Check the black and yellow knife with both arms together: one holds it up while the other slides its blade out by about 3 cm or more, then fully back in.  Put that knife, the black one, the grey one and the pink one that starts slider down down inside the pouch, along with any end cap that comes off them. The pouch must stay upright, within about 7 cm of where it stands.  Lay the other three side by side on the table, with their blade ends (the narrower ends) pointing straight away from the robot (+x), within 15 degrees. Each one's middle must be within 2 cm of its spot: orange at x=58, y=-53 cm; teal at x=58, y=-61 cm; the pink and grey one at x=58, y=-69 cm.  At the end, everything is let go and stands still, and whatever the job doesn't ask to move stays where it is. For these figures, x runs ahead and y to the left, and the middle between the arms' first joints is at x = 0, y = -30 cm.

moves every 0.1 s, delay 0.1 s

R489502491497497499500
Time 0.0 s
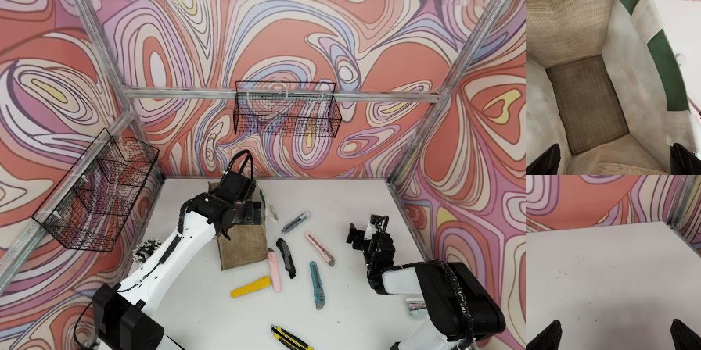C546 R596697370515532593599499484092 L485656359517582554598484493092

R478503483494493497500
R466504475491490496500
R461501473490488495500
R465503475489489494500
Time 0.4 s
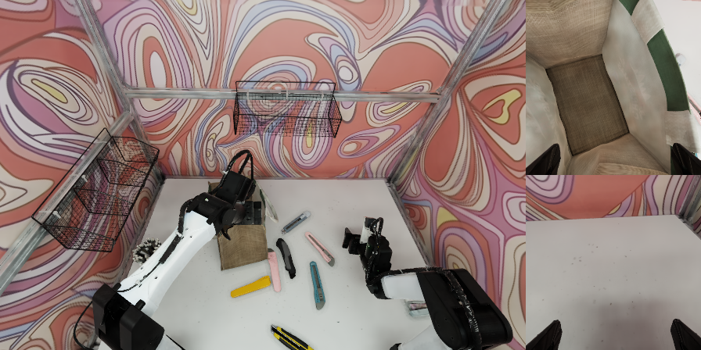C546 R589698365508537592600497492092 L485656359517582554598484493092

R468508473487489493464
R469511470486489492464
R469512469486489492482
R470511467486488492500
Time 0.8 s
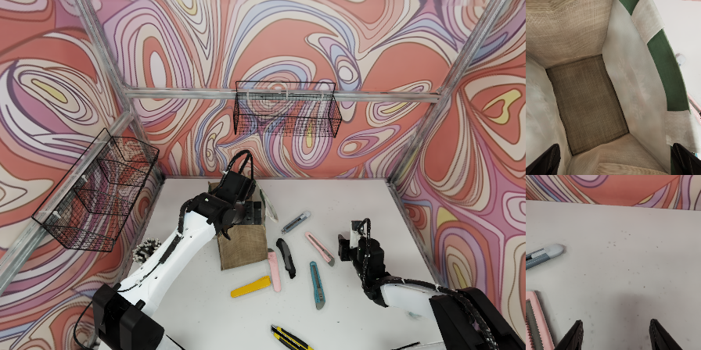C546 R576697358497546589600494507056 L485656359517582554598484493092

R471511466486489492500
R472509466486489491500
R472507465487489492500
R473504466488489492500
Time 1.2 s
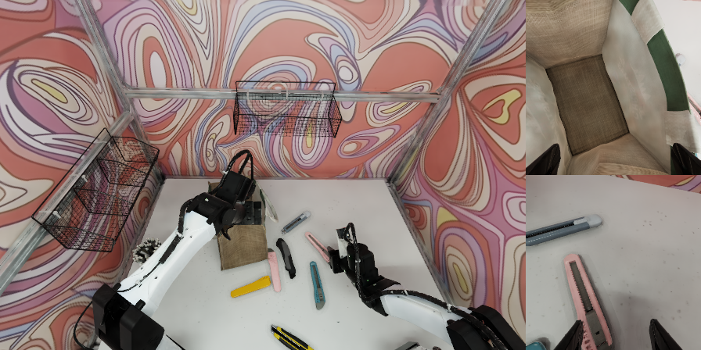C546 R565699348487557581597490523056 L485656359517582554598484493092

R474501466489489493500
R484499477492494494500
R485499477492494495500
R483499474492494495500
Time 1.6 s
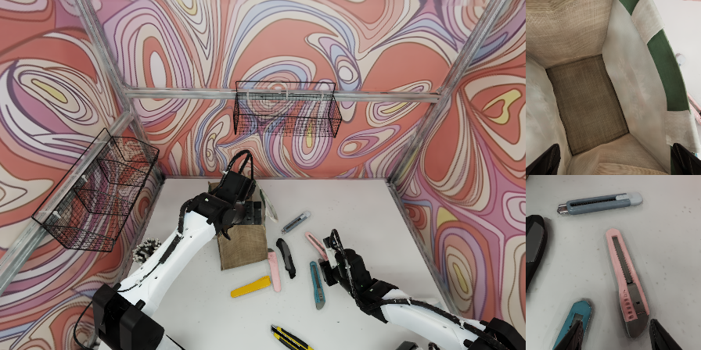C546 R557700338481567572592487537056 L485656359517582554598484493092

R475497467491491495500
R483495476494494496500
R484496476493494496500
R484497473492494495500
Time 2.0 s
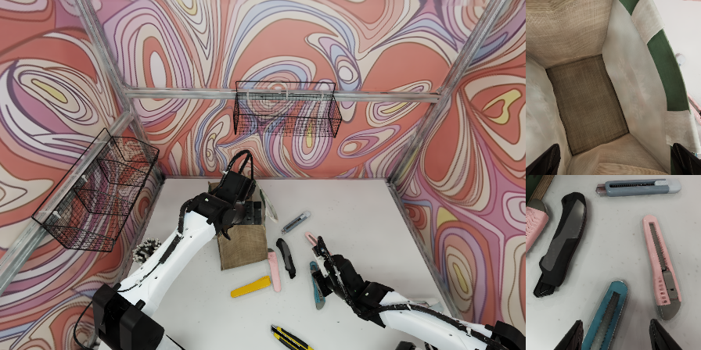C546 R549701329476574563587487548056 L485656359517582554598484493092

R476495467491491495500
R484495477494494496500
R486497476493494495500
R484500472492493494500
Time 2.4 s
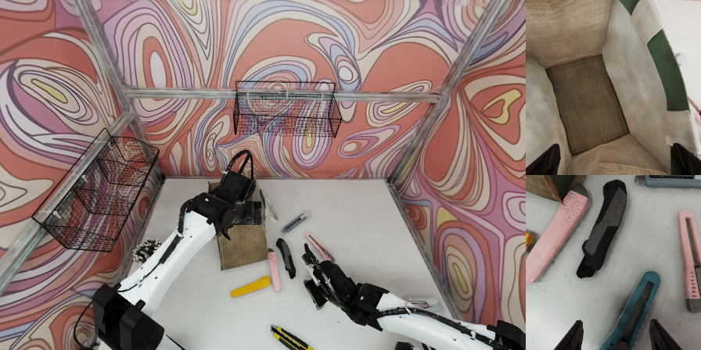C546 R542700321472579555581488558056 L485656359517582554598484493092

R476499465491490494500
R475499463490489494500
R478500462489489493500
R478501461488489493500
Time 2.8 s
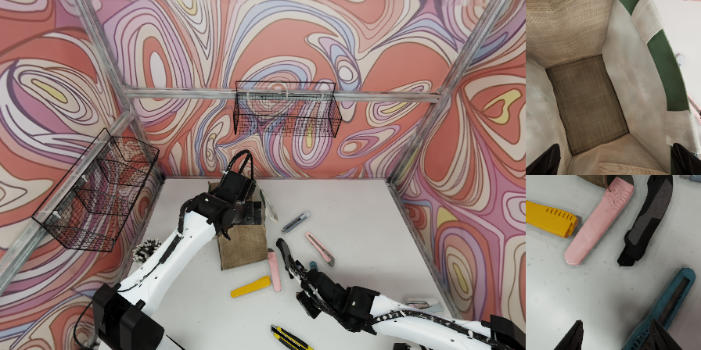C546 R533699311470584545573490568056 L485656359517582554598484493092

R479501460488489493500
R480502458488489493500
R480502458488489492500
R483504460488489492500
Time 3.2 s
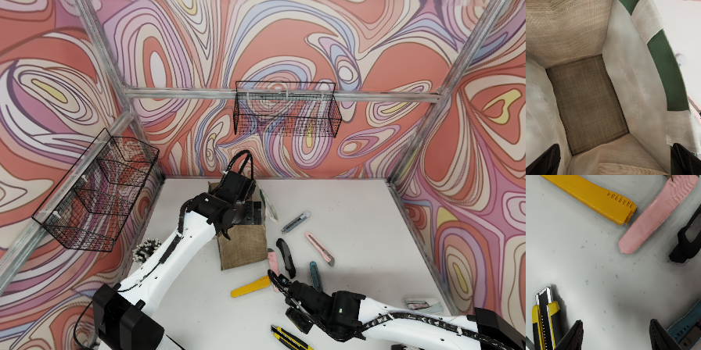C546 R525699300469590532562494578056 L485656359517582554598484493092

R486505465489491493500
R491505469491493494500
R493504474492494494500
R494502479494495495500
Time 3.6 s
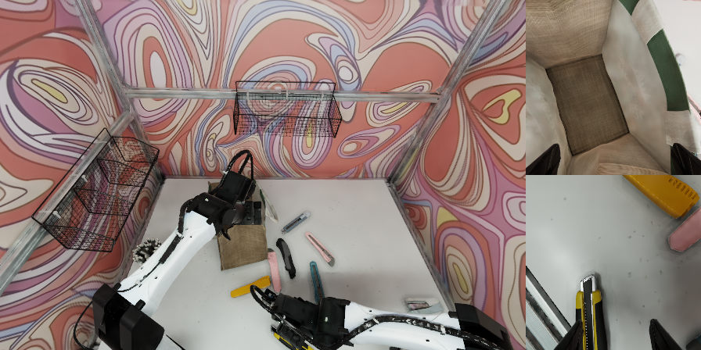C546 R519700290471594520553498585056 L485656359517582554598484493092

R497505486496497496500
R500507490497498497500
R501509493498499498500
R501510494
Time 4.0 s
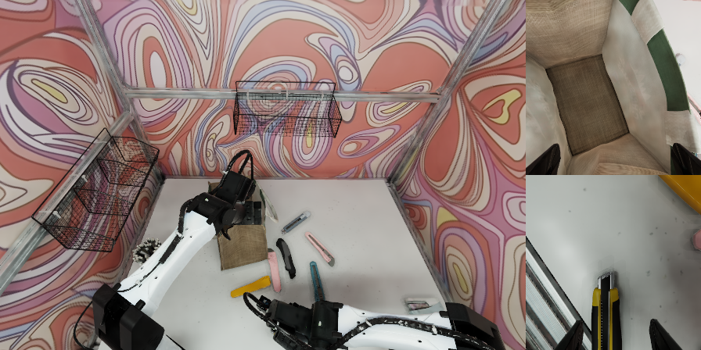C546 R517701287473595516550500587056 L485656359517582554598484493092

R501512494
R502513494498499497500
R502512494498499497500
R502508495
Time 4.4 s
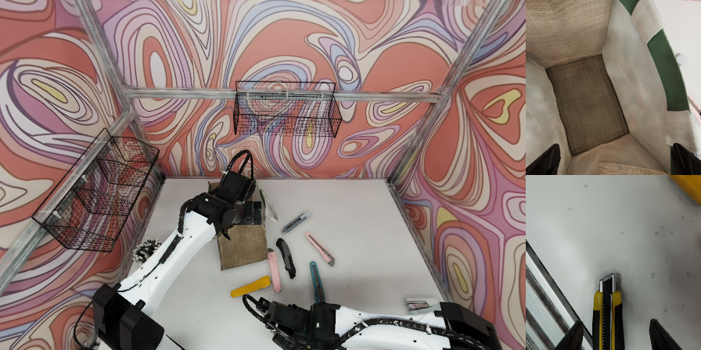C546 R517703286473595516550500587056 L485656359517582554598484493092

R503506495
R504505495
R504505495
R504505495
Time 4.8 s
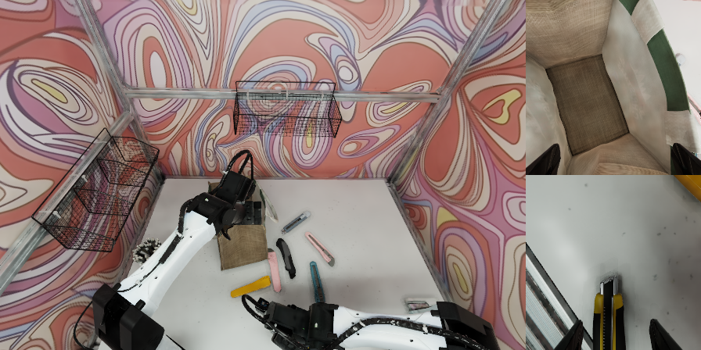C546 R517704286473595515550500587056 L485656359517582554598484493092

R504504496
R504504497
R504503498
R503503498
R503502499
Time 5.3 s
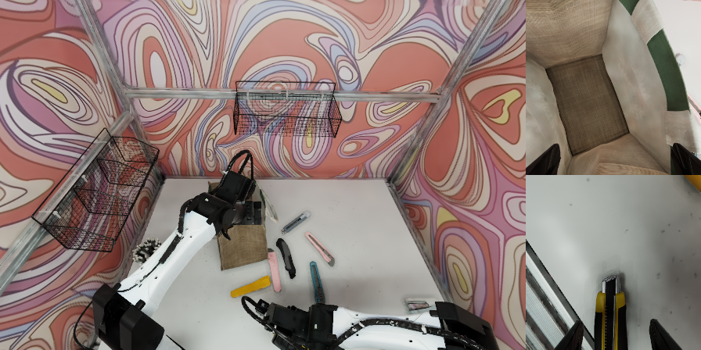C546 R517705285473595514549500587056 L485656359517582554598484493092

R502501499
hold
hold
hold
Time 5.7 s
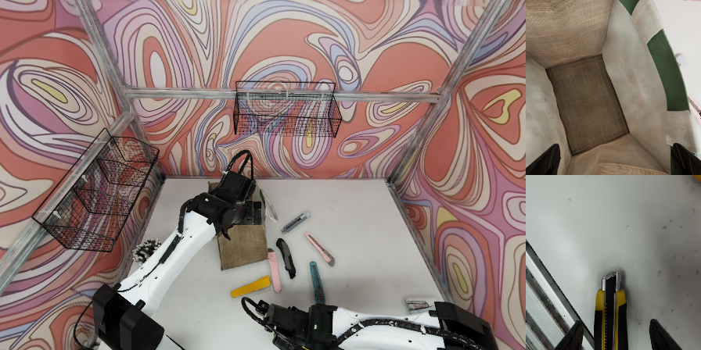C546 R517705285475596514549500587056 L485656359517582554598484493092

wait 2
R497501499
R495503498
R493504498
R492502499
R492501501500501503500
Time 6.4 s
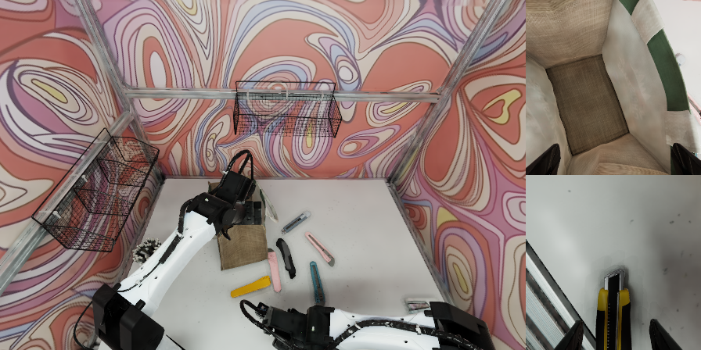C546 R518707284477596513549500587056 L485656359517582554598484493092

R492502501501501504500
R493502502501501504500
R495505501
R495507502
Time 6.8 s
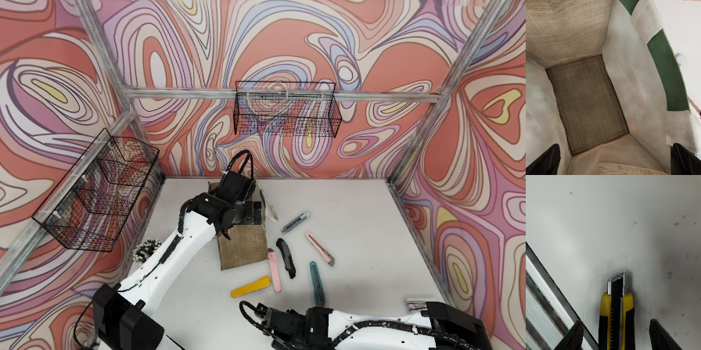C546 R517708284476596513549500587056 L485656359517582554598484493092

R495505502
R495506502
R495506502
R496505502
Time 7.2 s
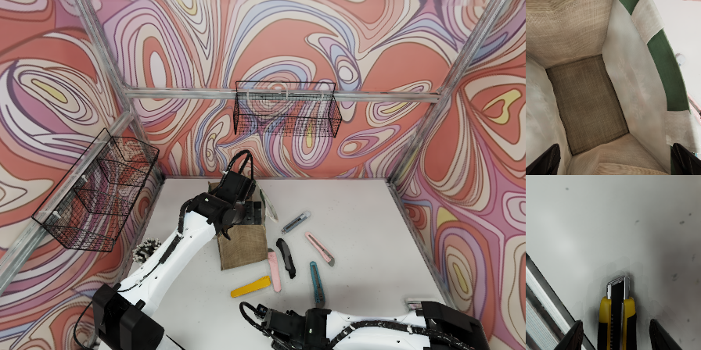C546 R517710284476596513549500587056 L485656359517582554598484493092

R496506502
R495506502
R495505502
R496506502
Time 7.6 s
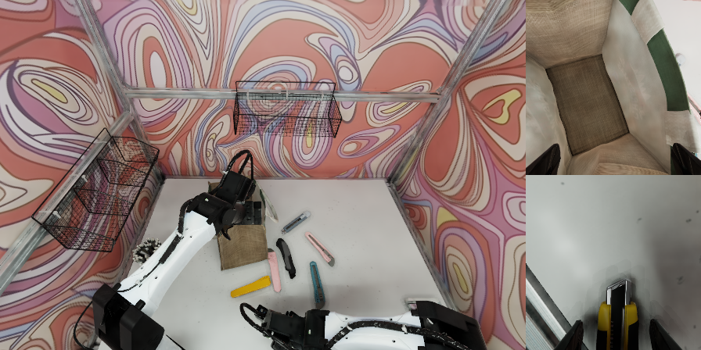C546 R517713284476596513549500587056 L485656359517582554598484493092

R496506502
R496505502
R496507502
R498510501
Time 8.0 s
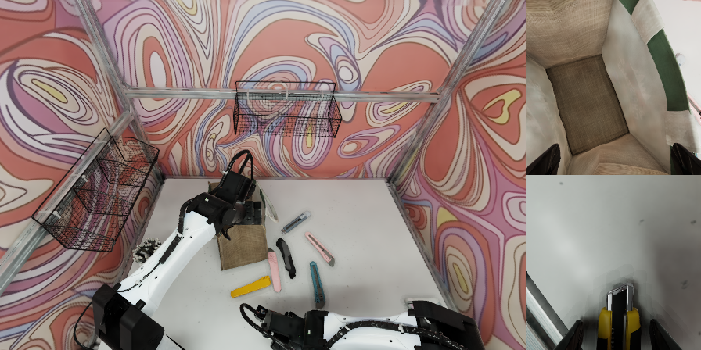C546 R516713284474596514549501587056 L485656359517582554598484493092

R499510501
R500500500
R500500500
hold
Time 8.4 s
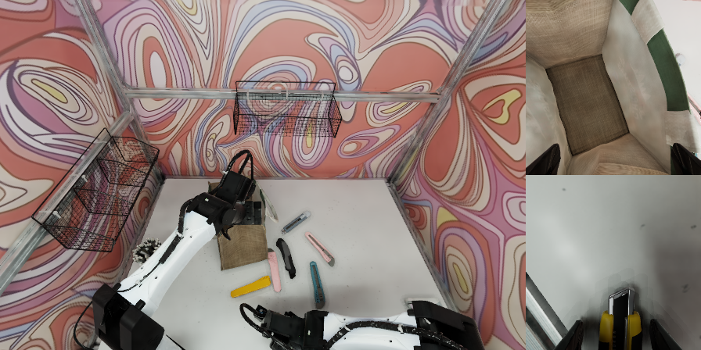C546 R516714284473595514549501587056 L485656359517582554598484493092

hold
R500500500500500500460
R500500500500500500460
R500500500500500500462
R501500501500500500468
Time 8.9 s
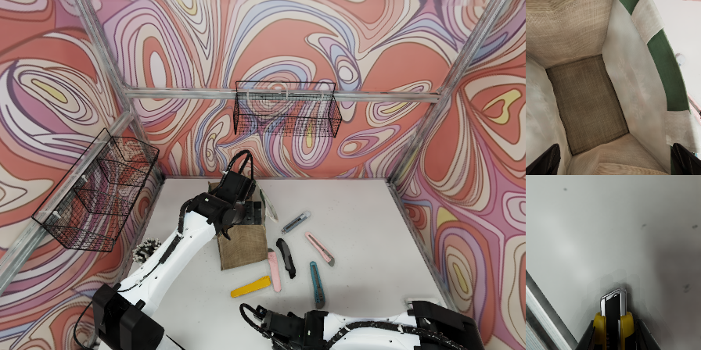C546 R515714284473595514549501587033 L485656359517582554598484493092

R500500501500500500468
R500500501500500500468
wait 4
R501489501
R501478501
R499464503499502503490
R495450506498504508490
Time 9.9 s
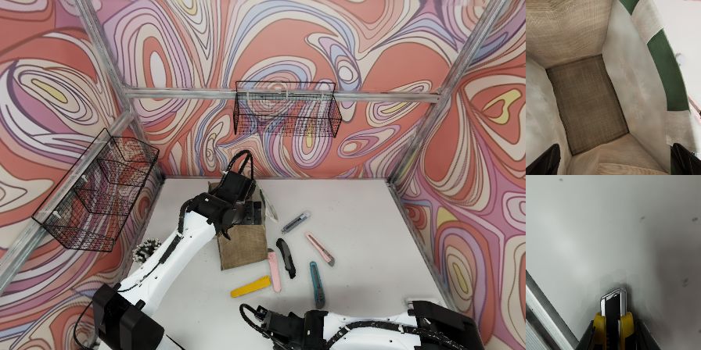C546 R517713283476596513549500587033 L485656359517582554598484493092

R490446511495509516490
R490450516493513520490
R493457518491515522490
R492460517490514524490
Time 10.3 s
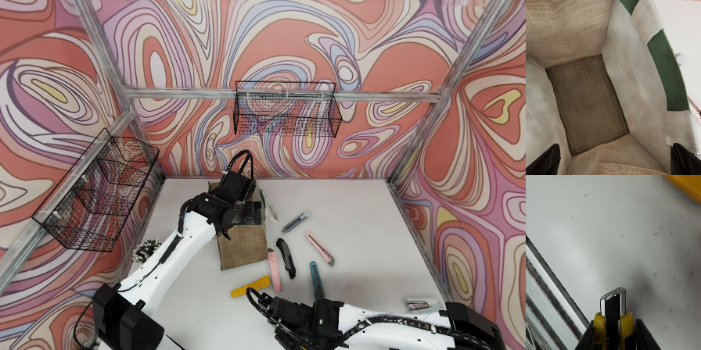C546 R516699288465593512558511581033 L485656359517582554598484493092

R492460517490514525490 L504495496499501495500
R490459517490514527490 L507490491498502491500
R488456518491513528490 L513483484497504484500
R488454519491513529490 L516475478497506479500
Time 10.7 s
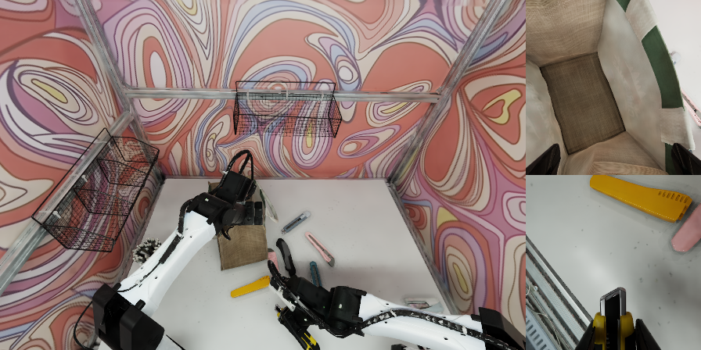C546 R517691293450586510566531568033 L487656358523583551597478491092

R488451520492513530490 L517467474497506475487
R488449521492513530490 L517465471496507473487
R489447521492512531490 L519467471494507473493
R489445522492512531490 L521471471493508473500
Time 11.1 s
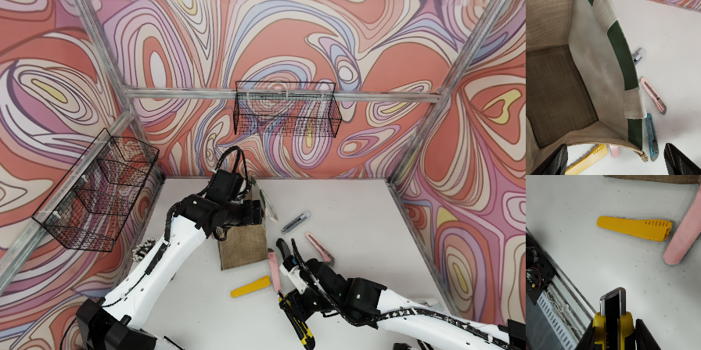C546 R516683299436576512568549555033 L491648353542577548590459488080

R490444523493512531490 L523473471492509473500
R491442524493512531490 L523473472493509472500
R492441525493512531490 L523471474494509471500
R494439525493511531490 L523469475495509471500
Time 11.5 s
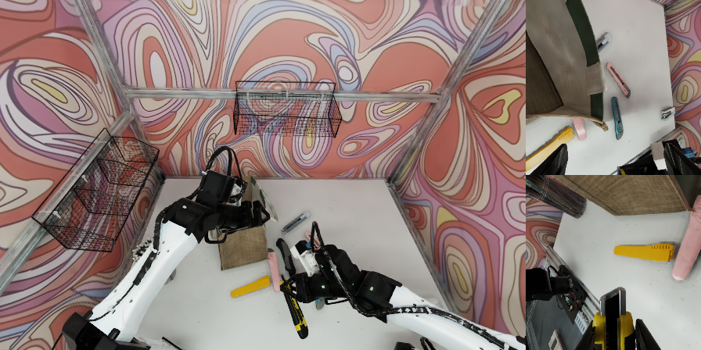C546 R516673307423561517563568538033 L497644345562569537577437488080

R495438525494511532490 L523469476495510471500
R497436525495511532490 L523470477495511470500
R500434526495511532490 L521472478495512471500
R502432526496510532490 L521473478495512471500
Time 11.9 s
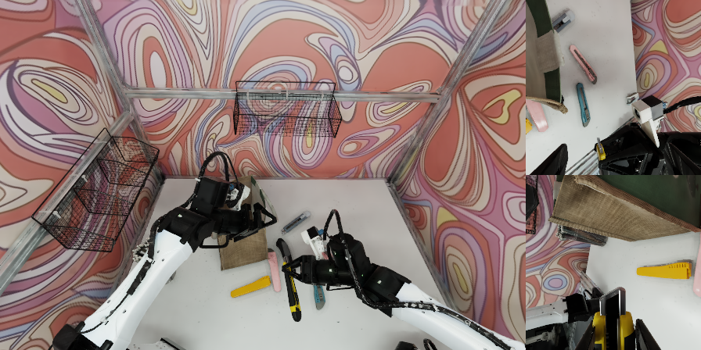C546 R516662316413543525548586518033 L503640338582552524555417490080

R505431526497510532490 L520473478496513472500
R507430523498509532490 L518474478496513472500
R505440515501506526490 L513474483499511478500
R506443512502505524490 L510474484500511480500
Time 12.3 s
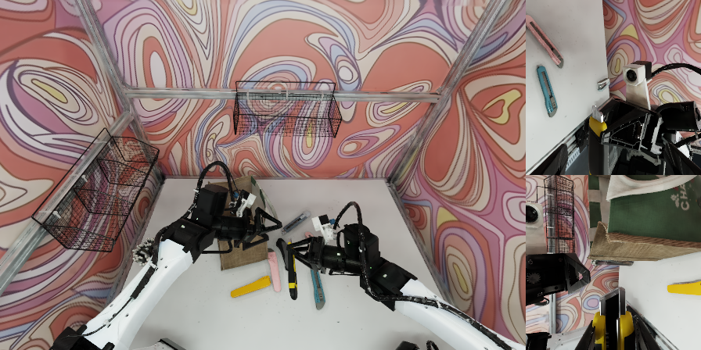C546 R518652324410528534532595505033 L508640333593536513537407495080

R506446510502505522490 L508474485501511482500
R508447511503505521490 L507478484500510483500
R507452508505504518490 L504479486500509486500
R506454506506503516490 L503479486501509487500
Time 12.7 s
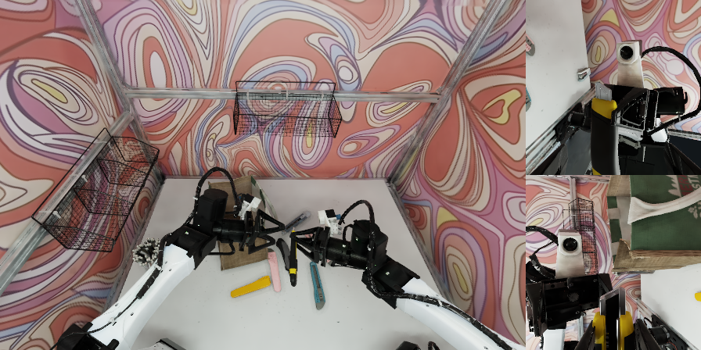C546 R519645329410517539518598497033 L511638330597522504522403498080

R505457505506503515490 L503478485502510487500
R505459505506503514490 L502481485501509488500
R505460505507503513490 L501483485501509489500
R506462506507503512490 L501482486502508490500
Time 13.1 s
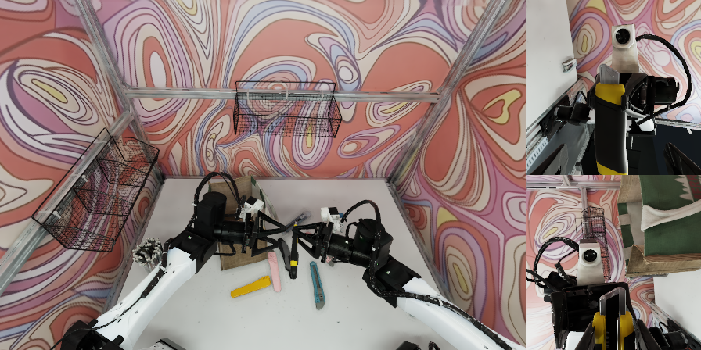C546 R520640331410511541510599493033 L512637328599513497513401501080

R505464504508503510490 L500482486502509490500
R504467503509502509490 L500482485501510490500
R503469502509501507490 L500483485501510491500
R503470501510501507490 L500486488501508493500
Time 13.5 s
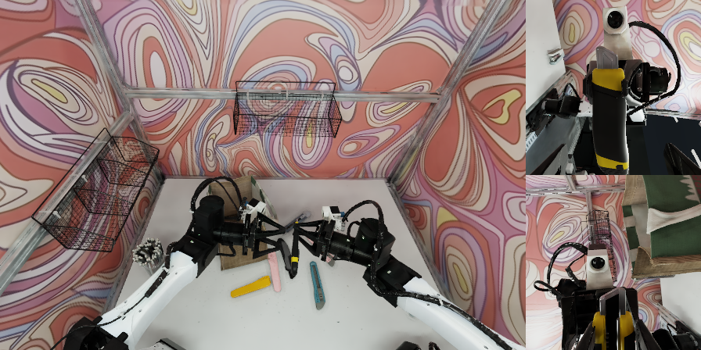C546 R520639332410509543506599492033 L512635325599505491505400504080

R503470501510501507490 L500488492502505496500
R503470502510501507490 L499492495502503497500
R503473501509501506490 L499495497502502498500
R503476500508501505490 L499496497502502499500
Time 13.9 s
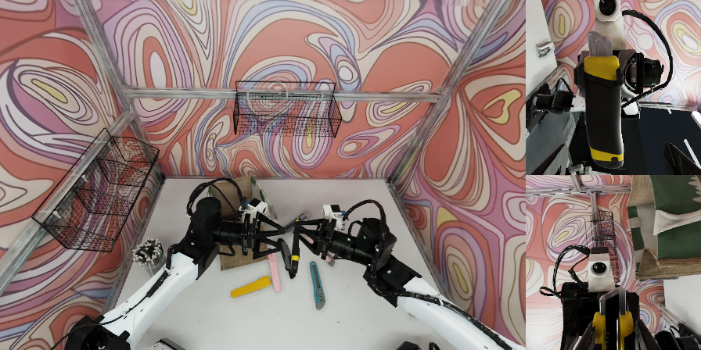C546 R521637332410506543504600494033 L512633324599501487501400504080

R502481499506500503490 L500497497
R502485498504500502490 L500498498
R501491498 L500498499
R500498498 L500498500
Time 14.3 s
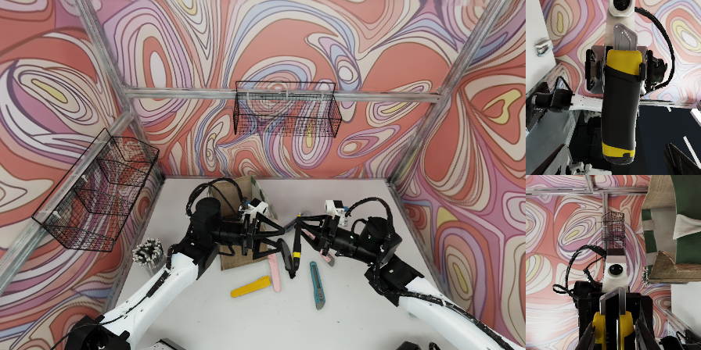C546 R521631332410500544500600500033 L512633323599500486501400503080

R500503500 L500498500
R499504500 L500498500
R499504500 L500498500
R499504500 L500498501
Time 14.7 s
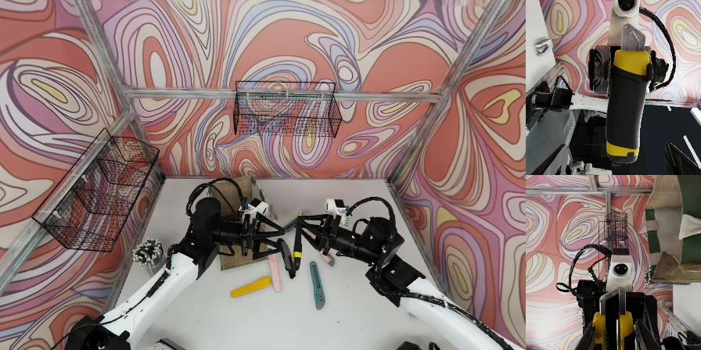C546 R521630332410499544500600501033 L512633323599500485501400503080

R499504500 L500498501
R499504500 L500498500
R499504500 L500498500
R499504500
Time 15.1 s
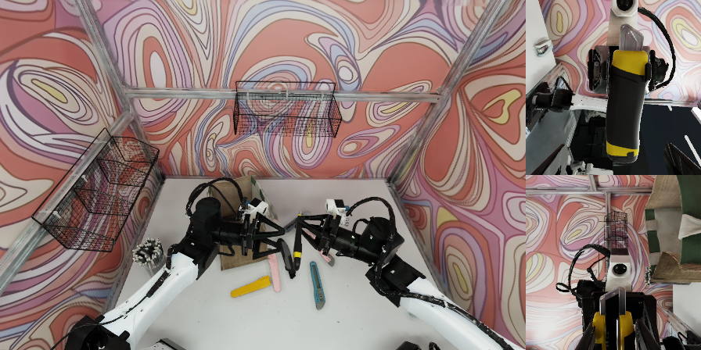C546 R521631332410499544500600501033 L512632323599500485500400502080

R500503500
R500502500
hold
hold
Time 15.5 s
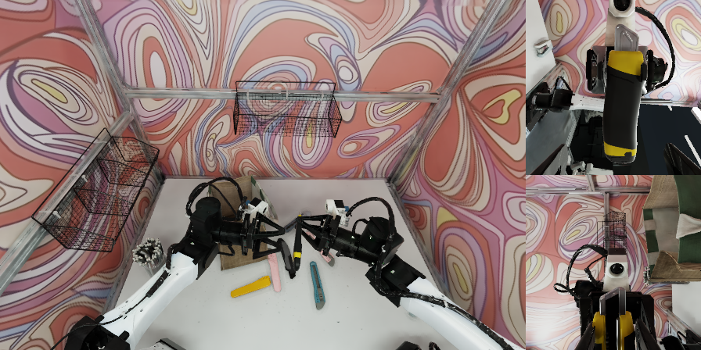C546 R521631332410500544500600500033 L512632323599500485500400502080

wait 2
R500501500498501504490 L509498498500505500500
R500501500497503508490 L518497497500510500500
R500501500497503507490 L523498496500511500500
R501501501497502506490 L522501494499510500500
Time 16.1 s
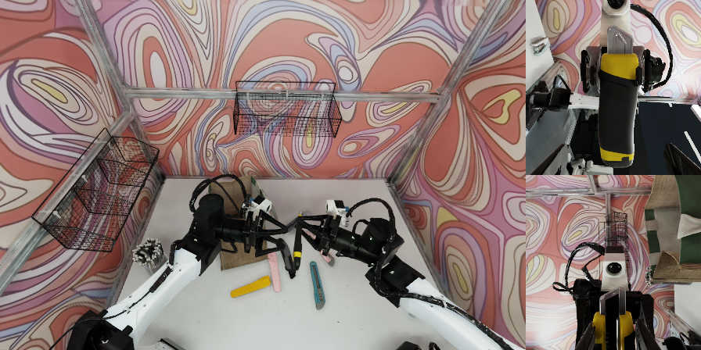C546 R521631332411499545498600499033 L515631323598500481500400501080

R500498500499501504490 L518502493499507500500
R500498500499501503490 L514500495500505500500
L512499496500504500500
L511500497
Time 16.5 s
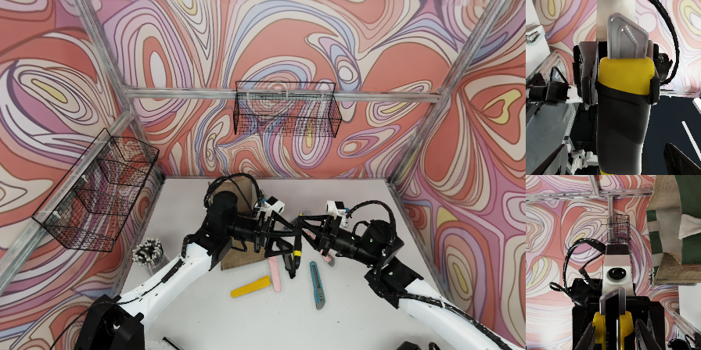C546 R522631333411497546495600498033 L521631321596500473501400502080

R500502499 L510502497
R500502499 L511503498
L511503500
L509503501
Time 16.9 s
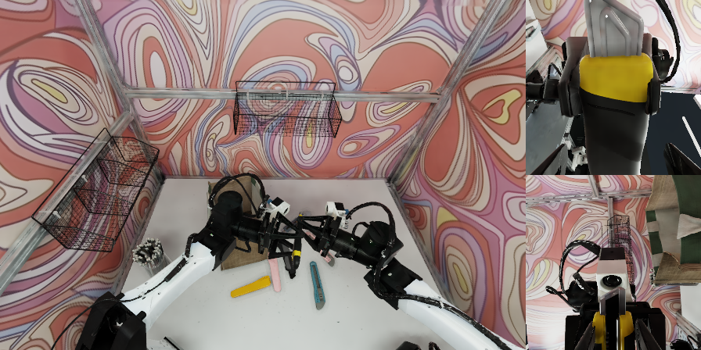C546 R522631333412496547494600497033 L523630320595500470501400502080

L506503502
L504502503
L503502503
L503502502
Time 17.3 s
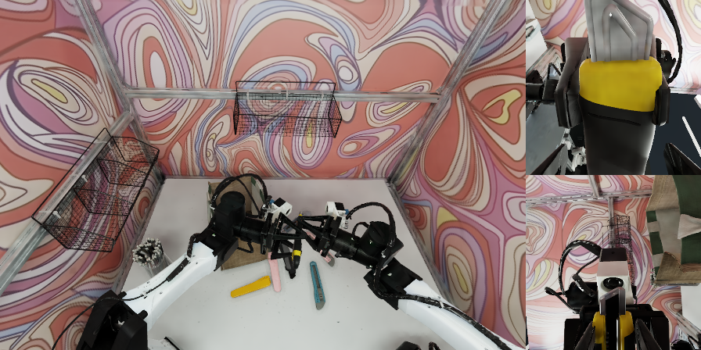C546 R522631333412496547494600497033 L525631319595500470501400502080

L503501502
L502501501
hold
hold
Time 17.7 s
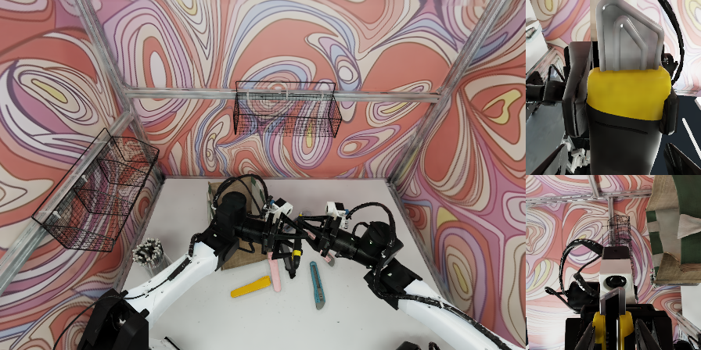C546 R522631333412496547494600497033 L525631320596500471501400502080

hold
hold
hold
L499500500500500500460
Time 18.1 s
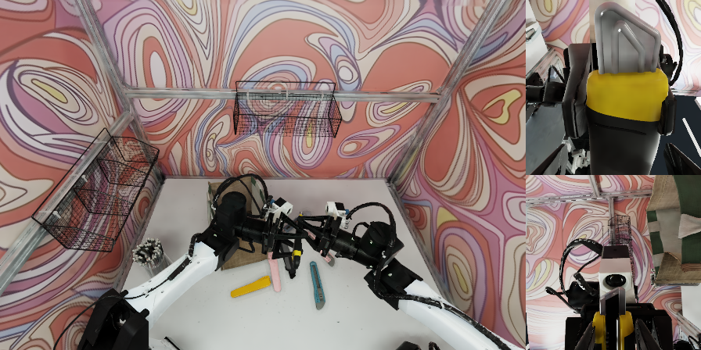C546 R522631332412496547494600497033 L525631320596500471501400502080

L500500500500500500460
L500500500500500500460
L500501500500500500460
L499501500500500500463
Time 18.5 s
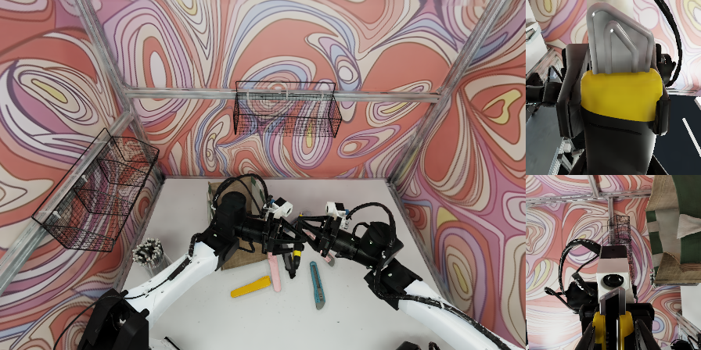C546 R522631332412496547494600497033 L525631320596500471501400502038

L500501500500500500463
L500501500500500500463
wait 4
R499500500501500500514
R499499500501500500513
R499500500501500500512
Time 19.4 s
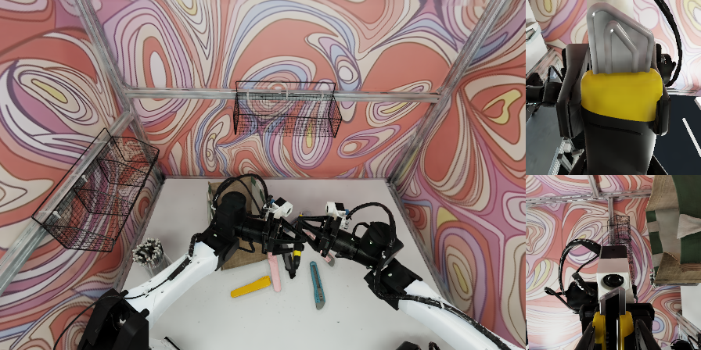C546 R522631332412496547494600497039 L525631320596500471501400502038

hold
R500502501
R500503501
R511503499499497499500
R521503498499493499500
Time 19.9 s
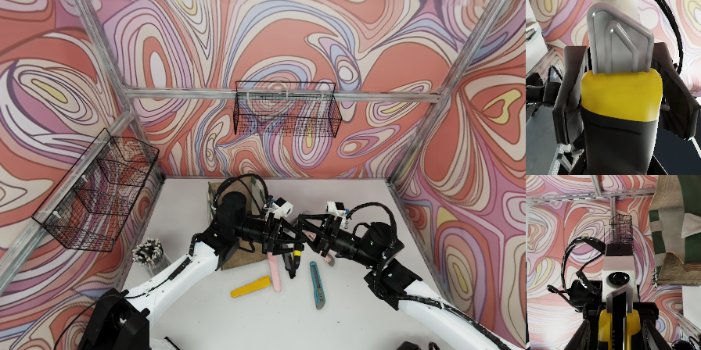C546 R522630332411495546493600498045 L525631320596500471501400502038

R527503491499488498500
R526505483499484497500
R511505468499479497500
R498509460498476496500
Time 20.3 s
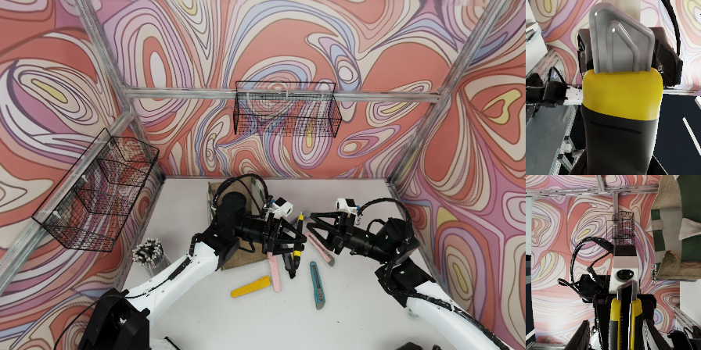C546 R530628331409494540493600501045 L525631320596500471500400501038

R494512466496480496500
R494513471496483496500
R494512475496486496500
R494510476496487496500
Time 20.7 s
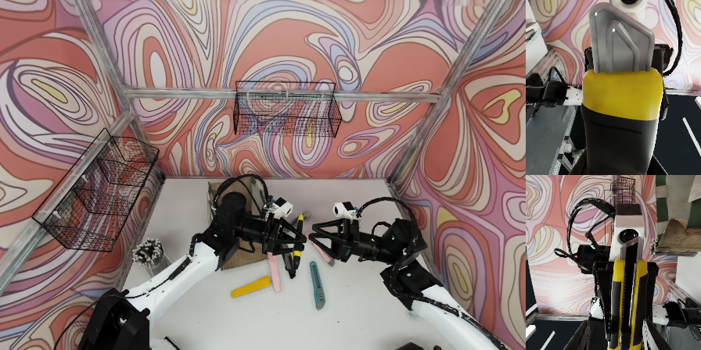C546 R530628322403495524495600501045 L525631320596500471500400501038

R495509479496488497500
R496508482496490497460
R497507485497492498460
R497506485497492498476
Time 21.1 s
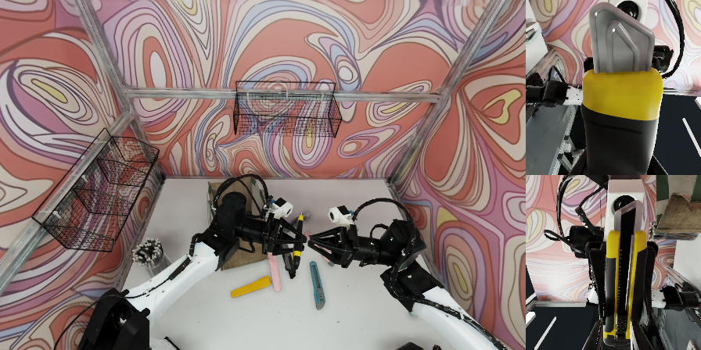C546 R528629317401497514497600499013 L525631320596500471501400502038

R498505486498493498500
R497506487497493498500
R498506489497494498500
R499505492497495498500
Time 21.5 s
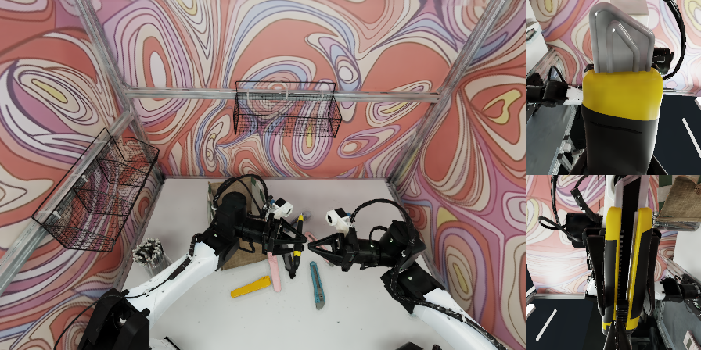C546 R528629314400497509497600500000 L525632320596500471501400502038

R500505495497497498500
R500504496497497498500
R500503497498498498500
R500503497498498499500
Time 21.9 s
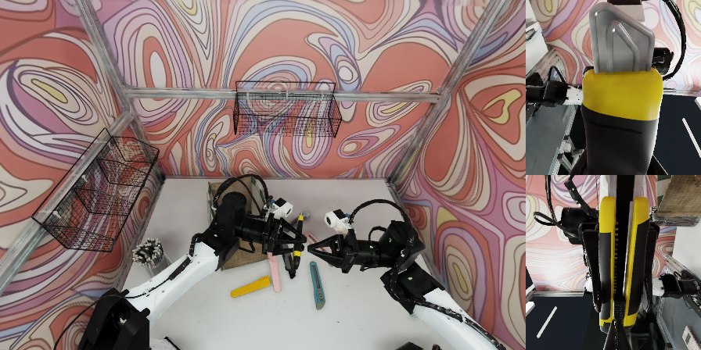C546 R527630313400498506498600498000 L525632320596500471501400502038

R500501498
hold
hold
hold
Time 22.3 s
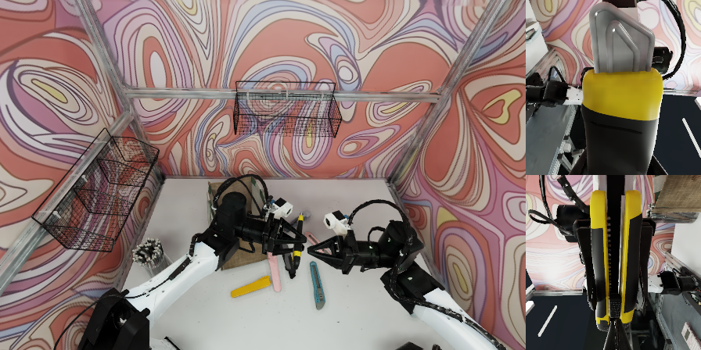C546 R527631312400499505499600497000 L525632320596500471501400502038

hold
hold
R499497500500500500514
R498496500500501501507
R496497501
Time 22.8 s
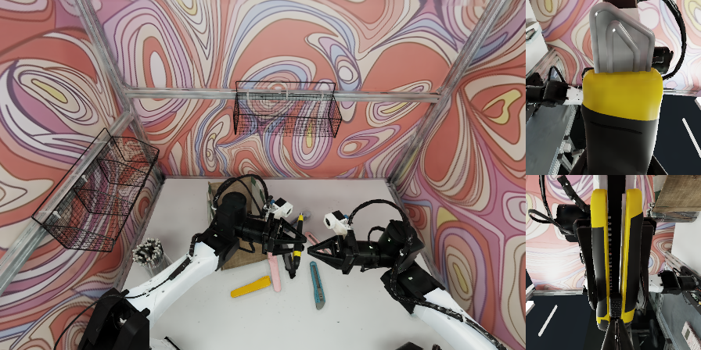C546 R527630312400499505499600497009 L525632320596500471501400502038

R495499501
R493499503500504501500
R492499505500505501500
R491500507500507500500
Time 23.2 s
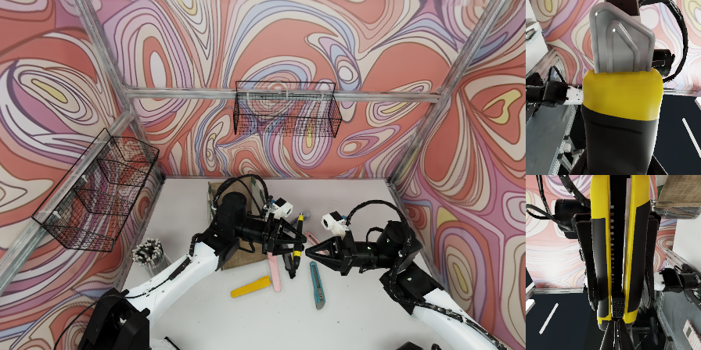C546 R526630310400499503499600497004 L525632320596500471501400502038

R492500508500507500500
R492500509500508500500
R492500509500508500500
R500500500500500500500
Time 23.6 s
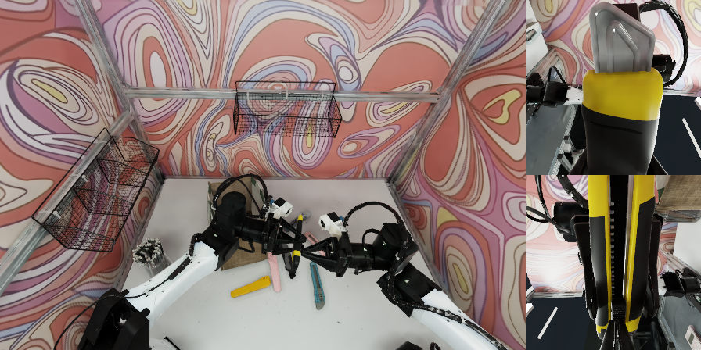C546 R523630311400499507499600497004 L525631321596500472501400502038

R500500500500500500500 L501500498
L502500498
L502500498
L502500498
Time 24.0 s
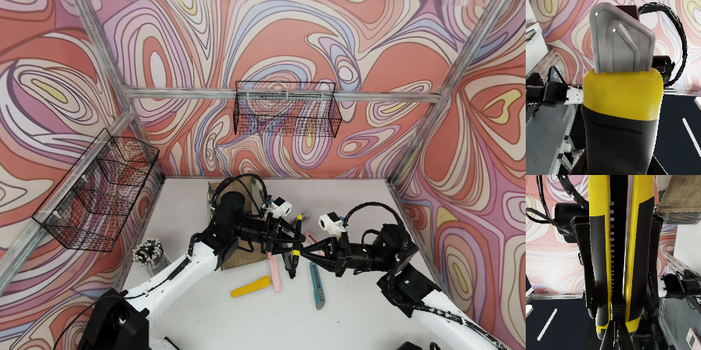C546 R523630311400499507499600497004 L525631320596500471501400502038

R499503502499500499500 L505500499499499500490
R497506503498501499500 L508500499
R495509504497501498500 L511501499499497500490
R493512505496501498500 L515502499500497500490
R494513513495505498500 L514500491500501500490
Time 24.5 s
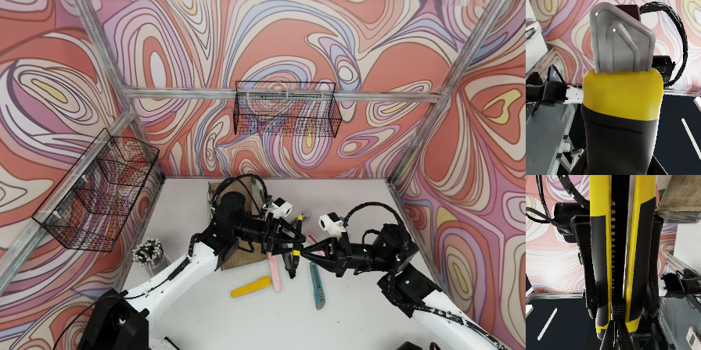C546 R523630310400499507499600497004 L525631320596500471501400503038

R495513520495509498500 L513499483501505499490
R496513521495509498500 L512499483501506499490
R497512524496512498500 L510499478501509499490
R498512527496514498500 L508499474501512499490
R498512529496515498500 L507499470501514499490
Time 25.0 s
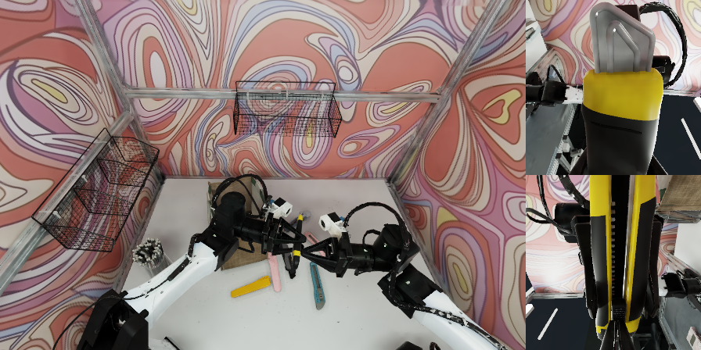C546 R523629310400499507499600497004 L525631320596500471501400503038

R498512529496515498500 L507499471501514499490
R499512529496515498500 L506499470502514499490
R499512530496516498500 L505499469502515499490
R500512531497516498500 L504499468502516499490
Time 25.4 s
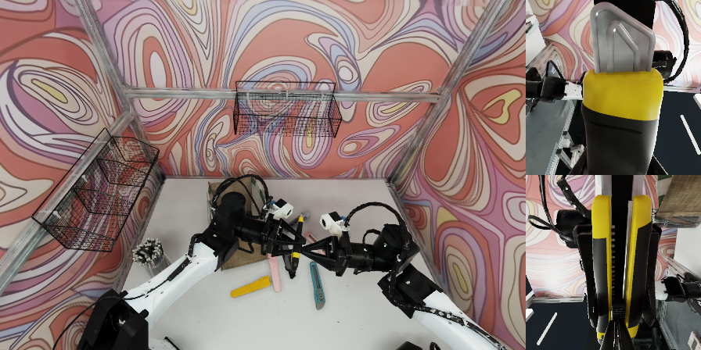C546 R523629312401499511499600497004 L525631318595500468501400503038

R500512531497517498500 L503499467502517499490
R501512531497517498500 L502498466502517499490
R501512529497515498500 L503498468502516499490
R500512527497514498500 L504498470502515499490
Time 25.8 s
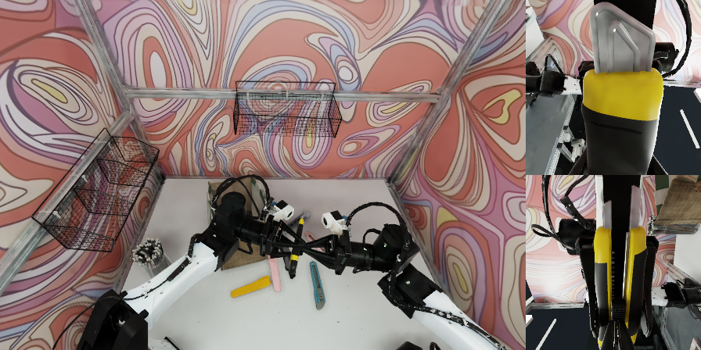C546 R523629314401499515499600497004 L524631317593500464501400503038

R500512526497513498500 L504499471502514499490
R500512525497513498500 L504498472502514499490
R500512524497512498500 L505498472502514499490
R500512524497512498500 L505498472501514499490
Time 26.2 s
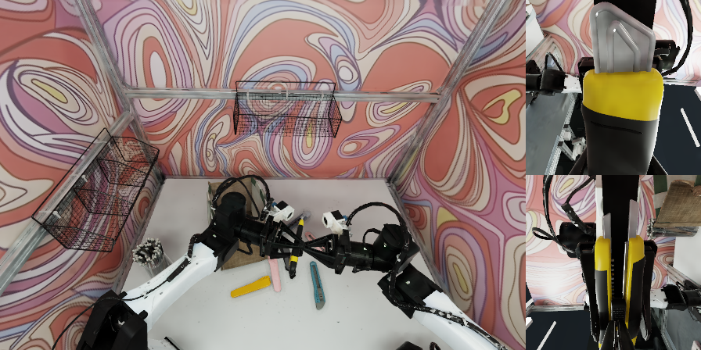C546 R523630314401499516499600496004 L524631316593500464501400503038

R500511524497512498500 L505497473501514499490
R500511524497512498500 L505497473501514499490
R497510513498506498500 L507499483501508499490
R494509503498501498500 L509501493500503499490
R493507495499496499500 L511502502500498500490
R491507488499492499500 L513503510500494500490
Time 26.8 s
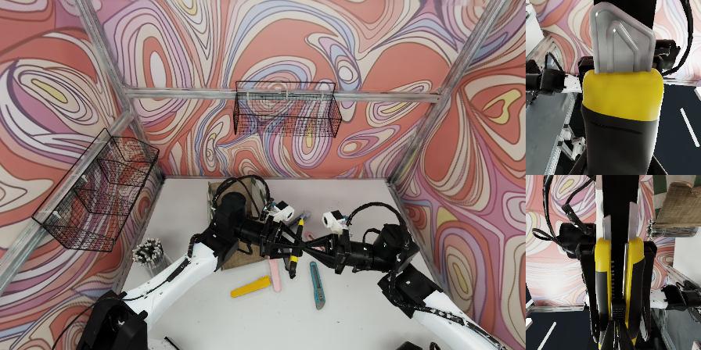C546 R523630314401499516499600496004 L524631316593500464501400503038

R491509489498492499500 L512504510500494500490
R491509485498490499500 L513504516500490500490
R491508481498487499500 L514505521500487500490
R491508478498485499500 L514506525500485501490
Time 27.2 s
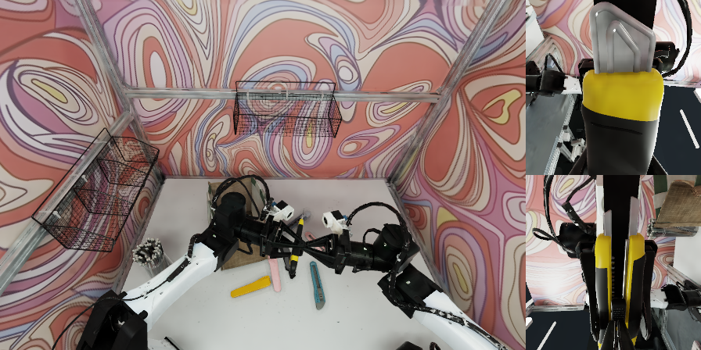C546 R523629314401499516499600496004 L524631317594500465501400503038

R491508480498487499500 L513506522500487501490
R492508481498487499500 L513506523500487501490
R492508481498487499500 L512506524500486501490
R493507480499486499500 L512506525500485501490
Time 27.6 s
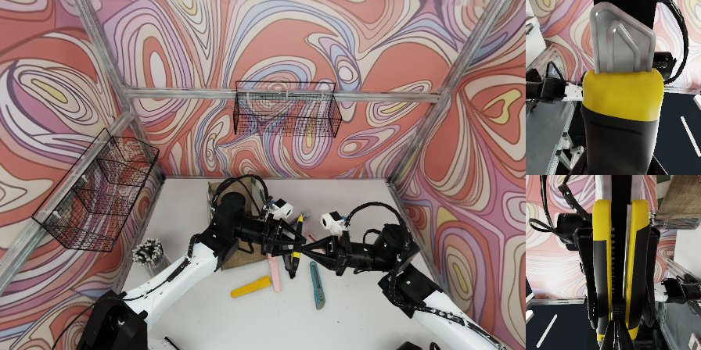C546 R523629312401499511499600497004 L525631319595500470501400503038

R493507479499486499500 L512506527500485501490
R493507479499486499500 L511507528500484501490
R493507479499486499500 L511507528500484501490
R493507480499487499500 L511507527500485501490
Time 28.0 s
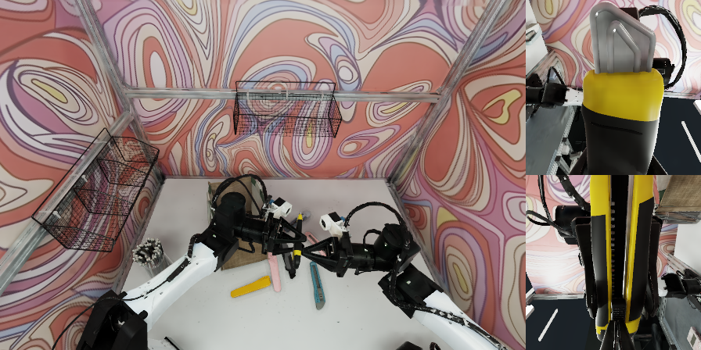C546 R524629311400499508499600497004 L525631320596500473501400503038

R493507480499487499500 L511507527500485501490
R493507480499487499500 L510507527500485501490
R493506480499487499500 L510507527500485501490
R493507480499487499500 L510507527500485501490
R493507480499487499500 L510507527500485501490
R493507480499487499500 L510507527500485501490
R493506480499487499500 L510507527500485501490
R495505486499491499500 L506505519500490500490
R496504492500494500500 L503503512500494500490
R498503497500498500500 L499502505501499500490
R500502503501501500500 L495500499501503499490
R511502502 L496500499501503499490
R522502501 L496500499
R524506514498505497500 L491501508502498502490
R521513526495509494500 L486502517502493504490
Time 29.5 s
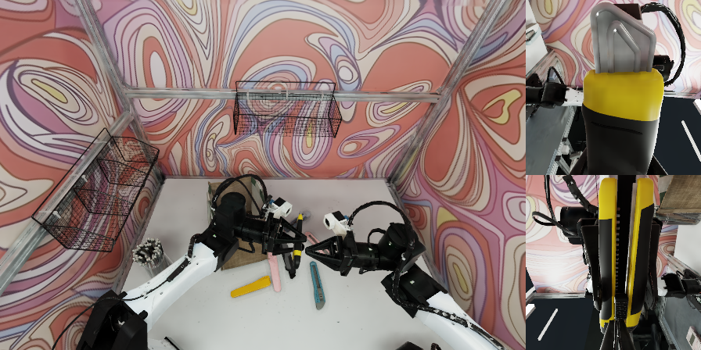C546 R528628312401498510498600498004 L525631320596500473501400503038

R510516524493507493500 L487501516502493504490
R504520530493508491540 L486497520505490506490
R499523535492510489540 L486497522506488508490
R499525538493512488530 L487498522506488508490
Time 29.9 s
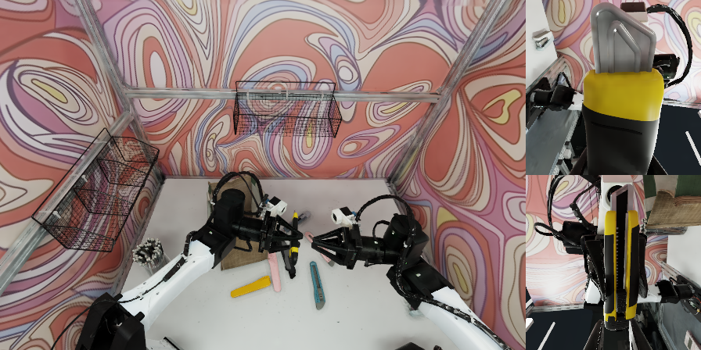C546 R530630318401505515504600493033 L523633324598506479507400504038

R500531541492514485510 L484504523506487511490
R501536541493515483505 L483509522506487514490
R501533536494513484500 L484507520506488513490
R502538535494513482500 L481509519506489515490
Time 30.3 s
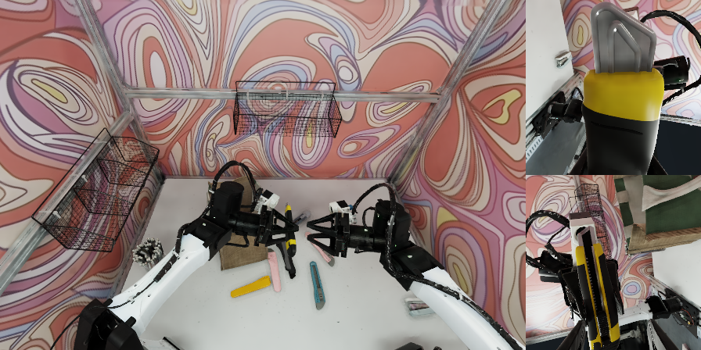C546 R529636330405518525514598485053 L521633330598517492517402500038

R503540535493513480500 L479513520505489517490
R502535529495511482500 L481511517504491515490
R503538529494510480500 L480513518504491517490
R504541529494511478500 L478518519503491519490
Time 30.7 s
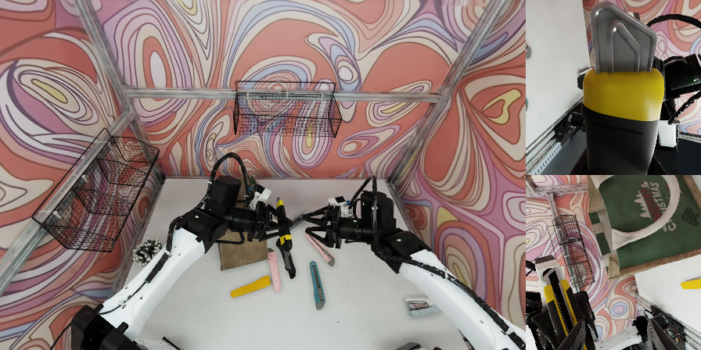C546 R529644340412534534528593477053 L516634334595531503531405496038

R503534524495508481500 L481517518502492516490
R504538525494509479500 L478518520503492518490
R506540528494510477500 L476519521502491520490
R505533523495508481500 L480514519502493516490
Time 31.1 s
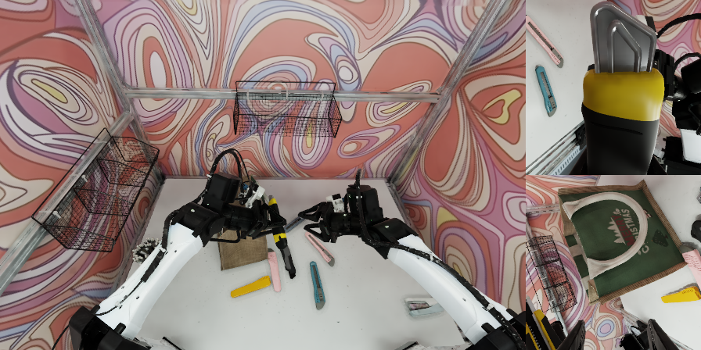C546 R528651348423550538541586469053 L512636337588546513547412495037

R507536525494509480500 L477513520502493517490
R508537528493510478500 L475514521502492519490
R506530524495509481500 L479512520502493516490
R506534526494510480500 L477512521502492517490
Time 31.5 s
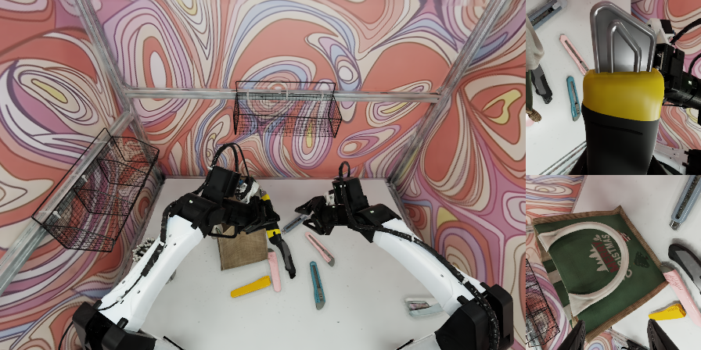C546 R528658357435564541552577462053 L507638342578559521561421495037

R509537527493512478500 L474512523502491519490
R507531525494510481500 L478509521501493516490
R509535527493512480500 L477508523502492517490
R511537527492514478500 L474509523502491519490
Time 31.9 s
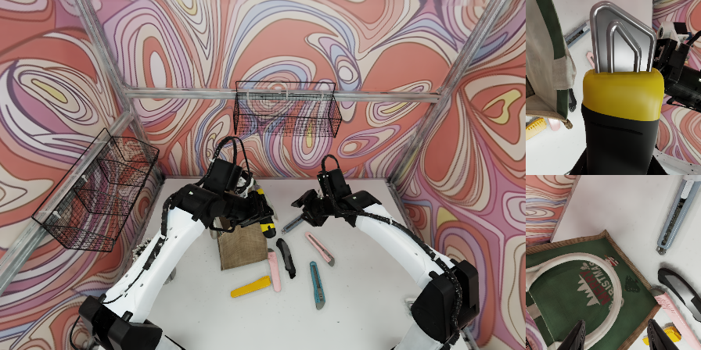C546 R527664366449575543560567455053 L502638347566569529573431497037

R509532523493512481500 L477509521501492516490
R511538523492513480500 L476508521502491517490
R514542522491515478500 L474509521501490519490
R513536519493513481500 L478507519501492516490
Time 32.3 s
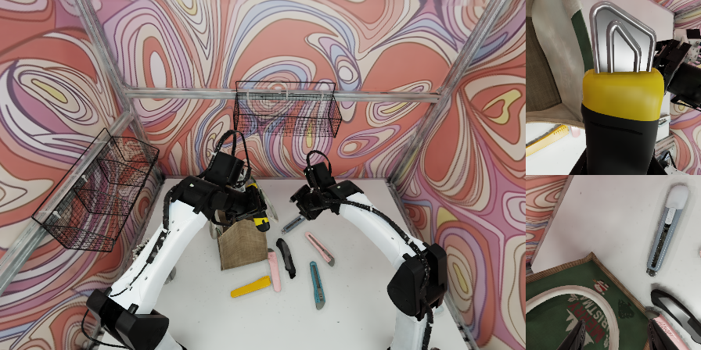C546 R527670375466583545564555447053 L497638352552576537582443501037

R515542516493514478500 L476507520502491518490
R518546514492515476500 L473508519501490521490
R516537513494513480500 L478507515500492517490
R519545510493513477500 L475508516501492519490
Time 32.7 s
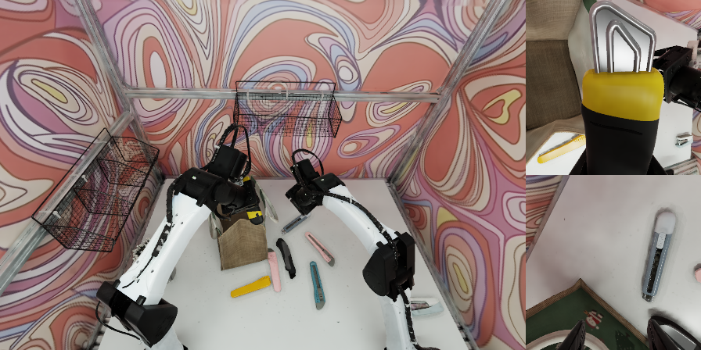C546 R527677384483588545566544439053 L492637357536581545590456506037

R524550506493514474500 L471510515500491521490
R521541505495512478500 L477509513500493518490
R523546500494511477500 L476509515500492519490
R525545497493510477500 L474511513499492520490
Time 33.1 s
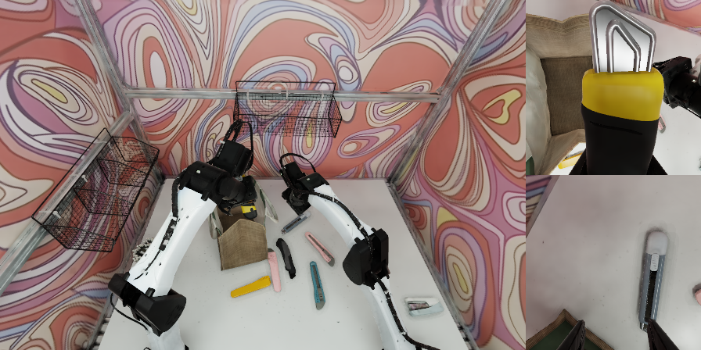C546 R529688389502590543566531431053 L486636361520584551595470512037

R523539500495509478500 L475509513499493519490
R521540495495507482500 L475511514499493519490
R519538490494505485500 L476512513498493518490
R516533490495504488500 L478513513498493517490
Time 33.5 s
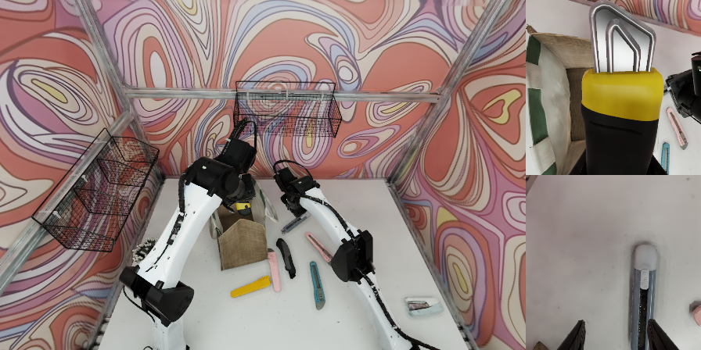C546 R532698390516590539565520427053 L482636364505584553597484517037

R511520496500503492500 L480513512498494515490
R509514498501503493500 L483512508498496512490
R508509497500503494500 L485510508498496510490
R506497500502502495500 L487510509498496509490
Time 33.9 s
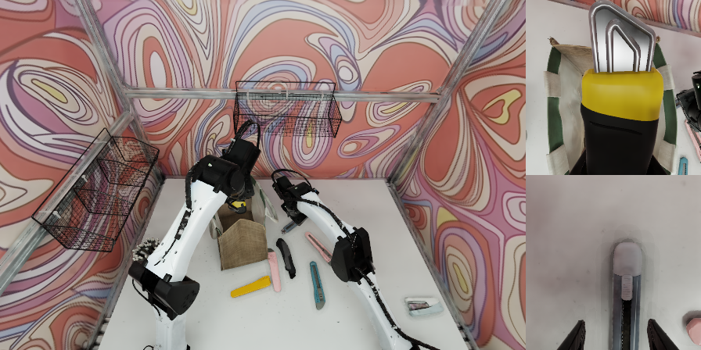C546 R534706389521591535565514425053 L478638367494584554598494521037

R507497500502502495500 L487512511498496509490
R508501498501502495500 L487514512498496510490
R508502497500502495500 L487514512497496510490
R507502496500502495500 L489512510498496508490
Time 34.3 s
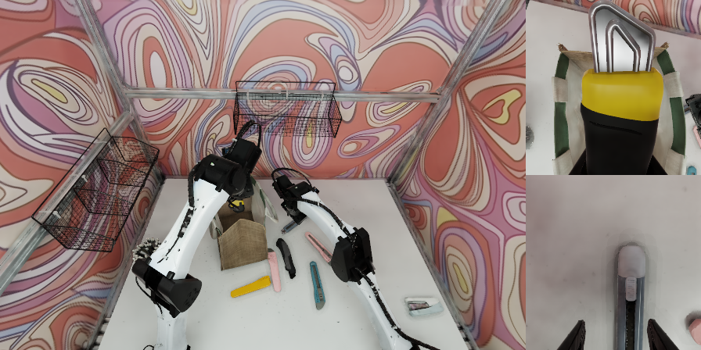C546 R534705390522590537565515425053 L477638369488583555597498524037

R505500497500501497500 L490510508497497507490
R504501497 L491509504497498506490
R502500498 L491509504497498505490
R501495500 L492510504497498505490
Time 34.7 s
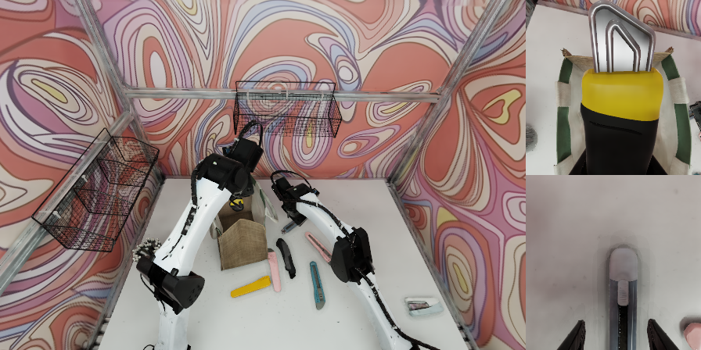C546 R535706389526590536565512425053 L476639370485582555597501525037

R500493501 L492510504497498504490
R499493501 L493510503497499504490
R499495501 L495507502498499503490
L496503501
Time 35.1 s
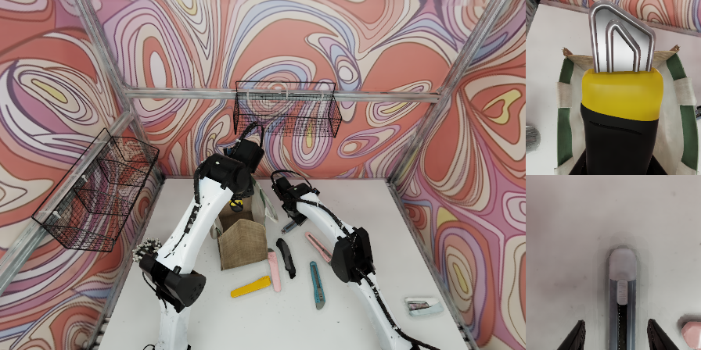C546 R536705389525589537564513425053 L476640371483583554597504525037

L496503500
R500502500 L498503500
R500502500 L498502500
R500502500
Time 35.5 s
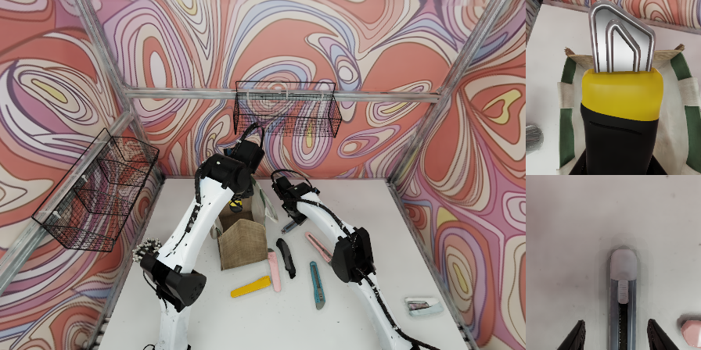C546 R535704389525589537564513425053 L475641371481583553597506525037

hold
R500502500
R500502500
L501498501
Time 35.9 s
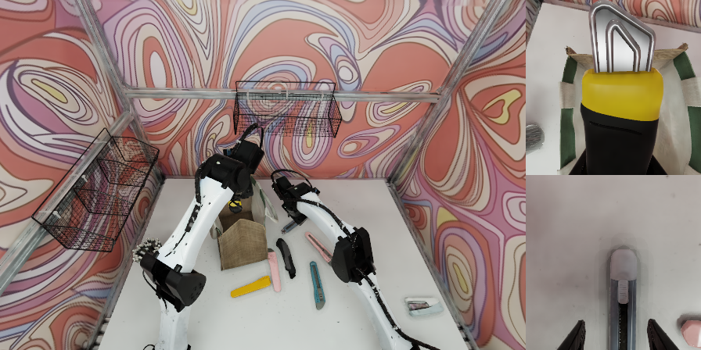C546 R535704389525589537564513425053 L475642371481583552596506526037

R500502500 L501498501
R500502500 L501498501
L500498501
L501498501
L501498501
L501498500
L501498500
L501498501
L500498500
L502511503496500498490
L503525505491499497490
L506539506486499495490
L508551503482499495490
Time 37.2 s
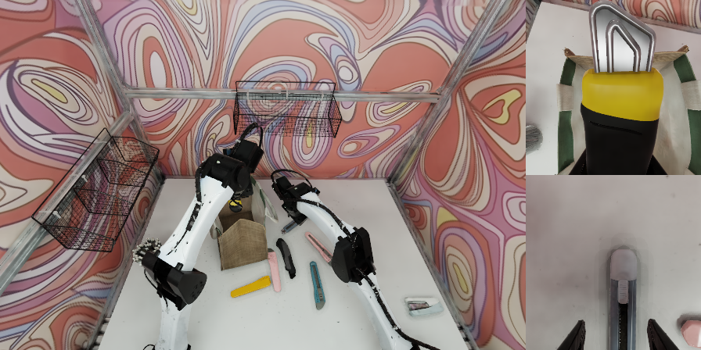C546 R535704389525589537564513425053 L475644372481584551596506526037

L508543498484499495490
L508542492484498495490
L507545489484497495490
L506541489485497496490
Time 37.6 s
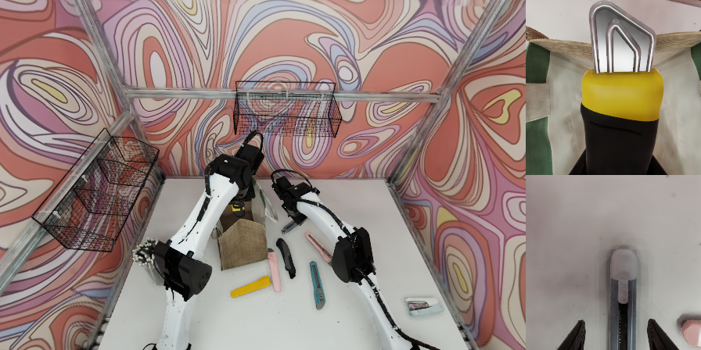C546 R535704389525589537564513425053 L476655374483590540596506526037

L506545490486497495490
L507547491488497494490
L506540490490498494490
L506536491492498493490
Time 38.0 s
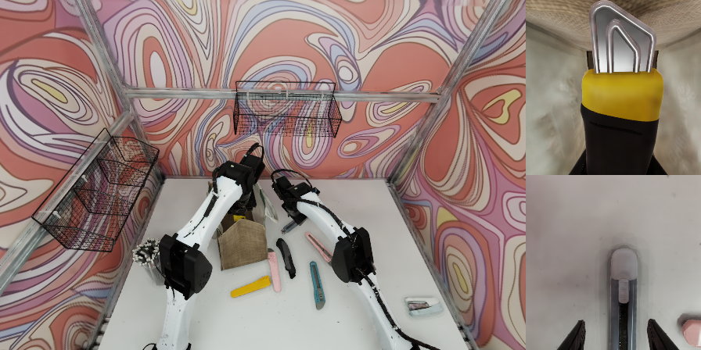C546 R535704389525589537564513425053 L477670372483595526596509527037

L507531493495498491490
L506524492496498492490
R504504503 L504525490493498493490
R508506506 L503524490491497493490
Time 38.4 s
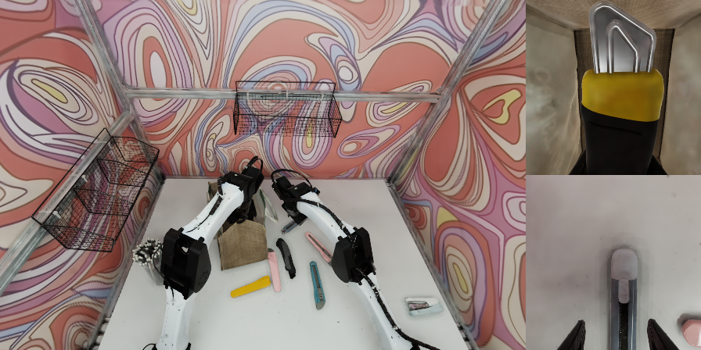C546 R535704389525589537564513425053 L477683370486597518596509527037

R507507505 L501521489491497494490
R506512503 L499532484487497496490
R506518501 L498543482483498498490
R504520500 L498551480482498500490
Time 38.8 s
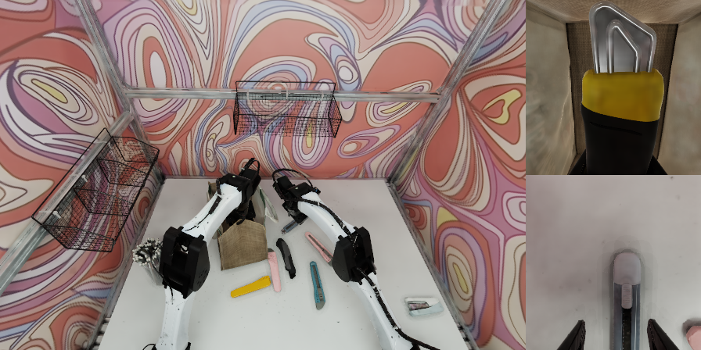C546 R536706390525589538564514425053 L477687370490598515596506529037

R502515501 L497551480483498500490
R502510503 L497541480486498500490
R502509502 L498531483489498499490
R503506501 L498526485491498499490
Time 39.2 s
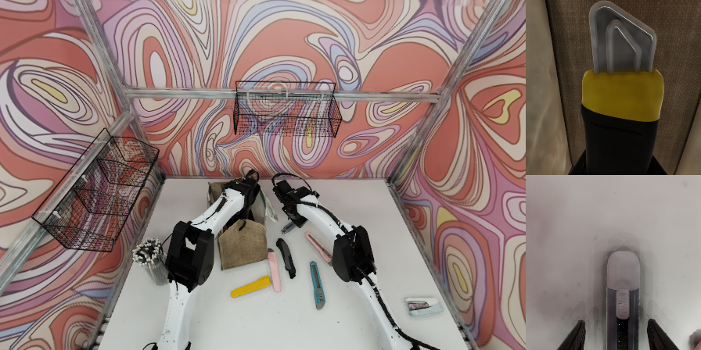C546 R536711390525590537564513425053 L476700368488599504595510529037

R503505501 L498525485491498500490
R504505500 L498525484491499500490
R504503500 L498523484491499500490
R504502500 L497521484491498500490
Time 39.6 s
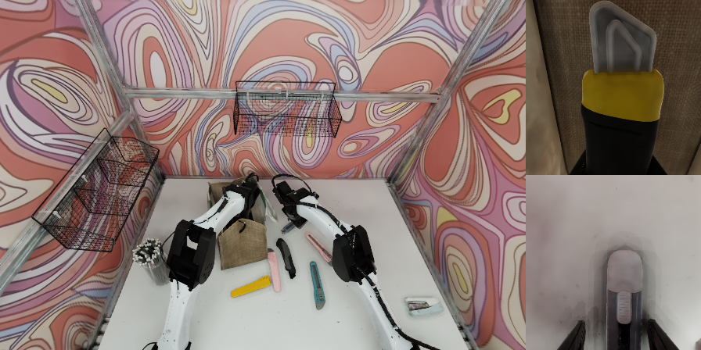C546 R536712390525589537564514425053 L476704367488599502595511529037

R504502499 L497520484491498500490
R504502499 L497520483491498500490
R504502499 L497520482491499500490
R504501499 L498517482491499500490
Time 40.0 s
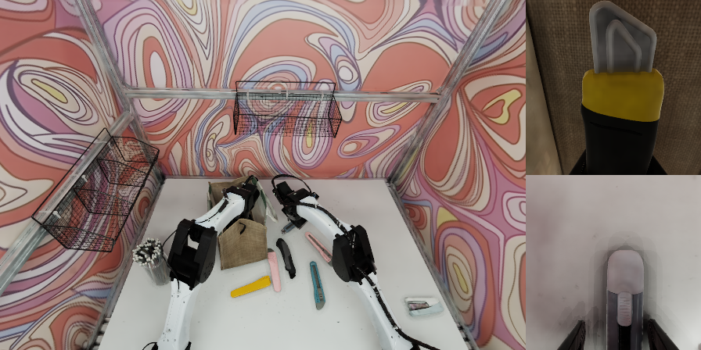C546 R536713390525589538565514425053 L475707367488599501595511529037

R504501499 L499514483491499500490
R503501499 L499512484492499500490
R503501499 L499511484492499500490
R503501499 L499510484492499500490
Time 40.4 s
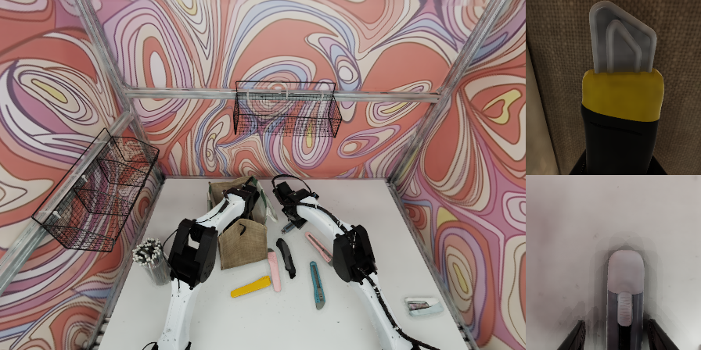C546 R536713390524589538565514425053 L475709367487599501595512529037

R503501499 L499510483492499500490
R503501500 L498509484492499500490
R502501500 L498506487493499500490
L499502492496499500490
L499500496
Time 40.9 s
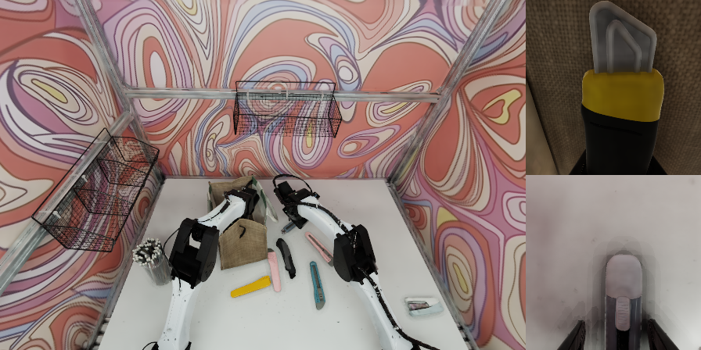C546 R537713390525589538565514425053 L475711364487599495595513529037

R498501498 L499499497
R498501499 L499499497
R498501499 L499499497
R498501499 L499499497
R499501499 L499500497
R498500499 L499500497
R498501499 L499500498
L499500498
L499499498
L499500498
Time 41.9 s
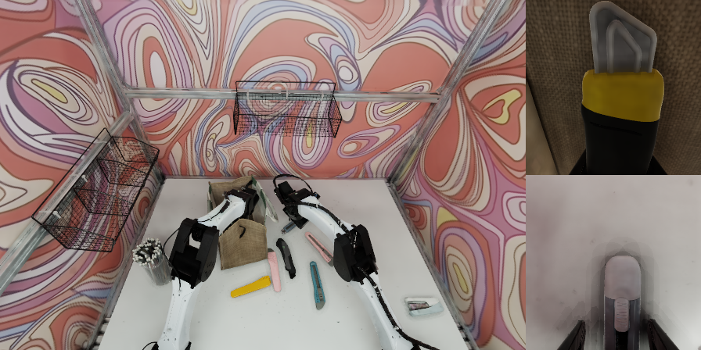C546 R537713390525589538565514425053 L475711363488599494595513530037

hold
hold
R499500502
R499500502
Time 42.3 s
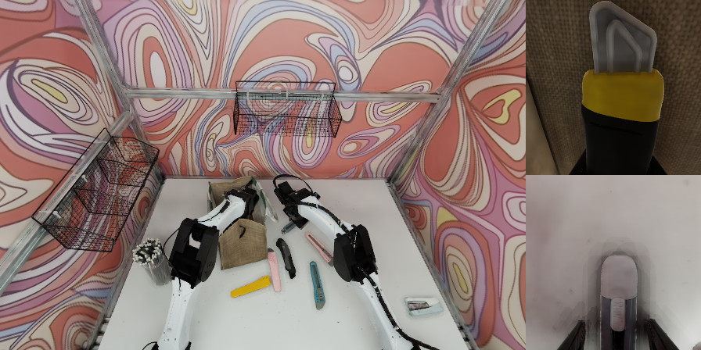C546 R538713390525590537565513425053 L475711363488599494595513530037

R499500502
R499500502 L499500499500500501514
R499500502 L500500499500500500511
L500500499500500500510
L503501502
L504501502
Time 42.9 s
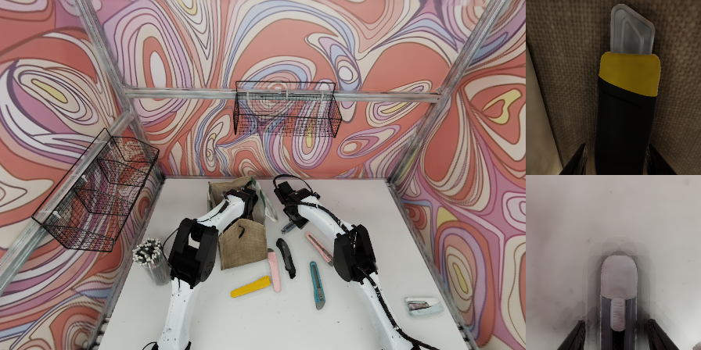C546 R538713390525590537565513425053 L474711363486599493594515530048

L504501502
L504500502
L503500502
L504488505503500499500
L505474508505500498500
L507460511507501498500
L508447516511501497500
L510442520514501496500
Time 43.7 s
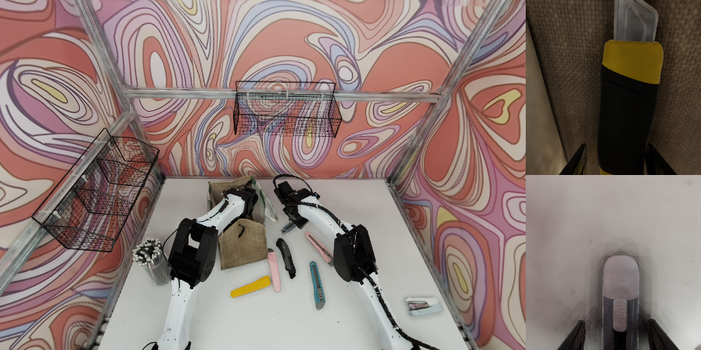C546 R537713390525589537565513425053 L474708362487599492594515530048

L509438519518502497500
L509436519520502498500
L509437519522502499500
R500500500500500500460 L506436521522502501500
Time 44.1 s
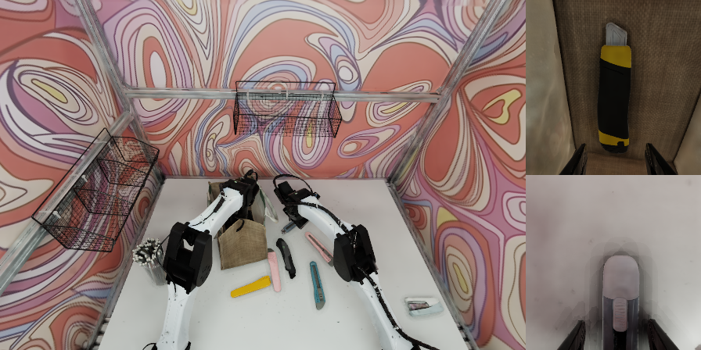C546 R537713390525589537565513425053 L476695364491600501595509529048

R500500500500500500460 L502435521521501503500
R500499499500500500466 L500436521520500504500
R501499499500500499471 L497435519519500505500
R501499499500500500471 L494434515518500506500
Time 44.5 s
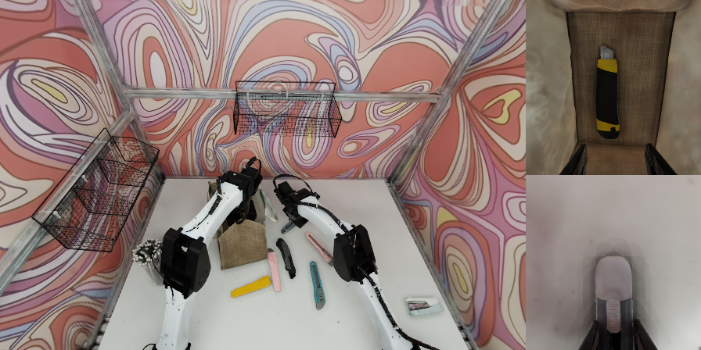C546 R537713390525589537565513425029 L478681368490598514596506528048

R501499499500501499471 L493436513517500506500
L492438512518501506500
L492443511518502506500
R502499500 L492447510518502506500
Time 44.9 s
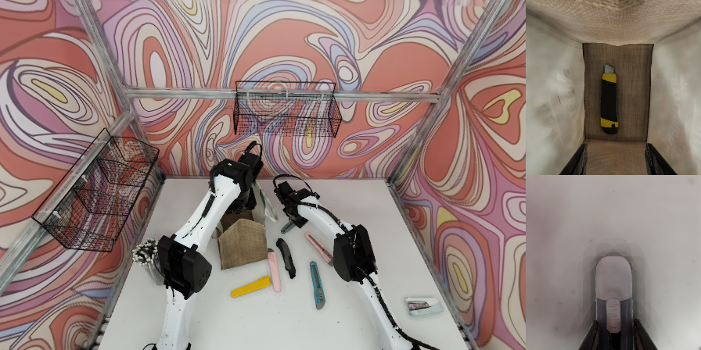C546 R537713390525589537565513425029 L478664371488595527596504528048

R502488500 L498444507520503502500
R501477501 L505440504521503497500
R504463500501500502490 L511446502520504490500
R508455498501501505490 L515451502519505485500
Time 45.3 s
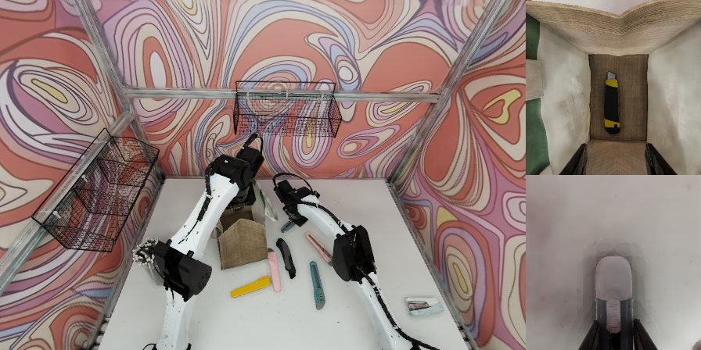C546 R537710391525589538564514425029 L478655370487593535596503526048

R509458494500500505490 L516460503517504483500
R512446492504500511490 L520467504515505481524
R515434491508500517490 L523472506514506479524
R513434491509499519490 L522473506514506479513
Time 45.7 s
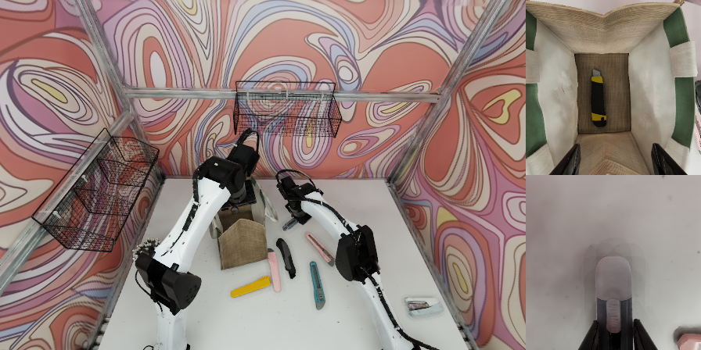C546 R540705388523591534563513424029 L481649366501592540597489523065

R507435493514497523490 L524469503515507476500
R501443490516495526490 L525465501516507473500
R497460489512494520490 L520464505515505478500
R491457491514493522490 L522463502515506477500
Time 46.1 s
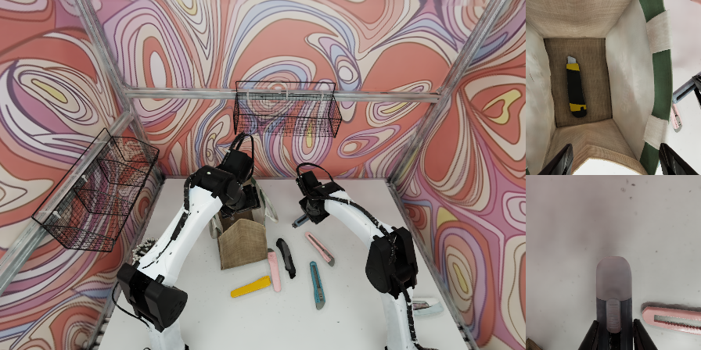C546 R546691381507591540558528424029 L486650361520590539594472517071

R487454491517492525490 L524464500514507474500
R486454480518490527490 L525468490512509472500
R483446480520490528490 L526463488512510470500
R475441484523489529490 L528458487512511469500
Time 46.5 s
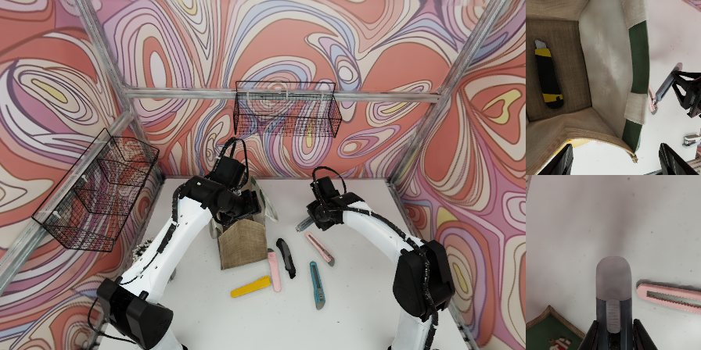C546 R546685373489588547554545429029 L490649354540584537588454512071

R470441485524488529490 L529458487511511468500
R468443484523488529490 L530459487509512468500
R466442482522488529490 L530459487507512468500
R466438482523488529490 L529457489506511469500
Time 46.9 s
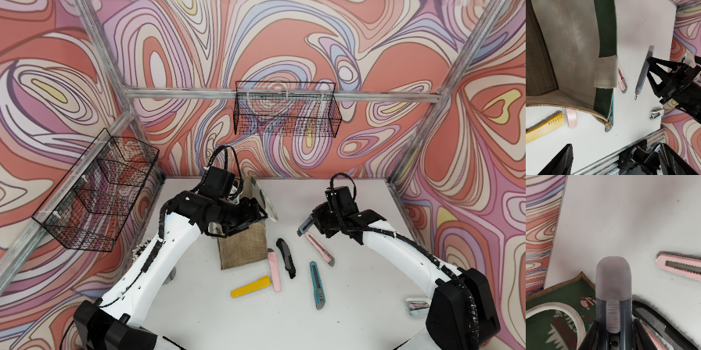C546 R542675365466574558547567442029 L496646346563572529574433507071

R465436480523487529490 L528457489506511469500
R470444485520489523490 L522460495508508476500
R472444483519489523490 L520460495508508476500
R474442479520489523490 L521460495509508474500
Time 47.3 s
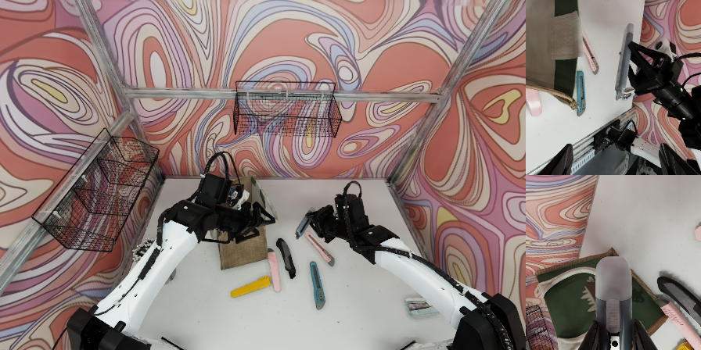C546 R536666360449557564535582455029 L503644340580558519557418508071

R478449479517490520490 L517463497509507478500
R478444475519489521490 L516462494509508477500
R479440473521489523490 L517460493510509475500
R482449475519490520490 L514463493511508478500
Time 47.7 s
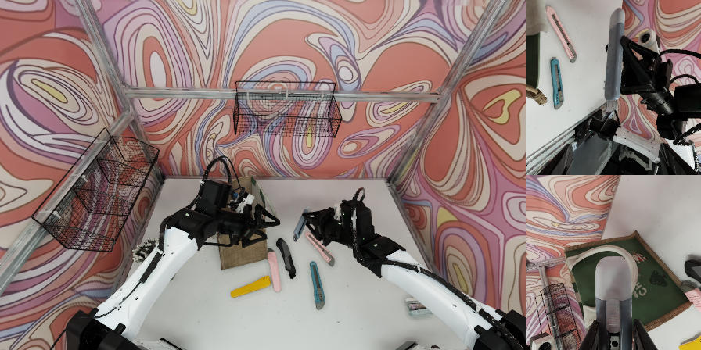C546 R531658354438542566525590465029 L507643337589544512543410510071

R483444471520489521490 L513463489511510477500
R484441469521489523490 L514460486512511475500
R487446470519490520490 L511462487512510478500
R488445471519490520490 L509461486513511479500
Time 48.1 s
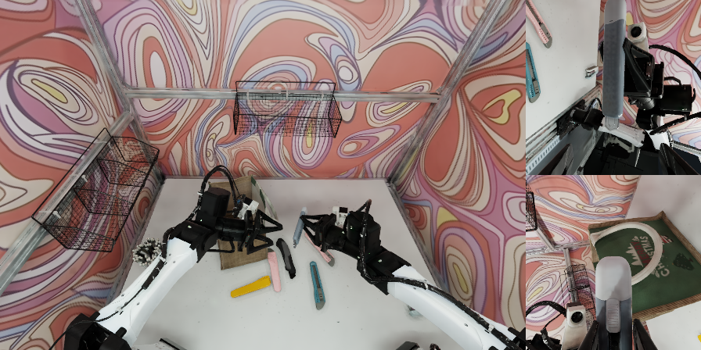C546 R528652347429526565513596476029 L510644332596529504528405512071

R490447473519491519490 L508459486514511481500
R491451472518491517490 L506462483514511482500
R492454473517491516490 L505464484514510484500
R494457478515493513490 L504465487514508486500
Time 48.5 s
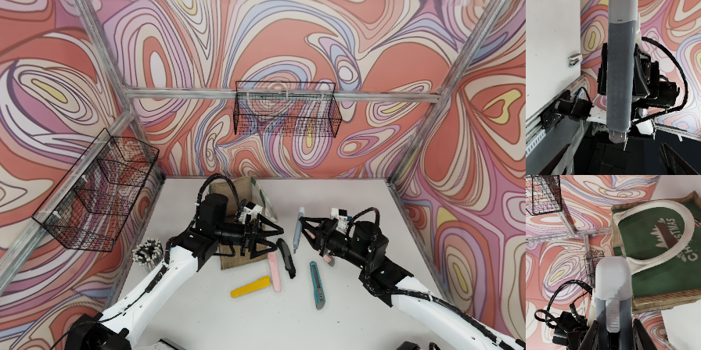C546 R525645342423511563503599485029 L511642329599516496516402513071

R495461480514494512490 L504465489514507488500
R496463481513494511490 L503465490513506489500
R497465481513494511490 L503466490513506490500
R497465481512494510490 L502469491513505490500
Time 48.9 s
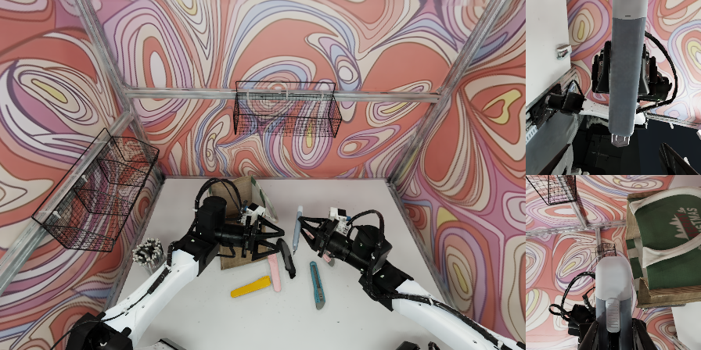C546 R524641340421503562497599490029 L512640326599509491510401512071

R497465479512494510490 L502470491512505491500
R497465479513494510490 L502472490512505491500
R498468480512494509490 L502472492512504492500
R499471483511495508490 L501474493512503493500
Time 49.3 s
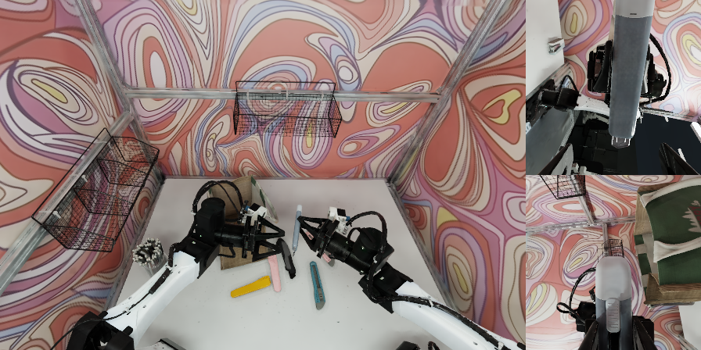C546 R523639338420498560493600493029 L512639325599505488506401513071

R500473484510495507490 L501475495513502493500
R500475484510496506490 L501476496513502494500
R500476484509496506490 L501477496512501494500
R500477485509496506490 L501477496512501495500
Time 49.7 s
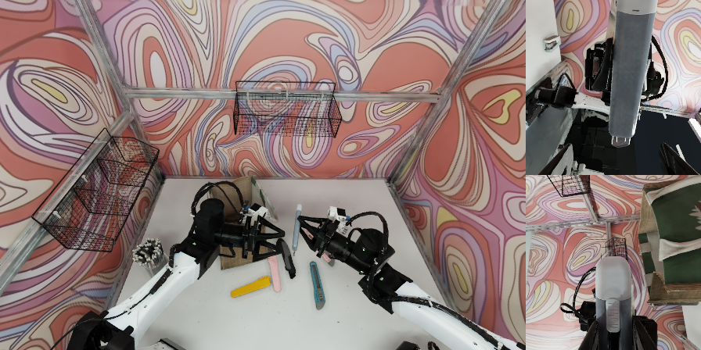C546 R523637337420496560491599495029 L512638324599503486505401512071

R500477488508496505490 L500479497511501495500
R500483492506497504490 L500482498510501496500
R500492496503499502490 L500485499508500497500
R500497499 L500489500505500498500
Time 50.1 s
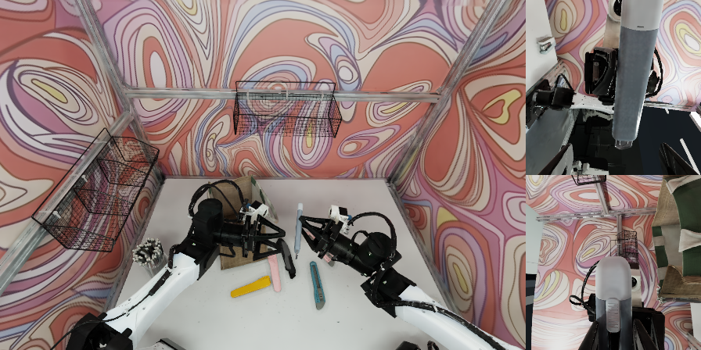C546 R523632334418488556487599501029 L513634323599501485502400506071

L500493500503500499500
R500502501 L500498501
R500502501
R500502501 L500502501
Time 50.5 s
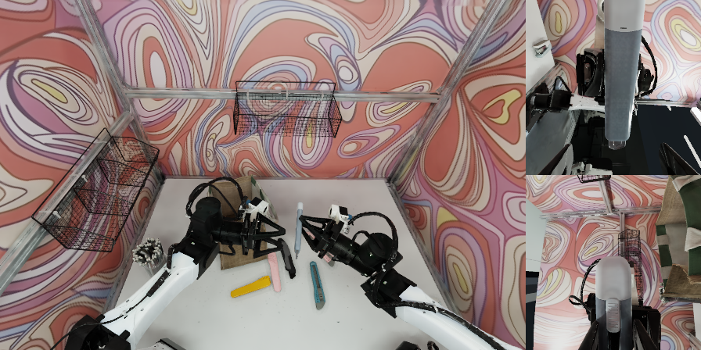C546 R523631334418487556486599503029 L513632323599500485500400502071

R500502501 L500502501
R500502501 L500502501
R500502501
R500502501
R501502501
R500502501
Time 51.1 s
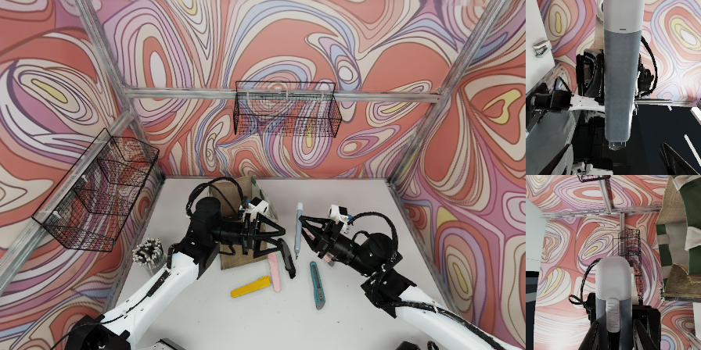C546 R522631334418487556486599503029 L513632323599500485500400502071

R500502501
R500502501
hold
hold
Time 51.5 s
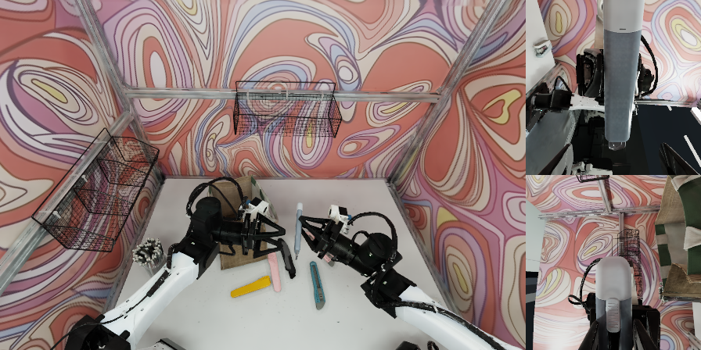C546 R522631334418488556487599502029 L513632323599500485500400502071

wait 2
L509500500500505500500
L518499499500510500500
L524500498500511500500
L522502495500509500500
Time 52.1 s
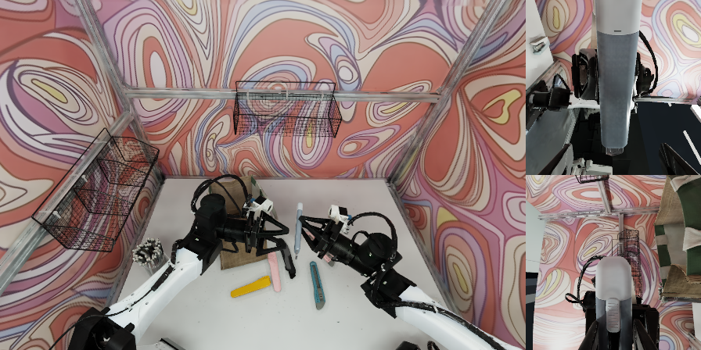C546 R523632334418488556487599502029 L517631324598500478500400502071

L517502494500506500500
L514500496501505500500
L512500498501503499500
L511501498
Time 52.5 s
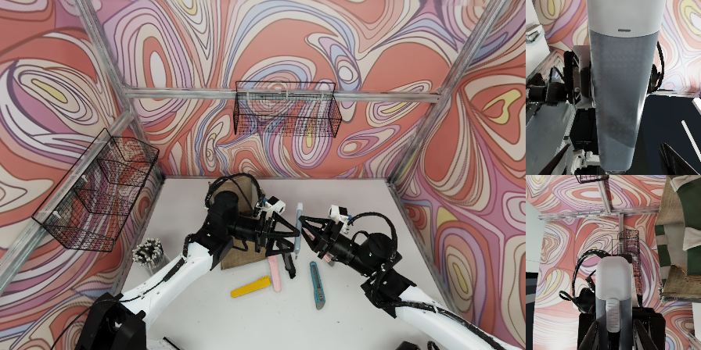C546 R523632334418488556487599502029 L521631322596500473501400502071

L510503498
L510502499
L511502500
L509502502
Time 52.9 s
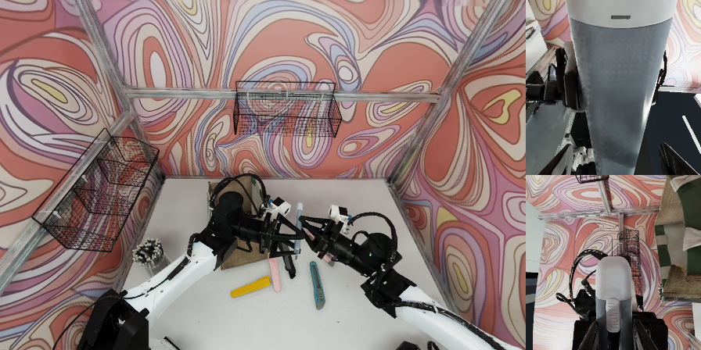C546 R523632334418488556487599502029 L524631320595500470500400501071

L506501503
L504501504
L503501504499498500460
L503501504499498500460
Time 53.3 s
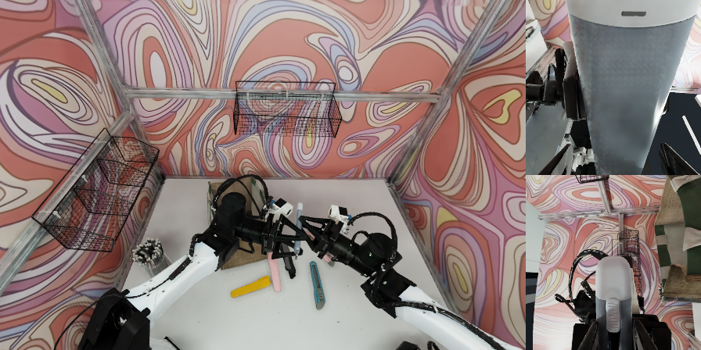C546 R523632334418488556487599502029 L525632320595500470500400501062

L503501504499498500460
L503501503499498500467
L502500502499499500473
L502500502499499500473
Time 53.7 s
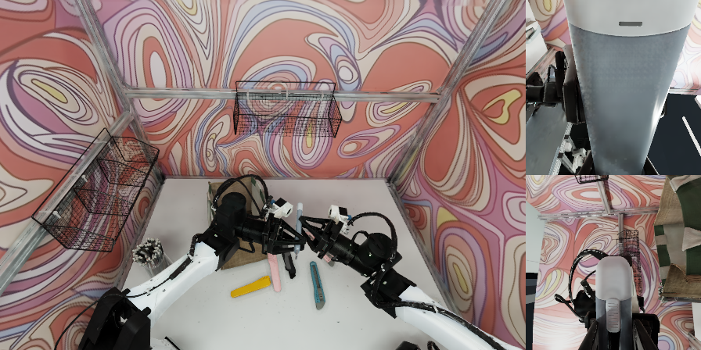C546 R523632334418488556487599502029 L525632320596500471500400502028

L502500502500499500473
L502500502
L502500502
L502500502
L502500501
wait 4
R500499499501499500522
R500499499501499500522
R500499499501499500519
L496499500
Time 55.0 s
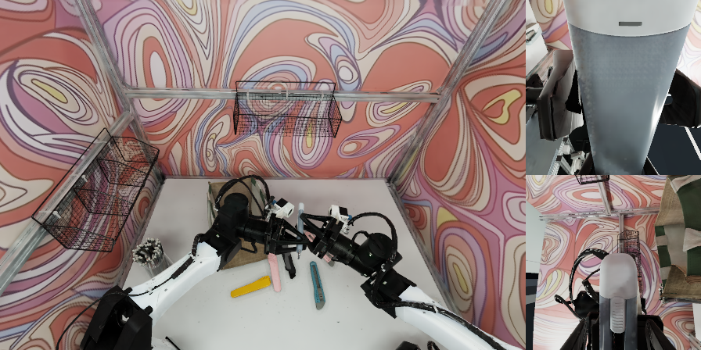C546 R523631334418487556486599502050 L527632321596500472501400503028

L495498499
L495498498
L496498497
R501501501 L496498497
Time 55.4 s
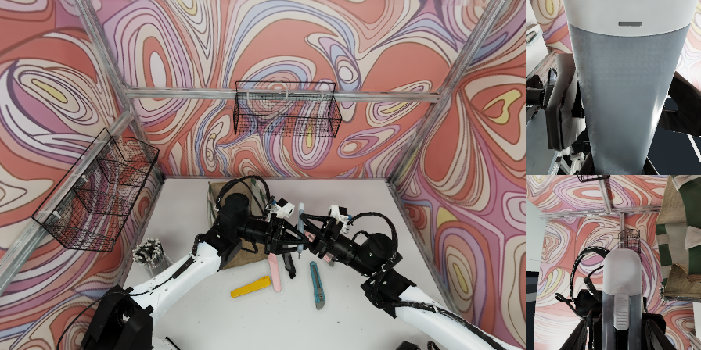C546 R522631334418487556486599502050 L527632321596500473501400503028

R511503500 L497498498
R521504498 L497498498
R523511500500501494500 L493500507502496502490
R519514501500500490500 L489502516503492505490
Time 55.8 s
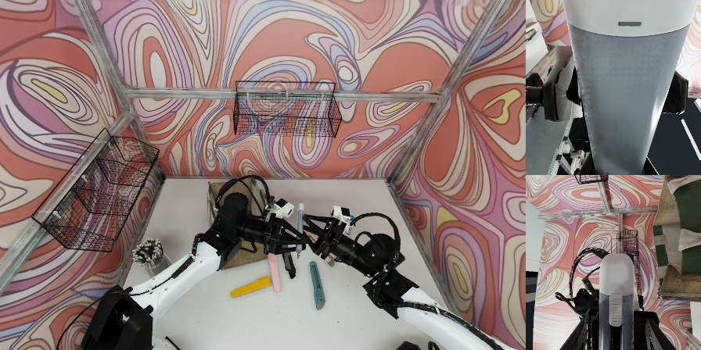C546 R526633334418488556487599502050 L526632321596500472501400503028

R504524502499498482500 L486504523504487510490
R493534504498497477500 L487506526505483514490
R487537502498497474500 L487512524506483518490
R485539502499497473500 L486519522505483522490
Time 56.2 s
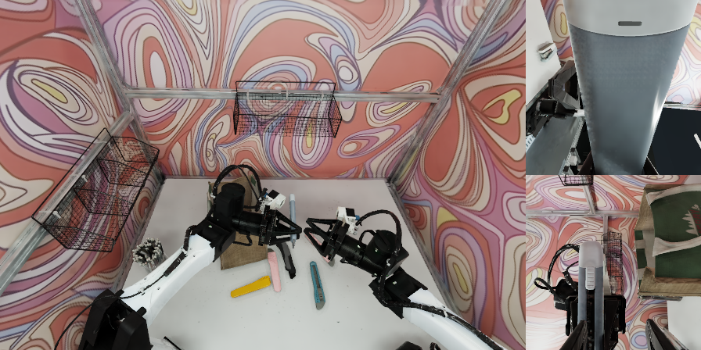C546 R528639335417501556502600502050 L523631329598508483508400498028

R485544498499496472500 L483524520504484525490
R486547497500497471500 L480527518504485527490
R489548496500497471500 L478530517503486528490
R491548496501498471500 L476533517502487530490
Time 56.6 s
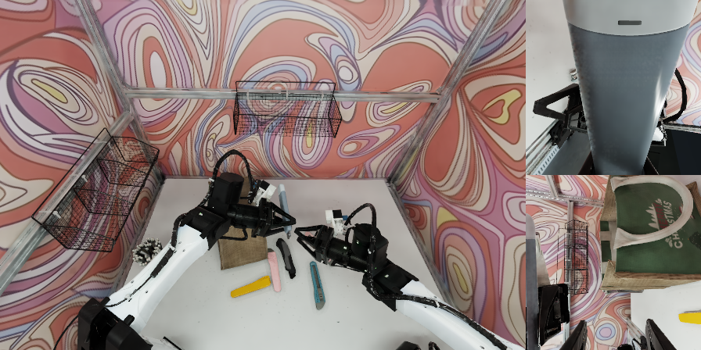C546 R523652333416523550528596502050 L519631335596527500527404490028

R493548496501498471500 L475534518501488531490
R494547497501499471500 L474533518501489531490
R495546499501500471500 L472530519501489531490
R496544501502501471500 L470528519501488531490
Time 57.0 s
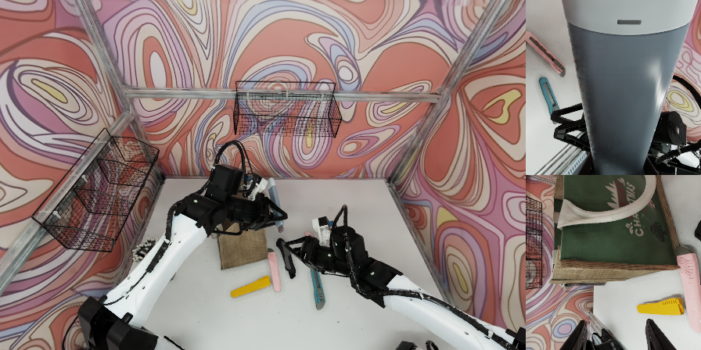C546 R519667331423545545552585504050 L513634341586549514550414488028

R496540503502501471500 L469526521501488530490
R497538505502501471500 L469525522501487530490
R497534508502501471500 L468525523501487530490
R497532509502501471500 L468524523501487530490
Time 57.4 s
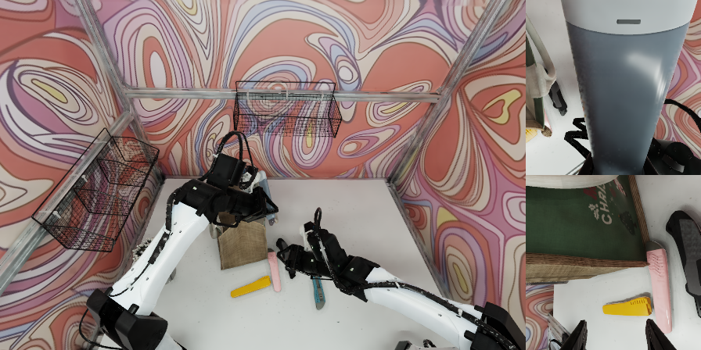C546 R515680330437564543573568506050 L506635348570566527570430490028

R497530509502500470500 L467523522501487530490
R498529508502500470500 L468522521502487531490
R499529508502499470500 L466521519501488531490
R501530507502498469500 L467520516501488531490
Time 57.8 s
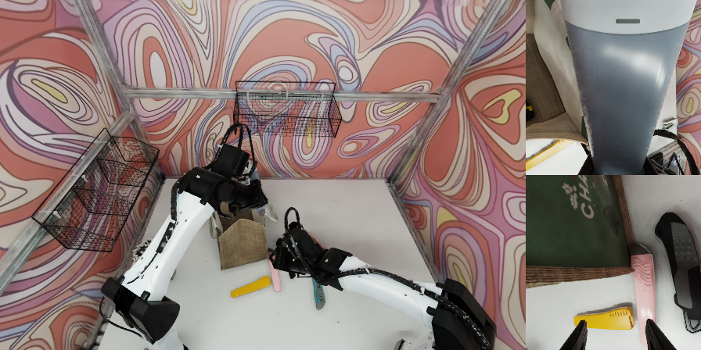C546 R510689333453578542588548509050 L498636357548578540586449496028

R502530505501497470500 L466519514501489532490
R504529504501496472500 L466519512500490532490
R508521501500497478500 L473517507499493525490
R511519500500499484500 L475517505498493523490
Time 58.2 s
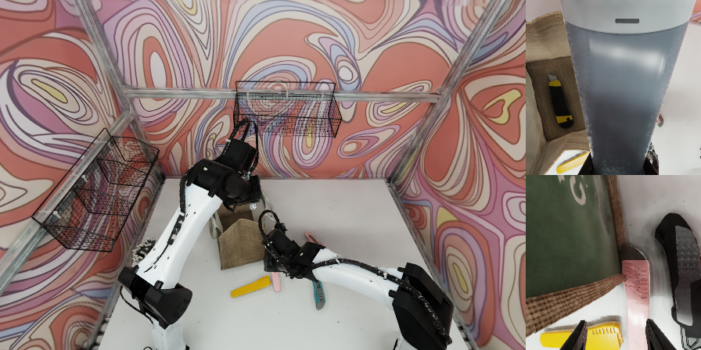C546 R507699335472587540596524515050 L490638364522584549596473503028

R511517499500500489500 L478516503498494521490
R508517500501501492500 L480513504498495520490
R507517500501501493500 L483513504498495518490
R507515499501501494500 L486513502497496515490
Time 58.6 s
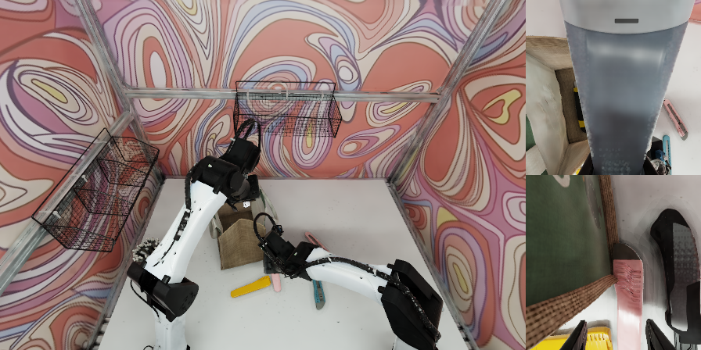C546 R508701335476589540597519516050 L486638366510585551599484506028

R507512498500501494500 L487513501497496514490
R507510498500501494500 L488512501498497513490
R506509498500502494500 L488511502498497513490
R506508499500502495500 L489511503498496513490
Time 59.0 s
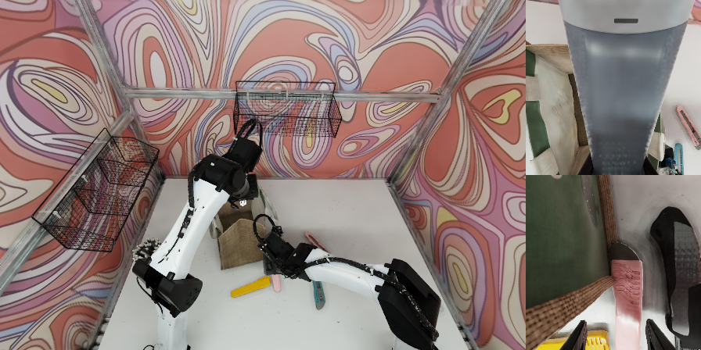C546 R508703335477589540597518516050 L484638367503585552599491509028

R506507499500502495500 L491511503498497512490
R506506499500502496500 L493512501497497510490
R505504499500501497500 L494512498496498509490
R504502499 L495511497496498508490
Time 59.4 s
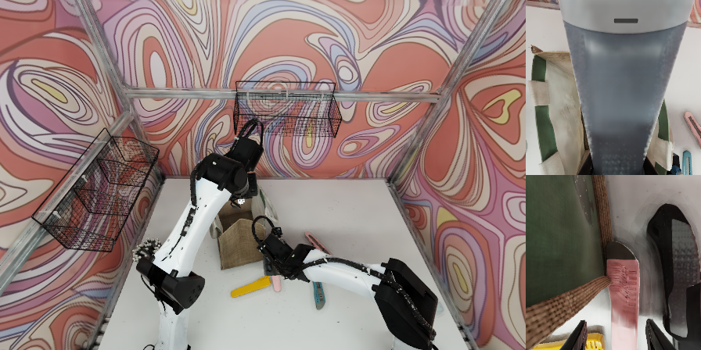C546 R509704335480589540598515516050 L482638369498585553599496511028

R502501499 L496512497496499507490
R502501499 L496512497496499507490
L497512498497499506490
L498510498497499505490
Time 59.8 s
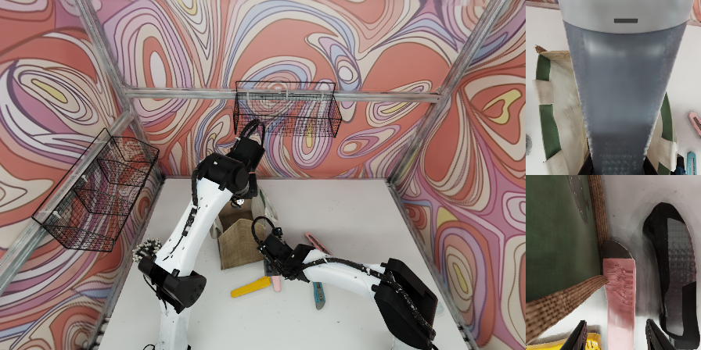C546 R510705335481590540598514515050 L482639368495585553599499511028

L498507499498499503490
L499503500
hold
hold
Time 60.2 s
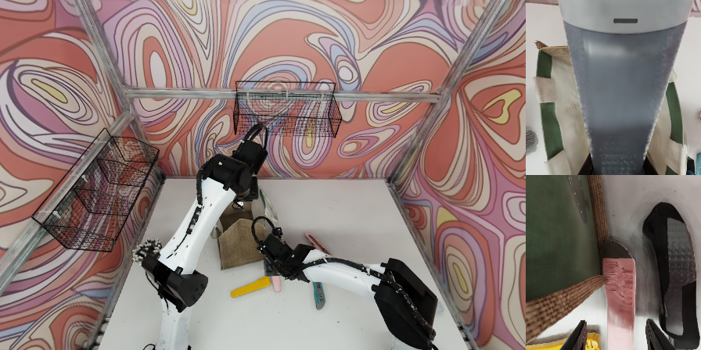C546 R510705335481590540598514515050 L481642368491586551599504512028

hold
L500498500
L500497500
L500497500
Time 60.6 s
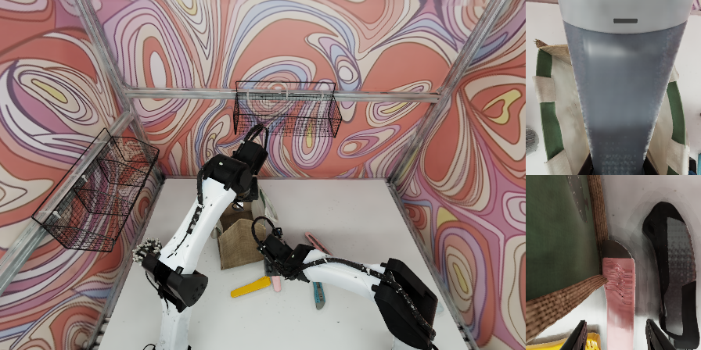C546 R510705335481590540598513515050 L481642368490586550599504512028

L500496500
L500496500
L500497500
L500497500
L500497500
L500497499
L500497499
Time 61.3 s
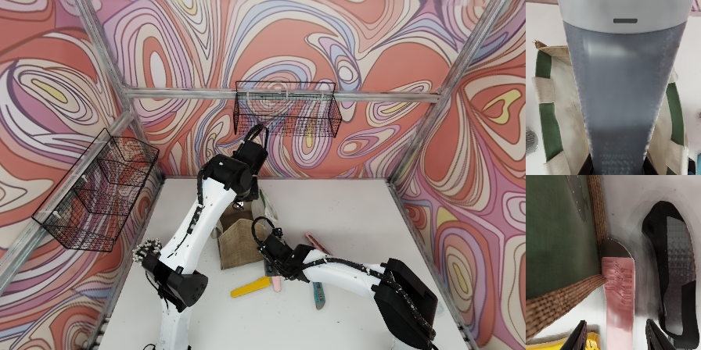C546 R510705335481590540598513515050 L481642368491586550599504512028

L500497499
L500497499
L500498499
L500510500496502499490
L501522502491503499490
L503536502486505498490
L502548503482506498490
L502548504482506500490
L506554502480507500490
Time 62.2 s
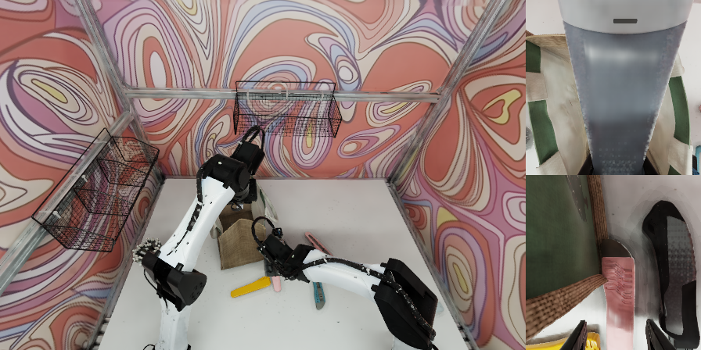C546 R510705335481590540598513515050 L481647368494590543599501510028

L508557499479507500490
L506549496482507500490
L504552494480505500490
L504555494479505499490
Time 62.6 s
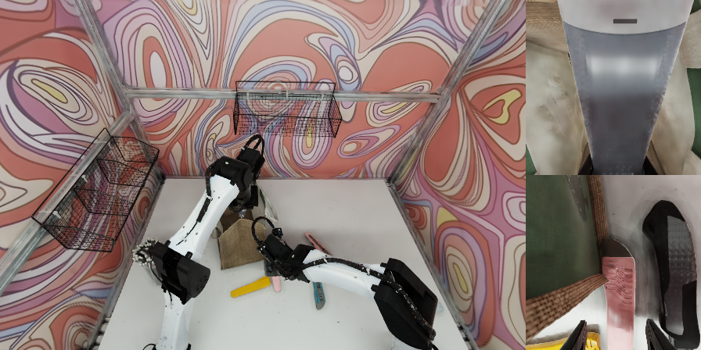C546 R510705335481590540598514515050 L482659368497595530600502506028

L503549495481504500490
L502554493480503499490
L502556491479502498490
L502548491482501498490
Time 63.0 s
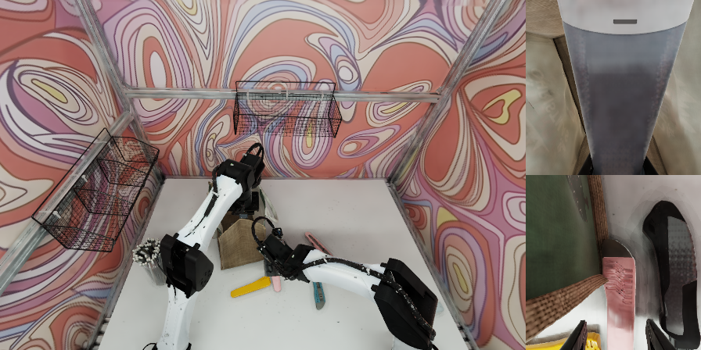C546 R510705335481590540598514515050 L483669368498599517600501504028

L503552493484500496490
L505555493485499494490
L504547494487499494490
L505545497490499493490
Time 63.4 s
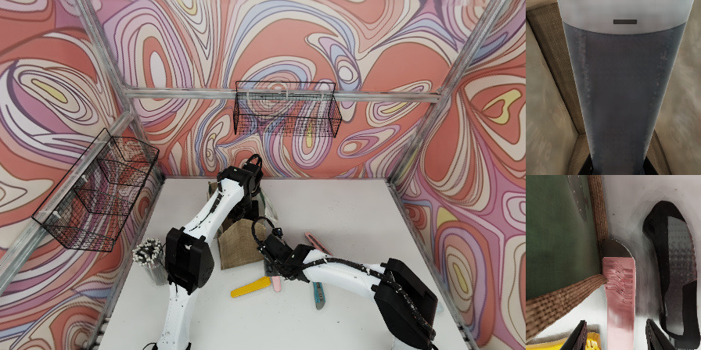C546 R510705335481590540598514515050 L484682366501600504600499505028

L506548499492498492490
L507555497491499493490
L507551497493499494490
L507541500495499494490
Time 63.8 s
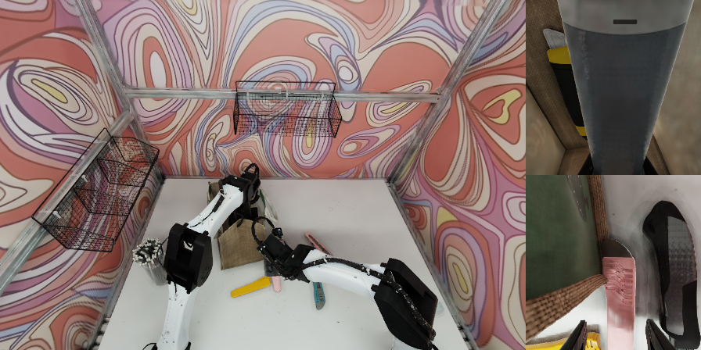C546 R510705335481590540598514515050 L485693365507600499600493507028

L506539500495499495490
L504536499495499496490
L502535497494499497490
L501534494493499498490
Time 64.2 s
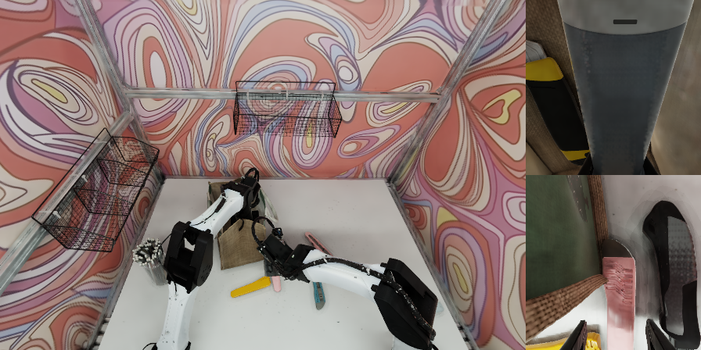C546 R510705335481590540598514515050 L487700367512599501599488507028

L500529494493499499490
L499527493493499499490
L499527492493499499490
L498528491492499499490
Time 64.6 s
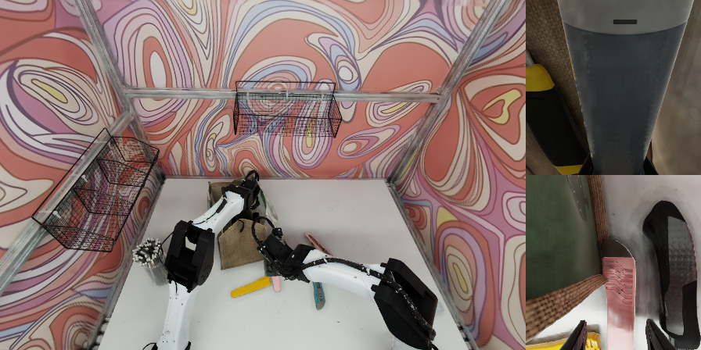C546 R510705335481590540598514515050 L487703367513599501599487508028

L498529491492499500490
L498529491492499500490
L498527490492499500490
L498524489491500500490
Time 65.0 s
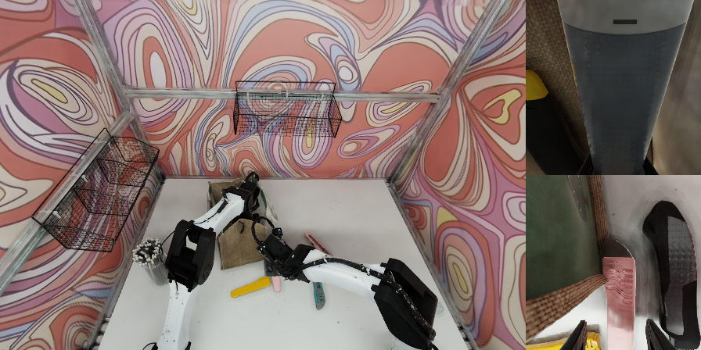C546 R510705335481590540598514515050 L488706368514599501599486508028

L498522489492500500490
L497520489492500500490
L497520490492500500490
L497520489492500500490
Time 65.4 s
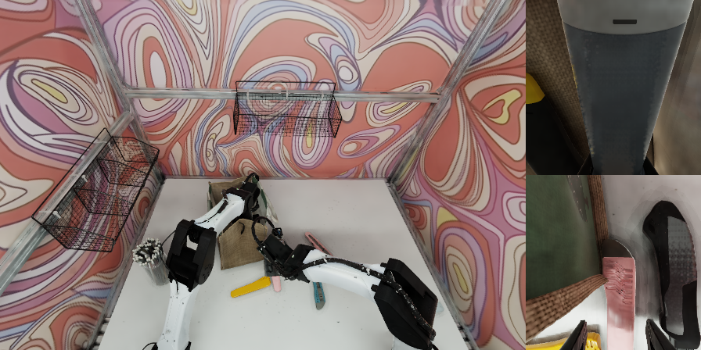C546 R510705335481590540598514515050 L488707368514599501599486508028

L497518490493500501490
L498511492495500501490
L499504496
L500500497
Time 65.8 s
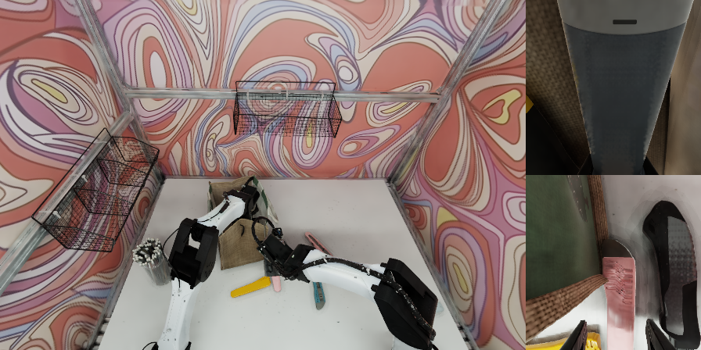C546 R510705335481590540598514515050 L487712366514599496599487509028

L500500497
L500500497
L500500497
L500500497
L500500497
L500500497
L500500497
L500500498
L500500498
L500500498
hold
L500500502
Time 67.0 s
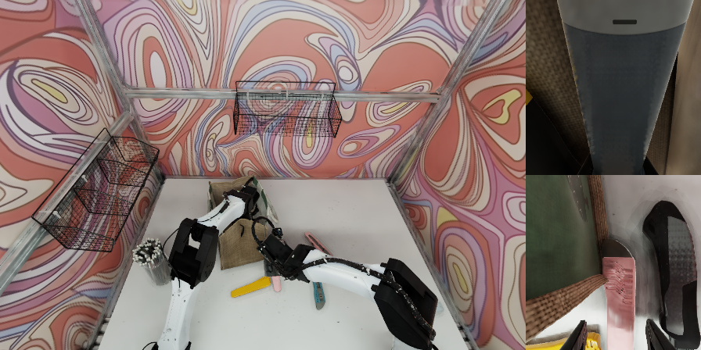C546 R510705335481590540598514515050 L487712365514599494599487510028

L500500503
L500500503
L501500503
R499502501 L501500503
R497505503 L500500503
R497510503 L500500503
R498515502 L500500503
R499517501 L501500503
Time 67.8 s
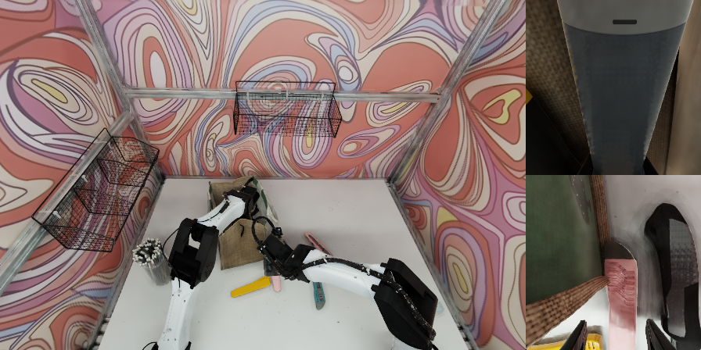C546 R509705335480589541598515516050 L487712365513599494599487510028

R500520500 L501500503
R500520500 L501500503
R500520500 L501500503
R500518499 L501500502
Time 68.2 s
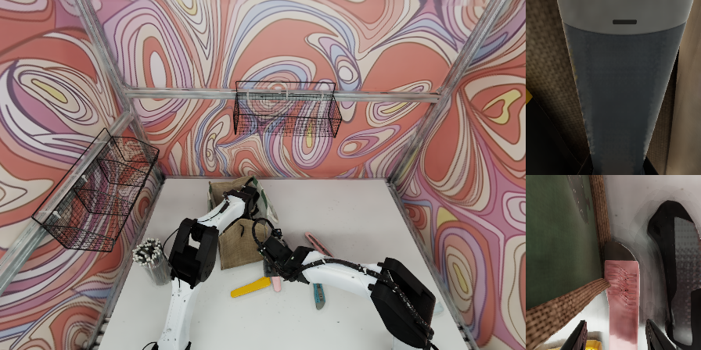C546 R509707336480589541598515516050 L487712365513599494599487510028

R500518499 L501500502
R500518500
R500518500
R501517499498499498500
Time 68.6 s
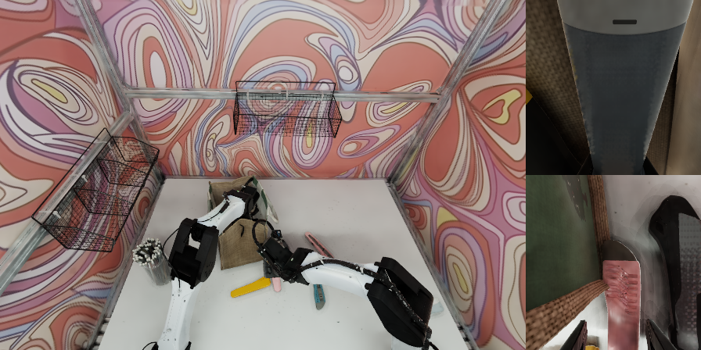C546 R509709336479589541598515516050 L487712365513599494599487510028

R501515499498499498500
R501513499498499498500
R500512498499499497500
R501512498499499497500
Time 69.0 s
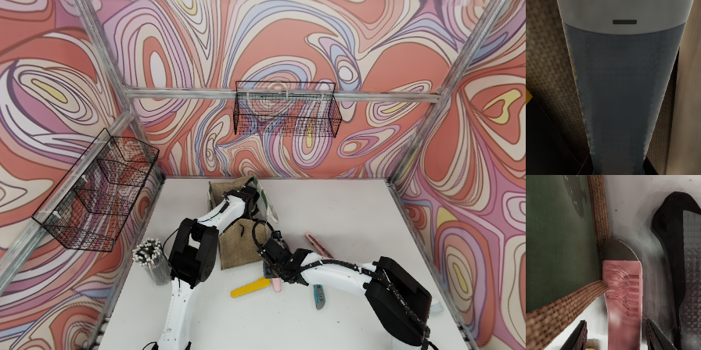C546 R509710336479589541597516516050 L487712365513599494599487510028

R501512499498499497500
R502510500
R501505500
hold
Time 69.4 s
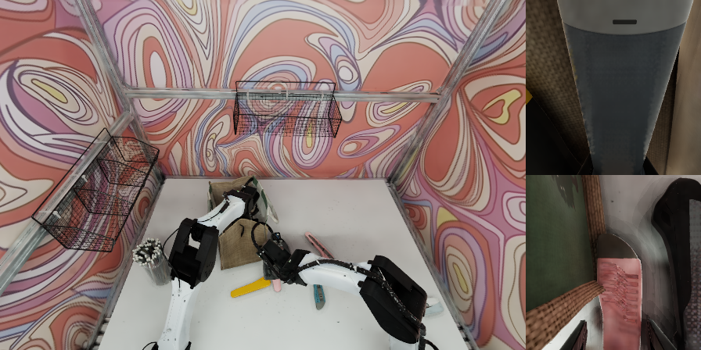C546 R509713335481590540598514516050 L487712365513599494599487510028

hold
L500500501500500499514
L500500501500500499511
L500500501500500500510
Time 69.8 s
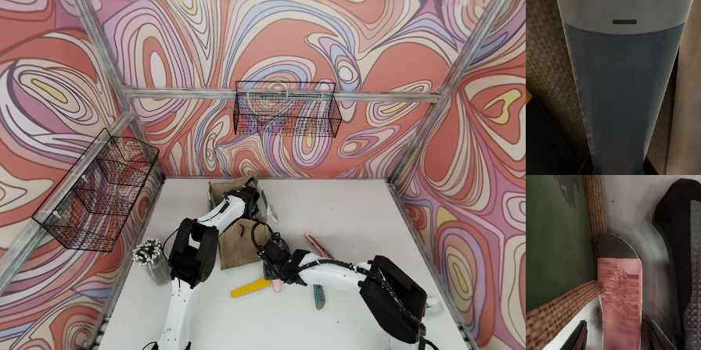C546 R509713335481590540598514516050 L487711365514599494599486510033

L497501499
L497501499
L497501499
L497501499
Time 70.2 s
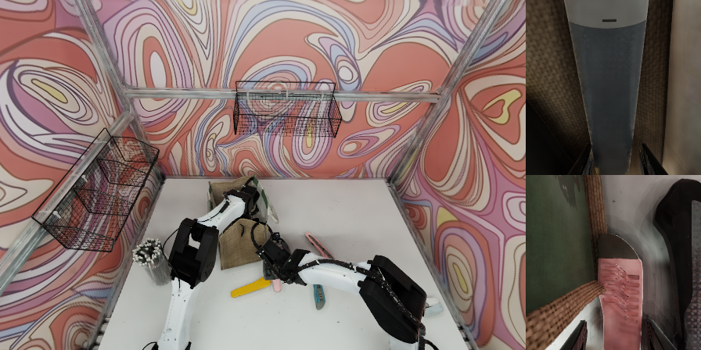C546 R509713335481590540598513517050 L488711365515599494598485510038

L497501499
L496487499500500502500
L494474499501501504500
L494460498501501504500
L493450495501502504500
L493448491500502504500
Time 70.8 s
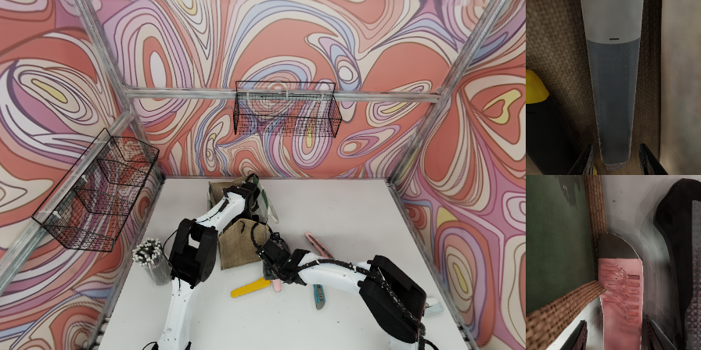C546 R509713335481590539598513517050 L486706367511599497599489509038

R500500500500500500460 L493445489501503505500
R500500500500500500460 L493442488502504507500
R499499500501500501469 L493440489503504507500
R499499501501500501469 L494439488506504507500
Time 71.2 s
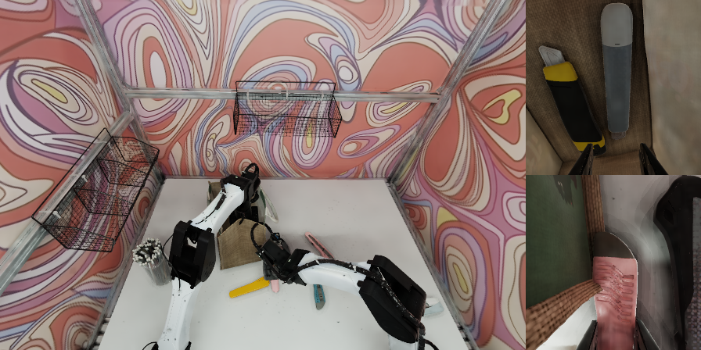C546 R509713335481590539598513517031 L484693369505600501600494507038

R499499501501500501469 L496442488508504507500
L495445487509504507500
L495439490513502505500
L495433493517501503500
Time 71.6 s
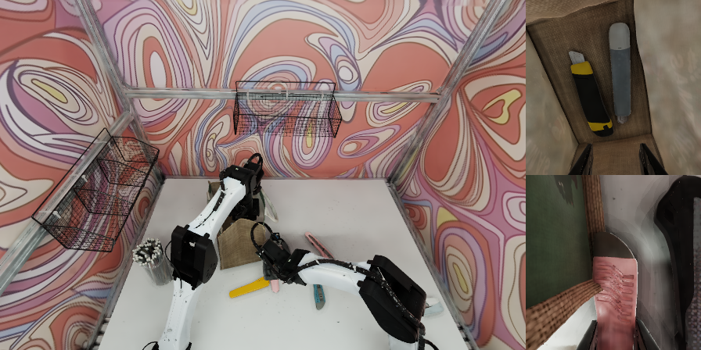C546 R509713335481590539598513517031 L484681370498600508600502504038

L495432494519500501500
R500488501 L495425495523498500500
R500477501 L495420496526496500500
R503462498501502504490 L501422494524496495500
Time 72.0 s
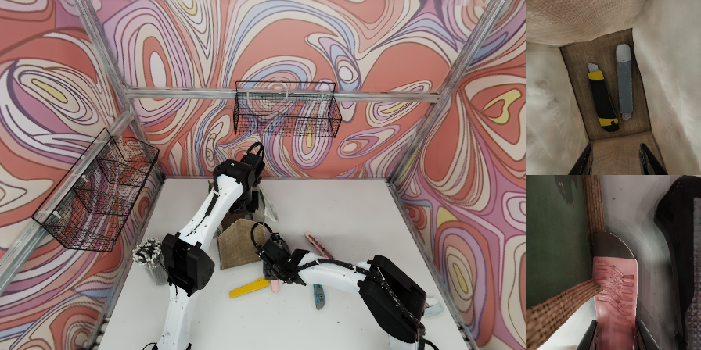C546 R509713335481590539598513517031 L482666371495597524600505503038

R507447496501503508490 L507427491521496489500
R512439493501506516490 L513444486514498482532
R518443490500508522490 L519459482509501476532
R522456487498509524490 L525469479506504471516
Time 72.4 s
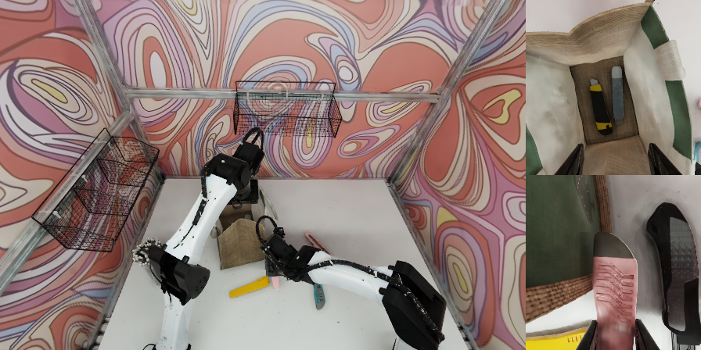C546 R511700334474587541596522515031 L483650370501591541600497506061

R518465487498509526490 L529473478504505468500
R509464489499508528490 L531471478505506466500
R504459491500507530490 L531469478505507465500
R499453495501506532490 L531469474504508465500
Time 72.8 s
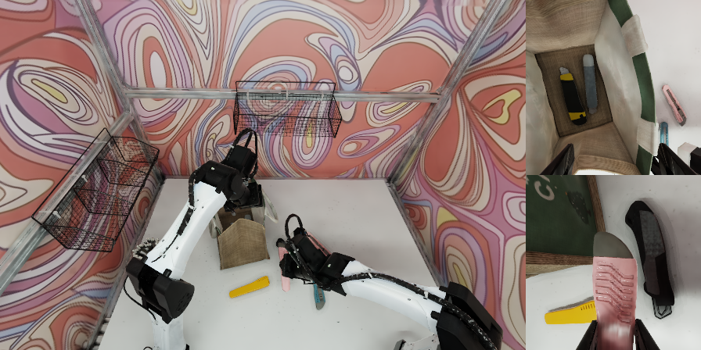C546 R518692329459580543590543506031 L489648363523589539597474502069

R497450497502506532490 L531467472504509464500
R494448499502505532490 L531467470503510464500
R492446500502504532490 L530466468502511464500
R492444502502504532490 L531465467501511465500
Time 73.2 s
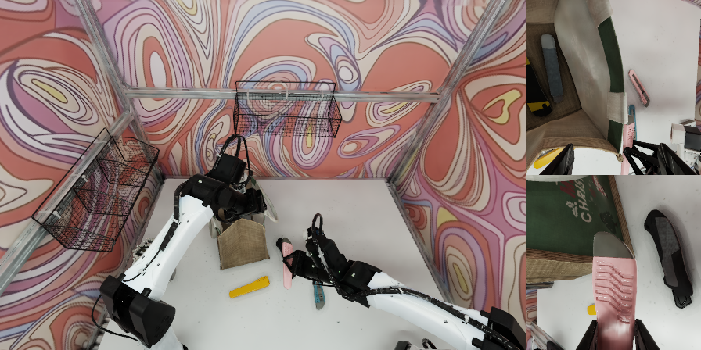C546 R519680328441565547575566502031 L495647355548581534586449499069

R492442502502503532490 L530465466500512465500
R493440502502503533490 L530465466499512466500
R494439502503502533490 L528464467498512466500
R497439501503502533490 L527463469497512466500
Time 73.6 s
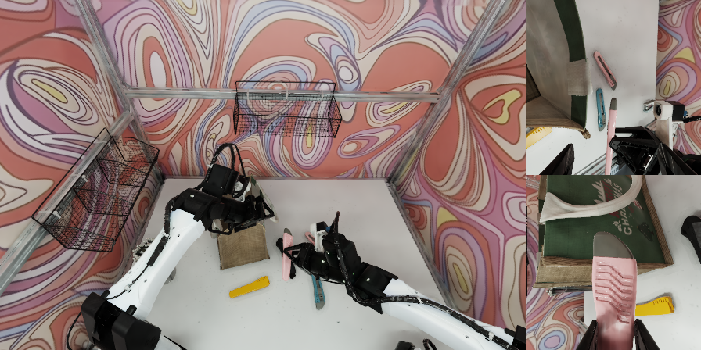C546 R517667329428546551554584500031 L501645347570566525569428497069

R499439500503502533490 L526463470497512465500
R502439498502501534490 L524464470498513465500
R505439497503501534490 L522463469498514466500
R508440495503500533490 L518462468500515467500
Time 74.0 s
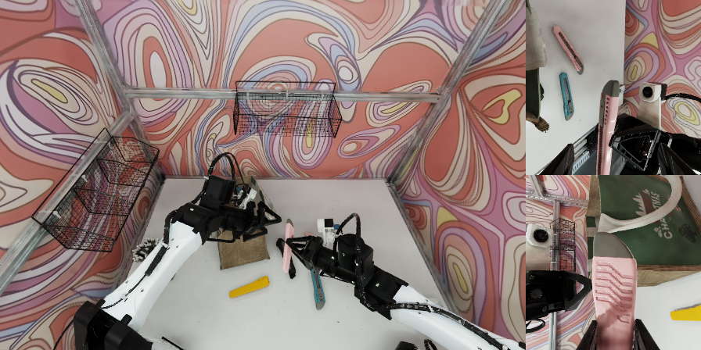C546 R517654330420524555528596499031 L508644340587547515548412501069

R509442494503500531490 L514461468501515469500
R508449494504499526490 L510463470503514474500
R507455495504499521490 L507463470504514476500
R507461496504499518490 L504464469505514479500
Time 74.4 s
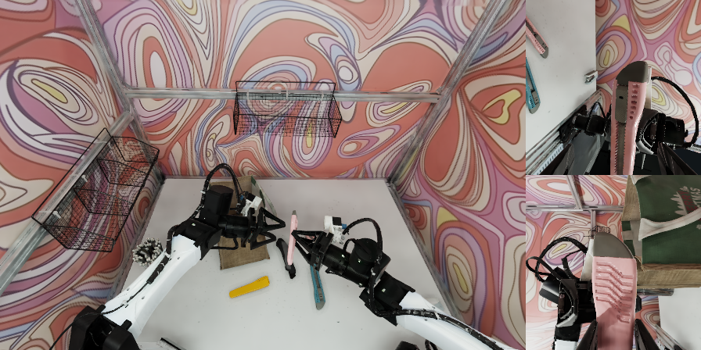C546 R519642330418504556504600499031 L512642335596527505527404505069

R507465496503499515490 L502468468504515481500
R507469495503499513490 L501469469505514483500
R506474495503499510490 L500471473506512487500
R505478494504499508490 L499472473505511488500
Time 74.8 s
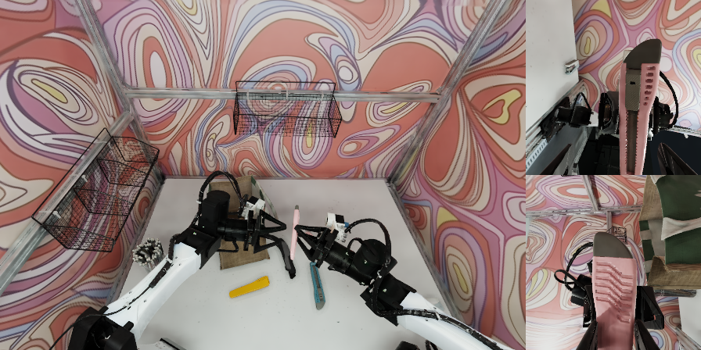C546 R520637330418495557493600499031 L513640332599514498514401506069

R504482495504499506490 L498472474505511489500
R504485495504499505490 L498475472504511489500
R504486495503499504490 L498476472504511490500
R504487495503499504490 L497477474505510491500
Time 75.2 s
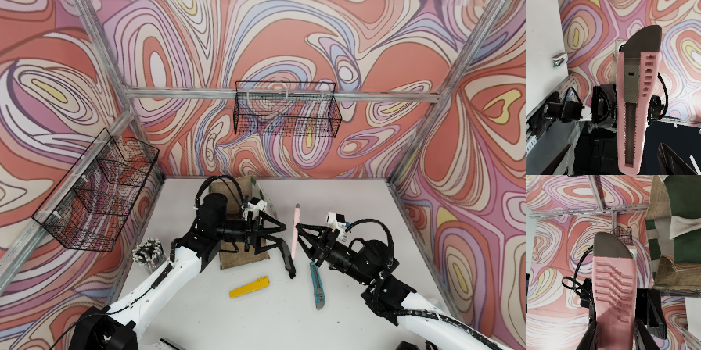C546 R520635330418492556490599500031 L513638329600506493507400507069

R503488496503500503490 L497477476506509493500
R502492497 L497479478506507495500
R500497499 L497482480506506496500
L497484480506506496500
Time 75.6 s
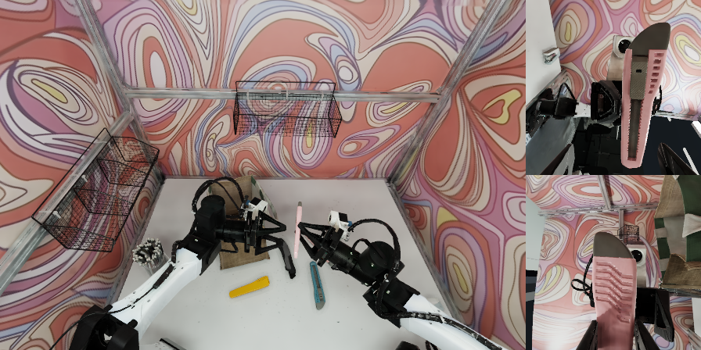C546 R521631329418487556487599503031 L513636328600503491503400507069

L497484480506506496500
L497487483505505497500
L499492489503504499500
L500499495
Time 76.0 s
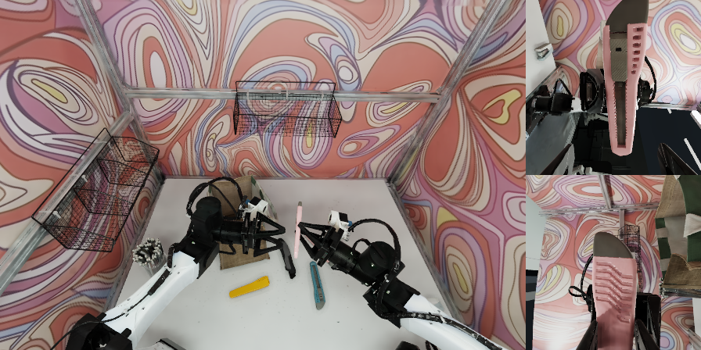C546 R521631329418487556487599503031 L512632324599500487500400502069

L501503499
L501503501
L500503502
L500502502
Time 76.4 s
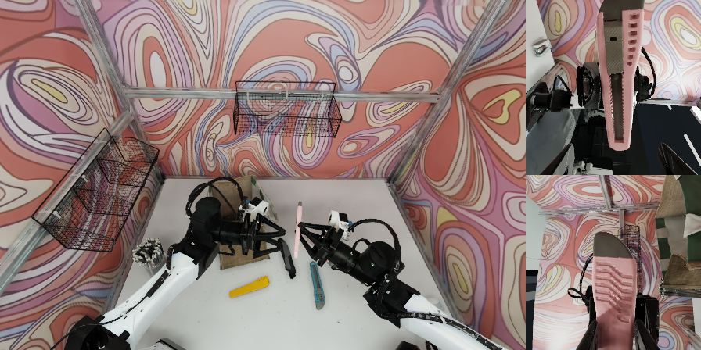C546 R521631329418487556487599503031 L512632323599500485500400502069

L500501502
L500500502
L500500502
L500499502
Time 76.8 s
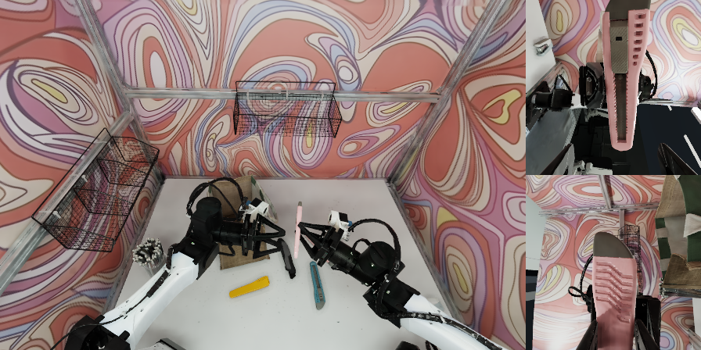C546 R521631329418487556487599503031 L512632323599500485501400503069

L500499502
L500499502
L500499502
L500499502
L500499502
L500499502
L501499502
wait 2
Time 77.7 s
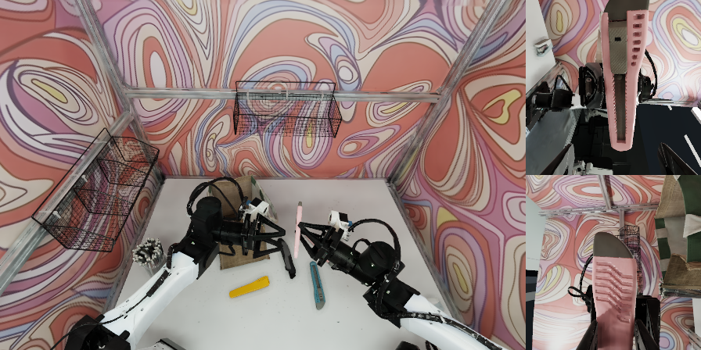C546 R521631329418487556487599503031 L513632323599500485501400502069

hold
hold
L508498498500505499500
L517497495500510499500
L523497493500511500500
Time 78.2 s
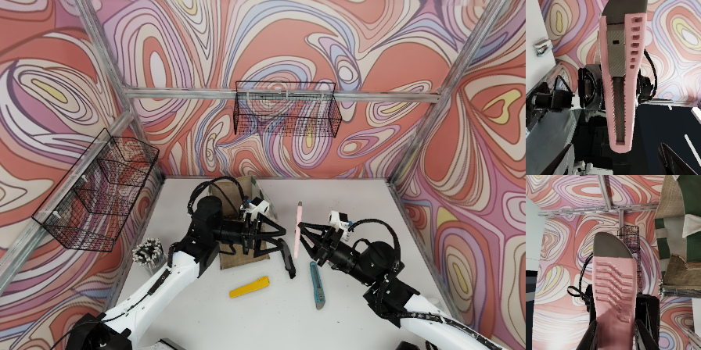C546 R521632329418488556487599502031 L515632324598500483500400502069

L522497490500510500500
L517497490500508500500
L512500492500506500500
L510501494499504500500
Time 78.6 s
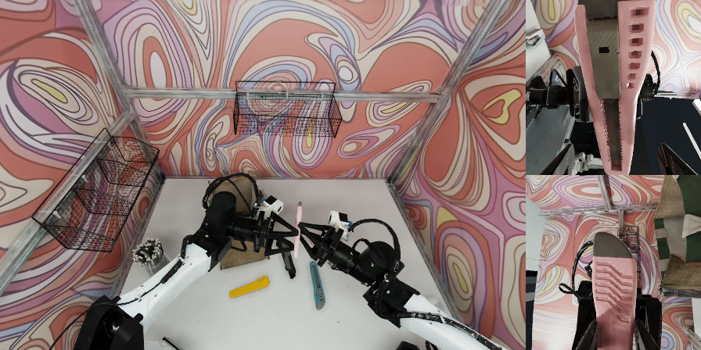C546 R521632329418488556487599502031 L521631322597500475500400501069

L509502494499503500500
L509500494
L510499496
L510499497
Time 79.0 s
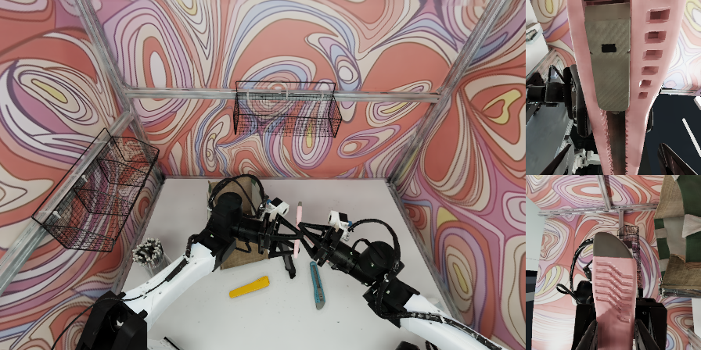C546 R521632329418488556487599502031 L523631320596500472500400502069

L508500498
L505500499
L502500500
L502500500499499500460
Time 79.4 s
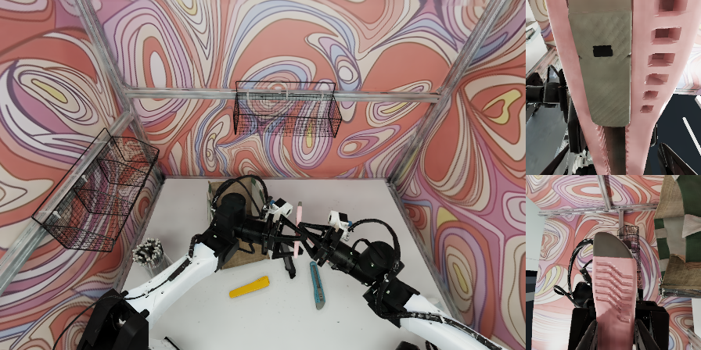C546 R521632329418488556487599503031 L525631320596500471500400501069

L502500500499500500460
L502500500499500500460
L501500499499500500469
L501501499499500501472
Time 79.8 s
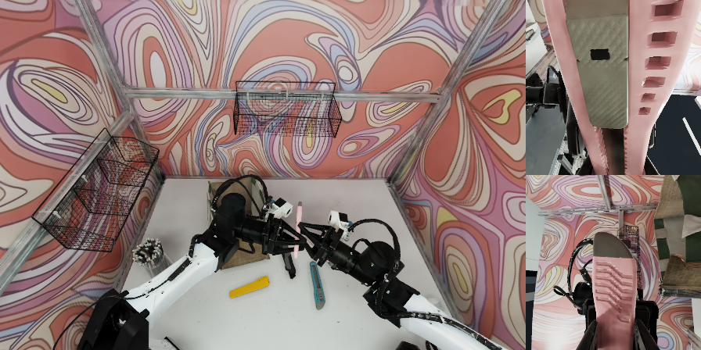C546 R521632329418488556487599503031 L525631320596500472500400501028

L501501499499500501472
L501501499499500501472
hold
hold
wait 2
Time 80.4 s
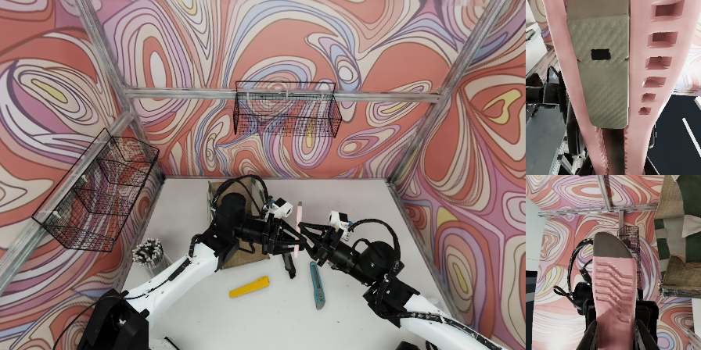C546 R521632329418488556487599502031 L525631320596500472500400502028

hold
hold
R500500500500499500516
R500500500500499500516
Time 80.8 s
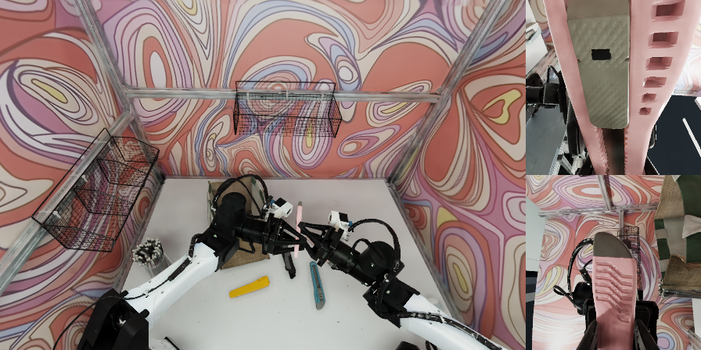C546 R522632329418488556487599502031 L526631320596500472501400502028

R500500499500499500515
L497499502
L496498503
L497497502
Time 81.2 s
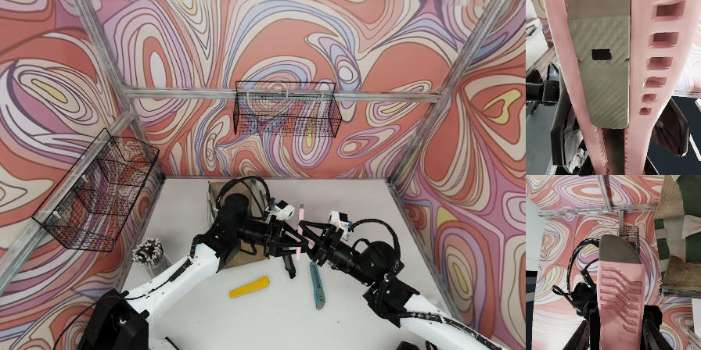C546 R521632329418488556487599502046 L527632319596501471502400504028

L497497502
L497497502
R511501499 L498498502
R521503498 L499498500
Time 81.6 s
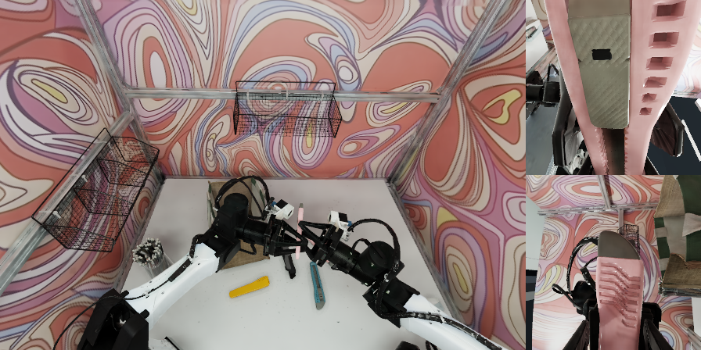C546 R521632329418488555487599502046 L526632319596501472502400503028

R526511500501500495500
R524520500501499489500
R513531504501497481508 L494502508501496502490
R505540507501495476508 L489504516501492505490
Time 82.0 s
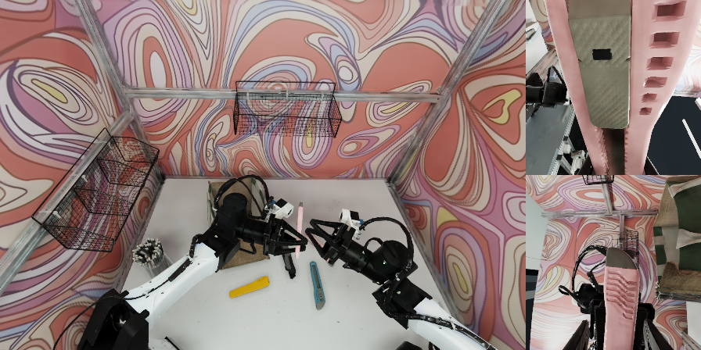C546 R529632330418489557491599506048 L526631320596500472501400502028

R501542508502494473500 L486507524502487510490
R500539509503493473500 L487506527504484513490
R501538508504492473500 L487509525505483517490
R503539507504491473500 L485515522505483521490
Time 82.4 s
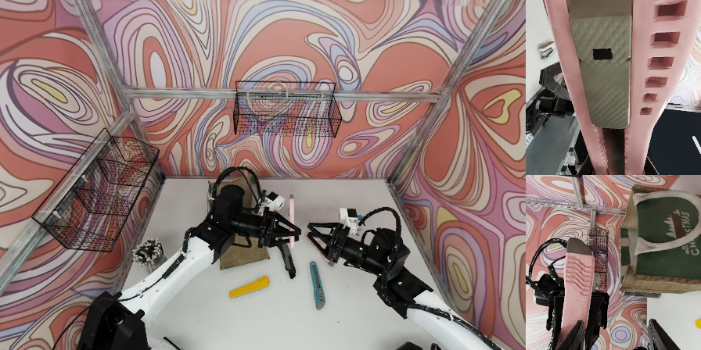C546 R531644334416509553515599507054 L523632328598508484508400500028

R505540507504490473500 L482519519504484524490
R507541506504489473500 L480522518504485526490
R509541505504488473500 L477525516503487527490
R510541504504488473500 L476528516502488529490
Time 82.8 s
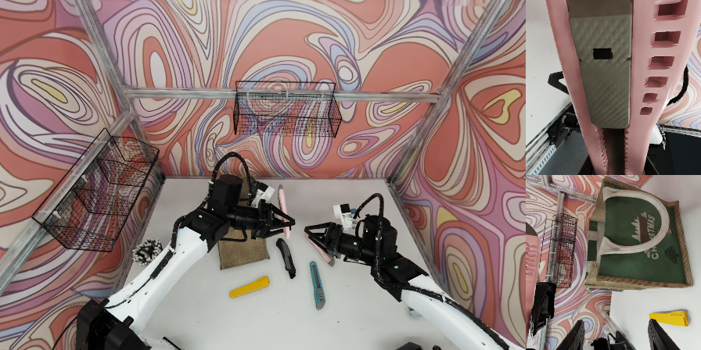C546 R532655337417529547539591513054 L518632335596527501527404494028

R512541504503488473500 L474530517501488530490
R513542505503488473500 L473529517500488530490
R516541507503489473500 L471526517501489530490
R518542508503490473500 L470524518501489530490
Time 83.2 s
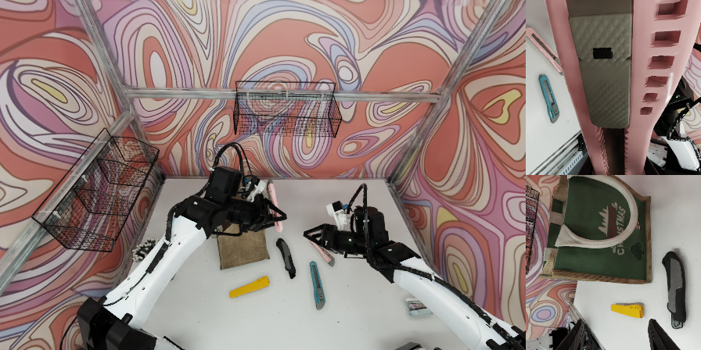C546 R535665340421548539559578522054 L512635341586548515550413493028

R520540509503491472500 L469522519501488529490
R522539510503491471500 L468522520501488529490
R523537510503491471500 L468521520501487529490
R524537511503491471500 L467519521501487529490
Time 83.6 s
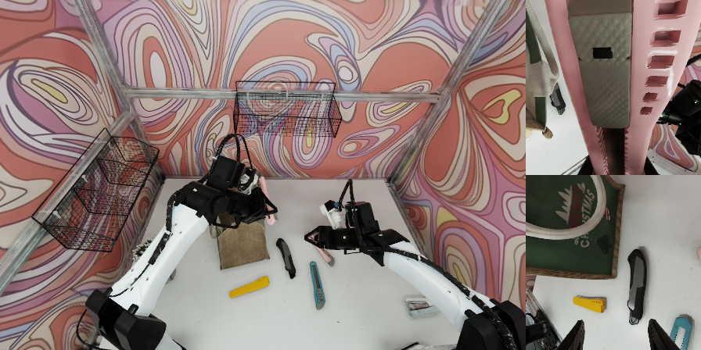C546 R539676345432565533573560532054 L506637349570566528569428495028

R526537510502491471500 L467518520501487529490
R526536510502491471500 L467518519501487529490
R527534509501491471500 L466518517500488530490
R527533509501490471500 L466517515500488531490
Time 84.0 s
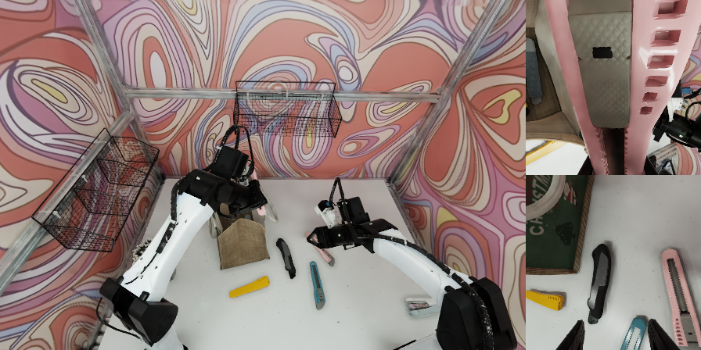C546 R545685349447579531582539541054 L498638358549578540584446502028

R526532508500489472500 L466515512500489531490
R526532507499488472500 L465514509500490531490
R521524502498491479500 L472513502498493524490
R519522501498492481500 L473512502498494523490
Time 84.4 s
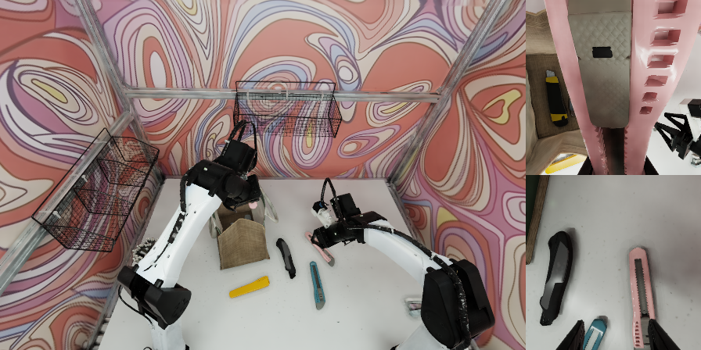C546 R551693354465589528584517551054 L490639364525584548594467510028

R518520499497493483500 L475511501498494522490
R516521501497493484500 L477509503498494521490
R513517498497495488500 L482510500497496517490
R510516495497497491500 L485509498497497515490
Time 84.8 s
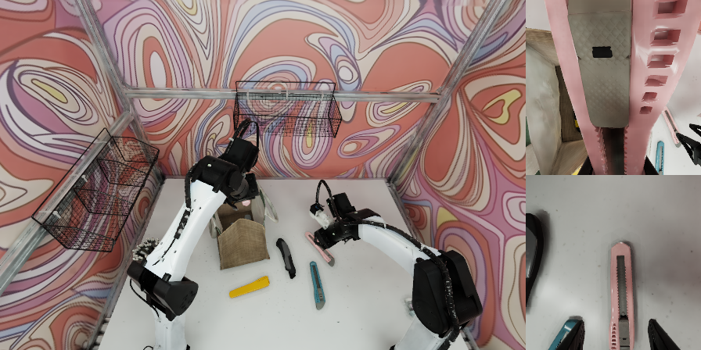C546 R555698356475593526582505557054 L485639367509586551597480515028

R508514494497499494500 L487509497497498513490
R506516494496500495500 L489507498497498512490
R505519493496500495500 L490508499497498511490
R505521492495500495500 L491508498497498511490
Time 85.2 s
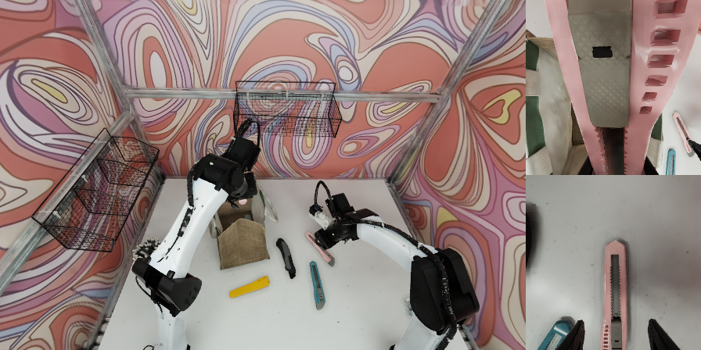C546 R557699357478594527581502559054 L482639368502585552598487518028

R505521491495500496500 L491509497497498511490
R505520491495500496500 L492508497497498510490
R505517490496500496500 L493508496497499508490
R505514491496500497500 L495508496497499507490
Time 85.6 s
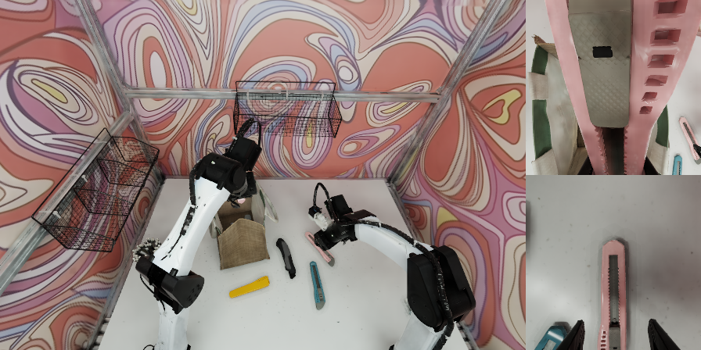C546 R557702357479594526580501560054 L481639369497585553598491519028

R504512491496500497500 L495509495496500507490
R504511491496501497500 L496509495496500507490
R504511490495501497500 L496509495496500506490
R505511490495501497500 L497508496497500505490
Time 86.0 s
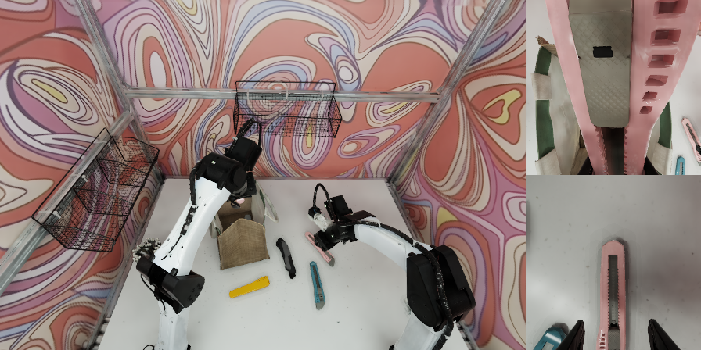C546 R557703357479594526580501560054 L480640369496585552598493520028

R504510491495501497500 L498505497498500504490
R503509491496501498500 L498504498498500503490
R502505493497500498500 L499504498
R501502496 L500502500
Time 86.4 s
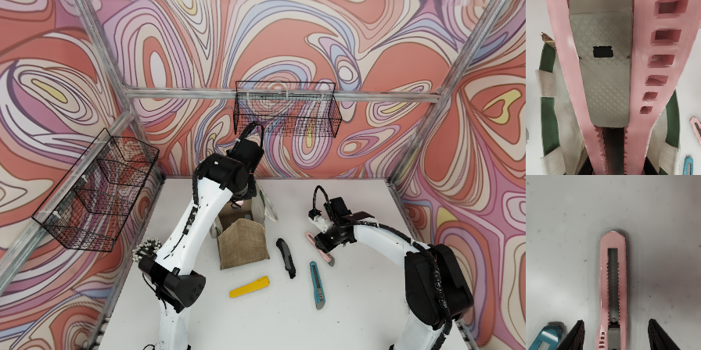C546 R558705356481595524580501560054 L480641368492586550598497520028

hold
L501497500
R499498501 L501497500
R499498502 L500497500
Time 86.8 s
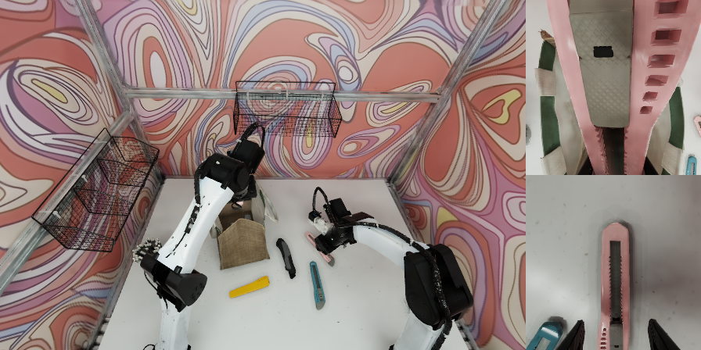C546 R558706354482596522580501560054 L480642368491587549598499520028

R499498502 L500497500
R499498502 L500497500
R499498502 L500498500
R499498502
R499498502
R499498502
R499499502
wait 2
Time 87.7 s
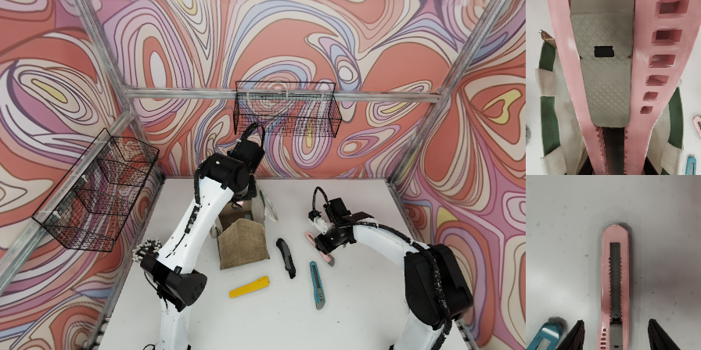C546 R558705355482596522580501560054 L480642368492586550598498520028

hold
L500511501496500498490
L499524502491501497490
L500538501485501495490
L499547501481502495490
L500542501484501495490
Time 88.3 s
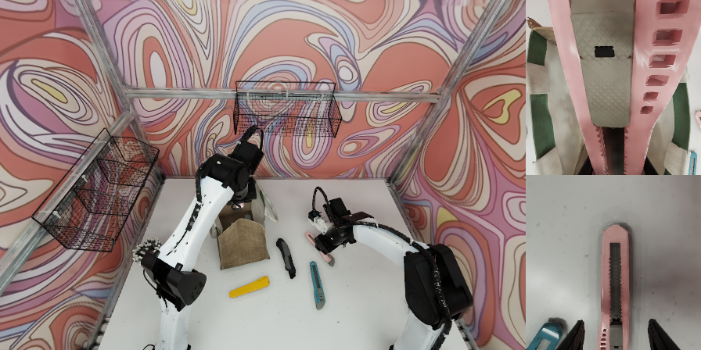C546 R558705355482596522580501560054 L480646368494590544598497519028

L503549498481502495490
L505552495480502495490
L505544497483502495490
L504547496481501496490
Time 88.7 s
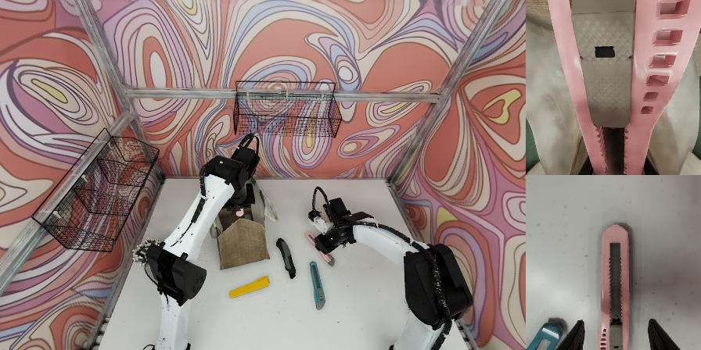C546 R558705355482596522580501560054 L480658368497596529598497519028

L505549495480501495490
L504544493482500496490
R499502500500501501500 L503547491482500497490
R498504499500502500500 L504549491482500496490
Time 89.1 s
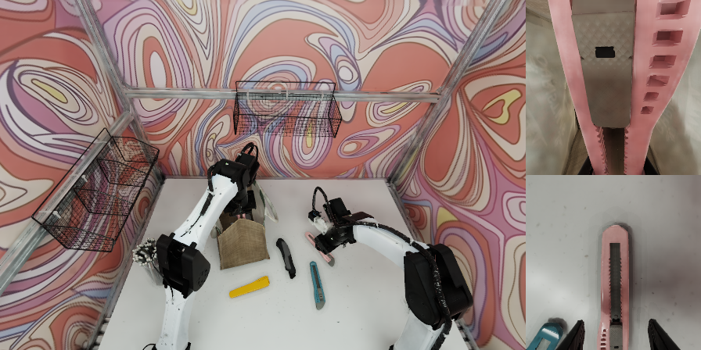C546 R558705355482596522580501560054 L481670367500599515598497518028

R498504499 L504542493485499497490
R499510498 L505546495487499496490
R501515498 L507549495489499495490
R503515497 L506541495491499495490
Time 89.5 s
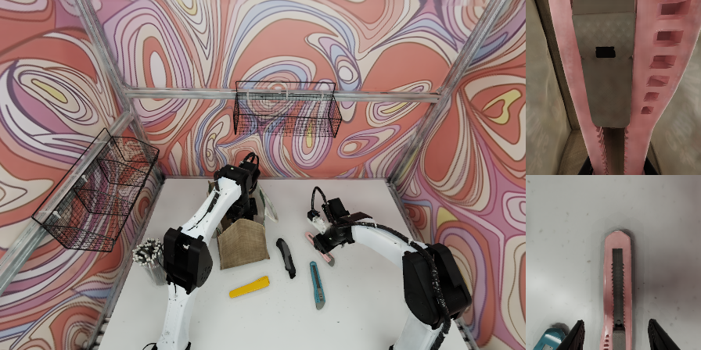C546 R557706356482595524581501559054 L482681366503600504598497518028

R504517495 L507541498493499495490
R504517494 L508540501495499494490
R504515495 L506537500495499495490
R504514495 L505535499495499495490
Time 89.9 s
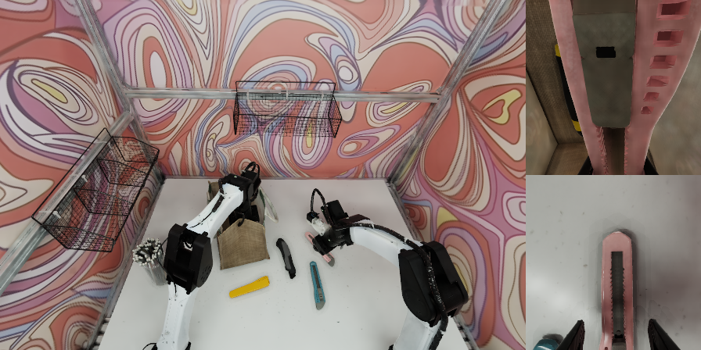C546 R557709356482595524581501559054 L485692366506600501598494518028

R503511495 L504531500496499495490
R504510495 L503531499495499496490
R504510494 L502529498495499496490
R504510494 L501524497495499497490
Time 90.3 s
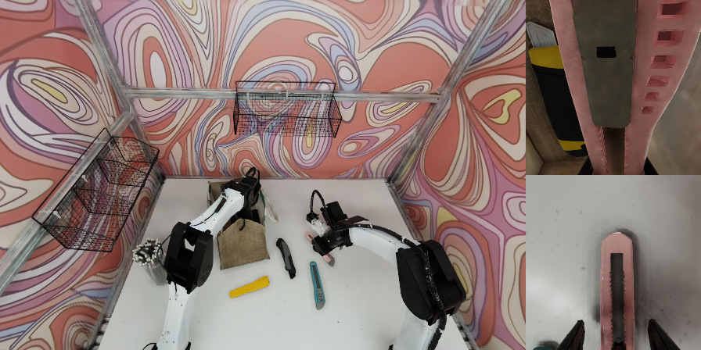C546 R556711356481595524581501559054 L486698366510599501598490518028

R504510493 L500522496494499498490
R504509493 L499521495494499498490
R504509493 L499522494494499498490
R504508493 L499523493493499498490
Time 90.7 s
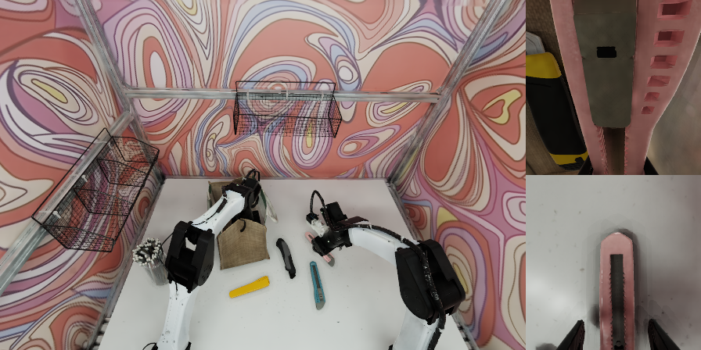C546 R556711356481595525581501559054 L487702367512599502598488518028

R504509493 L499523493493499498490
R504507494 L498521493494499498490
R503504497 L497519492494499499490
R501501499 L497516493494499499490
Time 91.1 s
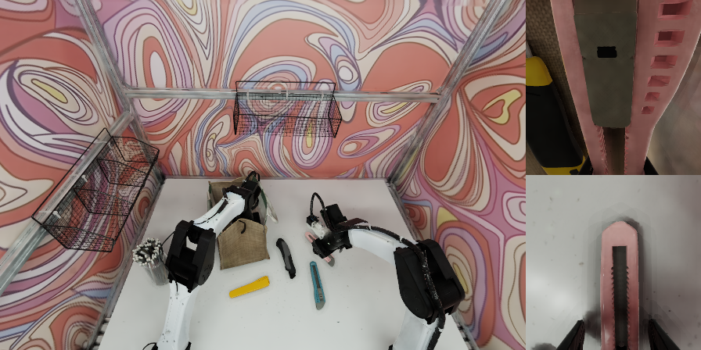C546 R557713355482596523581501559054 L488705367513599502597487518028

L497512493494499500490
L497512492493499500490
L496512492493499500490
L497512493494499500490
L497510494495499500490
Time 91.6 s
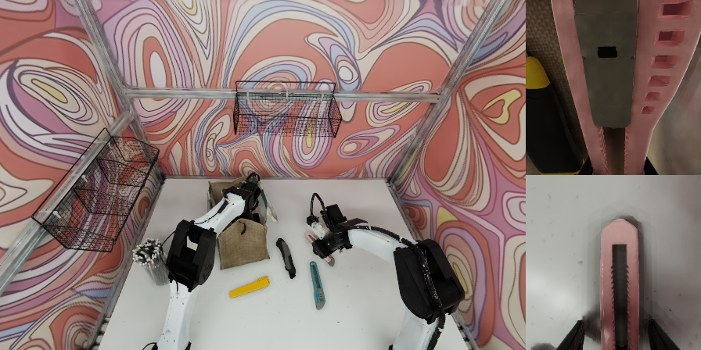C546 R557714355482596523581501558054 L488707367513599500597487519028

L498505495496499500490
L499502495497500500490
L499501496
L499501497
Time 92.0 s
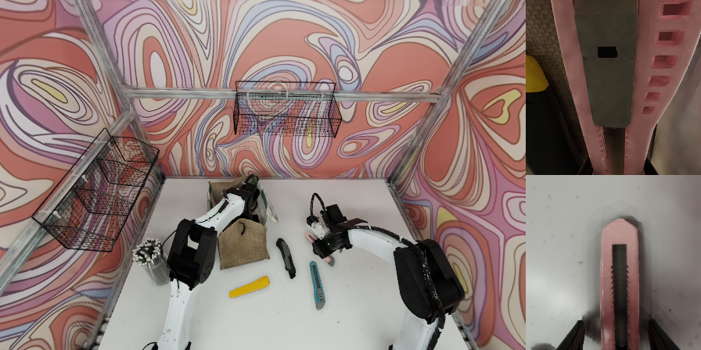C546 R557714355482596523581501558054 L487708366514599498597487520028

hold
hold
hold
hold
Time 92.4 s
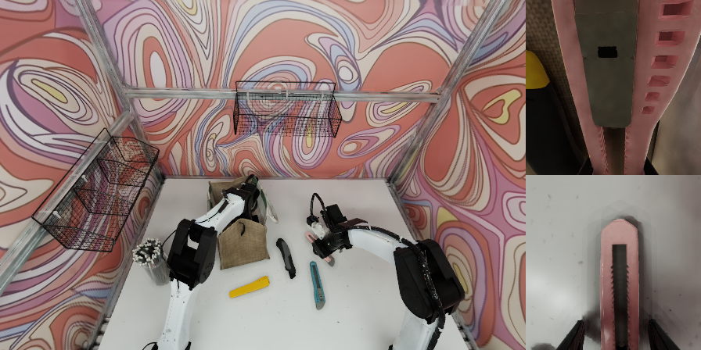C546 R557714355482596523581501558054 L487708366513599497597487520028

hold
L500500500500500500514
L500500500500500500511
L500500500500500500510
hold
L501498502
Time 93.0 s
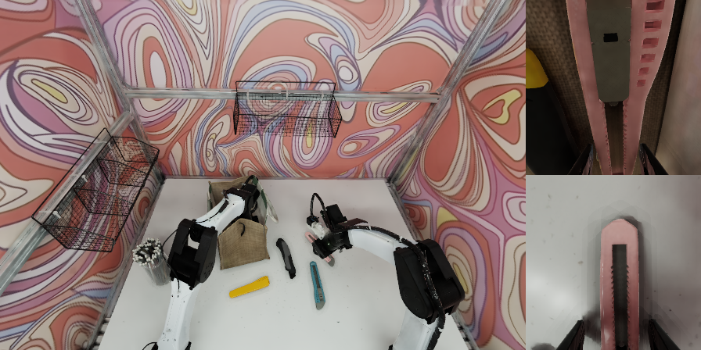C546 R557714355482596523581501558054 L487709365513599495597488520038

L501498502
L501498502
L501498502
L498483501501500501500
L495468500501500503500
L495469500501500503500
L492464498502500505500
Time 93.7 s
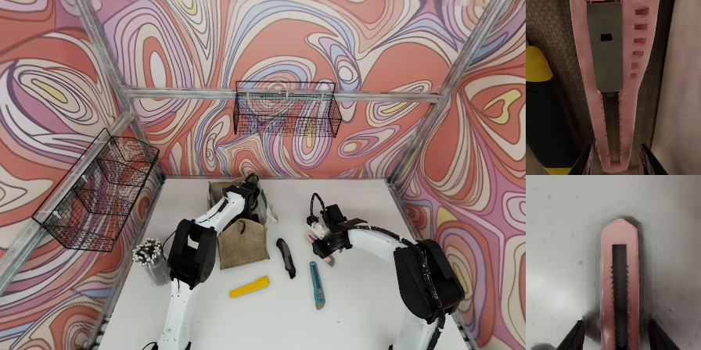C546 R557714355482596523581501558054 L487705366513599496597488520038

L488460493501500506500
L487452493502500507500
L487445496504500507500
L485443495506500507500
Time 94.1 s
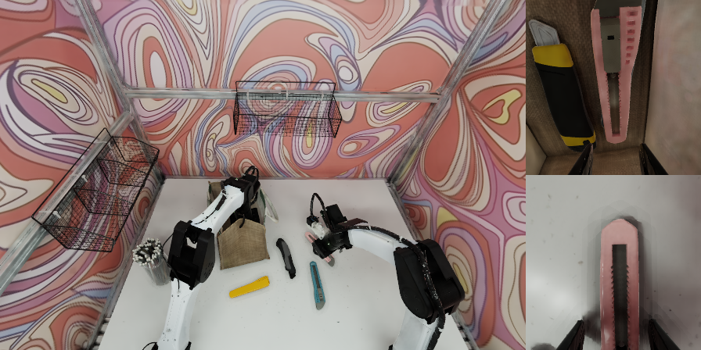C546 R557714355482596523581501558054 L485696367509600497598492520038

L485444493506500507500
R500500500500501500460 L486444493509500507500
R501500500500501500460 L487441495513500506500
R500500499500500501464 L488440496516500505500
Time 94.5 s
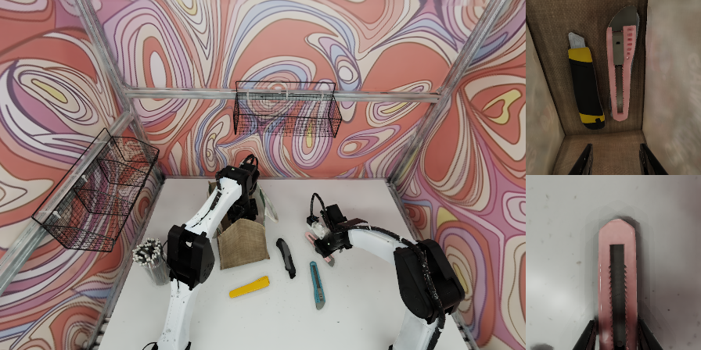C546 R557713355483596523581501558033 L483682368505600503598495519038

R500500499500500501470 L490438499519500505500
R500500499500500501470 L494437501521500505500
R500500499500500501470 L496443502521499505500
L496444501521499506500
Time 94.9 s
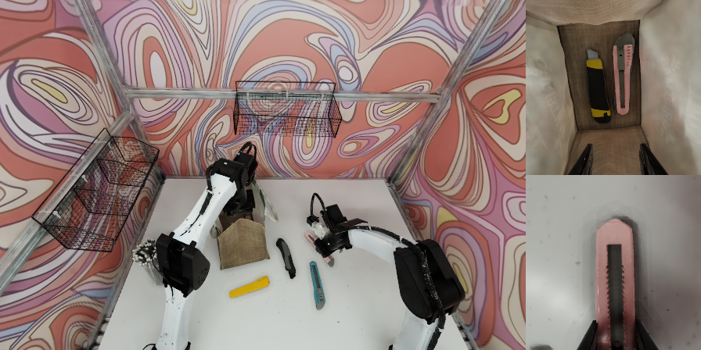C546 R557714355483596523581500558030 L480667369501598519598495518038

L495442501522498506500
L496443501522497505500
R499493498 L509449497519498501500
R499486499 L521455492517500497500
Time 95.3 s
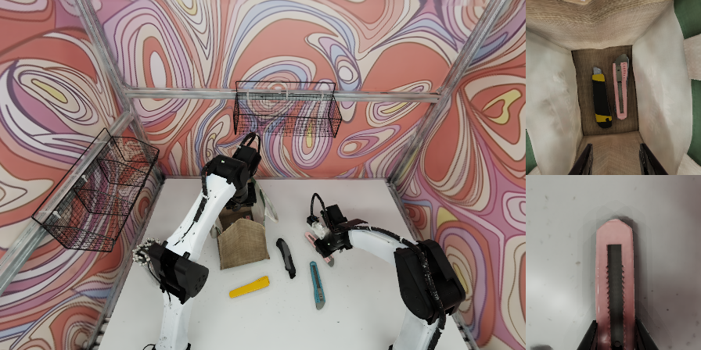C546 R557713355483596524582500558030 L481655369497594534599497516038

R499479498 L532460490515502493500
R499479500 L524469492511501494500
R502472508501501501490 L526472494511501492519
R504465517503503501490 L531475494511502491519
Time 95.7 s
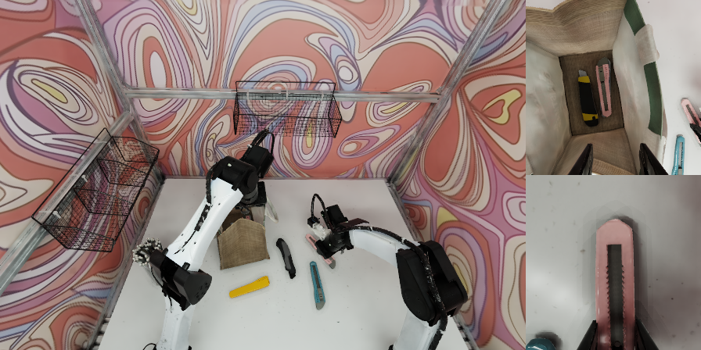C546 R558712352483597520581502558030 L490648366502591542599493511043

R505459522504504501490 L540479492511503490510
R506465519504504501490 L535481492510503490500
R515473522502506500490 L536483492510502489500
R524479527501508500490 L537485493509502489500
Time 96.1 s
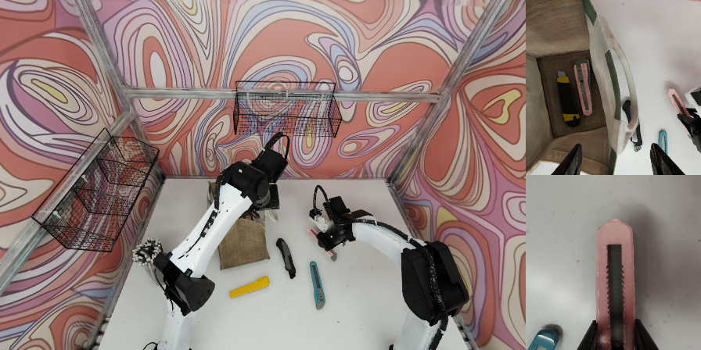C546 R559705357483596522583502556030 L501647363509589545599487505057

R530480536501511500490 L543486492509503488500
R524488530500508500490 L537485493508502489500
R524497525498508499490 L536492493506502490500
R526499523497508499490 L536496493505501490500
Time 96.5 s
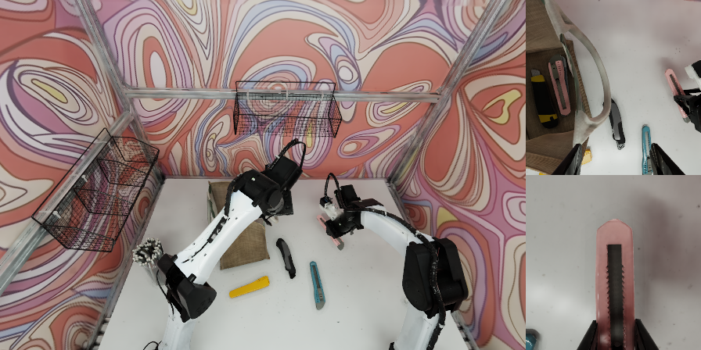C546 R568700366485596525588501547030 L512648359516586548598481500057

R531498530498509499490 L541503492503502490500
R527496526500508499490 L535501493503502491500
R528496525500508499490 L534507495501501493500
R528497525499508499490 L532517496499500495500
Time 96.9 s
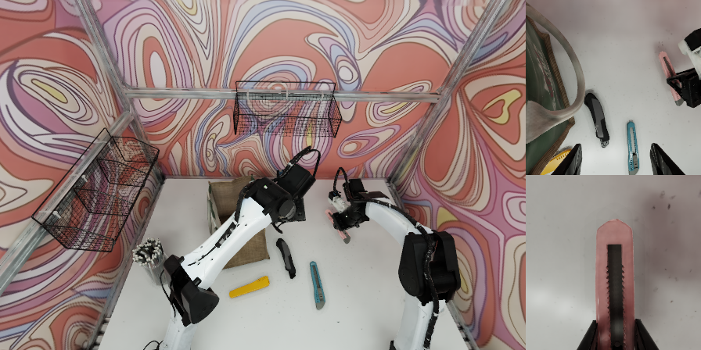C546 R576701372488596524592502538030 L521650356522585547597476497057

R533497532499509499490 L536528495496501497500
R528498526499508499490 L531525496497501498500
R529498524499508499490 L526530496495500499500
R528498524498508499490 L522532497493499500500
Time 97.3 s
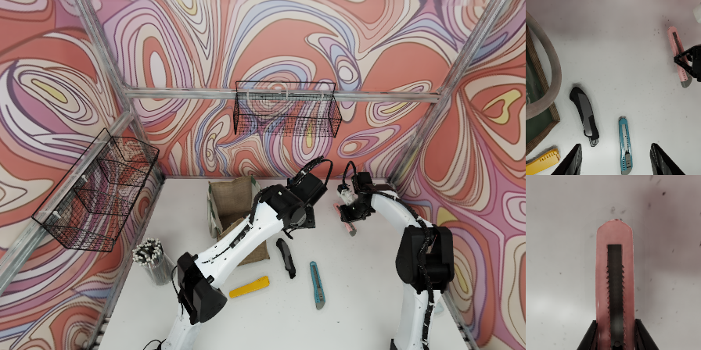C546 R585700380490596524595502530030 L529658354523587543597477496057

R532498531499509499490 L522537496492499501500
R528499524499508499490 L519531496493500501500
R530500520499509499490 L514531493491500502500
R531500520499510499490 L509528492490499502500
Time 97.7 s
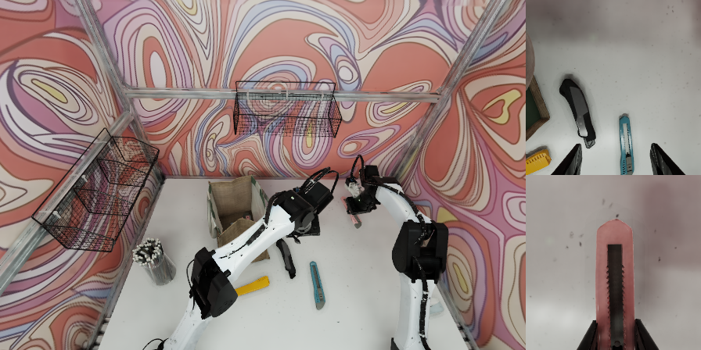C546 R593700389492596525597503522030 L533670353519592535598481498057

R536499527500511499490 L507532492488498504500
R531501521500509498490 L504528492490498503500
R533505516499510498490 L499530491488498505500
R535507512499511498490 L494530489486498505500
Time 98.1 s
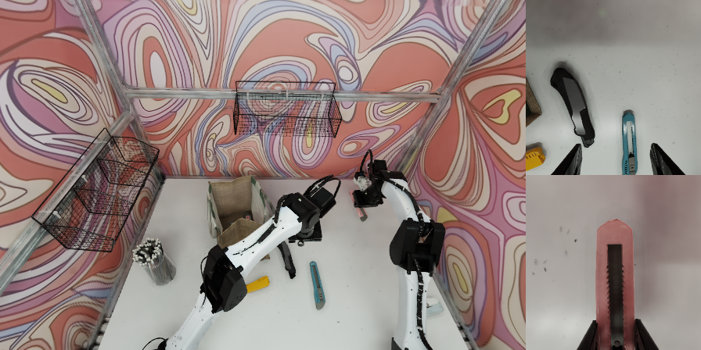C546 R602700396494596527599503513030 L535679351515596525599485499057

R538508517500512498490 L493532489485497506500
R536514513500511498490 L487538487481496507500
R531519508500509498490 L482538486479495507500
R519518502499506498490 L484527487482495505500
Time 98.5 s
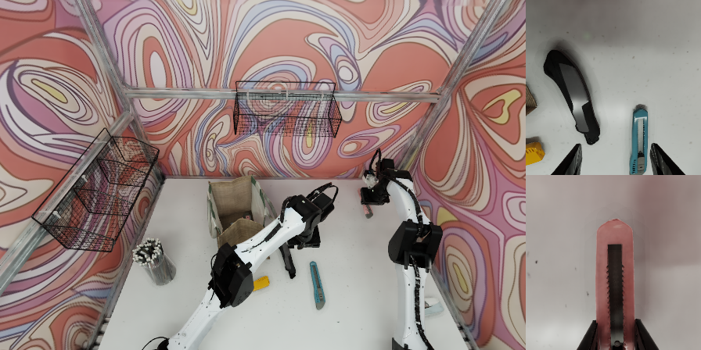C546 R612703401496596529600503502030 L533690349508599510600491502057

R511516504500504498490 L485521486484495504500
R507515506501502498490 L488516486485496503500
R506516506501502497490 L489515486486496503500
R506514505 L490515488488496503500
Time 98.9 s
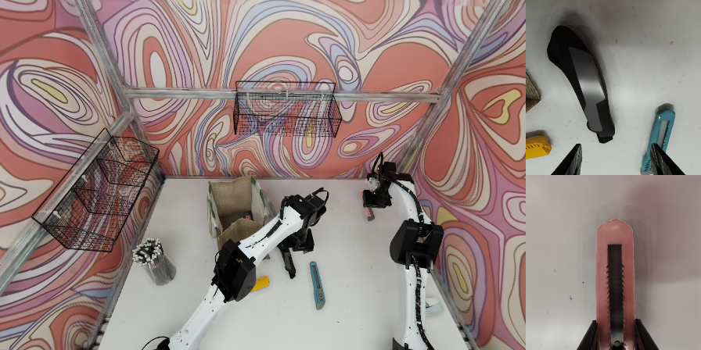C546 R614707400497596527600503499030 L529697346504600493600497507057

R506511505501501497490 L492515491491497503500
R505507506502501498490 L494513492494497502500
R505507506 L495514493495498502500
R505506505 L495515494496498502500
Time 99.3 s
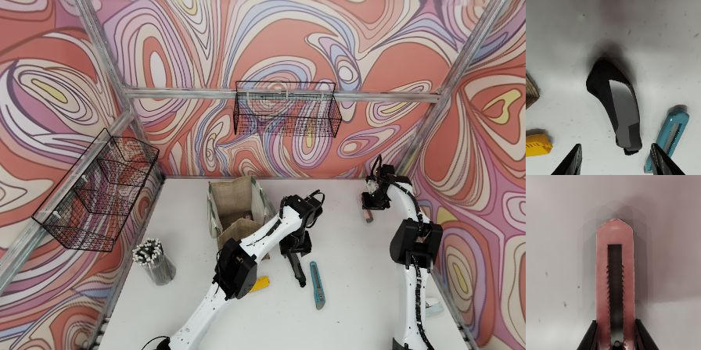C546 R614710400497596527600503499030 L527701344502599487600499508057

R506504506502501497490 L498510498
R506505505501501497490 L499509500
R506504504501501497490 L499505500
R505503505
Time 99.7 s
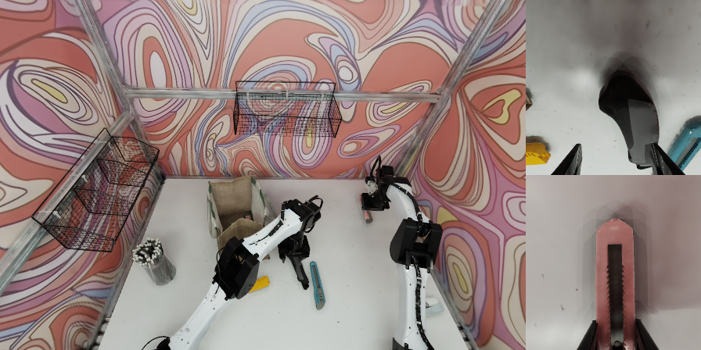C546 R614711400497596527600503499030 L526706343500599484600501508057

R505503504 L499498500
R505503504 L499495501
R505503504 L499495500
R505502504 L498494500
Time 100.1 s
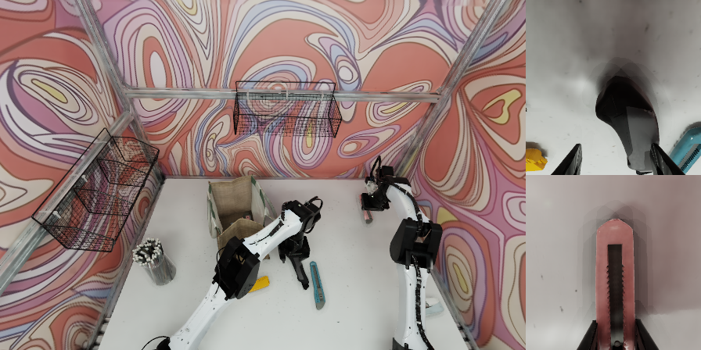C546 R614711401497596527600503499030 L526707343501599485600501508057

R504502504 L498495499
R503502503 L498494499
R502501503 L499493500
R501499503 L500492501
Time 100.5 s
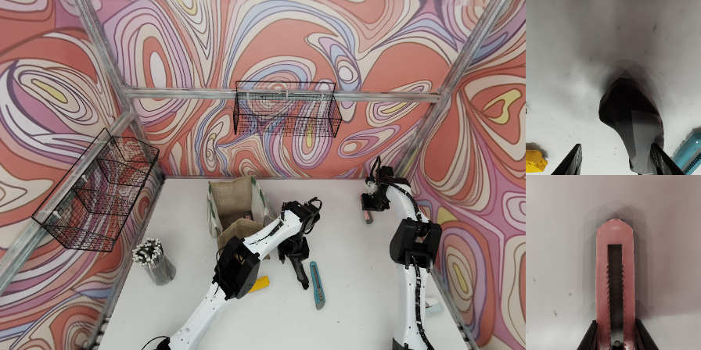C546 R615712401499596527600501498030 L526708343500599484600501509057

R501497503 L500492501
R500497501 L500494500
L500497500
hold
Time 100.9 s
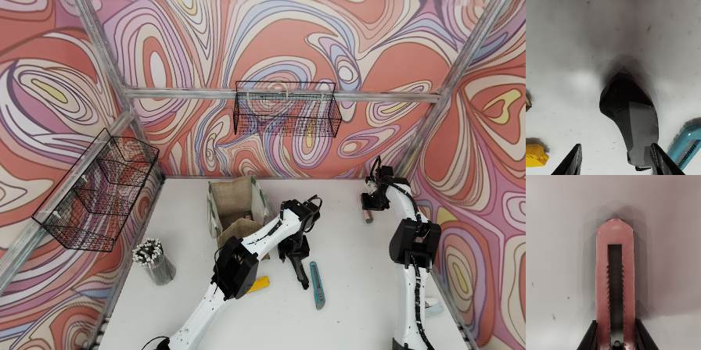C546 R615712402500596528600501498030 L526705343502599485599500510057

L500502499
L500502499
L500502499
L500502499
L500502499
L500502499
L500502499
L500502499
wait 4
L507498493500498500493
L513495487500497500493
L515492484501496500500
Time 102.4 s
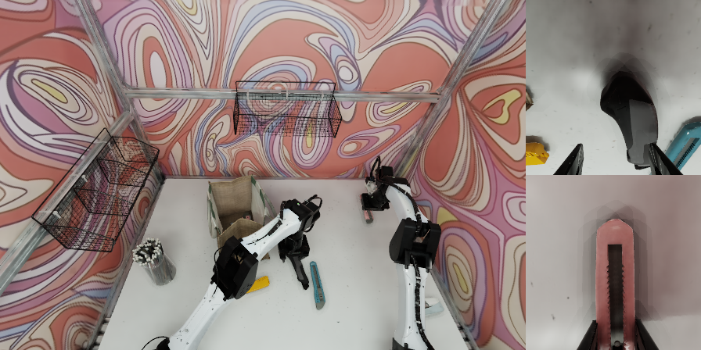C546 R615712401500596528600501498030 L526705343502599485599500512052

R500498500 L515492485501497500500
R500498500 L513494487501496499500
R500498500 L510496490501495499500
R500497501 L508497492501495499500
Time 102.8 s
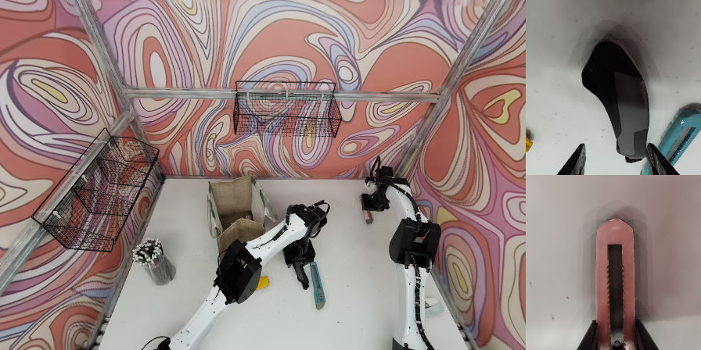C546 R615713401500596527600501498030 L530705338500599485599502515050

R500497501 L508497492501496498500
R500497501 L510496492502497497500
R500497501 L510495493502497497500
R500497501 L511493494502497497500
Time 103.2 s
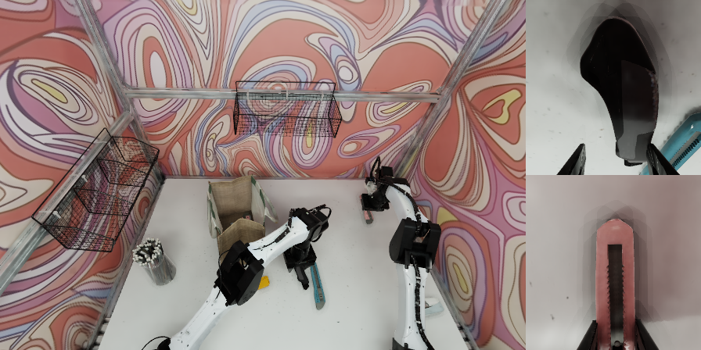C546 R615713401500596527600501498030 L530707335499599483598504519050

R500497501 L510493495502497496500
R500497501 L508492497502498497500
R500497501 L506492498502499497500
R500497501 L506491500503500497500
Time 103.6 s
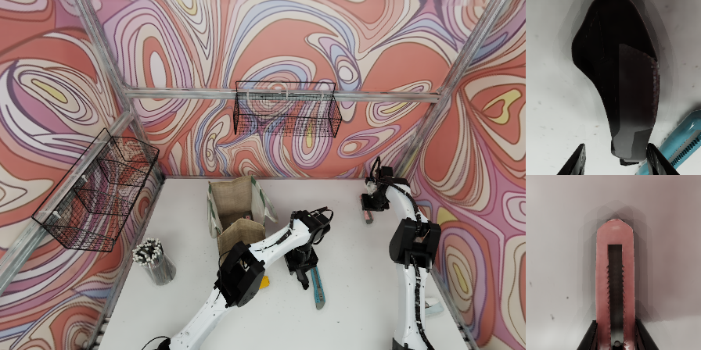C546 R615713401500596527600501498030 L531708333500598483598504522050

R500497501 L506491500503501497500
R500498500 L506491500503501497500
L505491500502501497500
L504492500502501497500
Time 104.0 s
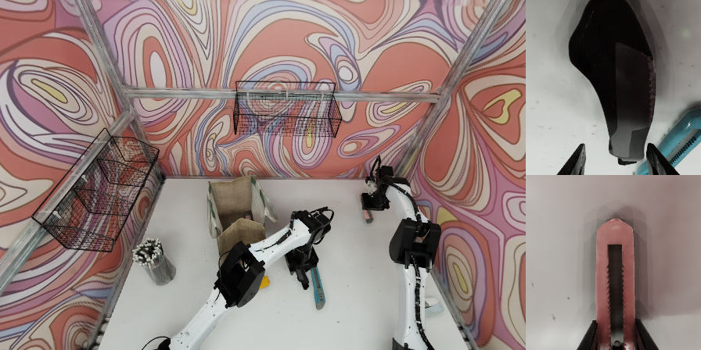C546 R615712402500596528600501498030 L532707333501599483598503522050

L502495500
hold
hold
L501502500
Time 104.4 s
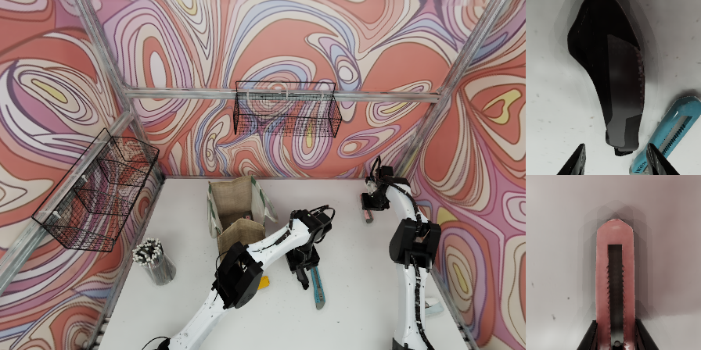C546 R615712402500596528600501498030 L533705334503599485598500522050

hold
hold
hold
hold
hold
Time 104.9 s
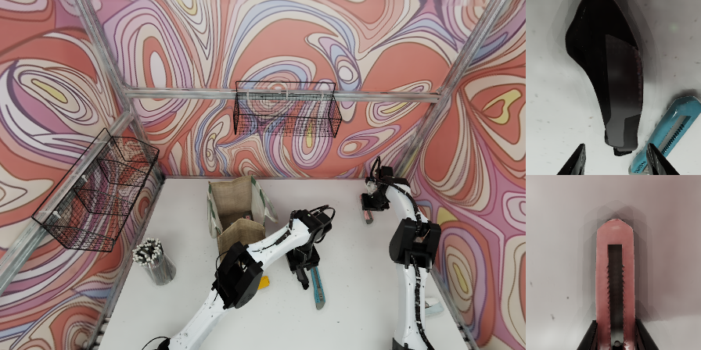C546 R615713401500596527600501498030 L533705334504599485598500522050

R500498501
R500498501
R500498501
R500498501
R500498501
R500498501
R501498501
R501498501
R500498501 L499502499
L499502499
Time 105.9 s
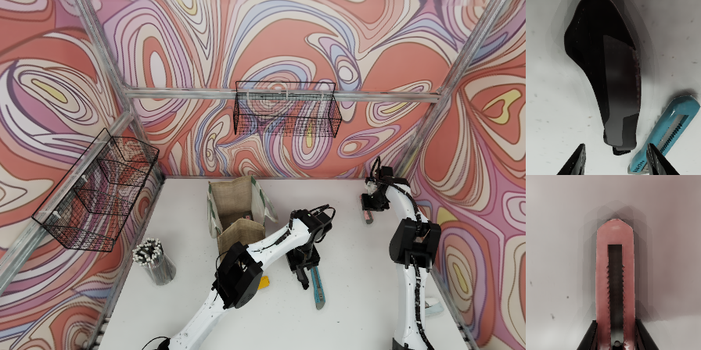C546 R615713401500596527600501498030 L533705334504599485598499522050

R500498501 L499502499
R500498501 L500504497
L501506495
L501507493500501501500
L500510495
L500510498
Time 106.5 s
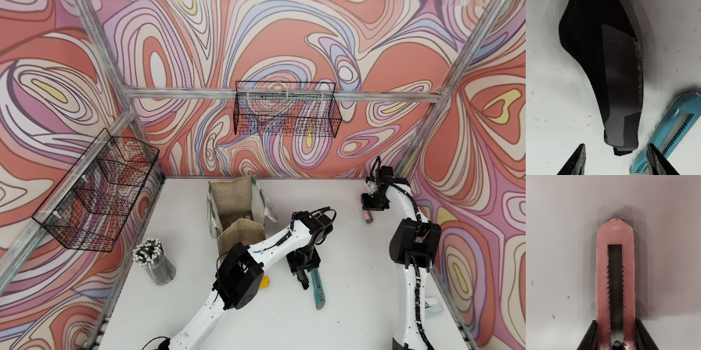C546 R615712401500596528600501498030 L533706332503599484598501520050

L500506502
L500503503
L500501502
L499501502
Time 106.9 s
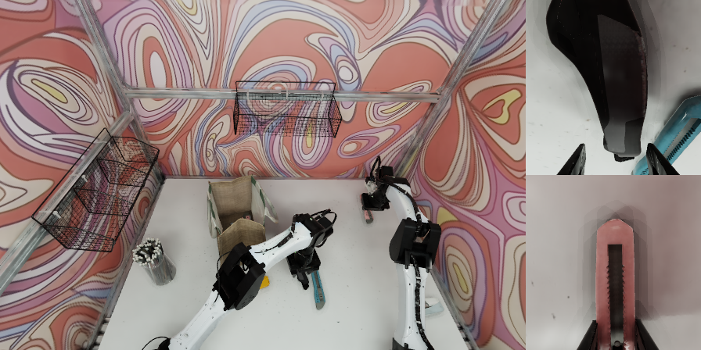C546 R615712401500596528600501498030 L533708331502599484598501520050

L499501502
L499501501
hold
L499498502
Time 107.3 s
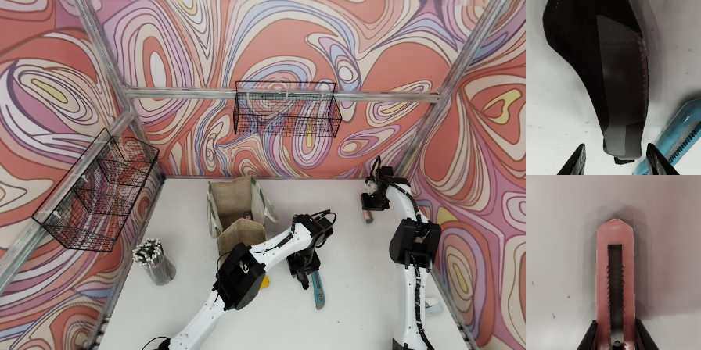C546 R615712401500596528600501498030 L533709331502599484598501520050

L500497502
L500496502
L500496502
L499496502
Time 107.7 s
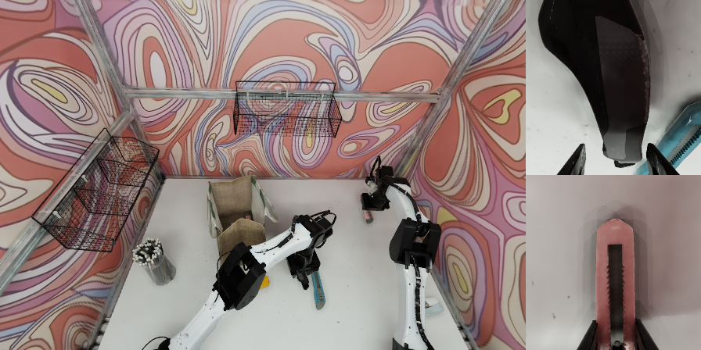C546 R615712401500596528600501498030 L533709331502599484598501520050

L499496501
L499496501
L500496501
L500496501
L500498501
hold
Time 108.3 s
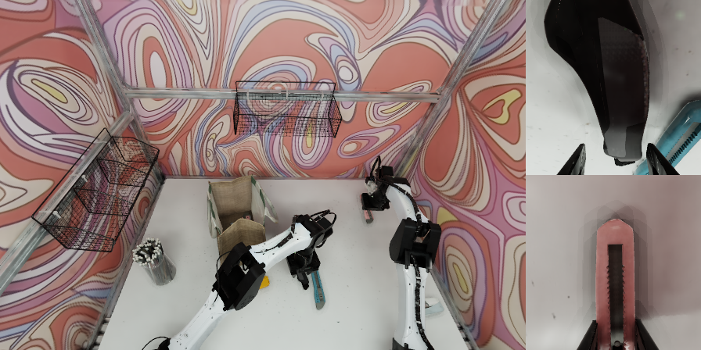C546 R615712401500596528600501498030 L533709332502599485598501520050

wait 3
L500502500
L501504500500499500500
L500507499
L500509499
L500510500
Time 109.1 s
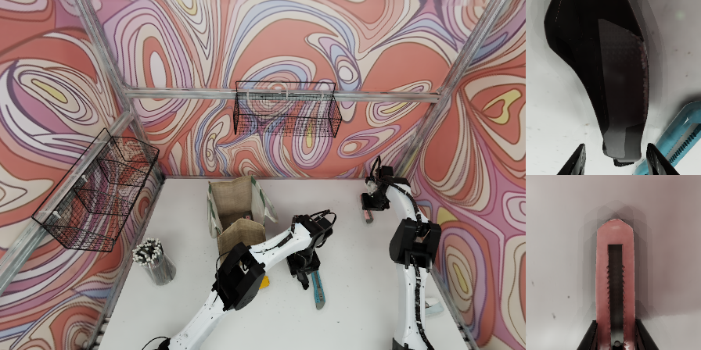C546 R615712401500596528600501498030 L533709332502599485598501521050

L501509501
L501510501
L500511500
L501509500
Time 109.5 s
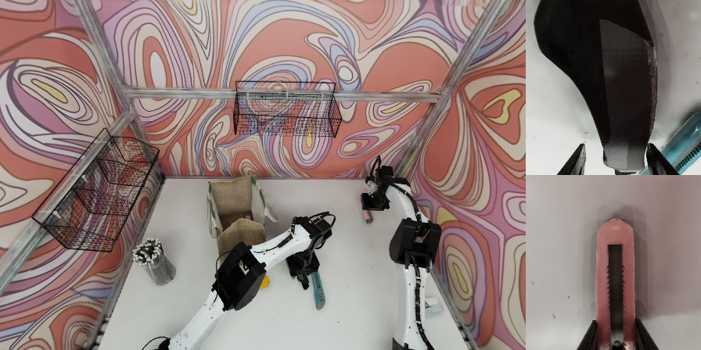C546 R615712401500596528600501498030 L533711331503599485598501521050

L501508501
L501507501
L500507500
L499507499
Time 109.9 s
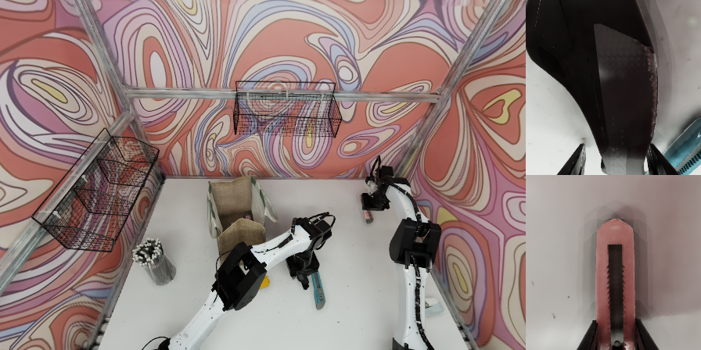C546 R615712401500596528600501498030 L533712332503599486598500521050

L499507499
L499506499
L499505500
L499505499
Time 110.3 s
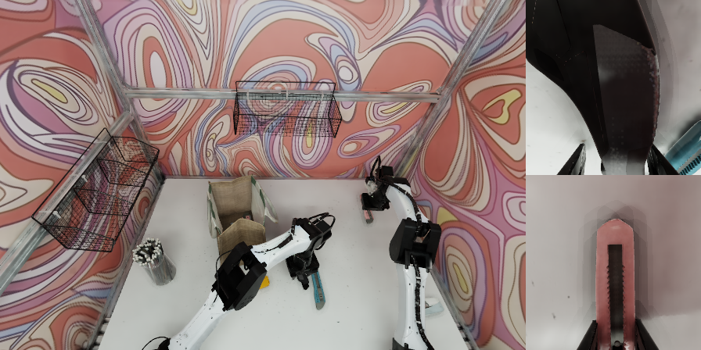C546 R615712401500596528600501498030 L533713332503599486598500521050

L499505499
L500505499
L499505499
L499504500
L499504500
L500504499
L500504499
L499504500
L499504500
L500504499
L500504499
L500504499
L499504500
L499504500
L500503500
R500503500 L500503499
R500506500 L500503499
R500506500500500500516 L499503500499500500460
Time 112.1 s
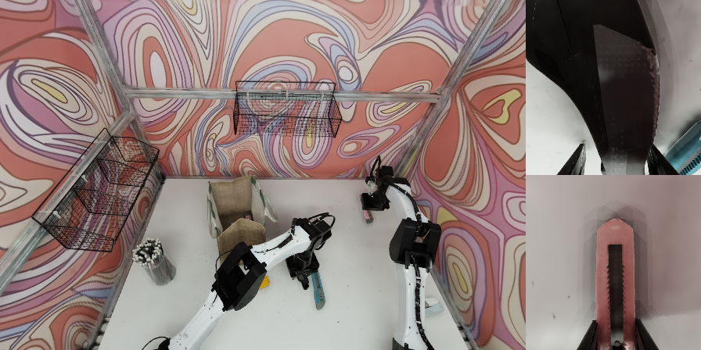C546 R615712401500596528600501498030 L533713332503599486598500521050

R500506500500500500516 L499503500499500500460
R500506499500500500515 L498503498499500501467
R500506498 L498503498499500501467
R500506498 L498503498499500501467
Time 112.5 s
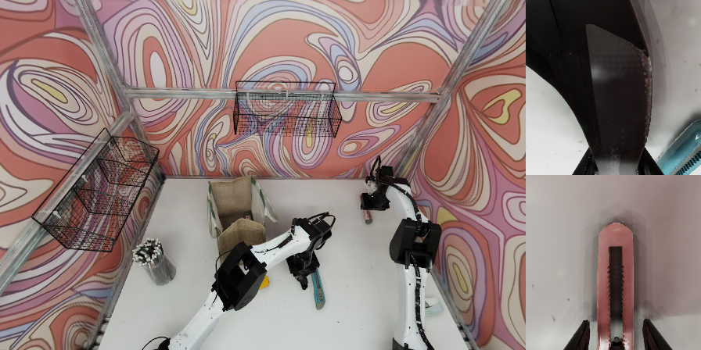C546 R615712402500596529600501498045 L534713332504599486598499521034

R500506498 L498503499
R500505499 L498503498
R500504498 L498503498
R500493499 L498503498
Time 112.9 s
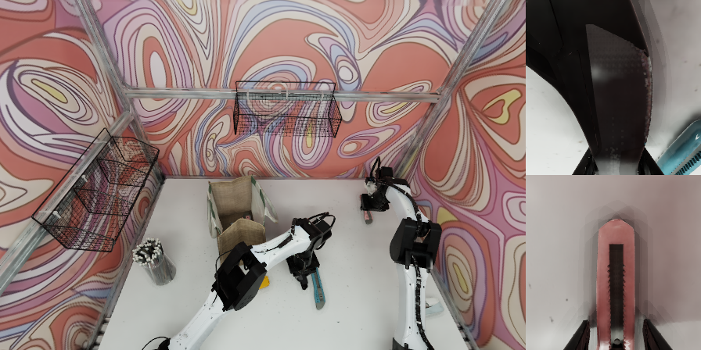C546 R615713402500596528600501498045 L534713332504599486598499521034

R500484499 L498503499
R500470499 L498493499
R500459500 L498482498
R487467491 L500471499501501501490
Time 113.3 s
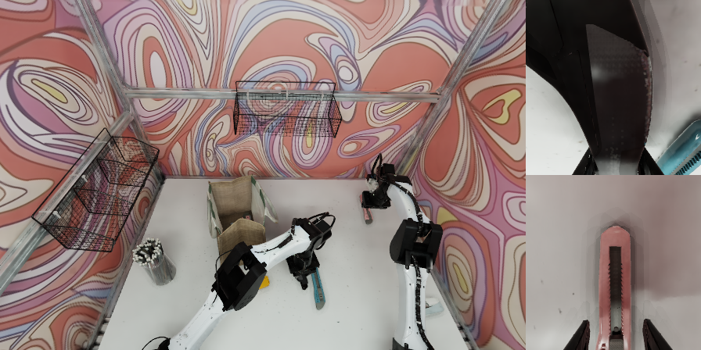C546 R616705403500595531600500498045 L534713332504599486598499521034

R473489478494499501500 L501460500503502501490
R466512467488499502500 L503452502505502500490
R462506470493498500509 L506448504510504498490
R463496474499499499509 L506449504513505498490
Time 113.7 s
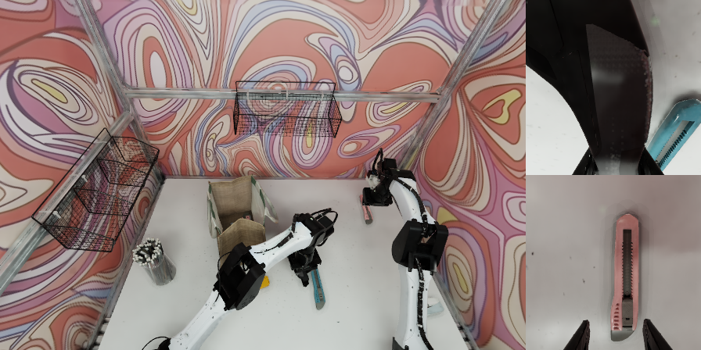C546 R610699397499596527600501498047 L534706333503599488598500521034

R468492472502500499505 L505449505515506498490
R481491486505501499500 L505452506513505496490
R483496487505501499500 L504442512516504493490
R482503482503501499500 L500434516518504491490
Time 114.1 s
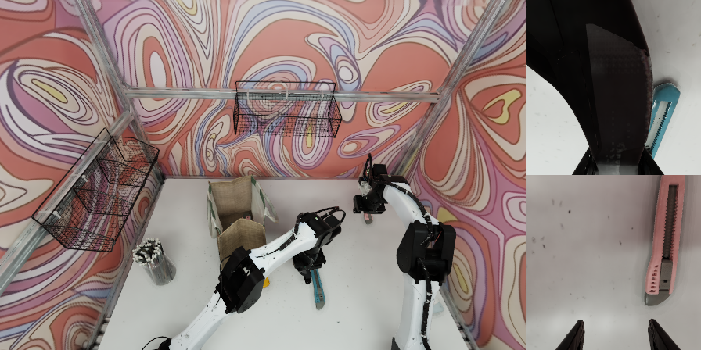C546 R600697387499597526600501500054 L536701333500600495599501517034

R477508471 L500423519521505489490
R481503482 L502428516518505489490
R489499495 L503441512515504491490
R489500492503500499500 L500442515515503491490
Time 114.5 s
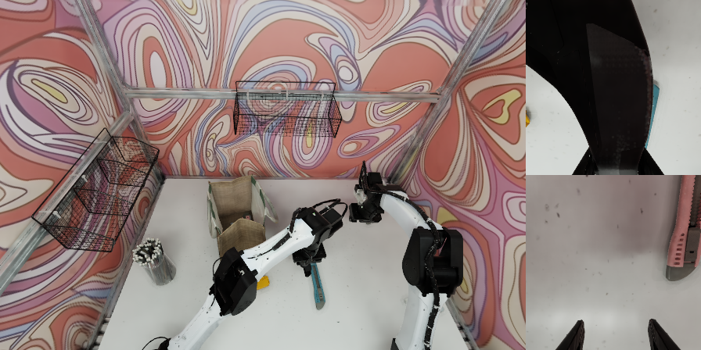C546 R594698378499597526600501500054 L535692337504600506599496514034

R485505477 L495436517516502491490
R477506465 L492424521519502488490
R481501479 L495427517518502488490
R490500493 L495435514515502489490
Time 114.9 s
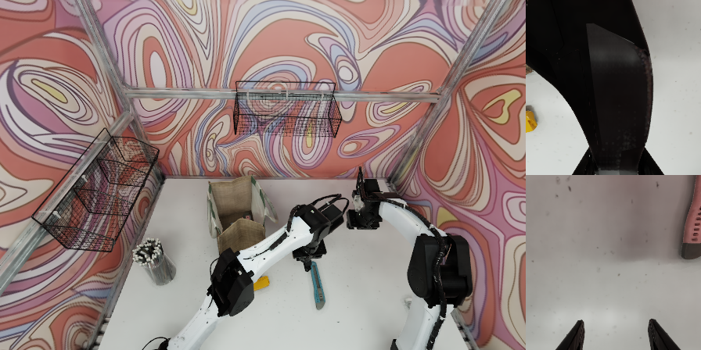C546 R589699370499597526600501501054 L535686339506599513599493511034

R488501492501501499500 L491437516515501490490
R482504478 L487435519516501490490
R473503467498499499500 L483425523519500489490
R479500478 L486428519518500489490
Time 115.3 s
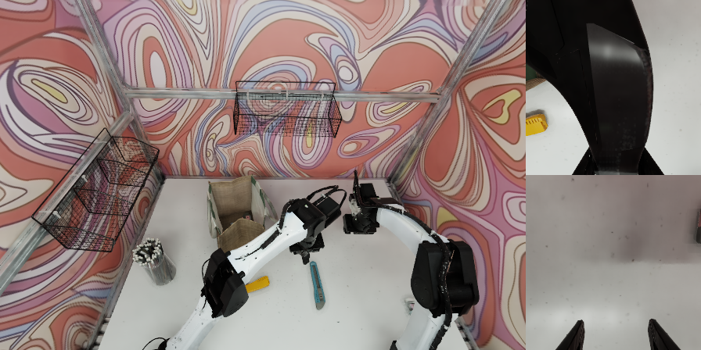C546 R584699364499596526600500501054 L532679342508598519599490510034

R489500491 L491435514516501489490
R487500490 L488436513515501490490
R478500481498501498500 L483433517517500490490
R469496473498500498500 L476425521519499490490
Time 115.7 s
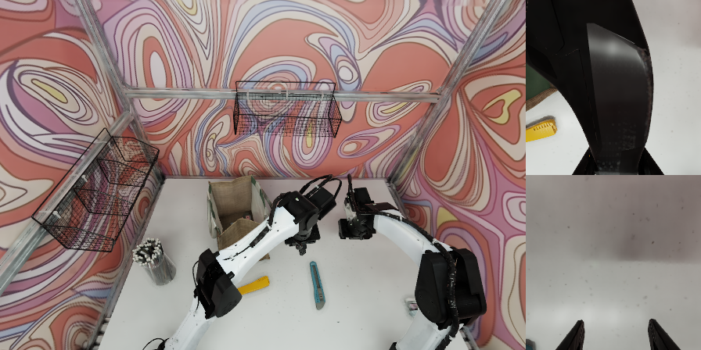C546 R577697359499596527600501502054 L529670347511596526599486509034

R477497480 L479429517518499490490
R490501486497501498500 L486437511516500491490
R489503484496502498500 L483439510515500492490
R480501476496501497500 L476436513516499493490
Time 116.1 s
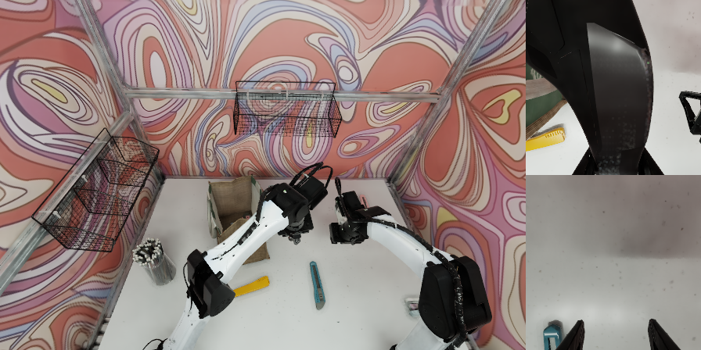C546 R570695355498596529600501504054 L524662351513593533598482510034

R471498469496500498500 L467429517518497493490
R478498476497500498500 L471434513517498493490
R492501485497502498500 L479441507515499493490
R493505481497502497500 L476444506515499495490
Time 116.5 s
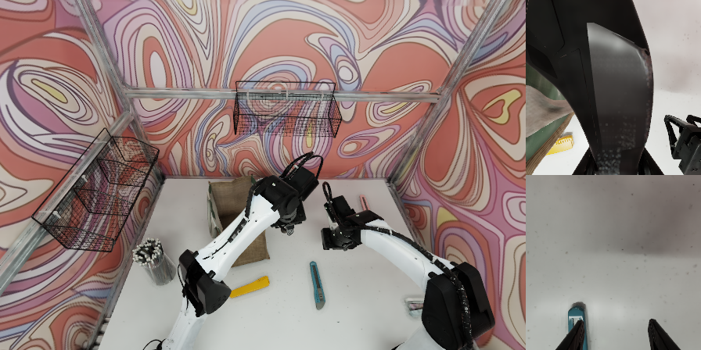C546 R560692349496596528600502506054 L518656355513591539597481512034

R485506472497501497500 L468444510515498498490
R477504464498500497500 L458440514516497499490
R482502474 L464442512516497498490
R487506473499502497500 L460449510514497500490
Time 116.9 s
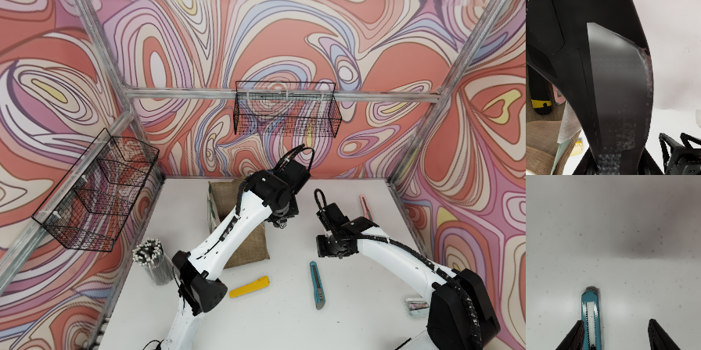C546 R554692341496596528600502508054 L511651359510589544598483514034

R490511469499502497500 L458455508512498503490
R488514461499501497500 L452456510512497505490
R489510473 L459456508512497503490
R493511479 L460460506511498503490
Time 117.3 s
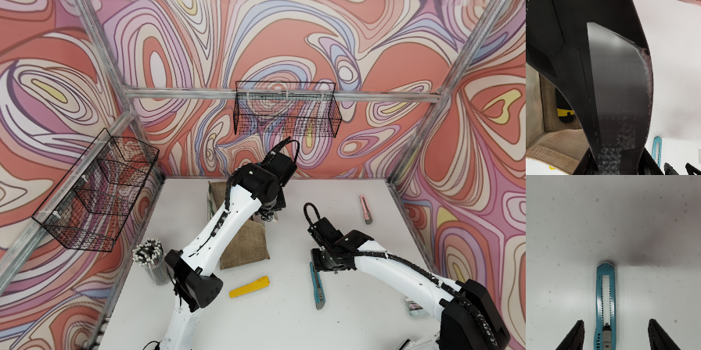C546 R549695330496596527600501509054 L501649363502589545598489517034

R497514482502503499500 L463463504510499503490
R498517478502502498500 L462465503509499503490
R497515480 L463466503509499503490
R497510490 L471466501509499502490
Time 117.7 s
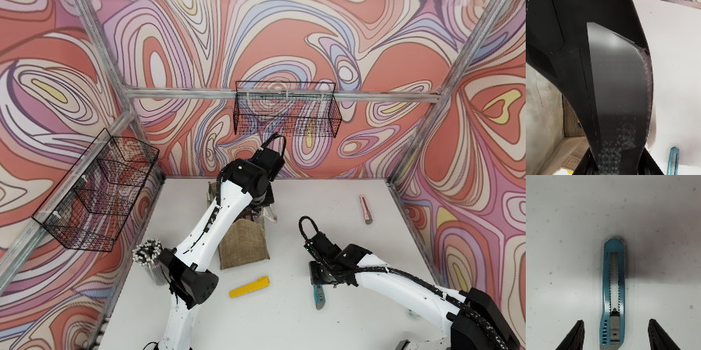C546 R548698322496596527600501509054 L492649367495589545598496520034

R499510496 L477466498509500501490
R500511500 L480466497509501500490
R501512500 L480466498510500500490
R501512500 L480466498510500500490
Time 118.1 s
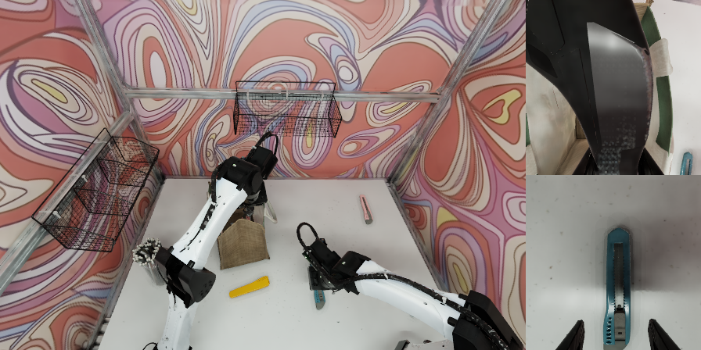C546 R547701320496596529600502507054 L486650368491590543598500520034

R501513499 L481465498510500499490
R501513499 L483465499510500499490
R502514499500499497500 L483465499510500499490
R502512499500499497500 L485465498510500498490
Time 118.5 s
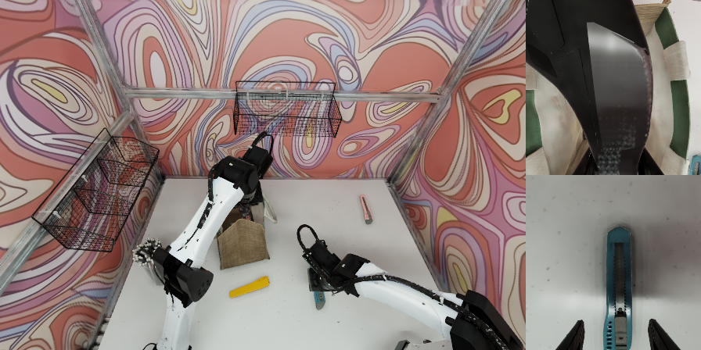C546 R547703320495595530600503507054 L483650368489590542598503521034

R502510499500499496500 L488465497511500498490
R501508500500499496500 L490465496511500498490
R501507500500499496500 L491465497511500497490
R502507499499499496500 L492463498512500497490
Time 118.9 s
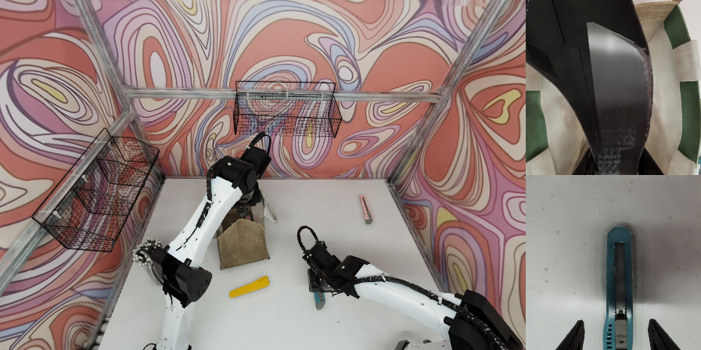C546 R547704320495595530600503507054 L481651368487590541598504521034

R502507499499499496500 L493463498512500497490
R503507499499500496500 L493466498511500497490
R502506499499500497500 L495474499508500497490
R502504499 L497485501505500498490
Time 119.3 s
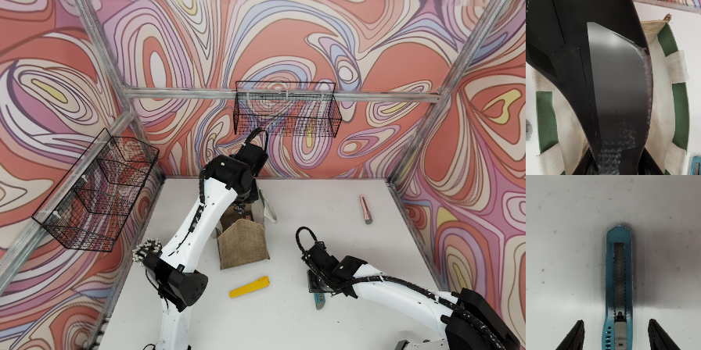C546 R547705320496595530600501508054 L480644367489587548598501521034

L500495503
L502502503
L502502502
L502502501
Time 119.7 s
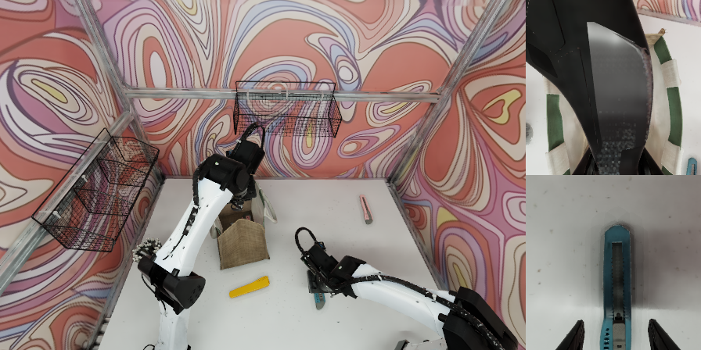C546 R547705320497595530600500508054 L479641367490586551598499521034

L502502501
L502503501
L502503501
L501504501
L501504501
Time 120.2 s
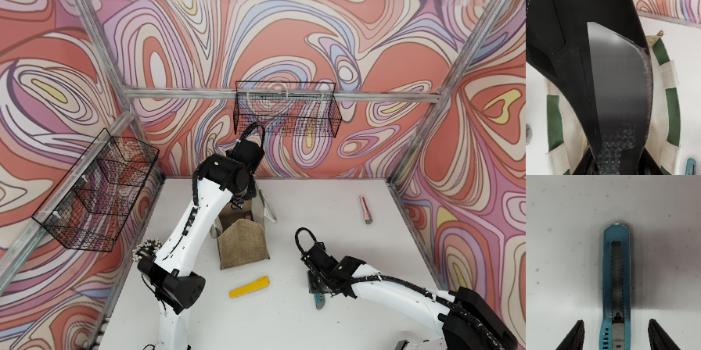C546 R547705320498595530600500508054 L479640367491585551598498521034

L501504500
L501504501
L501504500
L501504500
L501504500
L501504500
L501504500
L501503500
L501502500
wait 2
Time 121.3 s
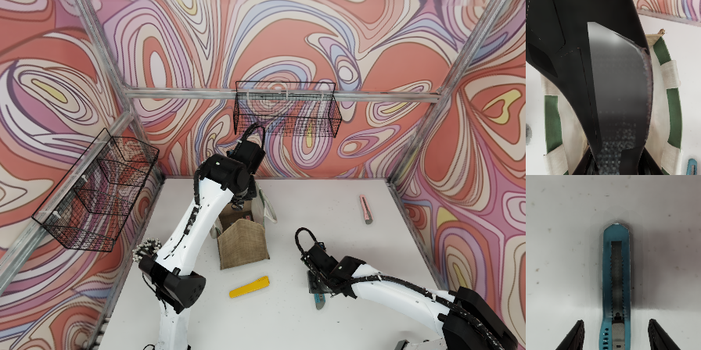C546 R547705320498595530600500508054 L479641368490586551598499521034

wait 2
L499511500495499499490
L497523500491499497490
L495537500486498496490
L494545500482497495490
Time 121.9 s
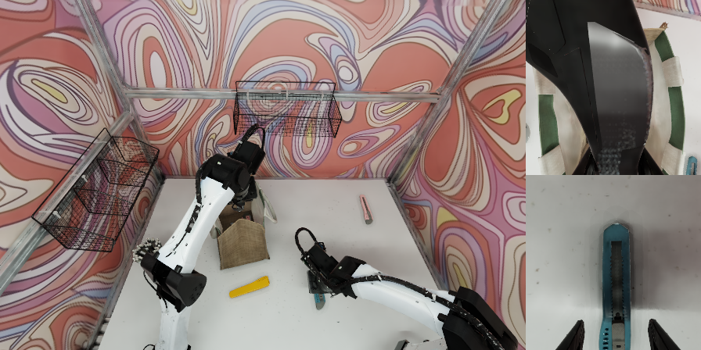C546 R547705320498595530600500508054 L479645368491588546598499521034

L498535501486498495490
L501537498485499494490
L502539492483500493490
L501532492485500494490
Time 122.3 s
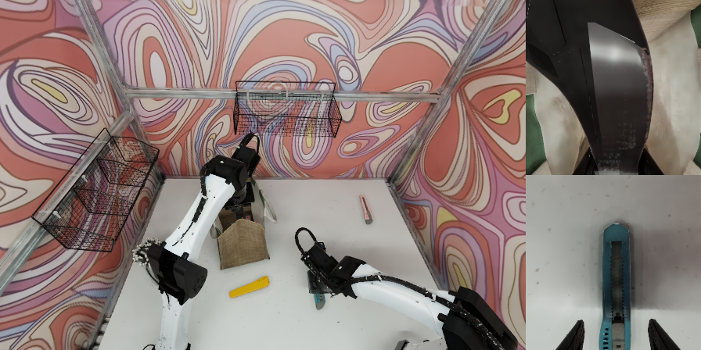C546 R547705320498595530600500508054 L478657369494595531597499523034

L502536494485500494490
L503540493483500495490
L503534493485501496490
R499502501 L502537493485501497490
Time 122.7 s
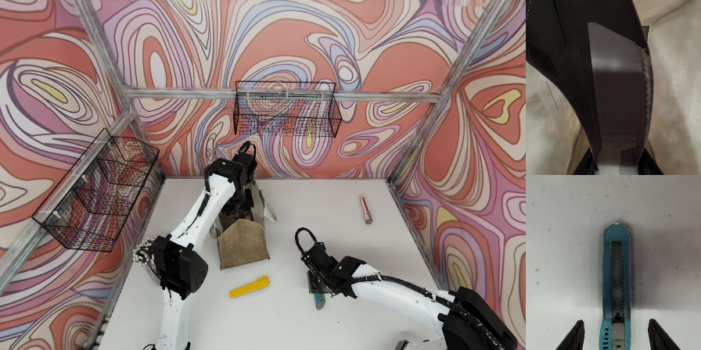C546 R547705320498595530600500508054 L478668368498599517597497525034

R499504502 L501540491485501498490
R499504502500501500500 L500533491487501499490
R499508502 L498536493489500501490
R499511501 L496539493490500503490
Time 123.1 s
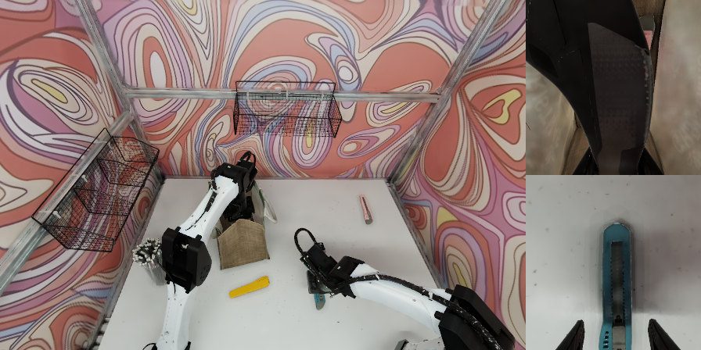C546 R547707320498596529600500507054 L479680367499600504597500525034

R500510501 L495531493492500503490
R499510502 L493534494493500505490
R498509503 L492534495494499505490
R498508503 L492528495495499505490
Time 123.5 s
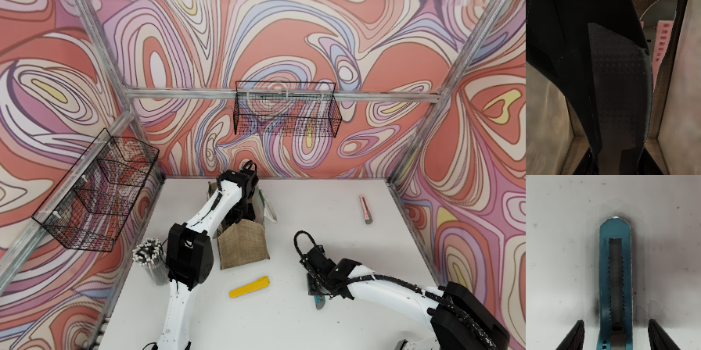C546 R548710320499596529600499507054 L479690366497600498597504525034

R499506502 L491527496496499506490
R498503503 L490523497498500506490
R498503503 L489522496498500506490
R499503502 L490520496498500505490
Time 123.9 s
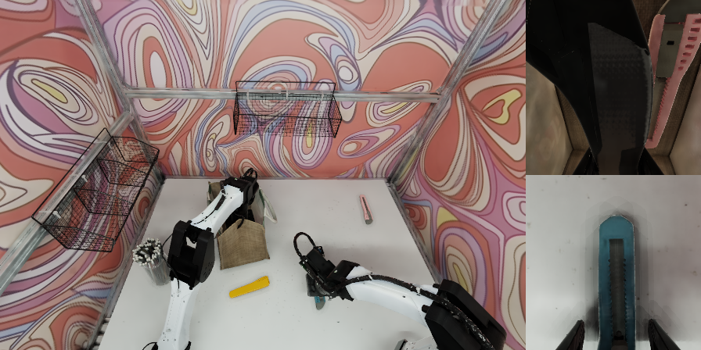C546 R547712320498596529600500507054 L477698365493600495597508524034

R499502502 L492514497498499504490
R500501502 L492512496498499504490
R499501502 L491511495498499505490
L490512494497499505490
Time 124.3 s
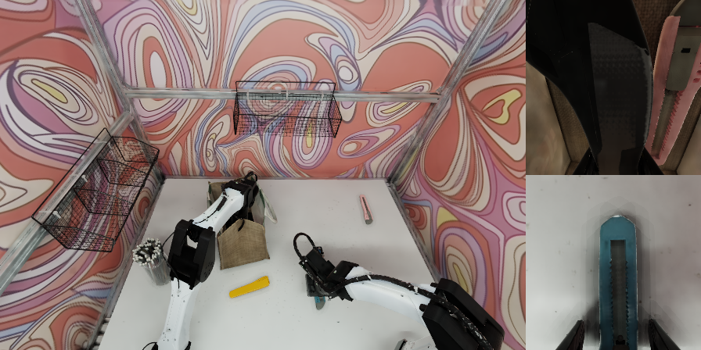C546 R547713320498596529600500507054 L477702365492600496597509524034

R500501501 L491512494497499505490
L491512494497499504490
R501501500 L491511493497499504490
L491509493497499504490
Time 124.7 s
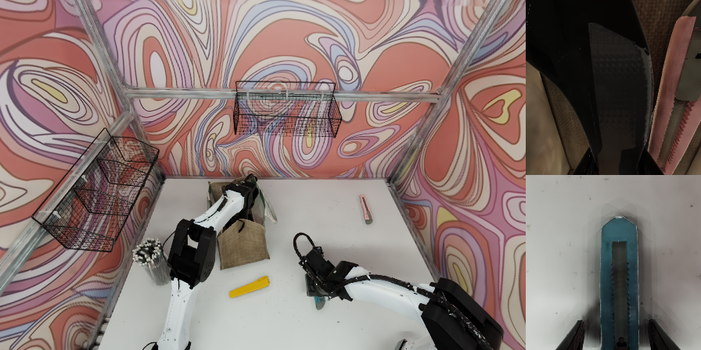C546 R547713320498596530600500507054 L476705365491599496596510524034

L492506494497499504490
L492504494497499504490
L492504494497499504490
L492504494497499504490
L492504494497499504490
L492504494497499504490
L493504494497499503490
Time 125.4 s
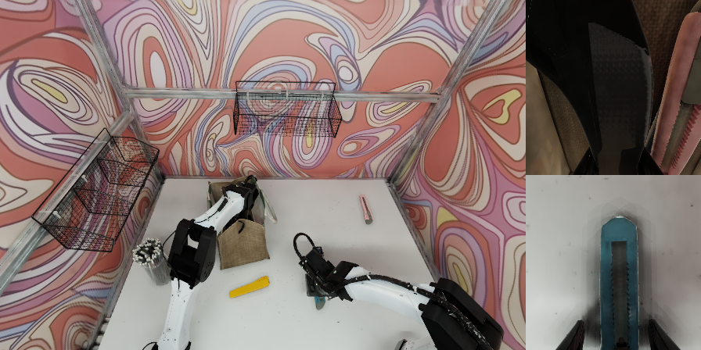C546 R547713320498595530600500507054 L476706365490599496596511524034

L494504495497499503490
L495504495497500502490
L495504495497500502490
L496504496
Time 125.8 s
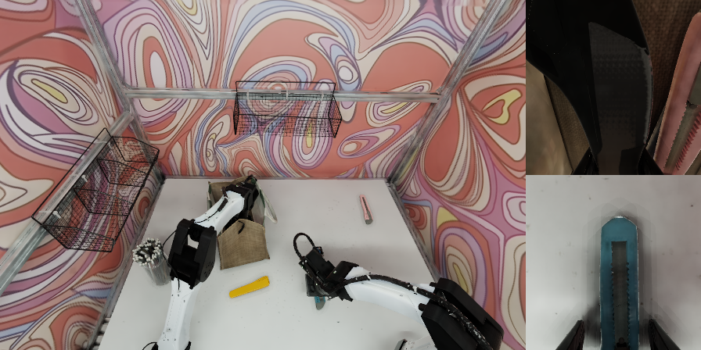C546 R547713320498595530600500507054 L475706365489599495596512525034

L497504496
L498504497
L498503497
R500501500500500500460 L498503497
R500500500500500500460 L498503497
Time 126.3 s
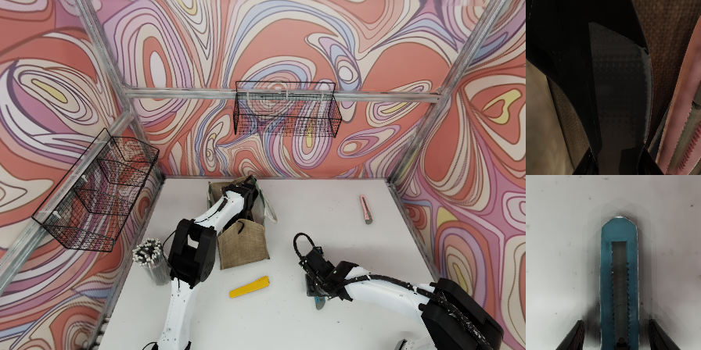C546 R547713320498595530600500507045 L474706364488599495596513525034

R501500499499500499464 L498503497
R502501499499500499470 L498503498
R502500499499500499470 L499503498
R501500499499500499470 L499503498
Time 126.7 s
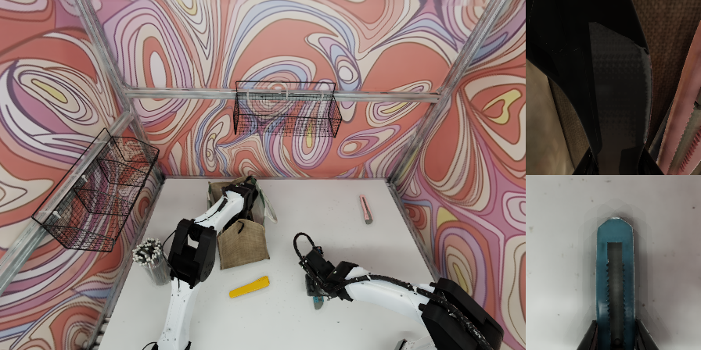C546 R547713320497595530600501507031 L474706364488599494596513525034

L499503498
L499503498
L499502498
L499502498
R500490500 L499502498
R500479500 L499502498
R501467508 L499502498
R501456518 L499502498
R499461518503500503490 L500502498
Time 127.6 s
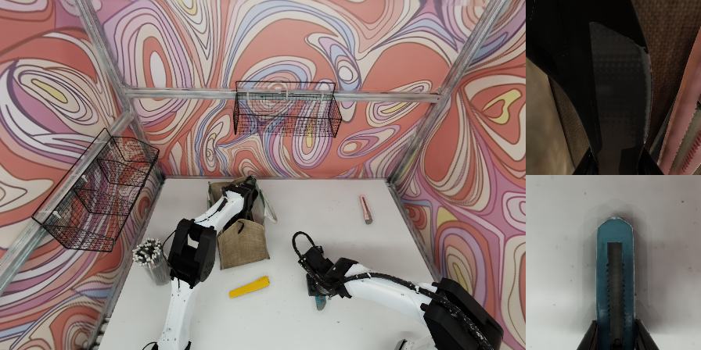C546 R548710320501596526600497506031 L474706364488599494596513525034

R503470525503500503490 L500502499
R508480530 L500502499
R512483540500500502490 L500502499
R505487532 L500502499
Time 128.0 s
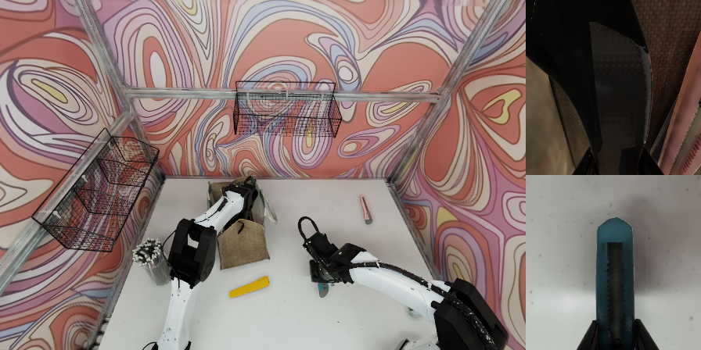C546 R551702328502596527600498503031 L474706364488599494596514525034

R505490531501497502490 L500502499500500500514
R508492532501496502490 L500502500500500500511
R511491540501497502490 L500502500500500500510
R508491534502498503490 L503500502
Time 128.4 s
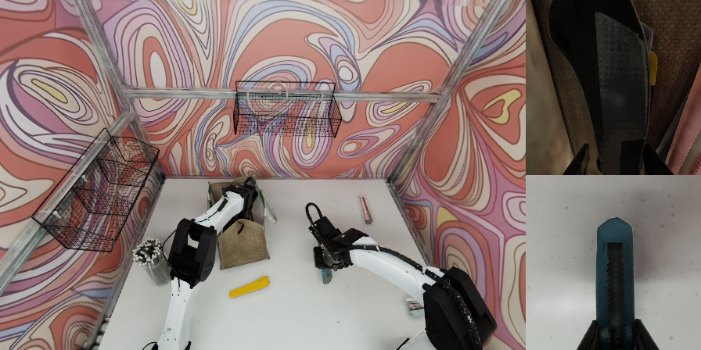C546 R556701337503597525600497501031 L473706363486599493596515525044

R508491533502497503490 L503500502
R510492533502496503490 L503500502
R514493541502497503490 L503500502
R511493533503497503490 L503500501
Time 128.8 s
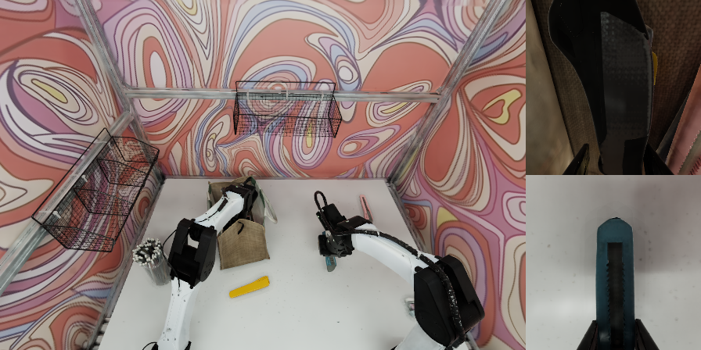C546 R561701347503597524600497500031 L473707363486599493596515525044

R510493533503497503490 L505491502501500497500
R510493535502496503490 L507481503501500496500
R513493543503497503490 L510472503501500495500
R511493534503498503490 L510472503502500495500
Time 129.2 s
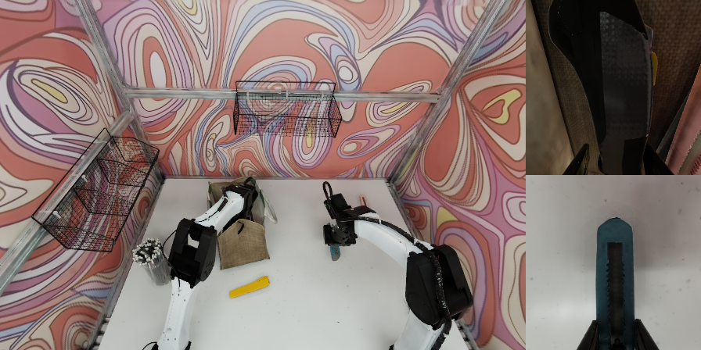C546 R567701357503597523600497499031 L473706363486599492596515525044

R511493532503497503490 L511462503503501493500
R510492535502497503490 L512454502504501492500
R513492544503497503490 L514444504506501490500
R511493535503498503490 L512452503506501492500
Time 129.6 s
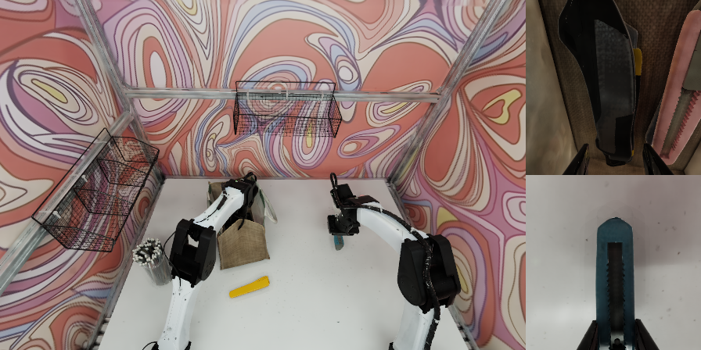C546 R572701367503597523600497498031 L475700365489599492596512525044

R512494532503498502490 L510450500506501492500
R511493534503497502490 L509445499508501492500
R513493543504497503490 L510436501511502491500
R511493533503498503490 L508444501511502492500
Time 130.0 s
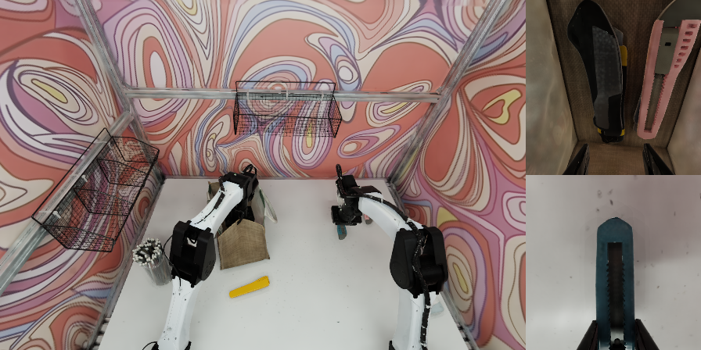C546 R578701377503597523600497497031 L477692366493600494596508525044

R514495531503498503490 L505439500514502493500
R515495531503497502490 L504434500517502495500
R518496540504497503490 L503426502520502496500
R514496530503498503490 L503434502519502496500
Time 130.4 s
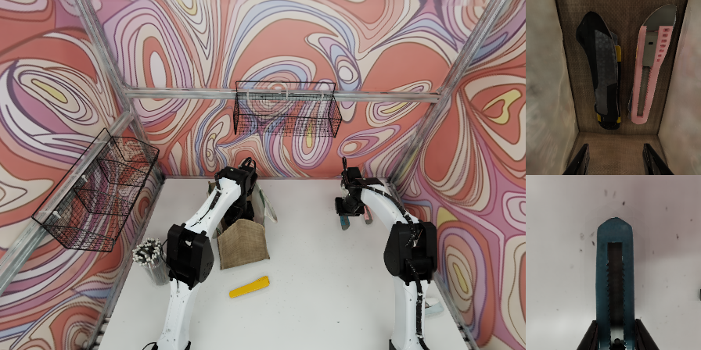C546 R584701388503597524600498497031 L477684367496600500597504526044

R517499527503498502490 L501434502521501499500
R519502525503497502490 L502434501522501501500
R520502530504497503490 L503434502523501502500
R518507525504498503490 L504427502525501502500
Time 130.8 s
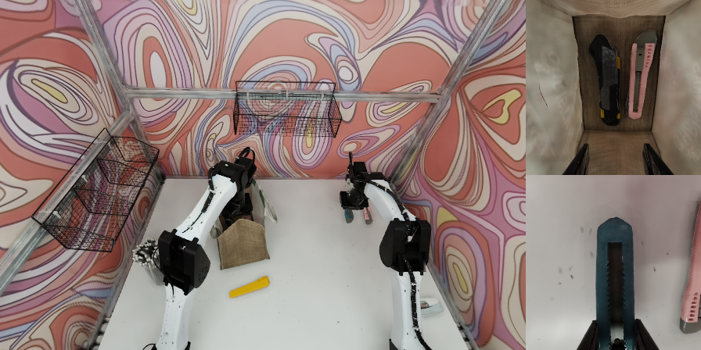C546 R591702396503597526600498496031 L477673368494599513597502525044

R513509516503498502490 L502425501526501502500
R505509511503497502490 L501428500525500502500
R500504511504497502490 L500439498521500501500
R498507512505497502490 L500445499523500499515
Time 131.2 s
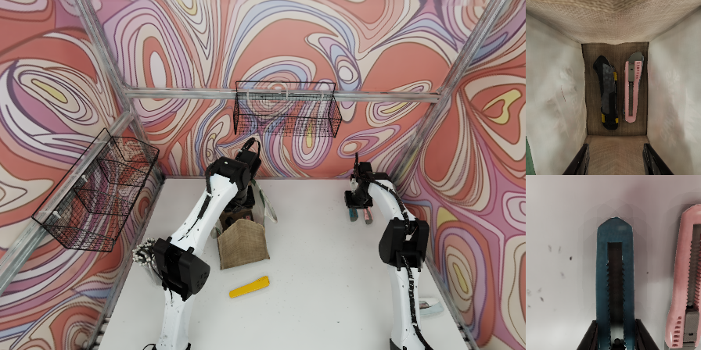C546 R596707399503597525600498495031 L477661369490595529597503523044

R497510511505497502490 L500449501526501497515
R496509510505497502490 L501453502525502496509
R496506510505497502490 L504449504522502496500
R497500512506498502490 L507450506518501496500
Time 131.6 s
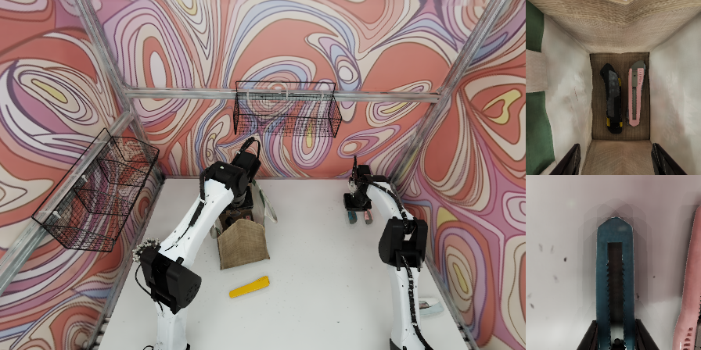C546 R596711399503597524600498496031 L476656368488591539597503524059

R497498513506498502490 L507456503513501498500
R497499511506498503490 L506461499510501498500
R497500510505498503490 L505469496507500500500
R497501509505498502490 L504475494505500500500
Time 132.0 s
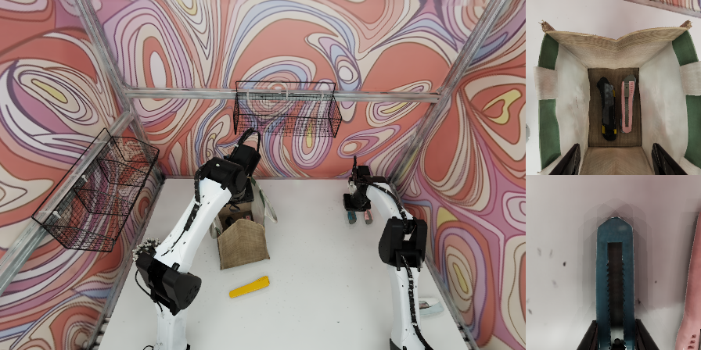C546 R596712399502597525600499496031 L477648369489588547597500524059

R497498511505498502490 L504475495505500500500
R497497510505498502490 L503476495505500499500
R497497509505498502490 L503477496506500498500
R497497509504498502490 L503480495506500498500
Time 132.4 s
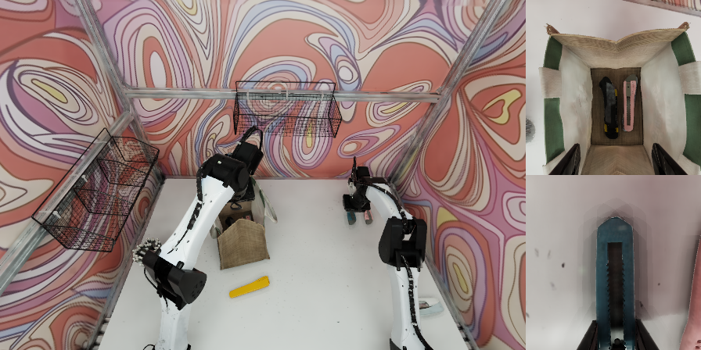C546 R596712399502597525600499496031 L477646369487588546597502524059

R497497509504498502490 L504480496506500497500
R497496508504498502490 L504480497506500497500
R498496508504498502490 L505480497507501497500
R499497507503499501490 L504482498506501497500
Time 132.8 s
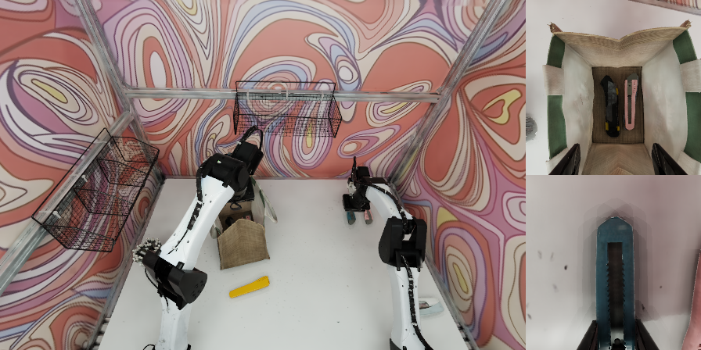C546 R596712400501596526600500497031 L477645368486588546597502524059

R500497505 L502486498505500498500
R501498503 L500487499504500498500
R501498502 L499487499504500498500
R501499502 L499488499504500498500
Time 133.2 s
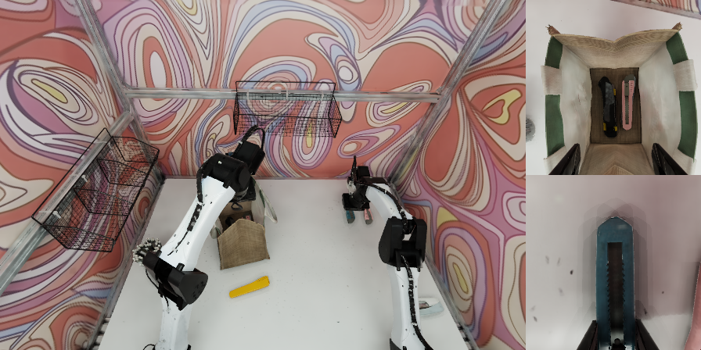C546 R595712401500596528600500498031 L478644368487587547597501524059

L499492499
L500497500
L500502501
L501506501
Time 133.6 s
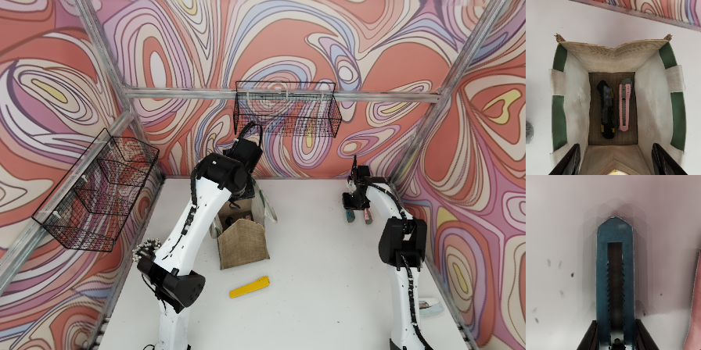C546 R595712402500596529600500498031 L477640368489585551597498524059

L501506501
L501506501
L500505501
L500505501
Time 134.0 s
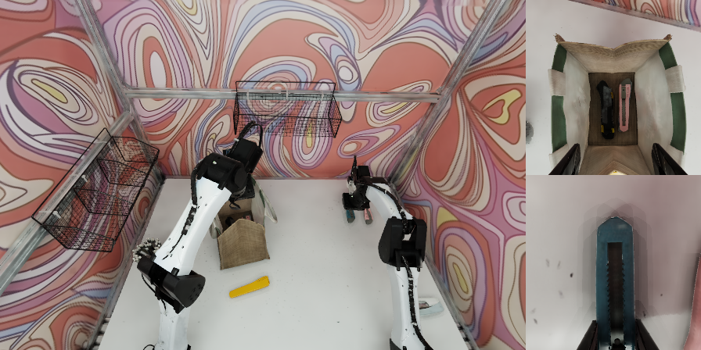C546 R596712402500596529600500498031 L478640368489585551597498524059

L501504501
L501503501
L500502501
L500502501
L500502501
L500502501
R500502499 L501502501
R500505499 L500502501
R500505499500500500516
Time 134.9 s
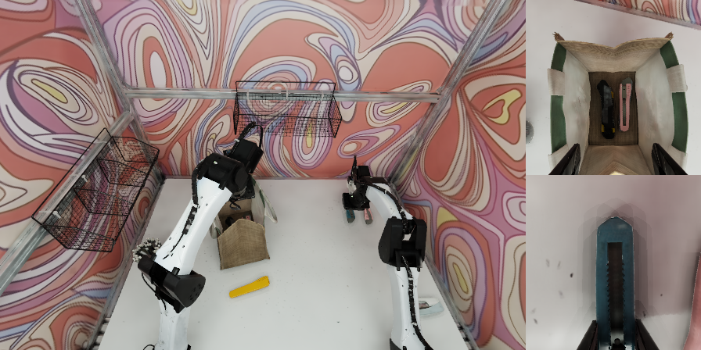C546 R596712402500596529600500498031 L478641368489586550597499524059

R500505499500500500516
R500505499500500500515
R500505498
R500505497
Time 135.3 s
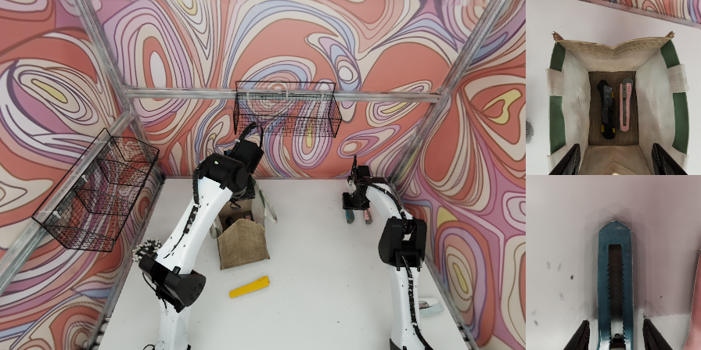C546 R596712402500596529600500498046 L478641368489586550597499524059

R500504498
R500491499
R500480500
R499466500500499500500
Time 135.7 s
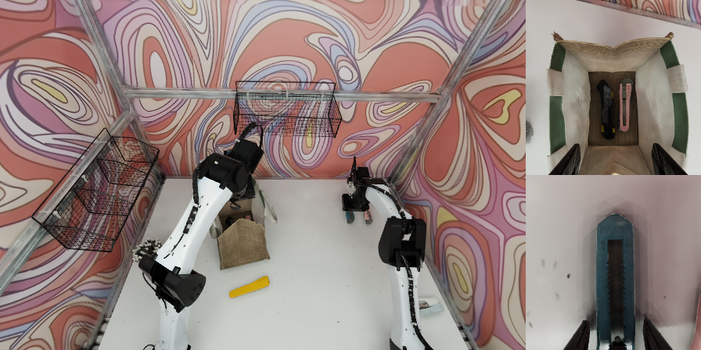C546 R596713401500596528600500498046 L478641368489586550597499524059

R498453500
R488461492499491500500
R478482478494483499500
R469497464490476499507
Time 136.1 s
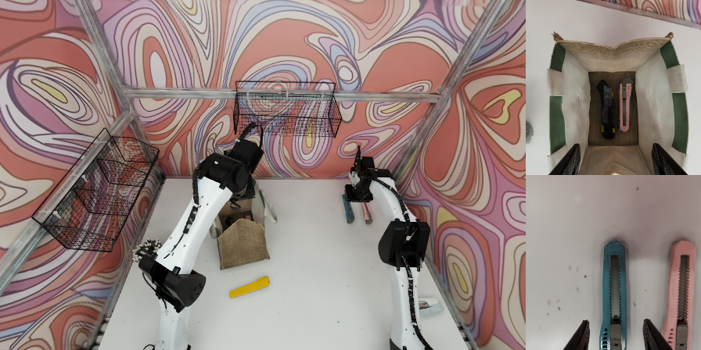C546 R596702404500595532600500500046 L478641368489586550597499524059

R462487462492472500507
R456470466498471501500
R455461470502471502500
R465464476503477502500
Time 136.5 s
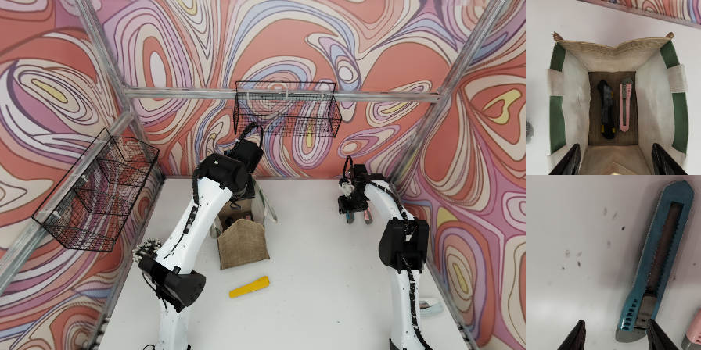C546 R588705392495598518597501523052 L478641368489586550597499524059

R468470475504478502500
R469475472503479502500
R468477469502479502500
R466473470504479503500
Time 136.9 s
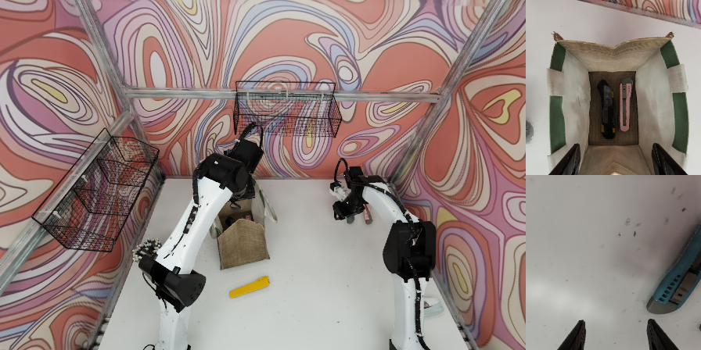C546 R579700381490598515590502544052 L478641368489586550597499524059

R466472469504479503500
R467472465504479503500
R474476476504484503500
R474478474504484503500
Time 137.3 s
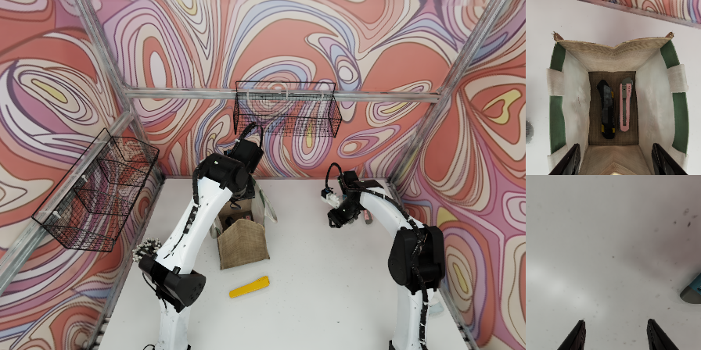C546 R572697373487598513581503558052 L478641368489586550597499524059

R474480471504484503500
R471480462503482503500
R474479470503485503500
R474478471504485504500
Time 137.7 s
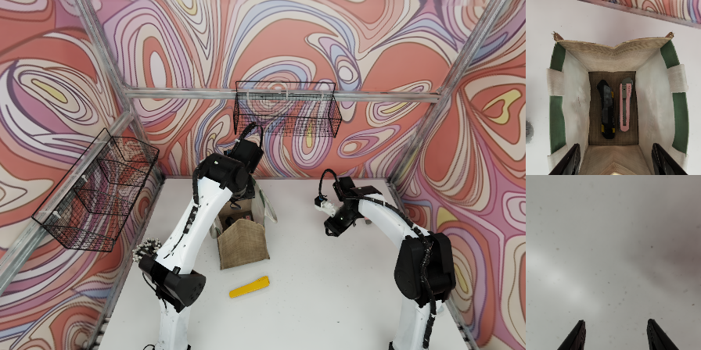C546 R566695363485598511573503569052 L478641368489586550597499524059

R474482468503484504500
R472484460502482503500
R475483469503485503500
R474483470503484504500
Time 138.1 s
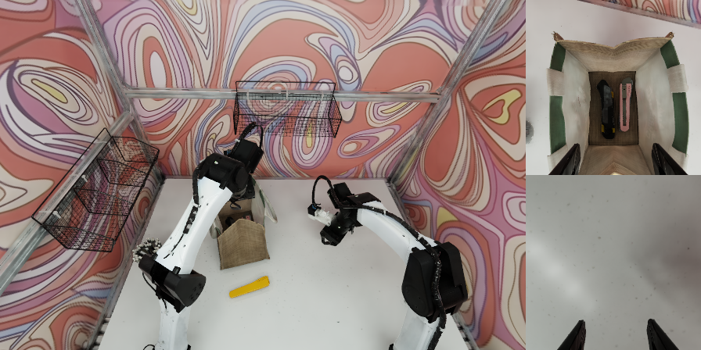C546 R560693354483598510562503578052 L478641368489586550597499524059

R473485468503483504500
R470486462503481504500
R465485461503479504500
R463484463503478505500
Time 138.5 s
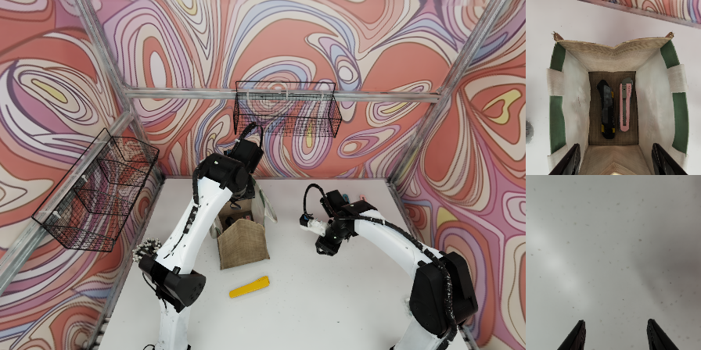C546 R553691345481598508549502587052 L478641368489586550597499524059

R466486469502480505500
R464489470502480504500
R462489471501479504500
R464489474501481504500
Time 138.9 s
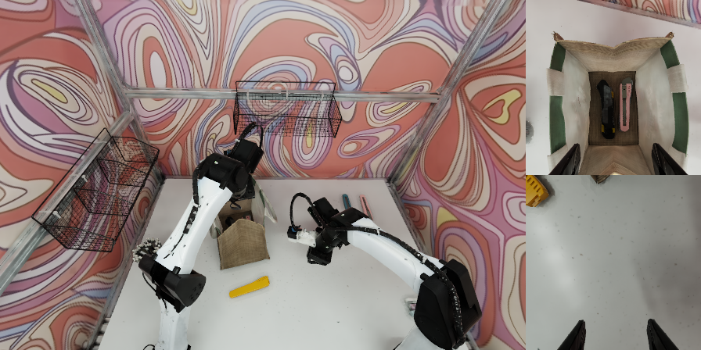C546 R543690337478597506531501595052 L478641368489586550597499524059

R461490477501481504500
R458491481501481504500
R457492483500481504500
R455498483499480503500
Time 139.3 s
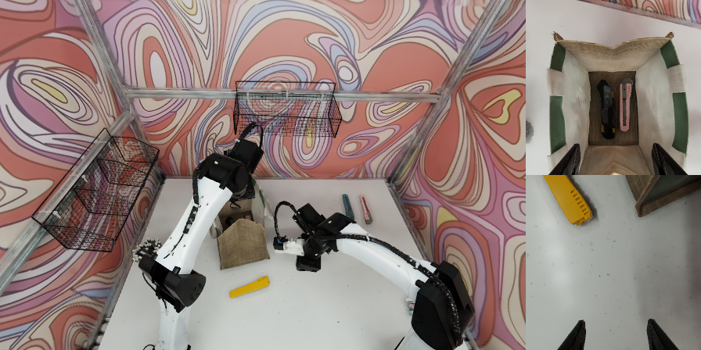C546 R531689332475597503512500599052 L478641368489586550597499524059

R456502483498481503500
R454503482498480502500
R454505481497480502500
R454507482497481502500
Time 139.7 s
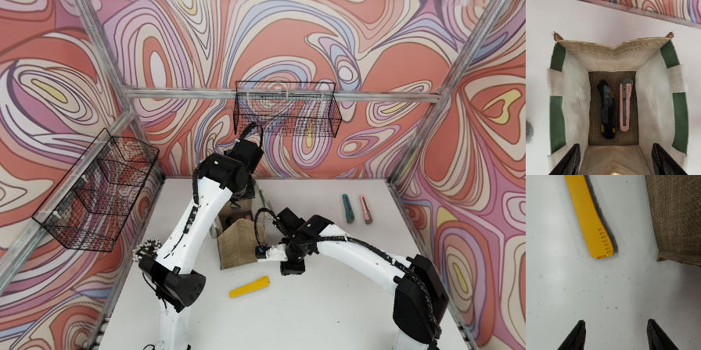C546 R515692329473596498492499600052 L478641368489586550597499524059

R456509481497481502500
R468506483497485502500
R471508483497486502500
R474508484497488502500
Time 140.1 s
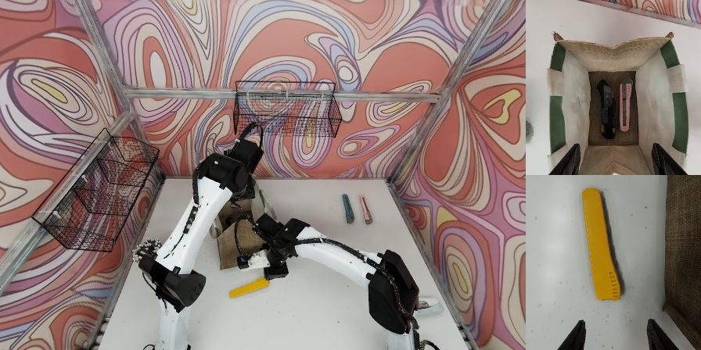C546 R505696327473596494478500598052 L478641368489586550597499524059

R472510485497488502500
R475510484497489501500
R479507486497490501500
R485505489498493502500
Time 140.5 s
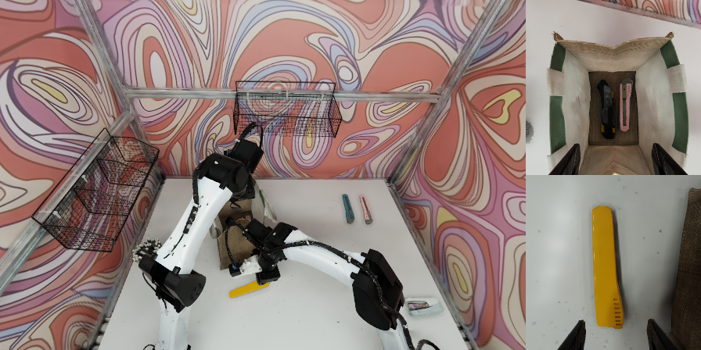C546 R499700325474596491469501595052 L478641368489586550597499524059

R489504490498495502500
R492505490498496502500
R493508490497496501500
R494511488497496500500
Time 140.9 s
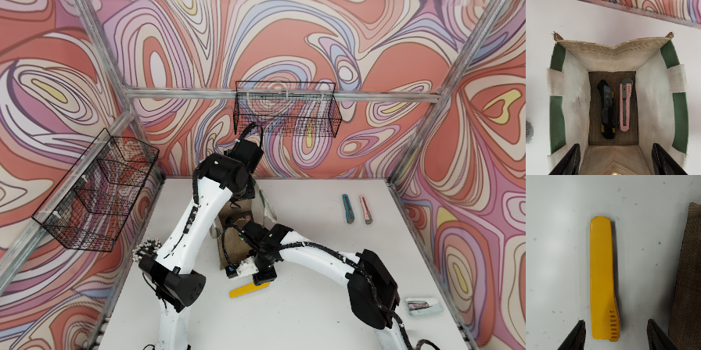C546 R496701326473596491467500594052 L478641368489586550597499524059

R496513488496496500500
R496512488497496500500
R497508488497496500500
R496505489497496500500
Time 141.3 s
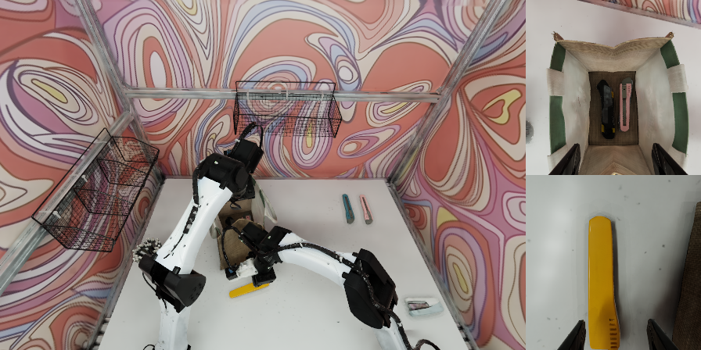C546 R496704325473596491466500594052 L478641368489586550597499524059

R497503489497497500500
R497503488497497500500
R497503488497497500500
R498503488496497499500
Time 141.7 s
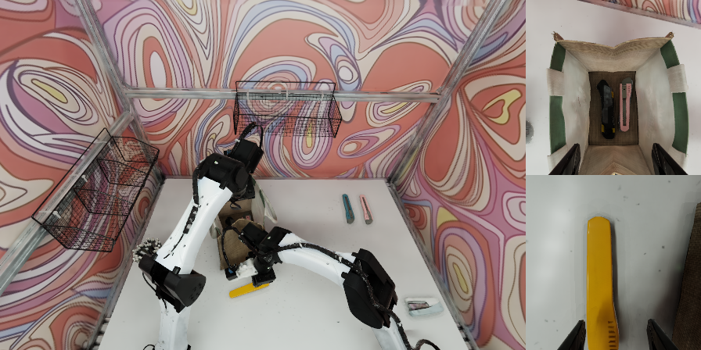C546 R495705325473596491466499594052 L478641368489586550597499524059

R498502490497497499500
R500502493497498499500
R500499497
R500497499
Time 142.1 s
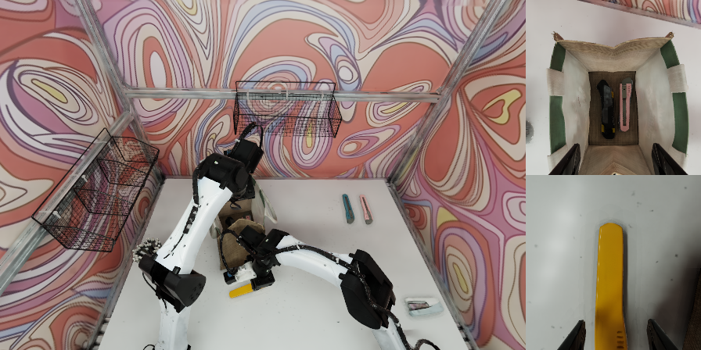C546 R494706323474596488464502593052 L478641368489586550597499524059

R499497501
R499497502
R499498502
hold
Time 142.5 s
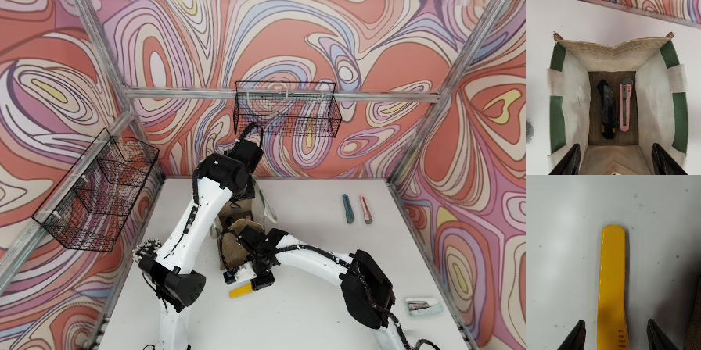C546 R494705323473596487463503593052 L478641368489586550597499524059

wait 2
R497503497501502500500
R493505493
R494511493
R497516495
R501517498500503499500
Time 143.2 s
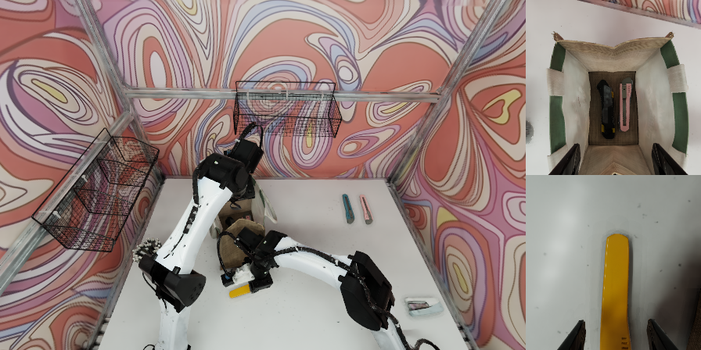C546 R492706321473595487462502593052 L478641368489586550597499524059

R502517501500503499500
R501514501500503500500
R501514501
R502512501
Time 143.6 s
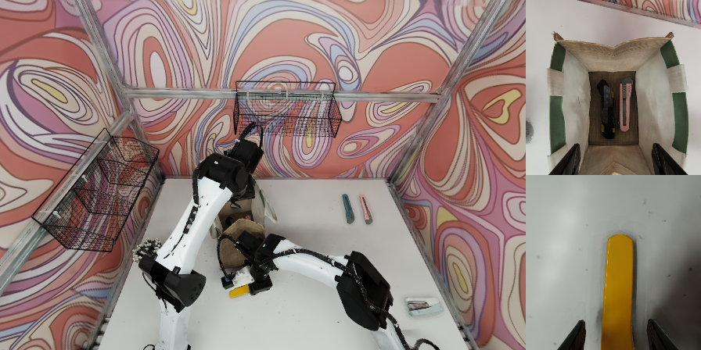C546 R492709320473595487463502593052 L478641368489586550597499524059

R502512501
R502512501
R502512501
R502511500
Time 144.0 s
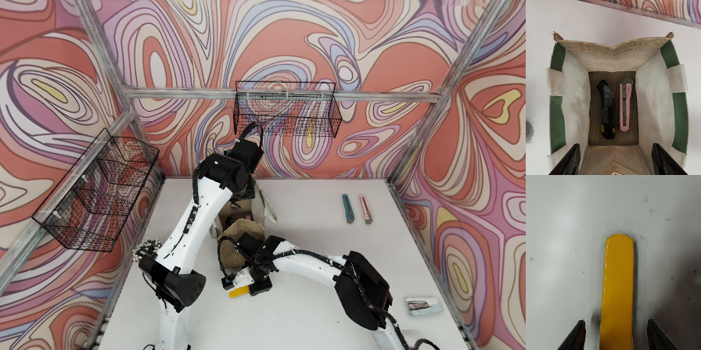C546 R492711321473595487463502593052 L478641368489586550597499524059

R502509500
R503507500
R503506500
R503506500
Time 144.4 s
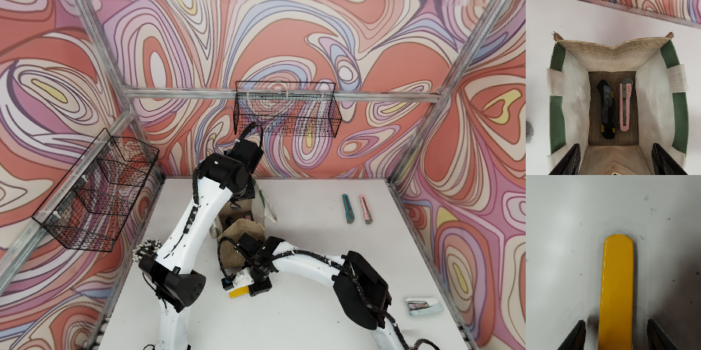C546 R492712321472595487463502593052 L478641368489586550597499524059

R504506500
R503505500
R502503501
hold
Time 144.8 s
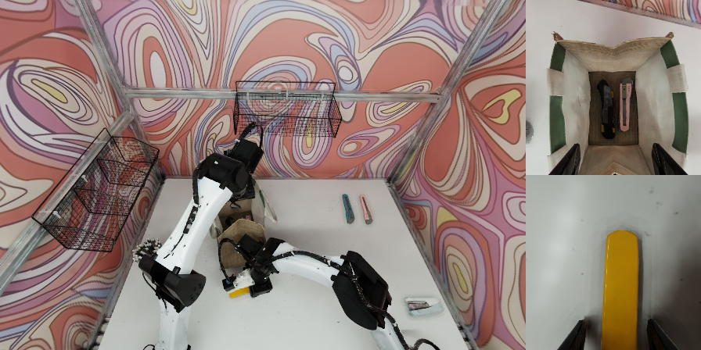C546 R493714320473595487464503593052 L478641368489586550597499524059

hold
R500501501501500500460
R500501501501500500460
R501501501501500499466
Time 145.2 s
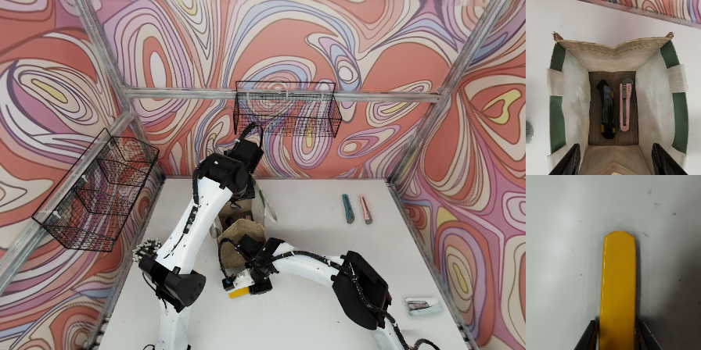C546 R493714320473595487465503594031 L478641368489586550597499524059

R501501501501500499472
R501501501501500499472
R501501501501500499472
R501490501
R501478501
R510465501501503501490
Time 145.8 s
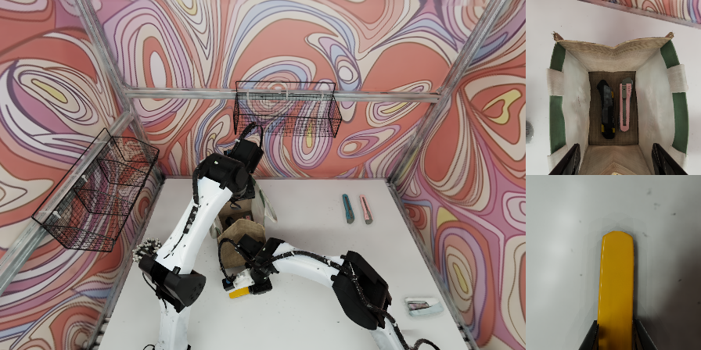C546 R493713320473595487465503594028 L478641368489586550597499524059

R517452501500506503490
R529452500500511506490
R538455502501515508490
R542464504501517508490
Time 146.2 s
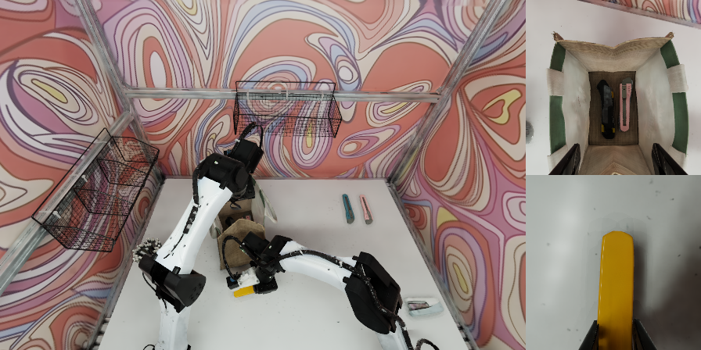C546 R500707319473596488470504595028 L478641368489586550597499524059

R538473507502519508490
R533479510504520509490
R527481511504518508490
R527483517506519507490
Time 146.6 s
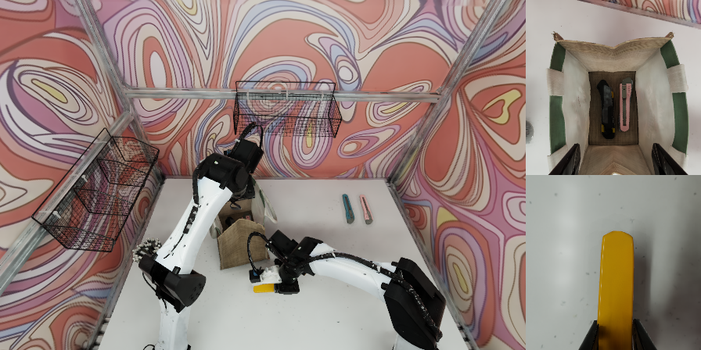C546 R516703317470595492489505599028 L478641368489586550597499524059

R528484522508521506490
R522485519507517505490
R522485524508519503490
R522485530509521502490
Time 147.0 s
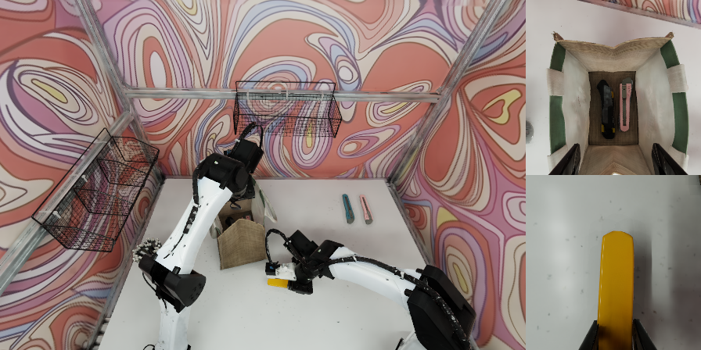C546 R526703320469595501508502600028 L478641368489586550597499524059

R518486525508517502490
R520485529508518500490
R521483533509520499490
R517483529509516500490
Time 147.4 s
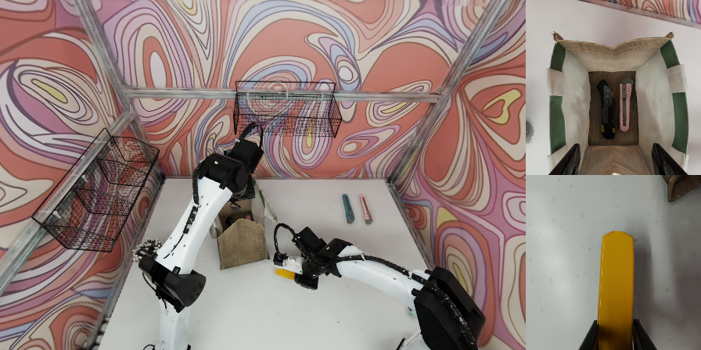C546 R533704326473596510526498597028 L478641368489586550597499524059

R517481534509518499490
R517479539510518498490
R514479537510516499490
R515480541509517497490
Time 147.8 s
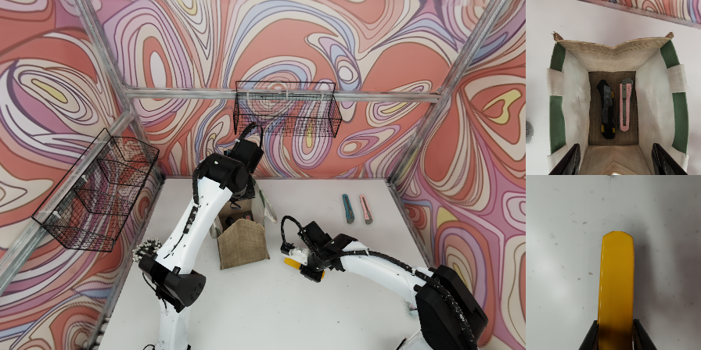C546 R540702333480596519542491590028 L478641368489586550597499524059

R517484541507518496490
R516485540507517495490
R518484542507517495490
R519483543507517494490
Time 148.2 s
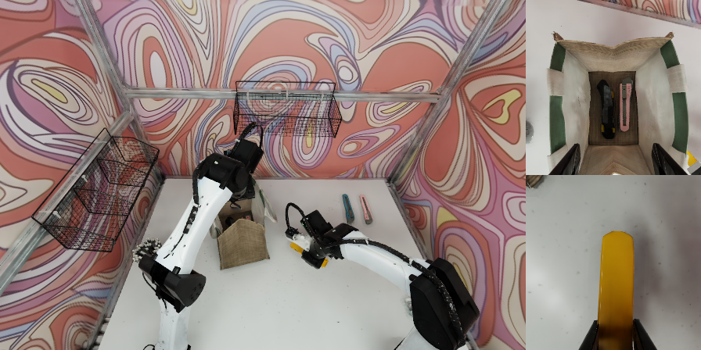C546 R544700344488596526556485582028 L478641368489586550597499524059

R519483543506517494490
R520483544506517493490
R522484544506517493490
R522484545506517493490
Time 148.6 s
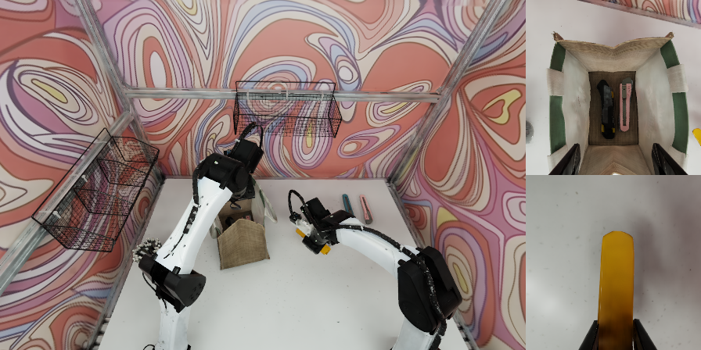C546 R549698356499595531567478571028 L478641368489586550597499524059

R525486545506518493490
R525486544505518493490
R526487544505517492490
R521488532504513494490
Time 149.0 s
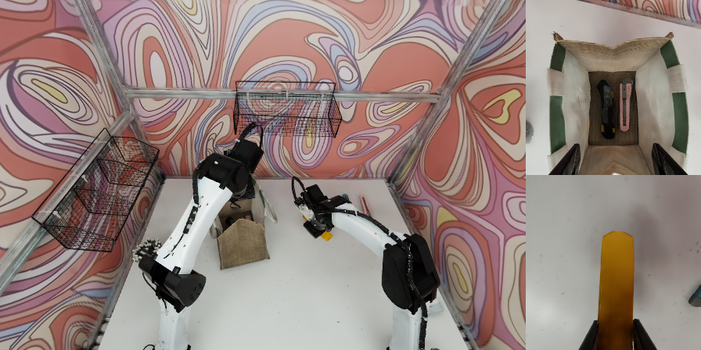C546 R554697370510594534576471558028 L478641368489586550597499524059

R522491530504513494490
R524492531503514495490
R526493540504516495490
R524493531504513496490
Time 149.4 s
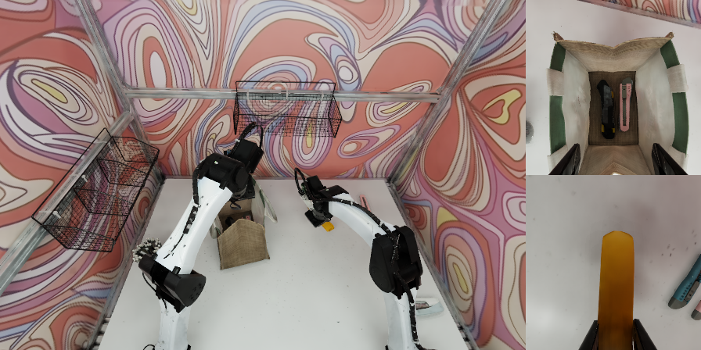C546 R559697381519592533581466548028 L478641368489586550597499524059

R526496527503514497490
R527498526502515498490
R529500535503517499490
R526500525503514499490
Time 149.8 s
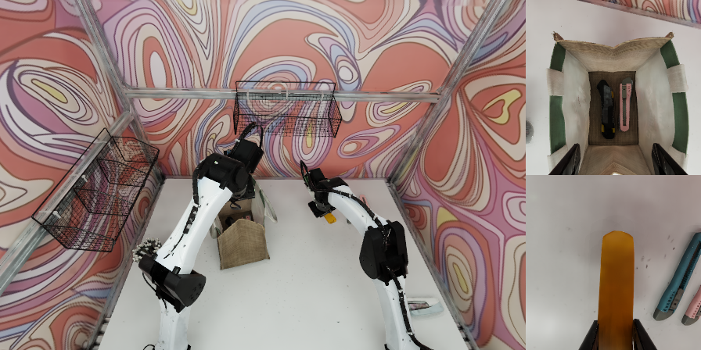C546 R565699391525591532586464536028 L478641368489586550597499524059

R528504520501515503490
R527505517500515507490
R519502518502513508490
R517503513501513514490
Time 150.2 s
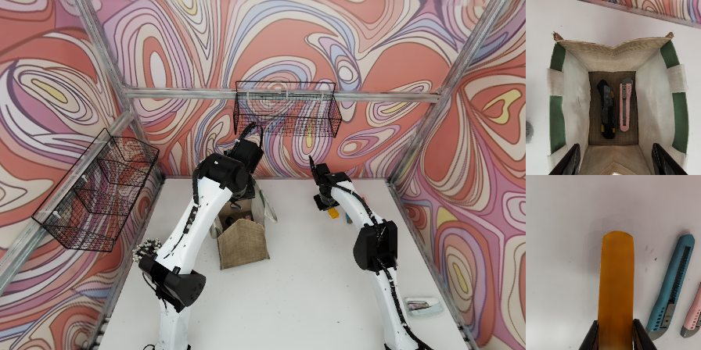C546 R573703399526592530592467522028 L478641368489586550597499524059

R512503508500512518490
R503499509502511523490
R499496509503510525490
R495498506503507522490
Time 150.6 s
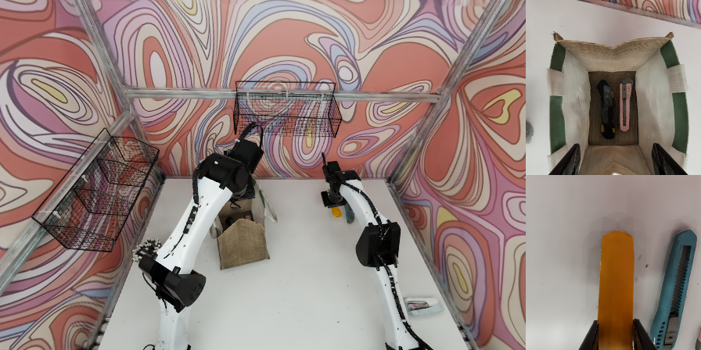C546 R577706401515595526598482509028 L478641368489586550597499524059

R491498506504504519490
R490492507506502513490
R490482511508500509490
R492483510508500506490
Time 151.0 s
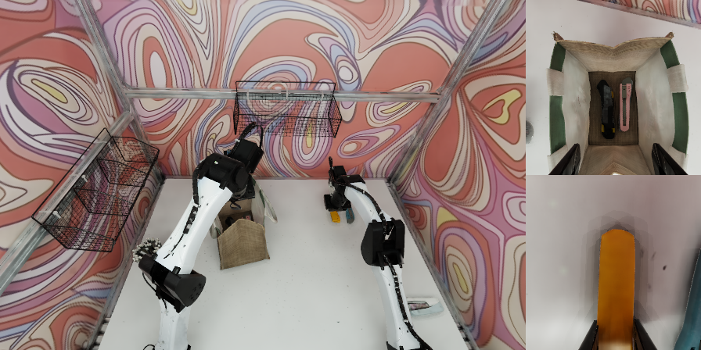C546 R577713400503597523600496503028 L478641368489586550597499524059

R494485509507500505490
R496488508506500504490
R496491508506500504490
R496493508505499503490
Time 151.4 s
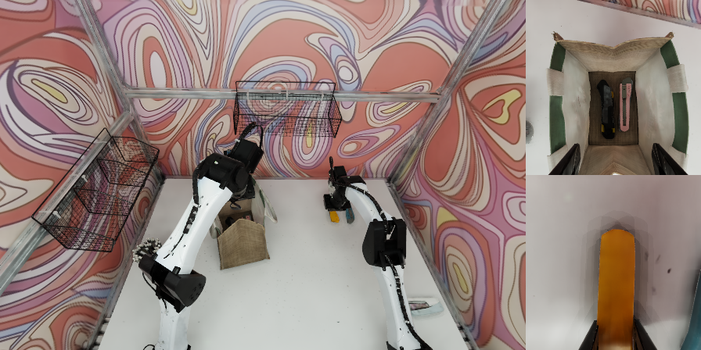C546 R577713401501597525600498503028 L478641368489586550597499524059

R496493507505499503490
R496493507504499503490
R497493506503500502490
R497493505503500502490
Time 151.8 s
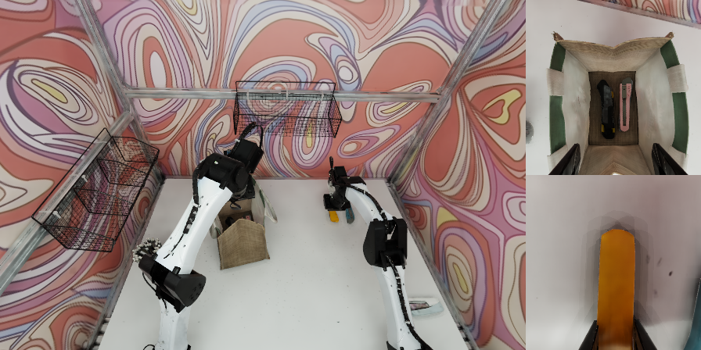C546 R576713401500596526600499503028 L478641368489586550597499524059

R498493505503500502490
R499493505503500502490
R498493505503499502490
R499493504
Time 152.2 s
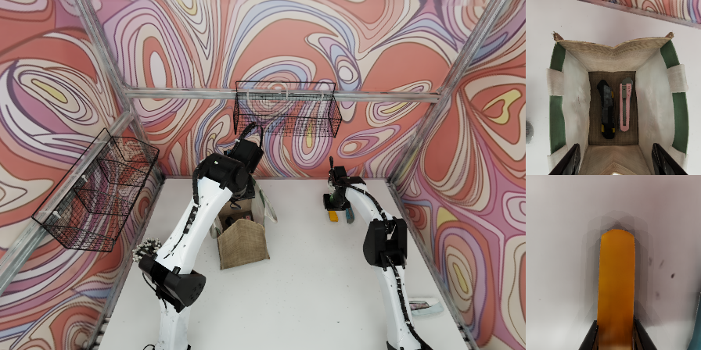C546 R576713402499596527600500503028 L478641368489586550597499524059

R500494503
R500494503
R500494503
R500494502
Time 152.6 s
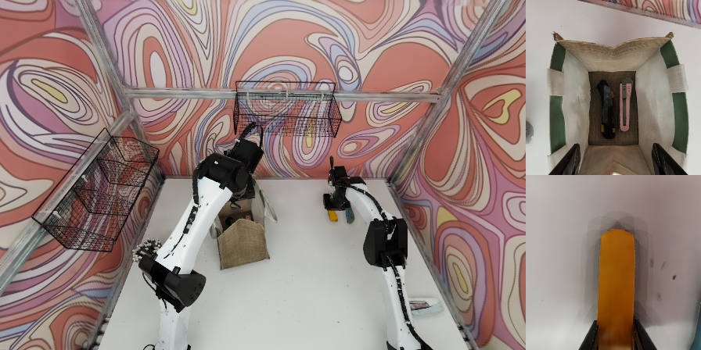C546 R576713402498596528600501503028 L478641368489586550597499524059

R500494502
R500495501
R501495501
R501495500
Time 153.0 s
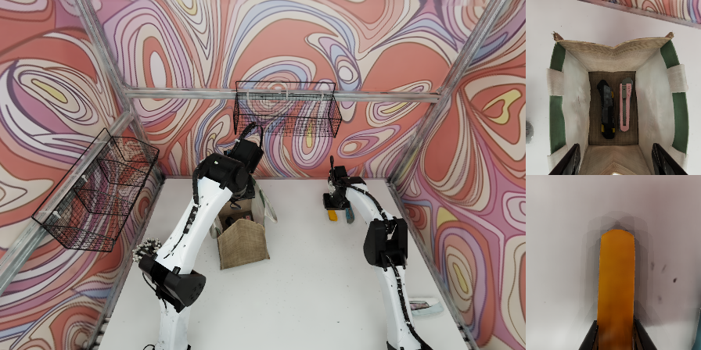C546 R575713403498596529600501504028 L478641368489586550597499524059

R501495500
R501495500
R501495500
R501496500
R501496500
R501497500
R501498499
hold
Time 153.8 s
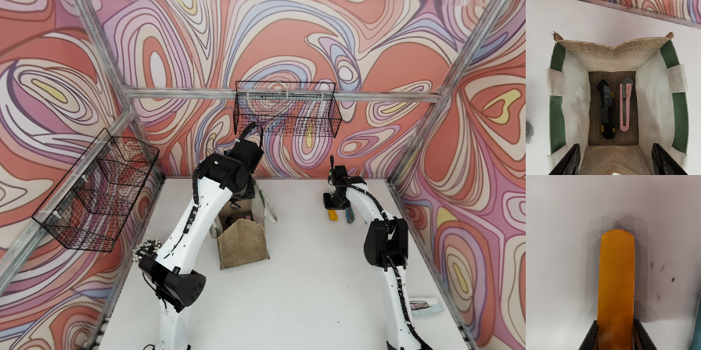C546 R575713403498596529600501504028 L478641368489586550597499524059

hold
hold
hold
hold
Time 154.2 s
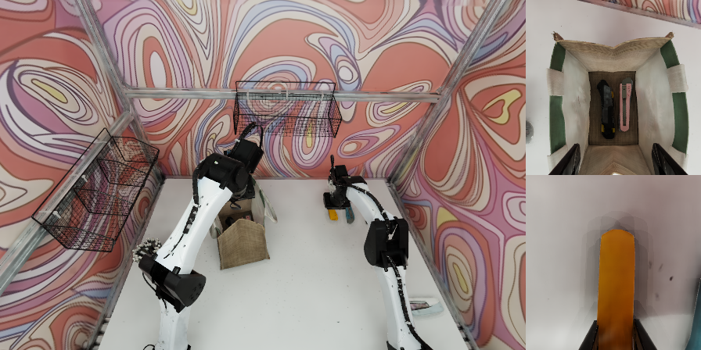C546 R575712403498596529600501504028 L478641368489586550597499524059

hold
R500504500
R500507500
R500506500500501500516
R500506500500501500516
R500506500500500500515
R500505500
R500505500
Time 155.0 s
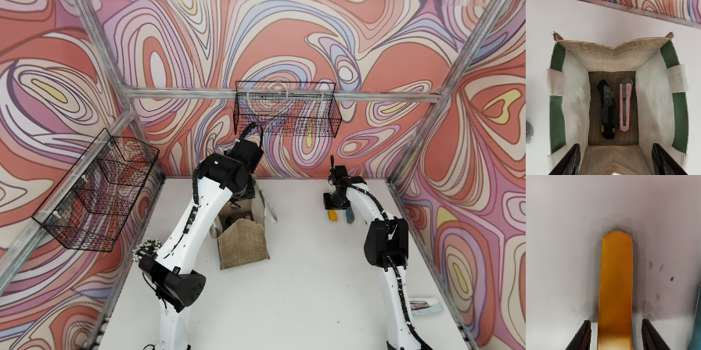C546 R575712403498596529600501504043 L478641368489586550597499524059

R500504500
R500495500
R500486500
R500474500
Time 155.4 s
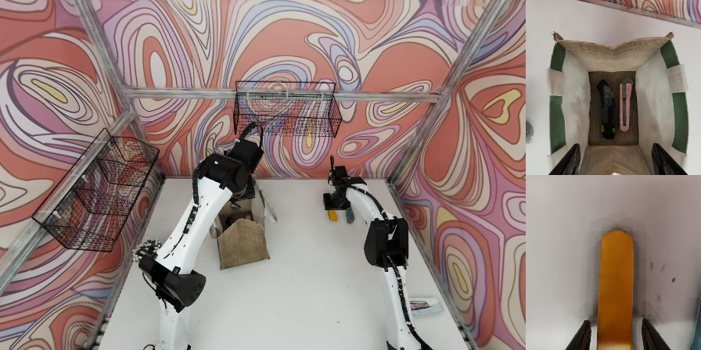C546 R575713403498596529600501504043 L478641368489586550597499524059

R500463500
R503469485500498499516
R507485465497495499516
R507500465495495499508
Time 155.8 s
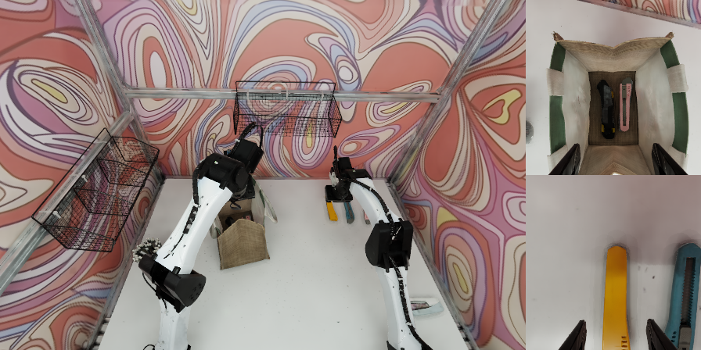C546 R576701402497595533600501505055 L478641368489586550597499524059

R505477481501497499500
R503458495506499500500
R497460484502501500500
R493466473497504500500
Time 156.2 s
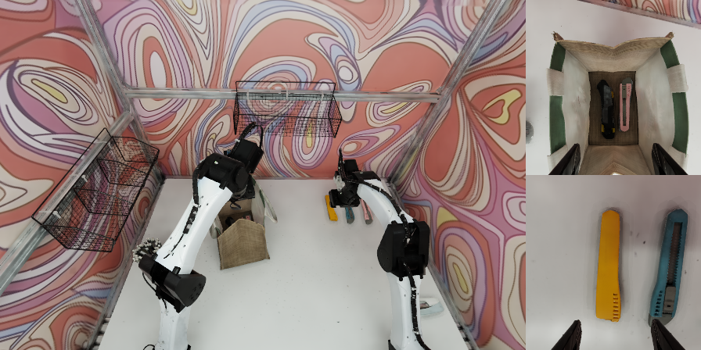C546 R578694394498595532600500507059 L478641368489586550597499524059

R492474471495504500500
R493481473493503500500
R493492480493502499500
R494498487495501499500
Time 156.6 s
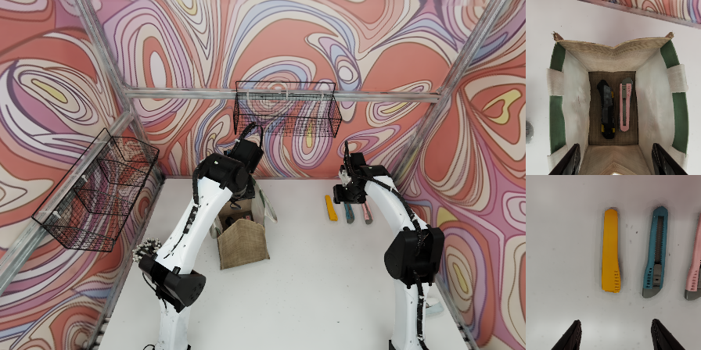C546 R577683388497595533600501504059 L478641368489586550597499524059

R495500493497501499500
R496500495
R496500496
R496500497
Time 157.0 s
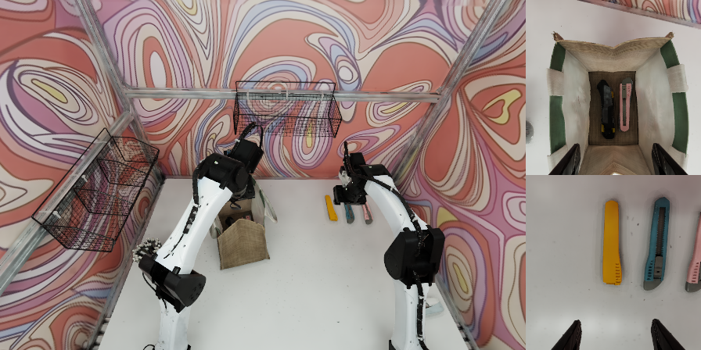C546 R577682386498595530600501503059 L478641368489586550597499524059

R496500498
R497499499
hold
hold
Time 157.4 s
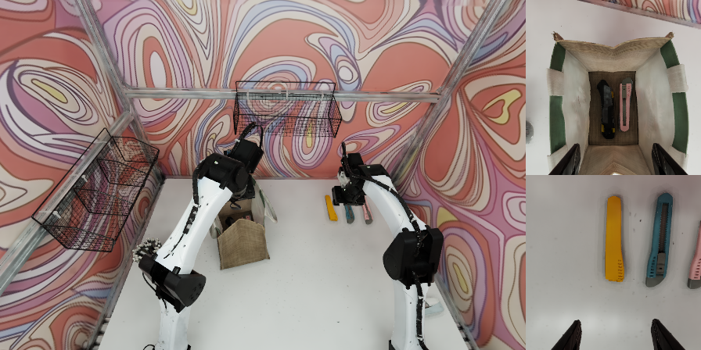C546 R576682385498596529600501503059 L478641368489586550597499524059

hold
hold
hold
hold
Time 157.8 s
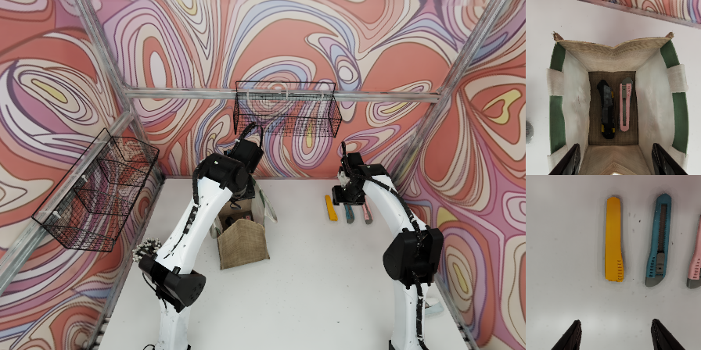C546 R576682386499596529600501503059 L478641368489586550597499524059

hold
hold
hold
hold
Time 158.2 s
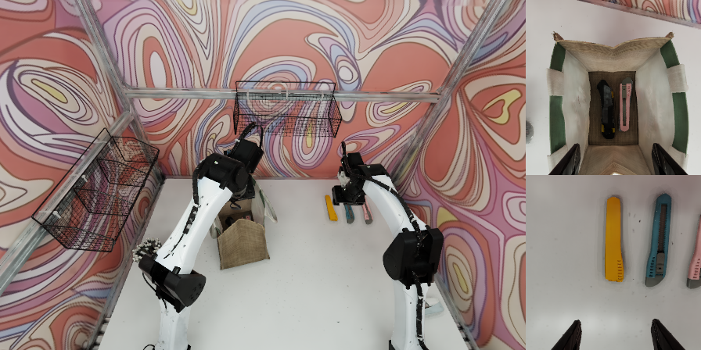C546 R576682386499596529600501503059 L478641368489586550597499524059

hold
hold
hold
hold
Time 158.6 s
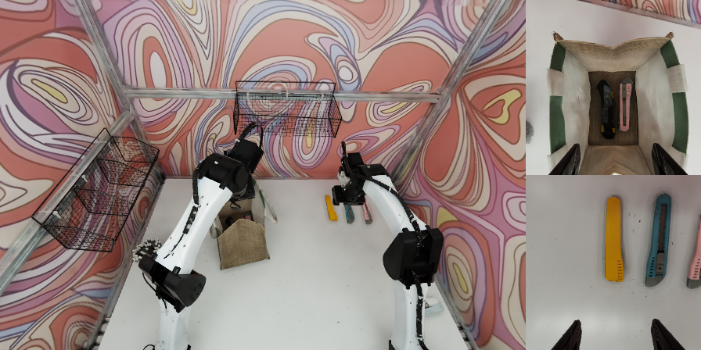C546 R576682386499596529600501503059 L478641368489586550597499524059

hold
hold
hold
hold
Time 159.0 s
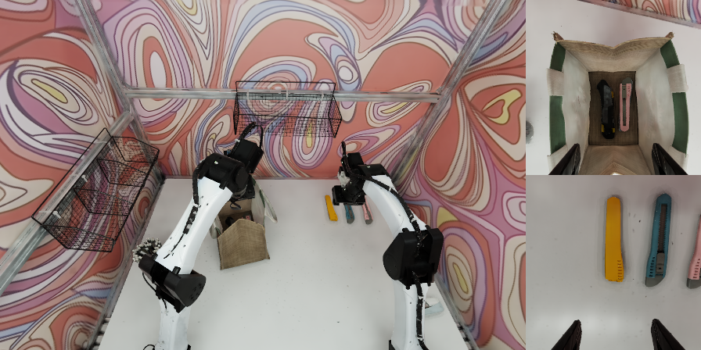C546 R576682386499596529600501503059 L478641368489586550597499524059

done
